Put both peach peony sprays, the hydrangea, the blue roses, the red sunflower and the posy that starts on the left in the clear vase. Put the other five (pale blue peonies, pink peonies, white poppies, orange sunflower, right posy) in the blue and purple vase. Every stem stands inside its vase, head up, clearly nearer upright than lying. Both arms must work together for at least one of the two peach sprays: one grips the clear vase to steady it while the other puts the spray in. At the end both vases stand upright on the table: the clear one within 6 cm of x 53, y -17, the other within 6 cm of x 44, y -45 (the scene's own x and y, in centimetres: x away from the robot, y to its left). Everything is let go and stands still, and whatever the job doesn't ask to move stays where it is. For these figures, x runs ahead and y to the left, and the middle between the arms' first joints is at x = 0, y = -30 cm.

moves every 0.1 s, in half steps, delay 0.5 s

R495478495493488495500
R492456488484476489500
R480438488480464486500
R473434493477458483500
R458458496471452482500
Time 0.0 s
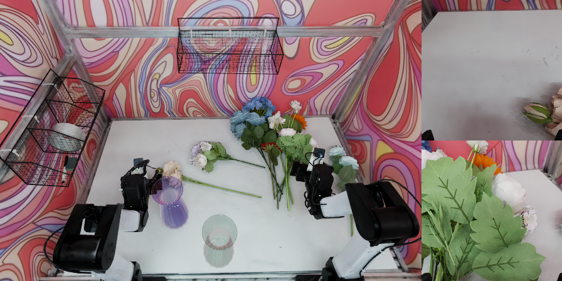C551 R594703389518530594598499481092 L433706377483540590599508515092

R447484492463450481500
R439498490461450480500
R434496492465450481500
R434496493467452481500
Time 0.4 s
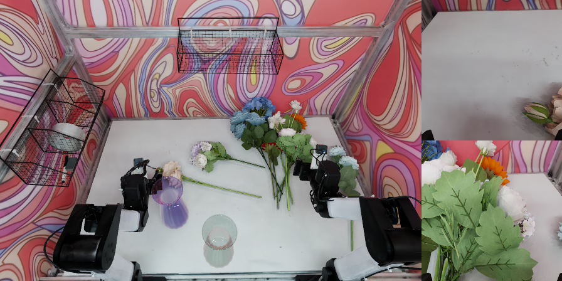C551 R594696387511534593599495490092 L433706377483540590599508515092

R430496495469452482500
R425504496469450482500
R425514496469450482500
R428522494467450481500
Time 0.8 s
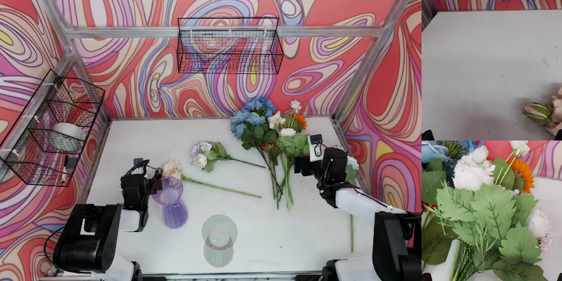C551 R588691388495547588598486512092 L433706377483540590599508515092

R427520496469450482500
R427516498468450484500
R429516497470450484500
R432516493468450484500
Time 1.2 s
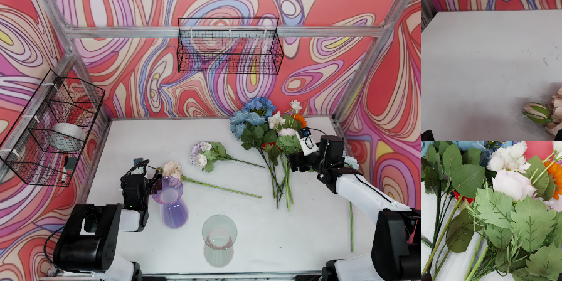C551 R579689389483559579592481535092 L433706377483540590599508515092

R433518489468450484500
R433518487468452484500
R432518485468452484500
R432518483467452483500
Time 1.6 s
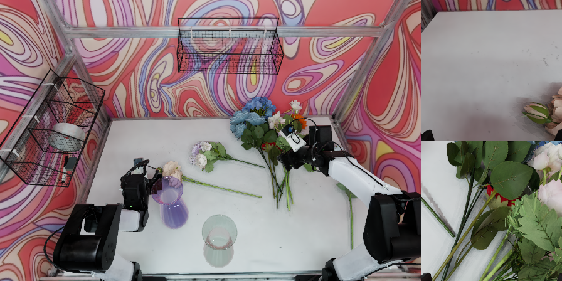C551 R570691391473572564580480557092 L433706377483540590599508515092

R434518483466450485500
R439516480466452485500
R446516473466456487500
R455514467469464490500
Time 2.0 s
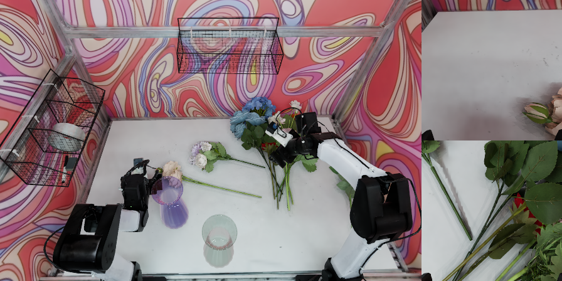C551 R561693393468582548564481575092 L433706377483540590599508515092

R462510464471470492500
R468508465475476493500
R469506472478478496500
R471506472480480496500
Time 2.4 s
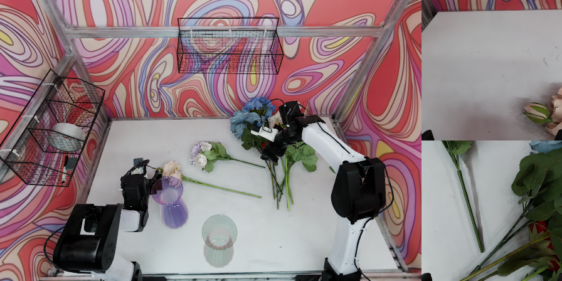C551 R552695396467589531545486588092 L433706377483540590599508515092

R474506475480482496500
R474506475482484497500
R474506477482484497500
R481508474484486497500
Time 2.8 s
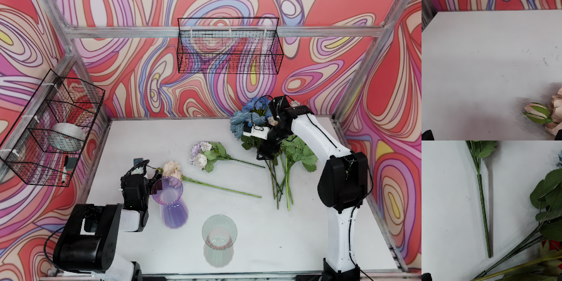C551 R547695396469593519533492594092 L433706377483540590599508515092

R486506475486490499500
R493508474488494500500
R492506478490494500500
R491504482492494500500
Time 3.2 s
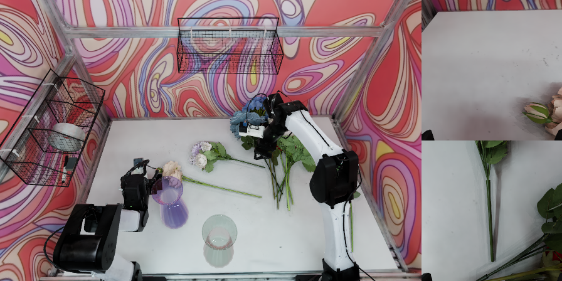C551 R543695396470595513527495596092 L433706377483540590599508515092

R491504482492494500500
R490504486494496501500
R492504490495496503500
R493502495
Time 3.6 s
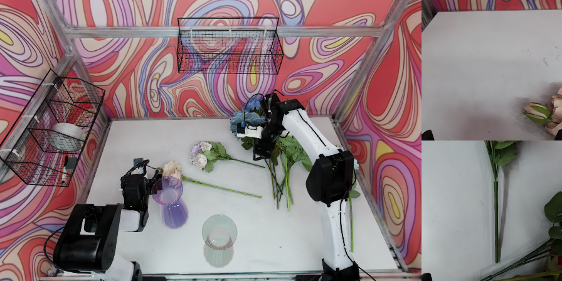C551 R542695395471595509524498597092 L433706377483540590599508515092

R496500497
hold
hold
hold
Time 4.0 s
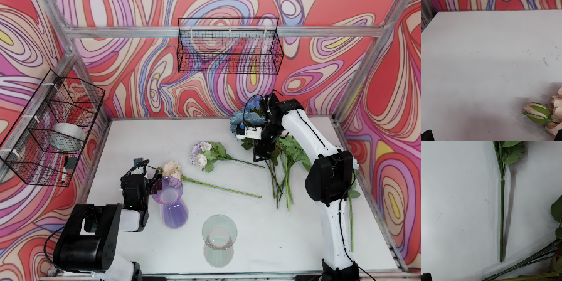C551 R542696393472596507522500597092 L433706377483540590599508515092

hold
R485522513502502502479
R467542522501502504479
R456558528501502504470
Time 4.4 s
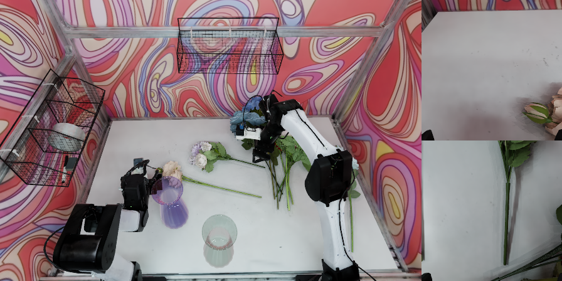C551 R541696393470595505521502598092 L433706377483540590599508515092

R454560530501502504480
R460546529505504507490
R472518527507504507500
R479510524507506505479
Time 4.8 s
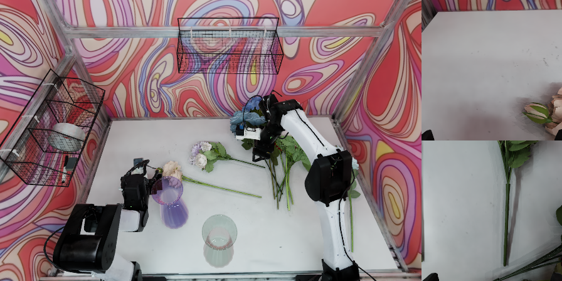C551 R541697393470595505521502598077 L433706377483540590599508515092

R480514521505506505479
R480520519503506505490
R479520516503504505500
R481518515
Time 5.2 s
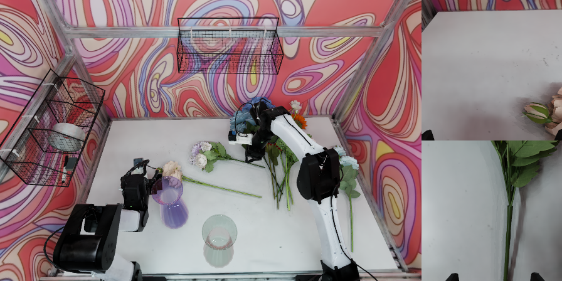C551 R535707396469595503519503598052 L433706377483540590599508515092

R483514515
R483512515504504503500
R483512515504504503500
R487508514504504503500
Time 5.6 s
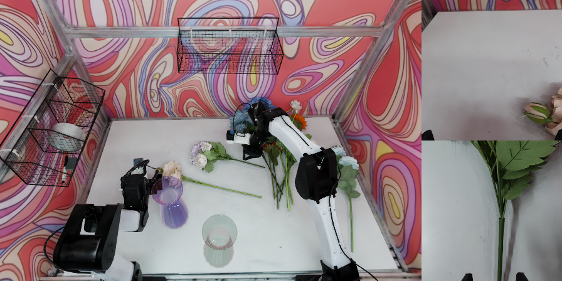C551 R532709398467594505520502598032 L433706377483540590599508515092

R490504512502504502500
R494500511502506502500
R494498509502506502500
R497500504
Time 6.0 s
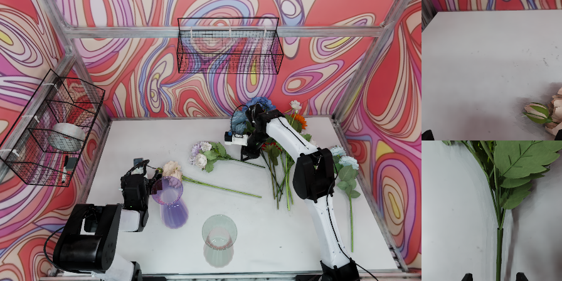C551 R531712399466594505519502598032 L433706377483540590599508515092

R497500504
R497500504
hold
hold
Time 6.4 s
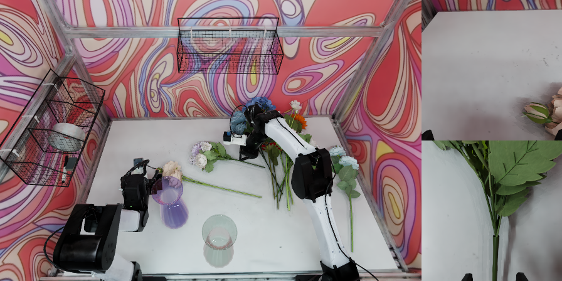C551 R529713400466594505520501598032 L433706377483540590599508515092

hold
hold
hold
hold
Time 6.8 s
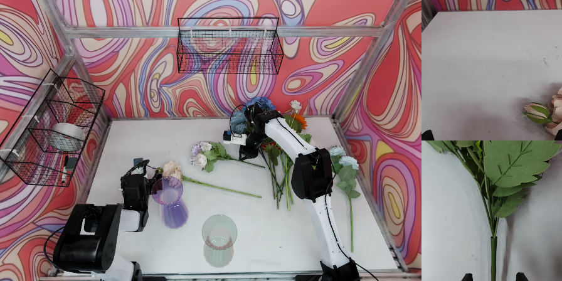C551 R529712400466594506521501598032 L433706377483540590599508515092

hold
hold
hold
R494514501
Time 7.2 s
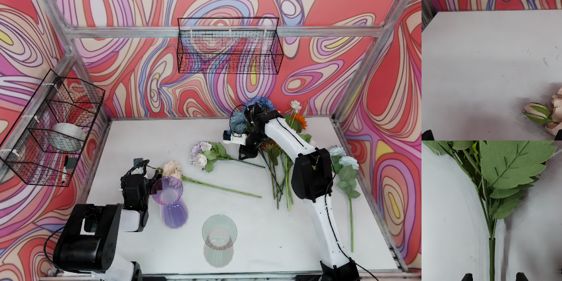C551 R529713400465594507522501598032 L433706377483540590599508515092

R485532503
R481546504
R478554508
R480564508
R482568509
R488550508
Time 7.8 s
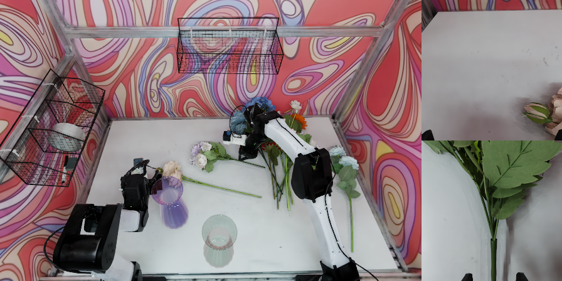C551 R529714400466594506522502598032 L433706377483540590599508515092

R495530507
R499516506
R501512506
R503512505
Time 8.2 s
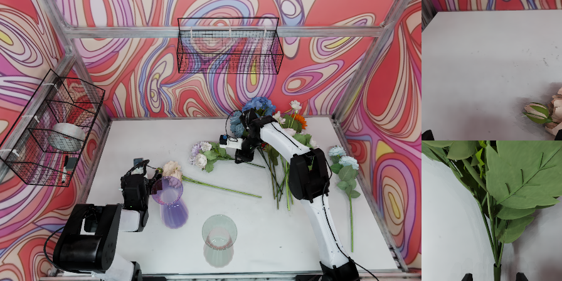C551 R525720400465593506521501598032 L433706377483540590599508515092

R504512503
R504512503
R504510503
R504508501500500498467
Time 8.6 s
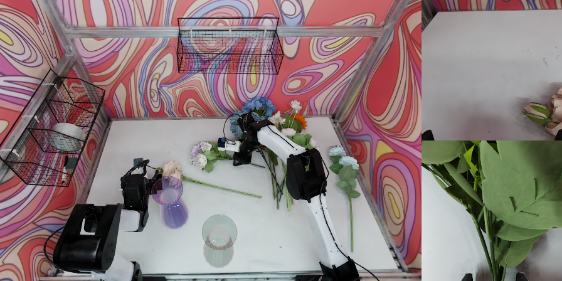C551 R524724401465593506521501598032 L433706377483540590599508515092

R504502503500500500467
R504502501500500500489
hold
hold
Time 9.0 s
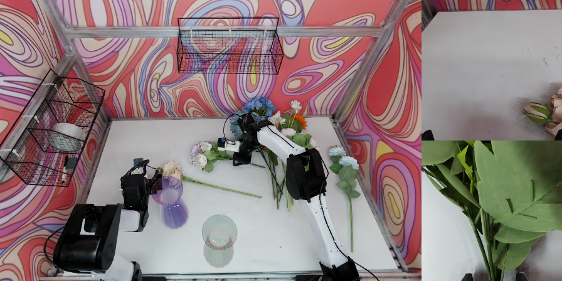C551 R524724401465593506522501598032 L433706377483540590599508515092

hold
R502482500
R502462500
R494440501502500502498
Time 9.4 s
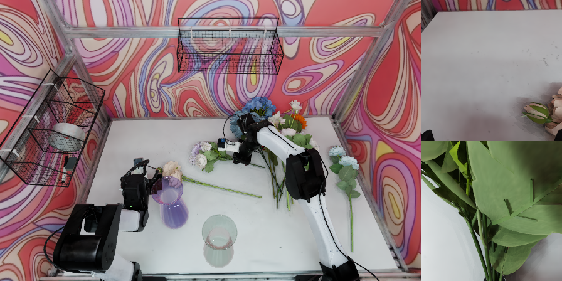C551 R524725401465593506522501598003 L433706377483540590599508515092

R487420506503500505498
R482410507502500509498
R477406502502500511498
R483434493497500507498
R489466482493500505498
R492488480491500502498
R494496480491500502498
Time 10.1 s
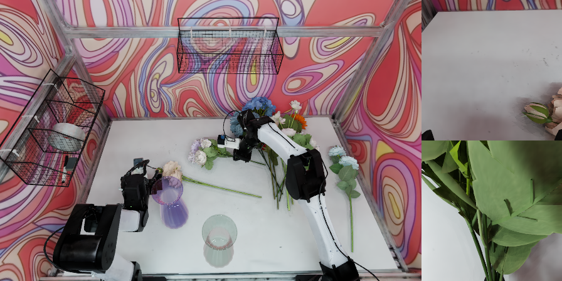C551 R523718402464593508522500598002 L433706377483540590599508515092

R490494486493498503498
R490492488
R489492492
R491486494
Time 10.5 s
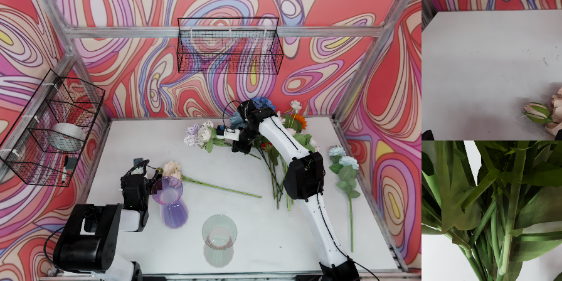C551 R521709404462592511522498598002 L433706377483540590599508515092

R492484498
R495486503
R499486506
R499488506
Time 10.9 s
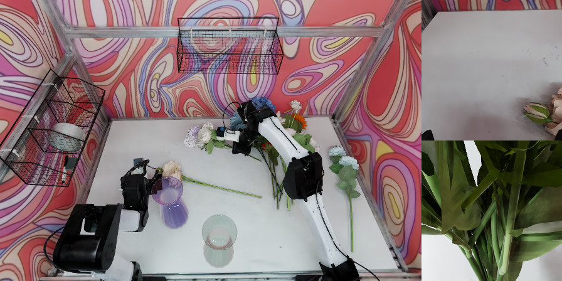C551 R522710402462592507522502598001 L433706377483540590599508515092

R502494502
hold
hold
hold
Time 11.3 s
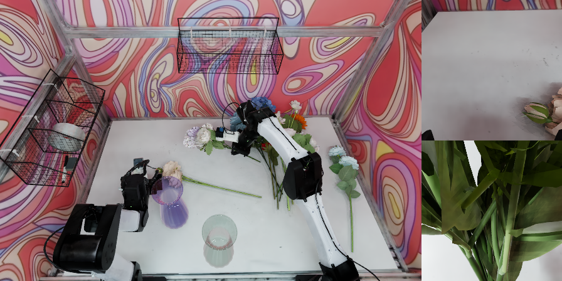C551 R521710402461592506521503598001 L433706377483540590599508515092

R515498472
R531496447
R540480430
R520450471519500506499
R519442483525498509499
R529458477521498506499
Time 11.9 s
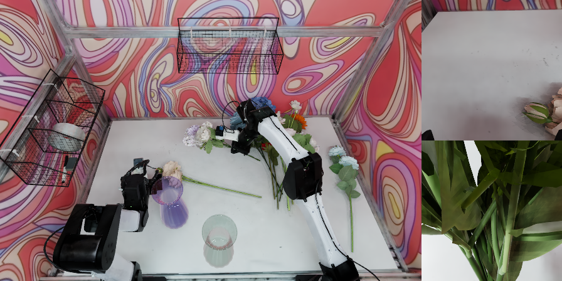C551 R521709402461592506521502598001 L433706377483540590599508515092

R544476451512498502499
R535480464512498500499
R537476468514496503499
R543476466514498501499
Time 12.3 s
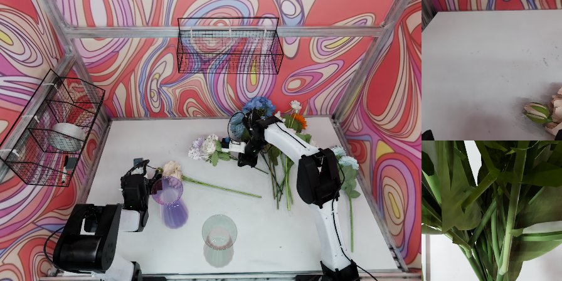C551 R527711388463593500522508597001 L433706377483540590599508515092

R556480452512498500499
R545480466512496500499
R543482466512496500499
R546486462512496500499
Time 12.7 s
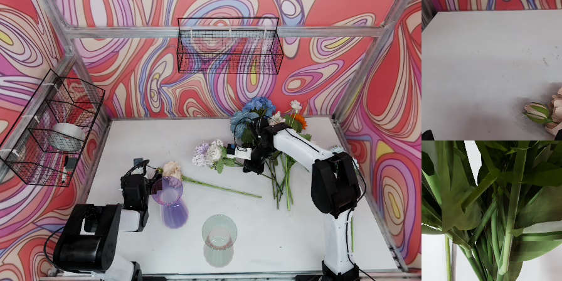C551 R531708378463593501521507598001 L433706377483540590599508515092

R556490443509496498499
R545486458508496500499
R544486462510496500499
R549492454509496498499
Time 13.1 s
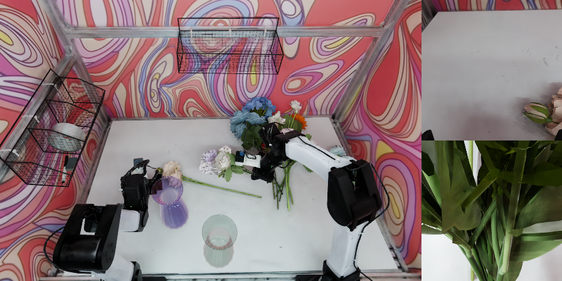C551 R538707369463593503521506598001 L433706377483540590599508515092

R559498438507496497499
R546494454507496497499
R546496454507494497499
R549500448505494497499
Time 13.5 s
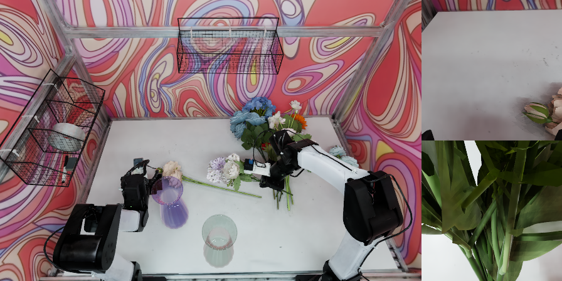C551 R545705360463593504520505598001 L433706377483540590599508515092

R560506432503494496500
R547502444503494496499
R545506444501494496499
R549516438501494496499
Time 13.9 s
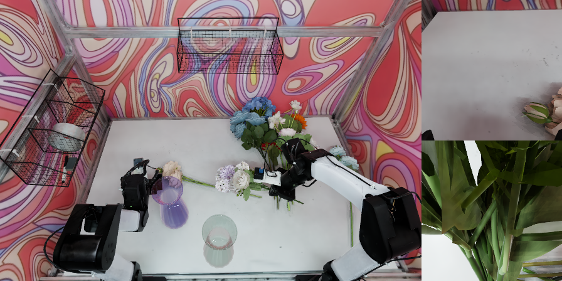C551 R552705352463593505520503598001 L433706377483540590599508515092

R559522428499494496499
R549536436498494498499
R536548450498492498499
R520564469498492498499
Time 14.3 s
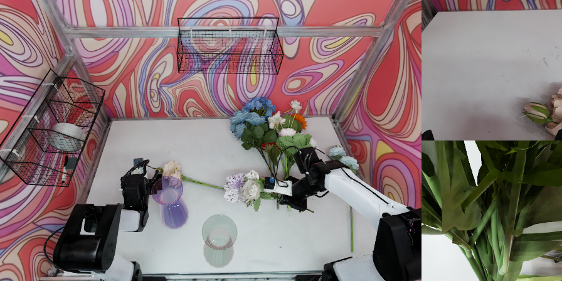C551 R559705343463593507520501598001 L433706377483540590599508515092

R510566490502494500499
R503560505506496501500
R502558511506496501499
R502542511506496501500
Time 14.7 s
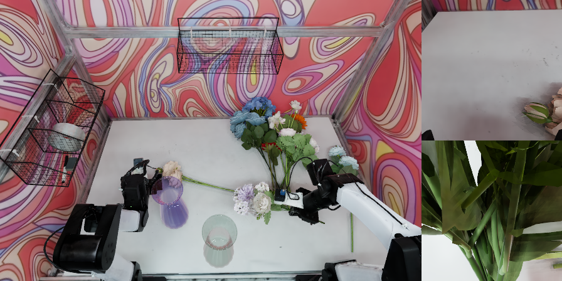C551 R567708333464593506520501598001 L433706377483540590599508515092

R502528511506498501500
R502516509506498501515
R500514508506498501515
R501512506504498501511
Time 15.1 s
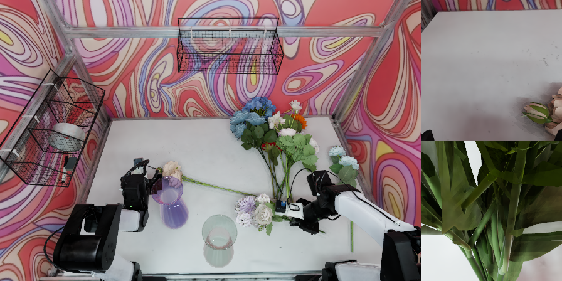C551 R569719329465594503518504598001 L433706377483540590599508515092

R504508501
R505510495
R503510493
R503508493498498500515
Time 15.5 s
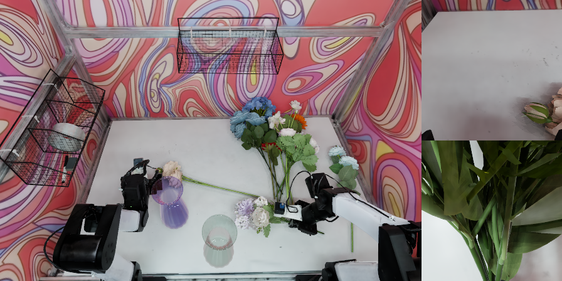C551 R569722330465593504518502598009 L433706377483540590599508515092

R503504494498498500515
R502502498500500500508
hold
hold
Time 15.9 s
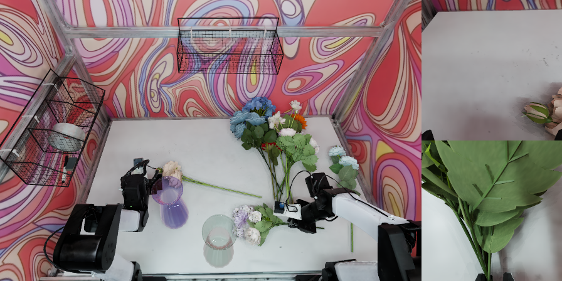C551 R569722331464593506518500598014 L433706377483540590599508515092

hold
R513466498
R525432495
R529400495502498502521
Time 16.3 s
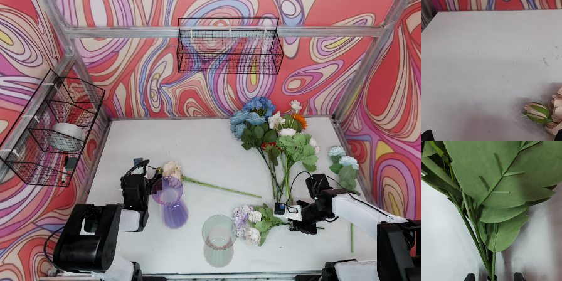C551 R569723331464593505517501599029 L433706377483540590599508515092

R523380494501496506521
R492390476496492520540
R463404458492490533540
R433428448490486541527
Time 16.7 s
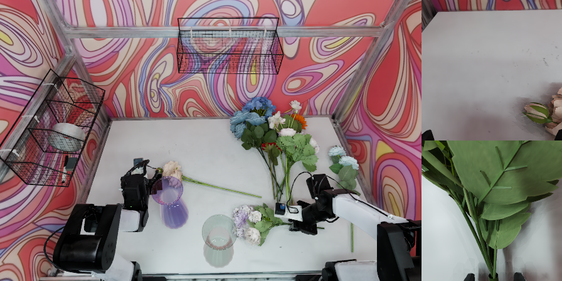C551 R570722330464593505518501598029 L433706377483540590599508515092

R414444451492486543507
R420456462495490538500
R413466465496490540500
R413474465496492542500
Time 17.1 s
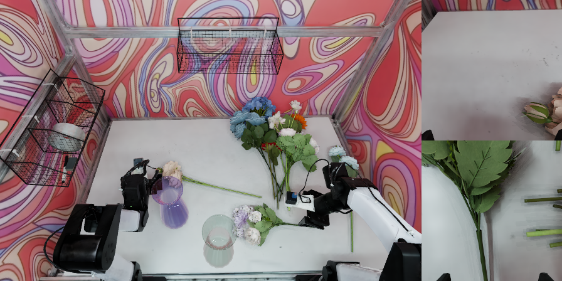C551 R573706332460591509518498598074 L433706377483540590599508515092

R420480470497494538500
R417474478499492538500
R412470483500490541500
R423470487501492537500
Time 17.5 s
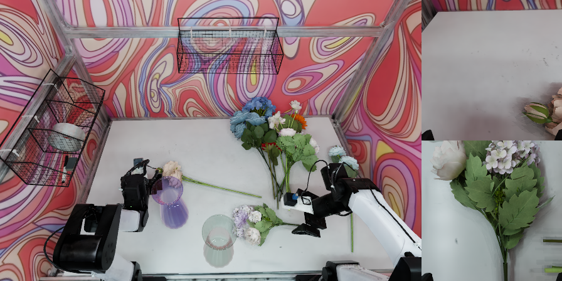C551 R563699327443582504510502599090 L433706377483540590599508515092

R421462487501490539500
R419454489502488541500
R429456490501490535500
R429444490501486539500
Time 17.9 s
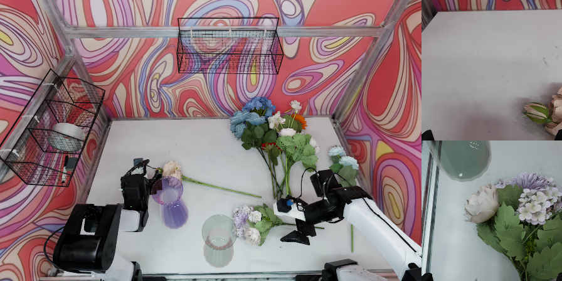C551 R551697321430571498503506600090 L433706377483540590599508515092

R425430490502484543500
R419418485501478547500
R424414483499476547500
R439432490499482536500
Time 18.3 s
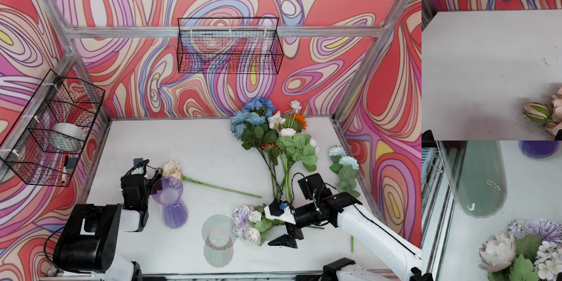C551 R539695317419558491494506600090 L433706377483540590599508515092

R452454495499488524500
R464470497501494516500
R470482496500496512500
R474488497500498508500
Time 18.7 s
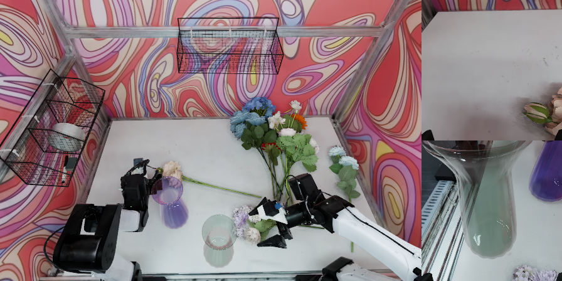C551 R529687314411543483483504598090 L433706377483540590599508515092

R474490497500498508500
R474490497500498508500
R482490501501498506500
R487488504
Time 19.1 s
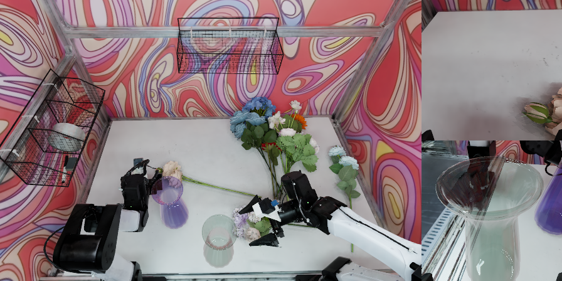C551 R522682313408532477476502597090 L433706377483540590599508515092

R491488504
R491486502
R491486502
R491486502
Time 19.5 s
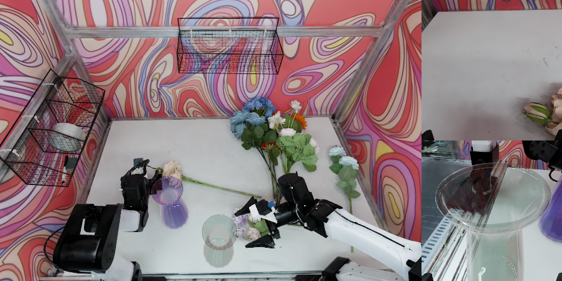C551 R519682312408529475475503597090 L433706377483540590599508515092

R494488501
R494490501
R496492501
R498494502
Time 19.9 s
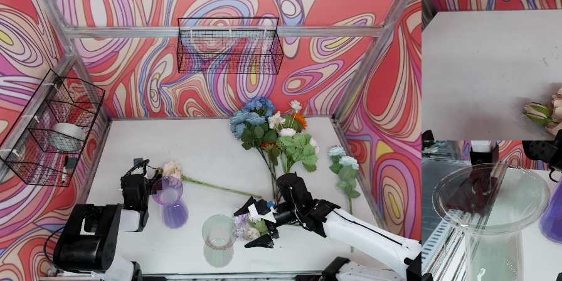C551 R519682312408529475475503597090 L433706377483540590599508515092

R498494502
R500496502
R500496502
R500496502
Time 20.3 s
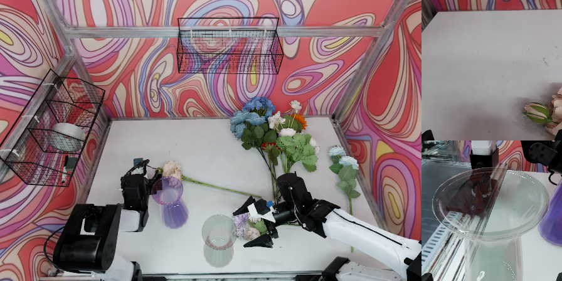C551 R518682312407528475474502597090 L433706377483540590599508515092

hold
hold
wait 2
R489504496
R479508492
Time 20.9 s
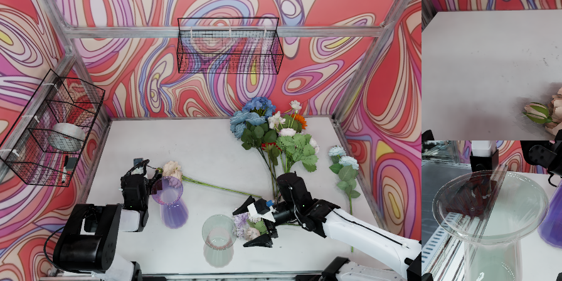C551 R518681312407528475474502597090 L433706377483540590599508515092

R469512490
R467520494500506498500
R464526497499508496500
R464530497499510496500
R461530501499510496500
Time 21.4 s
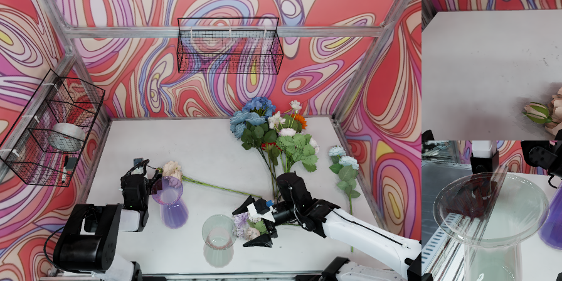C551 R517680311407527474473501596090 L433706377483540590599508515092

R465530501499510496500
R475526505499510496500
R478524508499510496500
R482522507500510498500
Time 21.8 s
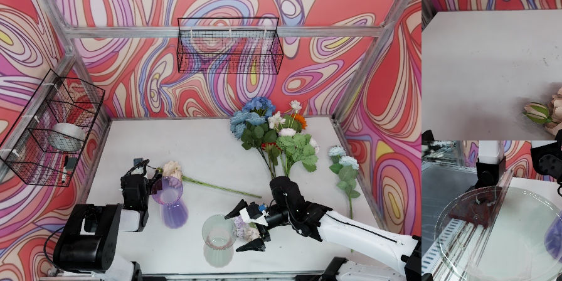C551 R511680308408526471470500596090 L433706377483540590599508515092

R481522504500510498500
R483520503500508498500
R487522504501508496500
R487524506499508496500
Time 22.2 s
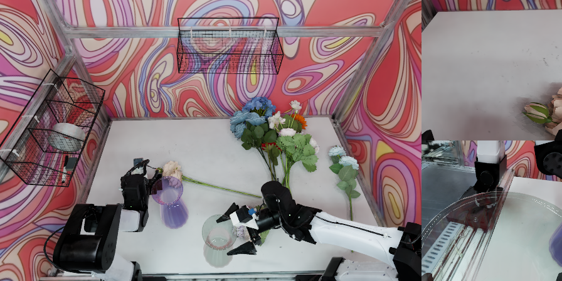C551 R506682307408527472471501596090 L433706377483540590599508515092

R487522506499508496500
R491518506500508498500
R495514507500508498500
R498512508500508498489
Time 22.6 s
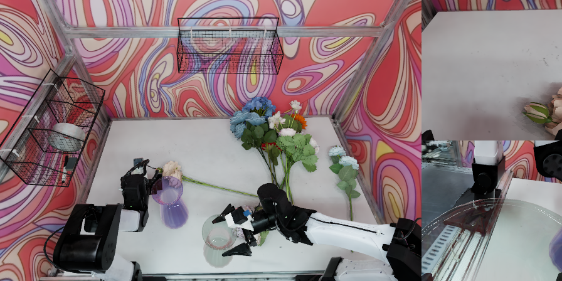C551 R503683306408527472471500596090 L433706377483540590599508515092

R499514506500506498489
R499514506500506498494
R501516504501506496500
R501516504499504496500
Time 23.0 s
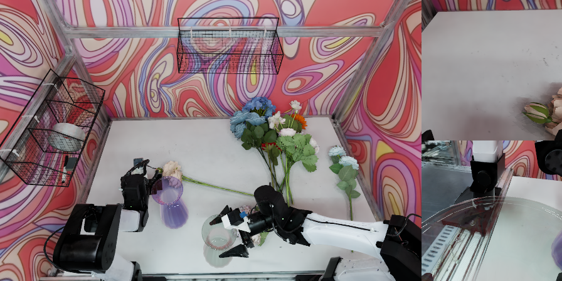C551 R501685306408527473472501596090 L433706377483540590599508515092

R504516501
R502512500498502498489
R502508498498502498489
R500502500500500500495
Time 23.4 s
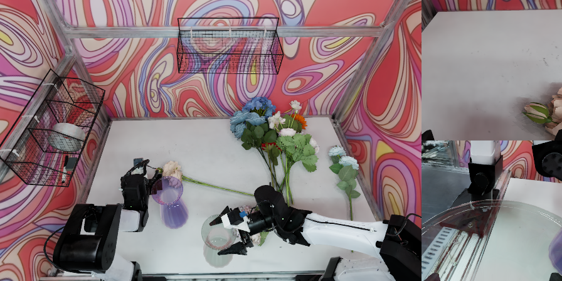C551 R500684307407527474473500596080 L433706377483540590599508515092

R500494500
R500494500
R500494500
R500496500500498502484
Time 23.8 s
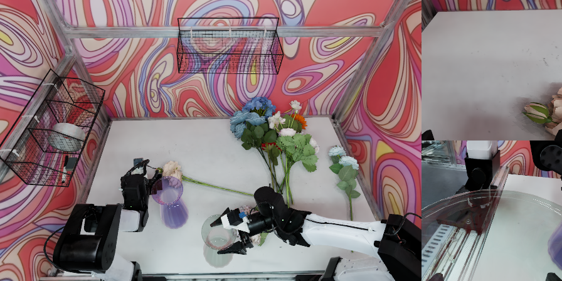C551 R501686307407528475475501597072 L433706377483540590599508515092

R500496500500500502484
R500496500500498502485
R500496500500498502485
R500496500502498502485
R500496498
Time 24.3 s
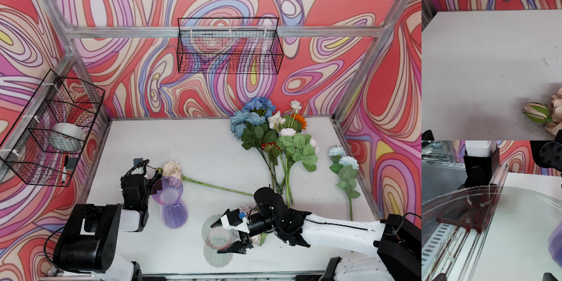C551 R501687307407529476475502597070 L433706377483540590599508515092

R498496498
R498496498
R500496498
R500496500
R500496500
R498496498
R498496498
R500496500
hold
R500496500
R498496498
R498496500
R500496502
R500496502
hold
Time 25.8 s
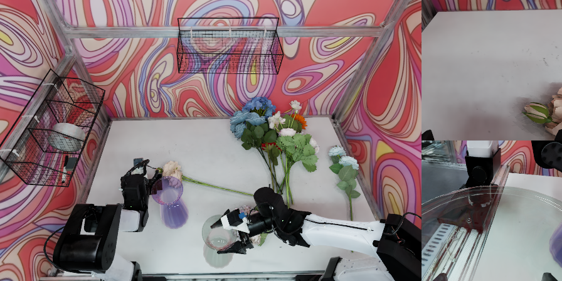C551 R501687307407529475474502597069 L433706377483540590599508515092

R498474500
R500450500
R500428502
R499408506
R496396530505508507490
R498398551506512509490
R500416575507520507490
R500432587507522507490
R497446579507520507490
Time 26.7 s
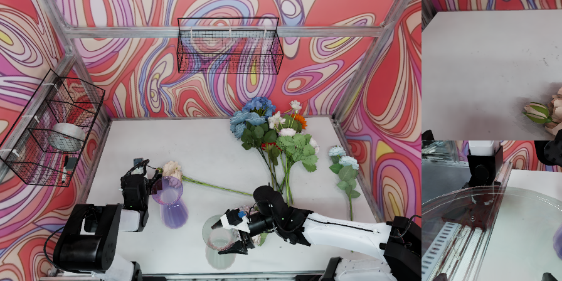C551 R501685306409531474474505596069 L433706377483540590599508515092

R490456584507520507490
R487460589507522505490
R485456587509524508490
R484452595511526508490
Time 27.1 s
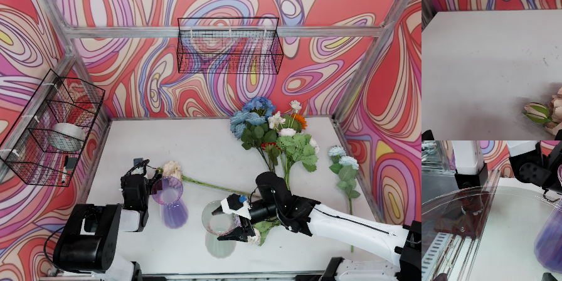C551 R501675314407531480481505598069 L433706377483540590599508515092

R483452599510528510490
R481450598510528510490
R480448604512530510490
R479446608514532511490
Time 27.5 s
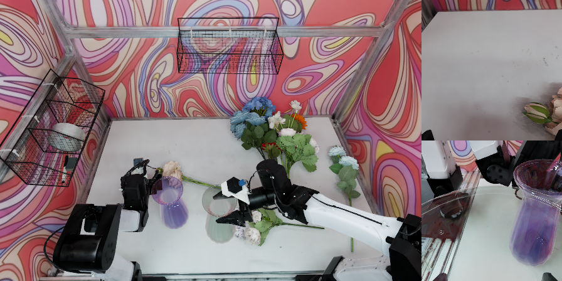C551 R501674325406532489490506599069 L433706377483540590599508515092

R478442602516530513490
R479442608518532514490
R479444612518532514490
R477442608518532514490
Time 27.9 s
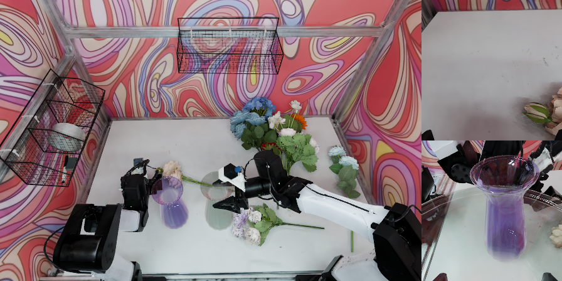C551 R500675337406534498501508600069 L433706377483540590599508515092

R479440612518534514490
R478438614518534514490
R479436608517532516490
R480438614519534516490
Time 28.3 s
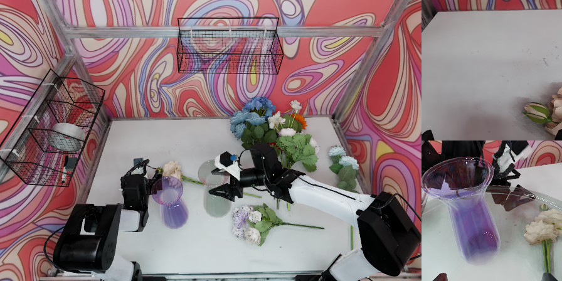C551 R498676349407536509513508599069 L433706377483540590599508515092

R480438616520536514490
R479436610520534514490
R478434614522536514490
R480434616521538516490
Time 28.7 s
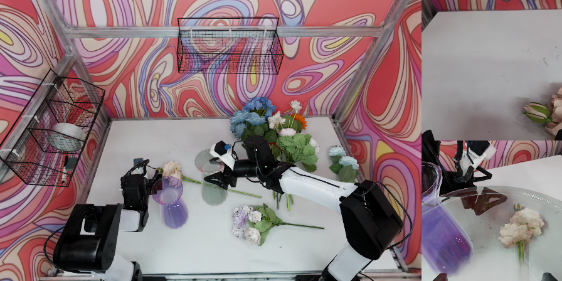C551 R495678362410538520524508597069 L433706377483540590599508515092

R481434610521536516490
R480436614521536516490
R480436616521538516490
R481438610521536516490
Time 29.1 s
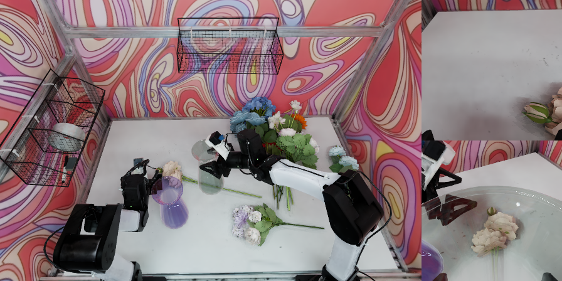C551 R492681375413539531536507593069 L433706377483540590599508515092

R482446606522536514490
R481446600521534516490
R483440586521530516490
R491454568520526514490
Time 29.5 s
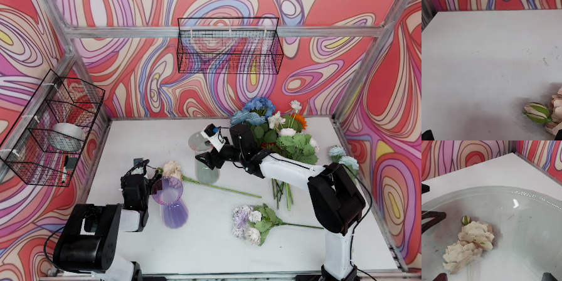C551 R488683387418540541547505588069 L433706377483540590599508515092

R498468551516522513490
R502466541516518511490
R501478535514516511490
R504486531513514509490
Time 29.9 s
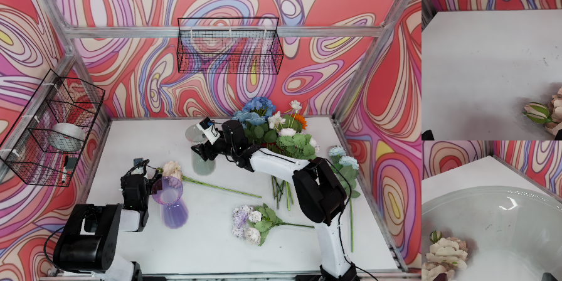C551 R484686399423539551556504583069 L433706377483540590599508515092

R505492529511514508490
R505492527509514508490
R508498524507514505490
R508504522507514505490
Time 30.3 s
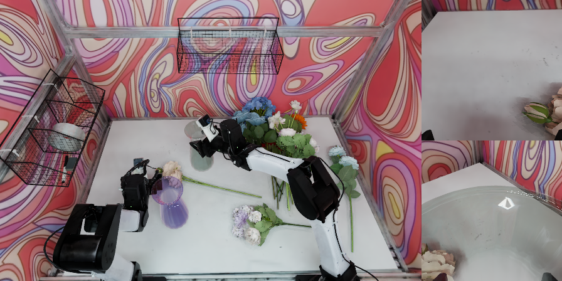C551 R484686403425535555560502580069 L433706377483540590599508515092

R508510522505514505490
R510514520506514503490
R511518518504514503490
R511518518502512500490
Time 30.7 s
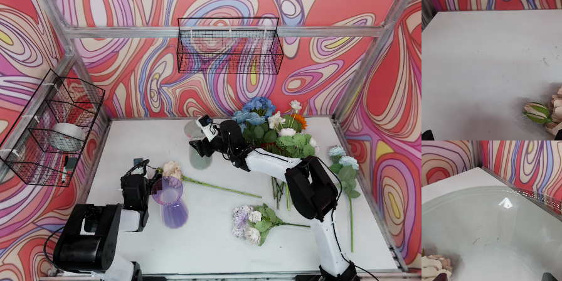C551 R483686405424533556560502580069 L433706377483540590599508515092

R511518516502512500490
R511518516500512500490
R511516516500512500490
R511518516500512500490
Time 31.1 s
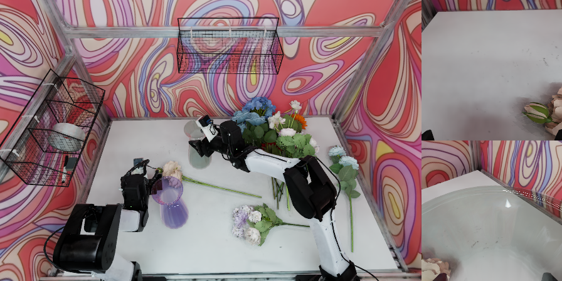C551 R483686405424530557560501580069 L433706377483540590599508515092

R511518516500512500490
R510516514500512498490
R510516510498510498490
R511516508498508498490
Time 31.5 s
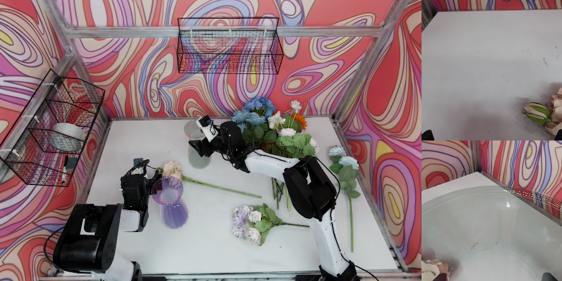C551 R482686405424529557560501580069 L433706377483540590599508515092

R507516503499504496490
R504516501
R502516500
R502516500
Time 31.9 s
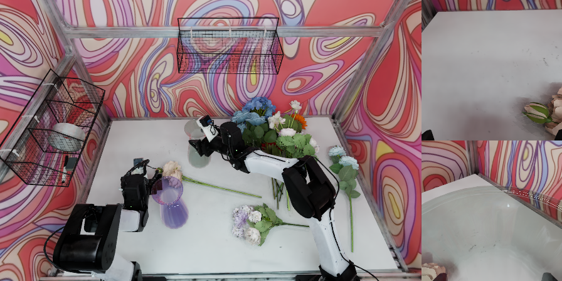C551 R483686406425528559562501578069 L433706377483540590599508515092

R504516501
R502516498
R502514498
R502514498
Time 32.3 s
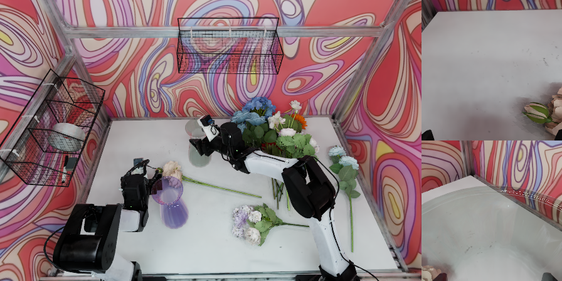C551 R483686407426527561564501577069 L433706377483540590599508515092

R502514500
R502514498
R502514498
R502514498
R502514498
R502514498
R502514498
R502512498
R500512498
R500512498496500497523
R500512498496500497523
R500508498496500499517
R494470497500498510500
R490456498503498515500
R490456498503498515500
R492456498504498513500
R494458499504498513500
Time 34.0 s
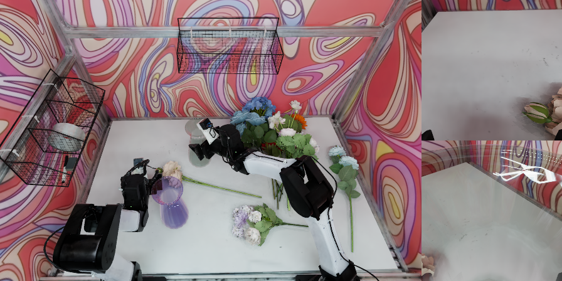C551 R485693407429534562565498576090 L433706377483540590599508515092

R496448497506498511500
R499442496506498509500
R506440489507498507500
R515440485505498505500
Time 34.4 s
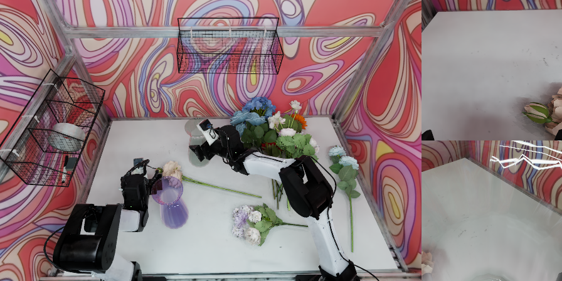C551 R485694407429534562565499576091 L433706377483540590599508515092

R527448475506498503500 L488490510502502498500
R535456468 L476482520505504495500
R546460460 L465486536509508494500
R553456459 L462490552512512492500
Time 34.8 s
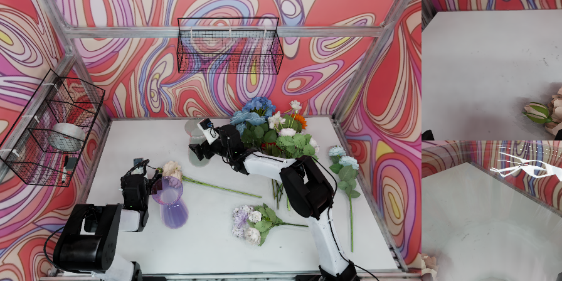C551 R484692407428532561565501576091 L433706377483540590599508515092

R559452456506502501500 L477504567514522492500
R564448453504502501500 L491504580520530494500
R548454464 L505492568521528496500
R553472467497510495500 L534474566525536495500
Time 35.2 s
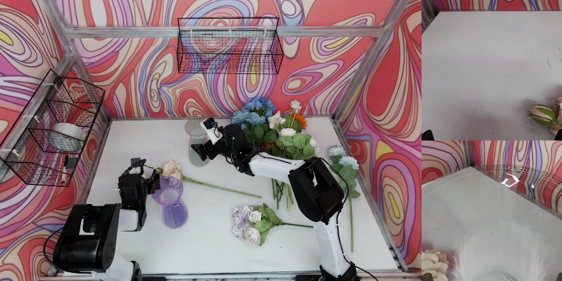C551 R488687402427532561564502576091 L430706378483540590599506516092

R562494465486516487500 L557458566527542495500
R555510470482516486500 L549460554523536496500
R564518474477522483500 L560460540521540496500
R576530476472528478500 L570458528519544496500
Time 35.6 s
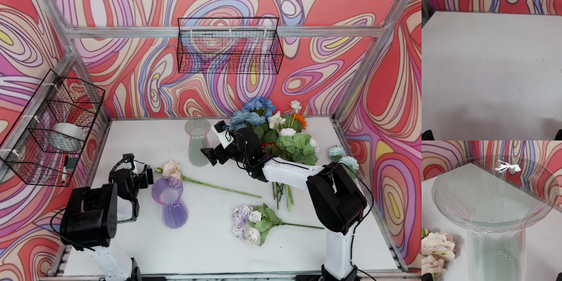C551 R498682395428533561566503575091 L424710386491539592599500510092

R593546471462532474500 L581454524519552496500
R602548469459532472500 L586452520519554496500
R578540476468524478500 L565466512515542499500
R580542477466524477500 L562470508513542498500
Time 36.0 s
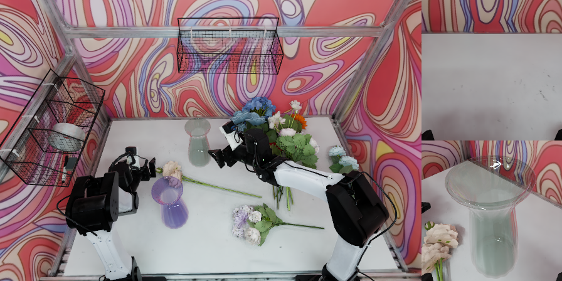C551 R505678389432536563569504572091 L429707395507530595600496494092

R584542475464522475500 L562472504511546498500
R573530479472520478500 L550478504509538498500
R581512483472520478500 L553478502509542498500
R582498485471518480500 L553484498507544497500
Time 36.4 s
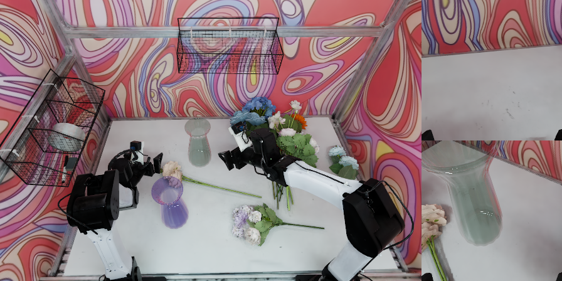C551 R516681386444551565578507562091 L438701399528521594596493473092

R571490489477516483500 L545490498504538499500
R581488491473516481500 L545488496504540499500
R586488488468514478500 L548488495505544497500
R574488488471510480500 L541492498502538498500
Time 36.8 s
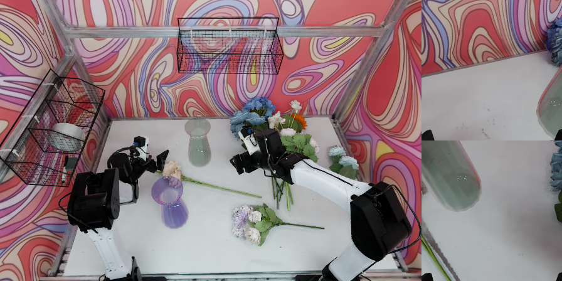C551 R527689383456567560585508553091 L446695400545515588589494455092

R579492491466510477500 L542492496502540498500
R582504487459508472500 L544492492501544496500
R570506487461504472500 L540496493501540496500
R576496488459504472500 L540496491501542496500
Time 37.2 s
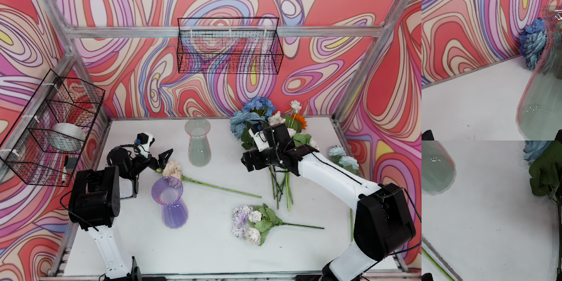C551 R538687383466576555590508544091 L452691400561510579580495440092

R572492483457502471500 L541496488499542496500
R568488486459500472500 L541494489499540496500
R552502475466498477500 L543494490499544496500
R533518464471496482500 L545496490497544495500
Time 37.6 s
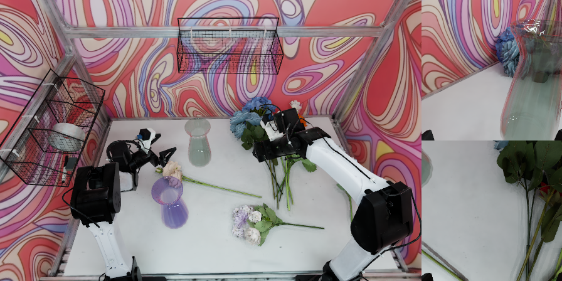C551 R549681385475584548593507535091 L457687401574506567567497426092

R520524461478494486500 L536500491495538495500
R515520474484494489500 L532508492493528497500
R511516484488494490500 L528514493491518496500
R511516486489494492500 L527516499492512498500
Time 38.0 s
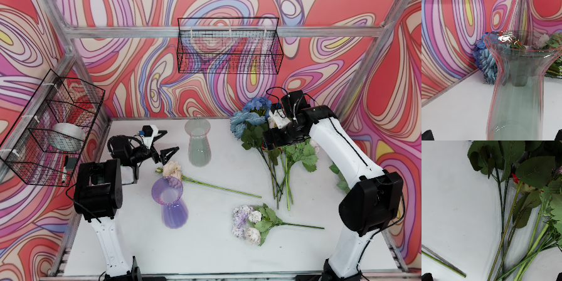C551 R558676389484591538595504530091 L462684401585503552552500415092

R506512491491496492500 L526518503492510498500
R505506495497498495500 L523514506494508499500
L521516508494508499500
L519516506494508499500
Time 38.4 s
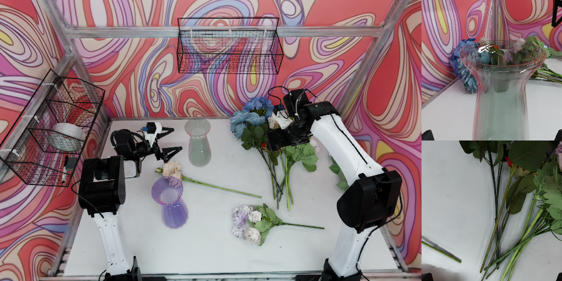C551 R560677386488594532595502530091 L467683400592501538538501408092

L513516505494506499500
L509512504494504499500
L506510503494504499500
L504510503494504499500
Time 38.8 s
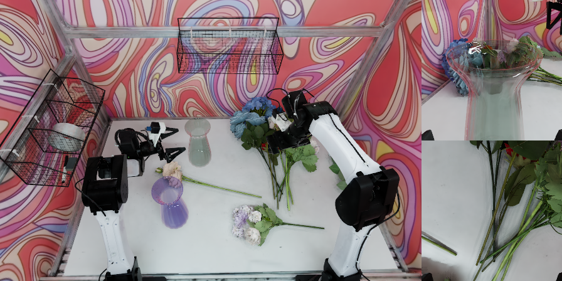C551 R561679385490596528595500532091 L470684400594501534534501406092

L504510503494502499500
L504510503494502499500
L504510503494502499500
L504506501
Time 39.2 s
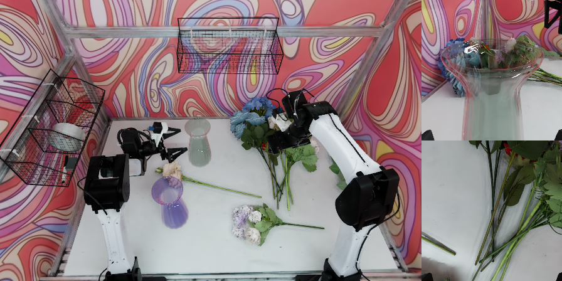C551 R562679385491596528595500532091 L472684401595501532532500405092

L502504500
hold
hold
hold
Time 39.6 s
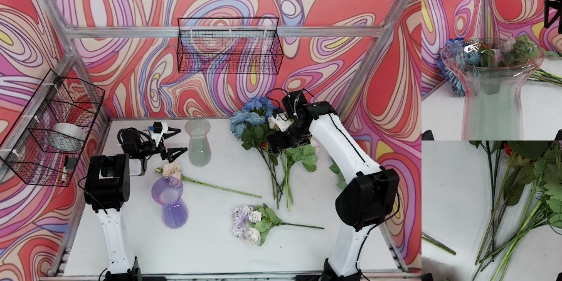C551 R562679385491596528595500532091 L472685401595501532532499405092

R493522517498500500484 L513500505
R487544534496500499484 L527500509
R483562548494500499492 L534500513
R479580559492500498484 L536500515
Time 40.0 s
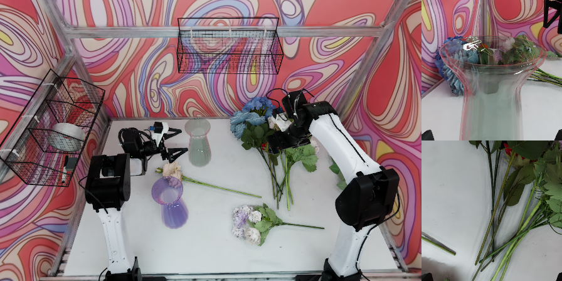C551 R562679385491596528595500532091 L473685401595501531531498405092

R478578563494502499484 L531500520
R476566563498502500491 L528500522500494500500
R476562563500502500483 L526502521500494500500
R474564562500502500483 L527502519500494500500
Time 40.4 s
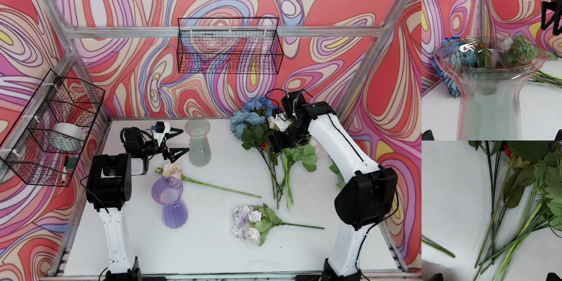C551 R561681386491596527595500532076 L475685401596501529529498404092

R474566560498502500492 L525502519500492500500
R473574558496502499485 L527500519500492500500
R473578554496502499485 L531500520500492500500
R475568544496502499492 L527500519500494500500
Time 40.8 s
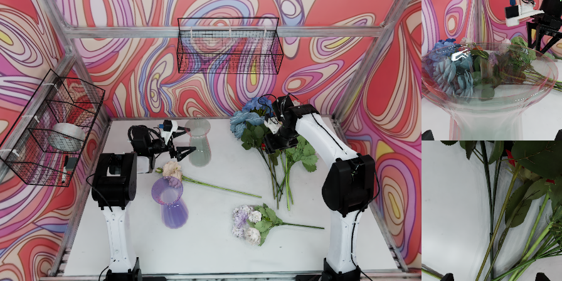C551 R559694394492597522595500531056 L481685403596501528528498404092

R477570534 L519500518500494500500
R480572529 L511502516500494500500
R481576523 L503500515500494500500
R481582523 L500500510500494500500
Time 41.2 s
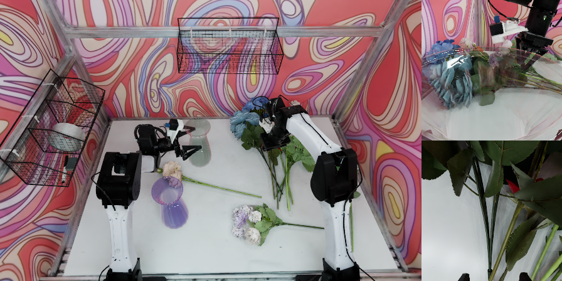C551 R557705403493597521595500531033 L487686404596501528528498404092

R485566513 L498500508500494500488
R489552504 L498500508500494500488
R490536498 L499500506500494500493
R493528497 L499500506
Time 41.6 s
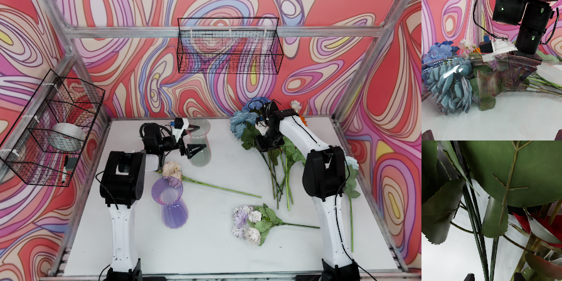C551 R555714408493598520595500530029 L490686406596501528528498404092

R493528495494500497500 L499500504
R493526493494500497500
R495518495 L500500500500500500490
R500506498 L500500498500500500490
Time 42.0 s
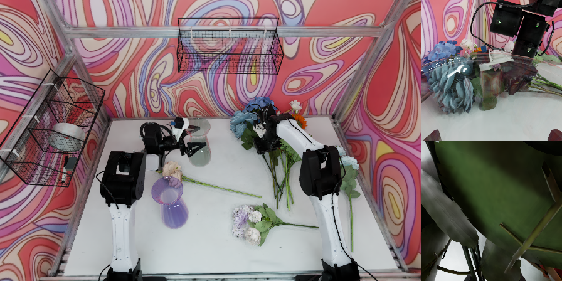C551 R554720411493597522595500530029 L490686406596501529529498404081

R504496501 L500500498500500500494
R504494503
R504494503
R504494503
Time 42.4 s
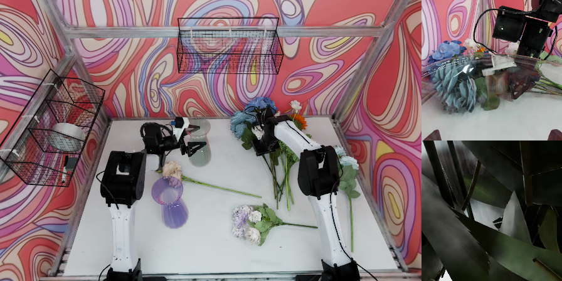C551 R553724411493598520595500530029 L490686407595501531531498405078

R502494502 L501500496500502500483
R502494500 L500500498500502500483
R502496500 L500500498500502500485
L500500498500502500485
L500500498500500500485
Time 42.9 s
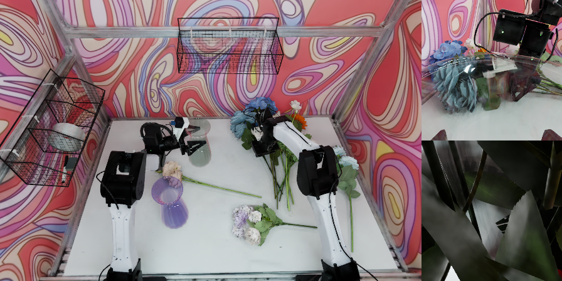C551 R552725410494598519595500530029 L490686407595501531531498405071

hold
hold
R500498500500500502471
R498498500500500502471
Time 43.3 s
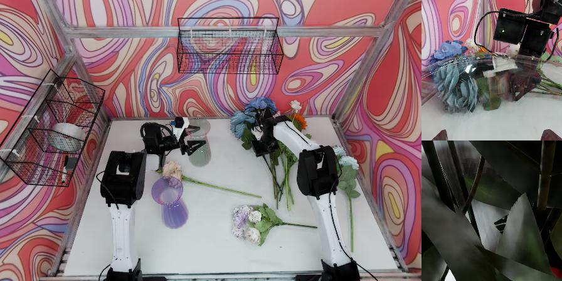C551 R553724411494598520595500530029 L490686407595501532532498405070

R498500500500498502482
R498502498498498502484
R498502498498498502484
R496502497498498502484
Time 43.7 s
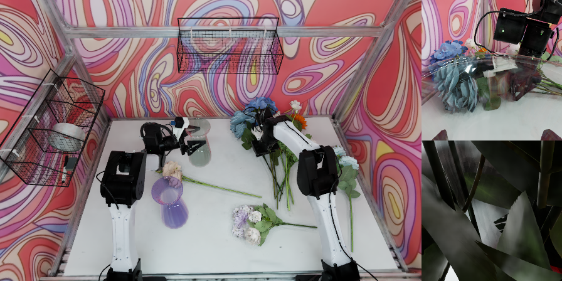C551 R553724411494598520595499530024 L490686407595501532532498405070

R496502497
hold
R481490515506500503490
R466480530511500504490
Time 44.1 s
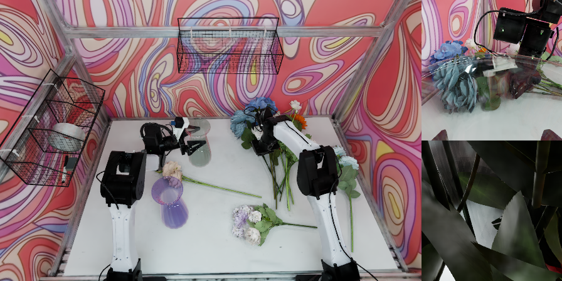C551 R553724411495598520595499530016 L490686407595501532532498405070

R458460541521500506490
R451444544527500509490
R455426534535500511490
R463408536542502514490
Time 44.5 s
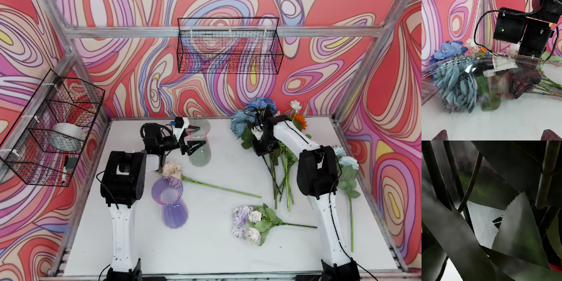C551 R552723411494598519595500530015 L490686407595501532532498405070

R472394537546504515490
R476398540542504514490
R478400541542504514490
R479410533537502511490
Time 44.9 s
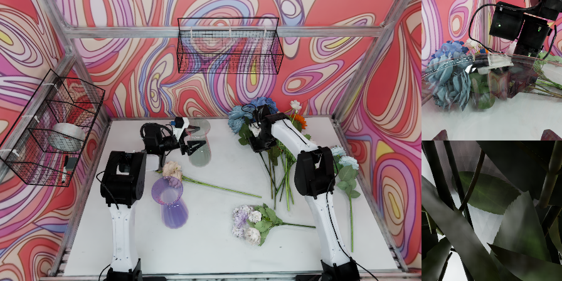C551 R549721414492597524595500531015 L490686407595501532532498405070

R481418525533502510490
R481418525533502510490
R482420521531502510490
R482422521529502510490
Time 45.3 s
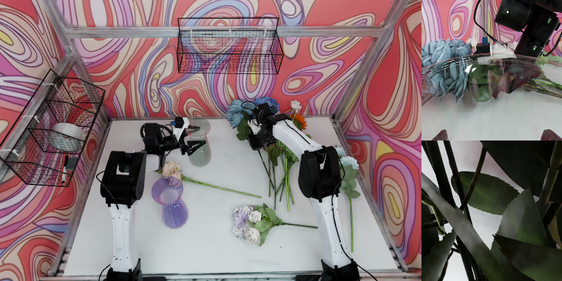C551 R546715416488593535595500531015 L490686407595501532532498405070

R482422521529502510490
R484424519529502508490
R484426517527502507490
R484430517525502507490
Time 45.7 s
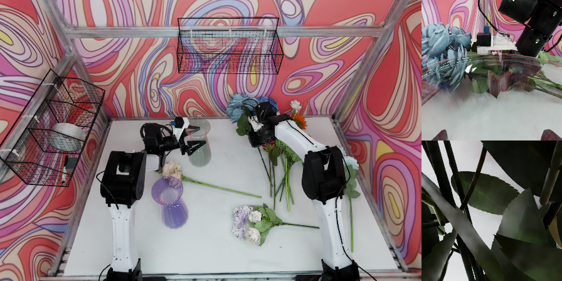C551 R546711417486590542595501531015 L490686407595501532532498405070

R486434518523502506490
R489440514521502506490
R491444513519502506490
R492442511519502506490
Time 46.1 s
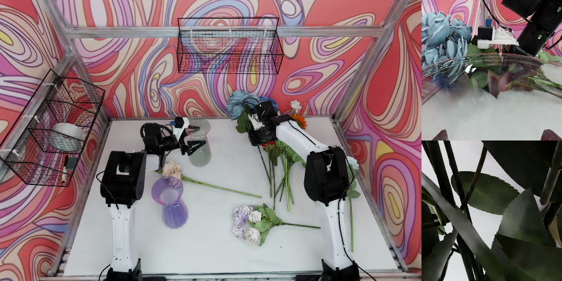C551 R545708418484587546595501531014 L490686407595501532532498405070

R490442512519502506490
R491444513517502505490
R491460513514502503490
R497484507506502501490
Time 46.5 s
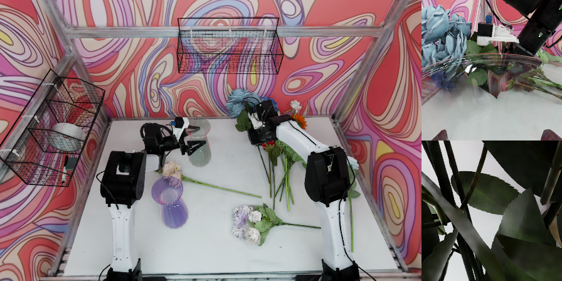C551 R544706419484586548595501531014 L490686407595501532532498405070

R502506502
R504512499
R504512499
R504512499
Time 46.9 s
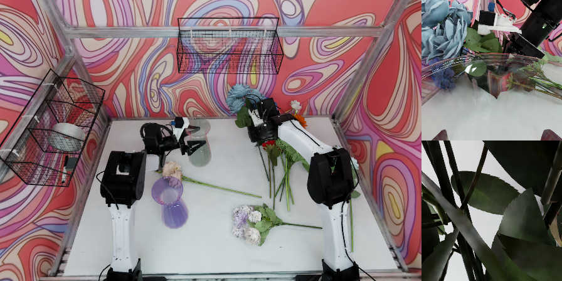C551 R543700420481582554595501531014 L490686407595501532532498405070

R502512498
R502512498
R502512498
R502512498
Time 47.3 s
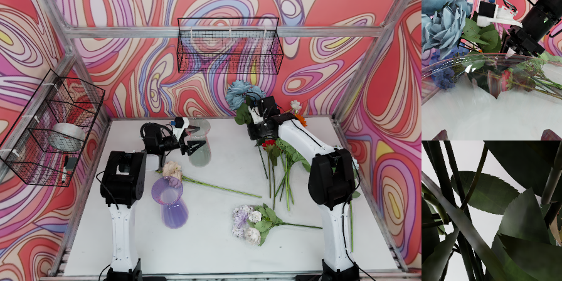C551 R542698420481581556595501531014 L490686407595501532532498405070

R502510498
R502510498
R509488475504486503490
R515466452509470508490
R521436435513458515490
R519380443528450522490
R517348454537446528490
R510348447537444530490
R504360436533440531490
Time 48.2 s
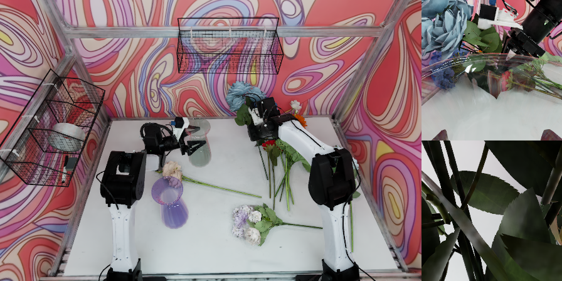C551 R543701418481582553595501532014 L490686407595501532532498405070

R503372423529440530490
R502372415525440531490
R500366404522442533490
R493356399522444535490
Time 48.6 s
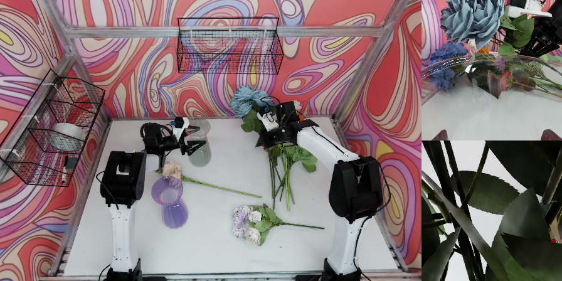C551 R550690407465578552587507549014 L490686407595501532532498405070

R487346398521446537490
R480374423519458528490
R471368427519462530490
R467364427516464532490
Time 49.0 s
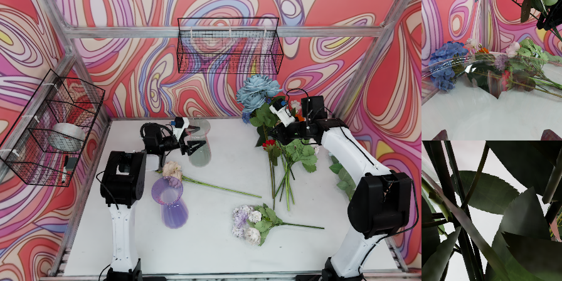C551 R554673399444565551573510568014 L490686407595501532532498405070

R454346432518468536490
R460374443517474530490
R451372446515478529490
R428376462514480533490
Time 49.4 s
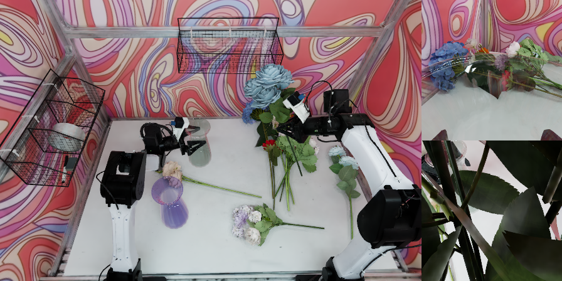C551 R555656389427553544558513580014 L490686407595501532532498405070

R403364477518482536490
R398374491520484534490
R408384503520490532490
R420396515521496530490
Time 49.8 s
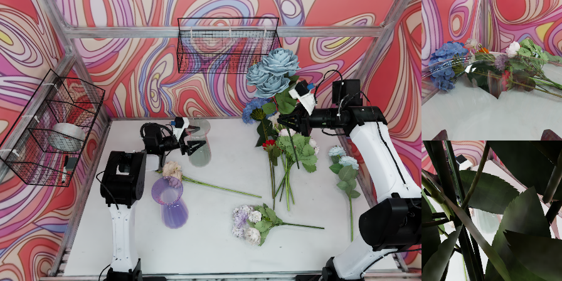C551 R551640384418541539548513587014 L490686407595501532532498405070

R446426518516498523490
R445440530516504521490
R440446539517506519490
R427444543519508520490
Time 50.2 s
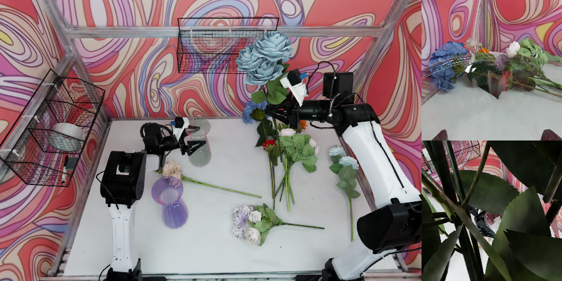C551 R537627382411528535540515590014 L490686407595501532532498405070

R441450533517506518490
R444450536519510518490
R443446540523514519490
R430442546526514521490
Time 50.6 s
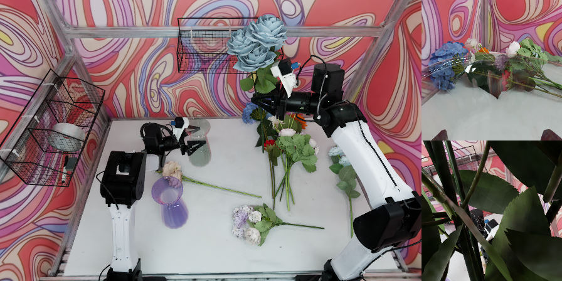C551 R527619385408516536538515591014 L490686407595501532532498405070

R444450536523512519490
R448454539521514518490
R447452543523518519490
R436446549525518519490
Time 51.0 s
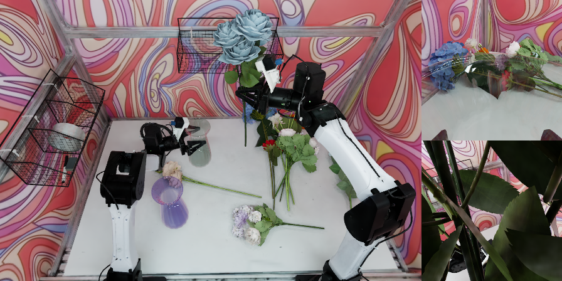C551 R516617391408510539540514591014 L490686407595501532532498405070

R449452533521514516490
R451466533518512514490
R450472537514510511490
R448470539516508511490
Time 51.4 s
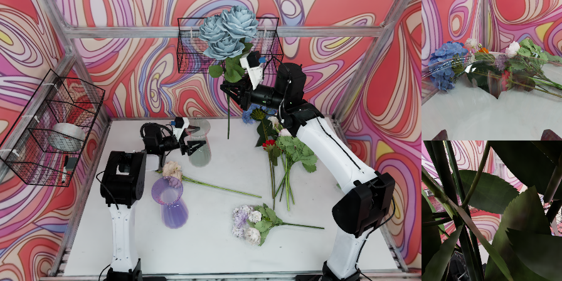C551 R505616397410502543543512589014 L490686407595501532532498405070

R454504530511506508490
R463536521507504505490
R477530514507504505490
R488544510507502507490
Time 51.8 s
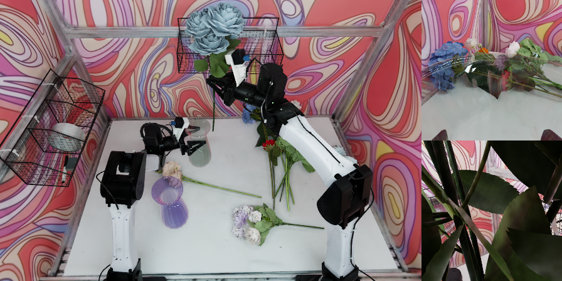C551 R495615403413495548548509587014 L490686407595501532532498405070

R493558507507502507490
R496564501505502507490
R497550495507502505490
R498528491511500506490
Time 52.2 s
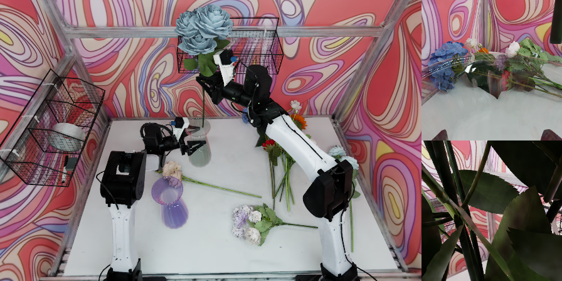C551 R488619408414493550549507587014 L490686407595501532532498405070

R494534489509498504490
R489536492509498498490
R483546495504498491490
R476562497499498485490
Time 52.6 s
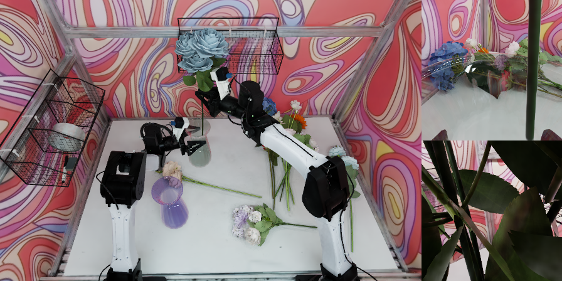C551 R487636410414497551551511585014 L490686407595501532532498405070

R476568497497498485490
R474584499491498482490
R475596503488498479490
R477604504484498479490
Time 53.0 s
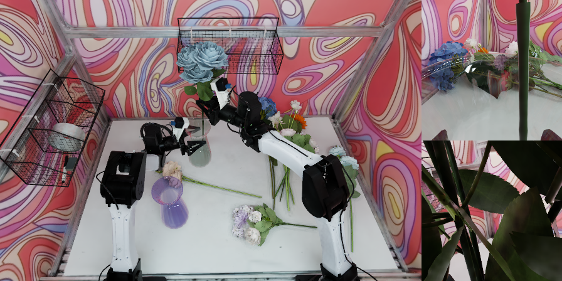C551 R487644410415497552551510585014 L490686407595501531531498405070

R484592507483498481490
R494574509487500485490
R498556510490502488490
R498544510492502490490
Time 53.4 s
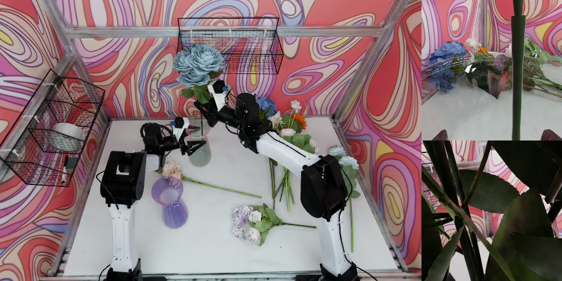C551 R485646409414498551551506586014 L490686407595501531531498405070

R500540510494502491490
R498538510496502491490
R498536510495502493490
R498528510495502493490
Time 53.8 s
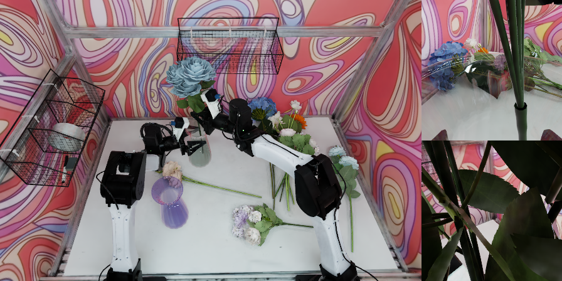C551 R481657409413508549550507586013 L490686407595501531531498405070

R500522510497504495490
R500514510
R500512510
R502512511
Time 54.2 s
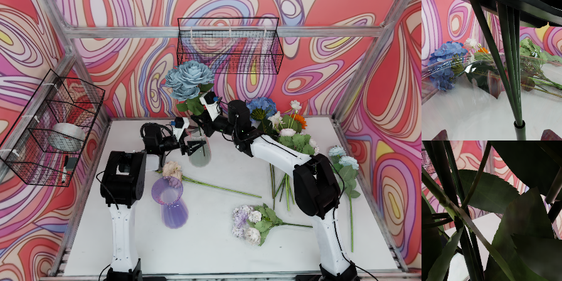C551 R481661409414512549550507586013 L490686407595501531531498405070

R500512510
R500510510
R502506509
R505500507
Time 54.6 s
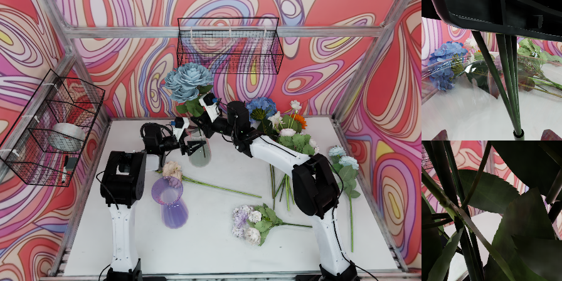C551 R481663409414514549550507586013 L490686407595501531531498405070

R505496505
R502494502
R502492502
R502492502
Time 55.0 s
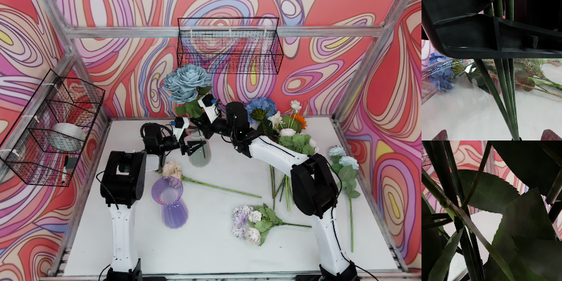C551 R480665409414515549550507586013 L490686407595501531531498405070

R502494502
R502494502
R502494502
R502494502
R502494502
R502494502500500502514
R502494502500500502505
R502494502
R499496496
R495500493502494498500
R494500491502494498500
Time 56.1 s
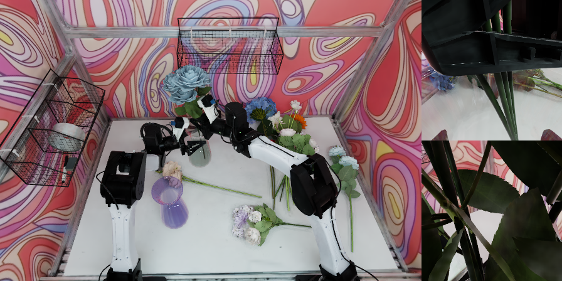C551 R480665409414516549551507586014 L490686407595501531531498405070

R494500491502494498500
R496500489502494498518
R498500487502494498518
R516500483502496498511
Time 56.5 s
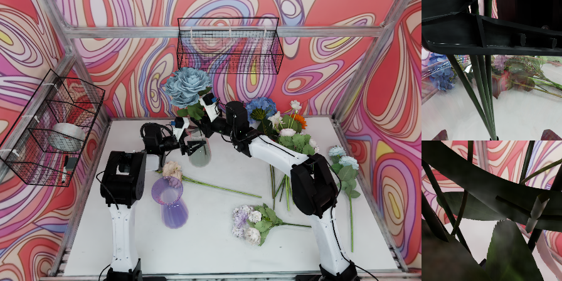C551 R481664411416516552553509584018 L490686407595501531531498405070

R530496473
R548496464
R559480458
R568478454498504498500
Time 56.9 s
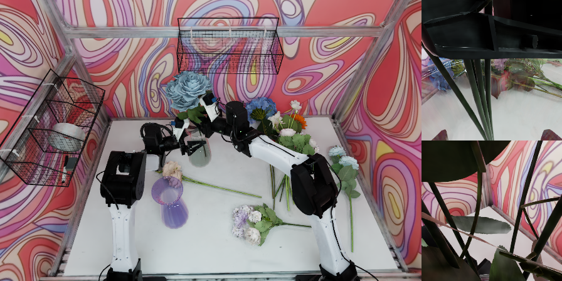C551 R481664411415516551553509585031 L490686407595501531531498405070

R573472451495508495500
R575472451486516489500
R578478454477524483500
R583498461467532479500
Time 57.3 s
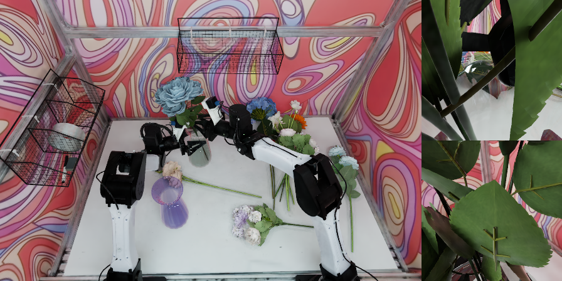C551 R485667408415517550552510585037 L490686407595501531531498405070

R589522462460536476500
R592542465454538473500
R594552465451538470500
R597552464451538470500
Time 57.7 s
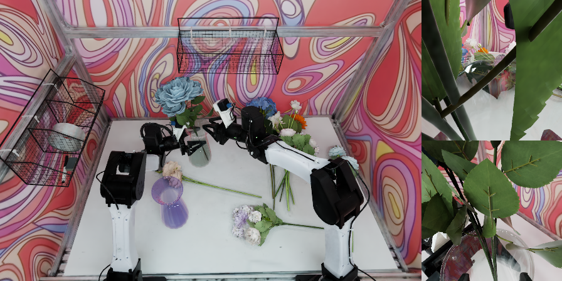C551 R495664402418521553556511582037 L490686407595501531531498405070

R597544462452538473500
R597528464456540473500
R597514462458540476500
R597510460458540476500
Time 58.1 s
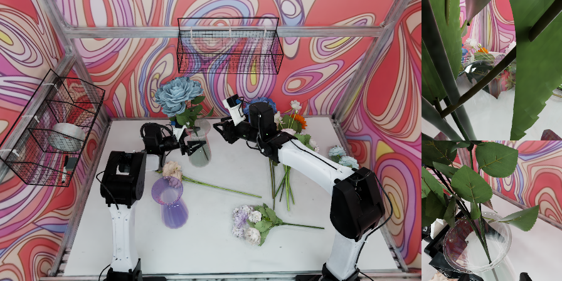C551 R505661398429536561569516571037 L490686407595501531531498405070

R600514456458538476500
R600518454456538473500
R601524452456538473500
R599528452454538473500
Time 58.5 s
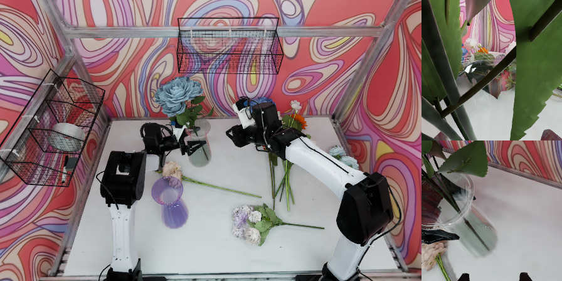C551 R517668395446558562582520553037 L490686407595501531531498405070

R599540450453538471500
R595550451451538470500
R589552450450534472500
R575544451458528476500
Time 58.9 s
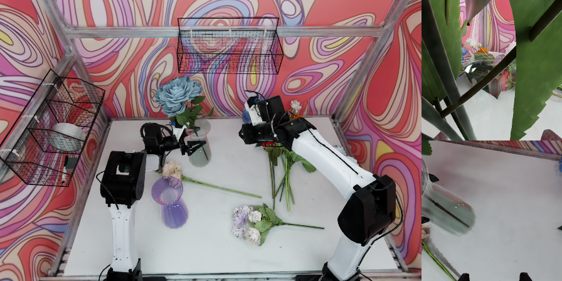C551 R530667393463572559592519534037 L490686407595501531531498405070

R566536454463522479500
R557530456469518482500
R550526461475516483500
R543524466478514486500
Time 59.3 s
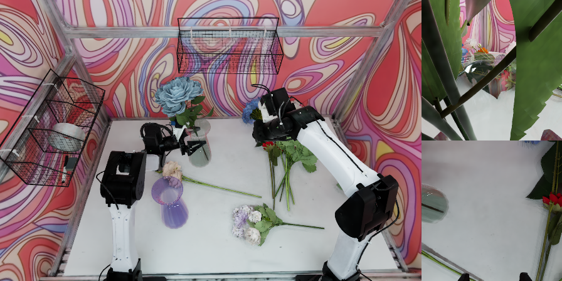C551 R541667390480584551598514515037 L490686407595501531531498405070

R539522469480512486500
R536518472482510488500
R535518474482510486500
R536518472482510486500
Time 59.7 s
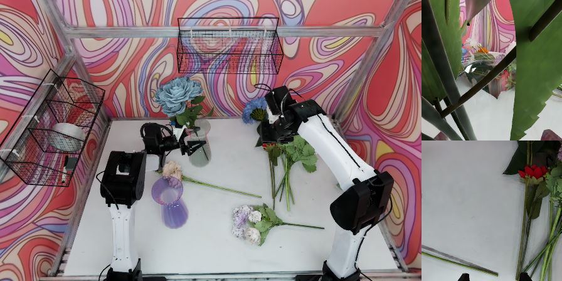C551 R549670387491591541600508504037 L490686407595501531531498405070

R529516475484508489500
R525516476485506491500
R521514477487504491500
R516514479489504492500
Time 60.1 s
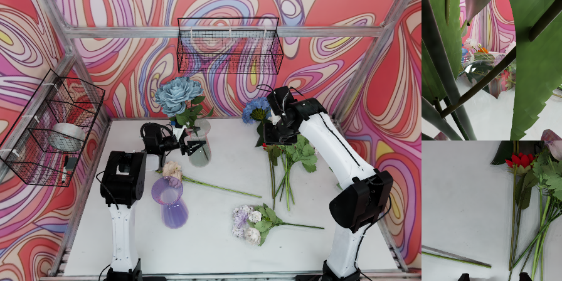C551 R553671385496593537600505499037 L490686407595501531531498405070

R516514481489502492500
R514514480489502492500
R514512482491502492500
R510510488493502495500
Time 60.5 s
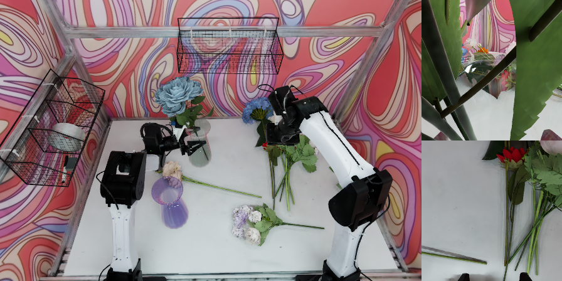C551 R555672385498594534600504496037 L490686407595501531531498405070

R505508493
R503506496
R500504498
hold
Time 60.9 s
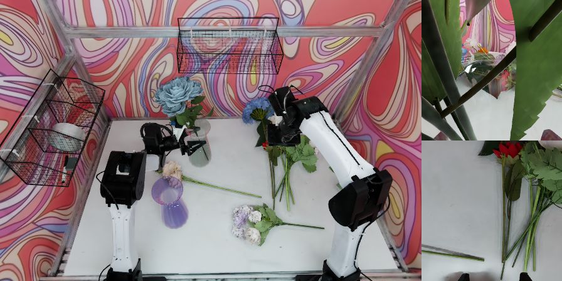C551 R556672383500595532600502495037 L490686407595501531531498405070

hold
hold
R503524519498498500496
R503548535
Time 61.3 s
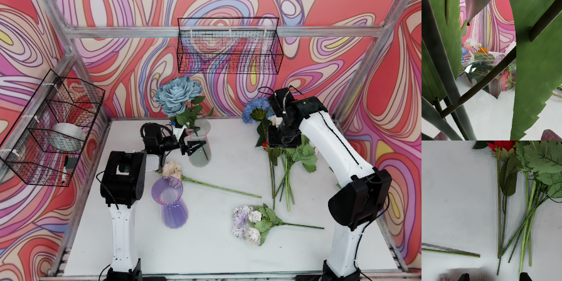C551 R557673382502595530600500494037 L490686407595501531531498405070

R507568550496498501500
R503576558498496502495
R500574563499492504495
R495566560501490506500
R494566562501490506495
R494566564501490506495
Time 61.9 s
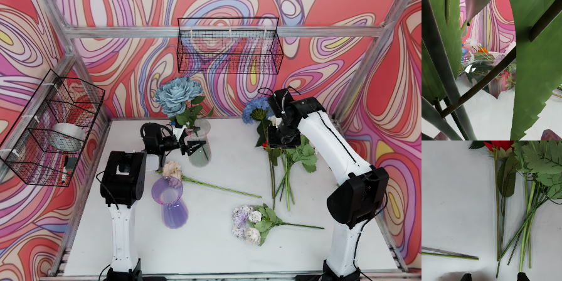C551 R558677384503596528600499493034 L490686407595501531531498405070

R494562564503490507500
R491556568505490507495
R491552568507490507495
R492544564507490507500
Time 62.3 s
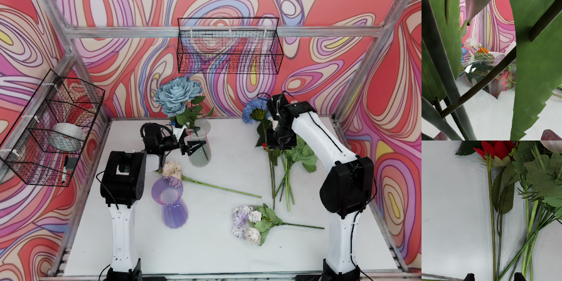C551 R560690392505597524600497492028 L490686407595501531531498405070

R490550553507490507500
R489556547505492505500
R488560540507492505500
R487564538507492505500
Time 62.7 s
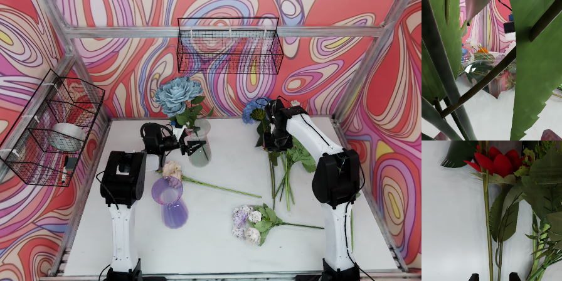C551 R562703400505598520600497494022 L490686407595501531531498405070

R488540530507494505500
R490522520505494505500
R491508513503494505500
R492502509503494505500
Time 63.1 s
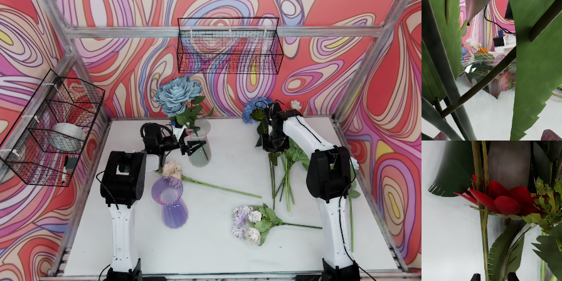C551 R562714406504598520600497495021 L490686407595501531531498405070

R493502507503494505500
R493502507503494505500
R493504503501496504500
R496502501
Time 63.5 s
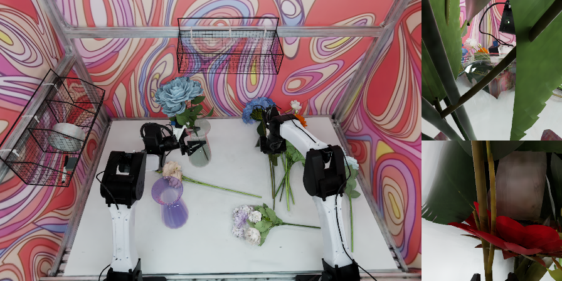C551 R562720409504598521600497495020 L490686407595501531531498405070

R498502500500498502479
R500502500500500502479
R500502498500500500495
hold
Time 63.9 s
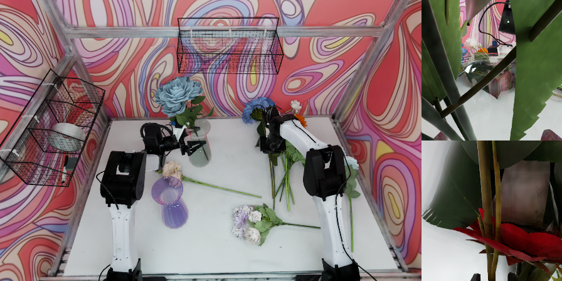C551 R561720410502597523600498497020 L490686407595501531531498405070

hold
hold
R500474498502500498496
R500446500506500499496
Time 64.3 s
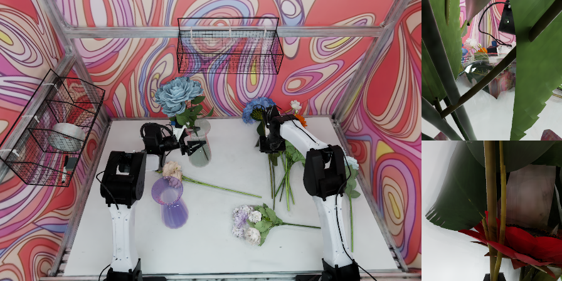C551 R561720410501597523600500498004 L490686407595501531531498405070

R502416502523500498496
R501384506537500499496
R501352515553502498496
R499330538567502499496
R493362546559500499496
R488404540543500498496
R488440532527500499496
R490460520517500497496
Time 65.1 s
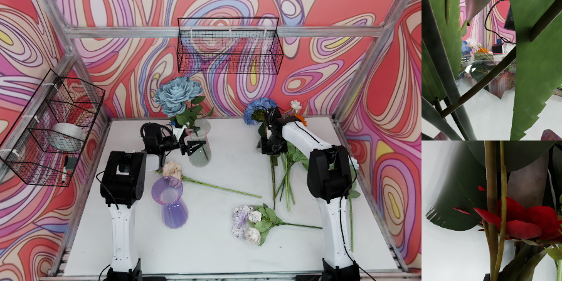C551 R562717407501597526600499498004 L490686407595501531531498405070

R491462517515500499496
R491462515515500499496
R491464513513500498496
R494466509510500500496
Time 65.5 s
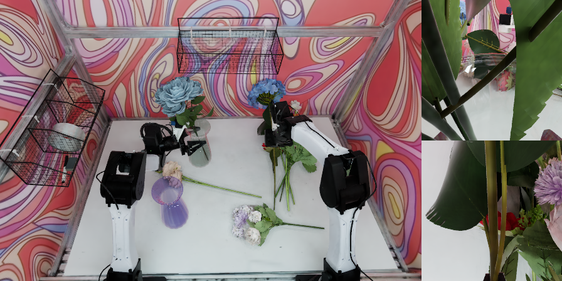C551 R563702410501589545600500497004 L490686407595501531531498405070

R498470508508500500496
R501474506506500501497
R501482506
R499490506
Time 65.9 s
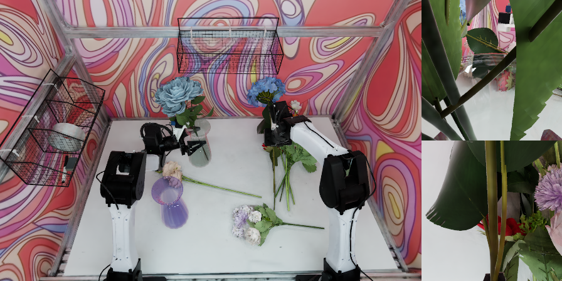C551 R562701411502588548600499497004 L490686407595501531531498405070

R499494504
hold
hold
R502504498
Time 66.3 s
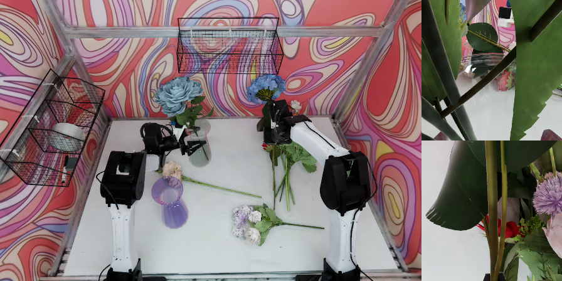C551 R561698411503586550600499497004 L490686407595501531531498405070

R502504498
R500506498
R500506498
R503506496
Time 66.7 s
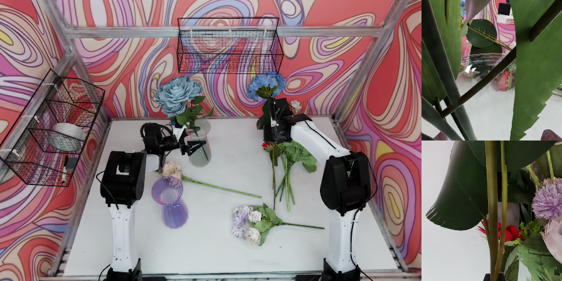C551 R561697412502586552600499497004 L490686407595501531531498405070

R501506496
R500506498
R500498469498498500497
R499488441500494500497
R498482414500490500497
R490476435504490503497
R483472442507490503497
R481482437506490503497
R485490418502488502497
R488492437502490502497
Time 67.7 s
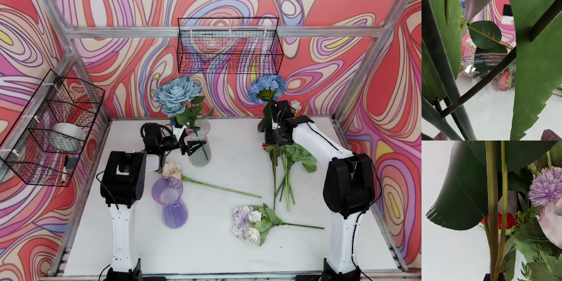C551 R563697407503587550600498498004 L490686407595501531531498405070

R487484439506488503497
R486486432506486503497
R485488418504484503497
R479472417511476504497
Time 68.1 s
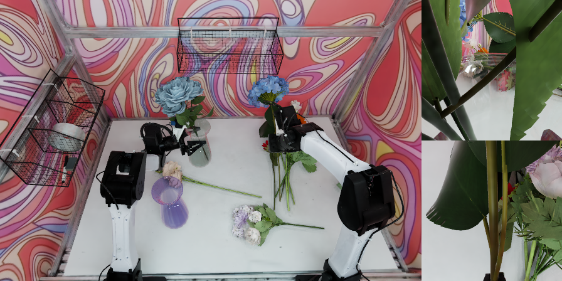C551 R562691395500586551600499502004 L490686407595501531531498405070

R475460418519470506497
R473454419527464507497
R469448427531460508497
R462440444535458511497
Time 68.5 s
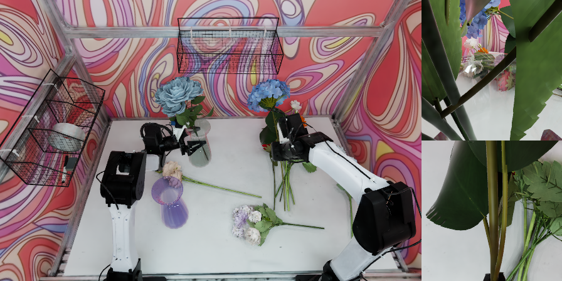C551 R562687384497585553600499507004 L490686407595501531531498405070

R457434457534458513497
R447426480533458517497
R442420495533458519497
R436412506535458521497
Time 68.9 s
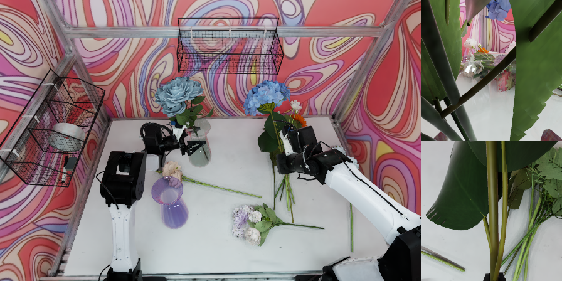C551 R560679370487578561598500520004 L490686407595501531531498405070

R435398510536458523497
R435378512542460526497
R435366512545460529497
R435366512545460531497
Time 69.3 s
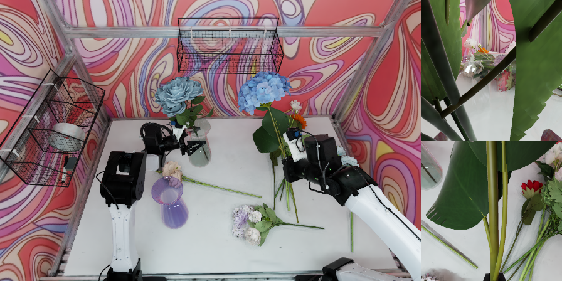C551 R556666363471565570593501538004 L490686407595501531531498405070

R434368514543460531497
R422372526539460530497
R407378539535462531497
R395386549531462530497
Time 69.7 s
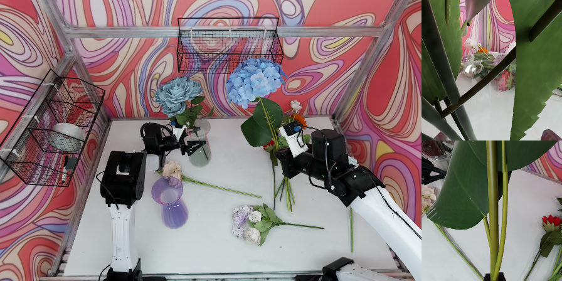C551 R548654363452552571584503554004 L490686407595501531531498405070

R390388552529462532497
R383390549529464532496
R383392549529466532496
R392418544526472525496
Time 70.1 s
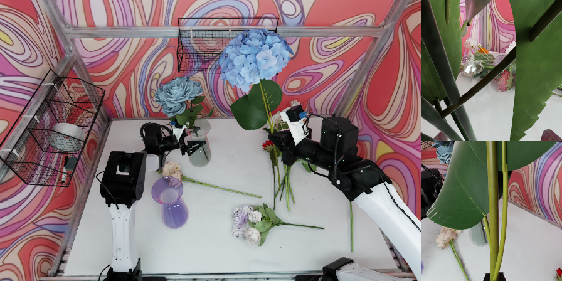C551 R539635365435531569573502568004 L490686407595501531531498405070

R402442544523480517496
R408464544520486512496
R433476530515490509496
R435484532515492505496
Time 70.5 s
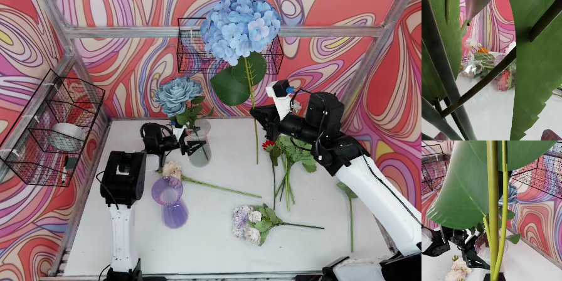C551 R524620375422513561561501579004 L490686407595501531531498405070

R433486540518494503496
R417482549522494504496
R432496538516496503496
R433508540512498500496
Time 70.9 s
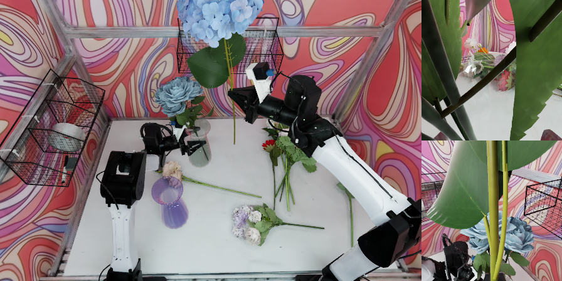C551 R509611382416502553553496584004 L490686407595501531531498405070

R431508544510498500496
R433504542510500502496
R429526541
R427546543498500498496
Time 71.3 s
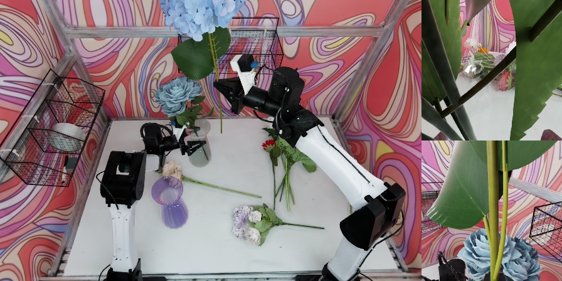C551 R500608388413497550550491586004 L490686407595501531531498405070

R438570539501500494496
R450596529503502493496
R466614516506502491496
R476614510512502492496
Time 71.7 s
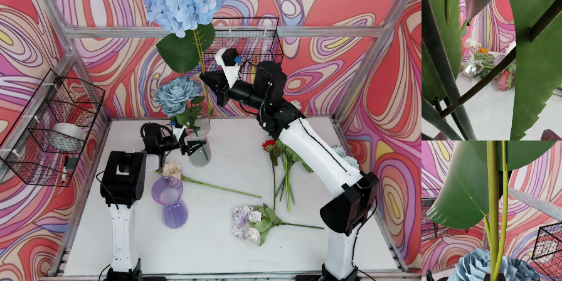C551 R490606393413492548549485586004 L490686407595501531531498405070

R486570499513500496496
R492540490520500502496
R493528482526498505496
R495528483522498504496
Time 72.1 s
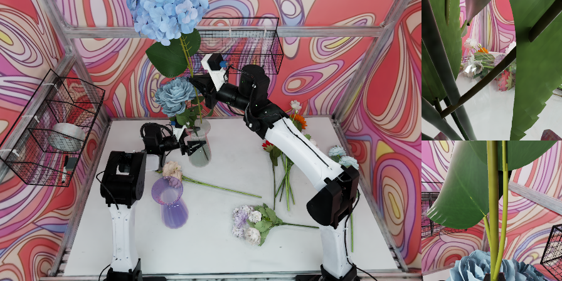C551 R483615397412495548548484586004 L490686407595501531531498405070

R494540489518498503496
R493542495518498503496
R493540495515498505496
R493556503510498502496
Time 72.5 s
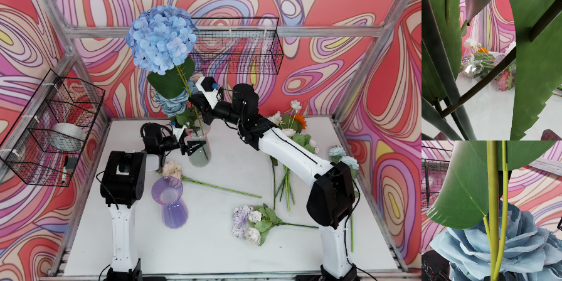C551 R481633399412500548547480586004 L490686407595501531531498405070

R492566509506498501496
R491578513
R491576513
R491580513
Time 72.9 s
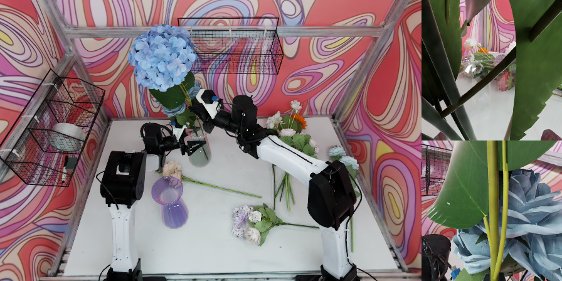C551 R481641398412499548547475585004 L490686407595501531531498405070

R494570511498498498496
R494564509
R494564509
R495564507496498497496
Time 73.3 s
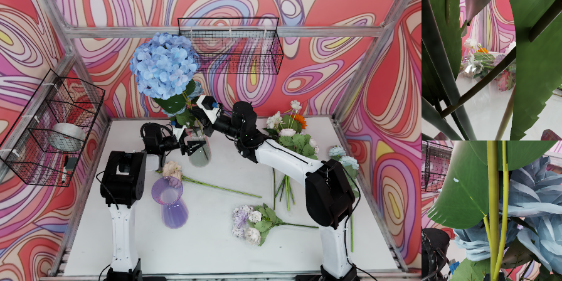C551 R481645399412496548547472584004 L490686407595501531531498405070

R495566507
R497564507
R497564507
R498564508
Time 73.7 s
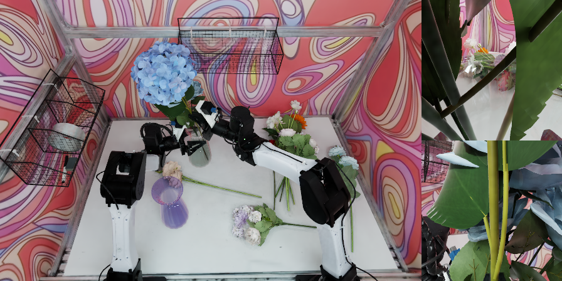C551 R480651400412497548547471584004 L490686407595501531531498405070

R499558506
R499552506
R499546504
R499544504
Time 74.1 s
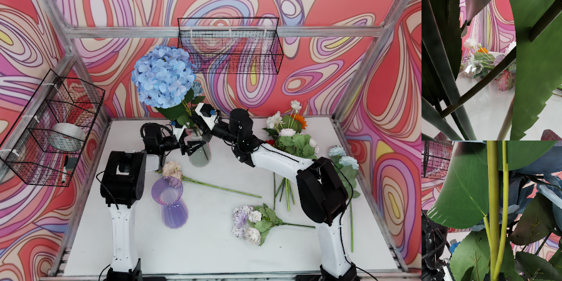C551 R479654400412497548547471584004 L490686407595501531531498405070

R499546504
R499546504
R499542504
R500526502
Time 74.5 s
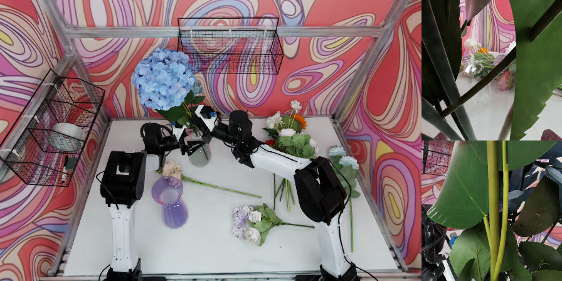C551 R479656401412498548547471584004 L490686407595501531531498405070

R496510497
R497498495
R498496498
R498496498
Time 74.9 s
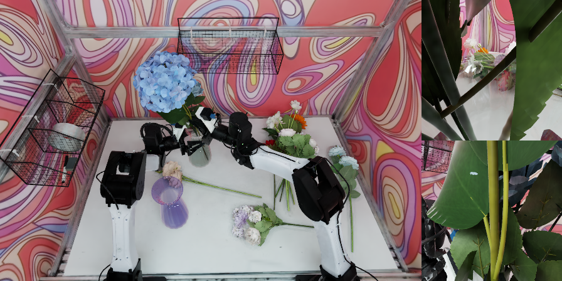C551 R480659401412498548546471584004 L490686407595501531531498405070

hold
hold
R500498500498500500514
R500498500498500500509
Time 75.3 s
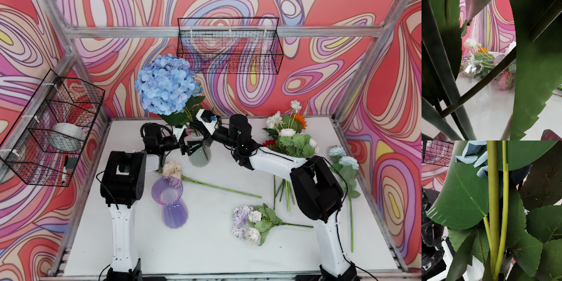C551 R480662402412499548546472584004 L490686407595501531531498405070

R500498500498500500506
R495500495
R496500497
R496500497
R496500497
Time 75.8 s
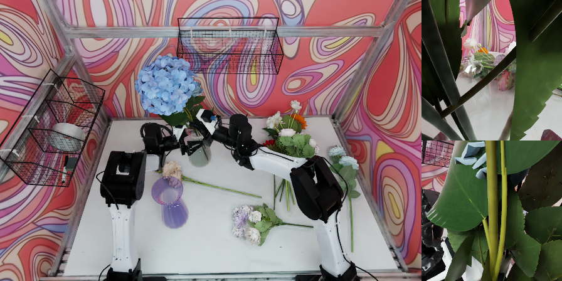C551 R480662402412499548547472584010 L490686407595501531531498405070

R501500496498500500513
R503500494498500500513
R518498483498498498507
R528498469
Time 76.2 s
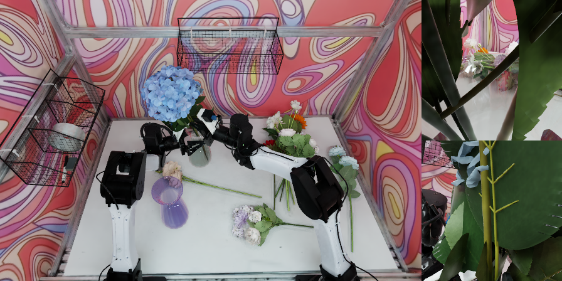C551 R481662402412499548546472584013 L490686407595501531531498405070

R546492460
R560468463
R574460465500508502500
R583456469494516501500
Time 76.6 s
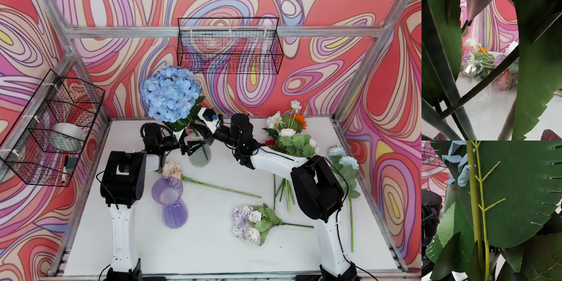C551 R481662403413499550548472583025 L490686407595501531531498405070

R586462474484528499500
R585474480474534495500
R584492488467540492500
R585512492459544490500
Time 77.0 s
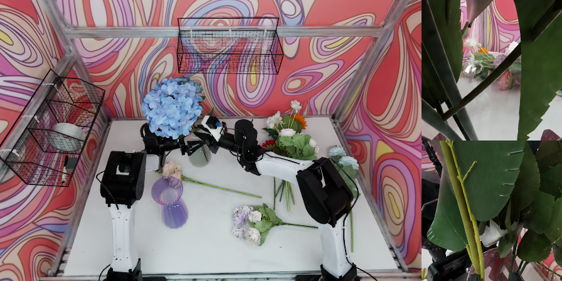C551 R486667396412505547545475586025 L490686407595501531531498405070

R587526492456544487500
R589534493454546485500
R591536491454546485500
R592536489454546485500
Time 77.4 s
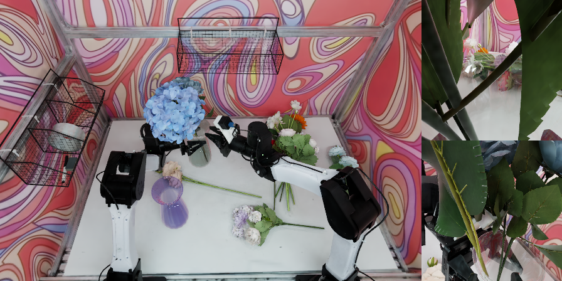C551 R497661390417509555552481583025 L490686407595501531531498405070

R594536487454546485500
R592534485454544485500
R592524485456544485500
R592512487460546488500
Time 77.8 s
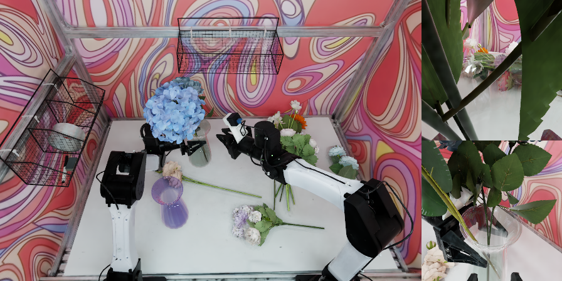C551 R507662388429525566566493574025 L490686407595501531531498405070

R594506487461546489500
R595506484461546489500
R595508482460546486500
R596510480460544486500
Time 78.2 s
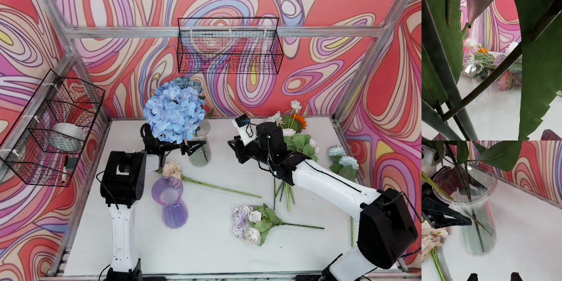C551 R517669384445546569579503561025 L490686407595501531531498405070

R596514478460544486500
R596524476456544485500
R594532475454544483500
R592538475452544483500
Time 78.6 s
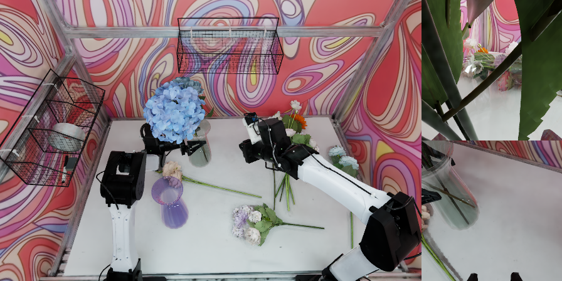C551 R528671383461563567590509543025 L490686407595501531531498405070

R589536470454542483500
R585532469456538483500
R573522471464530485500
R562518475472524487500
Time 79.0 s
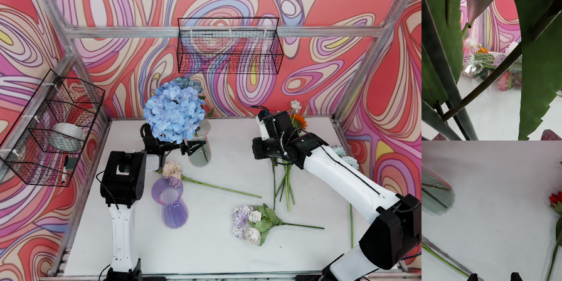C551 R539671380477576561597511523025 L490686407595501531531498405070

R556514476476520487500
R548512481480518488500
R545508486484516489500
R541508488487514491500
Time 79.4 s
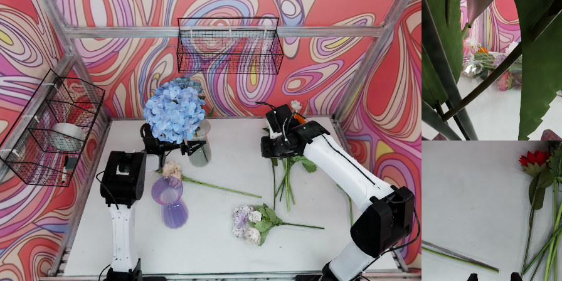C551 R549675378491588546600509503025 L490686407595501531531498405070

R541506489487512491500
R540506491487512491500
R536504493489512492500
R530504493491508492500
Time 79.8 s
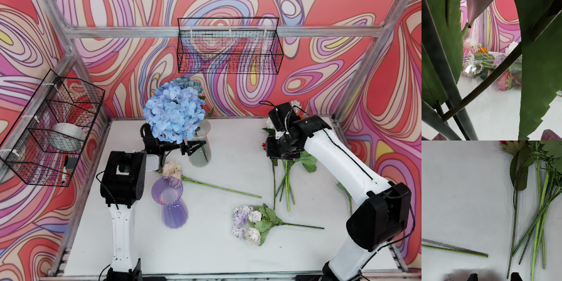C551 R555677376497593537600505494025 L490686407595501531531498405070

R523502494493506493500
R521500496495506493500
R521500498497504493500
R520500500497504493500
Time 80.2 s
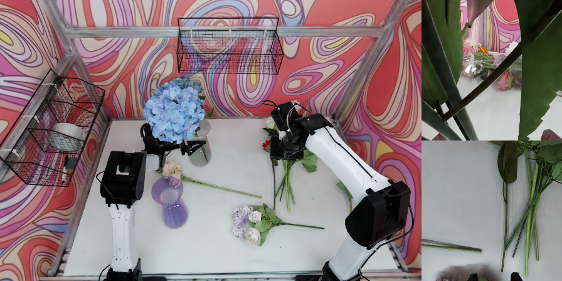C551 R558678374500595533599503489025 L490686407595501531531498405070

R518498499497504493500
R512498500
R506500499
hold
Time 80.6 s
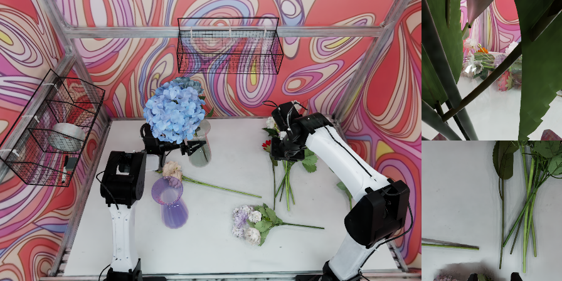C551 R559679374502595531599502488025 L490686407595501531531498405070

hold
hold
hold
R501526518500498502500
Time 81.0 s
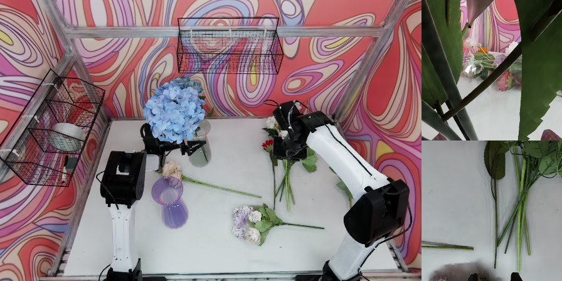C551 R561678374505595530599500486025 L490686407595501531531498405070

R503548535498496502500
R505568550498494502500
R502582555498490502500
R498584555497488504500
R493578556499486506500
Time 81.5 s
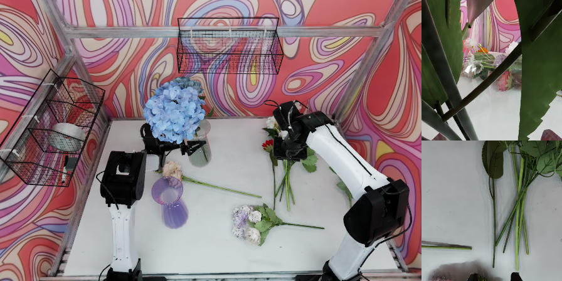C551 R562679374505596529599499486025 L490686407595501531531498405070

R495576558499486506500
R495576558499486506500
R493574556501486506500
R491570559503486507500
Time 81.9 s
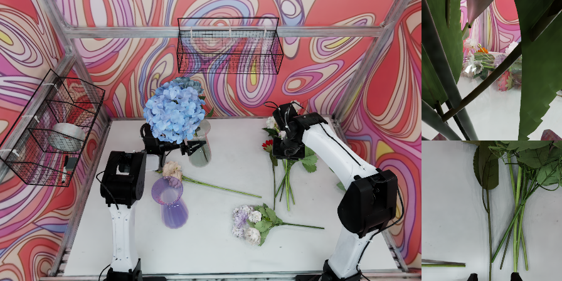C551 R564688380507596526599497485025 L490686407595501531531498405070

R490564563505486507500
R490556561505488507500
R490558553505490507500
R489562545505490507500
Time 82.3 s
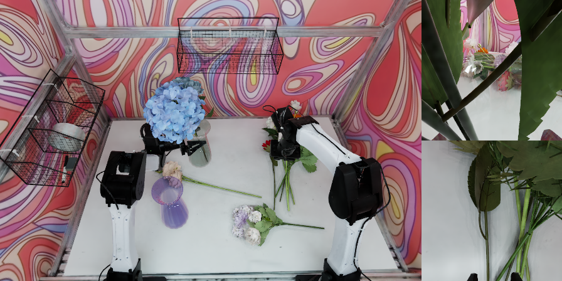C551 R566701388507597523599496487025 L490686407595501531531498405070

R487566536507490507500
R485570534507492507500
R487548524505492507500
R488532512503494505500
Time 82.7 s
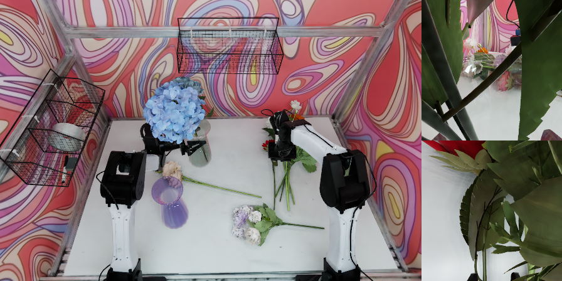C551 R567713395506598521599496490025 L490686407595501531531498405070

R489516502501494504500
R490510500501494504500
R490510498499494504495
R491510496499494504495
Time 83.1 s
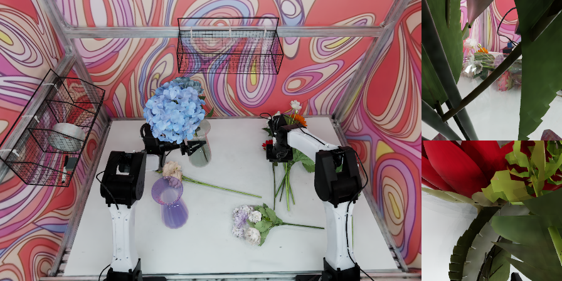C551 R567723401505597523600497491025 L490686407595501531531498405070

R491510494499494504494
R495510495499496504494
R497508495498498502494
R499508494498500502494
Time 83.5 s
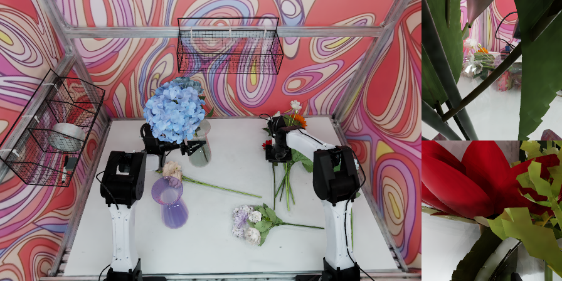C551 R567725402504597524600498492024 L490686407595501531531498405070

R501508494498500500495
R501506494498500500495
R503506494496500497495
R503508493496500497495
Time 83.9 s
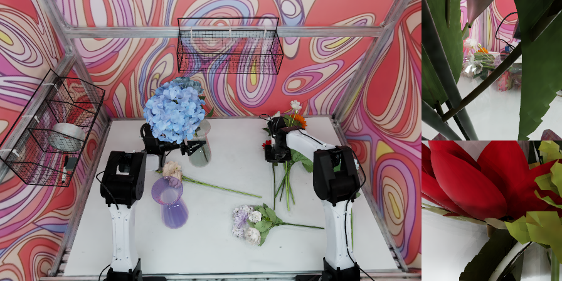C551 R566725402502597525600499494015 L490686407595501531531498405070

R503506493496500497495
R503506493
R503506493
R503506493
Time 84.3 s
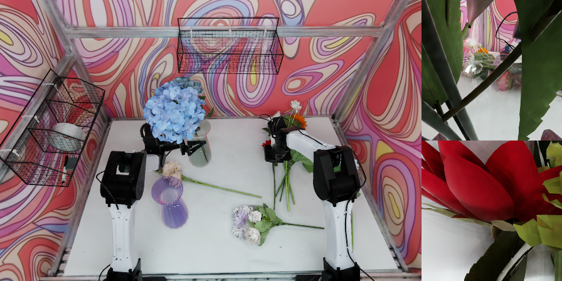C551 R565725403501597526600501494006 L490686407595501531531498405070

R504482491498502498507
R504458491500502498500
R504428489515502497500
R504398489527502495500
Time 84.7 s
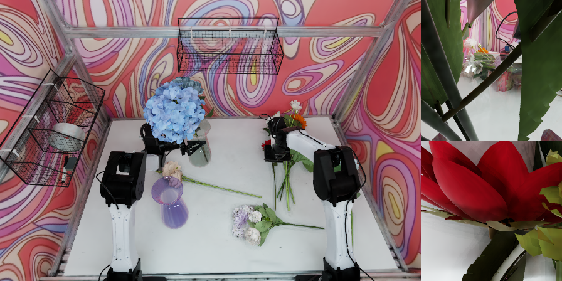C551 R565725403501597526600501495003 L490686407595501531531498405070

R503368493542502494500
R493342517558502495500
R487362536555500498500
R485396544545502500500
R490430543532502502500
R492448533522502502500
R490448529520502504500
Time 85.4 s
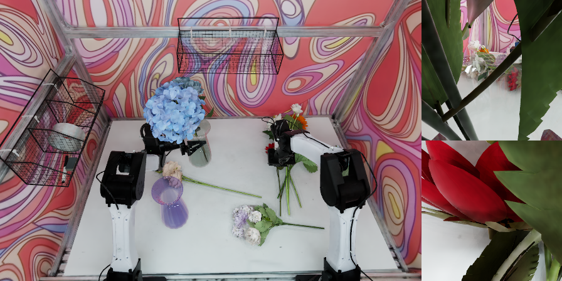C551 R568719395505596528600497494003 L490686407595501531531498405070

R490446529520502504500
R489448526520502504500
R489450524518500503500
R492458519513500505500
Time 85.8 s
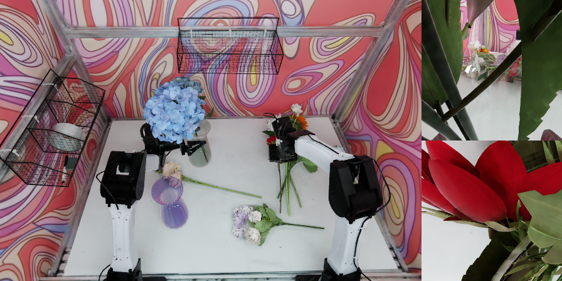C551 R567711397506592540600496494003 L490686407595501531531498405070

R495474513507502503500
R499492506
R502504500
R503508496
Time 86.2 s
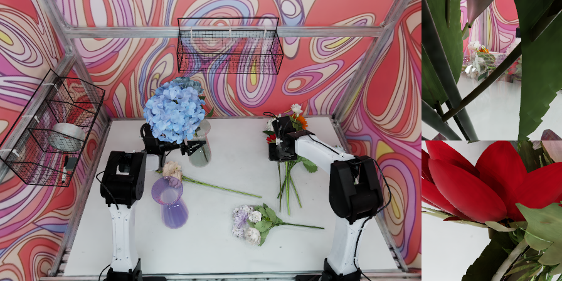C551 R567709398506590543600496494004 L490686407595501531531498405070

R503508496
R503508496
R503508496
R501508496
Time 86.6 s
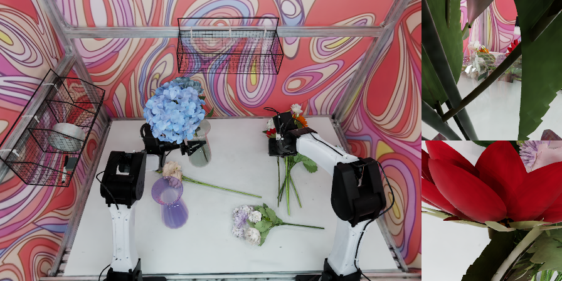C551 R566703401505587549600498494004 L490686407595501531531498405070

R501508496
R501508496
R503506496
R501506496
R500506498
R500506498
R500504500
R500504500
R482462501511490506490
R464420499524482513496
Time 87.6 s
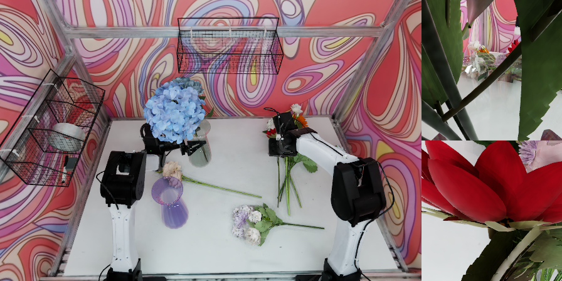C551 R566704400505588548600498493003 L490686407595501531531498405070

R445386500535472519497
R433360499545466523497
R424356502548462524497
R420370501546462523497
R418382501545460523497
R419384499545460523497
R417378498546460523497
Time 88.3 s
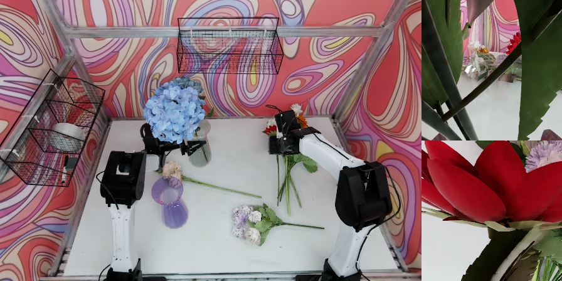C551 R563695400498584555600503498003 L490686407595501531531498405070

R417370498550460524497
R415364496552460526497
R415360496552460526497
R414358494554460527497
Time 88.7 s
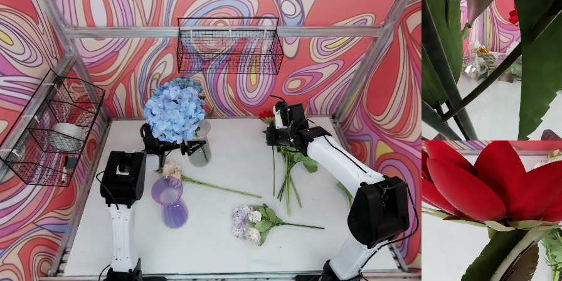C551 R553676400480570569598513515003 L490686407595501531531498405070

R414350494556458525497
R412338491558458527497
R434362492549468522497
R434364492551470522497
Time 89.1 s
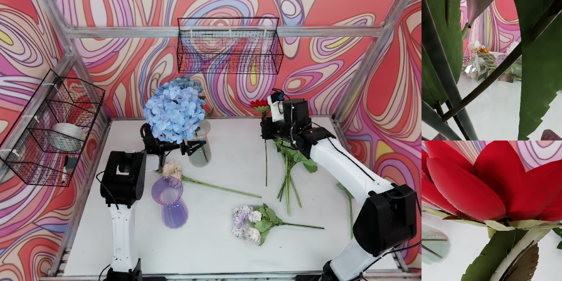C551 R543662401462553576592519533003 L490686407595501531531498405070

R430372491549468522497
R420362493553464522497
R412356493556462525497
R412358491556462525497
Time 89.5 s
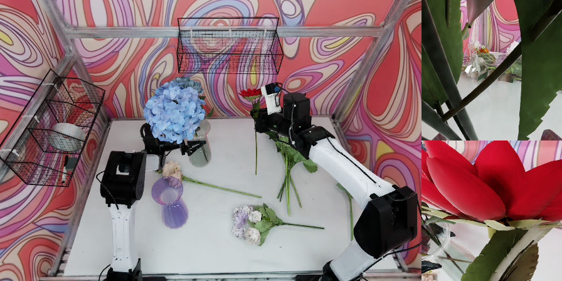C551 R532647401445534576583522551003 L490686407595501531531498405070

R410368491554462527497
R410370491554462527497
R409394497546468523497
R410418503539472520497
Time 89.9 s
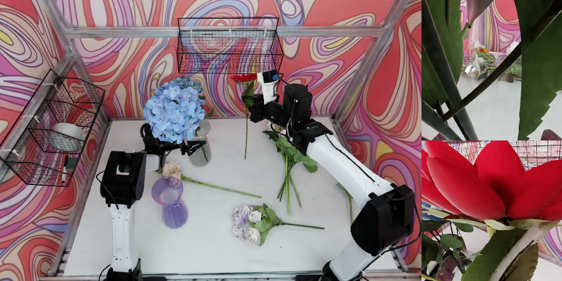C551 R523631402433513573574519564003 L490686407595501531531498405070

R438448496528480513497
R442478503517488509497
R443496511511492506497
R444516516509494506497
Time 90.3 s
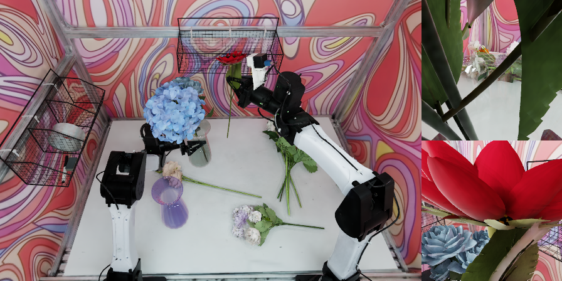C551 R510615404422490562561511579003 L490686407595501531531498405070

R453548513503496505497
R471572511
R484582511499502504497
R490566508
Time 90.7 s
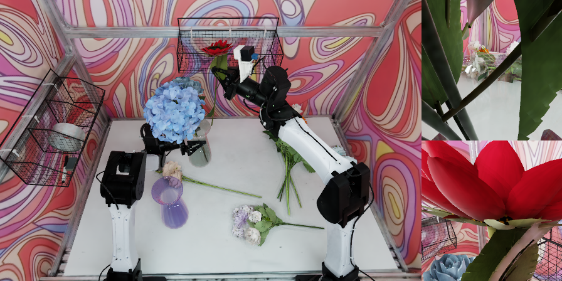C551 R499609407418480553553506584003 L490686407595501531531498405070

R489566504501500506497
R487566502503500507497
R488556498503500507497
R484566497
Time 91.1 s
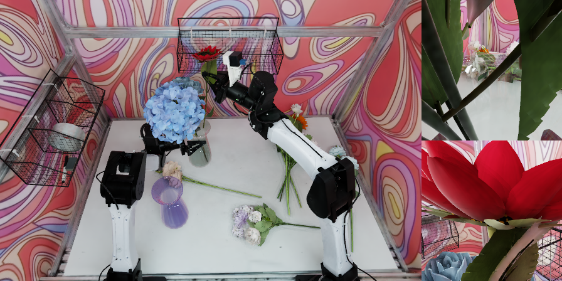C551 R492617409416480551551506586003 L490686407595501531531498405070

R481572492504500503497
R481564490504500501497
R480572490502498498497
R480570488
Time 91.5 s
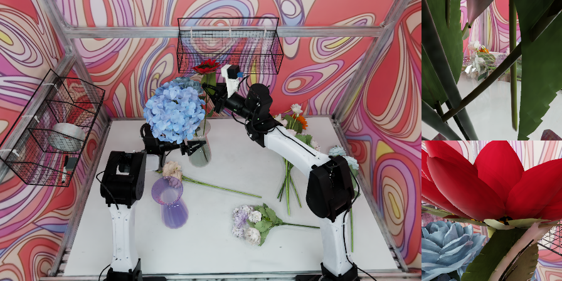C551 R492629411417482552552509585003 L490686407595501531531498405070

R480570488504500499497
R483552491
R486542489506500499497
R488532490508500500497
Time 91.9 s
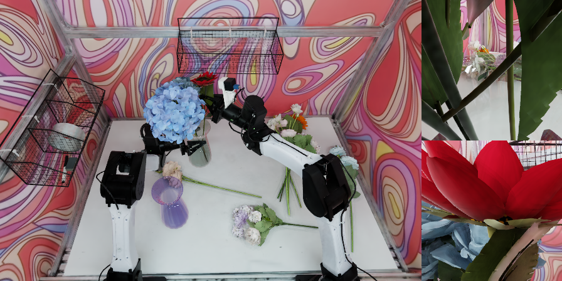C551 R490640410417484553552511585003 L490686407595501531531498405070

R490532490508500500497
R488538490507500497497
R488538490507500497497
R490534490507500497497
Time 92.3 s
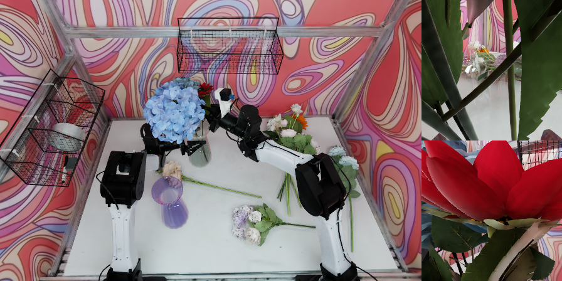C551 R488650410416486553551512585003 L490686407595501531531498405070

R489530492507500497497
R491528492506500499497
R490530490506500499497
R492526490506500499497
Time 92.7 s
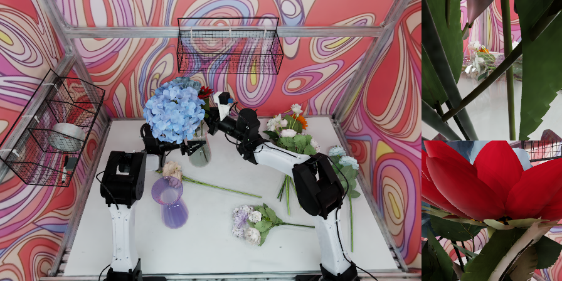C551 R487654409416487552551512585003 L490686407595501531531498405070

R492522490506500499497
R492516490506500499497
R494512491506500499497
R494512491506500499497
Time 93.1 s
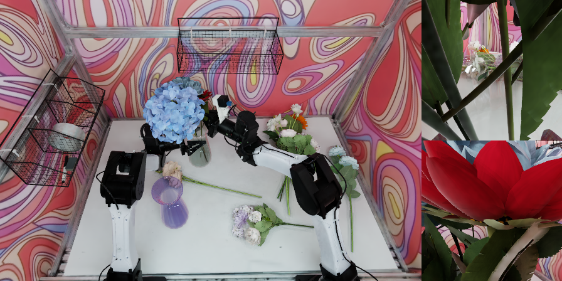C551 R486657409416487553551512585003 L490686407595501531531498405070

R494512491506500499497
R493510493506500499497
R495508495
R498504498
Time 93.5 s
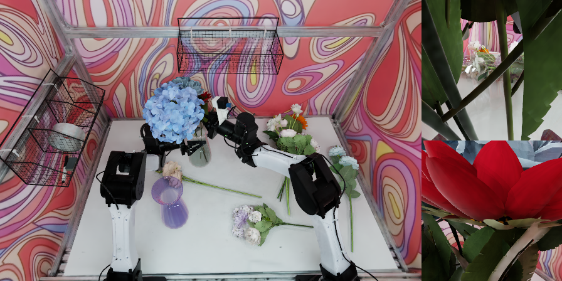C551 R486658409416488553551512585003 L490686407595501531531498405070

hold
hold
hold
R500500500500500500514
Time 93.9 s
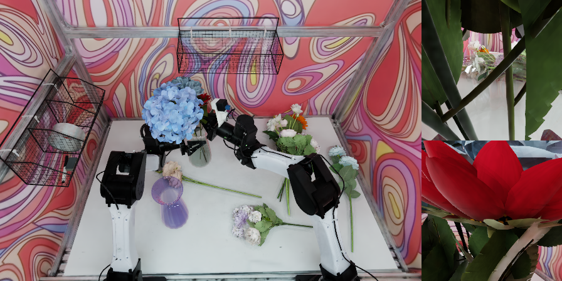C551 R485659408416487552551510585003 L490686407595501531531498405070

R500500500500500500509
R500500500500500500506
hold
hold
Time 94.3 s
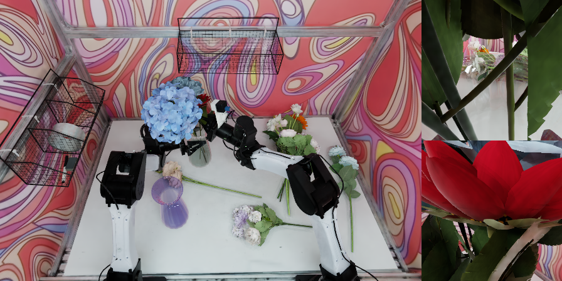C551 R485660408416486552551509585003 L490686407595501531531498405070

hold
hold
R502502500498500500512
R504502499498500500512
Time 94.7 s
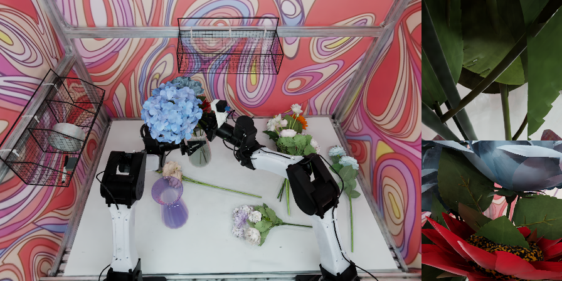C551 R485659408416486552551509585012 L490686407595501531531498405070

R518502491498500500508
R532498482
R546484472
R557466466
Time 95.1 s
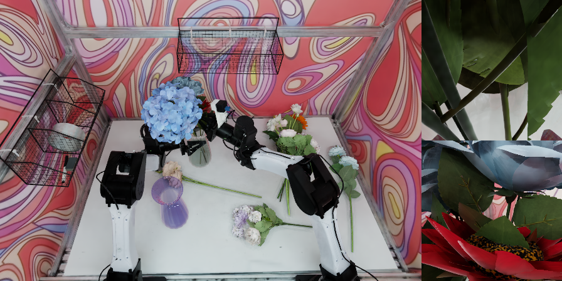C551 R485659408416486552551509585015 L490686407595501531531498405070

R560460463501496496500
R566452462502494490500
R562448461498492479505
R557454458494490468505
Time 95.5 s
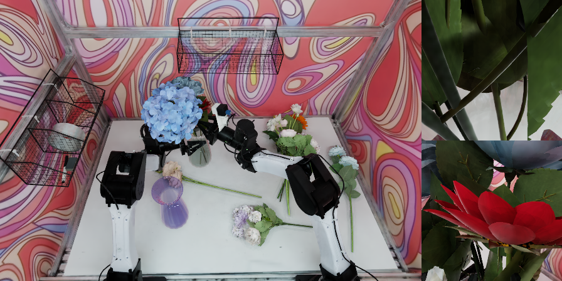C551 R487664406416488553552510585025 L490686407595501531531498405070

R549472454489486459500
R546498452482484454500
R542518451479484449500
R540522451477484449500
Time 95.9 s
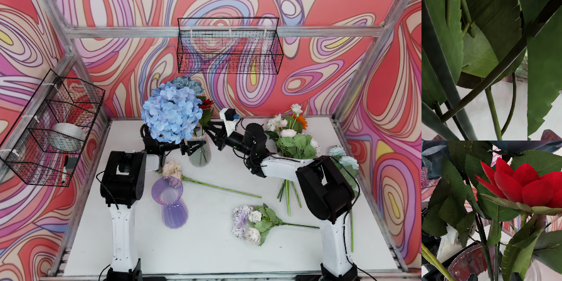C551 R495665401415494553552510585026 L490686407595501531531498405070

R538512448479484449500
R541502443481484452500
R544500441481486452500
R544504439481486452500
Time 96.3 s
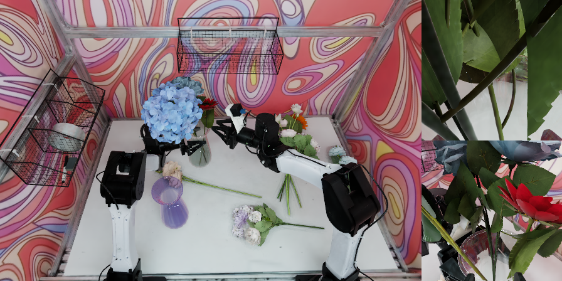C551 R502662396414512549550504586029 L490686407595501531531498405070

R546508440479488449500
R547512438479488449500
R546518440477490449500
R543530435475488448500
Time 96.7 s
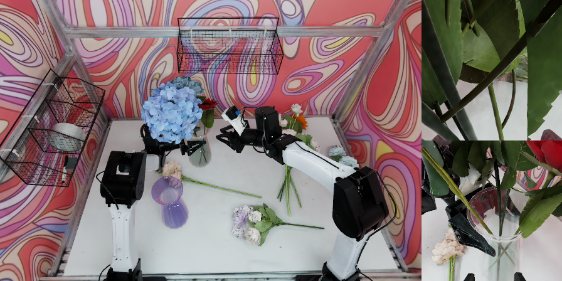C551 R506667391418539541545501589029 L490686407595501531531498405070

R539542434474488446500
R539546432472488446500
R541540435472488446500
R542530439475490452500
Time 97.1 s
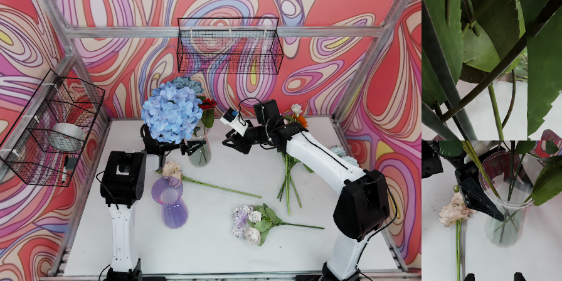C551 R511668385427560534541498591029 L490686407595501531531498405070

R539522446479492461500
R538516450482494468500
R533510457484496475500
R528504463486496479500
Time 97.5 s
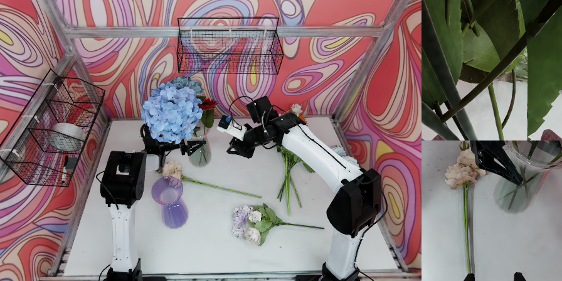C551 R514673379443579524535497594029 L490686407595501531531498405070

R523502466487496481500
R520500469489496482500
R521500467489496484500
R518498471489496486500
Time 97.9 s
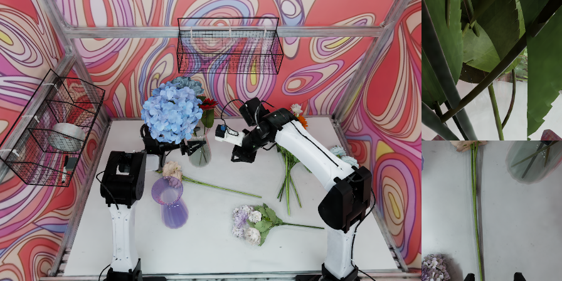C551 R518677373459590516531498595029 L490686407595501531531498405070

R515494474492498490500
R512492480493498495500
R510490481493500497500
R508490481494500499500
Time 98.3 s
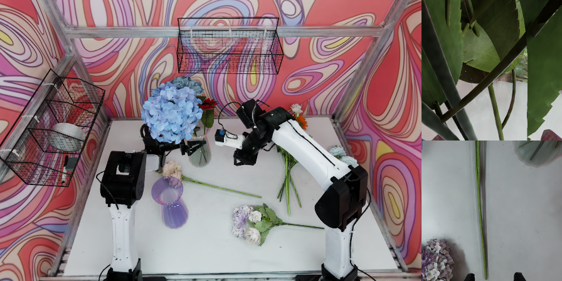C551 R521679371467594512529498596029 L490686407595501531531498405070

R507490483494500499500
R505490487
R502488488
R499490494
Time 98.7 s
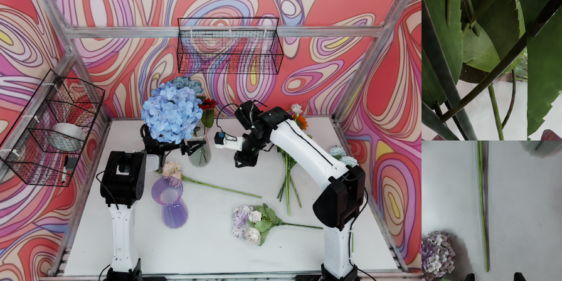C551 R522680369471595510528498596029 L490686407595501531531498405070

R499494496
R498496498
R496496499
R496496499
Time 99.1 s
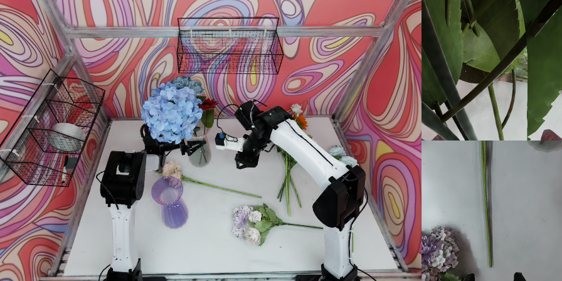C551 R523679368472596508528500596029 L490686407595501531531498405070

R496496499
R498496500
R498496500
hold
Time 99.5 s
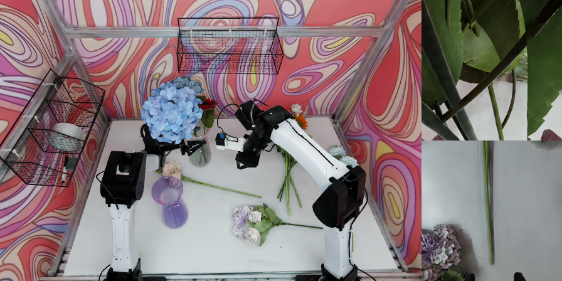C551 R523679367473596507528501596029 L490686407595501531531498405070

hold
hold
hold
R483522505502498500500
R468548506500494500500
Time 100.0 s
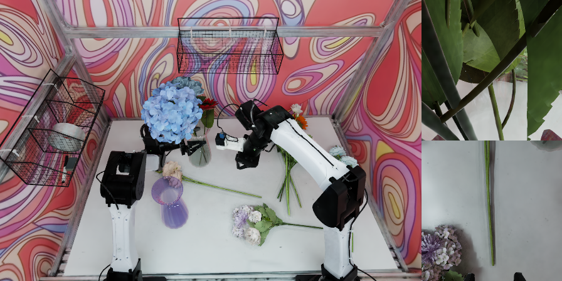C551 R523679367472596507528501596029 L490686407595501531531498405070

R460568509500494498500
R455588510496494497500
R452602515497494495500
R454608518495496495500
R454610518495496493500
R456606518497496495500
R458602516499496496500
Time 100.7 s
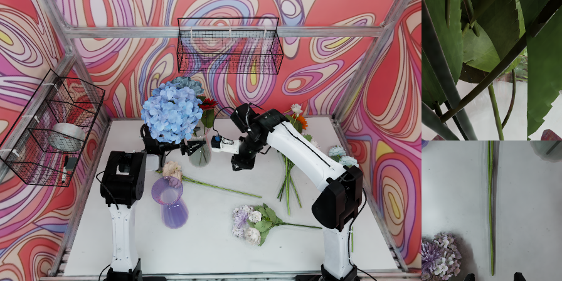C551 R518682367470595508525499597029 L490686407595501531531498405070

R459606512497496493500
R459608512497496493500
R465600512497498493500
R473596513
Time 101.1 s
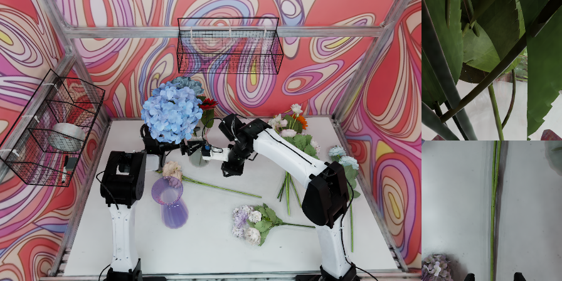C551 R510694368471596506520500598029 L490686407595501531531498405070

R477592516
R481596515
R484606509499502494500
R495590503498502491500
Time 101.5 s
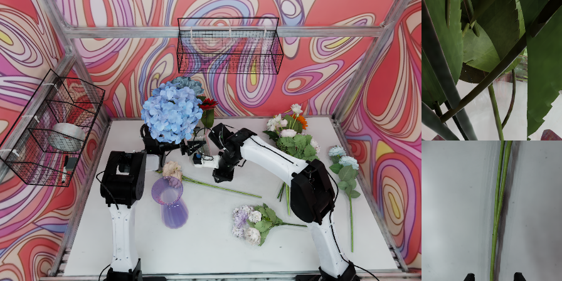C551 R503707369472596504516501599029 L490686407595501531531498405070

R502566502498502491500
R510544502497504493500
R512536502497504493500
R514538501498504491495
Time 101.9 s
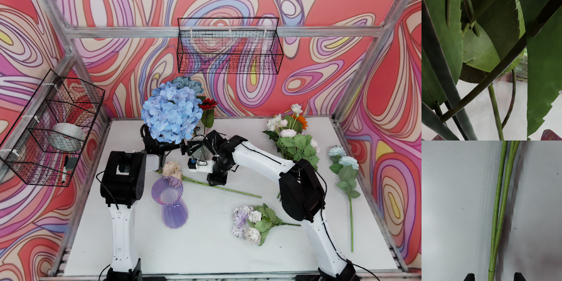C551 R498716371470595505515500599029 L490686407595501531531498405070

R515538499498504491495
R515536499498504491494
R513530498497502493494
R508516500499502496494
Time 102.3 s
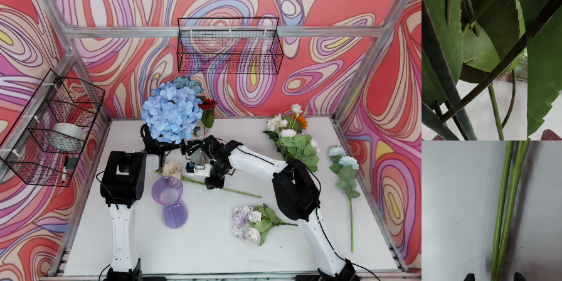C551 R496721371470595504515500599029 L490686407595501531531498405070

R504506501500500498494
R504506499498500498494
R504504499498500498494
R504504499498500498495
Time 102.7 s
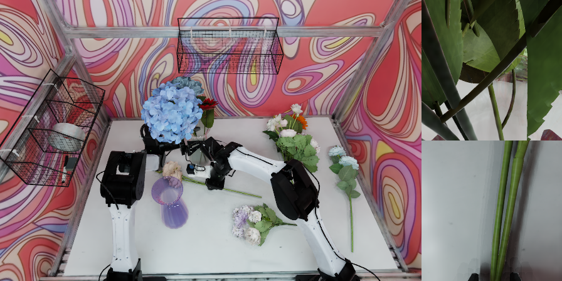C551 R497725371473596504516500599022 L490686407595501531531498405070

R504504499498500498495
R504504499498500498495
R504504499498500498495
R504504501498500498495
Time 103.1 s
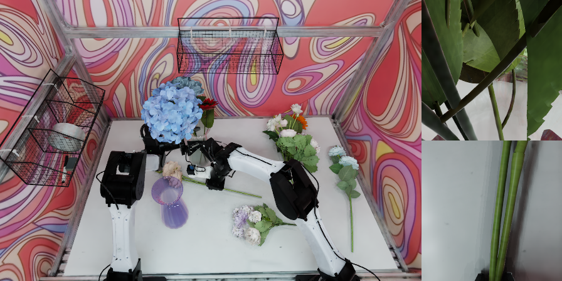C551 R497725371473596504516500599014 L490686407595501531531498405070

R504504501
R504504501
R504504501
R502504500
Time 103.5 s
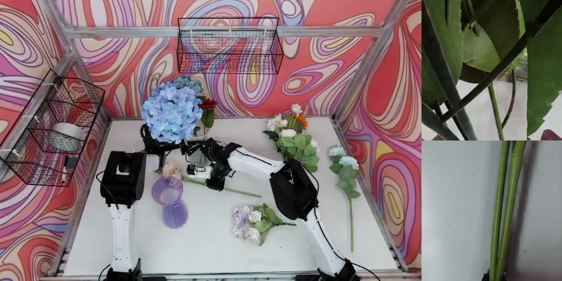C551 R497725371473596504517501599005 L490686407595501531531498405070

R526492491500500500507
R550478481
R571468471
R585456469
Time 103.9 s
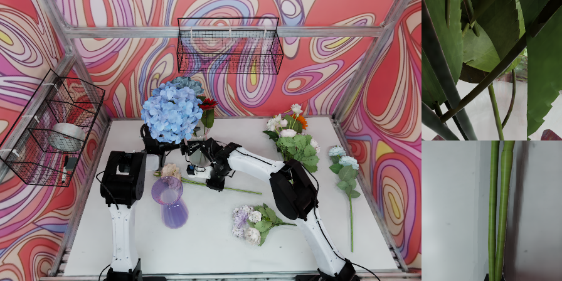C551 R497725371473596504517501599003 L490686407595501531531498405070

R586438476501498504500
R579420481506496513500
R576402486510496524500
R569386491514494535500
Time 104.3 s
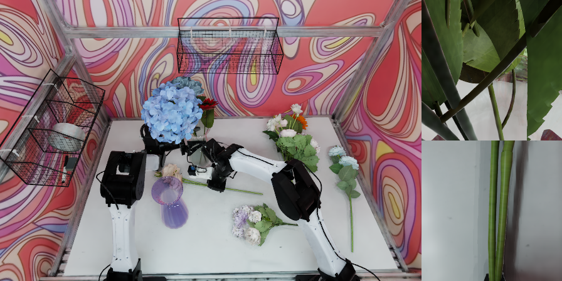C551 R500725369473596504517500599003 L490686407595501531531498405070

R558378495516494544500
R551378498518492546500
R523402498515490539500
R494428499515488529500
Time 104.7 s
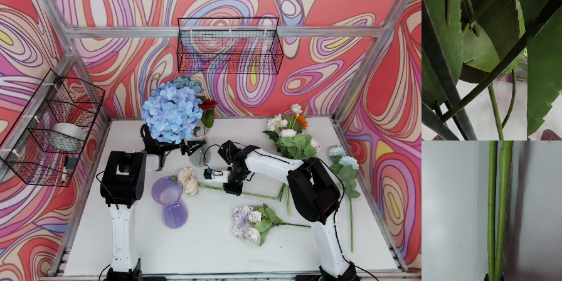C551 R517724364478597500519504598003 L490686407595501531531498405070

R478450496512488523500
R473458491509490518500
R474456495511492518500
R474454497511492518500
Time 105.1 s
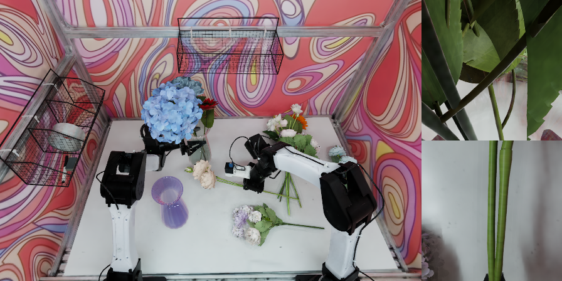C551 R532712363467594503522504598003 L490686407595501531531498405070

R478458498509494516500
R484466501508496512500
R490482500505498507500
R496496501
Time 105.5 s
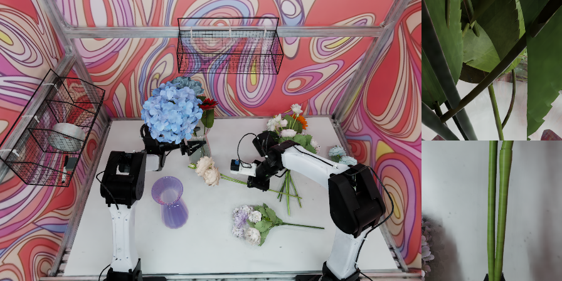C551 R533710364463593503520504598003 L490686407595501531531498405070

hold
R502504500
R502504500
R502504500
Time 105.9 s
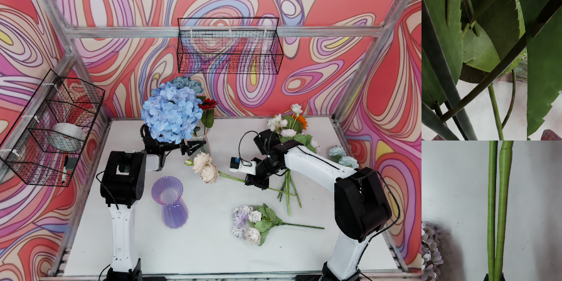C551 R531705363456590506517502599003 L490686407595501531531498405070

R502502500
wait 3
R531464506502504511490
R561426512504508523497
R581390513506510534497
R589370515509510540498
R555370509508504544498
R522370510509502549498
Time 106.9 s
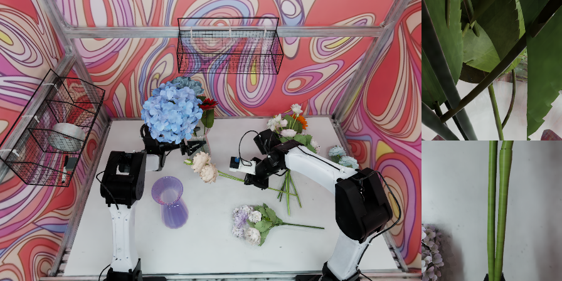C551 R530704363455589506517501599003 L490686407595501531531498405070

R489364514510502553498
R474358517512504555498
R469352523513506558498
R470348531515510560498
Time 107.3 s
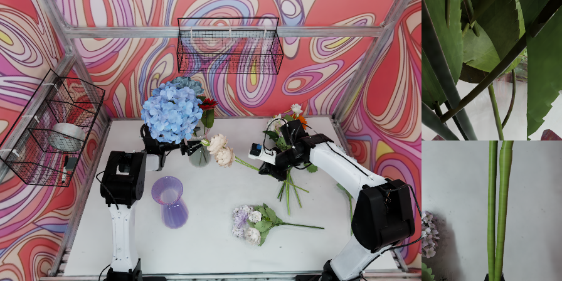C551 R544690367443581515525499597003 L490686407595501531531498405070

R460348537517512560498
R447346543519514559498
R432346546521514559498
R418350545523514559498
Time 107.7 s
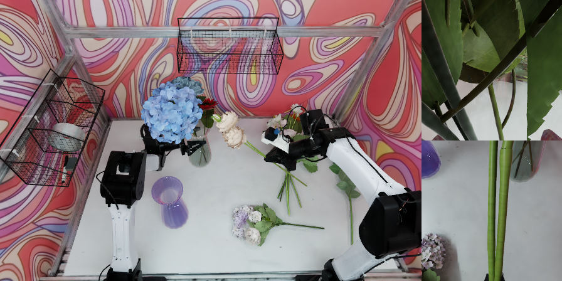C551 R544672370427565521527500596003 L490686407595501531531498405070

R412356544521514559498
R415354549523516559498
R419352560526520558498
R421360570526522558498
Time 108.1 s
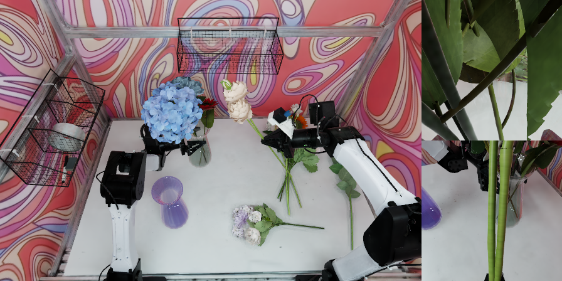C551 R538654375415542531534500594002 L490686407595501531531498405069

R418372588524524556498
R416370596526526556498
R428380588525526550498
R438396578522524543498
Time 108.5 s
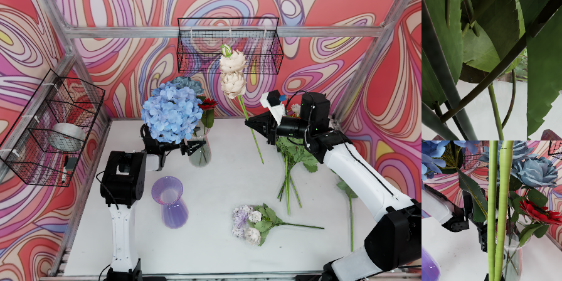C551 R523635378408515536536500593002 L490686407595501531531498405069

R457414565518522536498
R455440563513518527498
R450466562508516520498
R453502556506512513498
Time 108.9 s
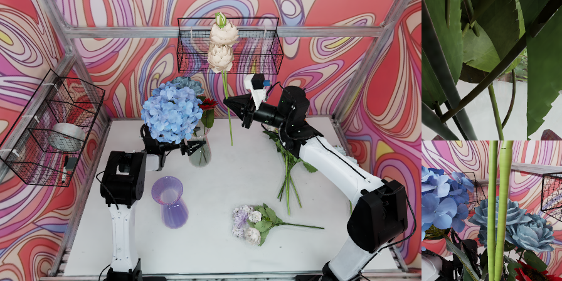C551 R506622389409492540540501591002 L490686407595501531531498405069

R460534549502512509498
R478560539501512506498
R492566533503512507498
R500552522505510507498
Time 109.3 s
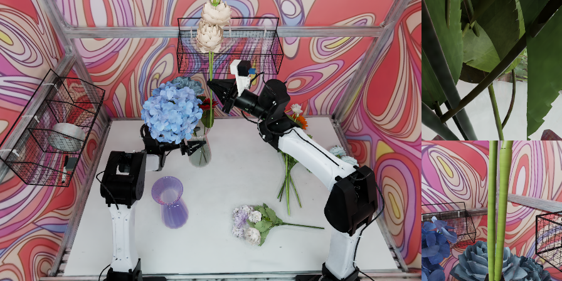C551 R495613397413477544545499589002 L490686407595501531531498405069

R500560522505510507498
R498568522507510505498
R498560520507508505498
R494570523504508501498
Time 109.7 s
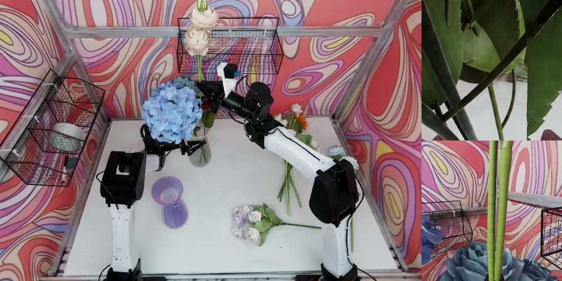C551 R488620401414476545546500589002 L490686407595501531531498405069

R494574523501508496498
R494564521501508496498
R490574522498508489498
R489578524496508487498
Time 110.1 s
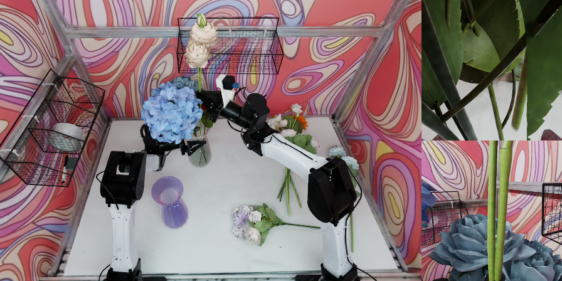C551 R487630402414477545546500589002 L490686407595501531531498405069

R489582524495508485498
R492570523494508489498
R493570525492508488498
R494568523492508488498
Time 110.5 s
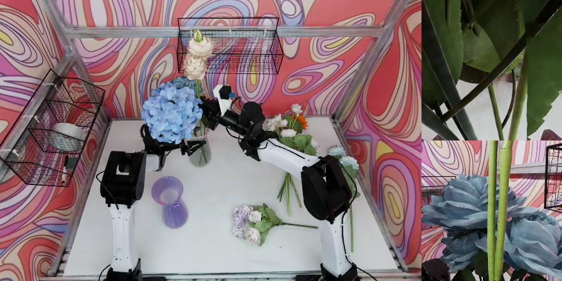C551 R486641403413481546547500588002 L490686407595501531531498405069

R494566523492508488498
R495564524492508488498
R496558522492508490498
R496554522492508490498
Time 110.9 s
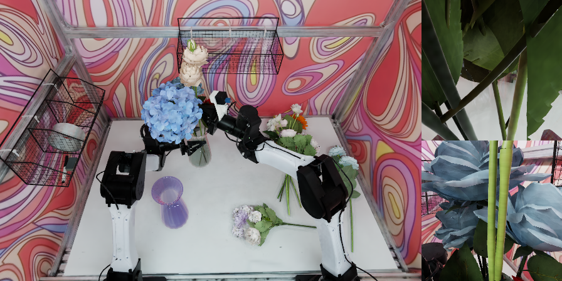C551 R485648404412486546547498588002 L490686407595501531531498405069

R496556522491508492498
R496558522490508490498
R496562522490506490498
R496556522489506492498
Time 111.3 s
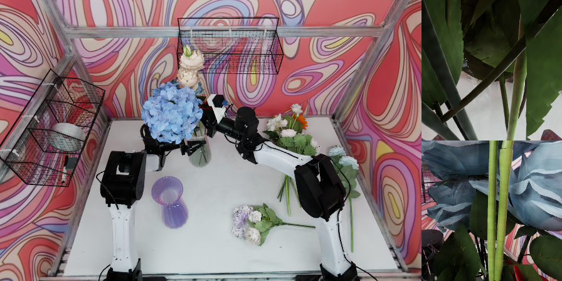C551 R484653405412490547547497588002 L490686407595501531531498405069

R496556522489506492498
R496554522489506492498
R498552520489506492498
R498550520491506494498
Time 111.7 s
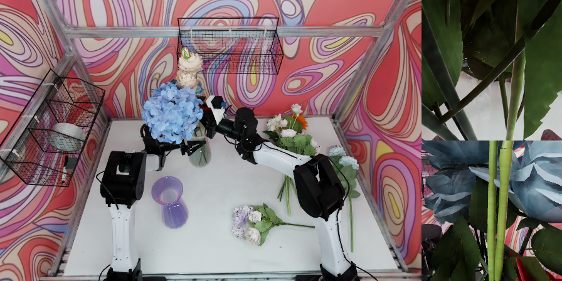C551 R483654405412492547547497588002 L490686407595501531531498405069

R498550520491506494498
R498546520491506494498
R499532514493506495498
R500516510494506497498
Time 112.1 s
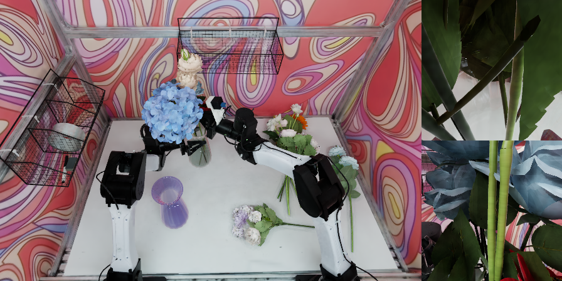C551 R483655405412493547547496588002 L490686407595501532532498405069

R502506509496506499498
R503498507
R503496507
R503496505
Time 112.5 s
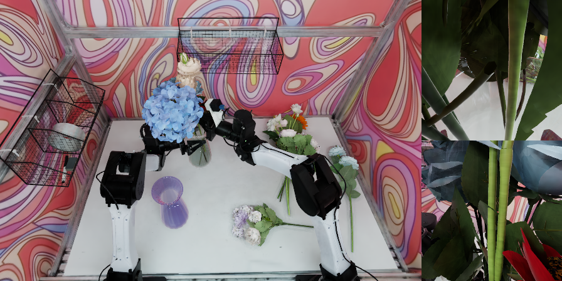C551 R483660407412495547548497588002 L490686408595501532532496405069

R503498505
R504498503
hold
hold
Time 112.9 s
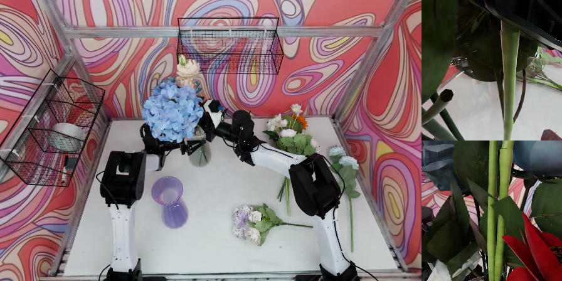C551 R483662407413497548548498587002 L490686408595501533533496406069

hold
R502498500500498502514
R502498500500498502511
R500496498502498502507
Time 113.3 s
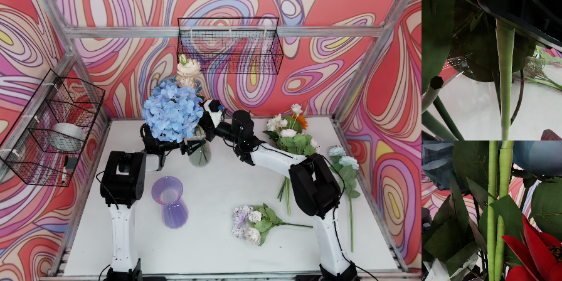C551 R483662408413497550550498587002 L490686408595501532533496406069

R499482494506496503500 L497500504
R499484494508496502500 L497500504
R499484496508496502500 L497500504
R502484492508496502513
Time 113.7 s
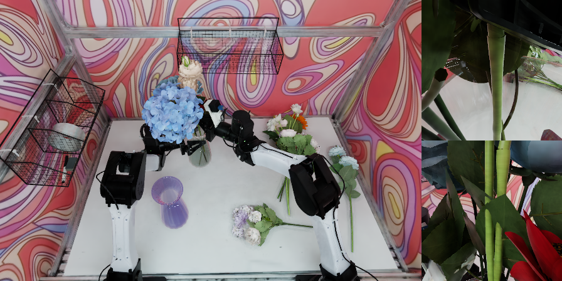C551 R483663408414499550550499586009 L490686407595501531531498405069

R504484491508496502513
R518482483508498502507
R532482471508498502500
R550480463506498501500
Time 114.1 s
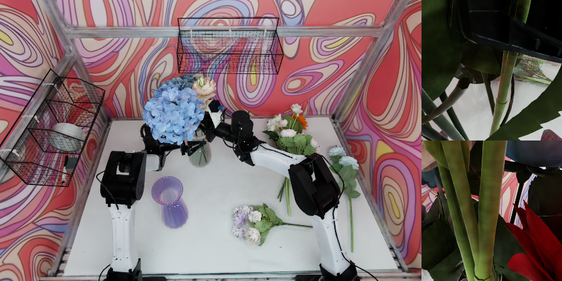C551 R483664408414500551551501586013 L490686407595501531531498405069

R561474459
R571468457500504500500
R576462452496510499500
R577460450488520500500
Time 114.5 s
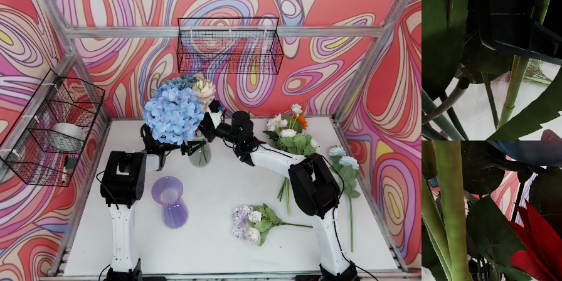C551 R483664408414499551551501586025 L490686407595501531531498405069

R576462453480528498500
R575474461474536495500
R575494468467540494500
R577514470463540491500
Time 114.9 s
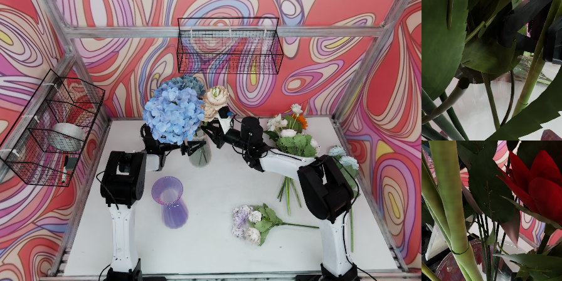C551 R493668403415504552552503585025 L490686407595501531531498405069

R579526470459542490500
R577532468457542490500
R578530466459542490500
R577532462459540490500
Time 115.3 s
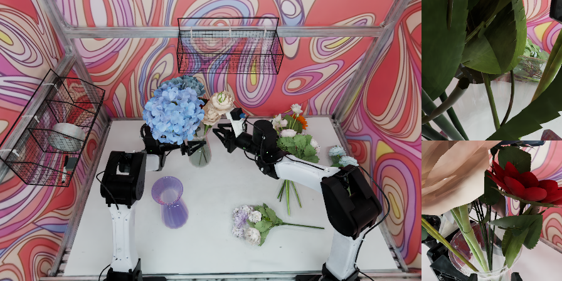C551 R504664396422511562563510577025 L490686407595501531531498405069

R575534457459540490500
R574536455457540490500
R576538455457540490500
R576536455457540490500
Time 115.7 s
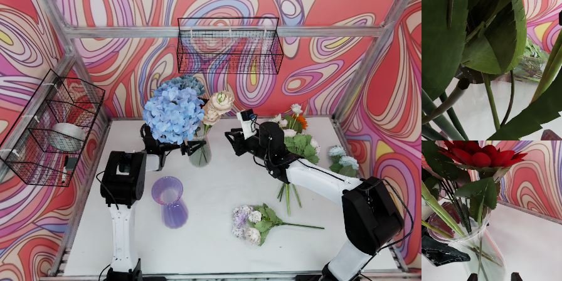C551 R515667393437528573578519560025 L490686407595501531531498405069

R575528457461540491500
R575514459463542491500
R577506462465542493500
R579504462467542494500
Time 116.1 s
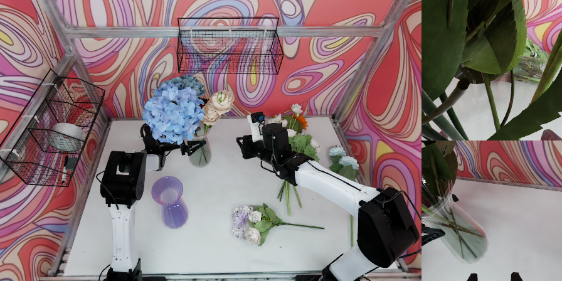C551 R526672389454546576589525539025 L490686407595501531531498405069

R581508461465542491500
R585514459465544491500
R583516459463544489500
R582524457461542489500
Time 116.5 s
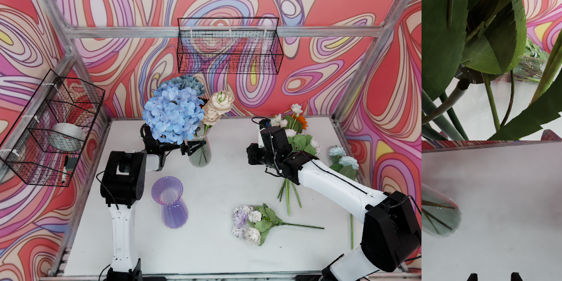C551 R535680384472565570596525516025 L490686407595501531531498405069

R582532457458542488500
R580534454458540486500
R574530455462536487500
R561520459470530488500
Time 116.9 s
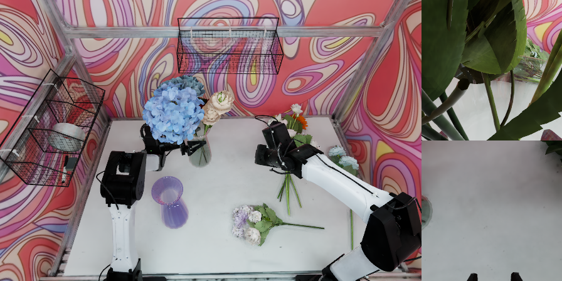C551 R545683379487578562597522493025 L490686407595501531531498405069

R552512463475524491500
R544508470481520492500
R539506475485516493500
R535504478487514493500
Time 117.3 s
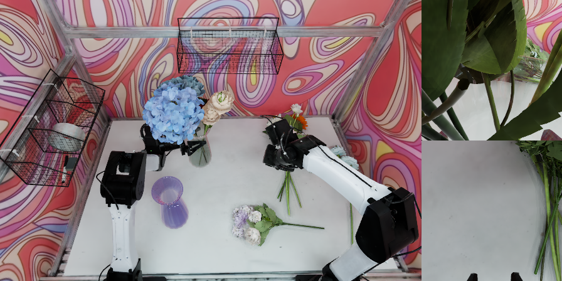C551 R556687375502588547594514470025 L490686407595501531531498405069

R530502479489512494500
R528500481489510494500
R528500483491510494500
R528500483491510494500
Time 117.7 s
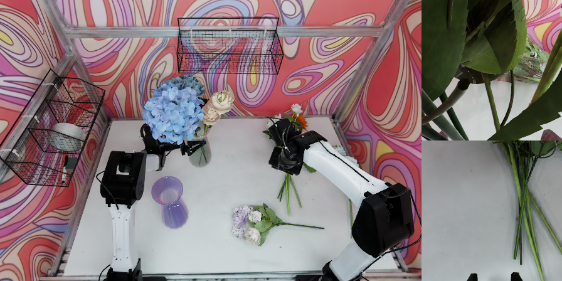C551 R562690372509593535591507458025 L490686407595501531531498405069

R523498486493508495500
R517496487495506495500
R512494490495504495500
R512492490
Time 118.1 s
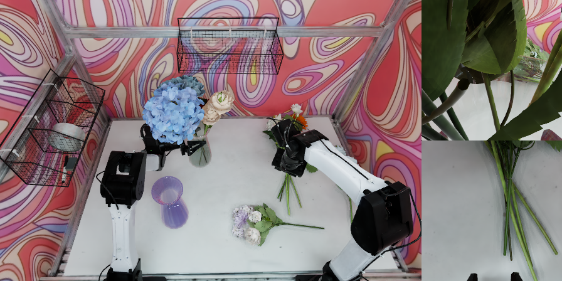C551 R566692370512595530588503453025 L490686407595501531531498405069

R510492492
R512494490
R510494492
R507494495
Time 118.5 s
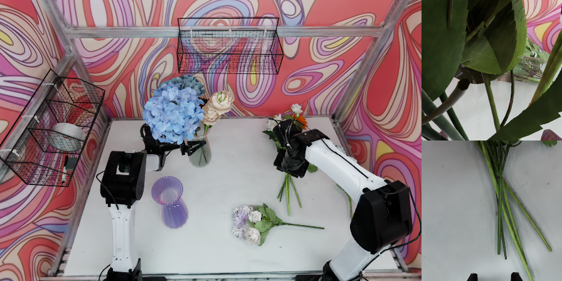C551 R568693369514595527587501451025 L490686407595501531531498405069

R504494499
R502496500
hold
hold
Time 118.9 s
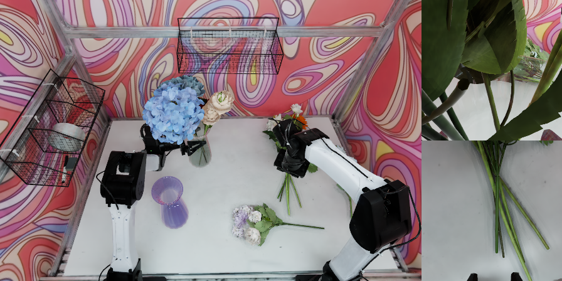C551 R568692368515596525587500450025 L490686407595501531531498405069

hold
R512516521500498502500
R524532543497498504500
R528542556495496505500
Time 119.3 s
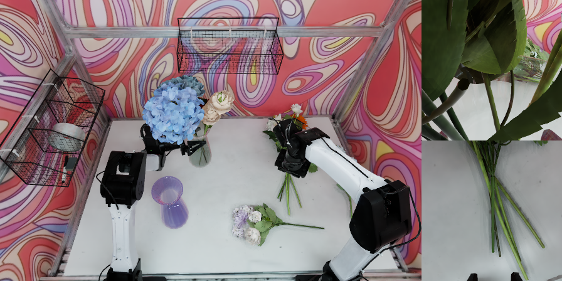C551 R569692368516596525586498450025 L490686407595501531531498405069

R524552566495492507505
R515552570494488509505
R512546567496486509500
R514550568498486510500
R514558564496486509500
R506550552497486507500
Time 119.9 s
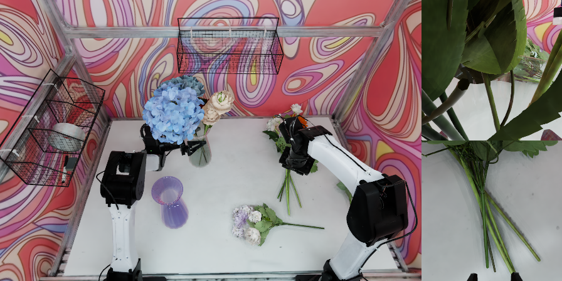C551 R575696373518596522584497446026 L490686407595501531531498405069

R498554542498488508500
R492560531500488508500
R493568527503490507500
R494580523501492506500
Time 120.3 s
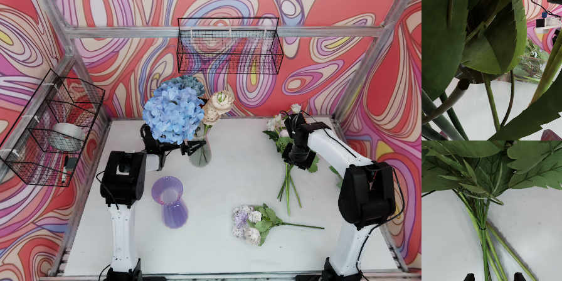C551 R580703382516597519585497448029 L490686407595501531531498405069

R494568511499492506500
R493548507497494506500
R492542498495494505500
R491542494493494505500
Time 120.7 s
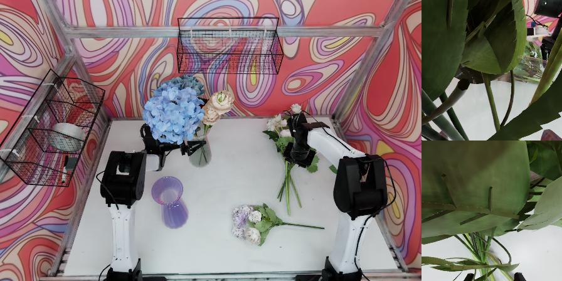C551 R583710388514597519586497449029 L490686407595501531531498405069

R491542492493494505500
R491542492493494505500
R492540490491494502500
R494538487491496502500
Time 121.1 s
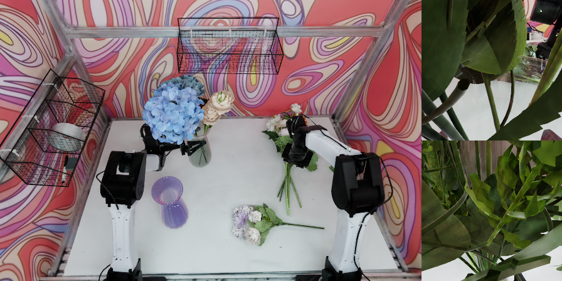C551 R583714391513597521587499450029 L490686407595501531531498405069

R495538485489496502470
R497536485489498502470
R499530484490498500490
R499524482490498500500
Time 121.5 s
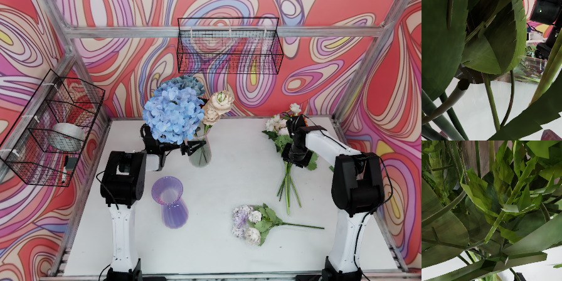C551 R582714392512597523587500451029 L490686407595501531531498405069

R499524482490498500500
R501524482490498500500
R501504482490498498496
R501482482493498497496
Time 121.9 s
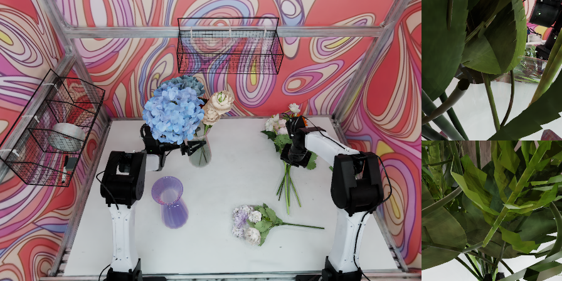C551 R582716393511597523587502452004 L490686407595501531531498405069

R498456479499498494496
R498430479508498489496
R498404477517500485496
R498380477526500481496
R496386491527500485497
R499400504524502490497
R504426509520504494497
R505440507515504495497
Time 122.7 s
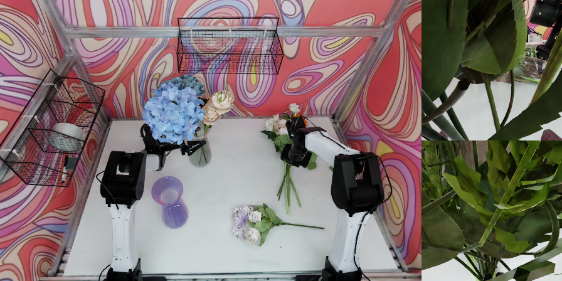C551 R582716391512597522587500452004 L490686407595501531531498405069

R503440507515504497497
R503440507515504497497
R500442508515504497497
R498450510515502499497
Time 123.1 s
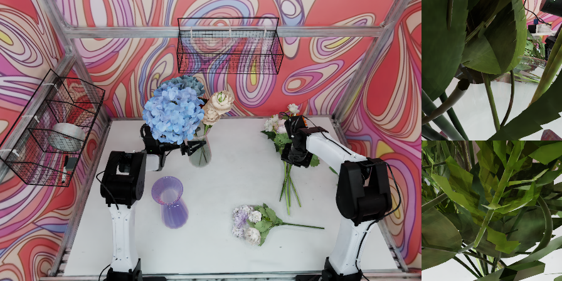C551 R581708388517595527589498454004 L490686407595501531531498405069

R496466511510502500497
R497486507
R499498504
R500504500
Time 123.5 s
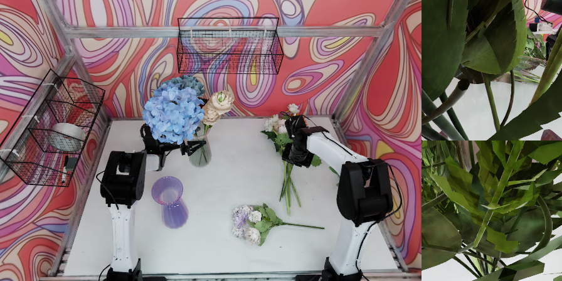C551 R582706388519594528588496453004 L490686407595501531531498405069

R498504500
R500504502
R498504502
R498504502
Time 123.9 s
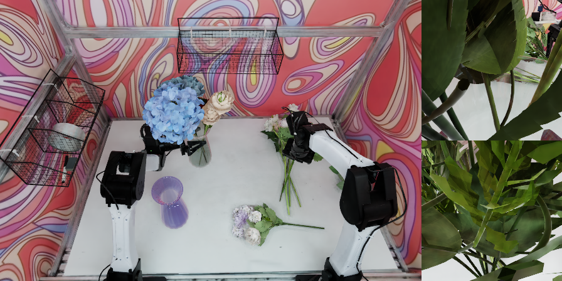C551 R582700389520592533587499452004 L490686407595501531531498405069

R500504502
R500504502
R500506500
R500506500
R500506500
R500506500
R480484476498482500497
R460462452496466499497
R444454432494452499497
R438448419494446499497
R459466437496458499497
R461484436492458498497
R458494431490454498497
R467496441490462498497
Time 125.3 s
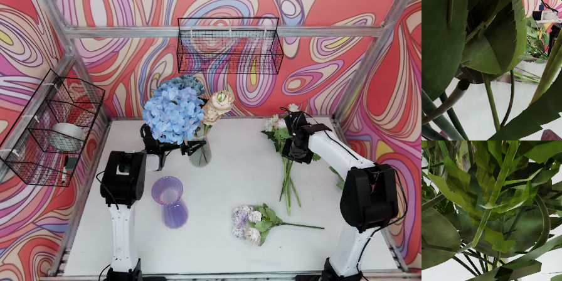C551 R579698387518592534591498458003 L490686407595501531531498405069

R459488437494458499497
R456486433494454499497
R465492440494462501497
R459492437494458501497
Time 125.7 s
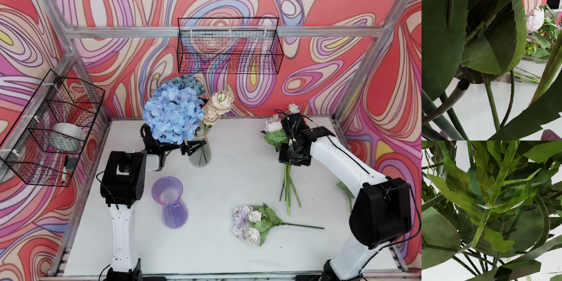C551 R571692379511592536598497478003 L490686407595501531531498405069

R456494433494456501497
R465498440494464499497
R459496435494460501497
R458496431492456498497
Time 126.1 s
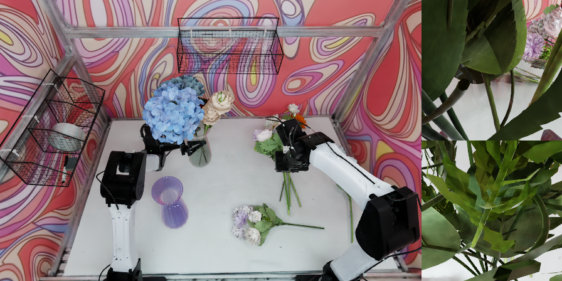C551 R564690370505593536600495498003 L490686407595501531531498405069

R469500441492464498497
R462498434492458500497
R461500429492456500497
R469502439494464501497
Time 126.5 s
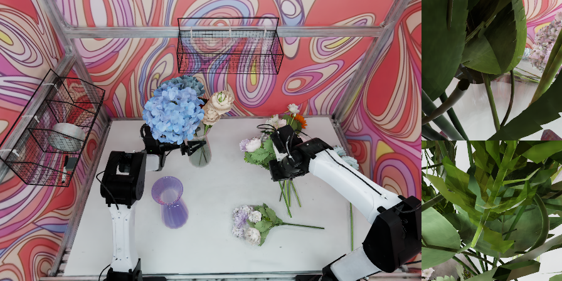C551 R557688363499594535598494517003 L490686407595501531531498405069

R464502434494460501497
R461504429492456498497
R469504439492464498497
R464504434492460498497
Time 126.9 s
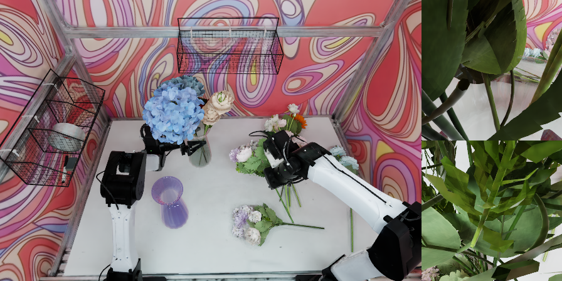C551 R551687356495594533594493535003 L490686407595501531531498405069

R463506430492456498497
R470506441494464501497
R468506435492460500497
R466508430492458500497
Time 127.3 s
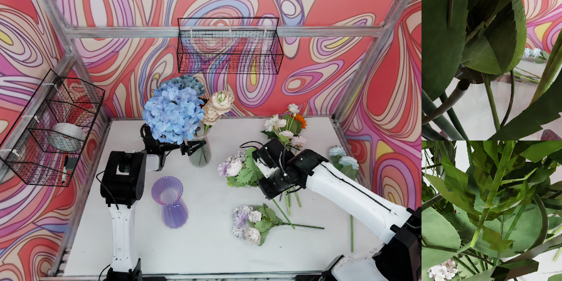C551 R544687347489595529585493553003 L490686407595501531531498405069

R473508440492464498497
R466510432492460500497
R465512430492456498497
R472510442492464500497
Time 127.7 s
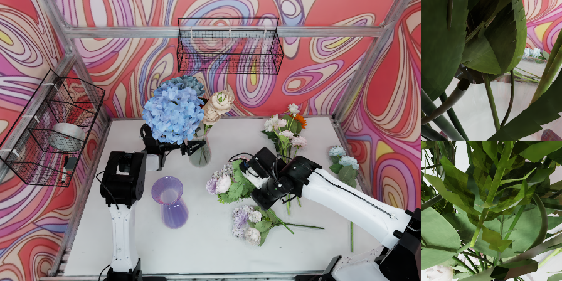C551 R537687339485596525573493568003 L490686407595501531531498405069

R468516435490460498497
R466522432490456498497
R474520444491464496497
R467530439489460496497
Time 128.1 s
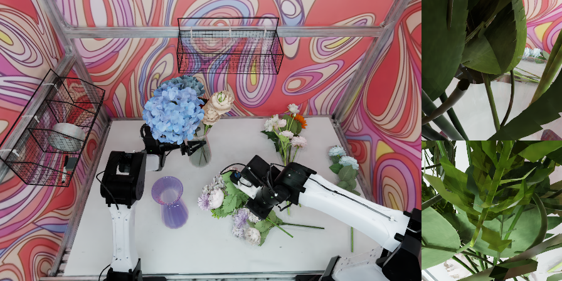C551 R531687332482596521560494580003 L490686407595501531531498405069

R463536438489458496497
R469530447490464498497
R467542447490462500497
R467554451491460502497
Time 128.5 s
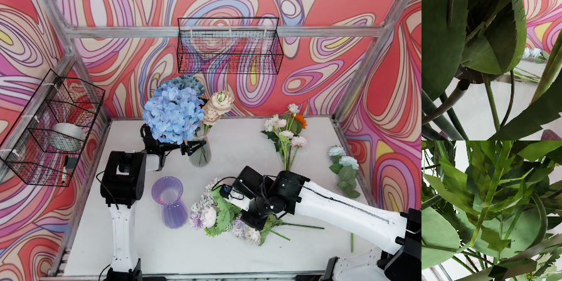C551 R525688323479596516543494590003 L490686407595501531531498405069

R472554456492466500497
R477564461492470500497
R481566474493478503497
R487574481493484503497
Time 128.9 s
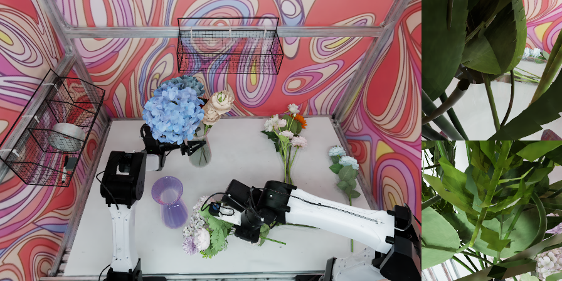C551 R520691316480597510526496596003 L490686407595501531531498405069

R491576484493488505497
R490552488495492505497
R490546488495492507497
R488542490495494507497
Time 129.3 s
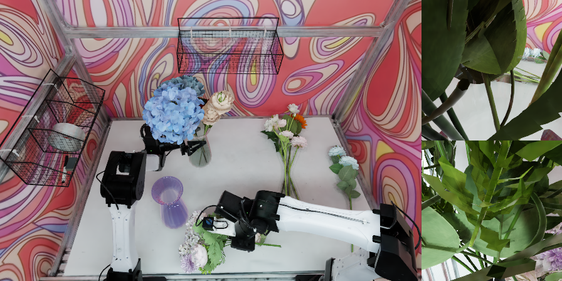C551 R516699311480598505512497599003 L490686407595501531531498405069

R496548487495494505497
R498540487493494503497
R498532487493494503497
R496528487493494503497
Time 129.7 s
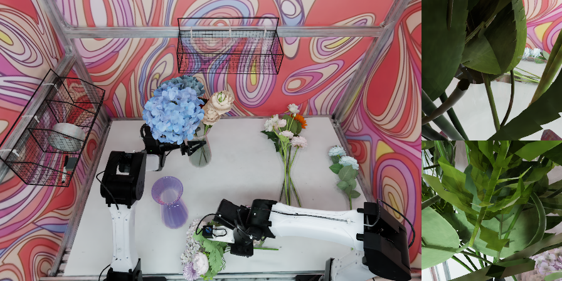C551 R516708310481598504509497600003 L490686407595501531531498405069

R501530486493494503497
R503532484494494501497
R503532484494494501497
R503528484494494501497
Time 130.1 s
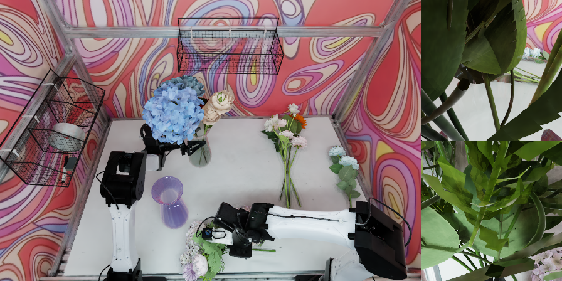C551 R515713310480598504508497600003 L490686407595501531531498405069

R503524484494494501508
R505522485494494501500
R505518485494494501514
R505518485492494500514
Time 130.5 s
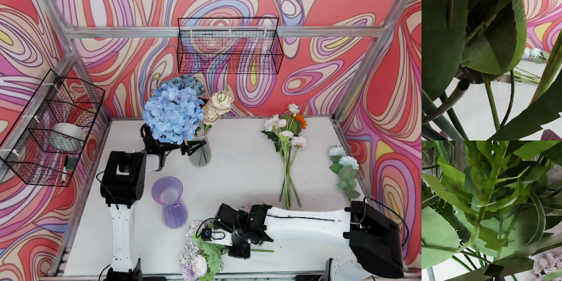C551 R515716310479598505508497600003 L490686407595501531531498405069

R507516485492494500508
R509516483492494498500
R509516483492494498500
R511516484492496498500
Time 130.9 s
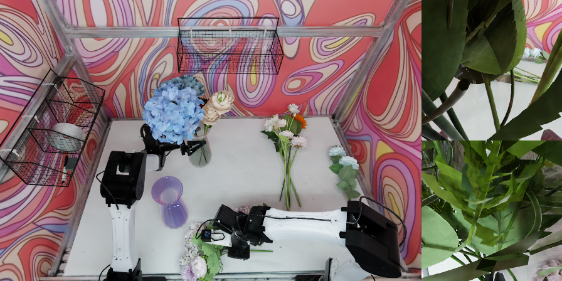C551 R514718310479598505508497600006 L490686407595501531531498405069

R511514486492496498517
R511514486493496497517
R512510488495498495509
R509506494
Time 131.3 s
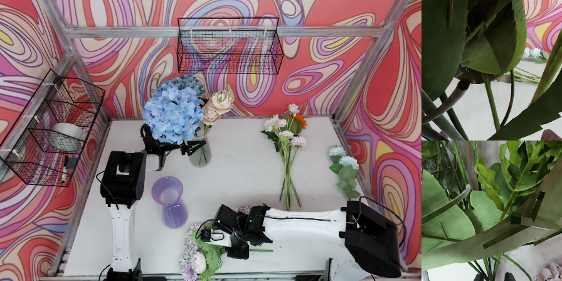C551 R514718310477597505508497600016 L490686407595501531531498405069

R509504496
R507504497
R507504497
R504502499
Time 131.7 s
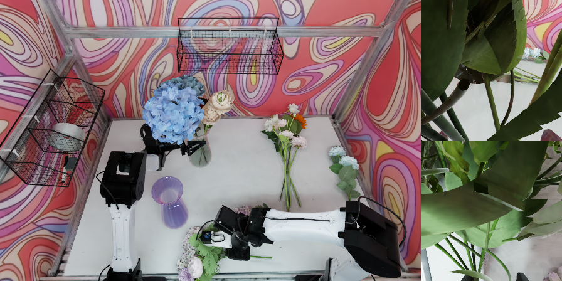C551 R514719309477597503506499600033 L490686407595501531531498405069

hold
hold
hold
hold
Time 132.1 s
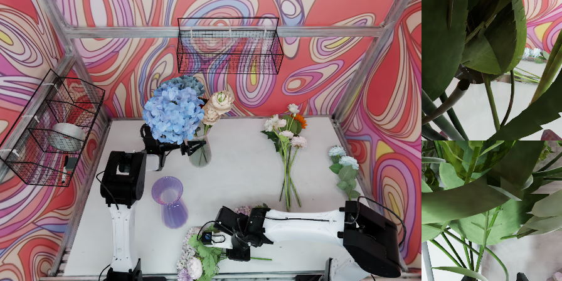C551 R515720308478597501506500600033 L490686407595501531531498405069

hold
hold
hold
hold
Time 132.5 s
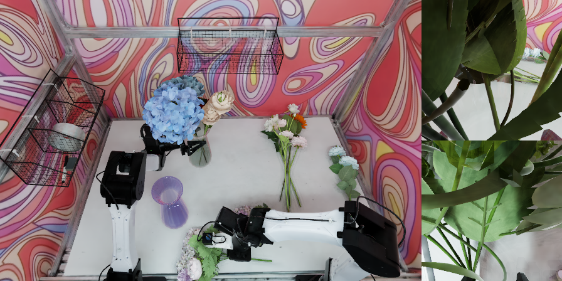C551 R515720308479598501506500600033 L490686407595501531531498405069

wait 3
R506464501
R514430501
R520398502
R517372507503502507500
R529378520503512505500
R544394527502522500500
R559420542500538498500
R566436551500548498500
R566448559502554500500
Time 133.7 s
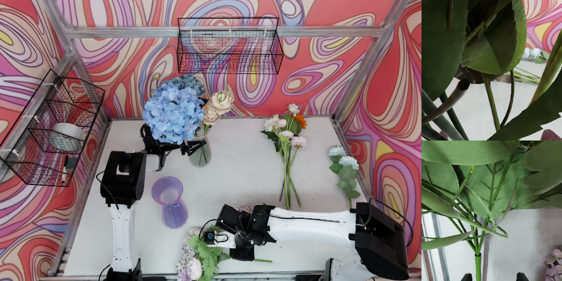C551 R517712307479598501506501600033 L490686407595501531531498405069

R561452563504556503500
R559454564505558505500
R557454566507558505500
R556456568507558505500
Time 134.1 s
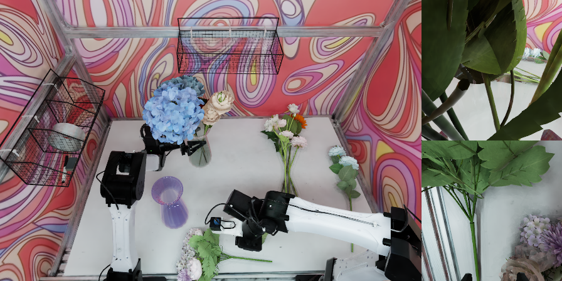C551 R522698311478597504516500599033 L490686407595501531531498405069

R556456568507558507500
R558458568509558508500
R558458568509558506500
R556458568509558506500
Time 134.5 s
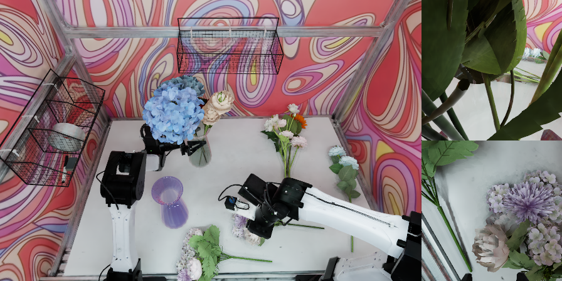C551 R532694320481598509542500591033 L490686407595501531531498405069

R556458570509558506500
R558462568509558506500
R560466569509558504500
R560468569507558503500
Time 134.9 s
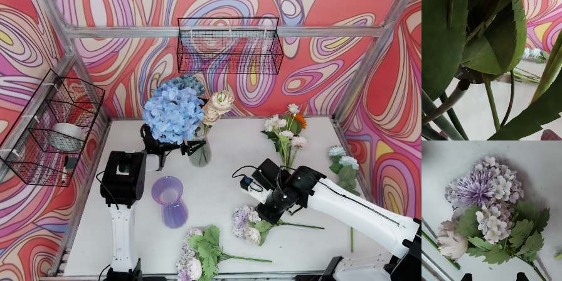C551 R541691330484598515566499575033 L490686407595501531531498405069

R562468571507558503500
R562468571507558503500
R562468569508558502500
R561468565508556502500
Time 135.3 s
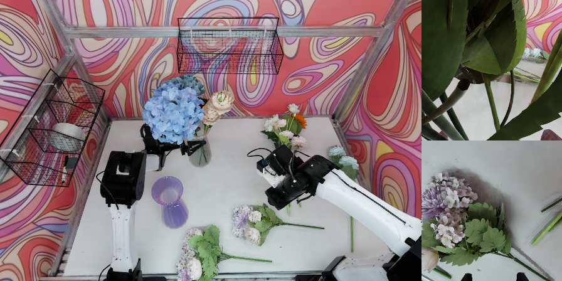C551 R550687340488597521584499554033 L490686407595501531531498405069

R558470560508552502500
R550472548506544501500
R541474540506536501500
R536474535506530499500
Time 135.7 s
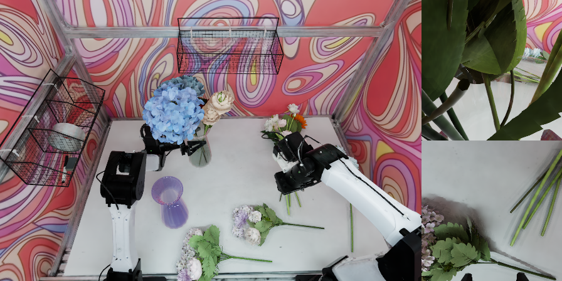C551 R559685350493597525596499528033 L490686407595501531531498405069

R533476531506526499500
R531478528506522499500
R528478526506520499500
R526480525506518499500
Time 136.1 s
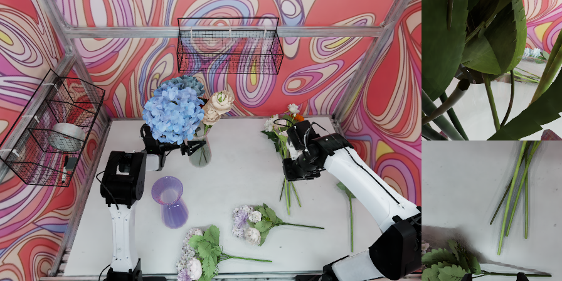C551 R567682358499596527600500506033 L490686407595501531531498405069

R524478525506516499500
R524480523506516499500
R524480521506516499500
R521482518506514499500
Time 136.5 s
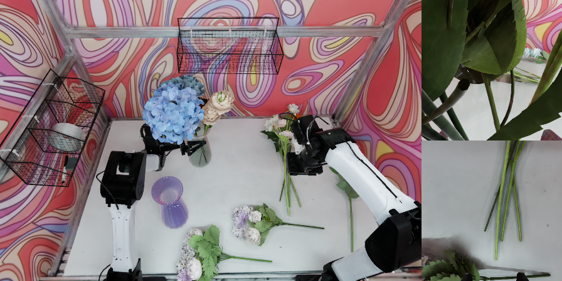C551 R570681361501596527600500496033 L490686407595501531531498405069

R517482516506510499500
R514482513506508499500
R514482511506508499500
R512482512506508499500
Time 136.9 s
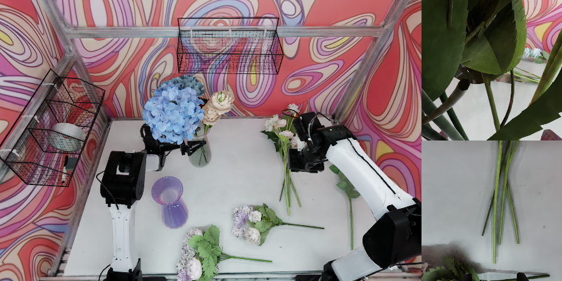C551 R572681364502596527600500491033 L490686407595501531531498405069

R512482512506508499500
R510486510504506499500
R507494505
R504500501
hold
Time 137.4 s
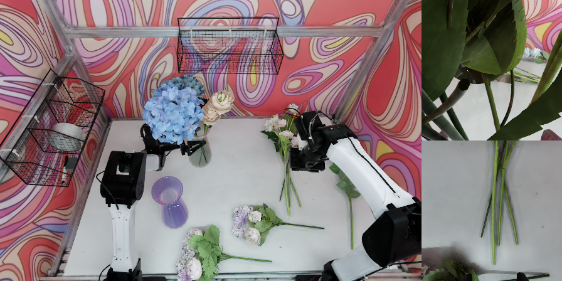C551 R573680364503596527599500488033 L490686407595501531531498405069

hold
hold
R497524483496498499500
R494548466492498500500
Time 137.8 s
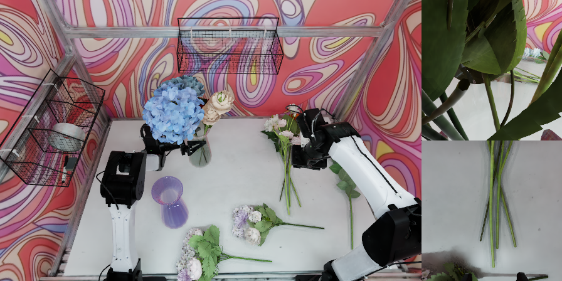C551 R574678366504596529599500486033 L490686407595501531531498405069

R493568452487496502500
R490570445487496504495
R483562450493494507495
R476558453495494507500
R475562452494494509500
R475566452492494509500
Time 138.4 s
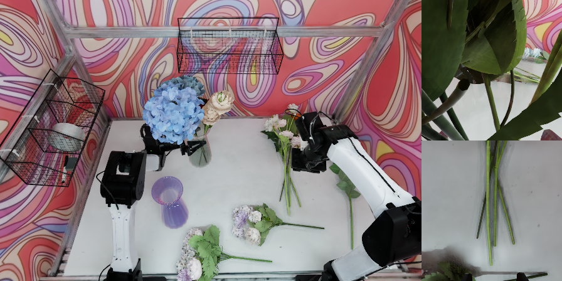C551 R575683363506597524599498485033 L490686407595501531531498405069

R475564452492494511500
R474566454492494511495
R474568454494494511495
R477560461496494509495
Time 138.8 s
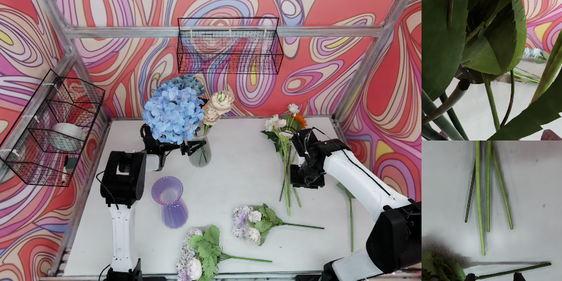C551 R575695354506599515599496486029 L490686407595501531531498405069

R479562474498496510500
R480564488502496509500
R482572497502496509500
R484580501501496506500
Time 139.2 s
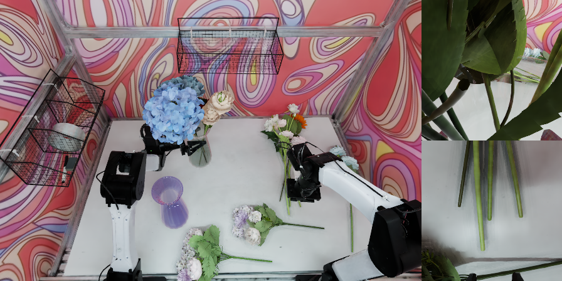C551 R574706346505600508599496488025 L490686407595501531531498405069

R485558503501496506500
R485532503503496507500
R486512499505496507500
R489508494501496506500
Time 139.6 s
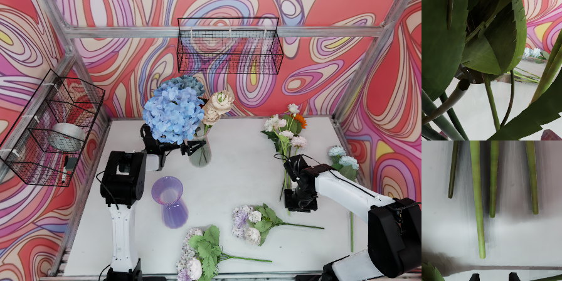C551 R573716342504600505599497489022 L490686407595501531531498405069

R490508486499496506495
R492506488497496504495
R494502491500498502494
R494498497502498502494
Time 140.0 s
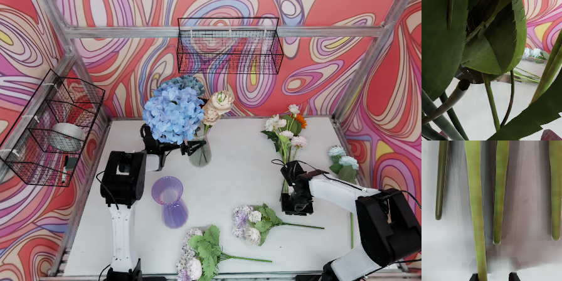C551 R572724343504600506599497489022 L490686407595501531531498405069

R498498498500498500494
R500496500500500500495
R502496500500500500495
R502496500500500500495
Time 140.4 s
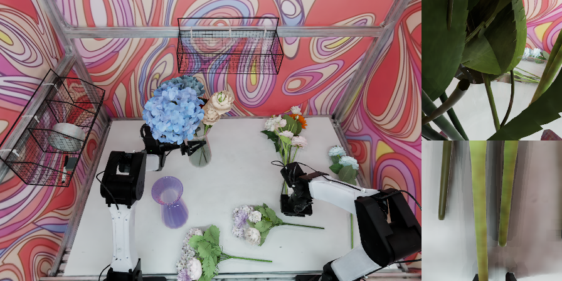C551 R572725342502600506599499489017 L490686407595501531531498405069

R502498500500500500495
R502498500500500498495
hold
hold
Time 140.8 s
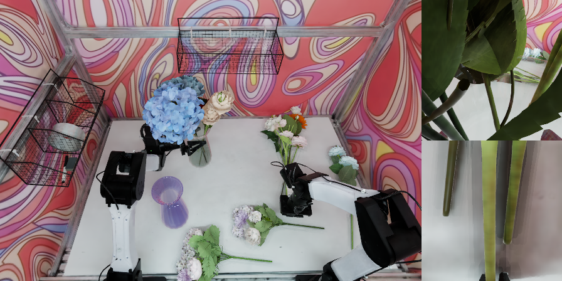C551 R571725342501600506600499490007 L490686407595501531531498405069

R502486500496500499507
R502472500494500501500
R485468505494504501500
R470472507494508501500
R449484509496514501500
R435494508496520501500
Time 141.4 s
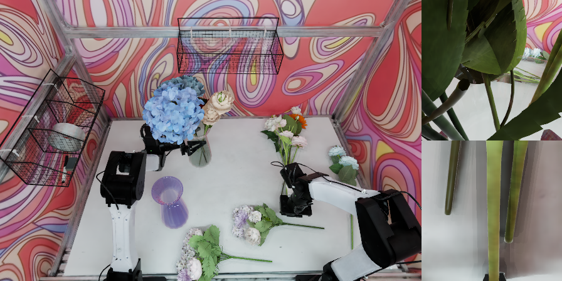C551 R571725341501600506600500490004 L490686407595501531531498405069

R442510507496522499500
R454518507500522498500
R474524509504518499500
R485528513509514498500
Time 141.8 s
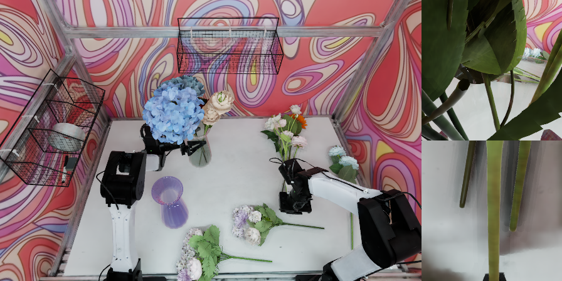C551 R569720342501600504599500490004 L490686407595501531531498405069

R495526515509512498500
R502524509505508497500
R505520505501506496521
R505516505501506496521
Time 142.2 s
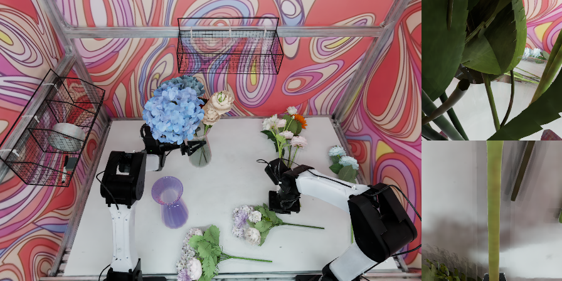C551 R560721342501600502599500485004 L490686407595501531531498405069

R506516503501504496513
R506516503499504494500
R506514501499504496500
R504510499
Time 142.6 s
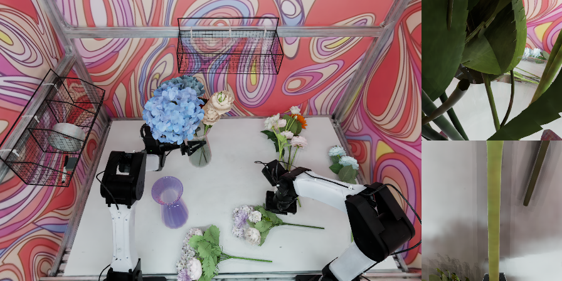C551 R558722343500600506598502481009 L490686407595501531531498405069

R502468500
R502430502
R502394521506500499500
R505366540513500498500
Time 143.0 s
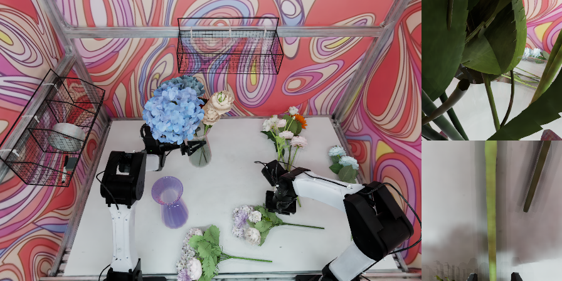C551 R558723344501600506598501480025 L490686407595501531531498405069

R516360556517500497500
R525366560518498493500
R535370562518498491500
R535370564518496489500
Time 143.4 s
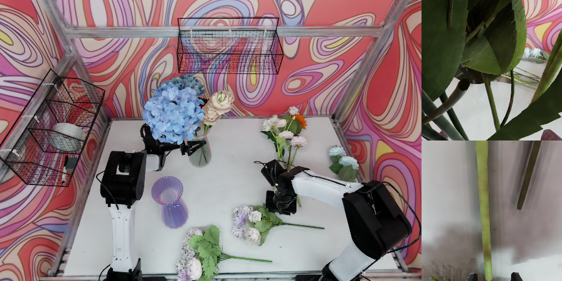C551 R558721344502600505598499479025 L490686407595501531531498405069

R532370565518494489500
R532376567516494489500
R527424540508494489500
R520464512500494490500
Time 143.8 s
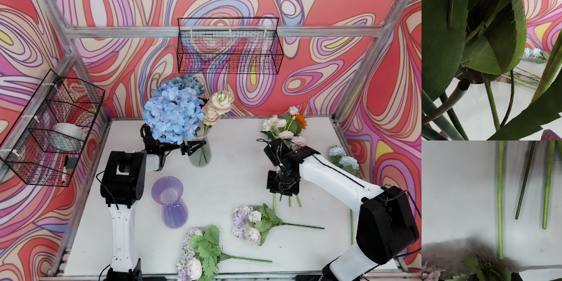C551 R558700355502599517597502477025 L490686407595501531531498405069

R514494490493494493500
R510496492495496495500
R506492499
R506490501
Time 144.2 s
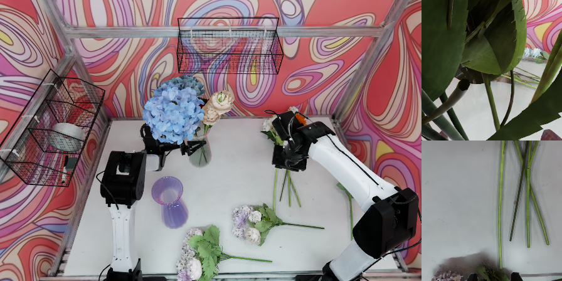C551 R561680368504595530597504477025 L490686407595501531531498405069

R504488503
R503490505
R502494502
hold
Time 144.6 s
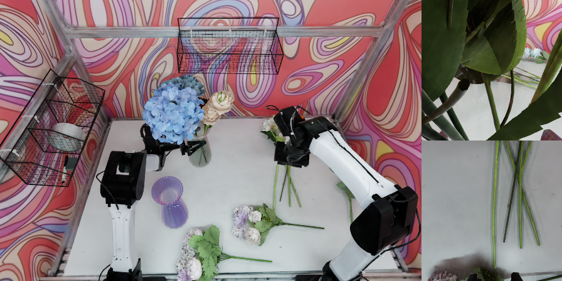C551 R562678368506596529598500478025 L490686407595501531531498405069

hold
hold
R504524519496502501500
R509548536491502502500
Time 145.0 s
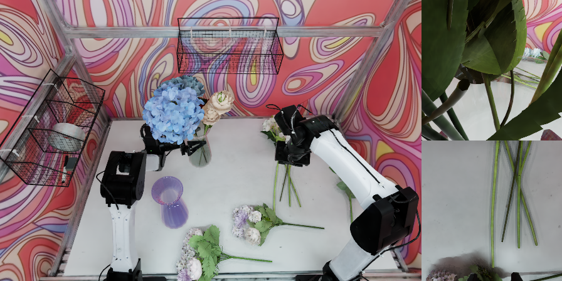C551 R563677368507595529598500479025 L490686407595501531531498405069

R511568551487504506500
R505576558486502508500
R499570561490502510500
R494564562491502513500
R495564560491502513500
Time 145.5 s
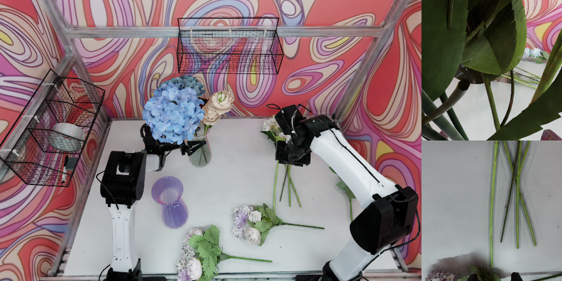C551 R564678369508596528598498479025 L490686407595501531531498405069

R497566560490502512500
R497568557488502512500
R498570555488502512500
R498572551488502512500
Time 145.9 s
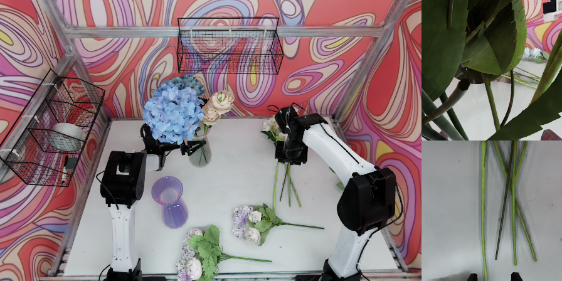C551 R568691377509598517597495475025 L490686407595501531531498405069

R498568542488502512500
R494572529490500510500
R492576519492500509500
R488580508495498507500
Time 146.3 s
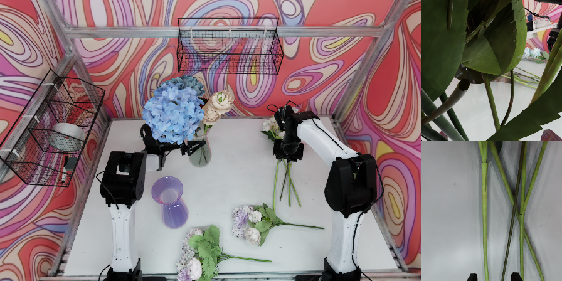C551 R569703387507599510596496473025 L490686407595501531531498405069

R488584508498498508500
R490564500499500506500
R490544498499500506500
R490522498
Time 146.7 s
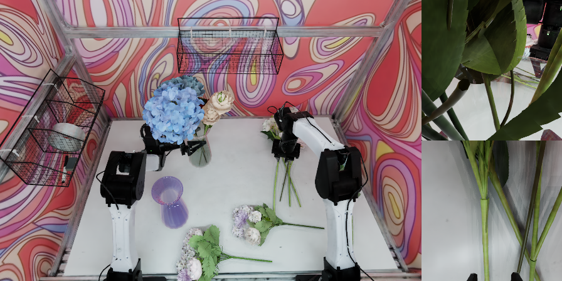C551 R571714394505600505596497471025 L490686407595501531531498405069

R491516496
R491516492497500506495
R492516488495500505495
R494514489495500505494
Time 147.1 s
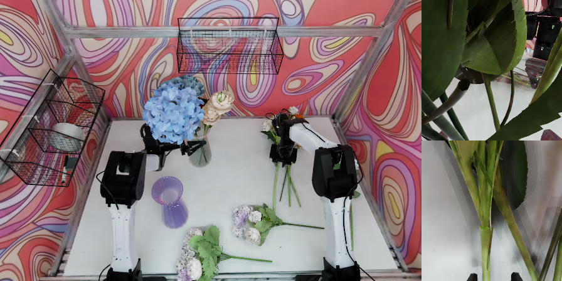C551 R571723395504600504596497472025 L490686407595501531531498405069

R495510493495500503494
R496506497498500502494
R498504498498500500494
R500504498498500500495
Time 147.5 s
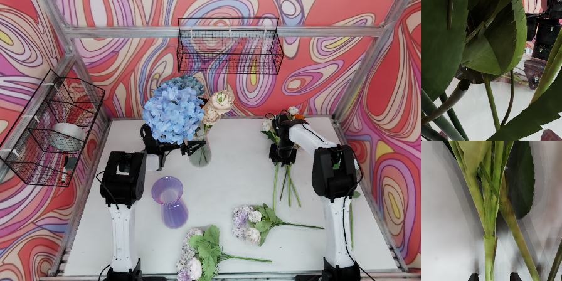C551 R571724396503600505596498472022 L490686407595501531531498405069

R500504498498500500495
R500504498498500500495
R500504498498500498495
R502504498498500498495
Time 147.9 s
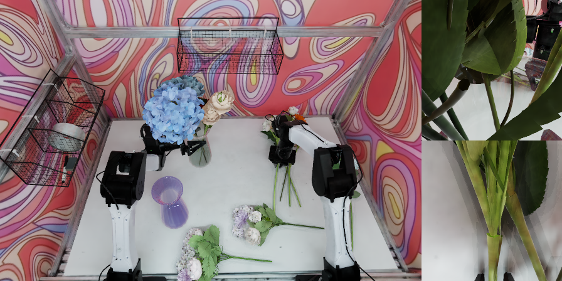C551 R570725395501600504596500472014 L490686407595501531531498405069

R500504498498500500495
hold
R500504500500500500507
R500478498502500498500
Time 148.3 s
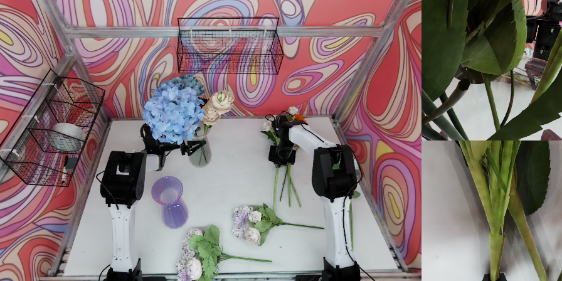C551 R570725395501600504596500472005 L490686407595501531531498405069

R500452498504500499500
R501422496515500495500
R501390496528500493500
R503362496540502491500
R497340504551500491500
R493368515544502494500
R494410519533502496500
R499450516521504498500
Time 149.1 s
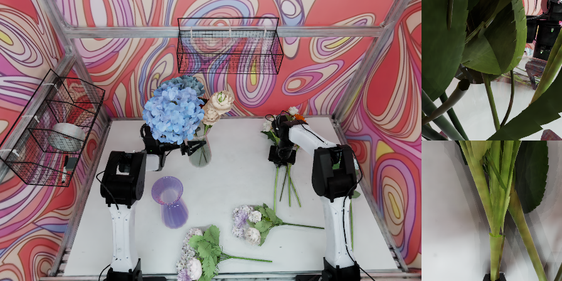C551 R570724394502600503596499472004 L490686407595501531531498405069

R500466510515504497500
R500466510515504499500
R498464510515502499500
R497464507514502501500
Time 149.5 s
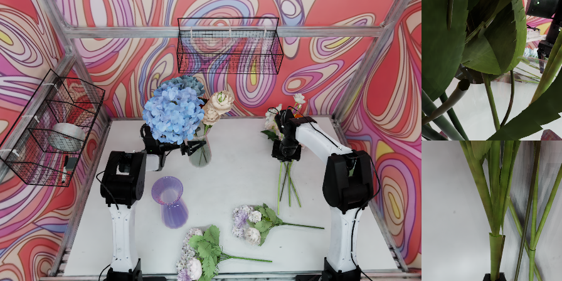C551 R570709392505598517596500473004 L490686407595501531531498405069

R497466507512500500500
R499474506510500502500
R499488504
hold
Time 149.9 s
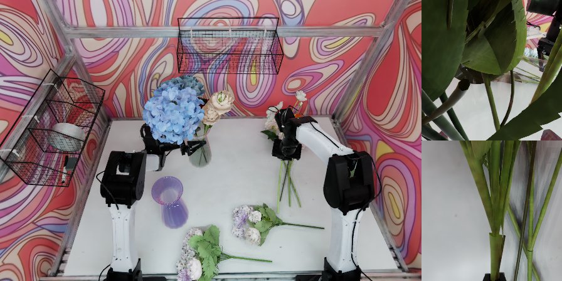C551 R571708393507598519596499472004 L490686407595501531531498405069

R500506498
R500506498
R500506498
R500506500
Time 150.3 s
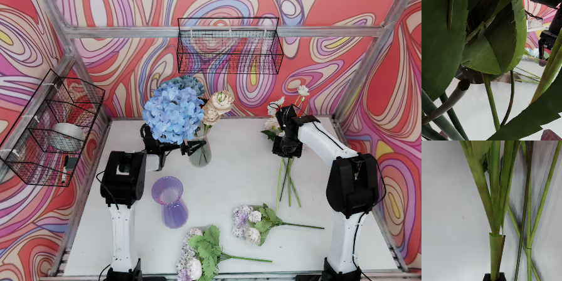C551 R570703394507597525596501472004 L490686407595501531531498405069

R500504500
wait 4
R500466469509498506490
R502430437519496510495
R497392412530492514496
R485358418541490518496
R472356425545486519496
R464374424539484518496
R460390421534482515496
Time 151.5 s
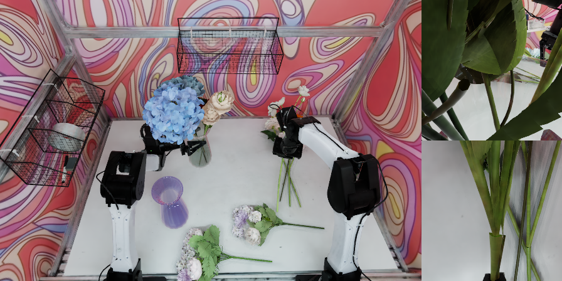C551 R571703391506597525596501472004 L490686407595501531531498405069

R459394417534480515496
R455394414532478514496
R454394412532478512496
R447396415530478512496
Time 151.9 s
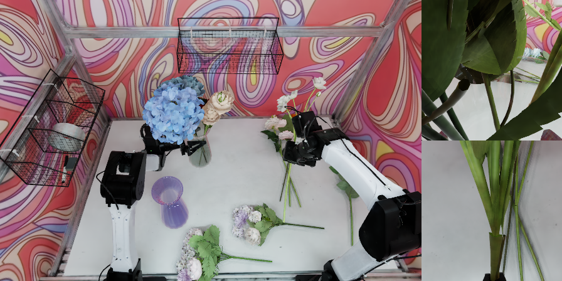C551 R570682375498590544596513477004 L490686407595501531531498405069

R446400418529478510496
R443396424531478508496
R442384432535478509496
R434378439537478511496
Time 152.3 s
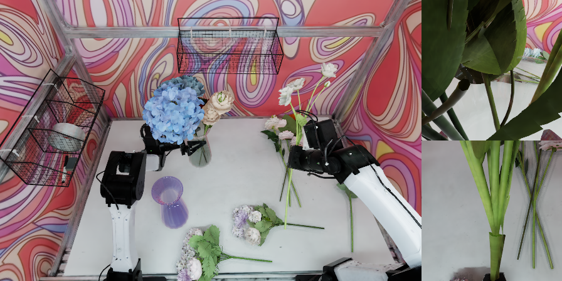C551 R563663362486578561597524492004 L490686407595501531531498405069

R431378444539480511496
R423384455539478511496
R417388464539478511496
R406392480540476514496
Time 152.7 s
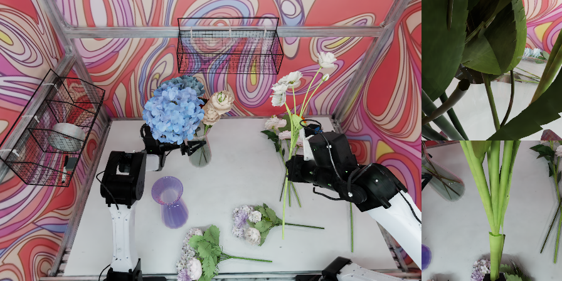C551 R552648347470567568595529513004 L490686407595501531531498405069

R395390486542474516496
R399402497539474518496
R404408500537474517496
R414412504535476519496
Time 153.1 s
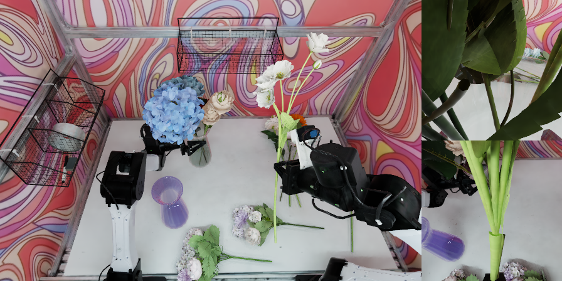C551 R538632335454552571589530536004 L490686407595501531531498405069

R410412501533472521496
R404416500533466521496
R406420500531466520496
R404422502530464522496
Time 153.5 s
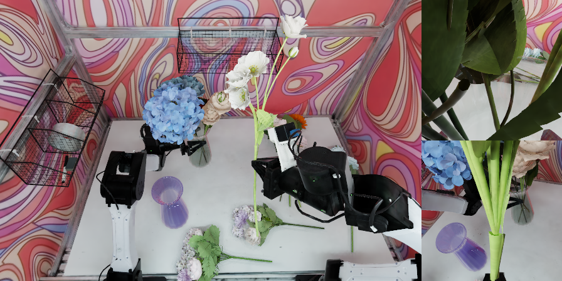C551 R522623332441541570581526553004 L490686407595501531531498405069

R404424504532462522496
R409426505530464522496
R411428509530464524496
R408426511530462524496
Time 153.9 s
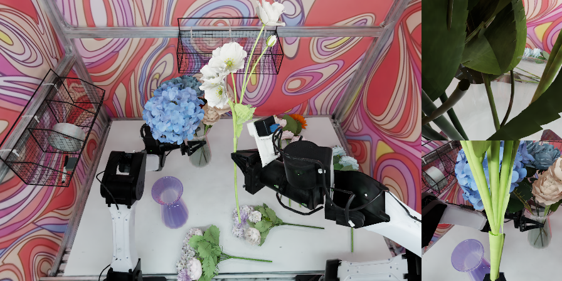C551 R510617333432530566573522565004 L490686407595501531531498405069

R412426512530462524496
R410432513528466524496
R410438511528468524496
R410442513526468523496
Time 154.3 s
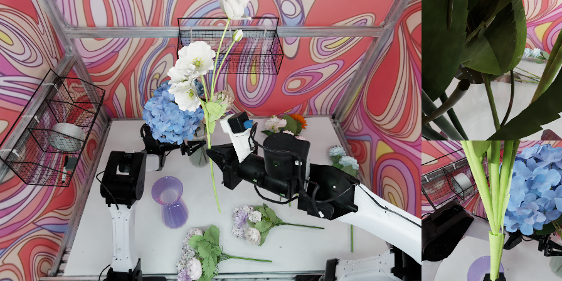C551 R495614334421522557560518578004 L490686407595501531531498405069

R413456518523476519496
R416466523519482518496
R434470516515488515496
R455496510511492514496
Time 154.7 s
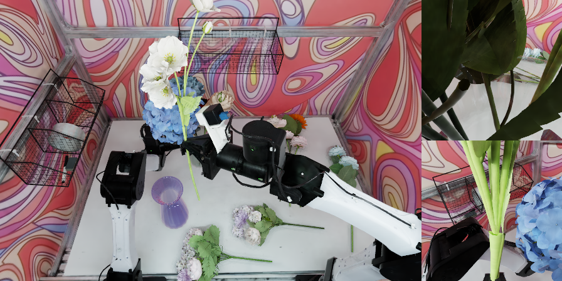C551 R481612338412514545547515587004 L490686407595501531531498405069

R473518505510494514496
R483524503510496514496
R489540502508496512496
R496534501510496514496
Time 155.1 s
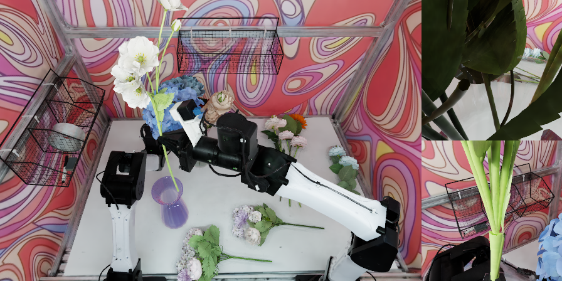C551 R467613342407509537538512592004 L490686407595501531531498405069

R500532498509496516496
R503528496509496516496
R501520494509496516496
R501516494509498516496
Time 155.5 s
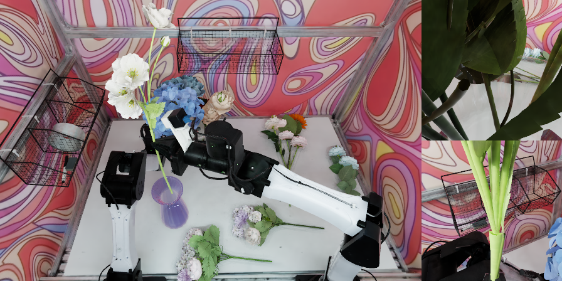C551 R462622344407509536537512592004 L490686407595501531531498405069

R501492494509498516496
R499502496508498512496
R493514497507498507496
R490538498504498503496
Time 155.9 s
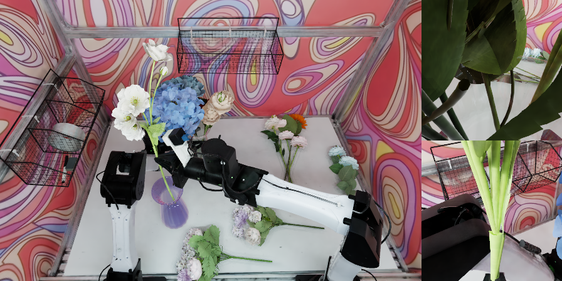C551 R461639344407513536537512592004 L490686407595501531531498405069

R488538498
R484540497502496498496
R484540497
R484534497502496498496
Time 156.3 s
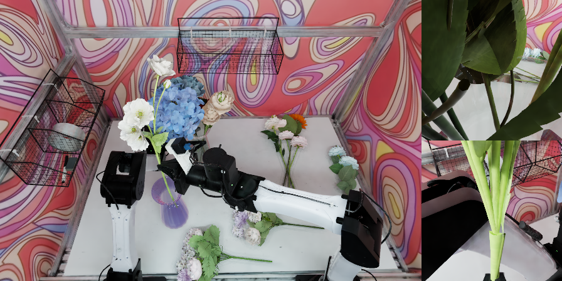C551 R462646344407513536537512592004 L490686407595501531531498405069

R484532497
R485526495
R487520495504498501496
R487516495
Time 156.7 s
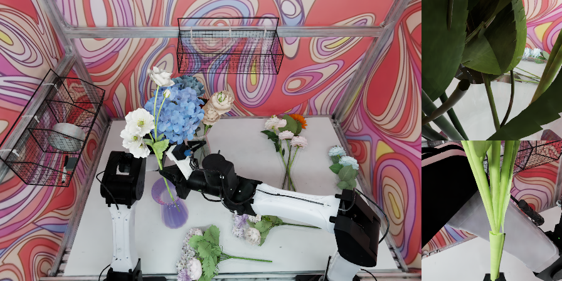C551 R462654344408516535537512592004 L490686407595501531531498405069

R487512495506498501496
R487514495506496501496
R486518497
R488514498
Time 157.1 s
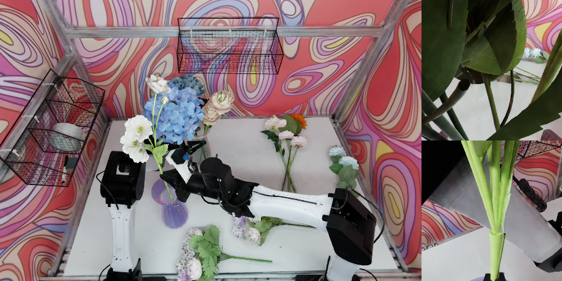C551 R461660345408519535538513592004 L490686407595501531531498405069

R488508498
R488502498506498503496
R488498498505498505496
R488498498505498505496
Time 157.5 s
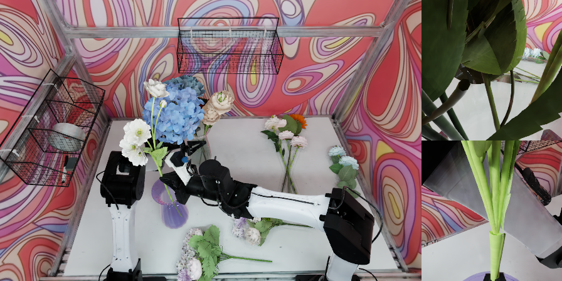C551 R461662344408520535537513592004 L490686407595501531531498405069

R489496496505498505496
R491498496
R494498497
R498496500
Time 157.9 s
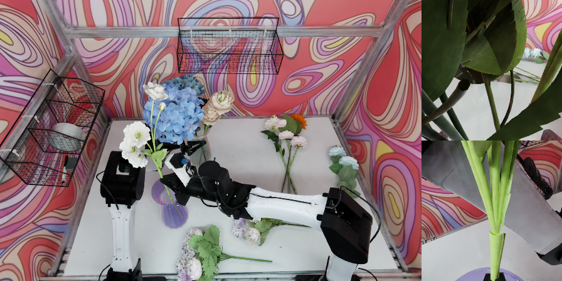C551 R461664344408521535537513592004 L490686407595501531531498405069

hold
hold
hold
R502504500
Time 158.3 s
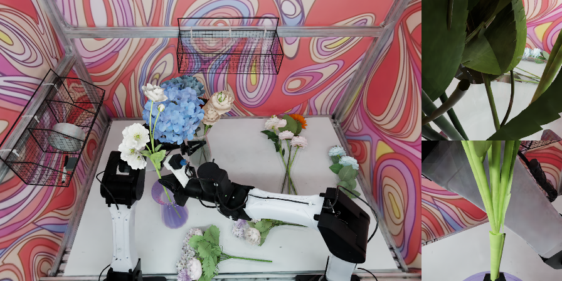C551 R459664344408519534536512592004 L490686407595501531531498405069

R502504502
hold
hold
hold
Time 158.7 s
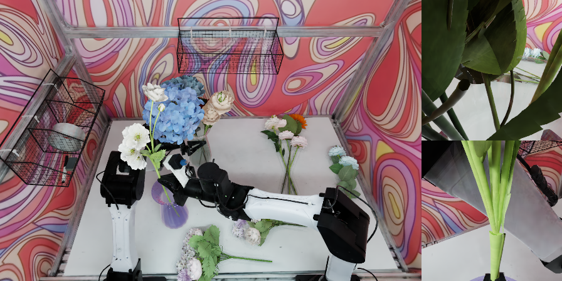C551 R459663344408517534536511593004 L490686407595501531531498405069

R502502502500500498514
R502502502500500498511
R500502500500500498508
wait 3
R504500499498500500515
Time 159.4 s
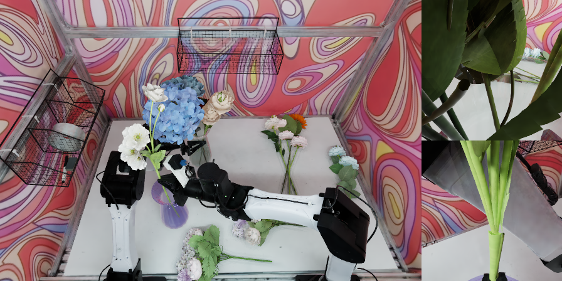C551 R459664343408518534536511593010 L490686407595501531531498405069

R506500499498500500515
R524500492498500500508
R541498486
R559490479
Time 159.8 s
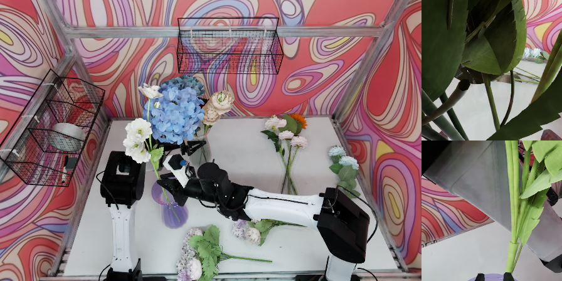C551 R459664343408518534536511593015 L490686407595501531531498405069

R568466474
R580458477505512507540
R587456482507522507540
R592448497511536508540
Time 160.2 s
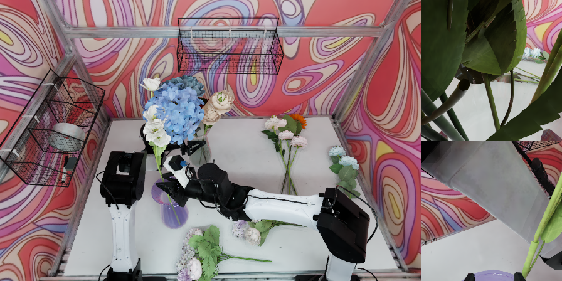C551 R460666343408520534536511593029 L490686407595501531531498405069

R593442514515546509523
R587436525515552509513
R587438537515556507500
R584438549513560505500
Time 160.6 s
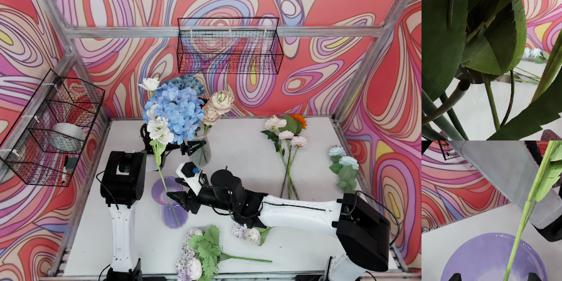C551 R471667339409521536538511592059 L490686407595501531531498405069

R586442553512560502500
R583444555512560502500
R581436556512560502500
R581422556513560505500
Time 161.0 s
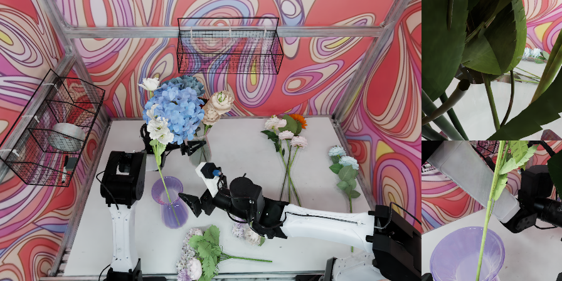C551 R483660340418516555556506583091 L490686407595501531531498405069

R581410554515560507500
R589410556517560509500
R597414555515560507500
R576436539511544506500
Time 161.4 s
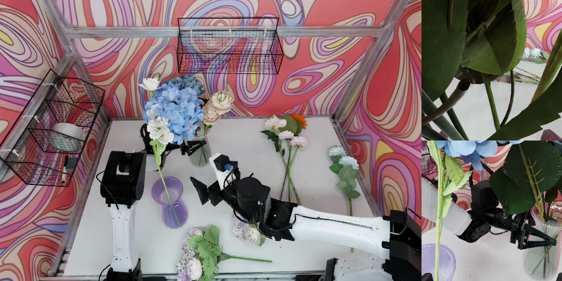C551 R494654348436512576577501564091 L490686407595501531531498405069

R553450522507528505500
R529466508505514505500
R520470502505508505500
R516470501505506507500
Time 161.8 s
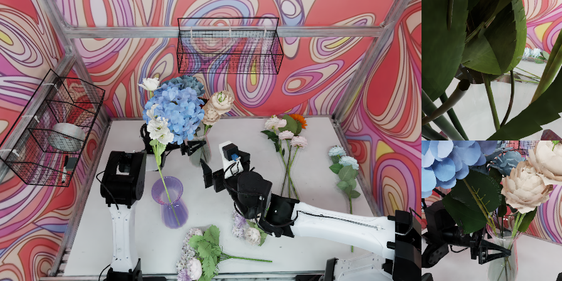C551 R503645355459506591591498541091 L490686407595501531531498405069

R514470501505504507500
R512470500503502507500
R508472500503502507500
R506478499503502507500
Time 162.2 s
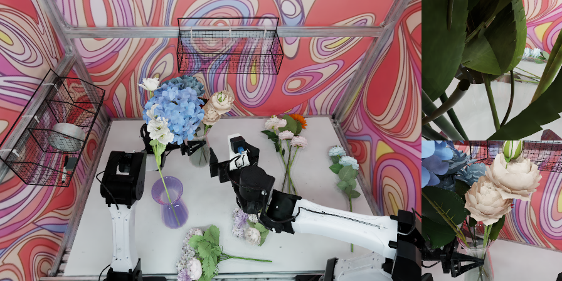C551 R509642359472503596596497528091 L490686407595501531531498405069

R502494500
R500506500
R498506500
R498506500
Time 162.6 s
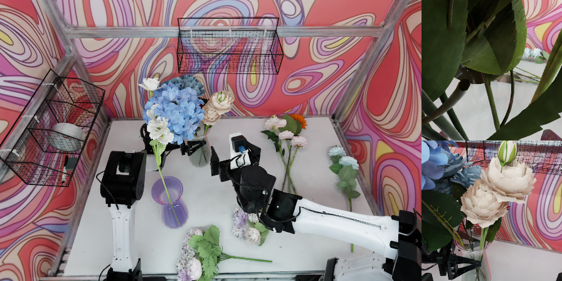C551 R511640360473502596596497527091 L490686407595501531531498405069

R498506500
R498506500
R498506500
R498506500
R498506500
R498508500
R487502528498508498482
R473494554498516498482
R470490559498516498491
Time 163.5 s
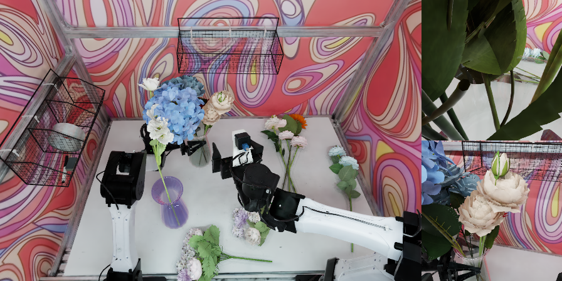C551 R511637360474500597597499526091 L490686407595501531531498405069

R475488566500520500491
R485488568498522500491
R489490577498522500495
R496500577498520498500
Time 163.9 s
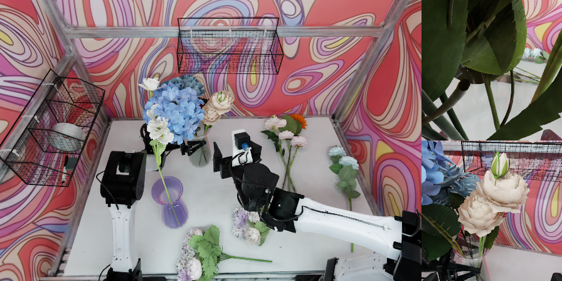C551 R511637361476500597597499524078 L490686407595501531531498405069

R509508569497516495500
R516508566497510495500
R521506561496504497500
R523504561
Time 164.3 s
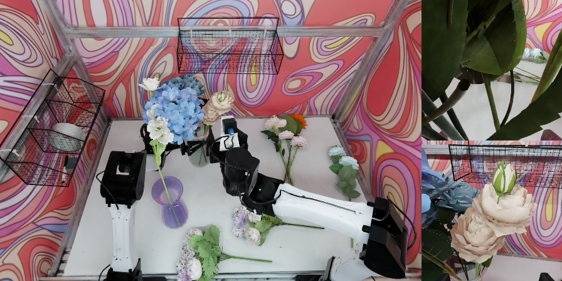C551 R506635372486499599599500514065 L490686407595501531531498405069

R513504561496492497500
R504508564496486497500
R493510566497480495500
R486512562497478495500
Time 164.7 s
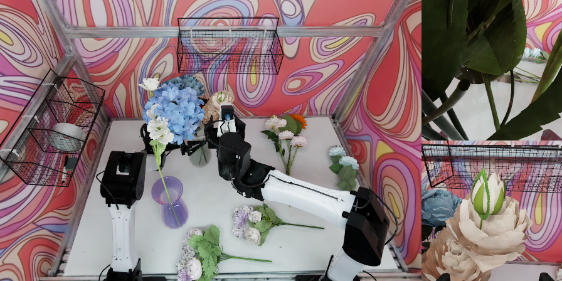C551 R508635383495500600600500505065 L490686407595501531531498405069

R480510543496480497500
R472510537496480497500
R471508533496482497500
R473506536496482497500
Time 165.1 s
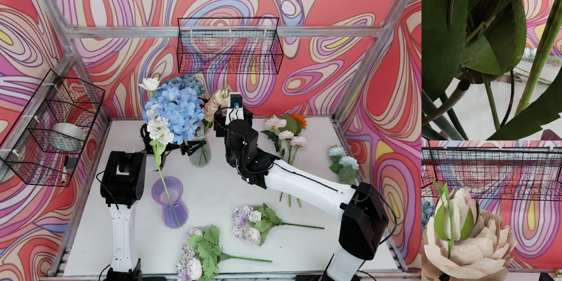C551 R514634393496499600600500504065 L490686407595501531531498405069

R479510526494486497500
R483512525494488497500
R481512523494488497500
R479512524496488497500
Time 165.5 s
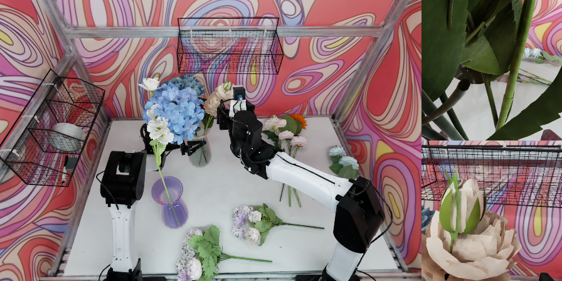C551 R515634401490499600600500510065 L490686407595501531531498405069

R481514525496490497500
R481514525494490497500
R481512523496490497500
R484512517496492497500
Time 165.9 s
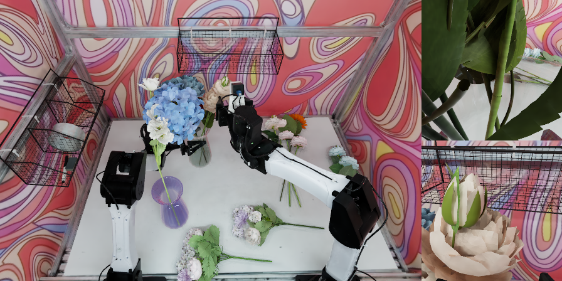C551 R513634404485499599599500515065 L490686407595501531531498405069

R488514512496492497500
R486512508496494497500
R486512508496494497500
R488512508496496497500
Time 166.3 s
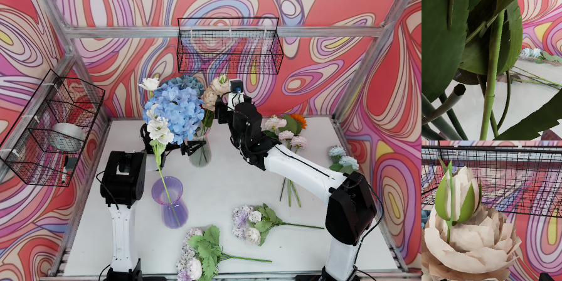C551 R512634407483499598598500517065 L490686407595501531531498405069

R488512508496496497500
R491512506
R495510505
R498504502
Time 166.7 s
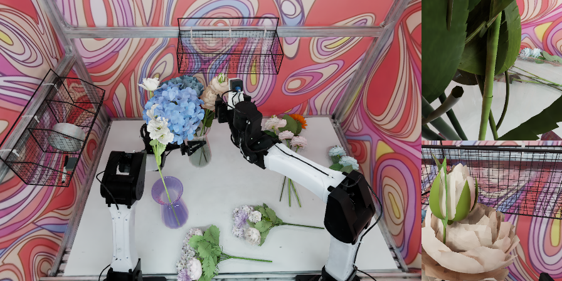C551 R512634408481499598598500519065 L490686407595501531531498405069

hold
R502494500
R502494500
R502496500
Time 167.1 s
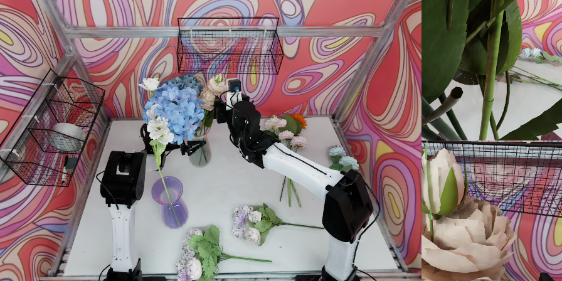C551 R511636409479501598598499521065 L490686407595501531531498405069

hold
hold
hold
R505502474502494500500
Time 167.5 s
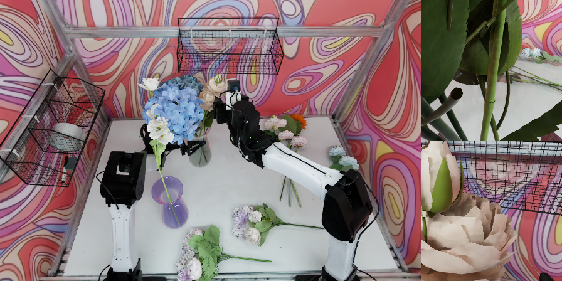C551 R510636409479502598598499521065 L490686407595501531531498405069

R510504449504486503500
R512506425506478503500
R515484413511476506500
R510464414518468512500
R503464419520462514500
R497470440518468512500
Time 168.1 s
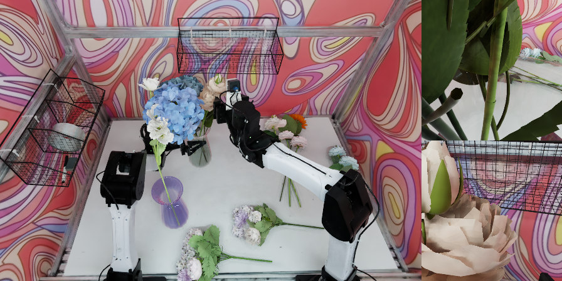C551 R511638408478503598598498522065 L490686407595501531531498405069

R488482447516466511506
R491486451517466509506
R495492450515466509500
R498480459515474509500
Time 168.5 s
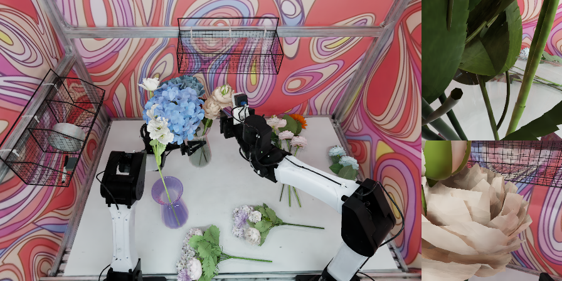C551 R514642397467503594594499533065 L490686407595501531531498405069

R497472461515476509500
R497474463515478509500
R501480462513480509500
R503484464513480509500
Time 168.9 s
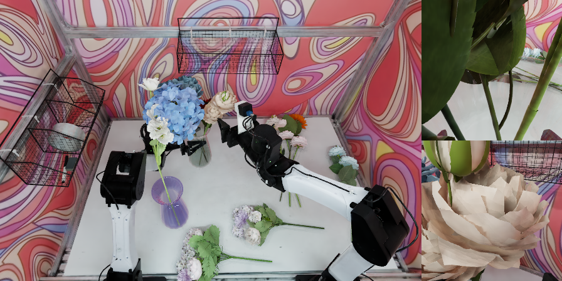C551 R512644391452499588588500548070 L490686407595501531531498405069

R503484464511480508500
R503484464511482508500
R502482466511484508500
R503478472509490508500
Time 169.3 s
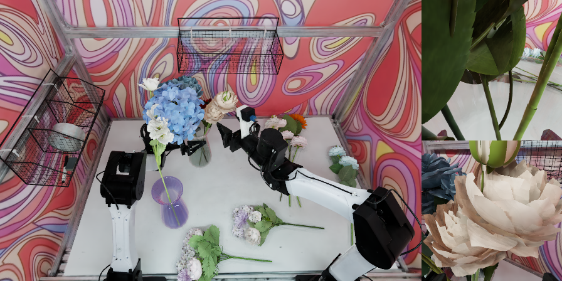C551 R511644388443495582582500557070 L490686407595501531531498405069

R506478479507494507500
R508478481507496507500
R509480483507498505500
R511482484505498505500
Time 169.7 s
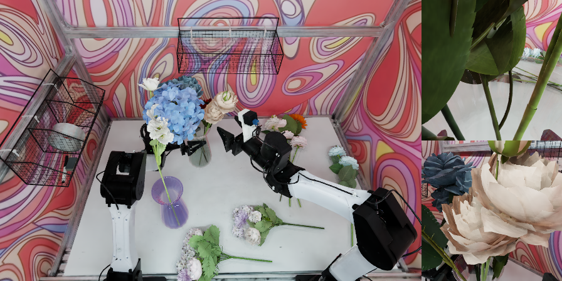C551 R511646385436493577577500564070 L490686407595501531531498405069

R509484487505500505500
R505490493
hold
R500506500
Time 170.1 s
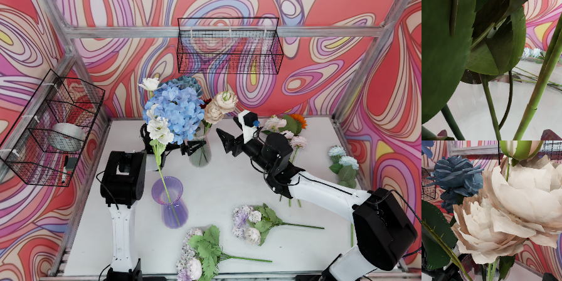C551 R510645383434491574575500567070 L490686407595501531531498405069

R500506502
R498504502
R498504502
R500504502
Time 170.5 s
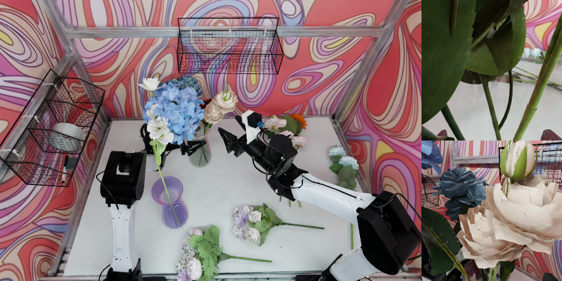C551 R511642382434487574574500567070 L490686407595501531531498405069

R500504502
R500504502
R498504502
R498504502
R490516519505492505506
R485530536510486510506
R476542548515480515506
R472540550519476520500
R464502538523478521500
R462462529524480521500
R459436525523486517500
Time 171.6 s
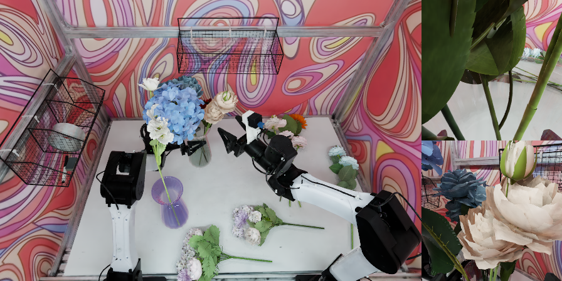C551 R511643383433485573574501568074 L490686407595501531531498405069

R459438525518492512500
R456460530509494506500
R455482534
R463502525
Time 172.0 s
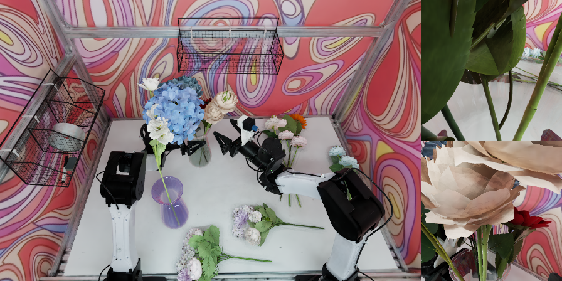C551 R507656392429481567568503573078 L490686407595501531531498405069

R471514515495498495500
R478520506493498495495
R480518506495498495495
R483516505495498495494
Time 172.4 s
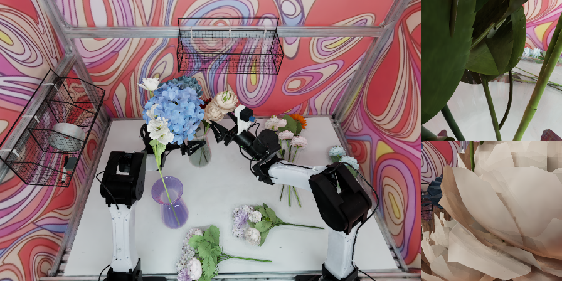C551 R503645397429468562566500575078 L490686407595501531531498405069

R483514505496498497494
R485514505496498497494
R489512504498498498494
R495506503498500498494
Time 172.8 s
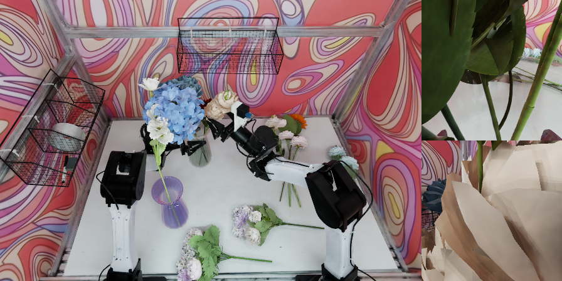C551 R501645399428468562565500576076 L490686407595501531531498405069

R500498500500500500494
R502494498502500500494
R500494498502500500494
R500494498502500500494
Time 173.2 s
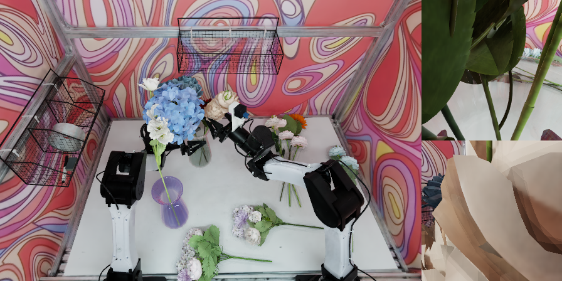C551 R499646399427470562564501576067 L490686407595501531531498405069

R502494498502500500494
R502494498502500500494
R502494498502500500494
R502494498502500500494
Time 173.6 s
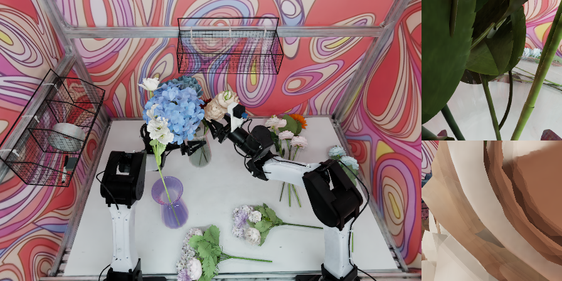C551 R498647400427471562564501576058 L490686407595501531531498405069

R502494498502500500494
R502494498502500500494
R502494498502500500494
R502494498502500500494
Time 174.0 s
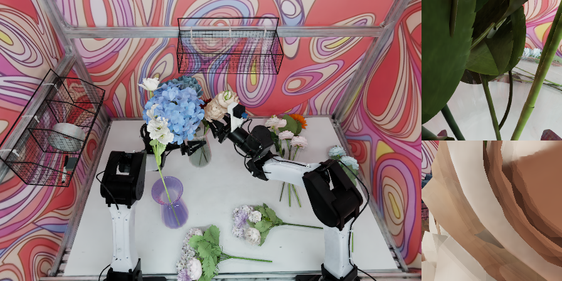C551 R498647400427471562564501576050 L490686407595501531531498405069

R502494498502500500494
R502496500502500500494
R502496500502500500494
R502496500500500500494
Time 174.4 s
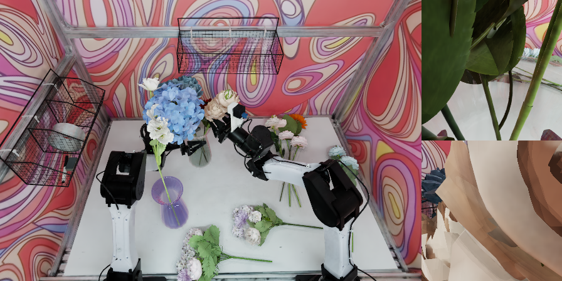C551 R498647400427471562564501576041 L490686407595501531531498405069

R502496500500502500494
R502496500500500500494
R502496500500500502494
R502496500500500502494
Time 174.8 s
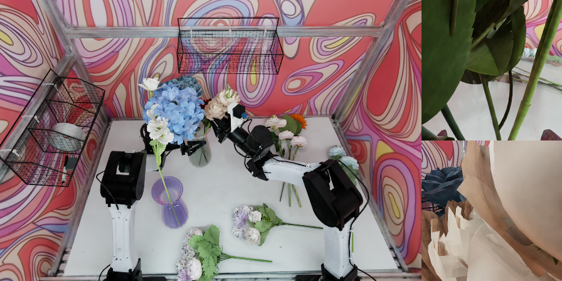C551 R498647399427471562564501577032 L490686407595501531531498405069

R502496500500500502494
R502496500500500502494
R502496500500500502494
R502496500500500500494
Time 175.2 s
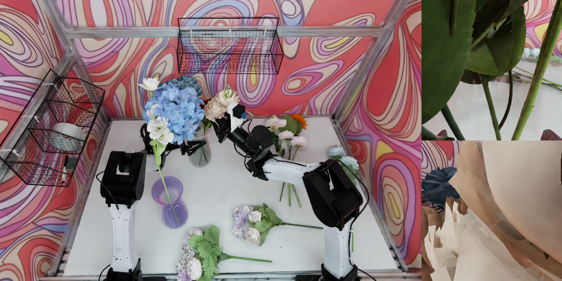C551 R498647399427471562564501577024 L490686407595501531531498405069

R500496498500500500495
R500496498500500500495
R500498498500500500495
R502498500500502500495
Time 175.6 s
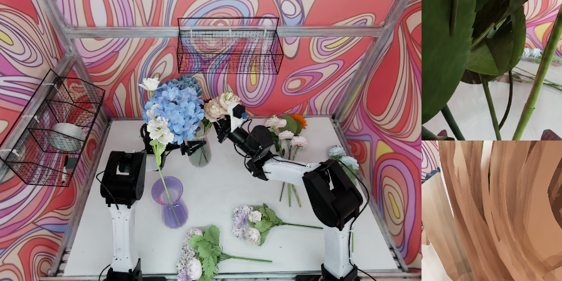C551 R498647399427471562564501577015 L490686407595501531531498405069

R502498500502502500495
R502500500502502500495
R502498500502502500507
R499496516494500499500
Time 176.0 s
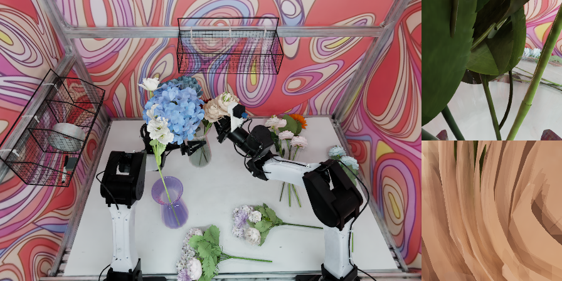C551 R498647399426471561564501577009 L490686407595501531531498405069

R496492530487498495500
R492490541479496494500
R489496547472494495500
R490510551467492494500
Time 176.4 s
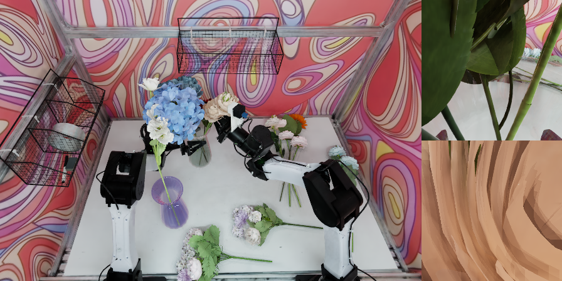C551 R498647399426471561564502577007 L490686407595501531531498405069

R488522553463490493500
R482540553459490490500
R475560556458490488500
R471578556456490485500
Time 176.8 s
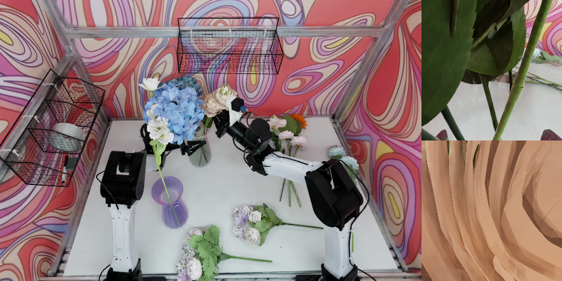C551 R497642402426473562563503577008 L490686407595501531531498405069

R472586550456490485500
R477586545460490486500
R484578532467492490500
R485574528471494490500
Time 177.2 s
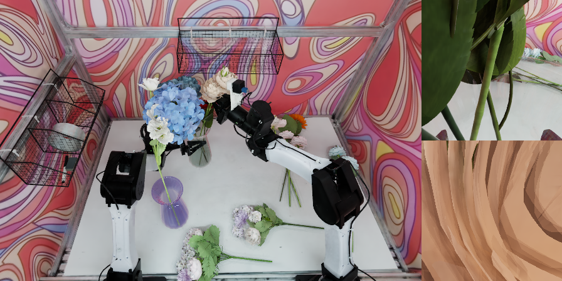C551 R497634409425479562562510578008 L490686407595501531531498405069

R485570528473494493500
R484564530475494493500
R486564532475496493500
R486564532473496493500
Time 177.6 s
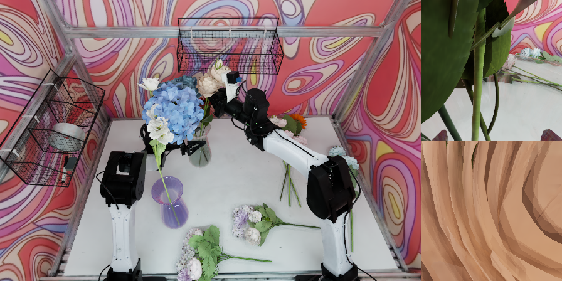C551 R494636414422490562560516578008 L490686407595501531531498405069

R489562526477496494500
R492564523479498494500
R496564520482498497500
R496562520484498497500
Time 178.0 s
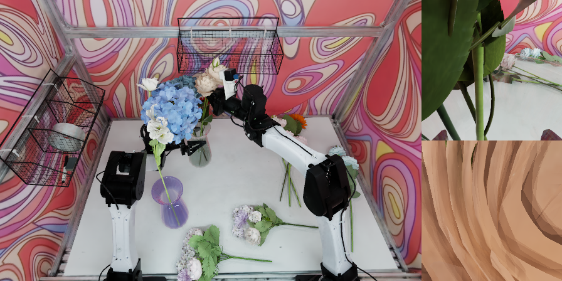C551 R492638416421495561559520578008 L490686407595501531531498405069

R496560520486498497500
R496558520486500497500
R497552518488500498500
R500538512490502498500
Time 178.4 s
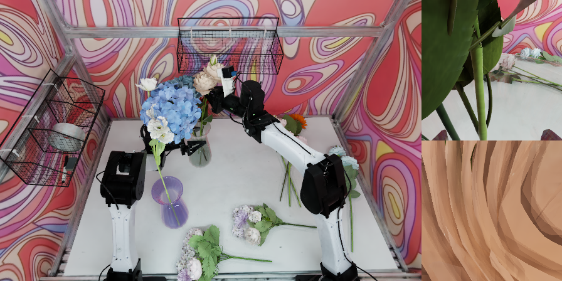C551 R491638418420499560558522578008 L490686407595501531531498405069

R500522508494502497500
R501518504
R499518504
R500518502
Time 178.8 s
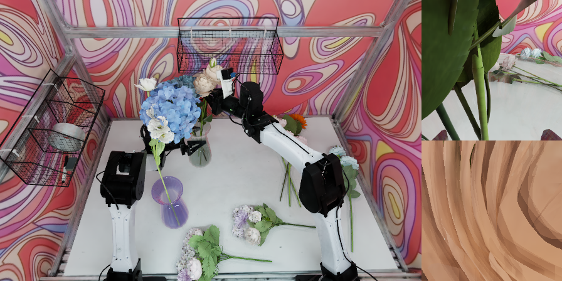C551 R491642419419501559557524578008 L490686407595501531532497405069

R500518502
R499518504
R500516502
R500516502
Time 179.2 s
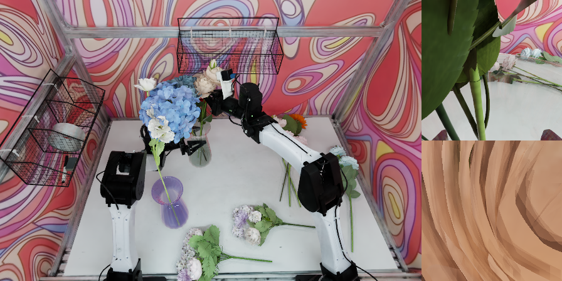C551 R491643420419502559557526578008 L490686407595501532532497405069

R500516502
R500516502
R500516502
R500516502
R500514502
R500514502
R500514502
R500514502
R500514502
R500514502
R500512502
R500512502
R500510502
R500510502
R500510502
R500510502
R500508502
R500508502
R500508502
R500508502
R500508502
R500508502
R502508502
R502508502
R502506502
R505508505495500503500
R511510508495498505500
R514512511492498509500
R520514514492498511500
R525514517489498514500
R527514519487498514500
R525512517490498512514
R517504507496498509505
R516482503502498509500
R513462496506498511495
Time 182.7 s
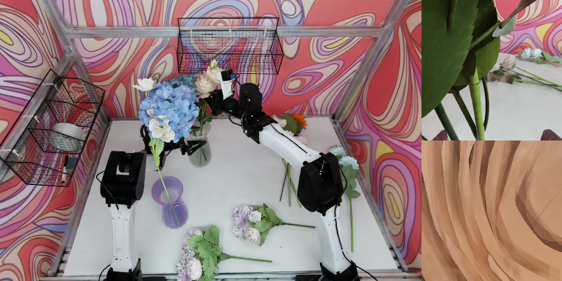C551 R491644420419501558556527578008 L490686407595501532532497405069

R515464499504500509500
R515464499504500509500
R515464499504500509500
R513464498504500509512
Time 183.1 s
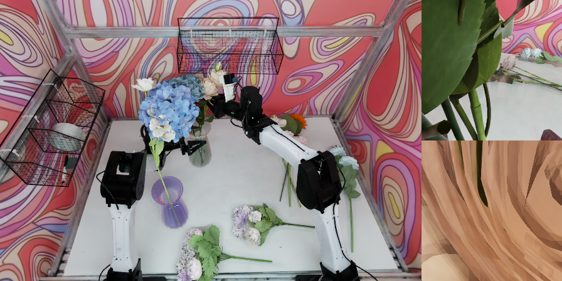C551 R492651422419505558556534576016 L491686407595501532532498405069

R513464498505500507512
R509464498507500507506
R501460494509500506500
R501460494509500506500
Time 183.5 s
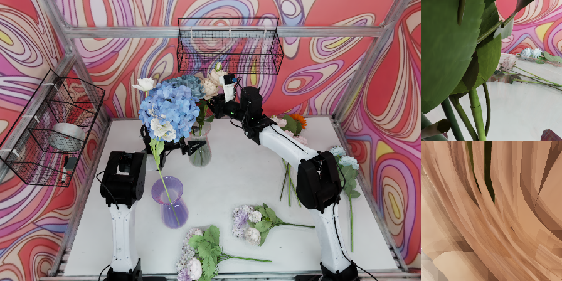C551 R492651422418505558555534576014 L491686407595501532532498405069

R501462494509500504500
R501462494509500504513
R501462494509500504513
R498464491509498504507
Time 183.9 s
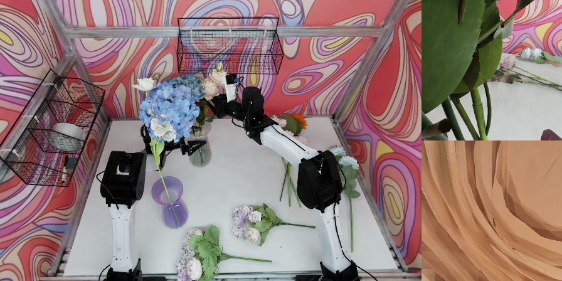C551 R494652423419505558555536575025 L491686407595501532532498405069

R490464486509496504500
R492464486509496504500
R492464488509496504500
R492468488507496503513
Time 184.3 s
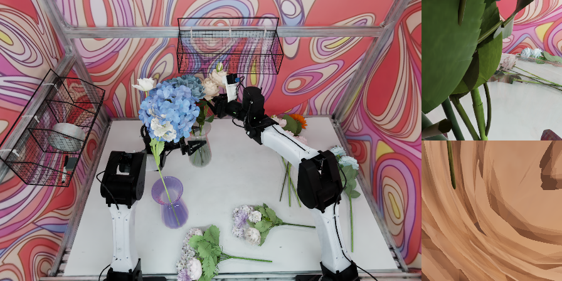C551 R495652424419505559556537574034 L491686407595501532532498405069

R492476490506496503513
R491482492506498503506
R495486495
R496488497
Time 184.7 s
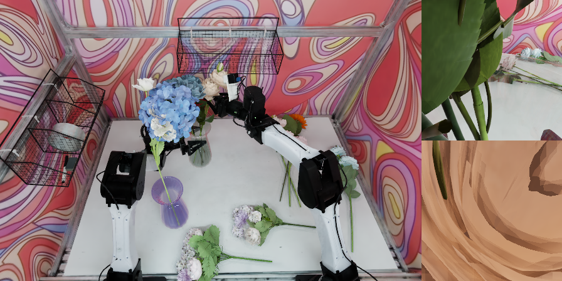C551 R495651424419504559556536574038 L491686407595501532532498405069

R496490497
R496494497500498500510
R496496497500498500510
R508496491500498500505
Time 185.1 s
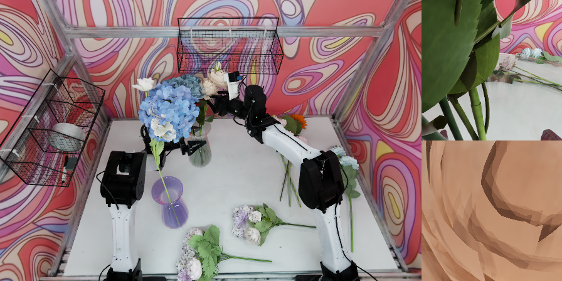C551 R496649424419503559556535575050 L491686407595501531531498405069

R517500485
R534502472
R548510464
R554516462
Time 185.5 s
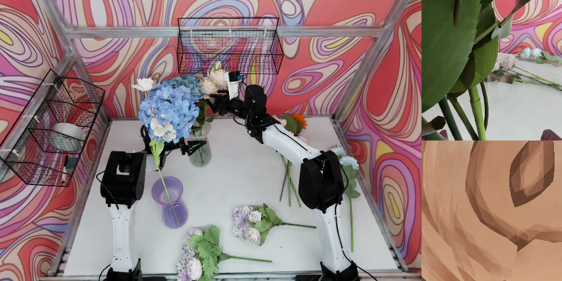C551 R496648424419501559556535575057 L491686407595501531531498405069

R562518465
R564520463496500497500
R562524461493500495500
R565532457486504487500
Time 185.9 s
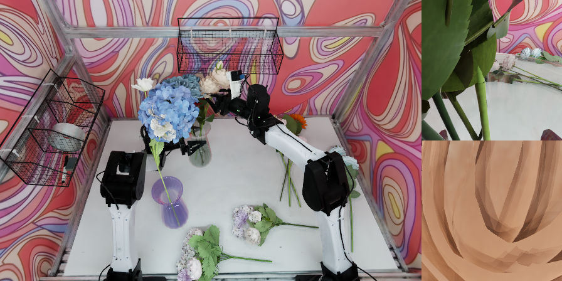C551 R498645420419500559555534576059 L490686407595501531531498405069

R571542457477506481500
R557554466476506479500
R559574469466508473500
R563598469458512465500
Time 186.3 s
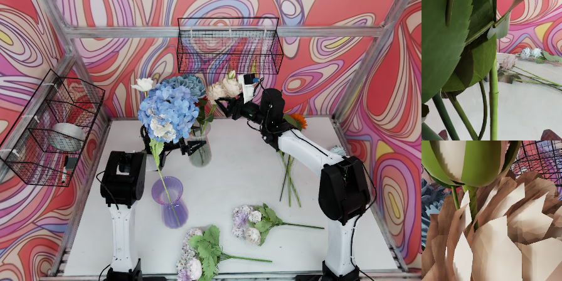C551 R508643413420500559556534576059 L490686407595501531531498405069

R551608477457510467500
R560610475456514465500
R566616472452516462500
R557610476457514467500
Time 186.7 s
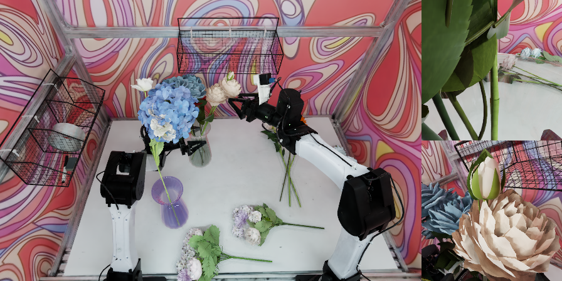C551 R518637406422503563560534573059 L490686407595501531531498405069

R564608472455514467500
R571610469454514465500
R560600473459512470500
R565594468459514468500
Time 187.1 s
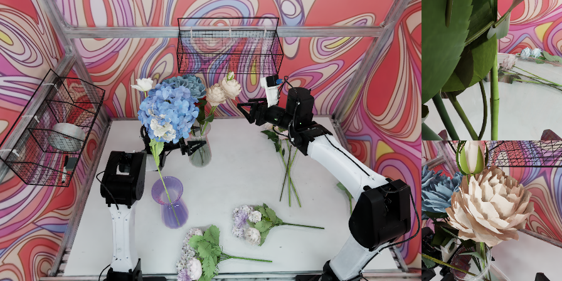C551 R526641401426519565567535566059 L490686407595501531531498405069

R570588463458514465500
R559574469465512471500
R568572466463512469500
R573578459460514466500
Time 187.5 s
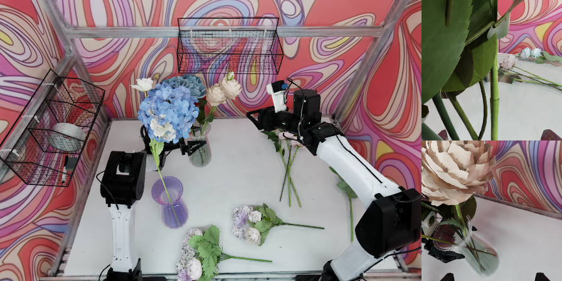C551 R535648398435538566576535555059 L490686407595501531531498405069

R562572465465512471500
R567574460461512470500
R572578455457512467500
R560568461463510472500
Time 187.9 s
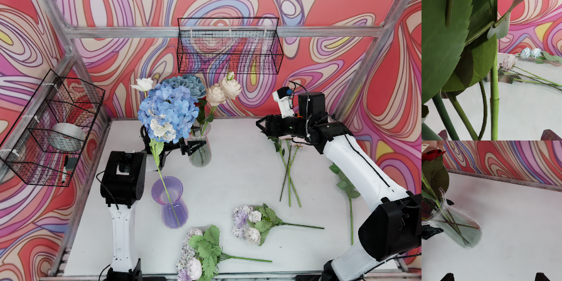C551 R544655394445554564584532545059 L490686407595501531531498405069

R567574458461512470500
R572584453455514467500
R563574459461510472500
R567576456459512470500
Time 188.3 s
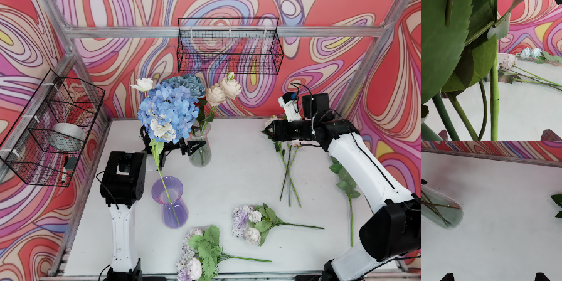C551 R552660390457567560590526535059 L490686407595501531531498405069

R566580456457512469500
R563580457457510471500
R559578460458508476500
R552574463461506478500
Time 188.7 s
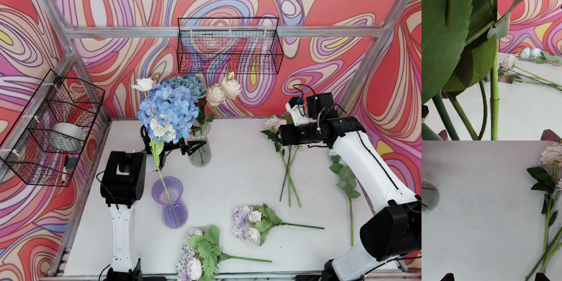C551 R561664386469578555595519526059 L490686407595501531531498405069

R546568464463506481500
R537564466467504483500
R532560470468502486500
R530558471470502486500
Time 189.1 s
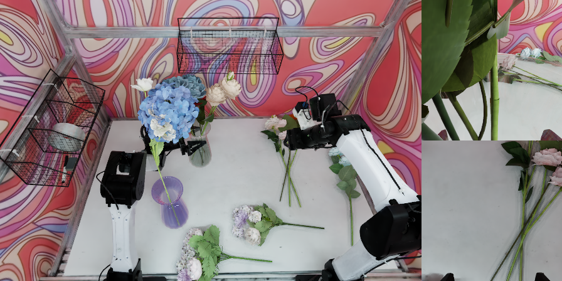C551 R570668382482585549598511518059 L490686407595501531531498405069

R528558471472502488500
R528556473472502488500
R528558471470502488500
R524558472471502490500
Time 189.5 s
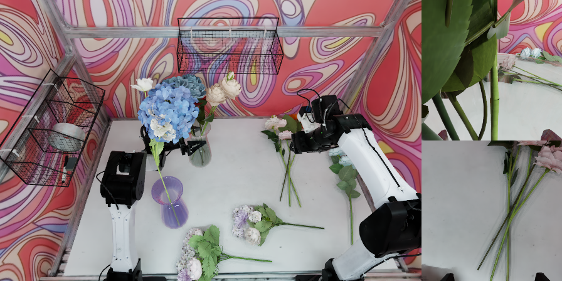C551 R575671379489590543599506514059 L490686407595501531531498405069

R517556475471500492500
R513554476473498493500
R510554478474498495500
R510550478474498495500
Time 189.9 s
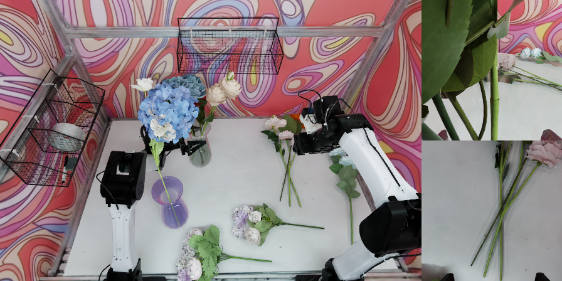C551 R578672378493591541599503512059 L490686407595501531531498405069

R510550478476498495500
R508544479478500496500
R505530483484500497500
R503518486490500498500
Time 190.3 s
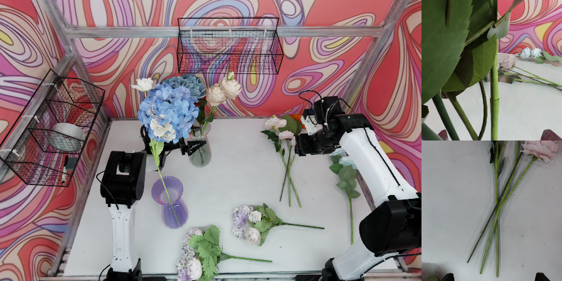C551 R579673378494592539599502511059 L490686407595501531531498405069

R500510492
R501506496
hold
hold
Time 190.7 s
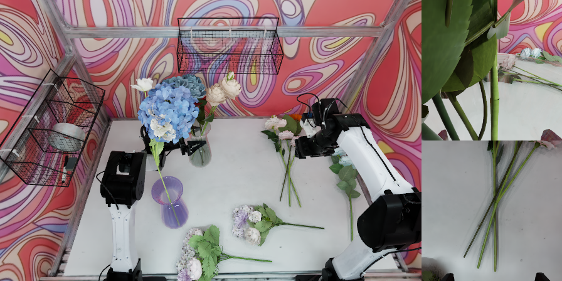C551 R580677376496594532599501511059 L490686407595501531531498405069

hold
hold
R496522522496500499495
R494544542492500498495
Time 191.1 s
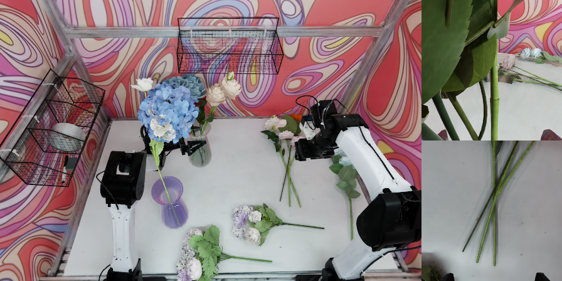C551 R580679375496596529599500511059 L490686407595501531531498405069

R493560560488498498494
R492532553
R491520559502498500494
R490518563504498501494
R490534575500498500494
R491530555498498500494
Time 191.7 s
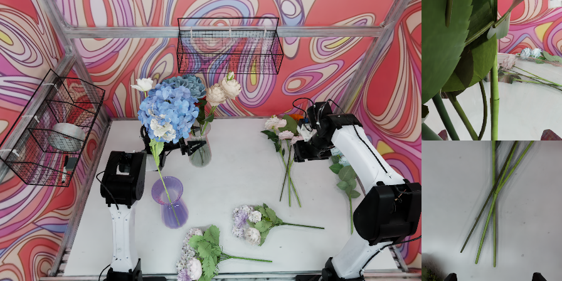C551 R580686376497597522599500511054 L490686407595501531531498405069

R490532553496498499494
R489528555498498500494
R489536567496498499494
R492530543494498499494
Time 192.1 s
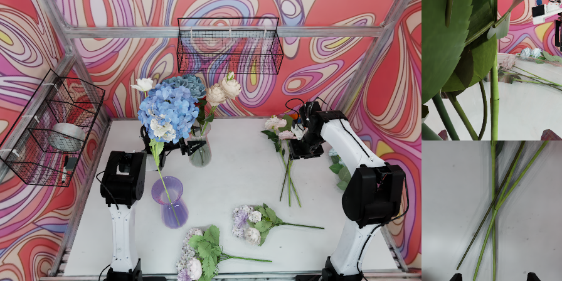C551 R579693384498599517599500512047 L490686407595501531531498405069

R493536537492498500494
R492538539490498500494
R490542551490498500494
R491558539490498500494
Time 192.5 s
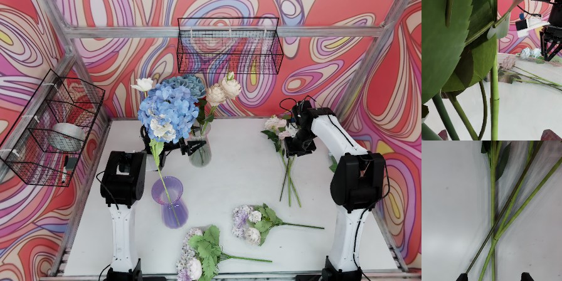C551 R579702393498599513599500512038 L490686407595501531531498405069

R493568517490498500495
R495568503492500500500
R495566505
R495548507
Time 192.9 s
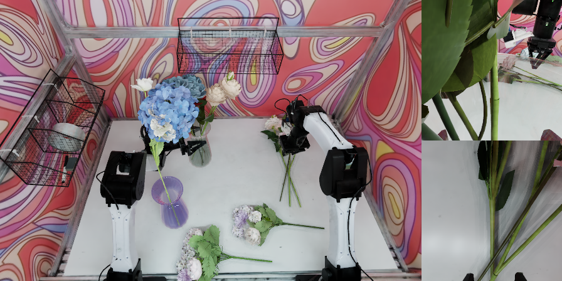C551 R578710401499600509599500512029 L490686407595501531531498405069

R495530507
R494510511
R494506511
R494506511504500501495
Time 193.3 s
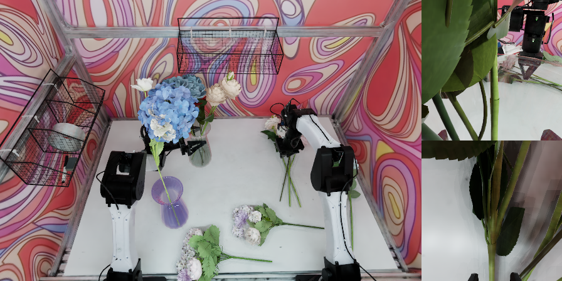C551 R577721404500600503599500513024 L490686407595501531531498405069

R494506511504500501495
R494506509504500501494
R495506505502500500494
R497506504502500502494
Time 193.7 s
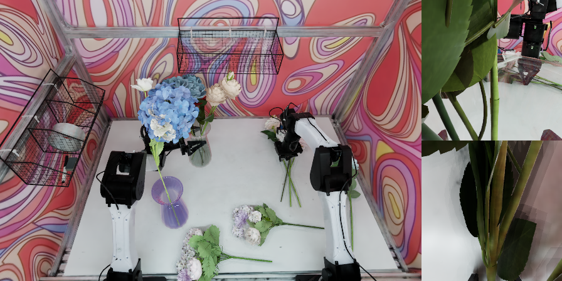C551 R577725404500600502599500513024 L490686407595501531531498405069

R498506502500500500494
R500506500500500500495
R498506498498500500495
R501506496498500500495
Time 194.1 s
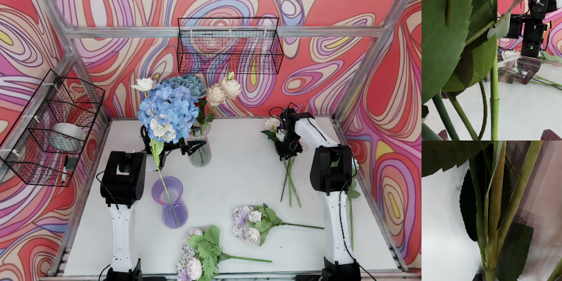C551 R577725405500600503599500513016 L490686407595501531531498405069

R501506494498500500495
R501506494498500500495
R501506494
R501506494
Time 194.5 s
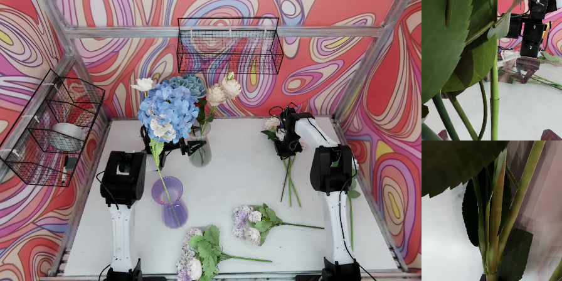C551 R577725406500600505599500513007 L490686407595501531531498405069

R477502492498508500507
R451498489498516500500
R429494486498524502500
R410490483498528502500
R411476487502526502500
R424462492506526503500
R456430506518520503500
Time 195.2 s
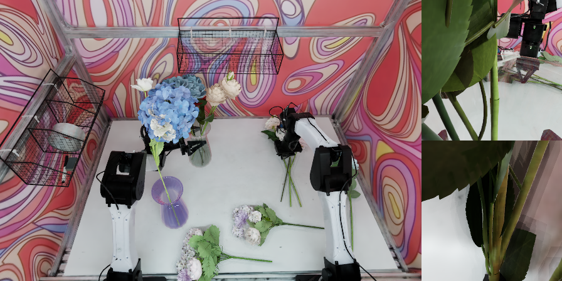C551 R577725406500600505599499511004 L490686407595501531531498405069

R480398519530516502500
R494366531542510502500
R498336542553506500500
R494352542547504501500
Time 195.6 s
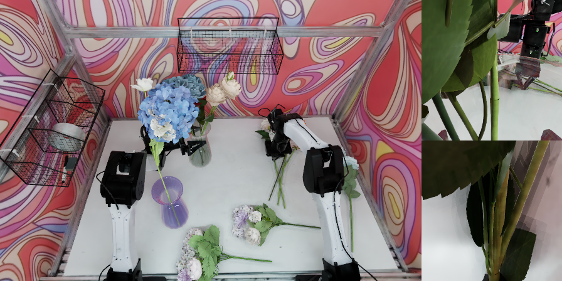C551 R566725405502600506600498501005 L490686407595501531531498405069

R492388531535502501500
R493428517522502500500
R495450507515502499500
R495450505512502500500
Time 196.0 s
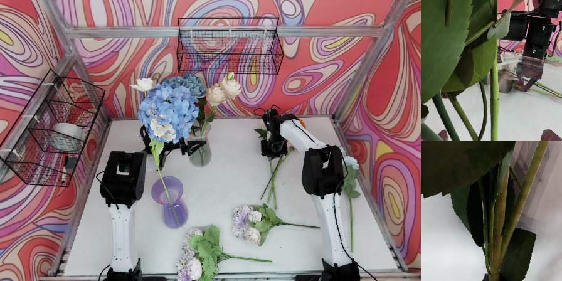C551 R563721404502599512600498495005 L490686407595501531531498405069

R493446507512502500500
R493446507512500500500
R495452507512500502500
R499464506508500502500
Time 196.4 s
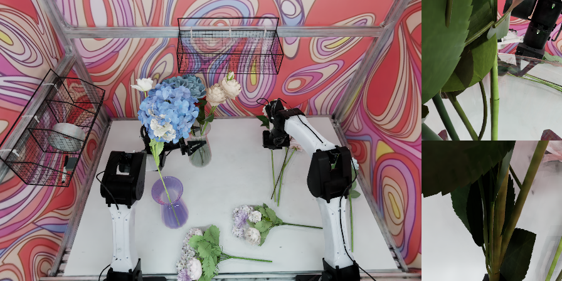C551 R562711408502597524600499494005 L490686407595501531531498405069

R501484504
hold
R502510498
R502510498
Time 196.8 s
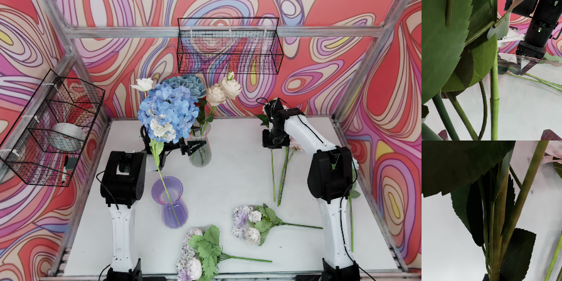C551 R562708408503596527600499494005 L490686407595501531531498405069

R502510498
R502510500
R502512500
R502512500
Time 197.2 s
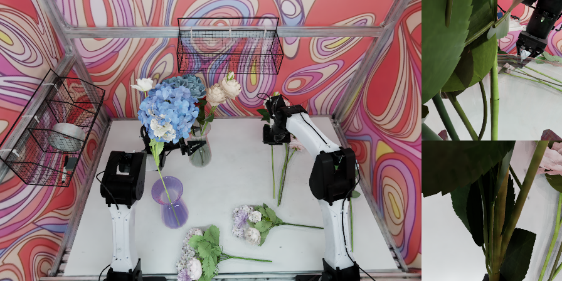C551 R561703409502595530600500494005 L490686407595501531531498405069

R502512500
R502512500
R502512500
R502480466509488504490
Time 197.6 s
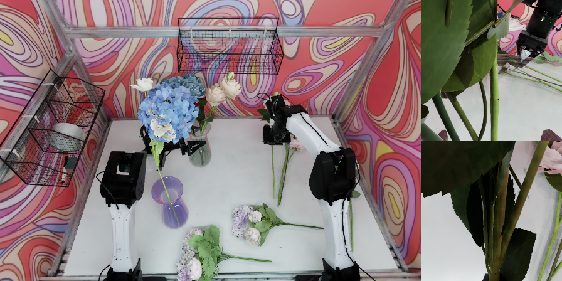C551 R561703409502595530600500494005 L490686407595501531531498405069

R505446432519476508495
R504406403530464514496
R495352418547458521496
R486334432556456525496
R487350428552458524496
R487374420545458523496
R484384415539458522496
R478380414539460522496
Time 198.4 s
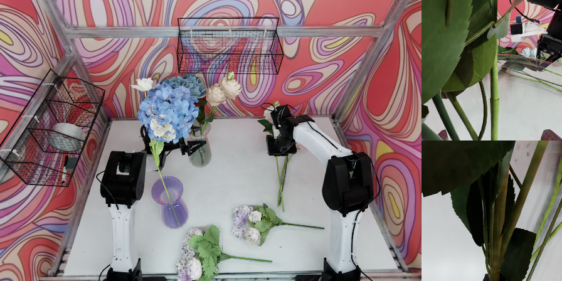C551 R564701394498596530600501503004 L490686407595501531531498405069

R472374413539462522496
R466374410536464523496
R464378410532466522496
R457382414530468522496
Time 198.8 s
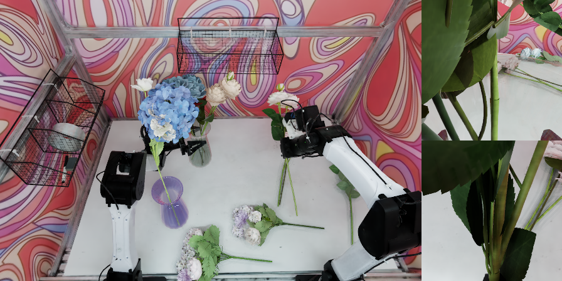C551 R564678381481585550597509521004 L490686407595501531531498405069

R450376423530470522496
R436362439534472523496
R422354448536474525496
R410360471536478525496
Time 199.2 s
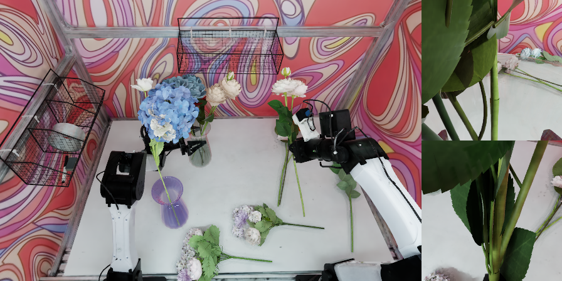C551 R562657369465570562592513537004 L490686407595501531531498405069

R406366490534482527496
R401376526536488527496
R398386554537494528496
R408406564536498525496
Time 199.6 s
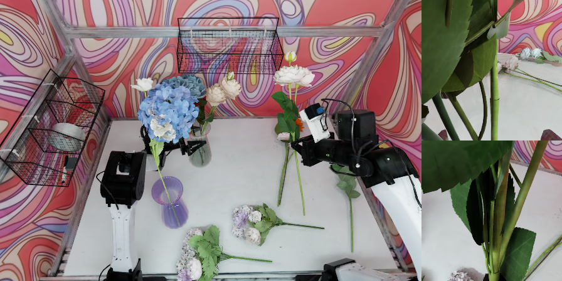C551 R556639359452557566586514550004 L490686407595501531531498405069

R423414563536502525496
R434412559536502525496
R453416542532502522496
R451416542534502523496
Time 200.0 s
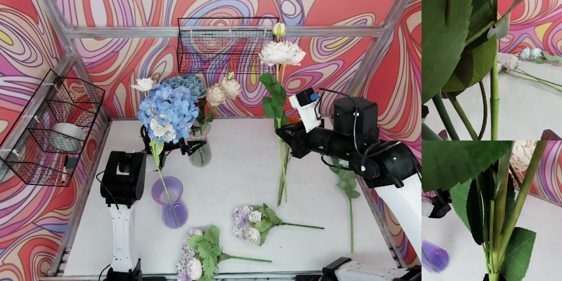C551 R540622358439543566577515562004 L490686407595501531531498405069

R449422545535502521496
R439424553536500523496
R449434543531500520496
R451436544533500521496
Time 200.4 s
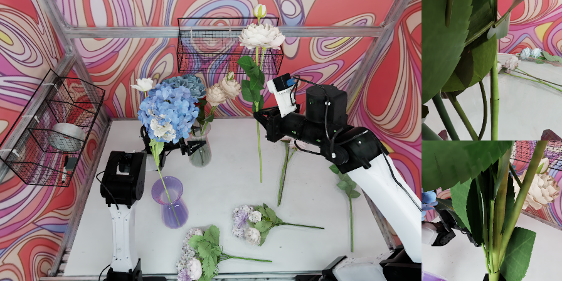C551 R527617368436533569576514563004 L490686407595501531531498405069

R451430546535502521496
R443422554539502522496
R453430542533502519496
R453438542533502519496
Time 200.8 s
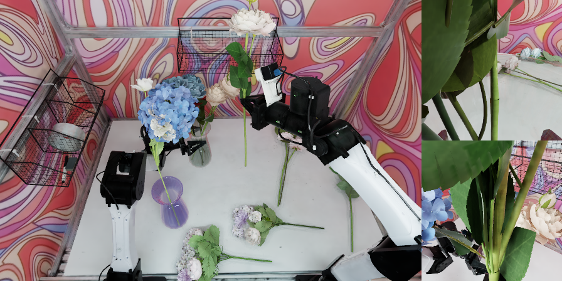C551 R519613376435524572576512564004 L490686407595501531531498405069

R453438544533502517496
R446434551537502517496
R440446556532502514496
R442458556526500513496
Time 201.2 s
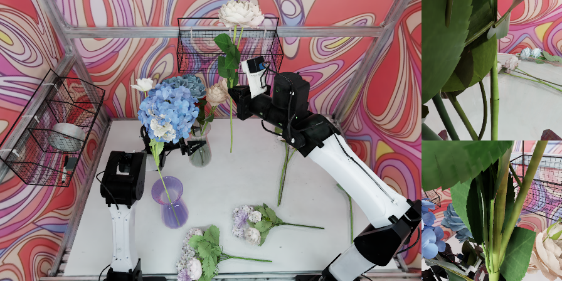C551 R510612386435514575576510564004 L490686407595501531531498405069

R459458535522500510496
R469474525519500510496
R472488521517500509496
R475508516514498511496
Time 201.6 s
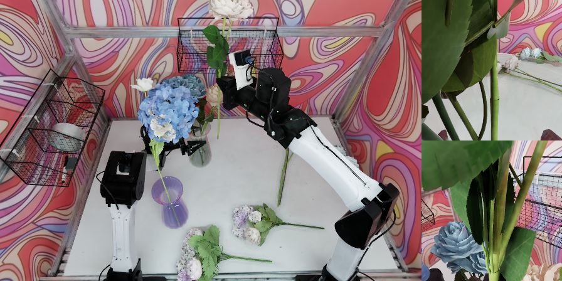C551 R502610396436505577577508563004 L490686407595501531531498405069

R478534510512498510496
R485530501511498508496
R491534496508498510496
R495524493510498512496
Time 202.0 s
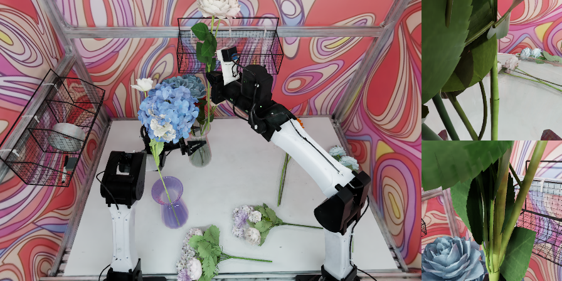C551 R495612404437502578577507563004 L490686407595501531531498405069

R498518491510498512496
R498518489510498512496
R496516491512498512496
R496512489512498512496
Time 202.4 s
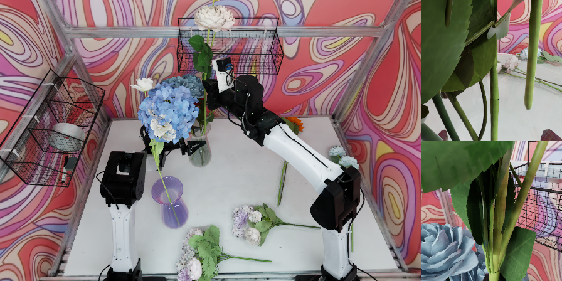C551 R493623408437502578577508563004 L490686407595501531531498405069

R492518490508498514496
R485528491506498513496
R483530491506498511496
R479548494502498511496
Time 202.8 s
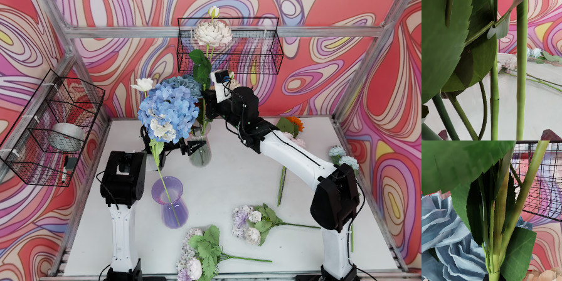C551 R492635409437504577577509563004 L490686407595501531531498405069

R477558494500498508496
R478556496500498508496
R483534493502498509496
R485520493504498509496
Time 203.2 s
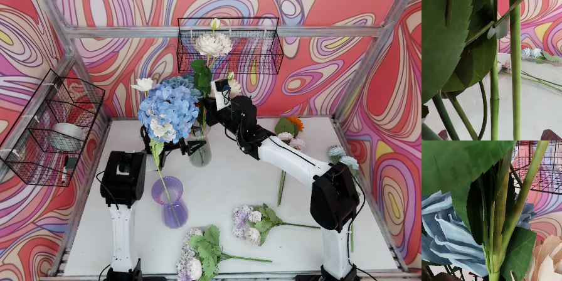C551 R491642409437504578577511562004 L490686407595501531531498405069

R487510491506498509496
R485510491506498509496
R485516491504498509496
R485518491505498507496
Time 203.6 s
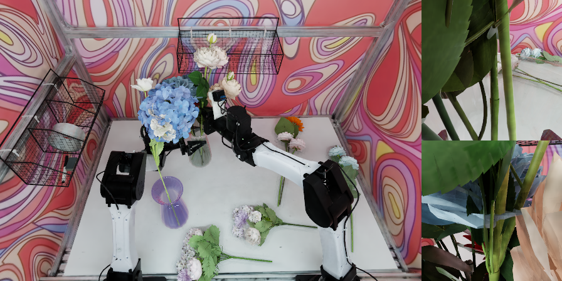C551 R489654410437507577577514562004 L490686407595501531531498405069

R488514490505498507496
R490510490505498507496
R490508490505498507496
R487508491505498507496
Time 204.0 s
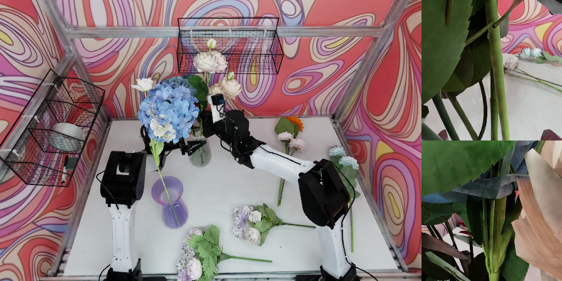C551 R488658410437507577577515562004 L490686407595501531531498405069

R488506490505496507496
R490502490505496507496
R490498488505496505496
R492494488507496505496
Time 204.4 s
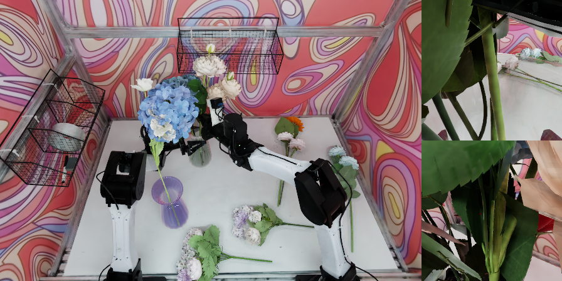C551 R488662410437508577577516561004 L490686407595501531531498405069

R492494488507496505496
R490494488507496505496
R492492490505498505496
R493490493505498505496
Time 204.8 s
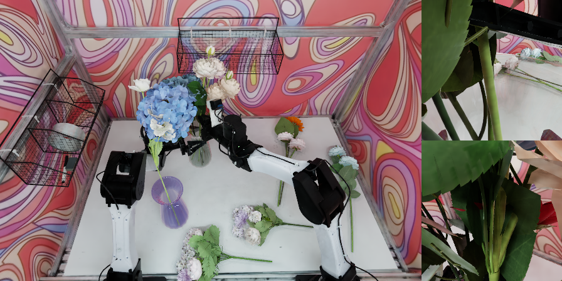C551 R487663410437508577577516561004 L490686407595501531531498405069

R495490495
R496494497
R498494500
R498496500
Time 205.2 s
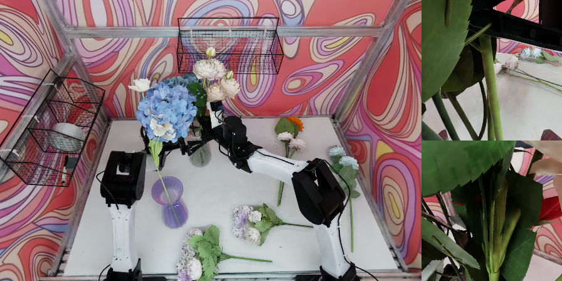C551 R487664410437507577577516562004 L490686407595501531531498405069

R498496500
hold
hold
R498498500500500500520
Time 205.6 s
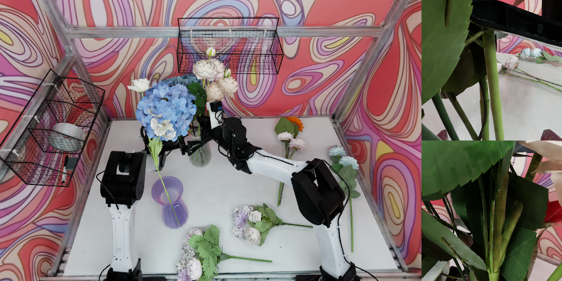C551 R487663409436505577577516562004 L490686407595501531531498405069

R498498500500500500520
R498498500500500500515
R504504503
R505506505
R505506505
R506506501498502498525
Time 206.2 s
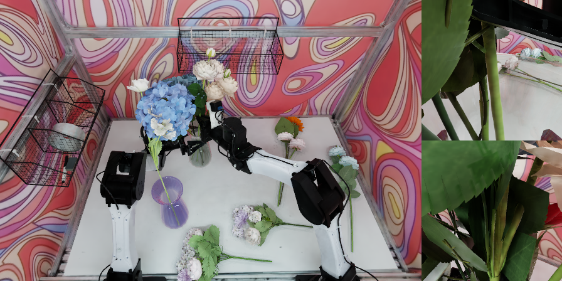C551 R486662409436504577576516562015 L490686407595501531531498405069

R508504500498500498525
R519504487498500498514
R530502473
R543498457
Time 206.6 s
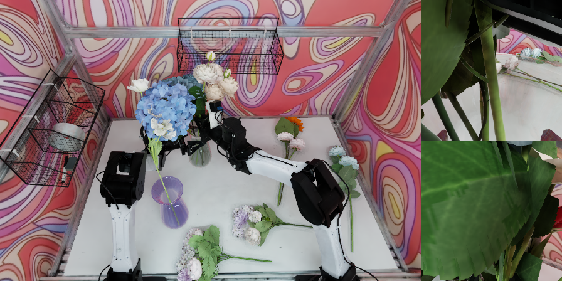C551 R486662408436503577576517563023 L490686407595501531531498405069

R551474449
R562470441501498496500
R567466436500492492500
R557462446502492492500
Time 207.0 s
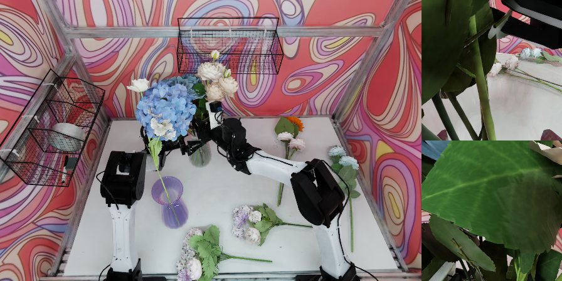C551 R486664408436504576576517563048 L490686407595501531531498405069

R561474449501488486500
R567496448496484477500
R575520437492480468500
R554516451493484474500
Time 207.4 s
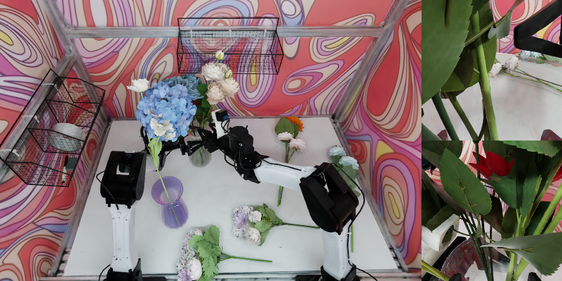C551 R492667400435510576576517563049 L490686407595501531531498405069

R551518447493482474500
R556526443491480472500
R572538432488478467500
R557524448493484474500
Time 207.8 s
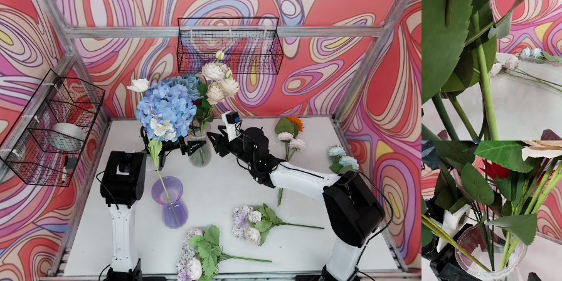C551 R501664392432513572573514567049 L490686407595501531531498405069

R555524445493482474500
R558532440489478471500
R571542428486476467500
R558532444490482476500
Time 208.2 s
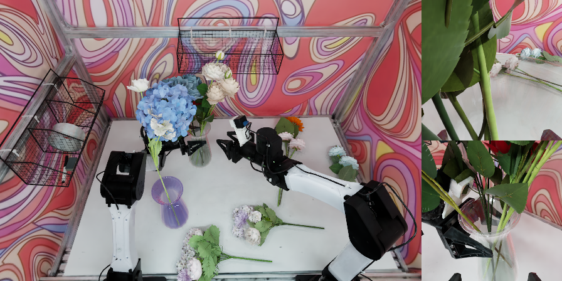C551 R510666386429524566569508572049 L490686407595501531531498405069

R556534440490480476500
R559542434487478473500
R572546424486474469500
R557534438488480475500
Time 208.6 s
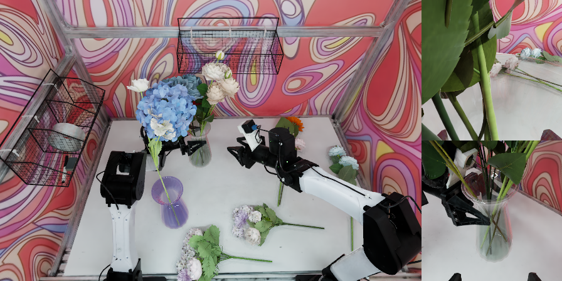C551 R518668380428534560565503576049 L490686407595501531531498405069

R554536433488478475500
R557542427484476475500
R570544420483474470500
R556530433488480479500
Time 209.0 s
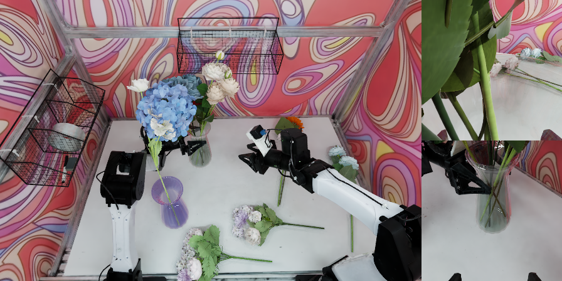C551 R528671374428544554560499580049 L490686407595501531531498405069

R552526429488476477500
R555526425488474477500
R566528419486472475500
R551512436491478482500
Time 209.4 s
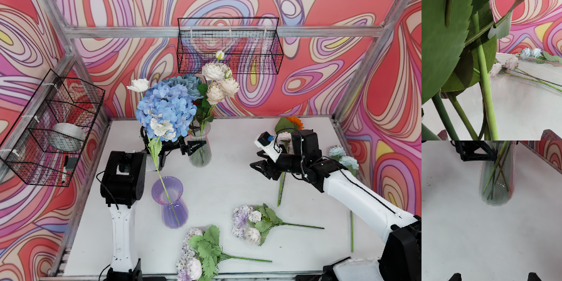C551 R537675368431555547554496584049 L490686407595501531531498405069

R548508432491476482500
R550510428490474480500
R564514421488472477500
R549508434489478484500
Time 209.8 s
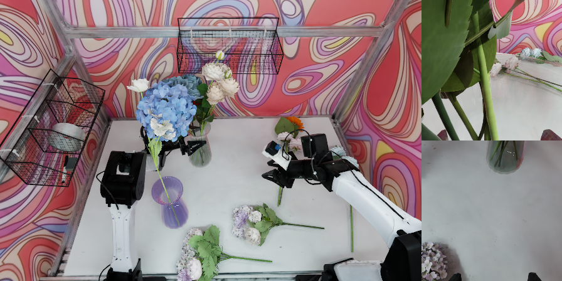C551 R546681361436566538547495588049 L490686407595501531531498405069

R550512428489476482500
R555514425488476479500
R568518419486474475500
R552510433490480480500
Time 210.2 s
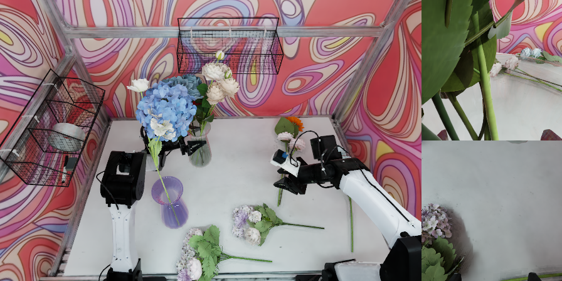C551 R555685356441575531539494592049 L490686407595501531531498405069

R550512428488478479500
R555514423486476477500
R564516419484476475500
R550512428485480481500
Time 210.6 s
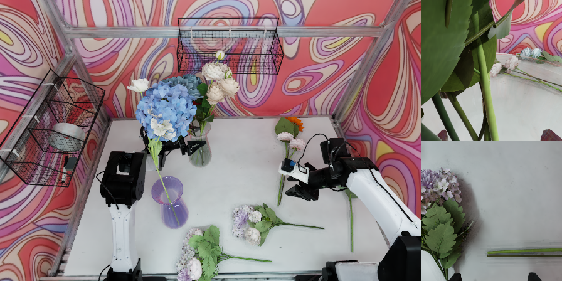C551 R564688349446581523531494595049 L490686407595501531531498405069

R540510428485480483500
R534510431487480485500
R533510433486484487500
R529510434484486489500
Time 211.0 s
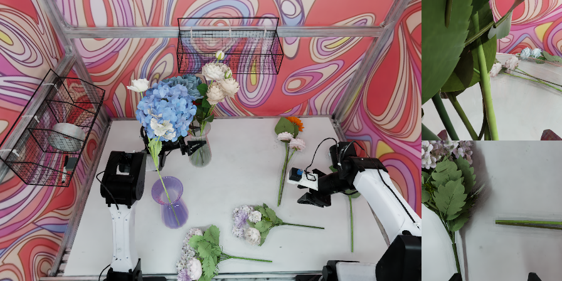C551 R573691344454587517524494597049 L490686407595501531531498405069

R521510435483488493500
R514510436483488495500
R512510437483490495500
R510508439482490497500
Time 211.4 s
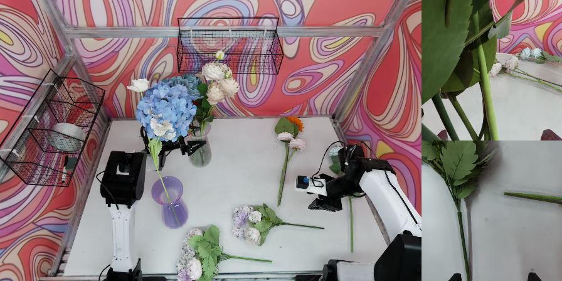C551 R581693340462592513516493598049 L490686407595501531531498405069

R509508441482492497500
R509508441482492497500
R503506443484494499500
R498502449484494501500
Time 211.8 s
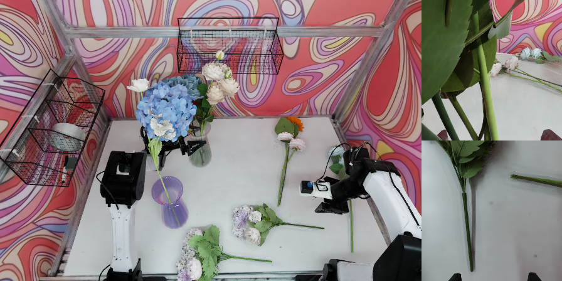C551 R585694337467594511512493599049 L490686407595501531531498405069

R495502450485496503500
R493500452485496503500
R493500452485496503500
R493500454485496505500
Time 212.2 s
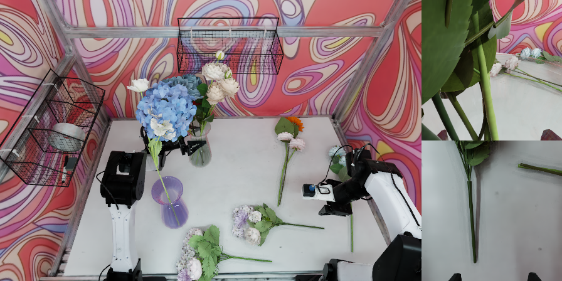C551 R588695336470595509510494599049 L490686407595501531531498405069

R494500458485498503500
R494502466487498504500
R494500477491498502500
R496500487
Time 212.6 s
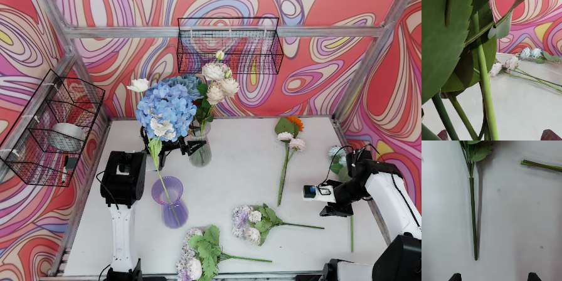C551 R588695335471595508509494599049 L490686407595501531531498405069

R497500495
hold
hold
hold
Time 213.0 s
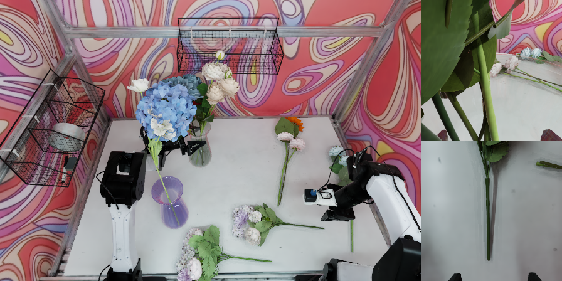C551 R588695330470595503508499600049 L490686407595501531531498405069

hold
R479520504501502494494
R458542506500502488494
R453546509501502486500
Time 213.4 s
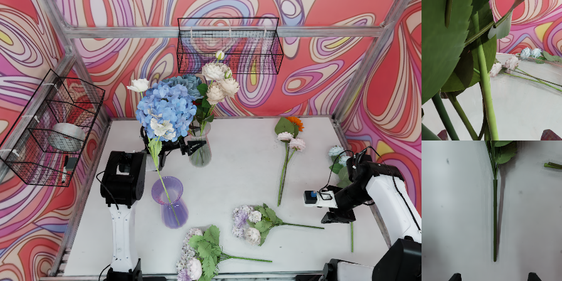C551 R587695329470595501507501600049 L490686407595501531531498405069

R455548522503508484492
R456552530508512481492
R457550531507512483500
R459556531507512483500
R459562535507514483500
R468568530506512489500
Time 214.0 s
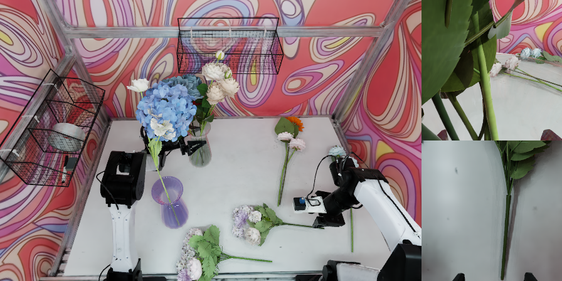C551 R580701327473596497503504600042 L490686407595501531531498405069

R478568530507512493500
R488564532511512498500
R486564532513508498500
R486542530512504500500
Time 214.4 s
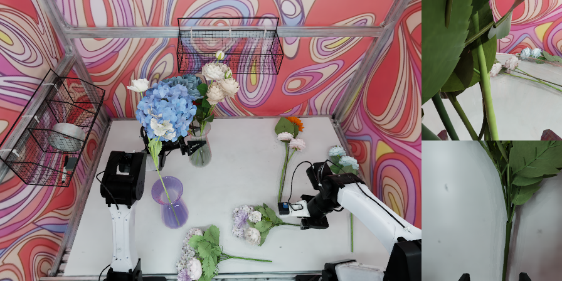C551 R573709327482598497503504600036 L490686407595501531531498405069

R488522530512504500500
R490506531512504502500
R492504523508502502500
R495504517
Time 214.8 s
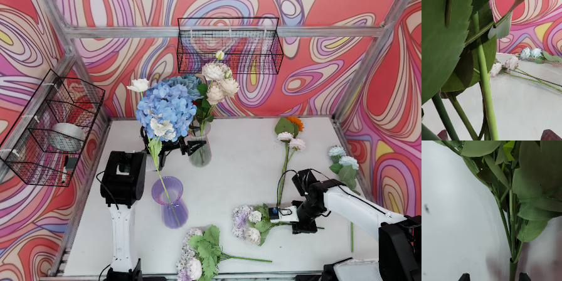C551 R570720327486599495506506600036 L490686407595501531531498405069

R495504513
R496502511
R496500509
R497500506502502498464
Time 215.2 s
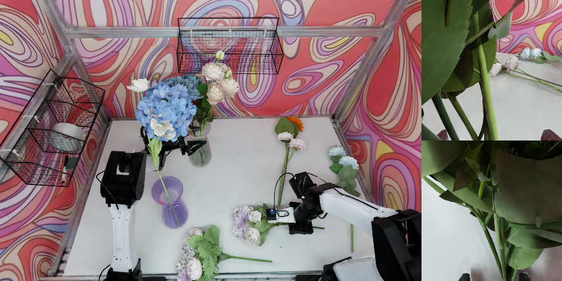C551 R569724329486599498507503600036 L490686407595501531531498405069

R499498504502500498464
R500498502500500500486
hold
hold
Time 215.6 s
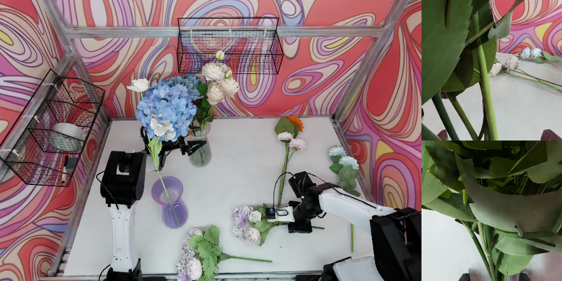C551 R569725330485599500507501600036 L490686407595501531531498405069

hold
R501478504502500502498
R501458504
R502442502503500515498
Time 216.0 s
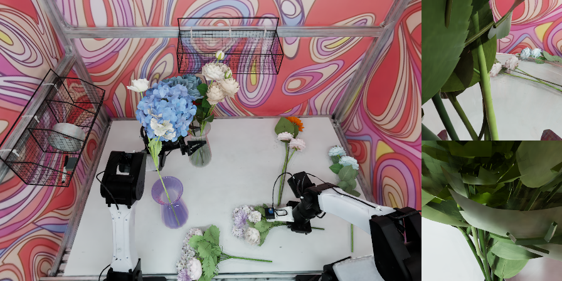C551 R568725330486599500508501600002 L490686407595501531531498405069

R504434499503500527498
R506436491501498539498
R499436485500494545498
R491436484501490549498
R485432485502488553498
R480448486502488541498
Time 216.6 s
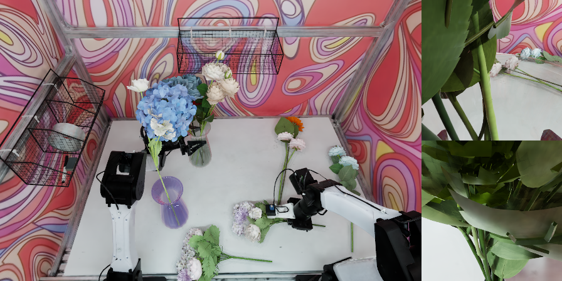C551 R569720332484599502509499600002 L490686407595501531531498405069

R476464485503488529498
R476476485503488519498
R480480488501492515498
R485482493502494513498
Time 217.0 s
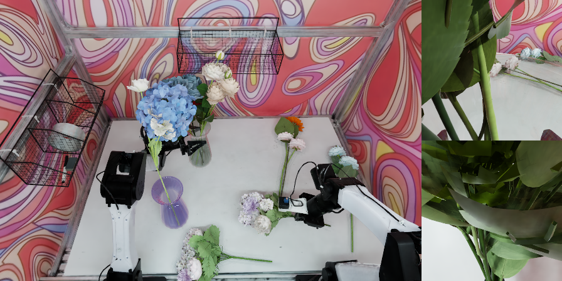C551 R573712332467594504513500599002 L490686407595501531531498405069

R487484495502496511498
R488486498502496509498
R492490498503498507498
R496494499
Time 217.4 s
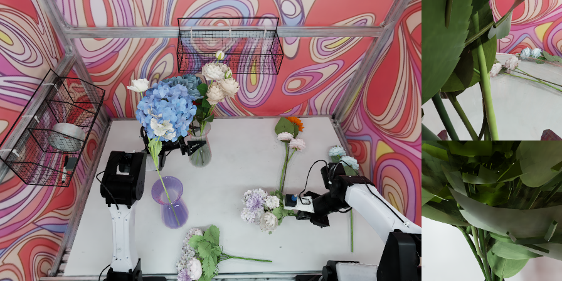C551 R572708331457590503510501599002 L490686407595501531531498405069

hold
hold
hold
hold
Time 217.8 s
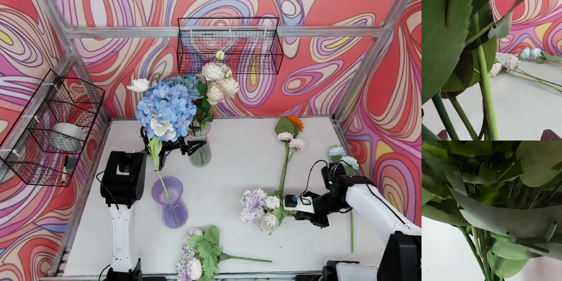C551 R571707331454589503508501600002 L490686407595501531531498405069

R485468515504506511498
R465434532511514527498
R448408549517518538498
R435400555516522546498
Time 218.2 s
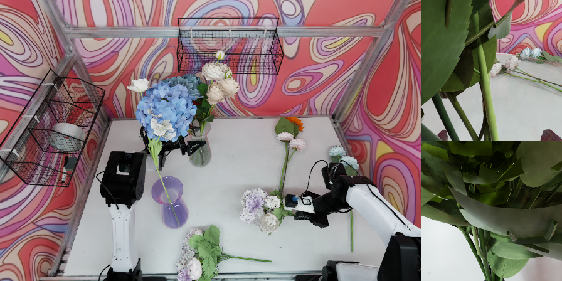C551 R570706330452588503507501600002 L490686407595501531531498405069

R428402557513524549498
R423404563515524550498
R422400569517524550498
R422396577518526552498
R421392583520526553498
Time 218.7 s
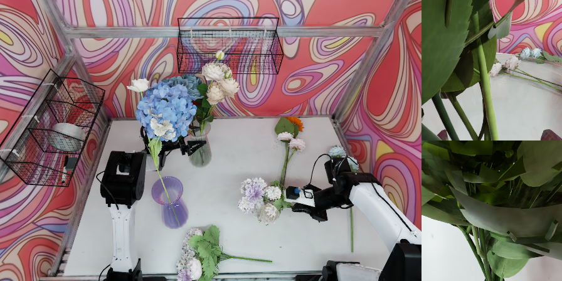C551 R566697335443582511512495599002 L490686407595501531531498405069

R422388587522526553498
R422388589524528554498
R424390587524528556498
R426392588524528556498
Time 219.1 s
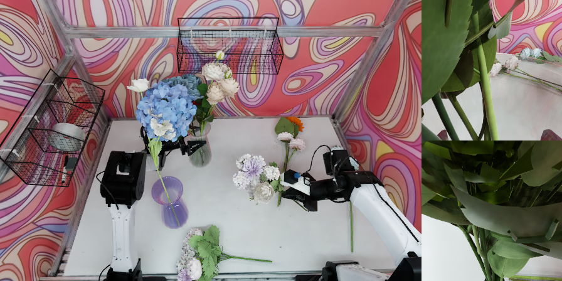C551 R555684342429566523524492597002 L490686407595501531531498405069

R429388592526530554498
R432388599526534554498
R434388599526536554498
R436382598528538556498
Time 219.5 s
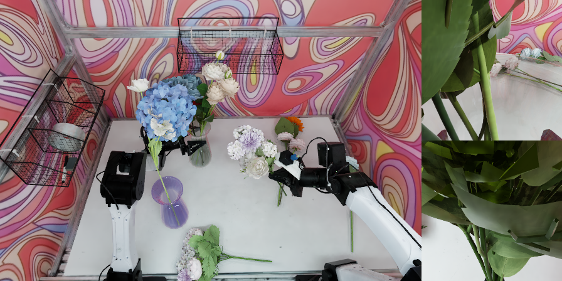C551 R543670352418546535535491593002 L490686407595501531531498405069

R439370596531538559498
R465380577529534548498
R468370573533534551498
R465366575534534555498
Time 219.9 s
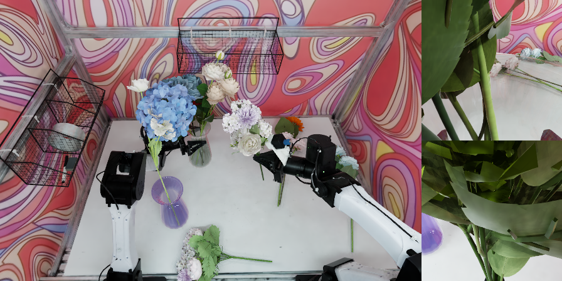C551 R530658362414524545545494589002 L490686407595501531531498405069

R452374578534532555498
R455386575530532555498
R472398562527530550498
R474408562524528545498
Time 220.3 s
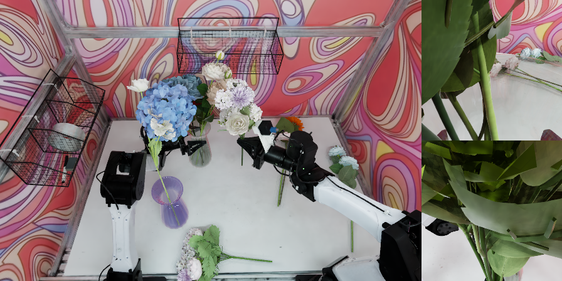C551 R519650373416506554554498584002 L490686407595501531531498405069

R470422563521524541498
R481440547516520532498
R479468545512516525498
R477484546508514520498
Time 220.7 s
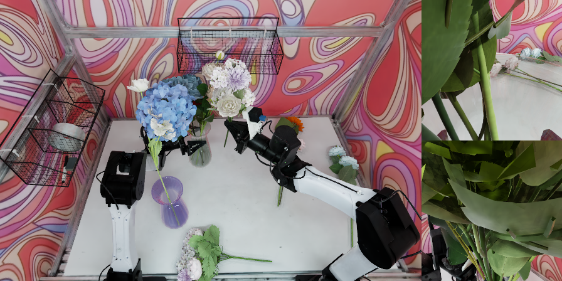C551 R508640383422487561562500579002 L490686407595501531531498405069

R472506550507512518498
R474534542501510515498
R489526524501508515498
R492526521501508515498
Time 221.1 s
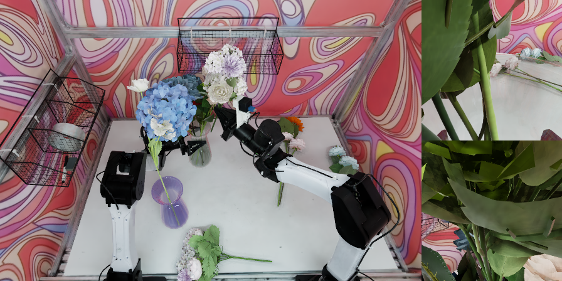C551 R501635392428475565567502575002 L490686407595501531531498405069

R492524521503510517498
R495514517505510517498
R488530520501510515498
R488530522500508512498
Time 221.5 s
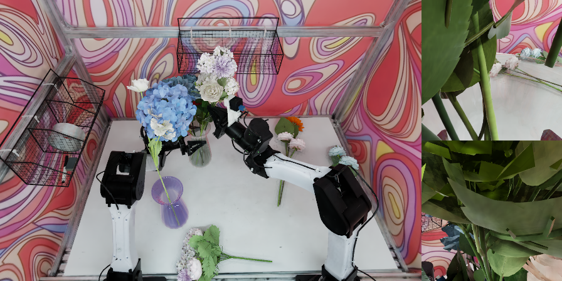C551 R496642398429477566568504574002 L490686407595501531531498405069

R490516519502508513498
R488512520497508507498
R484506517493508503498
R482504519490508498498
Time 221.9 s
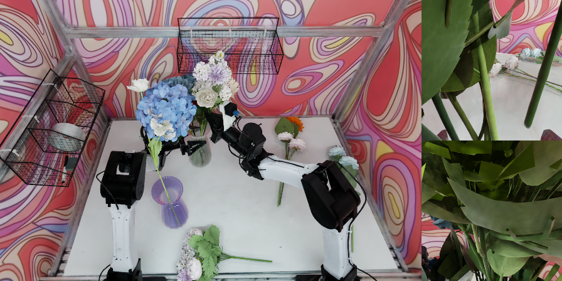C551 R493651401429480567568506573002 L490686407595501531531498405069

R487510516492508498498
R486518518491510496498
R488522518491510496498
R486518518491510494498
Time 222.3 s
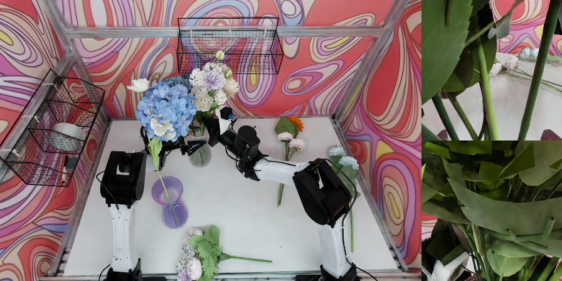C551 R491658403428485568568507573002 L490686407595501531531498405069

R489514516491510494498
R488514518493510495498
R488514518493510495498
R491512517497510495498
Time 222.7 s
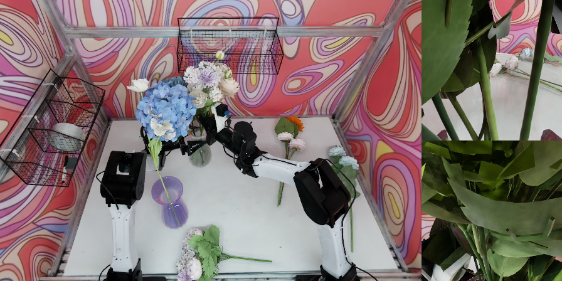C551 R488659405427492568568509573002 L490686407595501531531498405069

R493510515500510498498
R495508513502510500498
R497506514504510503498
R498504512504510503498
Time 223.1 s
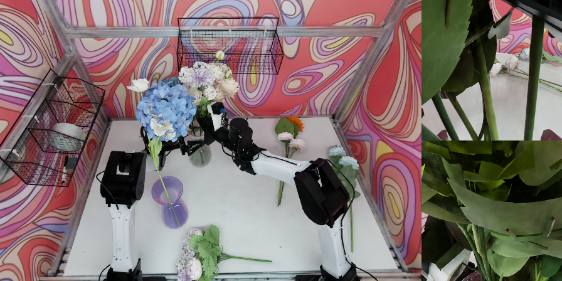C551 R486661405427501568568510573002 L490686407595501531531498405069

R498504512506510503498
R498504512506510503498
R498502512506510503498
R500500508504508503498
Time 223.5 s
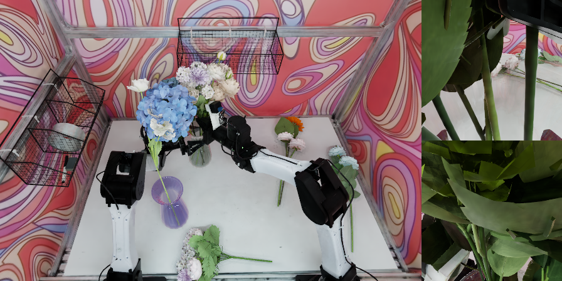C551 R486662406427505568568511573002 L490686407595501531531498405069

R503498507
R503498505
R504498503
hold
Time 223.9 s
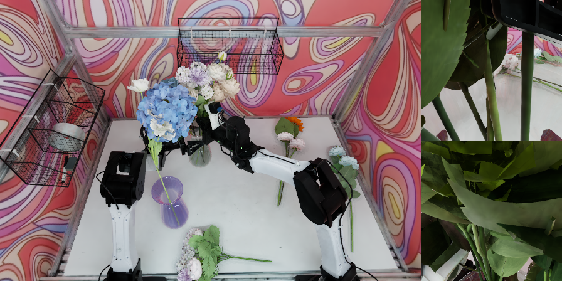C551 R485663406428504569569510571002 L490686407595501532532498405069

hold
hold
R500498500500498502514
R502498500500498502509
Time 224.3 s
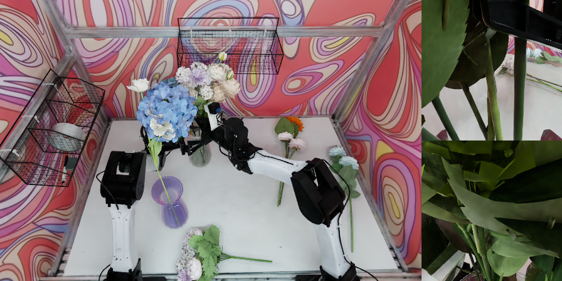C551 R485663407430503571571510570002 L490686407595501532532497405069

R502498500500498502506
R500494500
R500494498
R500494498
R500494500
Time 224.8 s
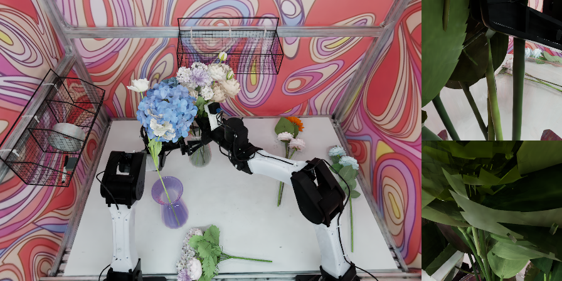C551 R485663407430503571571510569009 L490686407595501532532497405069

R500494498502500500504
R498494498
R498494498
R500494500
R500494500
R502494500
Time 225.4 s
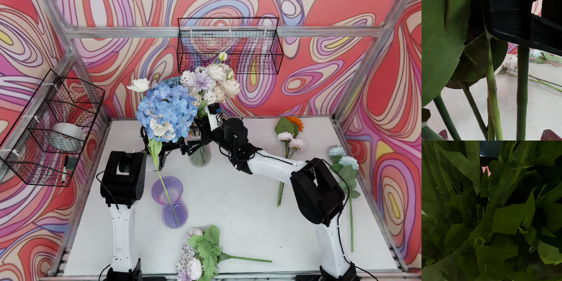C551 R485664407430503571571510569012 L490686407595501532532498405069

R500494500
R500494500
R500496500
R500496500
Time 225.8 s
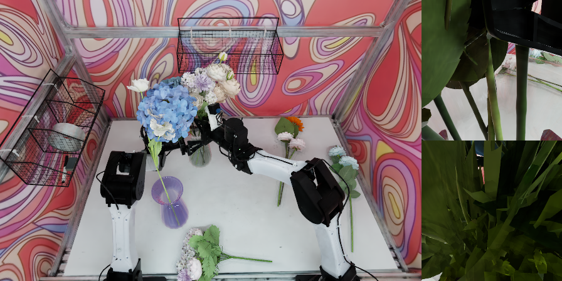C551 R485664407430503571571510569015 L490686407595501531531498405069

R502496500
R502496500500500500508
R502498500500500500508
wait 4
R500498498500500500509
R500498498500500500509
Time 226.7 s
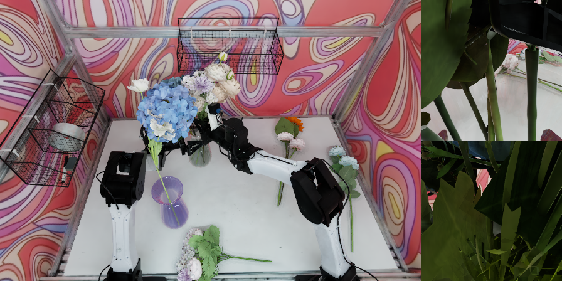C551 R485663407430503571571510569022 L490686407595501531531498405069

hold
hold
hold
hold
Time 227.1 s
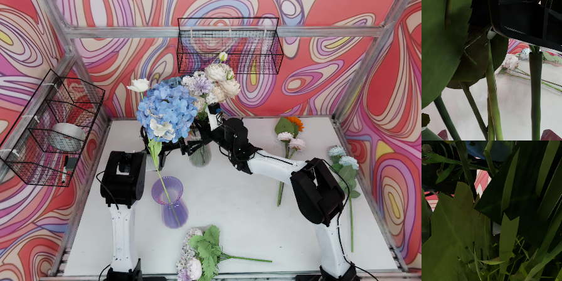C551 R485663407430503571571510569025 L490686407595501531531498405069

R500498500500500500510
R500498500500500500510
R500498500500500500505
hold
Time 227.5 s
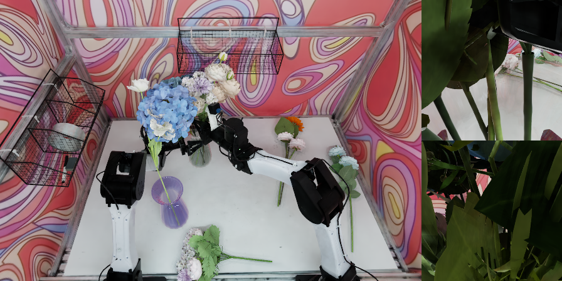C551 R485663407430503571571510569031 L490686407595501531531498405069

hold
hold
R500498500500500500509
R500498500500500500509
R500498500500500500505
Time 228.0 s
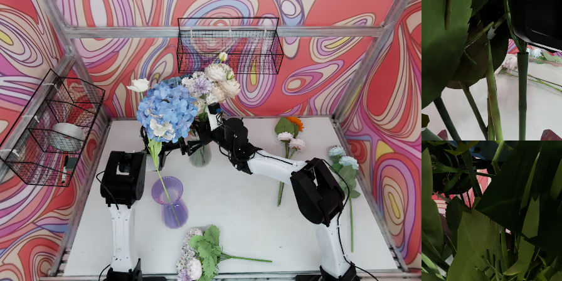C551 R485663407430503571571510569040 L490686407595501531531498405069

hold
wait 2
R504498499
R509498496
R520498481
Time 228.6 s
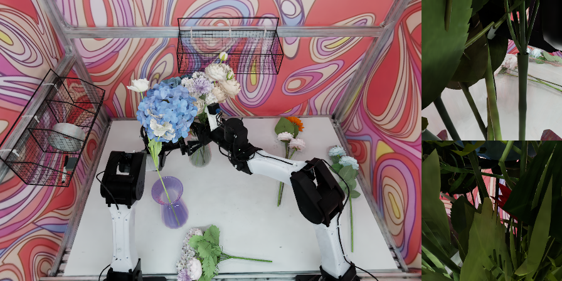C551 R484663407429503571570510570048 L490686407595501531531498405069

R530500469
R543500457
R547496454
R549498454
R549502454
R549510446500494500524
R549516436500490498524
R537526424501480494530
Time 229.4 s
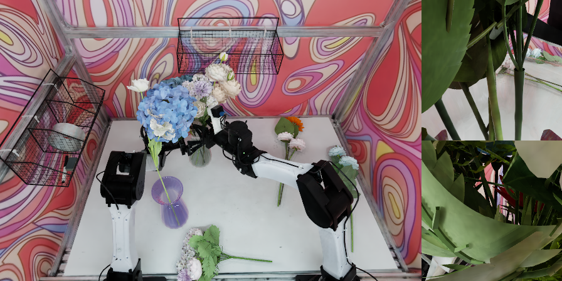C551 R488663402429504571571510570049 L490686407595501531531498405069

R523532413502472492519
R511538412502468490510
R497548410500466490500
R487552410500466488500
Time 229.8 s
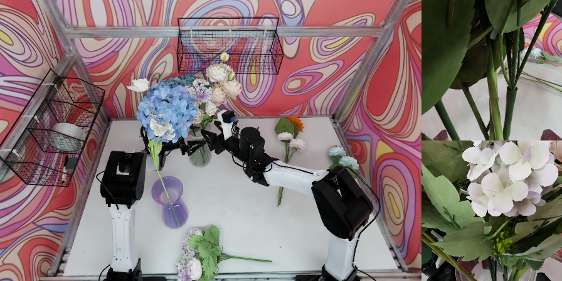C551 R497662395430503571571510570066 L490686407595501531531498405069

R481556407500464488500
R483546428500472490500
R472544423500470490500
R467546418502470490500
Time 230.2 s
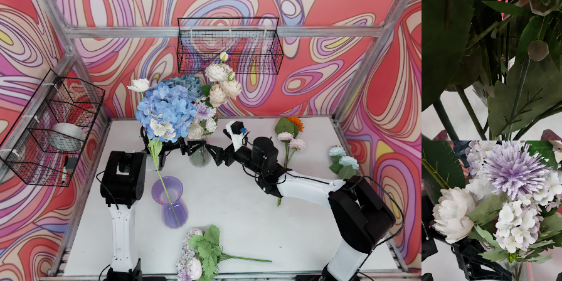C551 R502664383423505564564508576090 L490686407595501531531498405069

R463556405500466488500
R472548423500472490500
R472546425500472490500 L500500500500502500514
R468544421500472490500 L500500500500500500507
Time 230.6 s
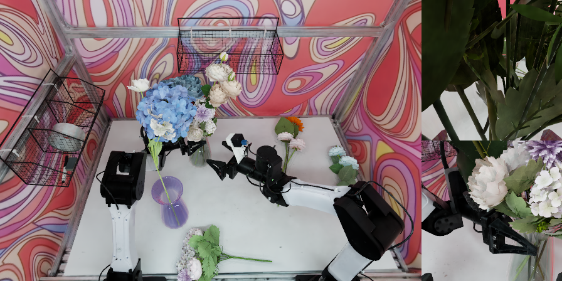C551 R501670373416509554554506584091 L490686407595501531531498405069

R461552407498468487500 L500500500500500500505
R470546423498474489500 L500494500
R472544425498476489500 L500492500506500499515
R473546430496478487500 L500492500506500499515
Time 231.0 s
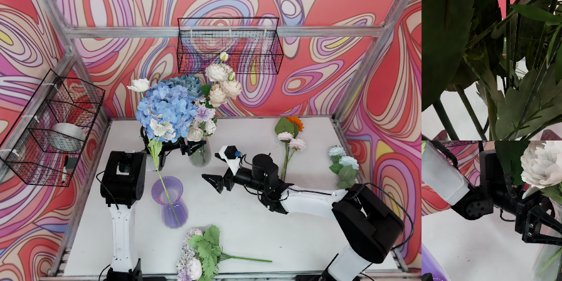C551 R496674363411512543544504590091 L490686407595501531531498405070

R470548425496476487500 L500492500506500499509
R473550430494478487500 L500494500
R485548448494484487500 L500496500
R485546461494488489500
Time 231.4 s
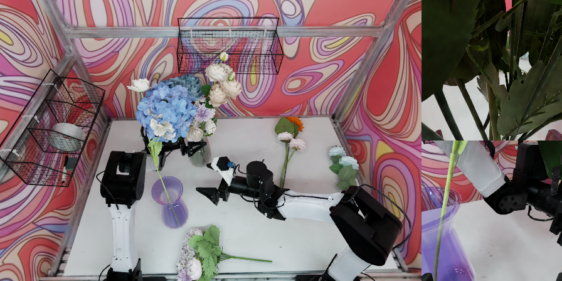C551 R490677353406514532533502594091 L490687407595502531531495405080

R482542468494490489500
R479540470494492489500
R478540475494492489500
R477536481494494489500
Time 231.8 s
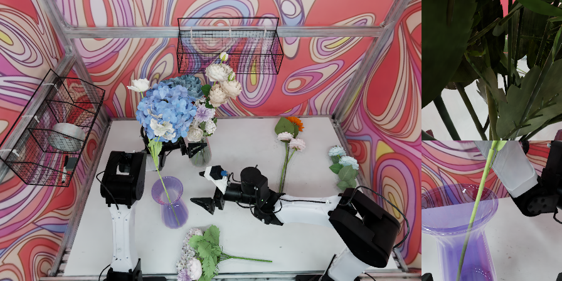C551 R485678345404516524525500597091 L490686407595501531531497405091

R478538486494496489500
R478542486494496489500
R478544486494496489500
R486544489494496489500
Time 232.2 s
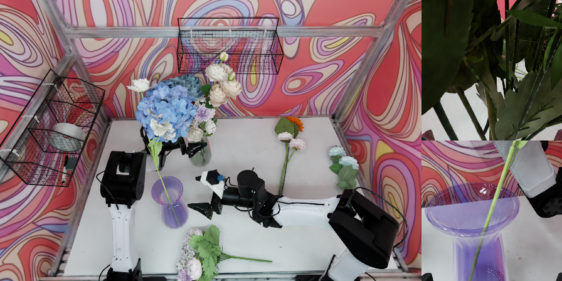C551 R483678341404517520521500598091 L490685407595501531531498405091

R490542490494498489500
R495542493494498489500
R495540493494498489500
R495540493494498491500
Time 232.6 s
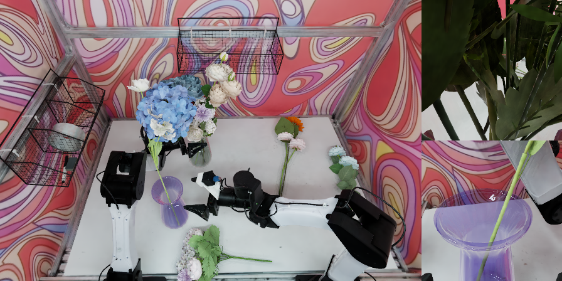C551 R480677339403517519519499598091 L490686407595501531531498405091

R495538493496496491500
R495534493496498491500
R497524493497498493500
R499510496
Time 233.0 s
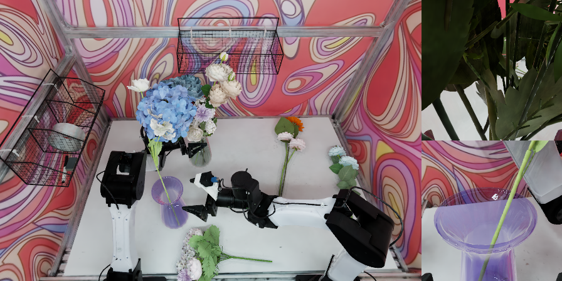C551 R479678339403517519519500598091 L490686407595501531531498405091

hold
hold
hold
R481504503 L493494497
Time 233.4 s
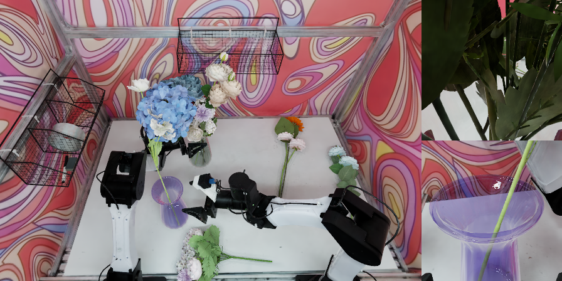C551 R479682338404521518518501598091 L490686407595501531531498405091

R462508505 L485486495
R450510507 L470486488
R448506506 L452480485
R453502509 L439480480
R455500510 L435474477508502502500
R455502510 L440482474509504506500
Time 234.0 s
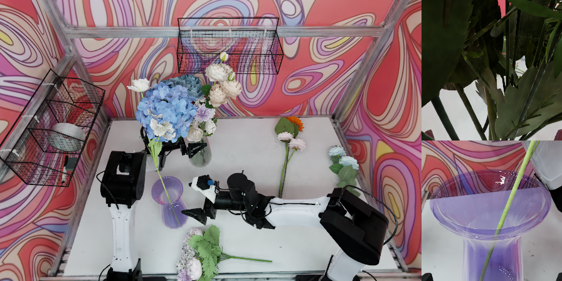C551 R477683338404523517518501598091 L490686407595501531531497405091

R455504510 L444494471513506509500
R466502508 L452506473512506512500
R478500506 L460514474510506512500
R489500504 L468510478508506512500
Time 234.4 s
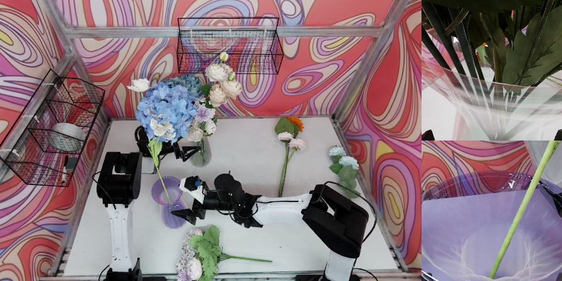C551 R469686339404523516517500599091 L483691405594503533533492406091

R493498503 L481494482511508508500
L485488485511508508500
L486482487513506509500
L483478491513506507500
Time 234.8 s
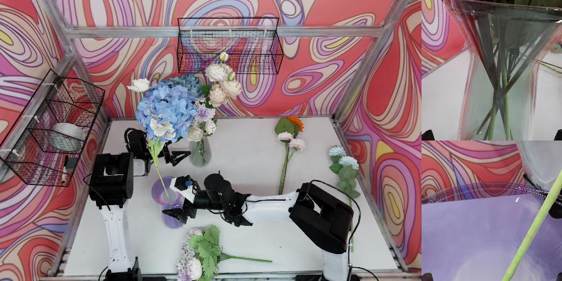C551 R462687340404523516517499599091 L473695403594506533534492406091

L483472495513504507500
L484466497515504505500
L486466497515506505500
L486464497515506505500
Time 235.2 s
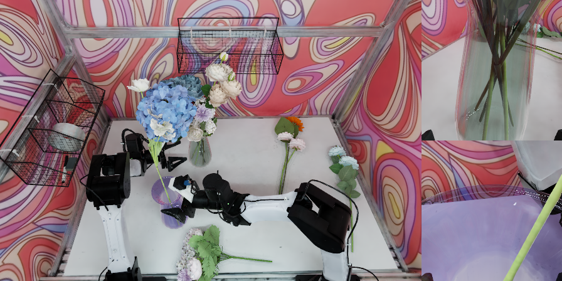C551 R461687340404522517517499599091 L470702400594511532533491406091

L486464499514504503500
R500500500500500500489 L490462498514504503500
R500500500500500500489 L494460499512504500500
R500500500500500500494 L498458500512504500500
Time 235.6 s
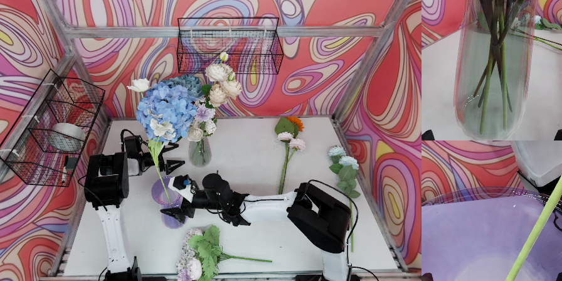C551 R461687340404522517517500598091 L468705399594515531533491406091

L497454504515504499500
L497454504515504499500
L497454504515504499500
R500500500500500500489 L497456504513504498500
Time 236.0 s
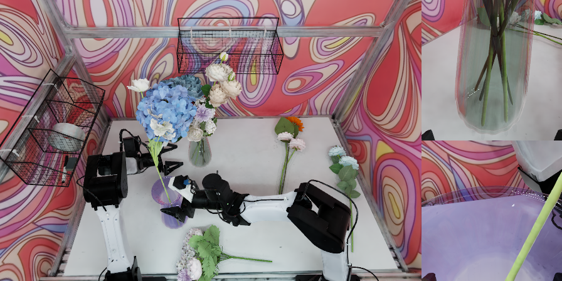C551 R461687340404522517518501598083 L466707398594517531533492406091

R500500500500500500489 L497466504510504500500
R500500500500500500495 L498484500
hold
L501508496
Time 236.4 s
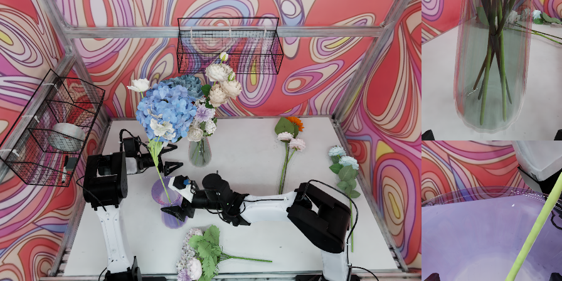C551 R461687340404522517518501598080 L466706398594516531533492406091

L500508498
R500500500500500500483 L500506500
R500500500500500500483 L500506500
R500500500500500500485 L500506500
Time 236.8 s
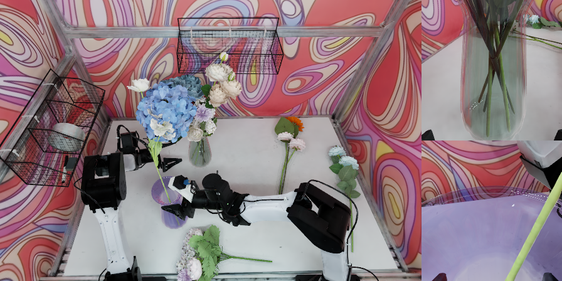C551 R461687340404522517518501598070 L466700399594514530531499405091

R500500500500500500485 L500504500
R500500500500500500485 L500504500
L500504500
L500504500
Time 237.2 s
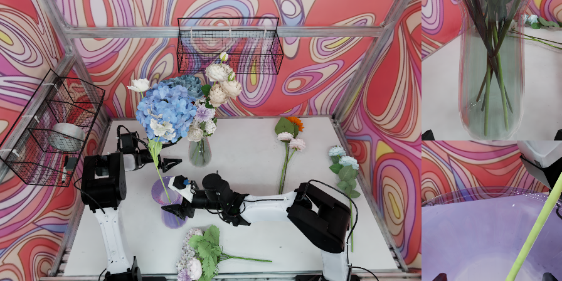C551 R461687340404522517518501598070 L466700398594515530531498405091

L500504500
L500504500
L500504500
L500504500
L500504500
L500504500
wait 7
R500476498
R501452494
R504430489
R511408484
R524388480503498507490
R528366479506498511490
R544356482511500518490
R534356490514500525490
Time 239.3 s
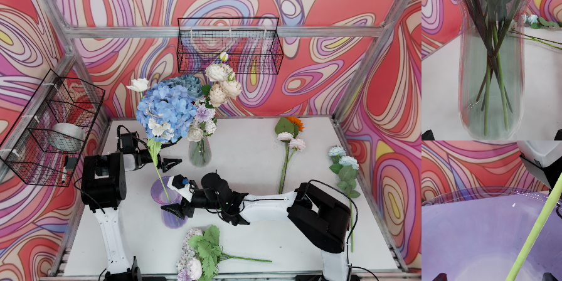C551 R460687340405524517518502598069 L466700398594515530531498405091

R546350495518502532490
R560360503518506532490
R581374503519508530490
R569380511519508530490
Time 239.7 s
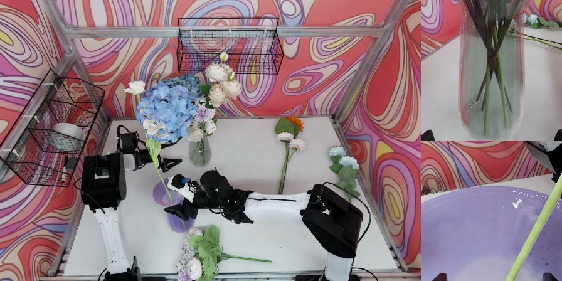C551 R464686338408536516519506598069 L466700398594515530531498405091

R572384520521510530490
R573388524521512530490
R567392521521510530490
R570392526523512531490
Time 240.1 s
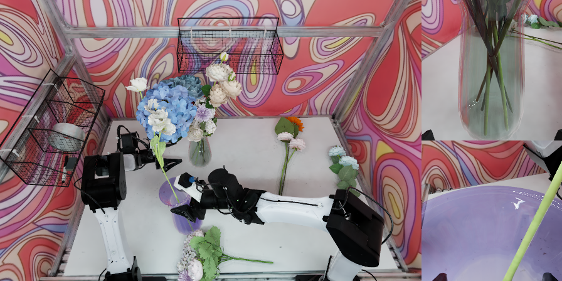C551 R472680335409537517520506598069 L466701398594515530531498405091

R570394530525512531490
R568398529525512529490
R571402534525514529490
R572404536527514530490
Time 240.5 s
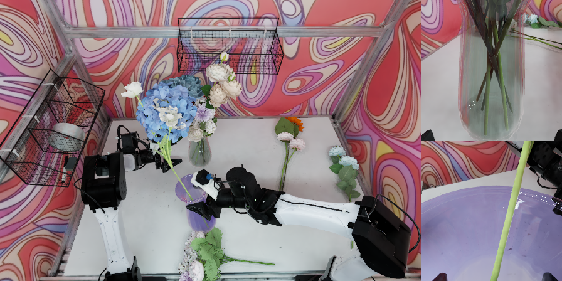C551 R484679337410538523527507596069 L466701398594515530531498405091

R567408531527512528490
R564410539528512526490
R559412544528512526490
R553414543530510526490
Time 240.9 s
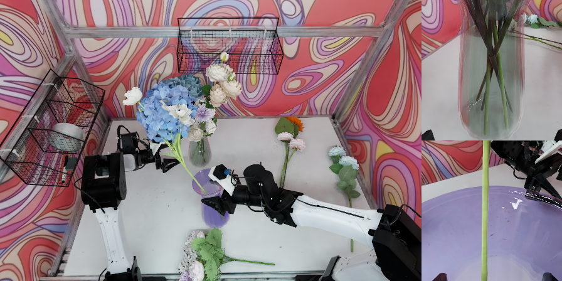C551 R496678342413538531536507593069 L466701398594515530531498405091

R556420545530510524490
R554418547532510522490
R548412546536508523490
R547410552538510524490
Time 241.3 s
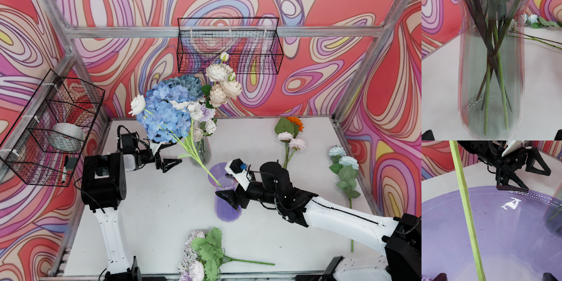C551 R508678348417537541546507588069 L466701398594515530531498405091

R546412556538510524490
R539412552539508522490
R537418562539508520490
R534428568537510517490
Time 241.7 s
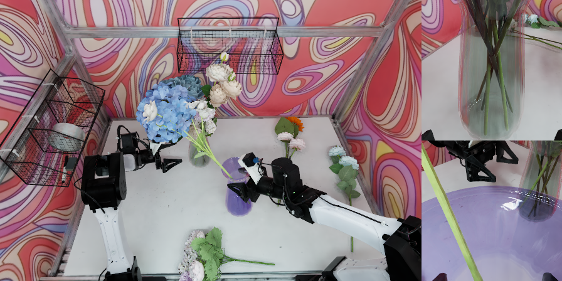C551 R518682357422540549556509582069 L466701398594515530531498405091

R525428560537506517490
R528424566540508516490
R528416575542510516490
R527418570540510514490
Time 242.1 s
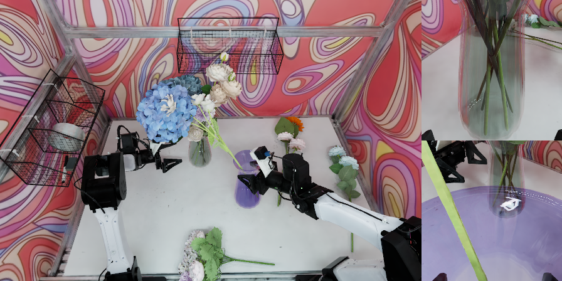C551 R528682365428538557565509576069 L466701398594515530531498405091

R529428573539512511490
R530438567535512511490
R524440556533510508490
R524452547529508508490
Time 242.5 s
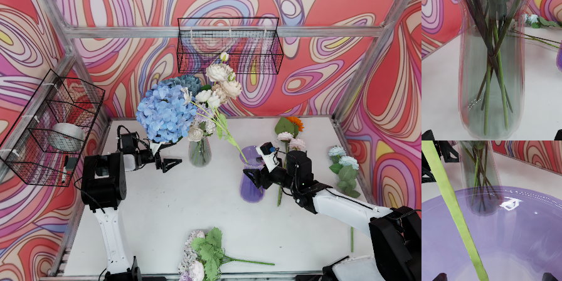C551 R534686373432538563570509571069 L466701398594515530531498405091

R519462538526506505490
R516464534524506505490
R514472525522504504490
R511480518520504504490
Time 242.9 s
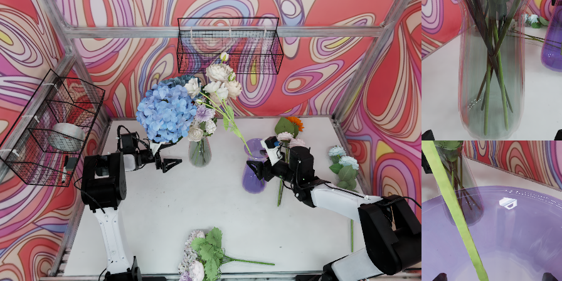C551 R538686381435533569574507567069 L466701398594515530531498405091

R511486514518502503490
R512486510514502503490
R513492505512502500490
R512498502510502500490
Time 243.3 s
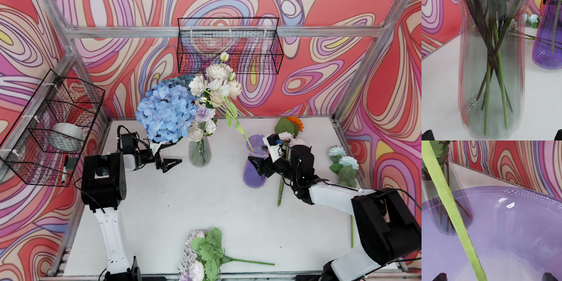C551 R539686385436529572576505565070 L466701398594515530531498405091

R512504502510502500490
R512508500508502500490
R513508498508502500490
R513508496
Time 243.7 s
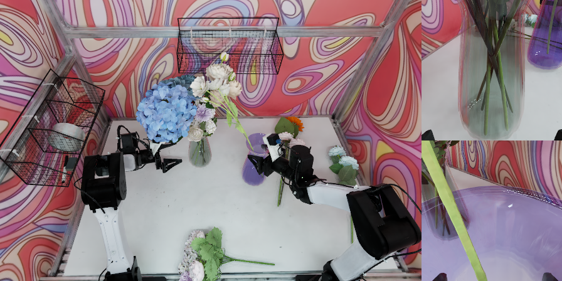C551 R539686387436526573576504565070 L466701398594515530531498405091

R513508494
R513506494
R513508494
R513506496
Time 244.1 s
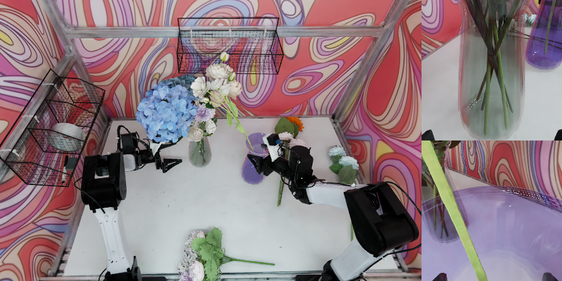C551 R539686388436523573576503565070 L466701398594515530531498405091

R511506498
R508506500
R506506499
R504506499
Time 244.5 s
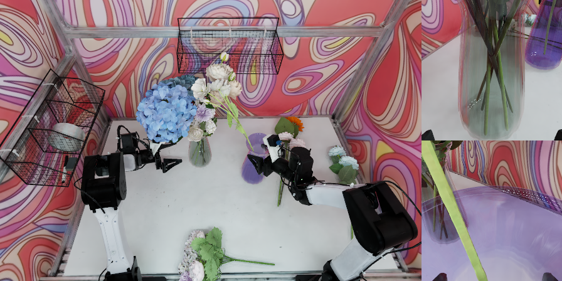C551 R539686388436522574576501565069 L466701398594515530531498405091

R504506499
R502506498
R502506498
R502506498
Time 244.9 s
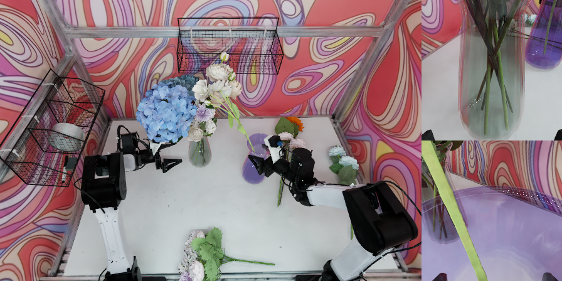C551 R540686387436521574576501565069 L466701398594515530531498405091

R502506498
R502506498
R502506498
R502506500
R500506500
R500506500
R500506500
R500506500496500499523
R500506500496500499523
R500502500498500502517
R490480500505498505500
R487472502509496506500
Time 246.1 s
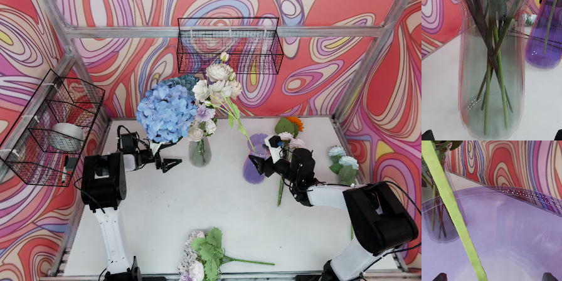C551 R540686387436521574576500565069 L466701398594515530531498405091

R489474502509496506500
R491474504509498506500
R491476502507496505500
R496470499505498505500
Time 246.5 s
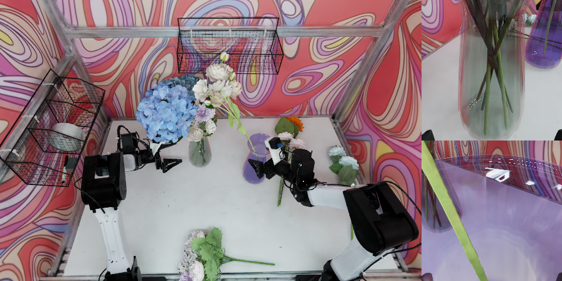C551 R542691387439527575578501563091 L466701398594515530531498405091

R499466496503498505500
R506462489
R512462480
R518476471 L504502470
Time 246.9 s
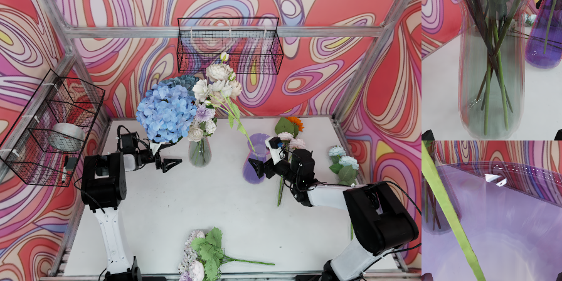C551 R542690388439525575578501563091 L466701398594515530531498405091

R525494464494498499500 L509502441
R528510463490498498500 L511496419
R531514457490498498500 L515468421510500500500
R531510453490498498500 L517450430518500501500
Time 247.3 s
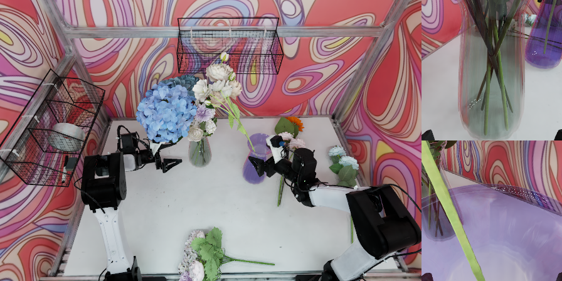C551 R542685387438521576577500563091 L466701398594515530531498405091

R534508450492498498500 L521452431518500501500
R539504444493498497500 L529456432516500501500
R545510437491498496500 L537458434514500503500
R547514434491496496500 L545458437514500503500
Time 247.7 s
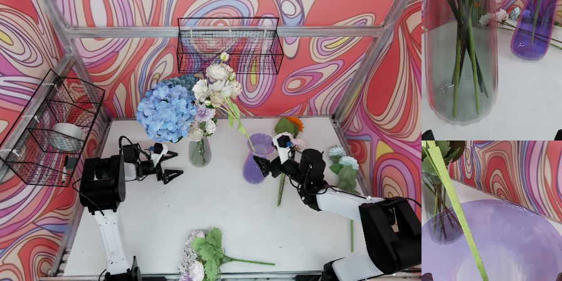C551 R546680383438519576577500563091 L467707387594516529531489405091

R551526436485502495500 L551452445514496501500
R552540439477506494500 L556450452515492499500
R550548438473508493500 L559448458515490499500
R549556444467512494500 L564440474517484497500
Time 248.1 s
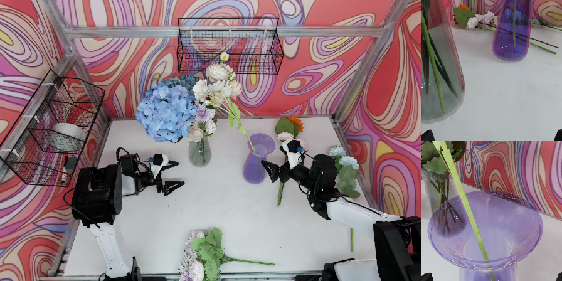C551 R552678376439518577578500562091 L470704374594516530531492405091

R545562447462516495500 L568434486517480495500
R542566451458518494500 L568434495517476495500
R546570452456522494500 L570434507516472493500
R554570453456524494500 L570432516516468491500
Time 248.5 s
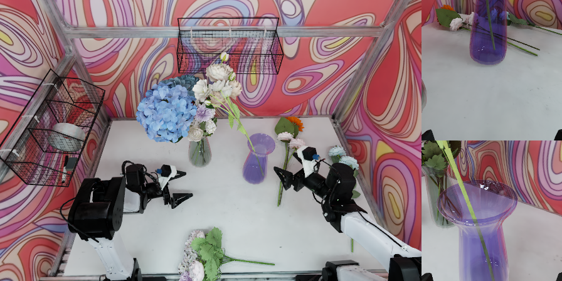C551 R562676368442519579581500559091 L479702361594516529531492405091

R555566456456524494500 L569436521514466490500
R555560456458524494500 L567438531512464490500
R553552455461524492500 L565436541512462488500
R553540457463524493500 L568432548515462487500
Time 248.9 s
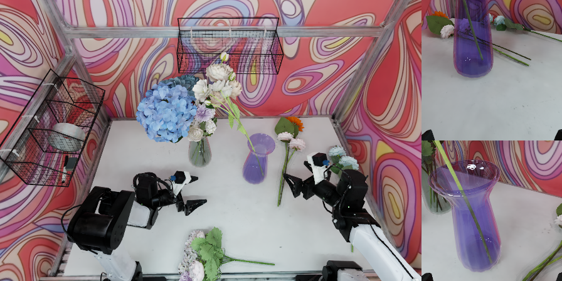C551 R569678361449528581586505551091 L492698354593516533534495406091

R557532458465522493500 L568432558515462487500
R559530456463522493500 L567446564512462488500
R558532454463522493500 L565454565510462488500
R556530450463520493500 L562468571510464488500
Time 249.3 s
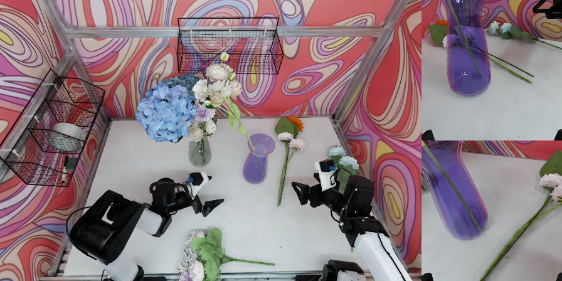C551 R578686356461543581592512538091 L505694353590515542543496410091

R559530448460520494500 L557476574509464487500
R554526451462518495500 L548478570510468488500
R557520448460518494500 L544468567511474486500
R562518443456520496500 L544458567511478486500
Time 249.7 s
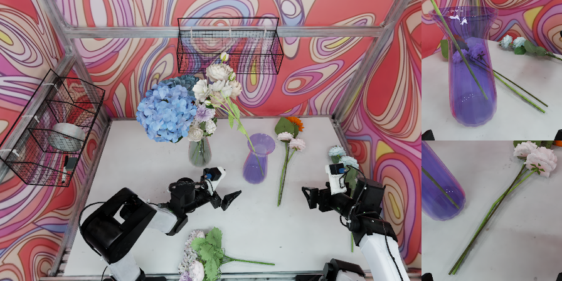C551 R588689351473555579596514523091 L518689358584511553554499416091

R550514451462516495500 L534456555511484486500
R550504451460514496500 L520460532508488489500
R555498447458516496500 L508474512505492493500
R547492454464514497500 L505476505503496493500
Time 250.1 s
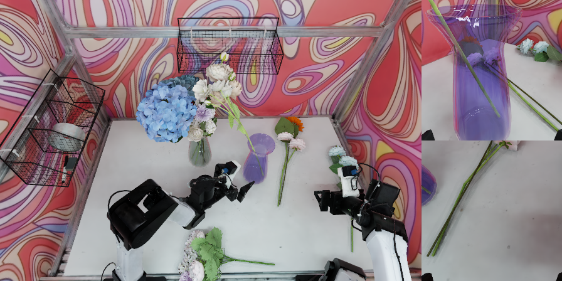C551 R598691346485567573599514508091 L529691368576510564564500423091

R546482454462514497500 L506476503503498493500
R537480454460512498500 L506476503503498493500
R539474457460514498500 L506476503503498493500
R522486461469510500500 L506478503505498495500
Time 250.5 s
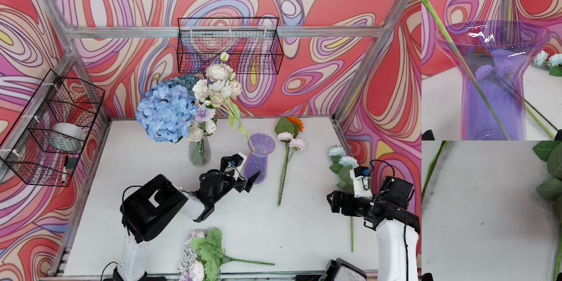C551 R608692342494578562599512494091 L533689375572506569569501428091

R509490461471508503500 L506480503505498495500
R503490464471506505500 L502484502
R508482471473508503500 L500490502
R505484472475508503500 L500494500
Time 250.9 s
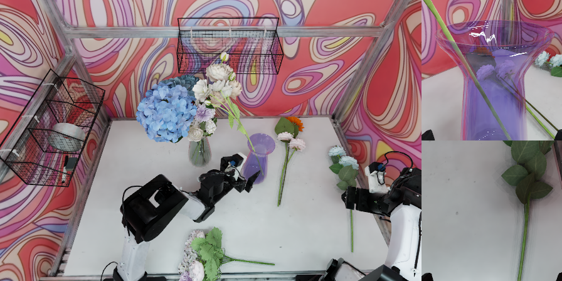C551 R618687339502586551598507483091 L533689375571505570570500429091

R502490470477508504500 L500496500
R499492471479508504500
R499492473481506504500
R499490475481506504500
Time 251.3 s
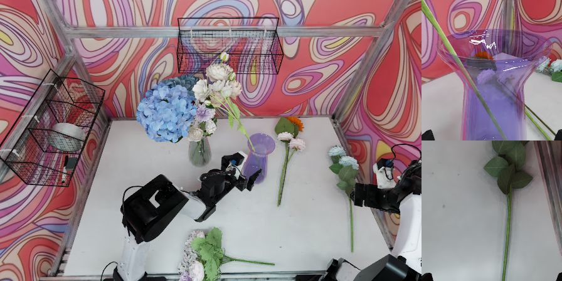C551 R622683337506590543598503478091 L534687376571503571571500429091

R499490475481506504500
R494496477483506505500
R490500476487504506500
R488504477487502506500
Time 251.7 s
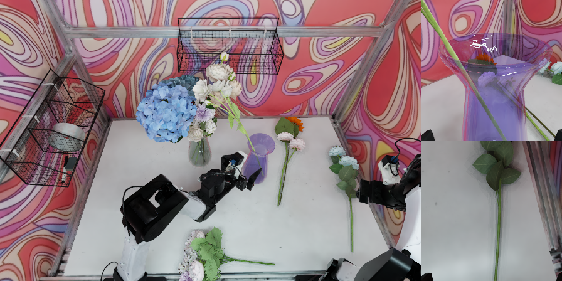C551 R625680336509592537597501475091 L534686376570502571571500430091

R488504479489502506500
R489504482489502506500
R489502482491502506500
R490502486491500504500
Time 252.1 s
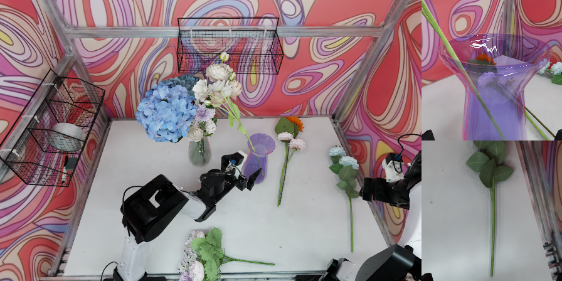C551 R627678336511594534596499473091 L534686376570502571571500430091

R492502488493500503500
R495502493
R496502497
hold
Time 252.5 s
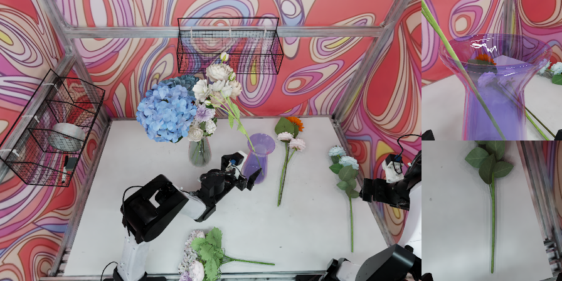C551 R626678335510594532596499472091 L534686376570502571571500430091

hold
hold
hold
hold
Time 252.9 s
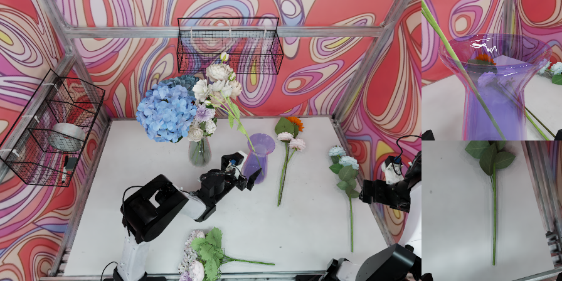C551 R625679333509596528596500471091 L534686376570502571571500430091

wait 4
R508522520496500501495 L509500508
R513546537491500502495 L515500515
R519564550487500504494 L523500521
R522570555487502504494 L522506523
R524572554487502502494 L522510523
R523572551487502502494 L520512522495500505500
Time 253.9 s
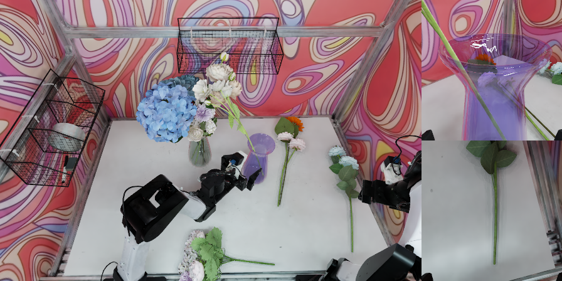C551 R625679333508596528596500472090 L534686376570502571571500430091

R522570553488502500494 L520512522495500505500
R524568554490504500494 L520512522495500503500
R526564556490502500494 L520514522
R526564556490502500494 L520516522495500505500
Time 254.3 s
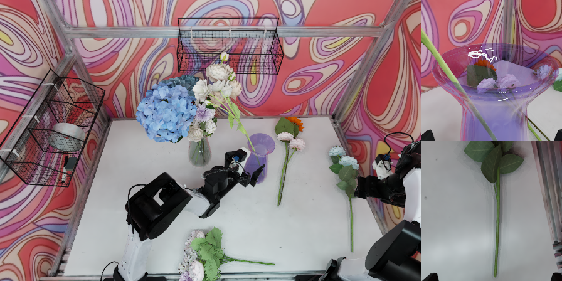C551 R627688341504598520596501473081 L537685379571500571571500429091

R524566554490502500494 L522514523495500505500
R520562547490502500494 L520512522
R514566531492502500494 L517514519
R510570522496502499494 L511516514495500505500
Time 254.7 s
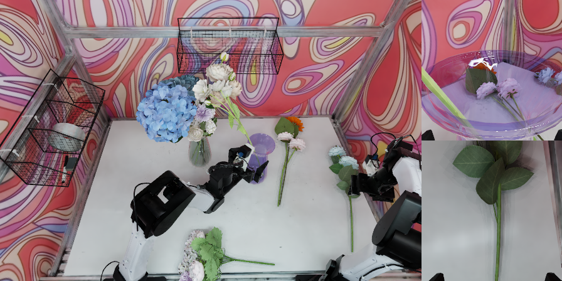C551 R629701348502599511596501473073 L541684383571499571571500429091

R506576509498502500494 L506516509495500505500
R504582503498502500494 L503512505
R497564493496500501494 L499512504497500504495
R498542491496500501494 L500510502497500504495
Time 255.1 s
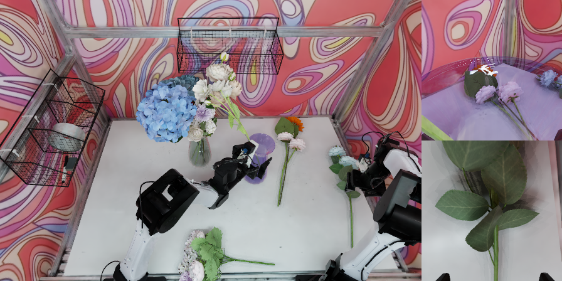C551 R632712357500600505596501473064 L545684387571500571571500429091

R497520493498500500494 L500510502497500504494
R496514489498500502494 L500508502498500502494
R493516484496500501494 L500508502498500502494
R491516482493500503494 L500506502
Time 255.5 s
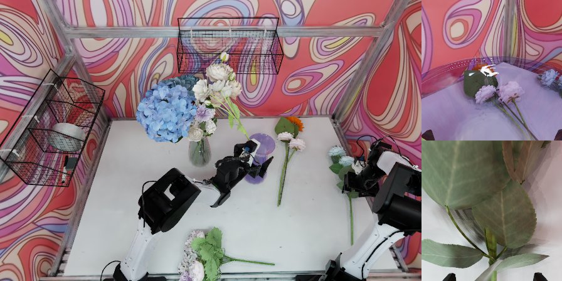C551 R634722360501600504596501472055 L546685388571501571571500429090

R493512484493500503494
R496506491496500501494
R496506491498500502494
R495506493498500502494
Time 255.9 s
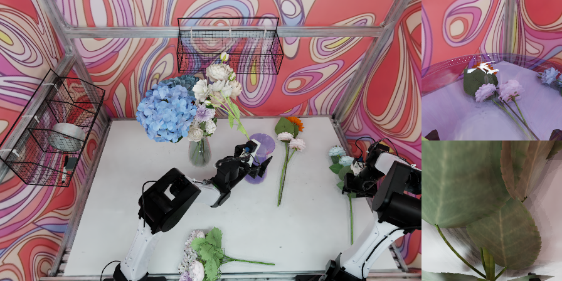C551 R634724361501600506596500472047 L546686388571502571571500429082

R497504495498500502495
R499502496
R499502496
hold
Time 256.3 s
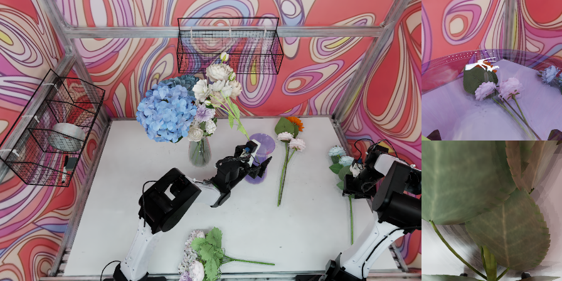C551 R634725360501600504596500472038 L546687388571503571571500429081

hold
L500498500500500500495
L500498500500500500495
L500498500500500500494
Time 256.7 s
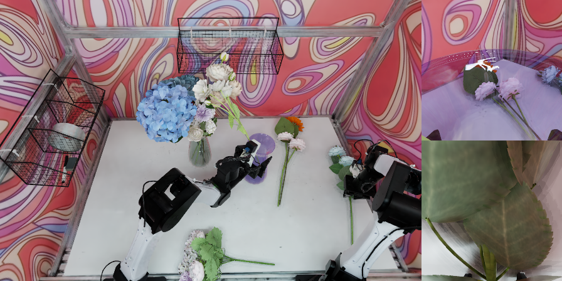C551 R634725360501600504596500472033 L546687388571503571571500429081

L500498500500500500494
L500500500500500500495
hold
hold
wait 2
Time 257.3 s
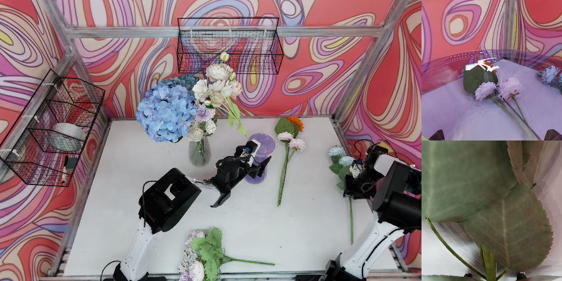C551 R634725360501600504596500472033 L546687388571503571571500429074

R500502500500500500495 L500500500500500500495
R500502500500500500495 L500500500500500500495
R500502500500500500494 L500500500500500500495
R500502500500500500494 L500500500500500500507
R500502500500500500494
R500502500500500500494
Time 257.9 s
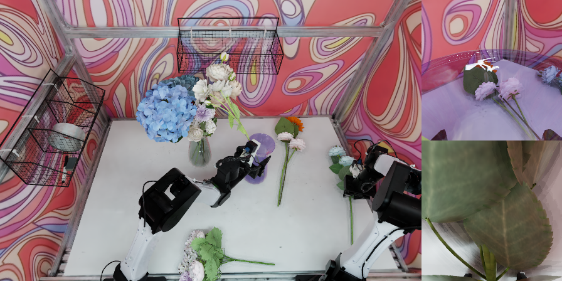C551 R634725360501600504596500472032 L546687388571503571571500429071

R500502500500500500494
R500502500500500500494
R500502500500500500494
R500502500500500500494
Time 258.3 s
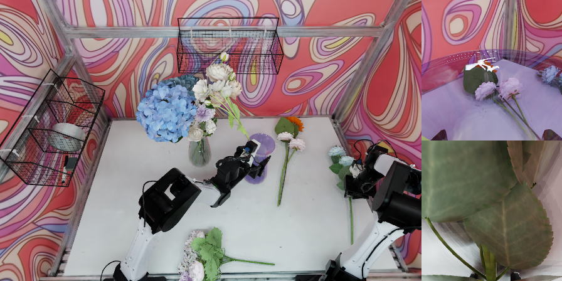C551 R634725359501600504596500472023 L546687388570503571571500429071

R500502500500500500495
R500502500500500500495
R500502500500500500495
R498502500500500500495
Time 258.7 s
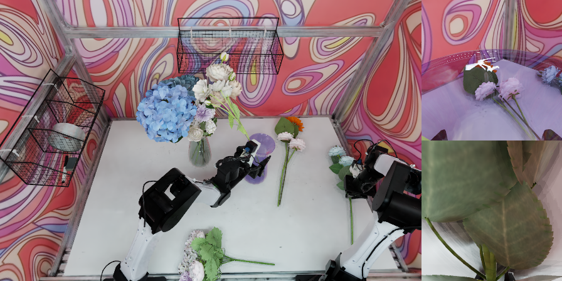C551 R634725359501600503596500472015 L546687388570503571571500429071

R498502500500500500495
hold
hold
hold
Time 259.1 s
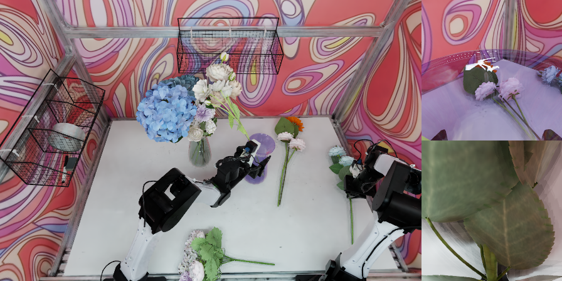C551 R634725359501600503596500472006 L546687388570503571571500429071

hold
R498502498500500500507
hold
hold
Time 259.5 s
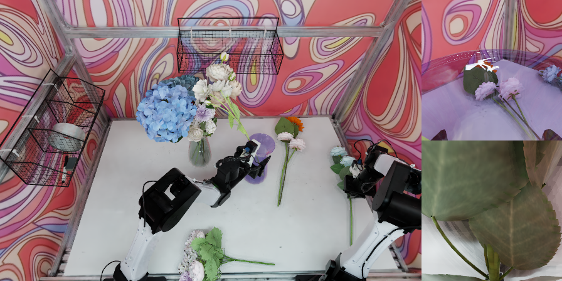C551 R634725359501600503596500472002 L546687388571503571571500429071

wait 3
R498478498502500498500
R498454498504500499507
R499430496515500495500
R499412496524500492500
R500402498531500490500
R506416511528500491500
R509430516528498491500
R508440514526498493500
R508438514526498491500
R510432520529498489500
R512434525529498489500
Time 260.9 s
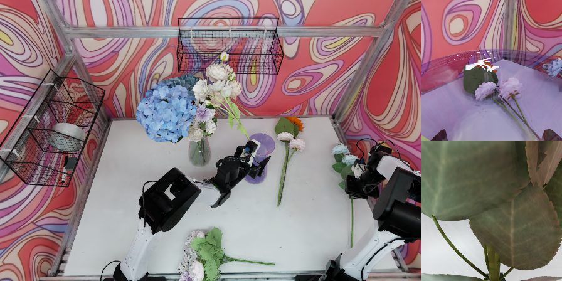C551 R632718356502600508596500472003 L546687388571503571571500429071

R512440523526498491500
R512442521526498491500
R513440519526498491500
R510442520524498490500
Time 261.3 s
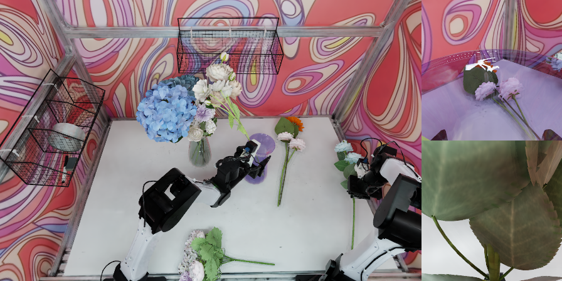C551 R631714355503599513596501471003 L546687388571503571571500429071

R512448523522496490500
R512454523520496492500
R510458522518496491500
R510458522518498491500
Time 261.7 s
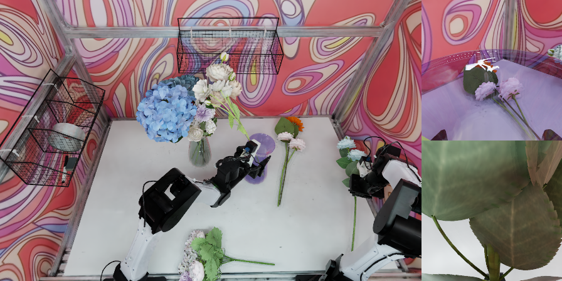C551 R631711355504598517596501471003 L546687388571503571571500429071

R510458522518498491500
R510462520516498493500
R507474516511498496500
R506486509507500497500
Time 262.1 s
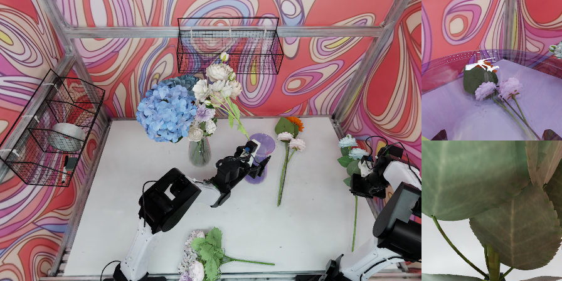C551 R631710355505598520596501471003 L546687388571503571571500429071

R507492507
R505492507
R503492505
R503492505
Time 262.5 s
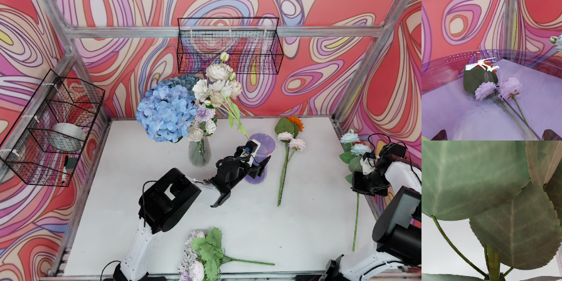C551 R632706357507596525596500472003 L546687388571503571571500429071

R504494503
R502496502
hold
hold
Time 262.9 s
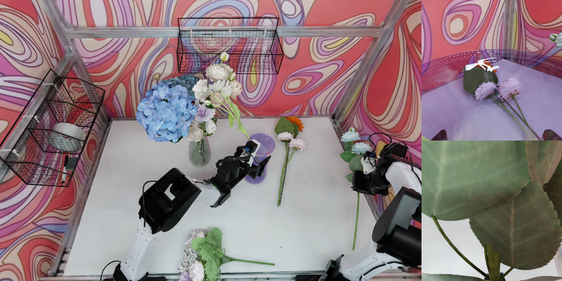C551 R632705357508596527596500473003 L546687388571503571571500429071

hold
R479468502511490504490
R458434504525480507496
R440408507535472511497
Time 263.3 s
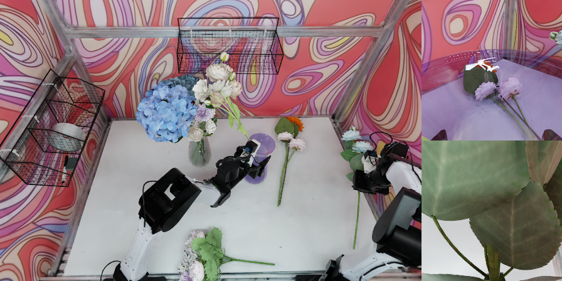C551 R633705358508596528596500472003 L546687388571503571571500429071

R428402505536466513497
R420412503533464519498
R416418504531462520498
R413414508533462521498
R413410510535462521498
R412406512537462519498
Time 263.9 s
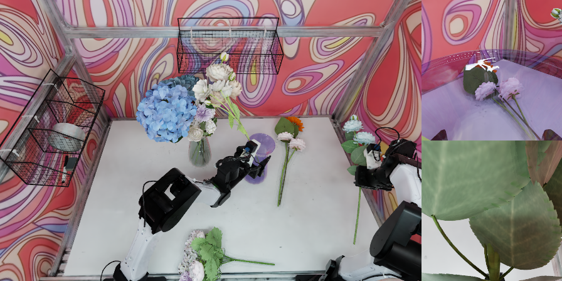C551 R628692359505590543598504480003 L546687388571503571571500429071

R408404513539462520498
R404404512539462522498
R404400514539462522498
R407398517541464522498
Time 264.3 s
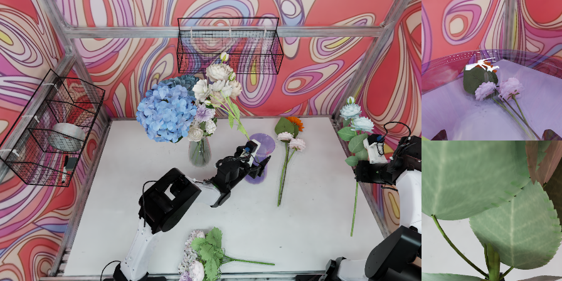C551 R619677360492580559599512497003 L546687388571503571571500429071

R407394519541464522498
R408392521543466520498
R410386523545468521498
R412384526547470521498
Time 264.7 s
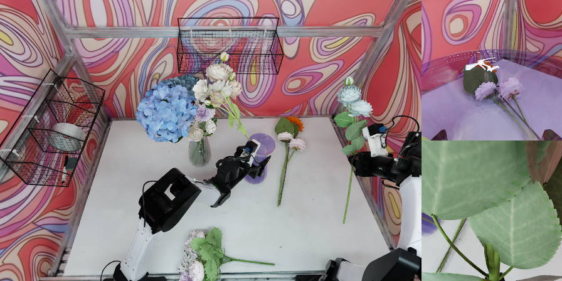C551 R607661362477565572597517516003 L546687388571503571571500429071

R414382526547470521498
R415380531547472519498
R414378532549472520498
R414376536549474520498
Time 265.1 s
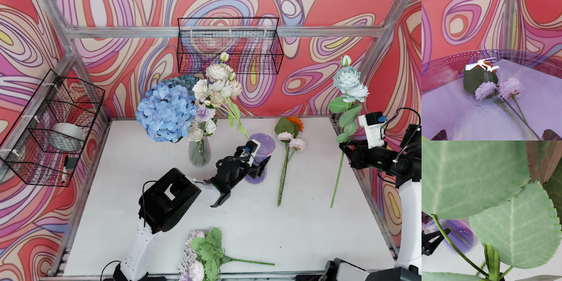C551 R594645364460547578592519535003 L546687388571503571571500429071

R413378538552476518498
R420398548546482517498
R428420557540486516498
R449442555530494512498
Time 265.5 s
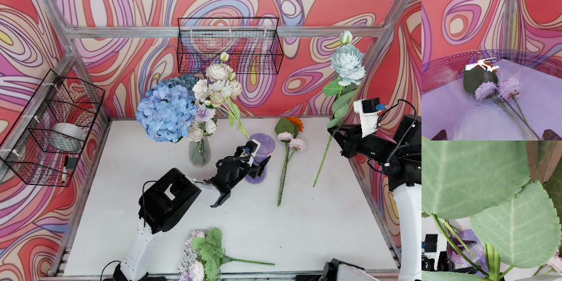C551 R580629367445525579583517553003 L546687388571503571571500429071

R453464562522500510498
R451478566517504507498
R452504568511504506498
R460528570505508505498
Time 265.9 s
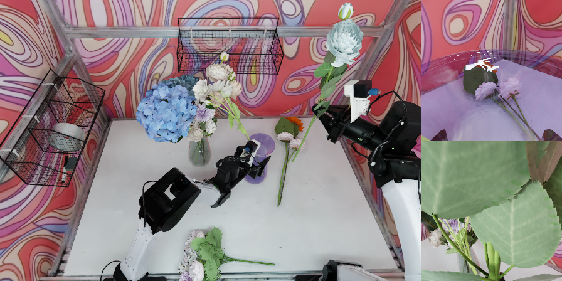C551 R565614371431503573573509568003 L546687388571503571571500429071

R477556557499510506498
R487578546497508506498
R493576535495506505498
R496582534493506505498
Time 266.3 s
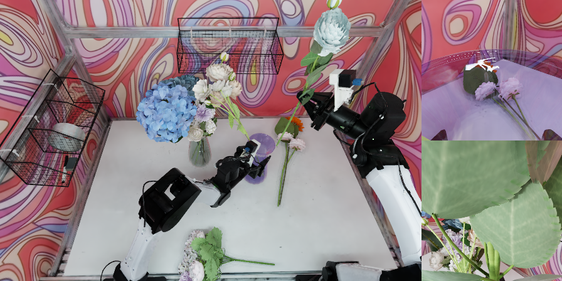C551 R555609378428494569568504573003 L546687388571503571571500429071

R492584531495506507498
R493574525495504505498
R489582526491504504498
R487584526491504502498
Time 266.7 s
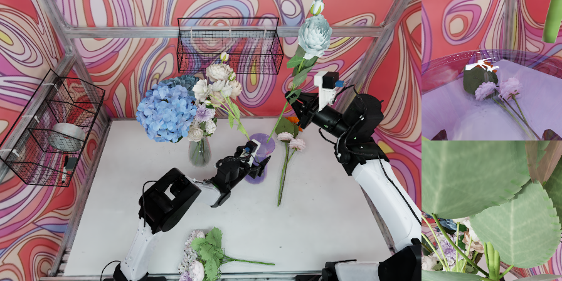C551 R551616383428493569569505572003 L546687388571503571571500429071

R488578522494504501498
R484590521489502496498
R480594521487502491498
R478588518488502490498
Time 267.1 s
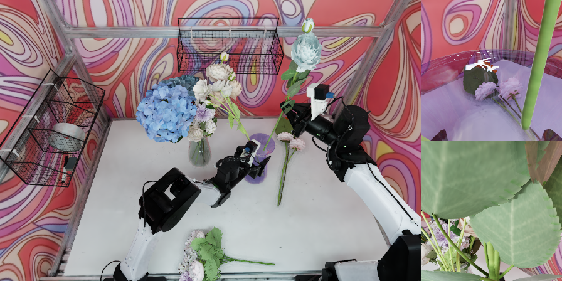C551 R551627386429494570569508571003 L546687388571503571571500429071

R476600518486502487498
R479602516487504485498
R479604514485504485498
R485586513488504488498
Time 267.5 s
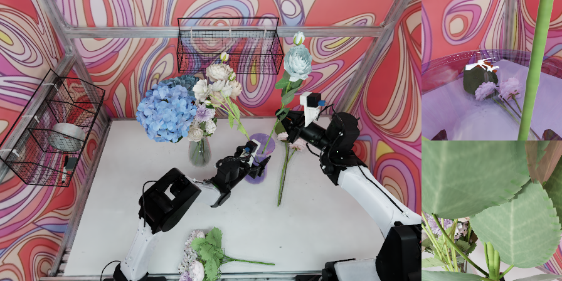C551 R549636387428498570569511571003 L546687388571503571571500429071

R488578512488504490498
R490574510490504490498
R488576510488502490498
R488574508488502490498
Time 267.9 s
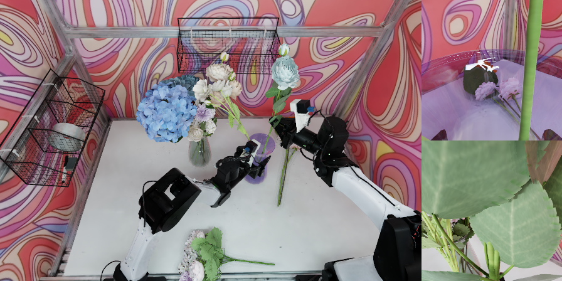C551 R546646388428505569569511572003 L546687388571503571571500429071

R488570508487502491498
R489566506489502492498
R489566504489502492498
R491566504489502492498
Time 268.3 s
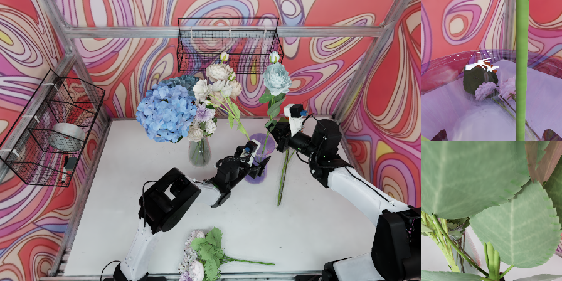C551 R544652389428509569570510571003 L546687388571503571571500429071

R491566504489502492498
R493558505489502494498
R493554503491502494498
R493548503491502494498
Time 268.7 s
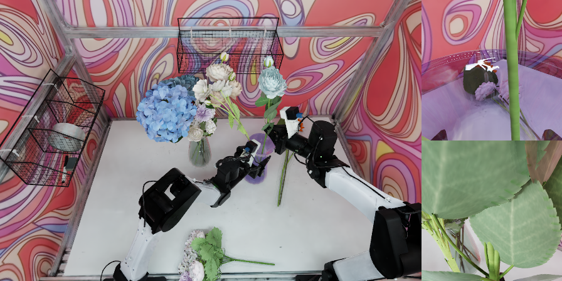C551 R543656389428512568570510571003 L546687388571503571571500429071

R493548503491502494498
R493546503491502494498
R495546503491502496498
R496540501493502497498
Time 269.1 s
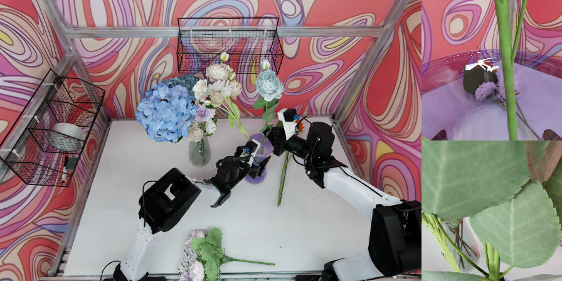C551 R543658390428514568570510571002 L546687388571503571571500429071

R500526502
R500506502
R500494502
R500494500
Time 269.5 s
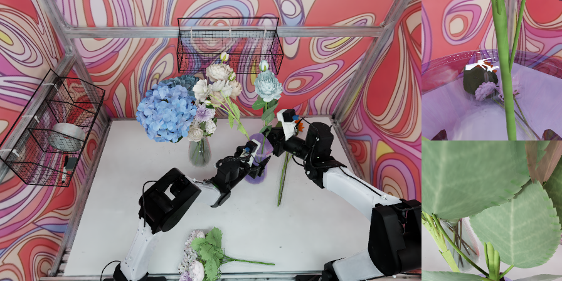C551 R542660390429516568570510571002 L546687388571503571571500429071

R498494500
R498494500
R500494500
R500494500
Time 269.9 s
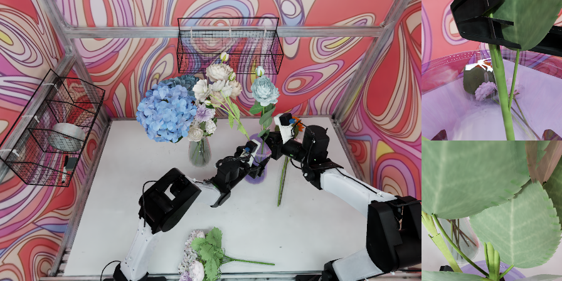C551 R542665390430520569571512569002 L546687388571503571571500429071

R500496500
hold
hold
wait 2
R500500500500500500514
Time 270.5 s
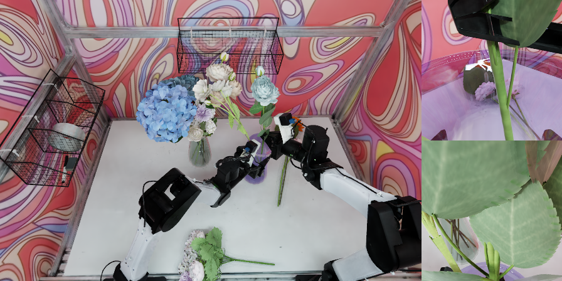C551 R542665390430519569571511570002 L546687388571503571571500429071

R500500500500500500513
R500500500500500500510
hold
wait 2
R503502496498500500516
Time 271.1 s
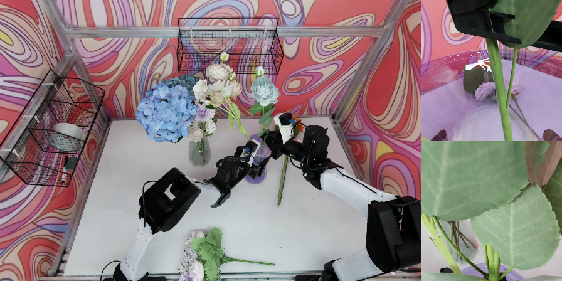C551 R542665390430518569571511570010 L546687388571503571571500429071

R505502495498500500516
R516500483498500500509
R528498471
R540494459
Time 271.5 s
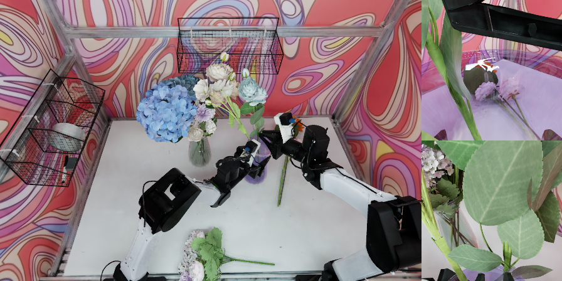C551 R542664390430518569571511570014 L546687388570503571571500429071

R548486452
R547490454492504498500
R542500453485508495500
R534508460473516493500
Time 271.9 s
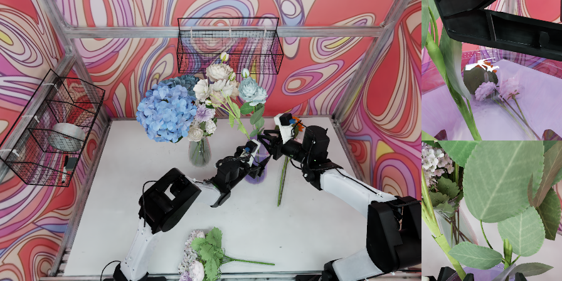C551 R542665389430519569571511570031 L546687388570503571571500429071

R535518466461526491500
R539526475454534487500
R545522480452538487500
R542514482451538489500
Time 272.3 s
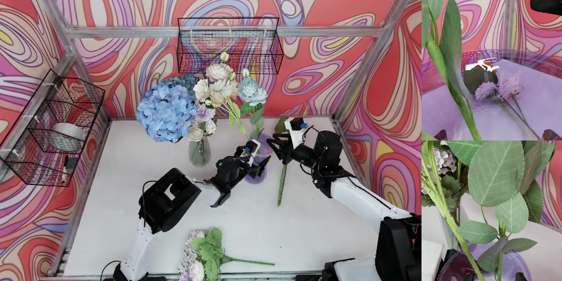C551 R549662383431518570572510568031 L546687388571503571571500429071

R543514480451540489500
R547516480451542489500
R547518480451542489500
R550520483451542489500
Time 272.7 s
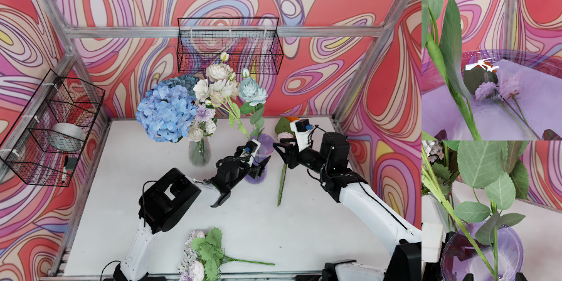C551 R554663379440531574580515558031 L546687388571503571571500429071

R549524487450542486500
R549530489448542486500
R547530487448542486500
R547528487450542486500
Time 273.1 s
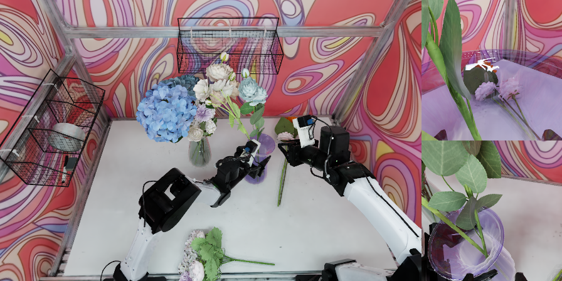C551 R559663377456549575589520540031 L546687388571503571571500429071

R550526485450542486500
R548524485450542486500
R548524483450542486500
R548522481452542487500
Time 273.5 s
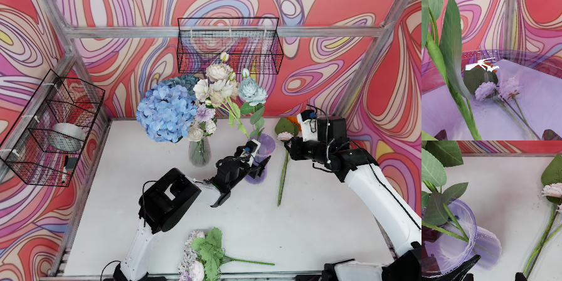C551 R565664378472566570596520519031 L546687388571503571571500429071

R545520476456538487500
R542518471461534489500
R541516469465530489500
R540512471469526490500
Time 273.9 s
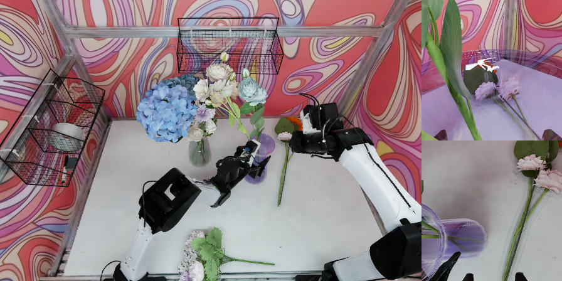C551 R570666380488580558599516498031 L546687388571503571571500429071

R537510475471524490500
R539508477472524488500
R537508477476522489500
R531506475481518492500
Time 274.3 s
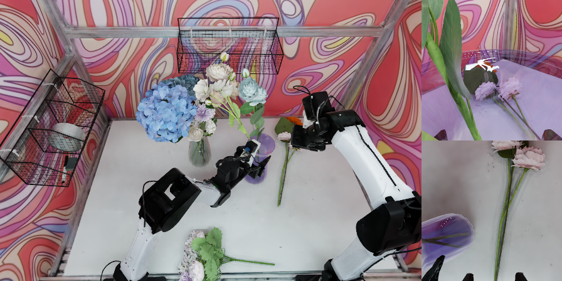C551 R573668381499589545598510481031 L546687388571503571571500429071

R525506474485512493500
R520502479489510496500
R519500485491508494500
R517500487493508495500
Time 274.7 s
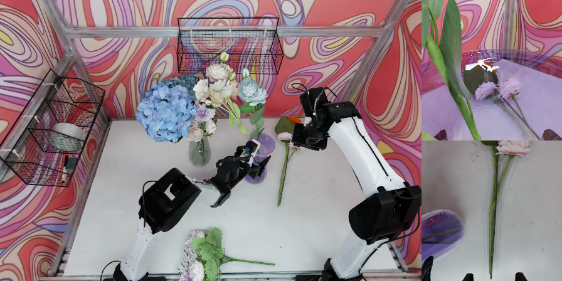C551 R576669380505593535596505473031 L546687388571503571571500429071

R514502489493506497500
R510502490494504497500
R505502495
hold
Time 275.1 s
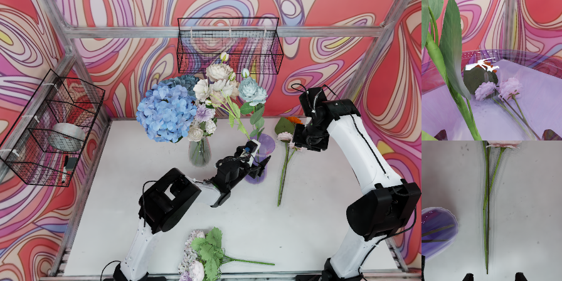C551 R577669379508595531595502469031 L546687388571503571571500429071

hold
hold
hold
R500522520498498502500
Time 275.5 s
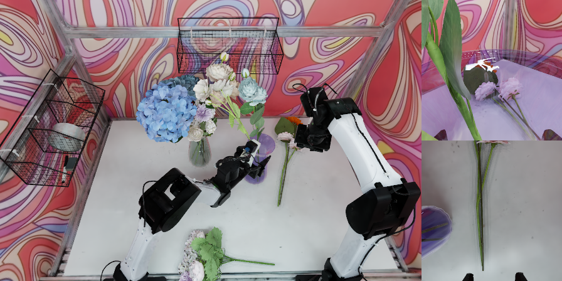C551 R579669377510595528594500467031 L546687388571503571571500429071

R503546539495498503500
R502560551495498503500
R501566561495496505496
R496562564497492507500
R494556564498490508500
R494556564500490508500
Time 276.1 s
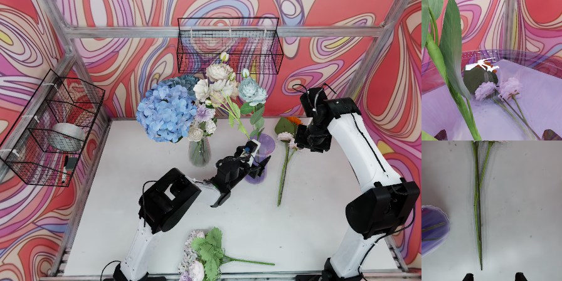C551 R580671378511596526594498466031 L546687388571503571571500429071

R494556564498490508500
R492554562498490508500
R494558564498490508495
R495562560496492509495
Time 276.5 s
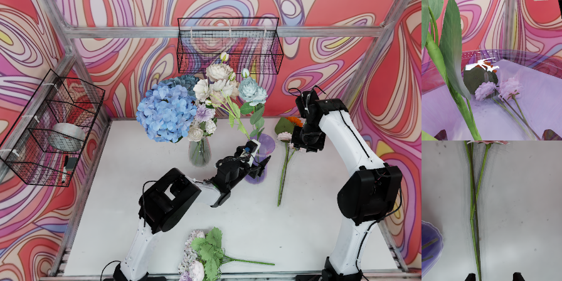C551 R582683386512597520593496465028 L546687388571503571571500429071

R495558558496492509500
R495562556497492507500
R494568552495490507500
R494556540495490507500
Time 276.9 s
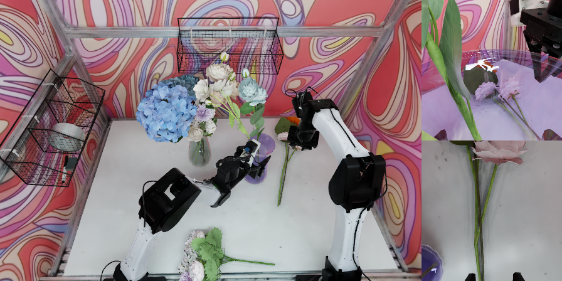C551 R582693395510598517594496466027 L546687388571503571571500429071

R495560528495492507500
R495562513495494507500
R496566511499494506500
R493576513501494506500
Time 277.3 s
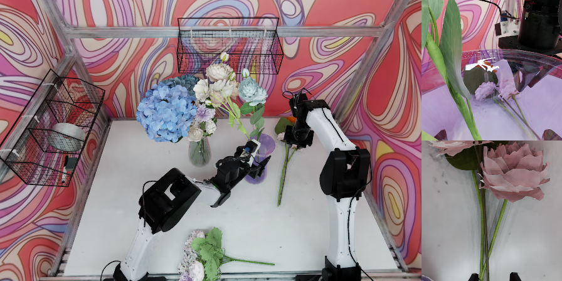C551 R583703404508599515594497467023 L546687388571503571571500429071

R495562507499494506500
R492540509501494504500
R493520507501494504500
R493516503499494504500
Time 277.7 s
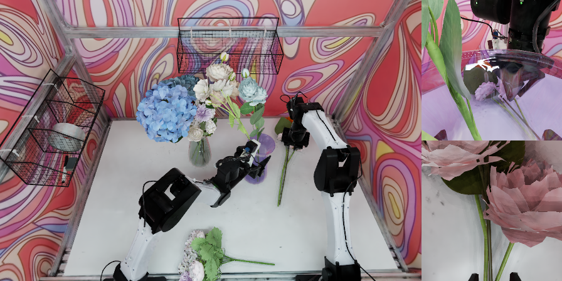C551 R583712409507599513595497468023 L546687388571503571571500429071

R494516499497494504495
R493516497497494504495
R494514497497496504494
R494512497497496504494
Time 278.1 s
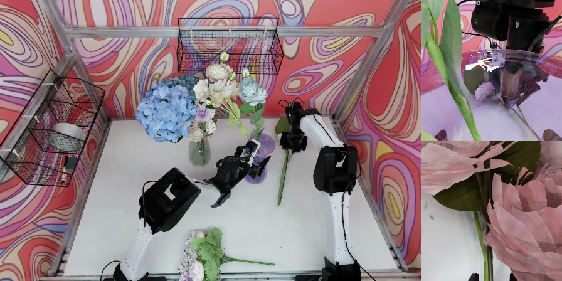C551 R583719410506599513595498468023 L546687388571503571571500429071

R496506497498498502494
R498504498500500502495
R500502498500500500495
R500500498500500500495
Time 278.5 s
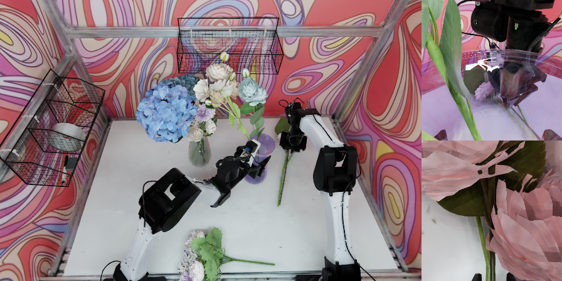C551 R583719410506599513595498470018 L546687388571503571571500429071

R502494502502500500495
R502492502502500500495
R502494502
R502494502
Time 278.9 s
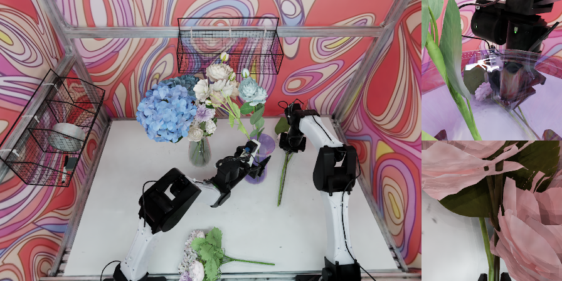C551 R582721410505599512596499471010 L546687388571503571571500429071

R502494502
R500466500504500499507
R500438500509500498500
R499406496520500494500
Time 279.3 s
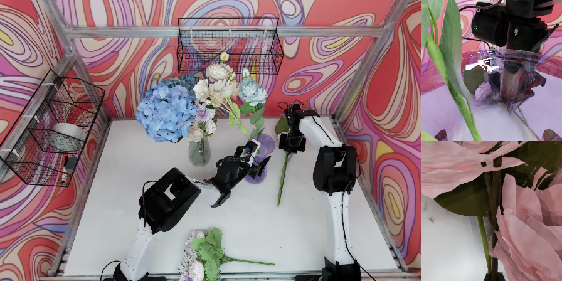C551 R583721410504599512596499471003 L546687388571503571571500429071

R496374491532500490500
R498350489543502486500
R494344501552502483500
R490388512543502486500
R493436517528502491500
R499474516515504495500
R502490511507504495500
R501490506507504497500
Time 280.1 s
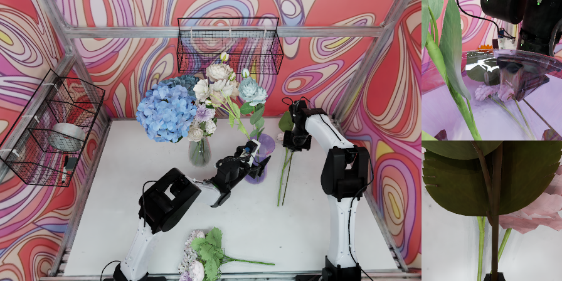C551 R584708406508597521596499471003 L546687388571503571571500429071

R499490506507504497500
R499490506505504497500
R497488504
R495488503
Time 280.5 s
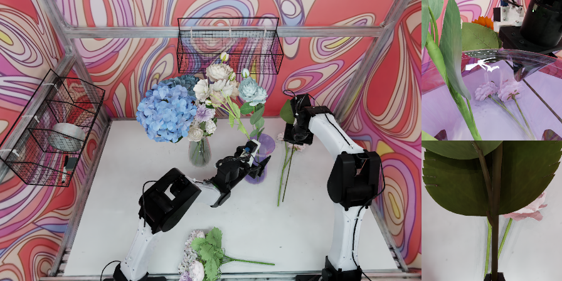C551 R582698407510594534596500472003 L546687388571503571571500429071

R495488503
R497490504
R499490504
R499490504
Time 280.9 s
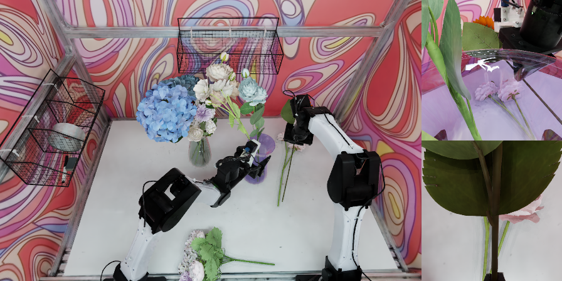C551 R583698407512593535596498471003 L546687388571503571571500429071

R499490504
R500492502
R500496500
hold
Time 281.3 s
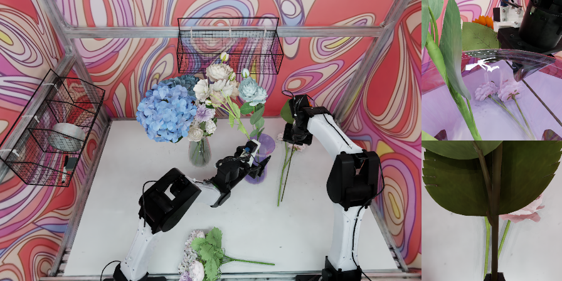C551 R583698407513593535595498470003 L546687388571503571571500429071

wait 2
R494458489513490505490
R490416478527482509497
R484390468538472513497
R481380474544468515497
R479396482544464515497
R476416485540462514497
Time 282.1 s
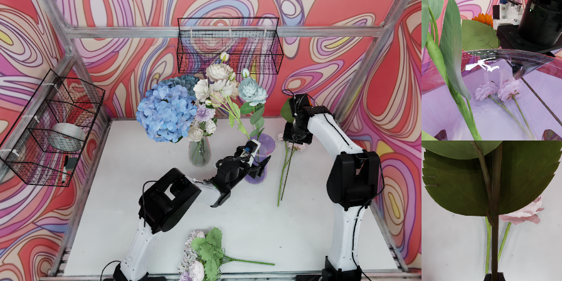C551 R583697408513592536595498470003 L546687388571503571571500429071

R476426485538462513497
R476422485540462514497
R474414485542462514497
R472406485544460515497
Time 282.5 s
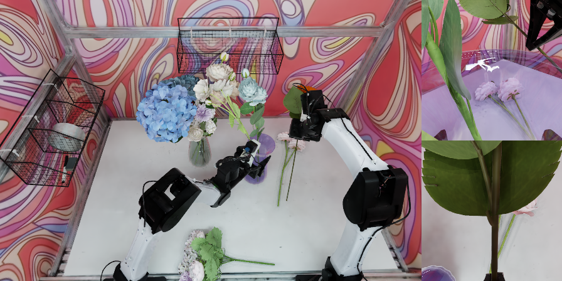C551 R580677401504584554598508481003 L546687388571503571571500429071

R470404484546460515497
R469406482546460515497
R469408482544460513497
R467406481546458513497
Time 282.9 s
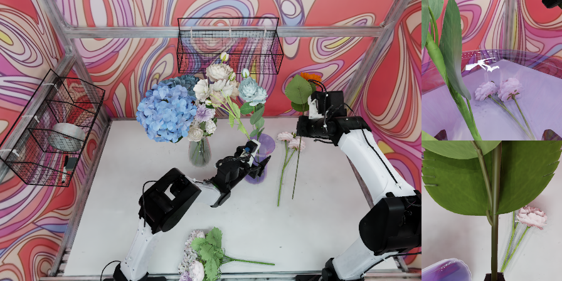C551 R578663396489571569599517498003 L546687388571503571571500429071

R467404481546458513497
R466406477546458513497
R464404477546458513497
R464402475547458511497
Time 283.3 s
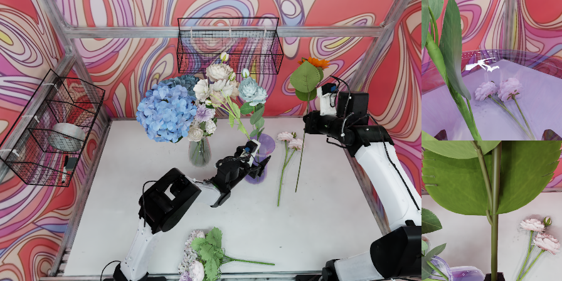C551 R575646391473553581596522517003 L546687388571503571571500429071

R464400475549458511497
R466398475549460511497
R462392474548460513497
R460386474548460513497
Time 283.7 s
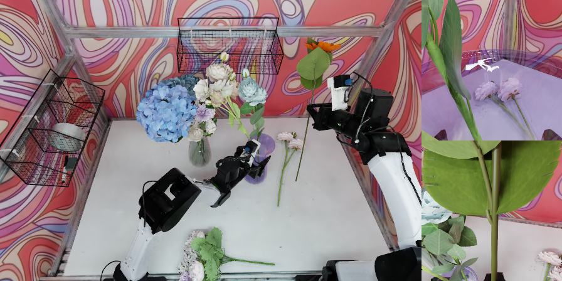C551 R572629387457532585590523537003 L546687388571503571571500429071

R451396489544464513497
R444406504541470510497
R439450533527480507497
R431494554513486505497
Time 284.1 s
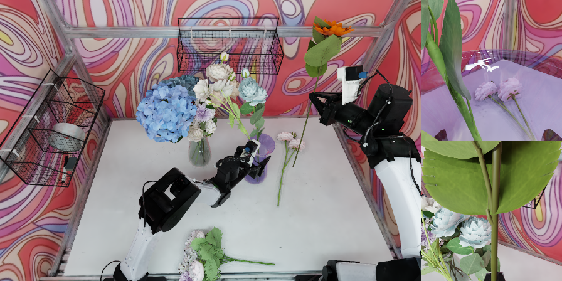C551 R568614383442510581581518556003 L546687388571503571571500429071

R446538559502492502497
R466562559497500504497
R489582549495504505497
R496600544493502505497
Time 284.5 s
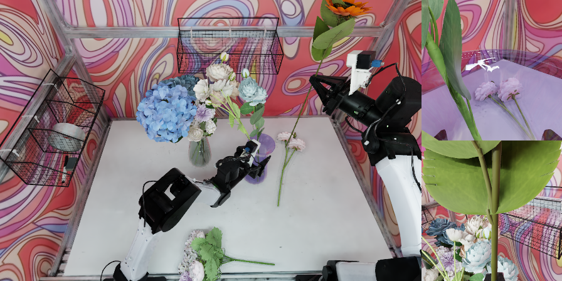C551 R561597380431490572571509570003 L546687388571503571571500429071

R499586536493502505497
R499578528497500504497
R497580526499500504497
R497576524
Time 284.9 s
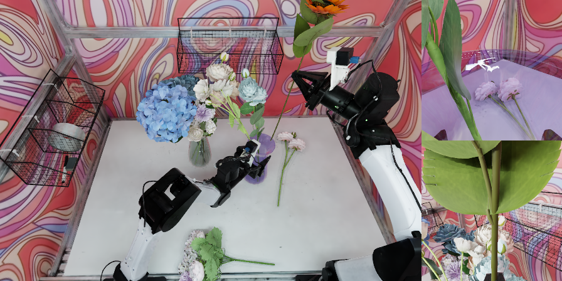C551 R552600385427487567566508574003 L546687388571503571571500429071

R492582521495500503497
R488586518496500501497
R487584516
R483592513494500497497
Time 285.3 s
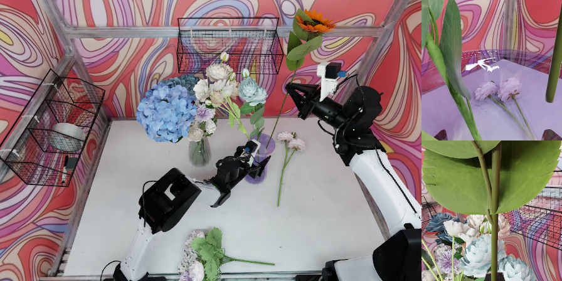C551 R552613389428489568567513573003 L546687388571503571571500429071

R482594511497500495497
R480590510497498495497
R480598510495498493497
R480594510498500491497
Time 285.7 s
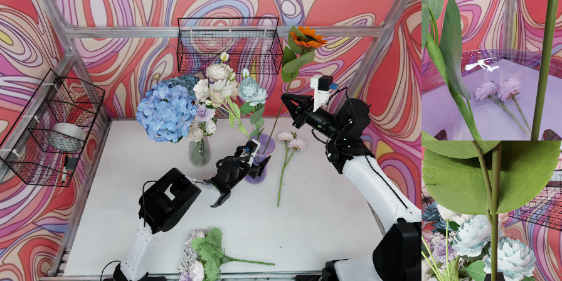C551 R551623390428490569567515573003 L546687388571503571571500429071

R480592506498500491497
R486570508500500492497
R490564508501500494497
R491560506501500494497
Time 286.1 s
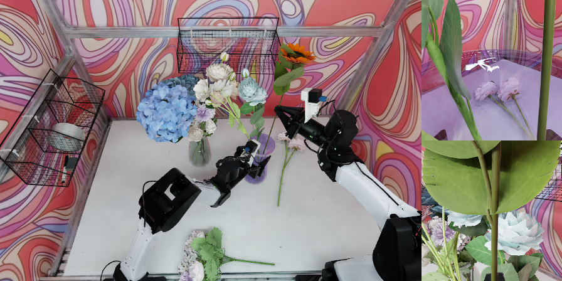C551 R548634389427493568566518573003 L546687388571503571571500429071

R489564504499498494497
R489562506499498494497
R491554504499500494497
R491552504
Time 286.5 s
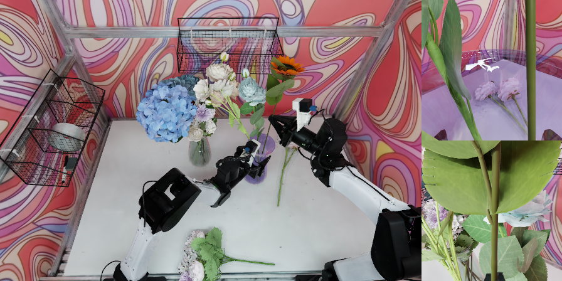C551 R546644389427496568567518572003 L546687388571503571571500429071

R491550504
R493552505
R493554505499498494497
R495548503499498494497
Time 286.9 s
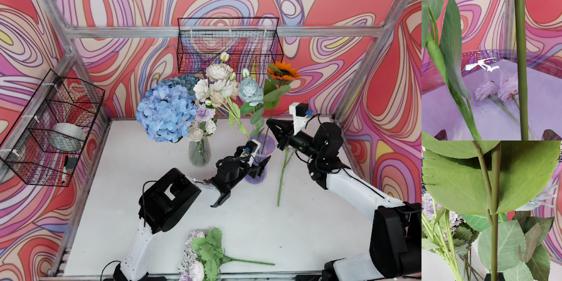C551 R545648389427498568567517572003 L546687388571503571571500429071

R495538503
R495534503
R495534503
R495534503
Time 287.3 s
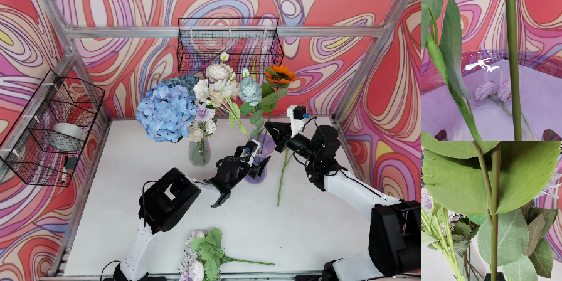C551 R544651389427498569567517572003 L546687388571503571571500429071

R496534501
R496530501
R498518500
R498504500
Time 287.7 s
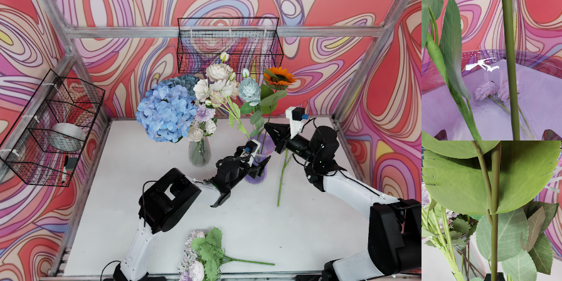C551 R544652389427499569568516572003 L546687388571503571571500429071

hold
hold
hold
hold
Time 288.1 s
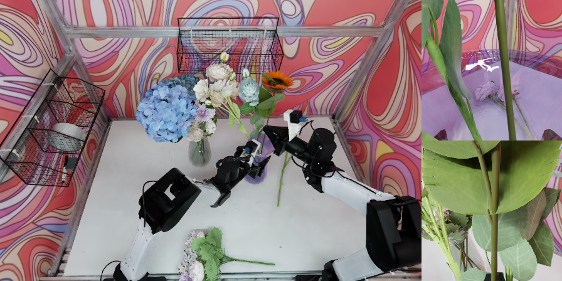C551 R543657390427501568568516572003 L546687388571503571571500429071

hold
R500504500498500502518
R500504500498500502518
R500502500498500502514
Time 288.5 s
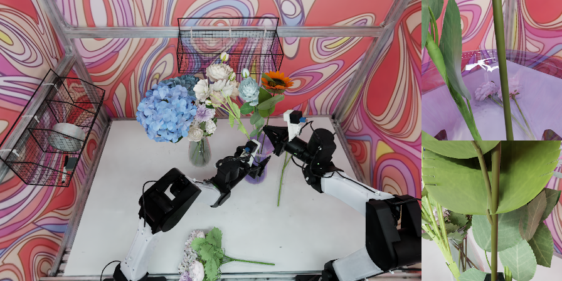C551 R543656390427500568568515572003 L546687388571503571571500429071

hold
hold
hold
R500502498498500500521
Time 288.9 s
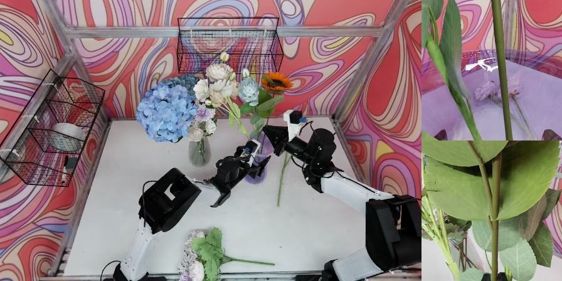C551 R543656390427500568568515572013 L546687388571503571571500429071

R503502496498500500521
R515500485498500500513
R527498475
R542492463
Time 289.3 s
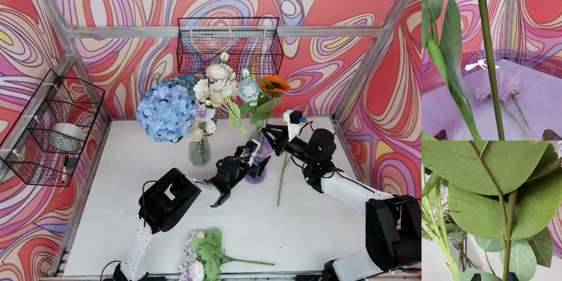C551 R543656390427500568568515572020 L546687388571503571571500429071

R549478454
R552476453496504499500
R547482454489508496500
R542494461475516491500
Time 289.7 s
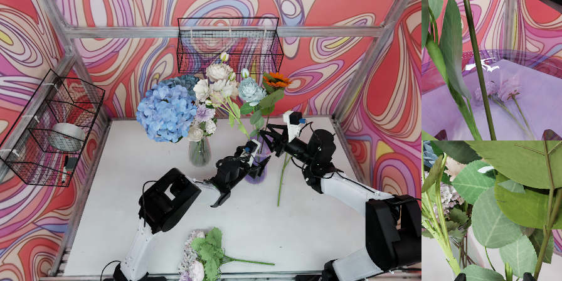C551 R543658389427501568567516572042 L546687388571503571571500429071

R539510467466522487500
R539524475456528483500
R544524482455532481500
R547520487455536481500
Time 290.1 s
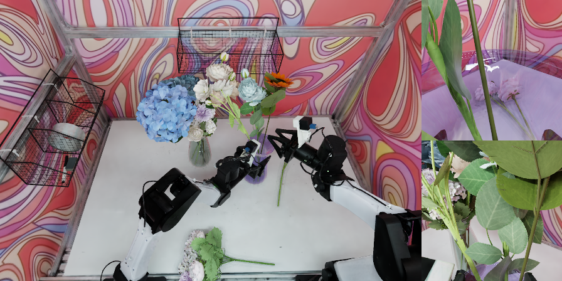C551 R550656383428501569568516571043 L546687388571503571571500429071

R546520482455536479500
R543526480455534479500
R543528480455534479500
R543528480455534479500
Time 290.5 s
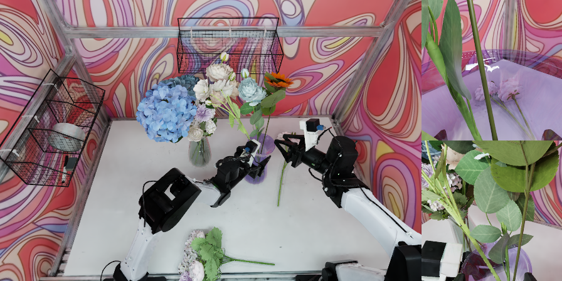C551 R555656377434515574575524562043 L546687388571503571571500429071

R543526480455536481500
R542530484455536481500
R544538484453536481500
R544540484453536481500
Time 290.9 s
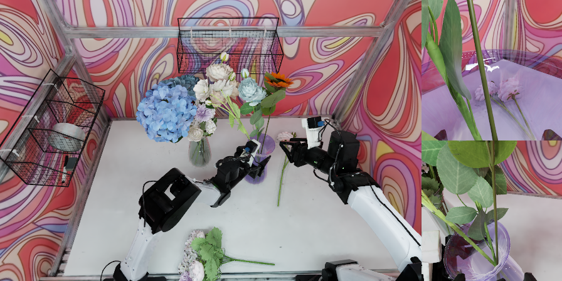C551 R560660376448536578585528544043 L546687388571503571571500429071

R542534482453538481500
R540530481455538481500
R540528481457536482500
R543530480457536482500
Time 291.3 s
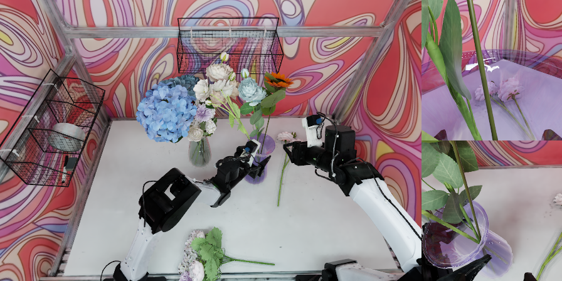C551 R564663375464556575593527525043 L546687388571503571571500429071

R543530478455536481500
R541526477457536482500
R539520475461532482500
R536514472468526484500
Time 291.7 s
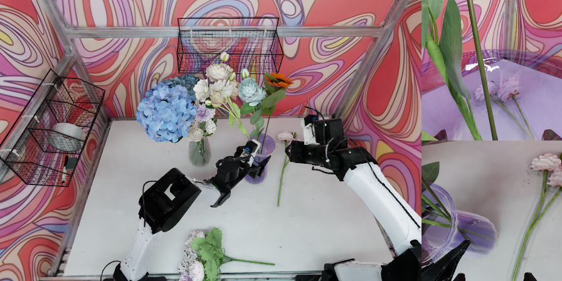C551 R567669374479574564597523504043 L546687388571503571571500429071

R532508471472522487500
R530504473476518487500
R529504477478518488500
R529504477480516488500
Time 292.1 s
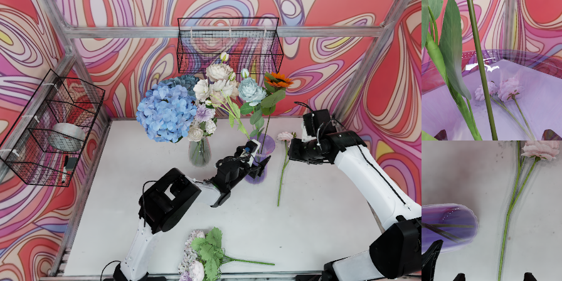C551 R571675374494587549598515485043 L546687388571503571571500429071

R528504479480516488500
R524498480485512491500
R521492484491508492500
R519488485495506493500
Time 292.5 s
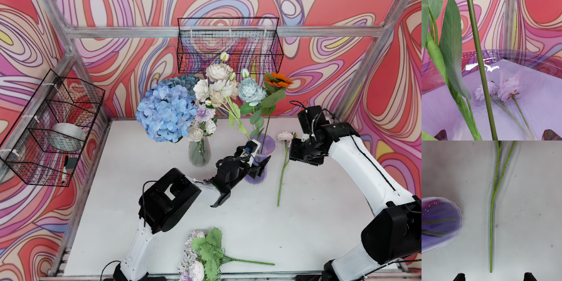C551 R574678373503593537596508474043 L546687388571503571571500429071

R519486487497506493500
R518486489497504493500
R516486491497504493500
R514488492497504495500
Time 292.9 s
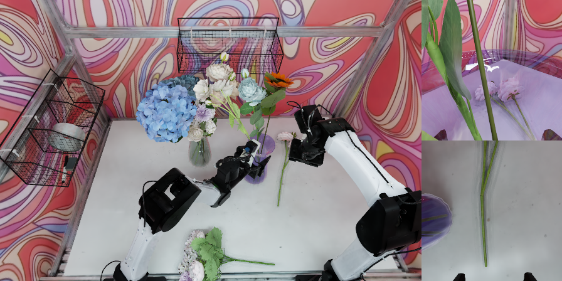C551 R575680372507595530595503469043 L546687388571503571571500429071

R509492494
R507498495
R503502496
hold
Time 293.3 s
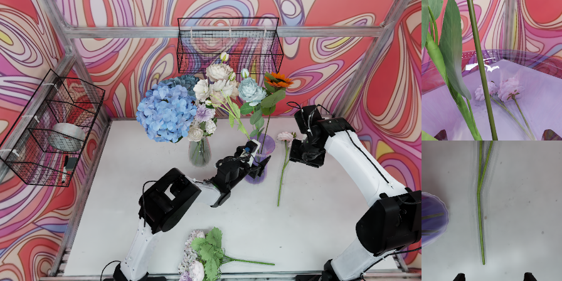C551 R576680371508595529595502468043 L546687388571503571571500429071

hold
hold
hold
hold
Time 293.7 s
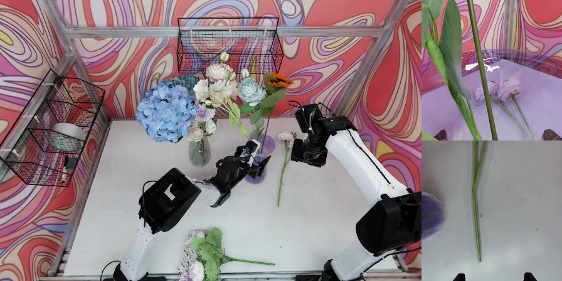C551 R577678370510596528594499467043 L546687388571503571571500429071

R502524523498502502500
R502546541493504503500
R503564558491506504500
R500570565492508509495
R495564566494508511495
R493558568496508511500
R493560568496506511500
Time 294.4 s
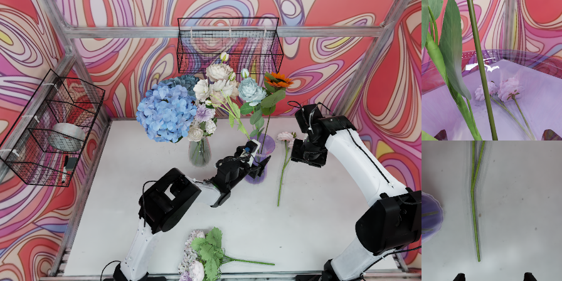C551 R578680370511596526594498466043 L546687388571503571571500429071

R493564566494506511500
R494566562494508511500
R495566560492508511495
R493568558491508513495
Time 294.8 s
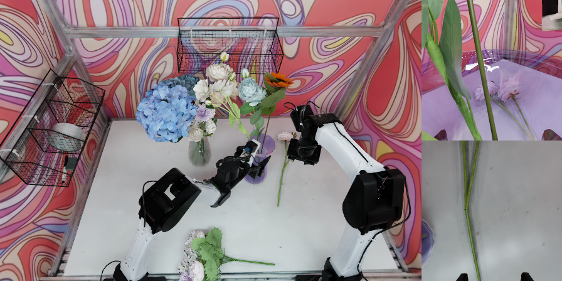C551 R579692379512598517592496462039 L546687388571503571571500429071

R494564552492506511500
R496570534492504511500
R494574519492504509500
R494578509495502507500
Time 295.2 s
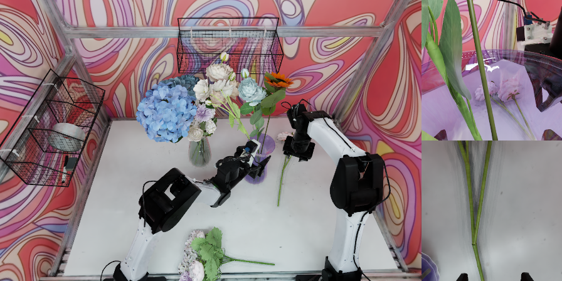C551 R580703390510599513591497458038 L546687388571503571571500429071

R494580511499500506500
R493560505
R494542499
R494524499
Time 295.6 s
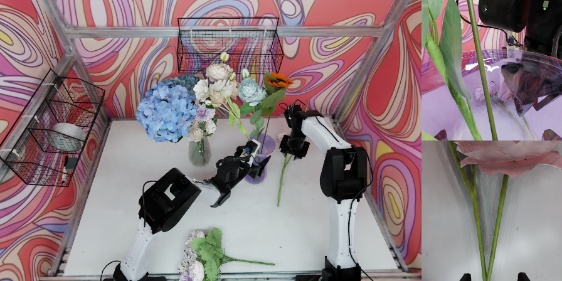C551 R581714398507599509589497455034 L546687388571503571571500429071

R494518497
R494518491497500506495
R494518491495500505495
R496516489495500503494
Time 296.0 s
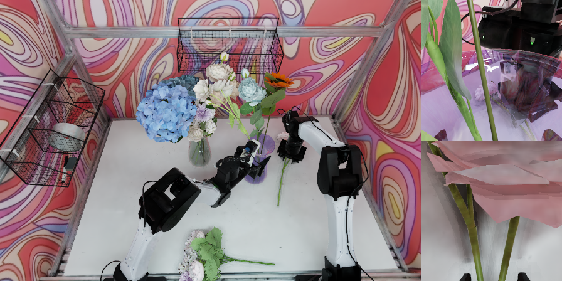C551 R581723400507599508589498454034 L546687388571503571571500429071

R497510493498500502494
R499506496498500502494
R498502498498500500494
R500500498498500500494
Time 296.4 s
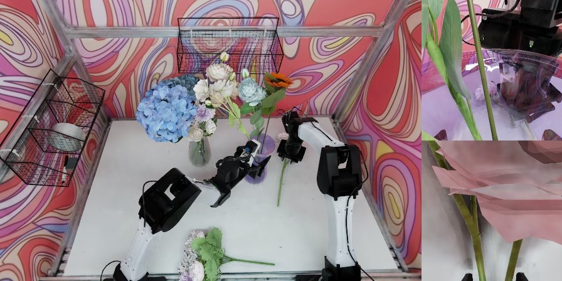C551 R580724401506599509589499454031 L546687388571503571571500429071

R500500498498500500494
R500500498498500500494
R502500498498500500494
R502500498498500500494
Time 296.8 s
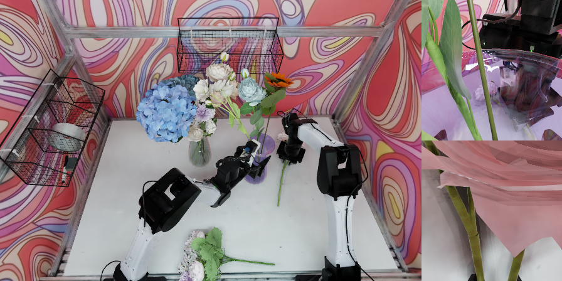C551 R580725400504600508589500454023 L546687388571503571571500429071

R502500500500500498494
R502500500500500498495
R502500500500500498507
R500476500502500498500
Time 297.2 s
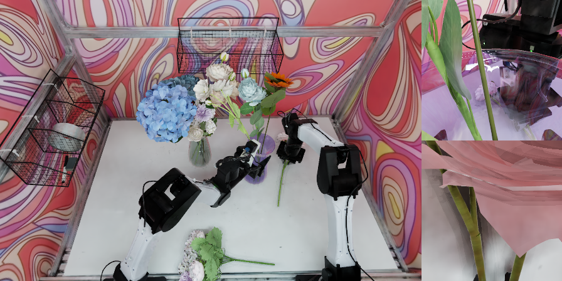C551 R580725400504600508589500454016 L546687388571503571571500429071

R500452498505500497500
R499424496518500493500
R499398496531500490500
R499372496545500486500
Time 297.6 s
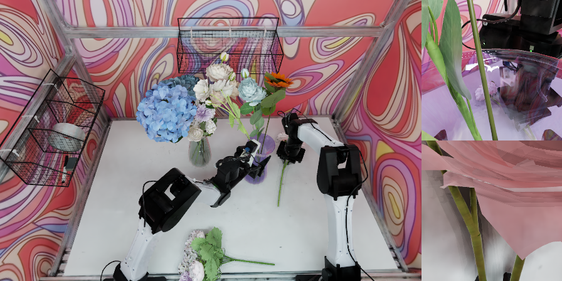C551 R580725400504600508589500454015 L546687388571503571571500429071

R492354509556500484500
R488384520549498487500
R491424525536500493500
R498460522523500496500
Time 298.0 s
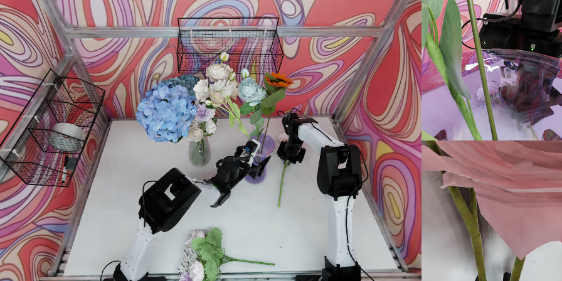C551 R581724398506600507588498453015 L546687388571503571571500429071

R500476512515502497500
R498474510513500498500
R498472512513500498500
R496472509513500498500
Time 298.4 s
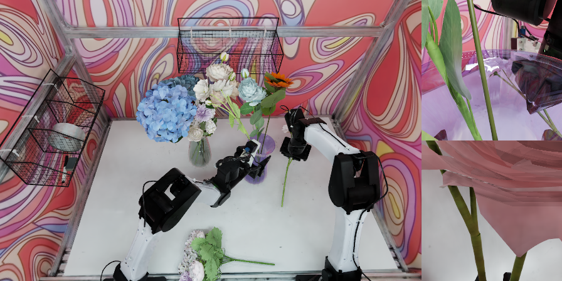C551 R580708396511597524589501454015 L546687388571503571571500429071

R495474507510500500500
R495478505508500500500
R495488503
hold
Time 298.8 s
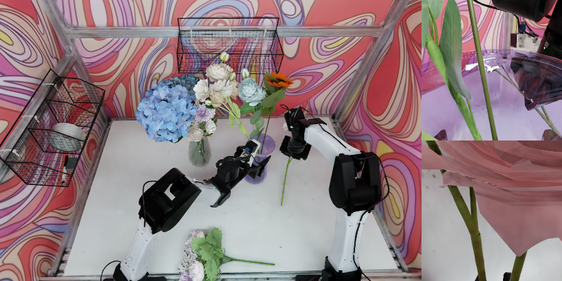C551 R581708397513596526589501454015 L546687388571503571571500429071

R500504498
R500506498
R500504498
R500504498
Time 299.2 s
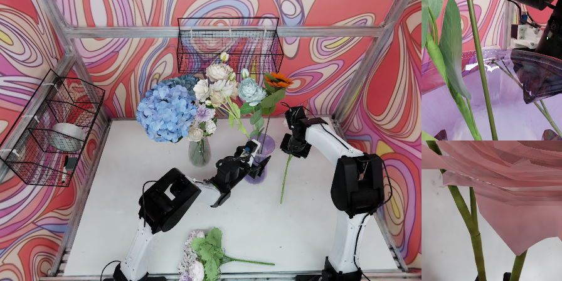C551 R580704398513594531589503454015 L546687388571503571571500429071

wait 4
R505472487511490504490
R509442473525480509490
R512408468537472511486
R510378481548466513487
R512376492554462514487
R508390489550460514490
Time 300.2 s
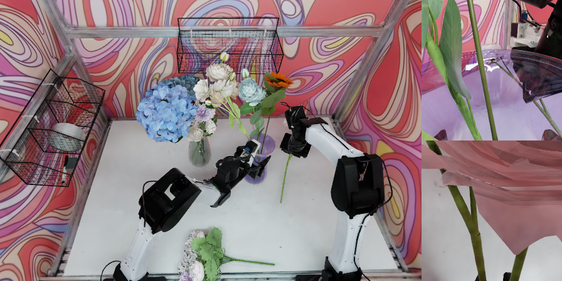C551 R580704398514594532589503454014 L546687388571503571571500429071

R503400484548458513490
R499398485548456513490
R489394484548456513490
R481388482551454512490
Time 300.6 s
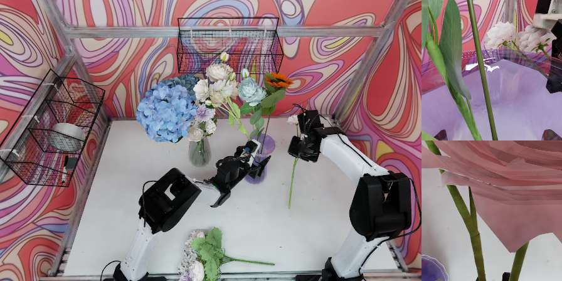C551 R582692389506588546592513464013 L546687388571503571571500429071

R474388479551454512490
R470390476551454512490
R468390474553454512490
R466388473553454512490
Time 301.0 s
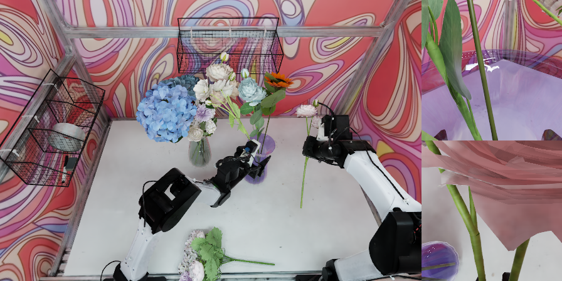C551 R586678384492576564595525482013 L546687388571503571571500429071

R465386471553454512490
R463382472553452512490
R455380477555452511490
R447378482555452511490
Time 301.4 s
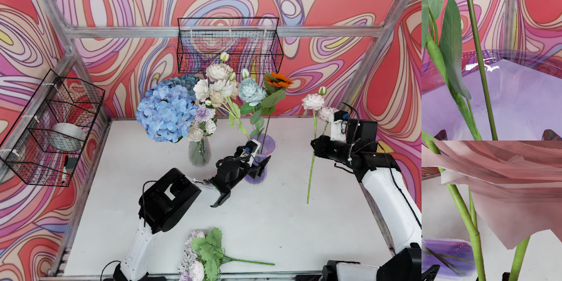C551 R585662378477559577595532504013 L546687388571503571571500429071

R440376484555454511490
R439370486557454511490
R437364488557456511490
R435358488557458511490
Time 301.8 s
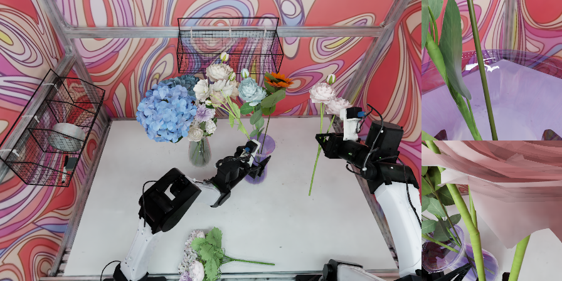C551 R582647373460539583590535526013 L546687388571503571571500429071

R419356499557458511490
R408354511557460511490
R409384527547468509490
R418414537537478507490
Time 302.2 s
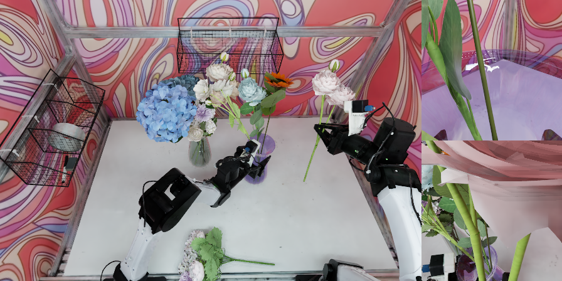C551 R575633372444518581581532549013 L546687388571503571571500429071

R450442527526488503490
R461468531518496501490
R463484536516502501490
R463516534514502501490
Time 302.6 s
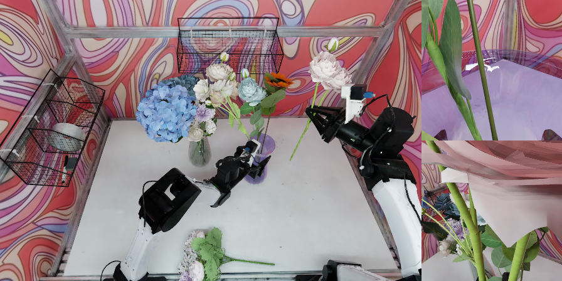C551 R563617373429497570568524569013 L546687388571503571571500429071

R472542531511502498490
R492538523511504498490
R494548521509502498490
R493556517511502496490
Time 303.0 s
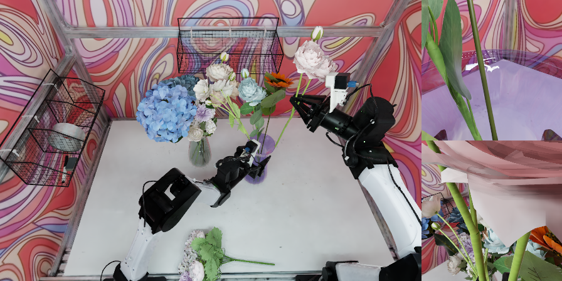C551 R553613378424491564561519576013 L546687388571503571571500429071

R490550512511500496490
R487558516509500494490
R487558516511500494490
R489550514511500494490
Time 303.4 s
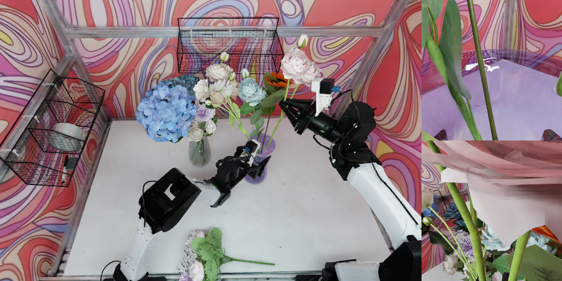C551 R548620381424491564562520576013 L546687388571503571571500429071

R489558516506500489490
R487560516503500484490
R487556514503500484490
R485572515499500482490
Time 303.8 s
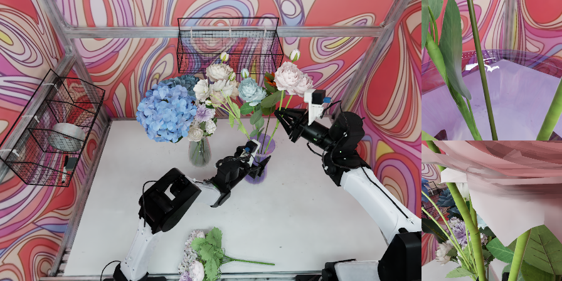C551 R547631383424493565562521575013 L546687388571503571571500429071

R484580517496500481490
R484582517494500480490
R489560514495500485490
R492552511494498487490
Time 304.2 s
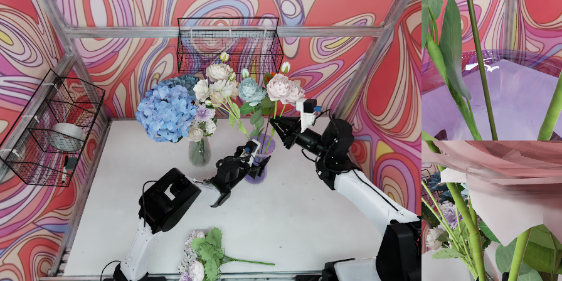C551 R545641384424497565563519575013 L546687388571503571571500429071

R492548509496498489490
R490550508494498489490
R490550508494498489490
R492544509496498489490
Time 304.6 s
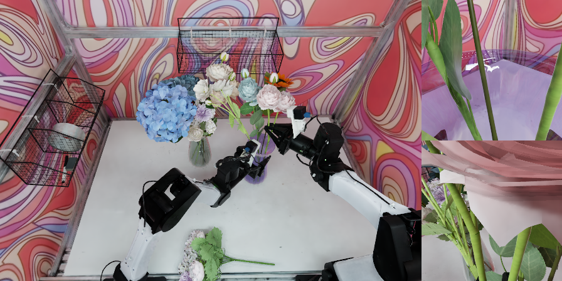C551 R543651386425505566565517574013 L546687388571503571571500429071

R493538507496498491490
R493536507498496491490
R491536506498496491490
R493536507497496493490
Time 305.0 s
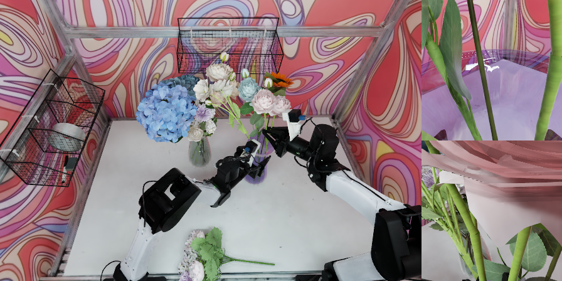C551 R543656386425510566566516573013 L546687388571503571571500429071

R493530505497496493490
R493522503499496496490
R493516503
R493514503
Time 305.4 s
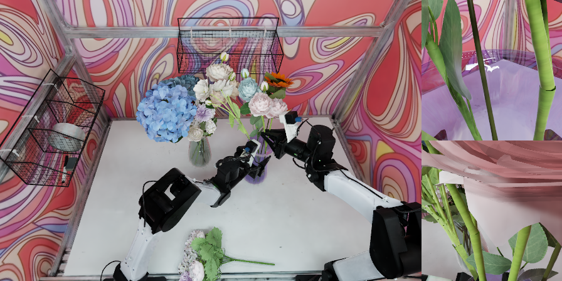C551 R542660387426513566567516572013 L546687388571503571571500429071

R495514503
R495514503
R496512501
R496504499
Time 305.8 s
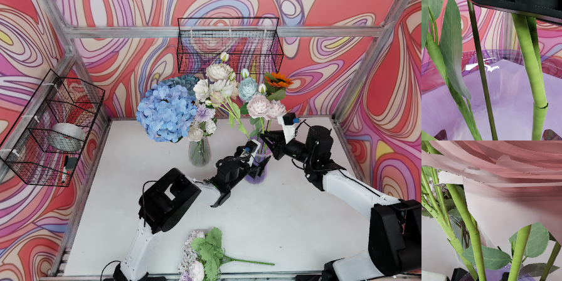C551 R542662388427515566568516572013 L546687388571503571571500429071

hold
hold
hold
hold
hold
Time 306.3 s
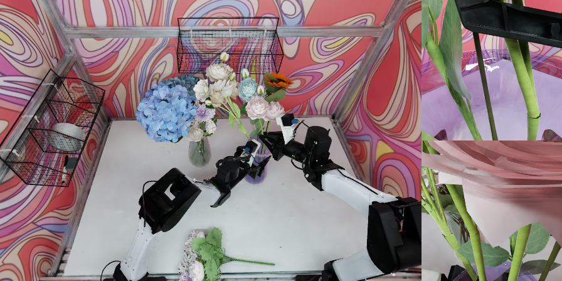C551 R542664388426517566568516572013 L546687388571503571571500429071

R500498500500500500514
R500498502500500500505
hold
hold
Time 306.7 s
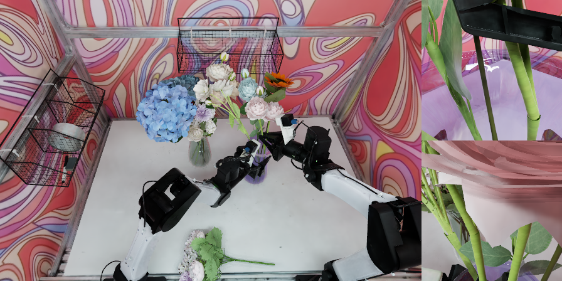C551 R541664388426517565567515573013 L546687388571503571571500429071

hold
hold
hold
R502498500502500500518
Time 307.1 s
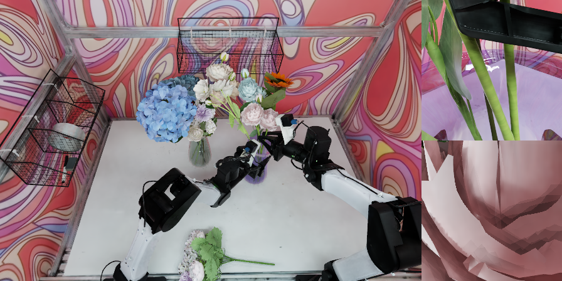C551 R541665388426517565567515573020 L546687388571503571571500429071

R504496499502500500518
R515496487502500500511
R527494477
R542494463
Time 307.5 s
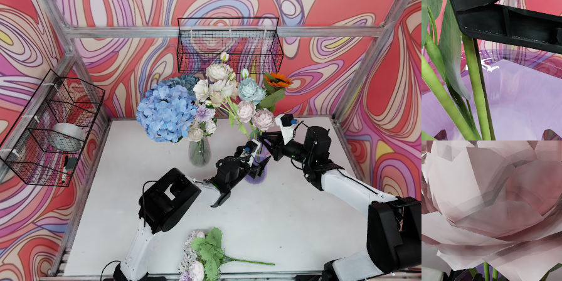C551 R541665388426517565567515573018 L546687388571503571571500429071

R551488455
R554490441499498494500
R552500431494492487500
R541518414490484478500
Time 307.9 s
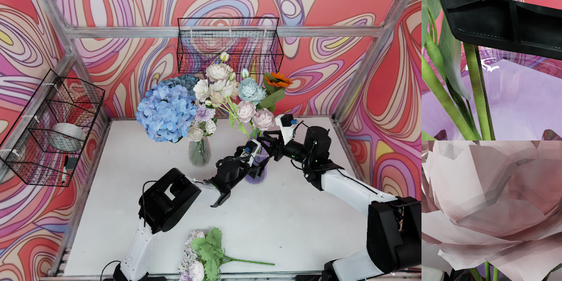C551 R541665387425517564566515573036 L546687388571503571571500429071

R529536402485480471500
R515546413483480472500
R503554409479478470500
R500554406480478468500
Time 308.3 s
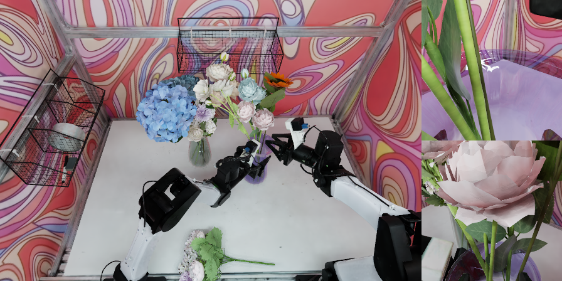C551 R549662382426516565567513573036 L546687388571503571571500429071

R498542414483482470500
R493532411487480471500
R489534410488480467500
R489534419488482469500
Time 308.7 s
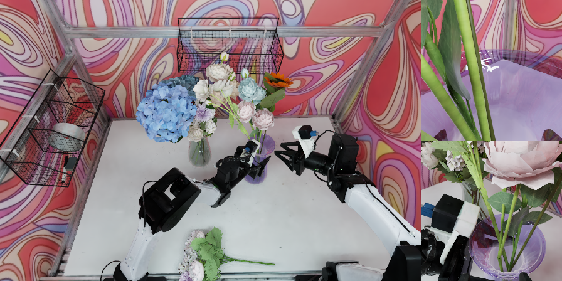C551 R553664370424527559562506578036 L546687388571503571571500429071

R490536417486484467500
R490538415486484465500
R491534421488486467500
R493534419488486467500
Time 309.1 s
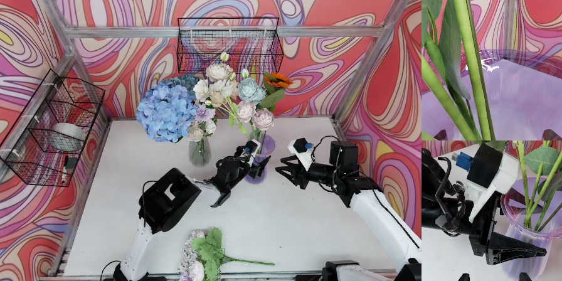C551 R553670359423542549555503583036 L546687388571503571571500429071

R493538419486488465500
R496534426488488467500
R496536424488488465500
R499538422489490463500
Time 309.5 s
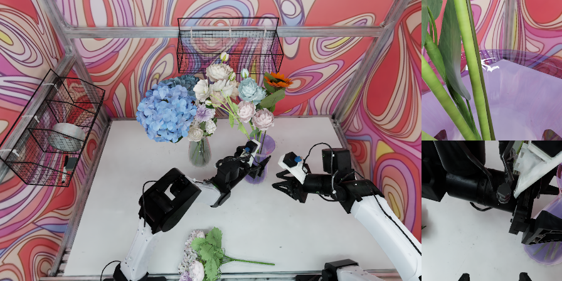C551 R549675347426555538545500589036 L546687388571503571571500429071

R499534429490492466500
R502536427488494465500
R504540427487496463500
R505536434486496467500
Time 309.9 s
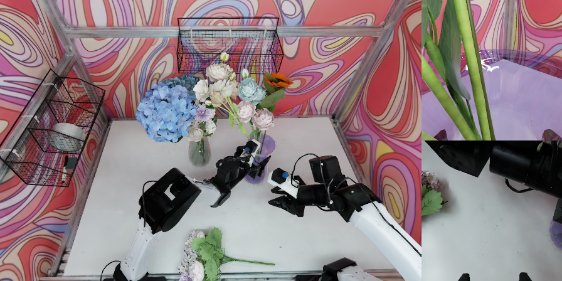C551 R545680335431567528535498593036 L546687388571503571571500429071

R507536434486498465500
R510536439488500465500
R508532438490498468500
R513520464492504476500
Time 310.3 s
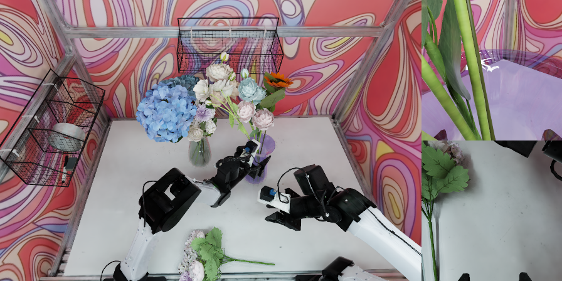C551 R540684324440578518523495597036 L546687388571503571571500429071

R515516472494508478500
R515512474496506481500
R510510469496502481500
R511508474495504483500
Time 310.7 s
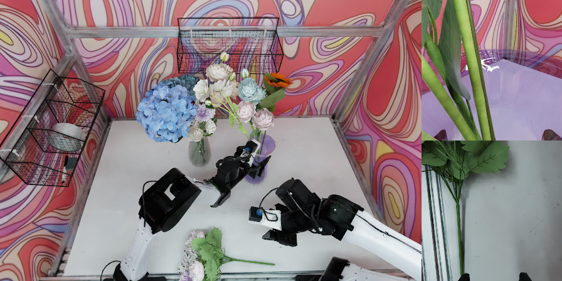C551 R538690312452587509513497599036 L546687388571503571571500429071

R512506480497506485500
R514506482496506487500
R515504485496504487500
R513504484496504487500
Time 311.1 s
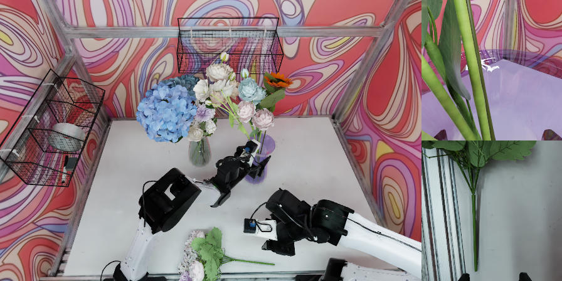C551 R537693306460591505509498600036 L546687388571503571571500429071

R513504484498504487500
R512502488498504489500
R515500495500506492500
R516498499500506492500
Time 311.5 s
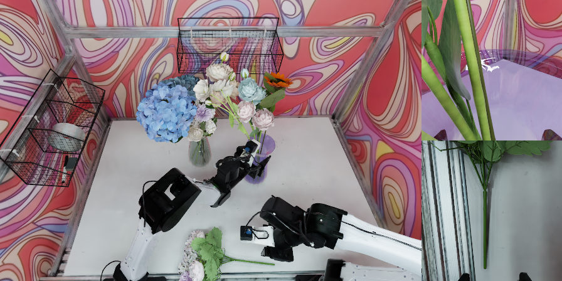C551 R536695303464593503507499600036 L546687388571503571571500429071

R515496499499506494500
R515496499499506494500
R515498497499506494500
R513498498499504496500
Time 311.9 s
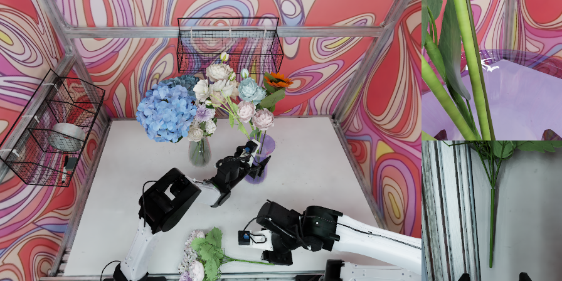C551 R536696301467594502506500600036 L546687388571503571571500429071

R511498498
R506498499
R502496500
hold
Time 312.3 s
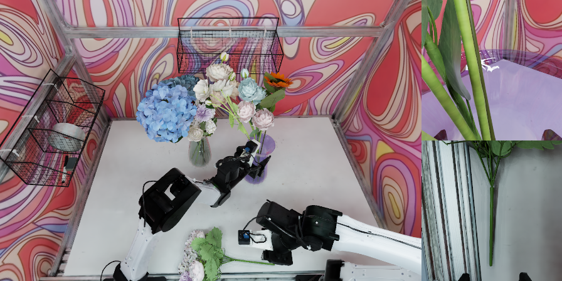C551 R536695301468595502507500600036 L546687388571503571571500429071

hold
hold
hold
hold
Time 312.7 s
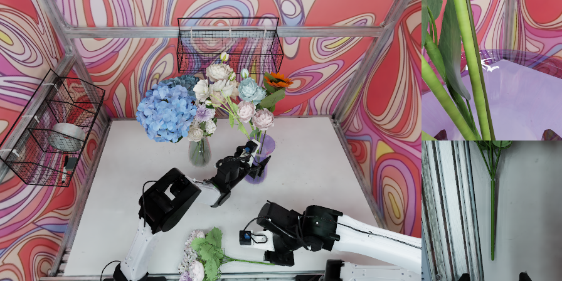C551 R538696300471596502508501600036 L546687388571503571571500429071

R477522504501500494500
R456542506500500488500
R448550506500500488500
R439554511500500488491
R435552512502500492491
R437546510503500494495
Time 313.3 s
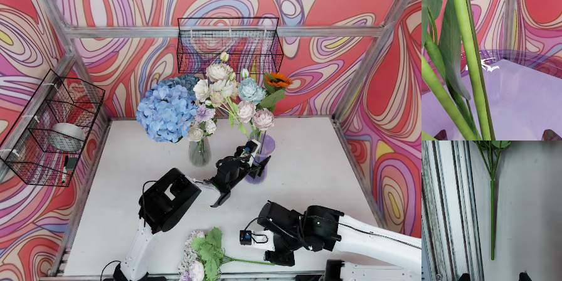C551 R538695300470595502509500600036 L546687388571503571571500429071

R437556508503500493500
R442560507502500492500
R452566507
R466570506
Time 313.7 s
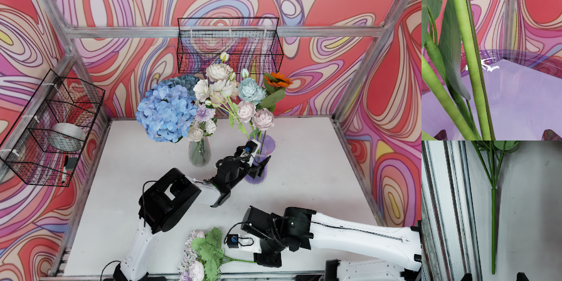C551 R532703301480598500508501600031 L546687388571503571571500429071

R477568502
R486574497
R497562495
R501542496
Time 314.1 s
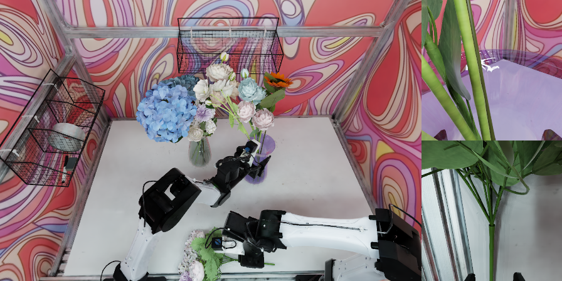C551 R523712302486599500508501600028 L546687388571503571571500429071

R503524496
R507520495
R512520492
R514520492
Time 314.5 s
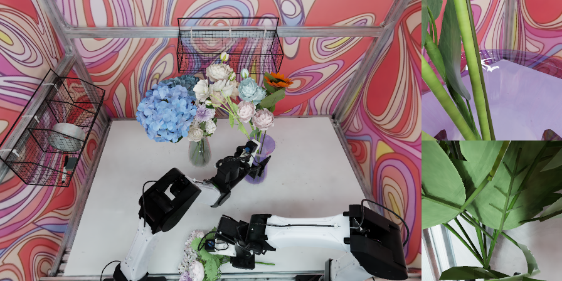C551 R519721303485599501508501600028 L546687388571503571571500429071

R509514494
R505508497
R502502500500500500471
R500500500500500500471
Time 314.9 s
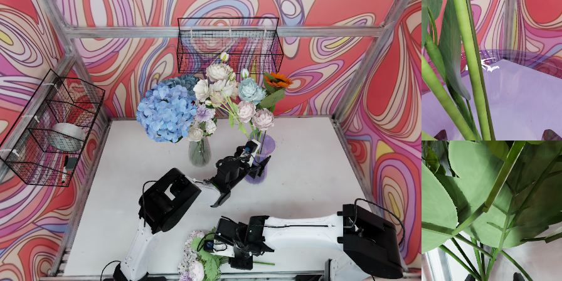C551 R518723303484599501508500600028 L546687388571503571571500429071

R502500500500500500491
R502500500500500500493
R502500500500500500493
R502500500500500500493
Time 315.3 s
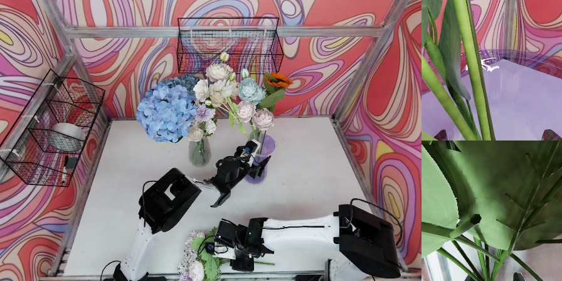C551 R519725302486599501508500600019 L546687388571503571571500429071

R506478499502500502493
R508456500501500506493
R535448497500496508493
R556446494500492512493
R579456491500488510493
R587466490498484508493
R561476491497484506493
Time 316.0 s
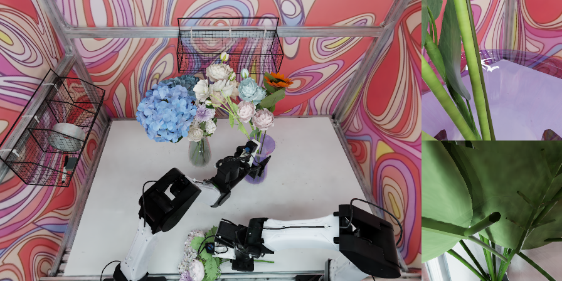C551 R519724302486599501508500600007 L546687388571503571571500429071

R558474497496484509493
R560468503496486511493
R553472502496488511493
R549466501497486514493
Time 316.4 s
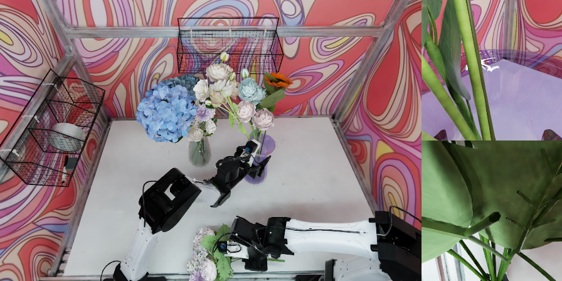C551 R528717302480598503506499600007 L546687388571503571571500429071

R547470501495484513493
R549470501493486513493
R533476496494486511493
R524480490494484509493
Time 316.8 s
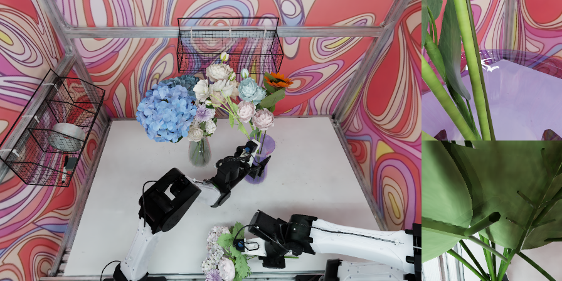C551 R539714303476597503504498600007 L546687388571503571571500429071

R522482490494484509493
R520480492496486511493
R518480493496488511493
R512482490496488511493
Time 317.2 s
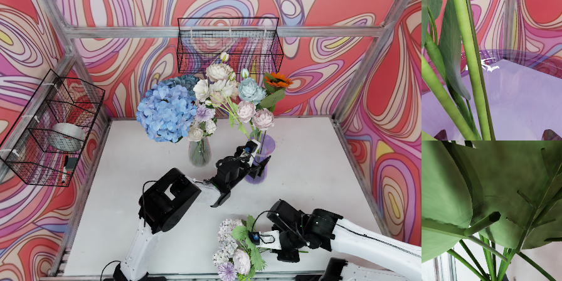C551 R547709306470595503503498600007 L546687388571503571571500429071

R512482490496490509493
R510482492496490509493
R509480494496490511493
R505480493496490511493
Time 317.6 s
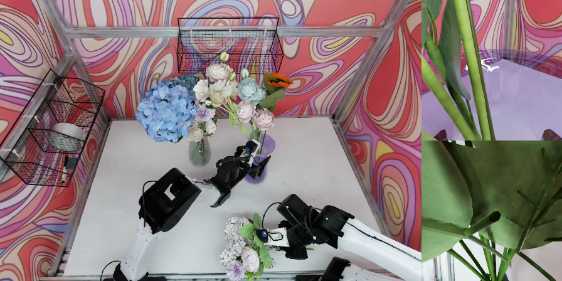C551 R551708307468595502501499600007 L546687388571503571571500429071

R498480491498490510493
R492482490498490510493
R489482494498492510493
R489482496500494510493
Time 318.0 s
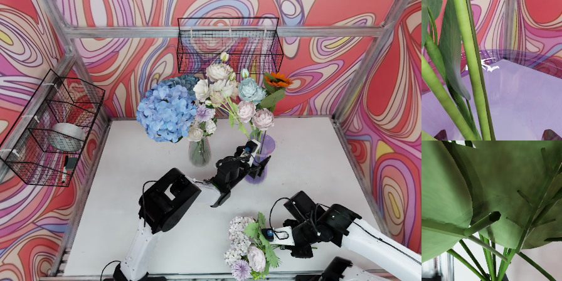C551 R554707307467594500499499600007 L546687388571503571571500429071

R489482496500496510493
R490482498500498508493
R492484500501498506493
R496490501
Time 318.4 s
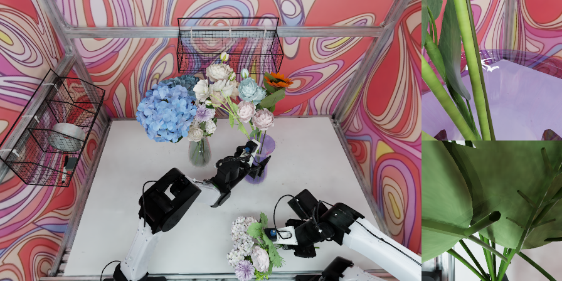C551 R556707307466594499498500600007 L546687388571503571571500429071

R498496502
hold
hold
R511480518500514508493
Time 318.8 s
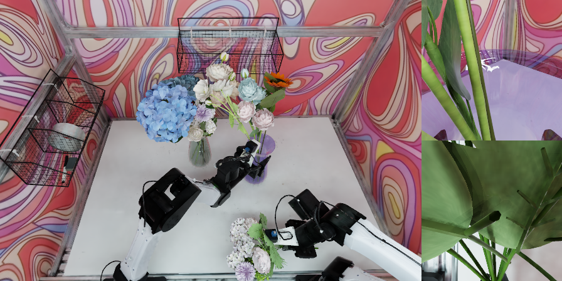C551 R555705306463593498496501600007 L546687388571503571571500429071

R520460536503528519493
R527442548503536525493
R526436546505534529493
R523438541502532531493
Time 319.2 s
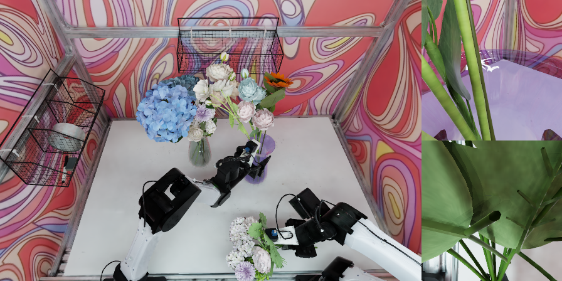C551 R554705306462592497495501600007 L546687388571503571571500429071

R519438538502530531493
R514434541506528532493
R511428547510530532493
R510426553512530533493
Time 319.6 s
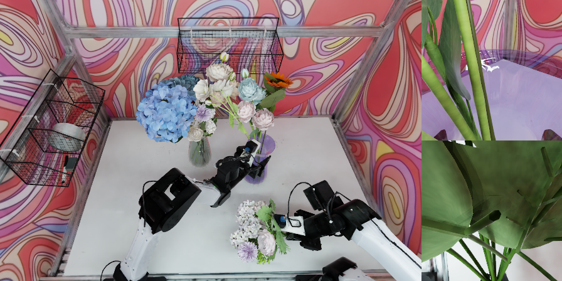C551 R558698314454589508514498599007 L546687388571503571571500429071

R510424555512532535493
R511422559514534535493
R512422565514538535493
R511420569517534538493
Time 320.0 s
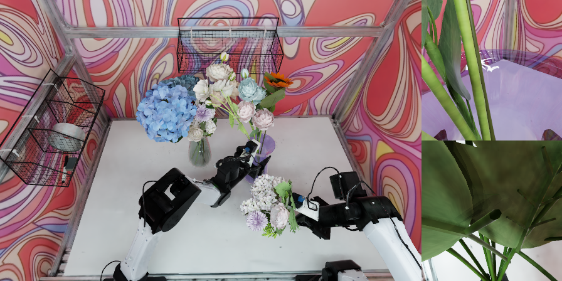C551 R564688322445580522535498594007 L546687388571503571571500429071

R510416573521532539493
R506412576527524542493
R501408578533518543493
R499402577538514544493
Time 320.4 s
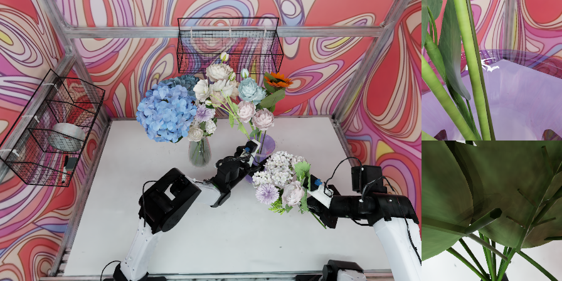C551 R567676330439569539551497586007 L546687388571503571571500429071

R501400578540512544493
R501406578540510544493
R502410576538510544493
R495410570540506544493
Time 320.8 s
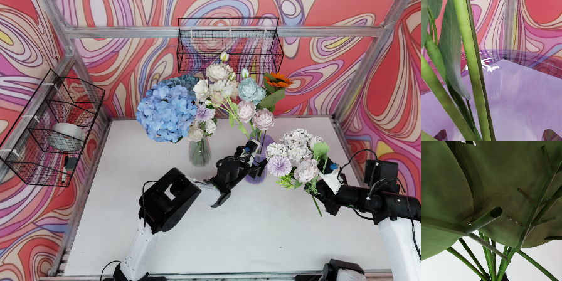C551 R569665340436554555565499576007 L546687388571503571571500429071

R488408565545504543493
R479410557547500542493
R472406552551498540493
R475402548553500541493
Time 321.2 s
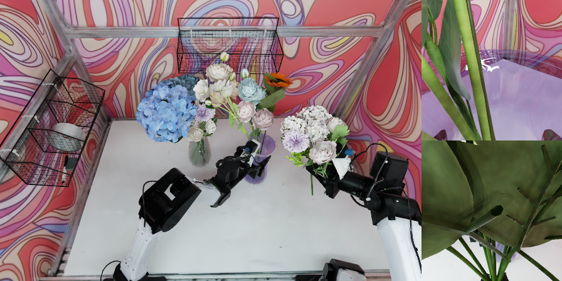C551 R569653350431530566570501572007 L546687388571503571571500429071

R477400545555502541493
R473412544548506538493
R468424541543506533493
R461450543532508524493
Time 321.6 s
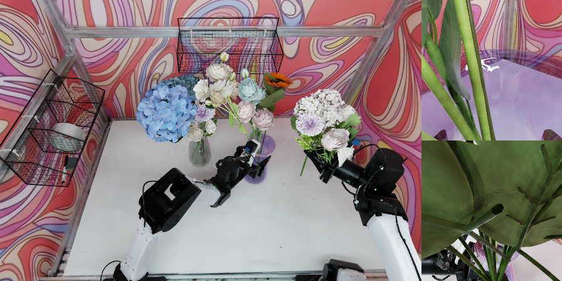C551 R567644359428505569569504572007 L546687388571503571571500429071

R460468549525512517493
R467492547518514512493
R476514542515516507493
R485538536514516503493
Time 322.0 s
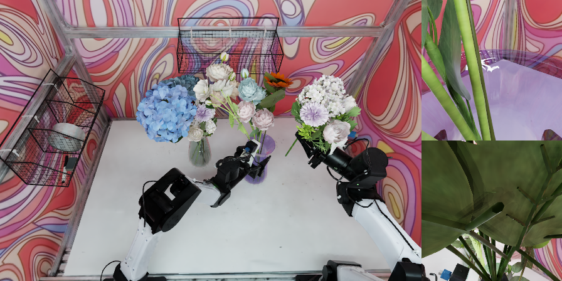C551 R560636368426482564565501576007 L546687388571503571571500429071

R488554530510514500493
R494544519510514500493
R493550517507512497493
R491548517509512498493
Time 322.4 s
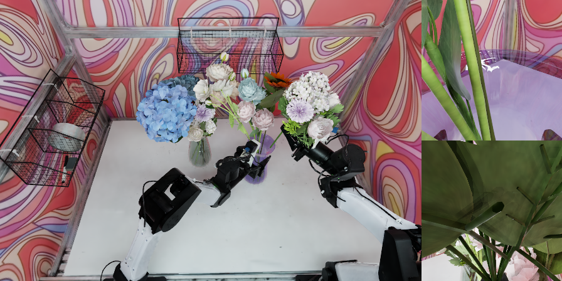C551 R551638375425475562564501577007 L546687388571503571571500429071

R491546515507512497493
R490546519497510493493
R492534519496512489493
R492530521492510486493
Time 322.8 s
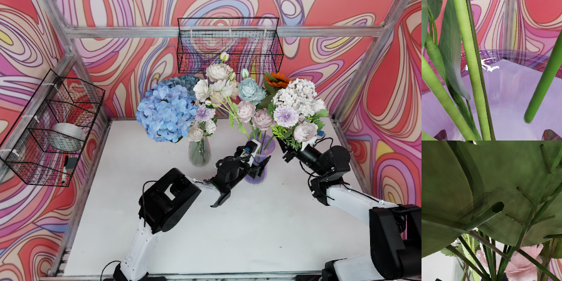C551 R548647379426477563565499576007 L546687388571503571571500429071

R494524521494510489493
R495516524494510489493
R496514522494510491493
R494512521492510490493
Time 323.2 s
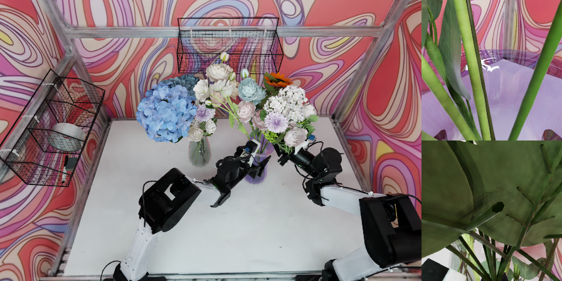C551 R546655381425481563565497576007 L546687388571503571571500429071

R494512519492510490493
R494508519492510488493
R495506517494510489493
R497500516498510491493
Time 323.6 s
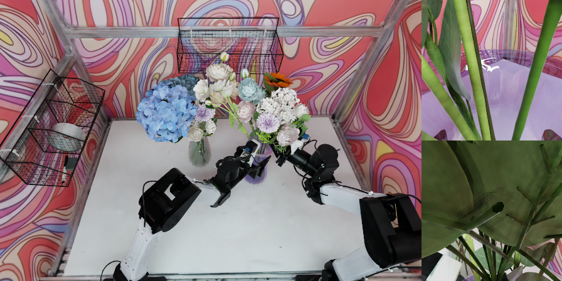C551 R544660383424490565565496576007 L546687388571503571571500429071

R498494510501508494493
R499492506503508496493
R499488504504506499493
R499484504506506501493
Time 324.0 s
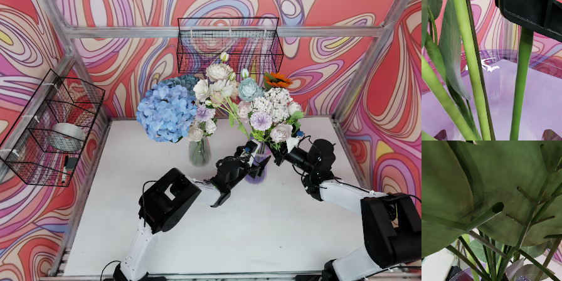C551 R543663385424499565565498576007 L546687388571503571571500429071

R497480504508506502493
R499480504508506502493
R499480504508504502493
R502484502508504502493
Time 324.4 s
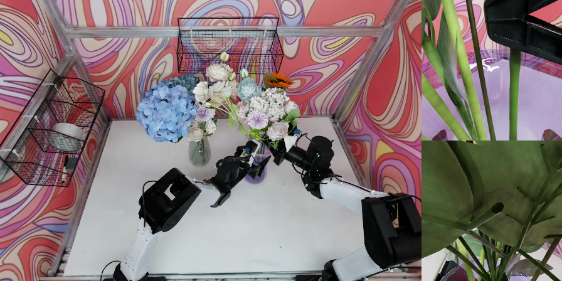C551 R543665386425504566566498575007 L546687388571503571571500429071

R500486502506502501493
R500490500
R500492500
R502496500
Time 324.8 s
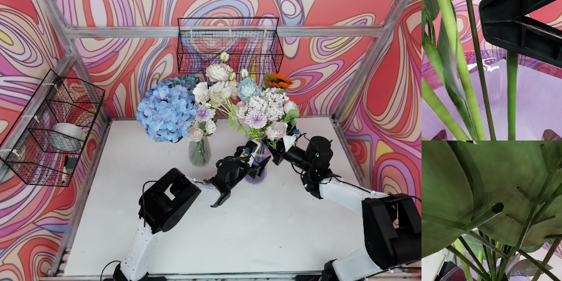C551 R543665387426504567567498574007 L546687388571503571571500429071

hold
hold
hold
hold
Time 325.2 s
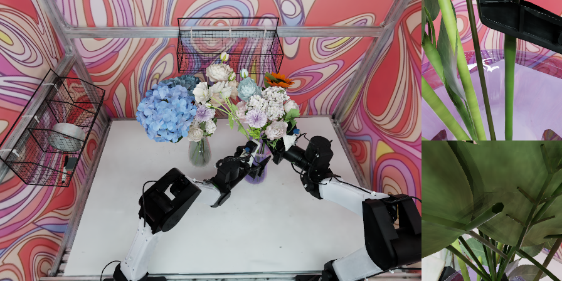C551 R543663387427503568568496573007 L546687388571503571571500429071

R500500500500500500514
R500502500500500500505
hold
R500502500500500500495
R500502500500500500495
R500502500500500500495
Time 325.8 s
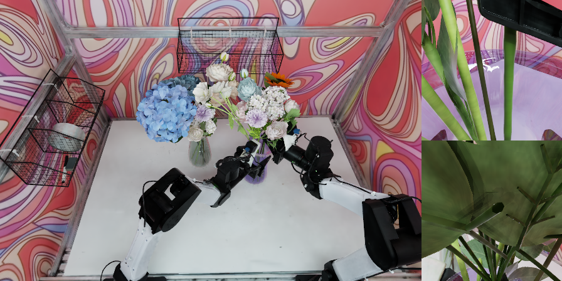C551 R543663387427502568568496573008 L546687388571503571571500429071

R500502500498500500514
hold
R500504500498500500495
R500502500498500500486
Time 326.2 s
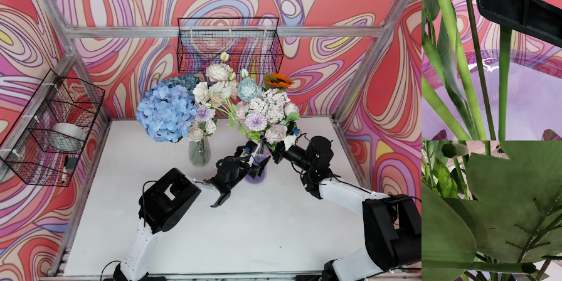C551 R543663387427502568568496573016 L546687388571503571571500429071

R500502500498500500490
R500502500498500500491
R500502500498500500491
R500502500498500500505
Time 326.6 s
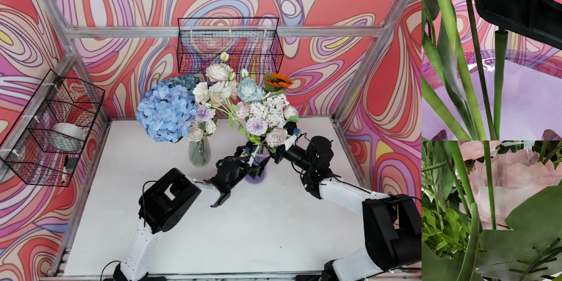C551 R543663387427502568568495573027 L546687388571503571571500429071

hold
hold
hold
hold
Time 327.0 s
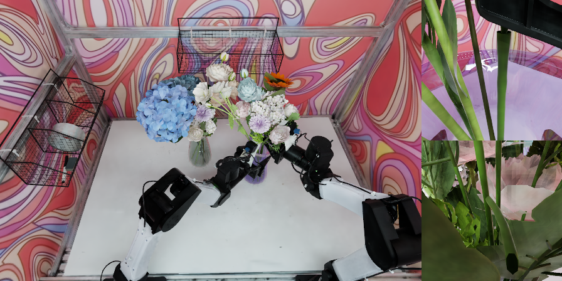C551 R543663387427502568568496573025 L546687388571503571571500429071

R500500500500500500508
hold
hold
hold
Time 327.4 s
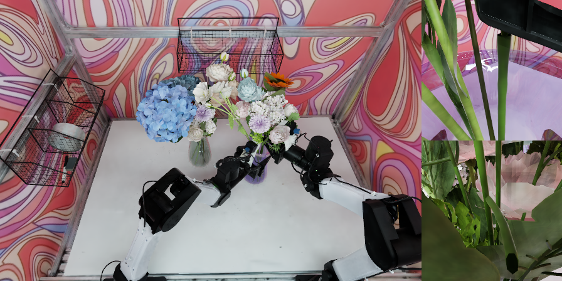C551 R543663387427502568568496573025 L546687388571503571571500429071

hold
R500500500502500500514
R500500500502500500506
hold
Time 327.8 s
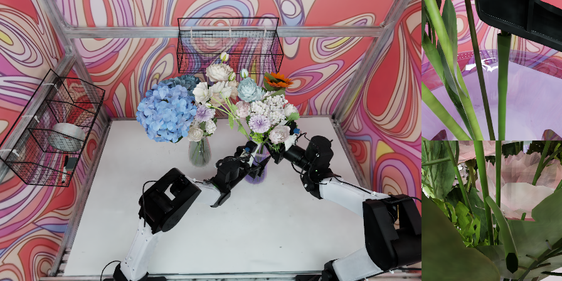C551 R543663387427502568568496573025 L546687388571503571571500429071

R500500500502500500495
hold
hold
R500502500500500500514
R500502500500500500506
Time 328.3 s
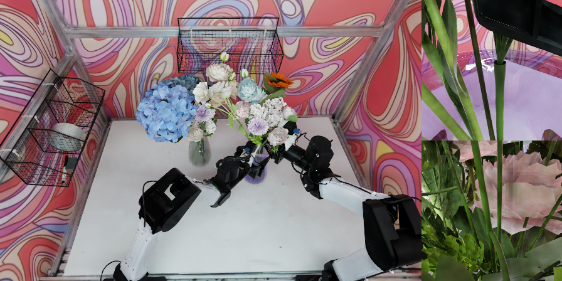C551 R543663387427502568568496573036 L546687388571503571571500429071

R500504500
R500506500498500500495
R500506500498500500495
R500506500498500500495
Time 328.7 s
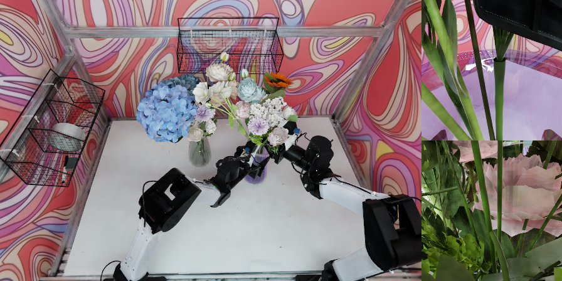C551 R543662387427502568568496573038 L546687388571503571571500429071

R500506500498500500514
R500506500
R500506500
R500506500498500500491
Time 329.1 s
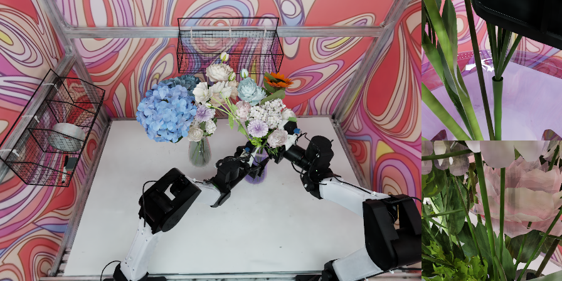C551 R543662387427501569568495573046 L546687388571503571571500429071

R500506500498500500490
R500504500498500500494
R500504500498500500494
R500504500498500500494
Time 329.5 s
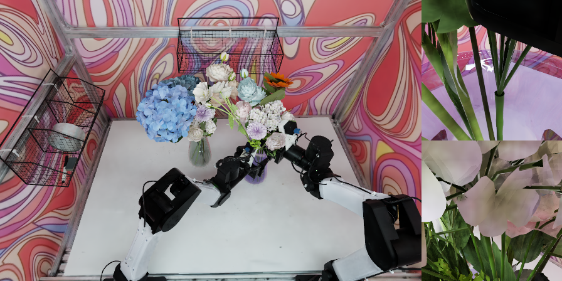C551 R543662387427501569568495573059 L546687388571503571571500429071

R503504496498500500504
R507504493
R520504481
R533504468
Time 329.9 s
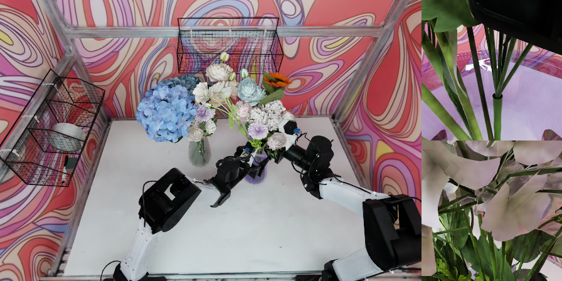C551 R543662387427501569568495573056 L546687388571503571571500429071

R541500455
R544496449
R544496449
R550500453
R553504449494500499500
R555508445490502498500
R558516442485508495500 L500500502500500500514
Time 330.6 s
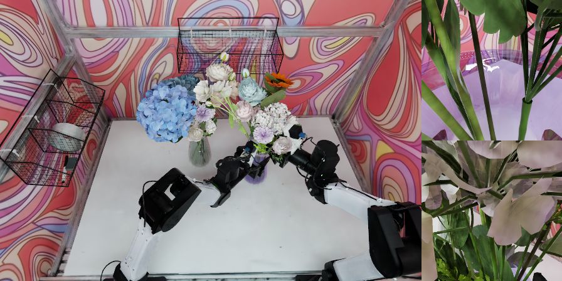C551 R547663383427502569569495573055 L546687388571503571571500429071

R561524438479514492500 L500500502500500500506
R544534451477512492500 L500498500
R546544454471512492500 L500496500500500498511
R545552458467512492500 L500496500500500498514
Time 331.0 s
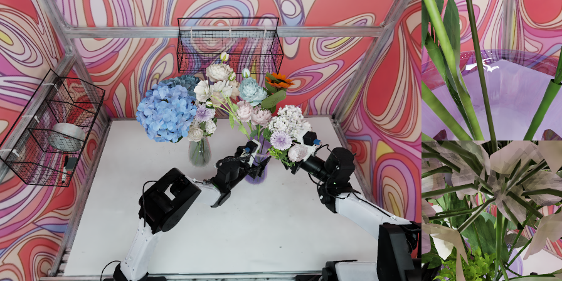C551 R556662376429501570570495571050 L546687388571503570570500429071

R549554456467514494500 L500496500502500498509
R527544464474508495500
R518540469476506497500
R517538473478504498500 L500496500
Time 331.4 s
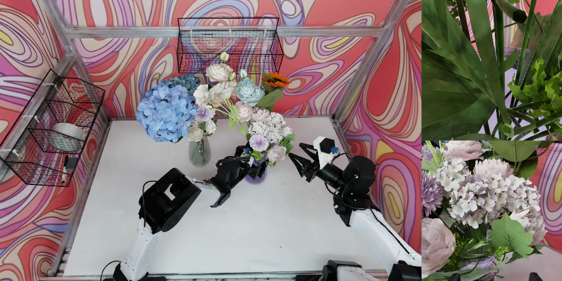C551 R566659368435505576576494565050 L546687388571503570570500429080

R522532472480506498500
R519524475484506497500
R513518476486502497500
R512514480488502498514
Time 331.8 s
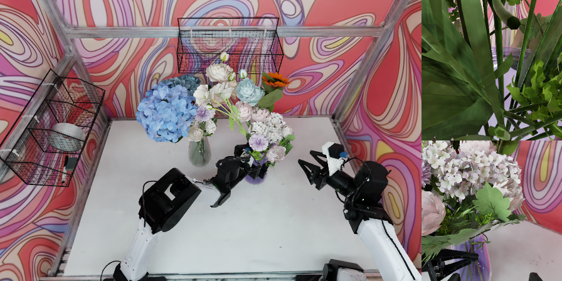C551 R573663363442514580581496559050 L546687388571503570570500429091

R512510482490502500500
R510504481492502498493
R509500483492500498486
R505496487494500499492 L500504500
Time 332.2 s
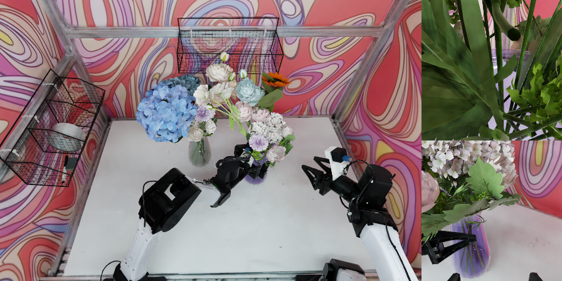C551 R576666360446521582583499555050 L546686388571502570570500429091

R500494492 L500504500
R495492493 L500504500
R497492495 L500504500
R497490495 L500504500
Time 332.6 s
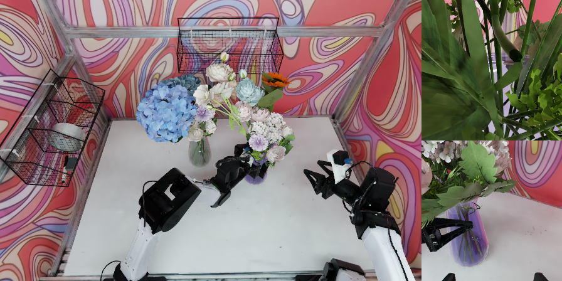C551 R579669358449525582585500553054 L546686388571501570570500429091

R497490495
R497490495
R498492498
R498498498
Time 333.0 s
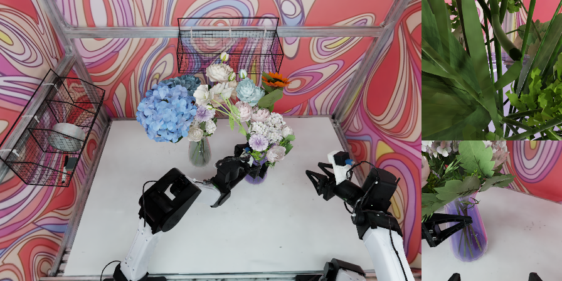C551 R580669357450527582585501552050 L546686388571502570570500429091

hold
hold
hold
hold
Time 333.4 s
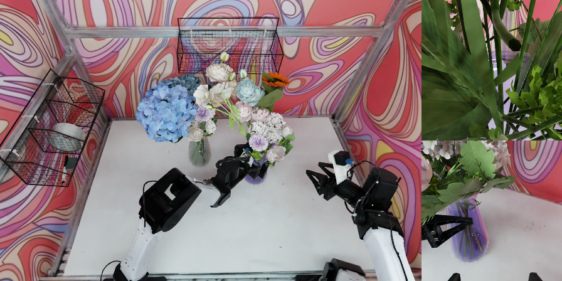C551 R580668357450527582585501552050 L546686388571502570570500429091

L493494495
L488488488
L474488475
L464476465
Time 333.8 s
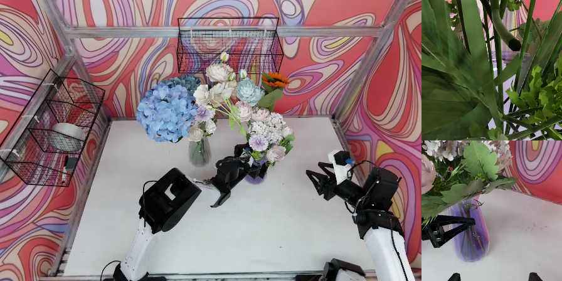C551 R579668357449527581585501553050 L546686388571502570570500429091

L457460457505500495500
L456444455508500491500
L458458455508500491500
L459482458505500495500
L462500462502500498500
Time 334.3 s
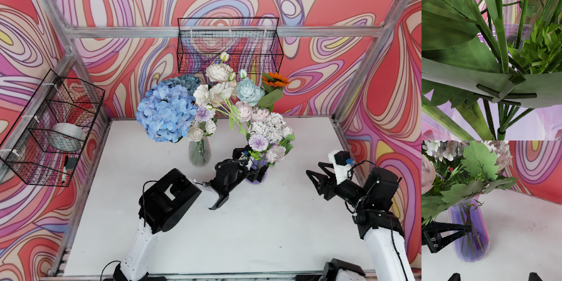C551 R579668356449527581585501553050 L544692385571507570570500429091

L467502469500500498500
L474488475503500496500
L487468485507500493500
L490464488507500493500
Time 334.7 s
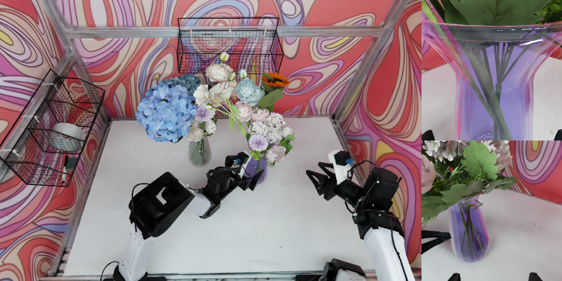C551 R579668356449527581585501553050 L536694378571510570570500429091

L490464490507500493500
L488470490505500495500
L490472490505500495500
L492470490505500495500
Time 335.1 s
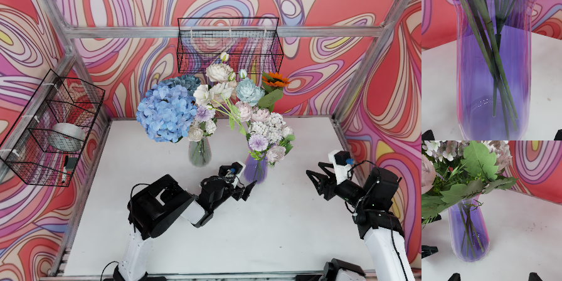C551 R579668356449527581585501553050 L531702373570517569570500429091

L492468490505500495500
L491468492505500495500
L493468495505500493500
L497466495505500493500
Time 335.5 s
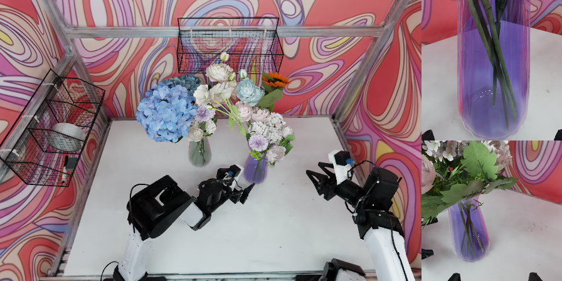C551 R579668356449527581585501553050 L529704371570519569570500429091

L498462498507500493500
L500462500507500493500
L500460500507500493500
L500460500507500493500
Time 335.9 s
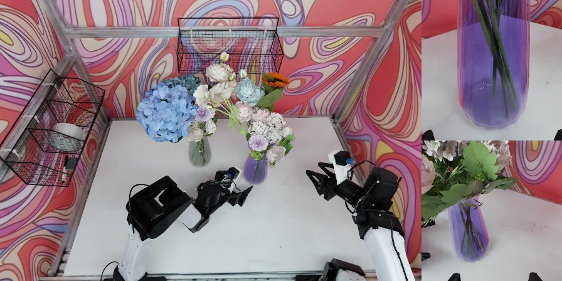C551 R579668357449527581585501553050 L528706369570521569570500429091

L500460500507500493500
L502466500505500493500
L502480500503500494500
L500494500
hold
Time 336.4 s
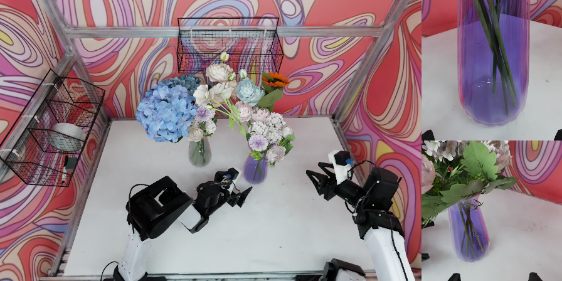C551 R579668357449527581585501553050 L527706369569521569570500429091

hold
hold
hold
hold
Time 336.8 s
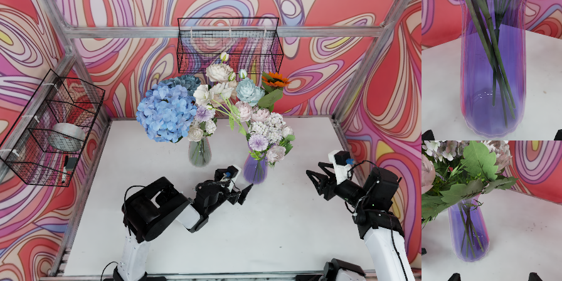C551 R579668357449527581585501553050 L527701369570516569570500429091

hold
hold
hold
hold
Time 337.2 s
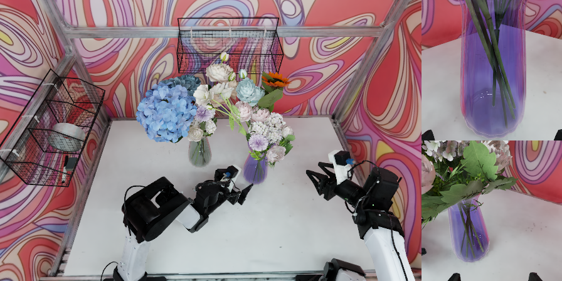C551 R579668357449527581585501553050 L527701369570516569570500429091

hold
hold
hold
hold
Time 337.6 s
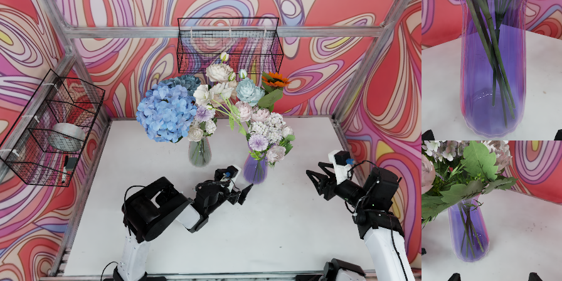C551 R579668357449527581585501553050 L527701369570516569570499429091

done
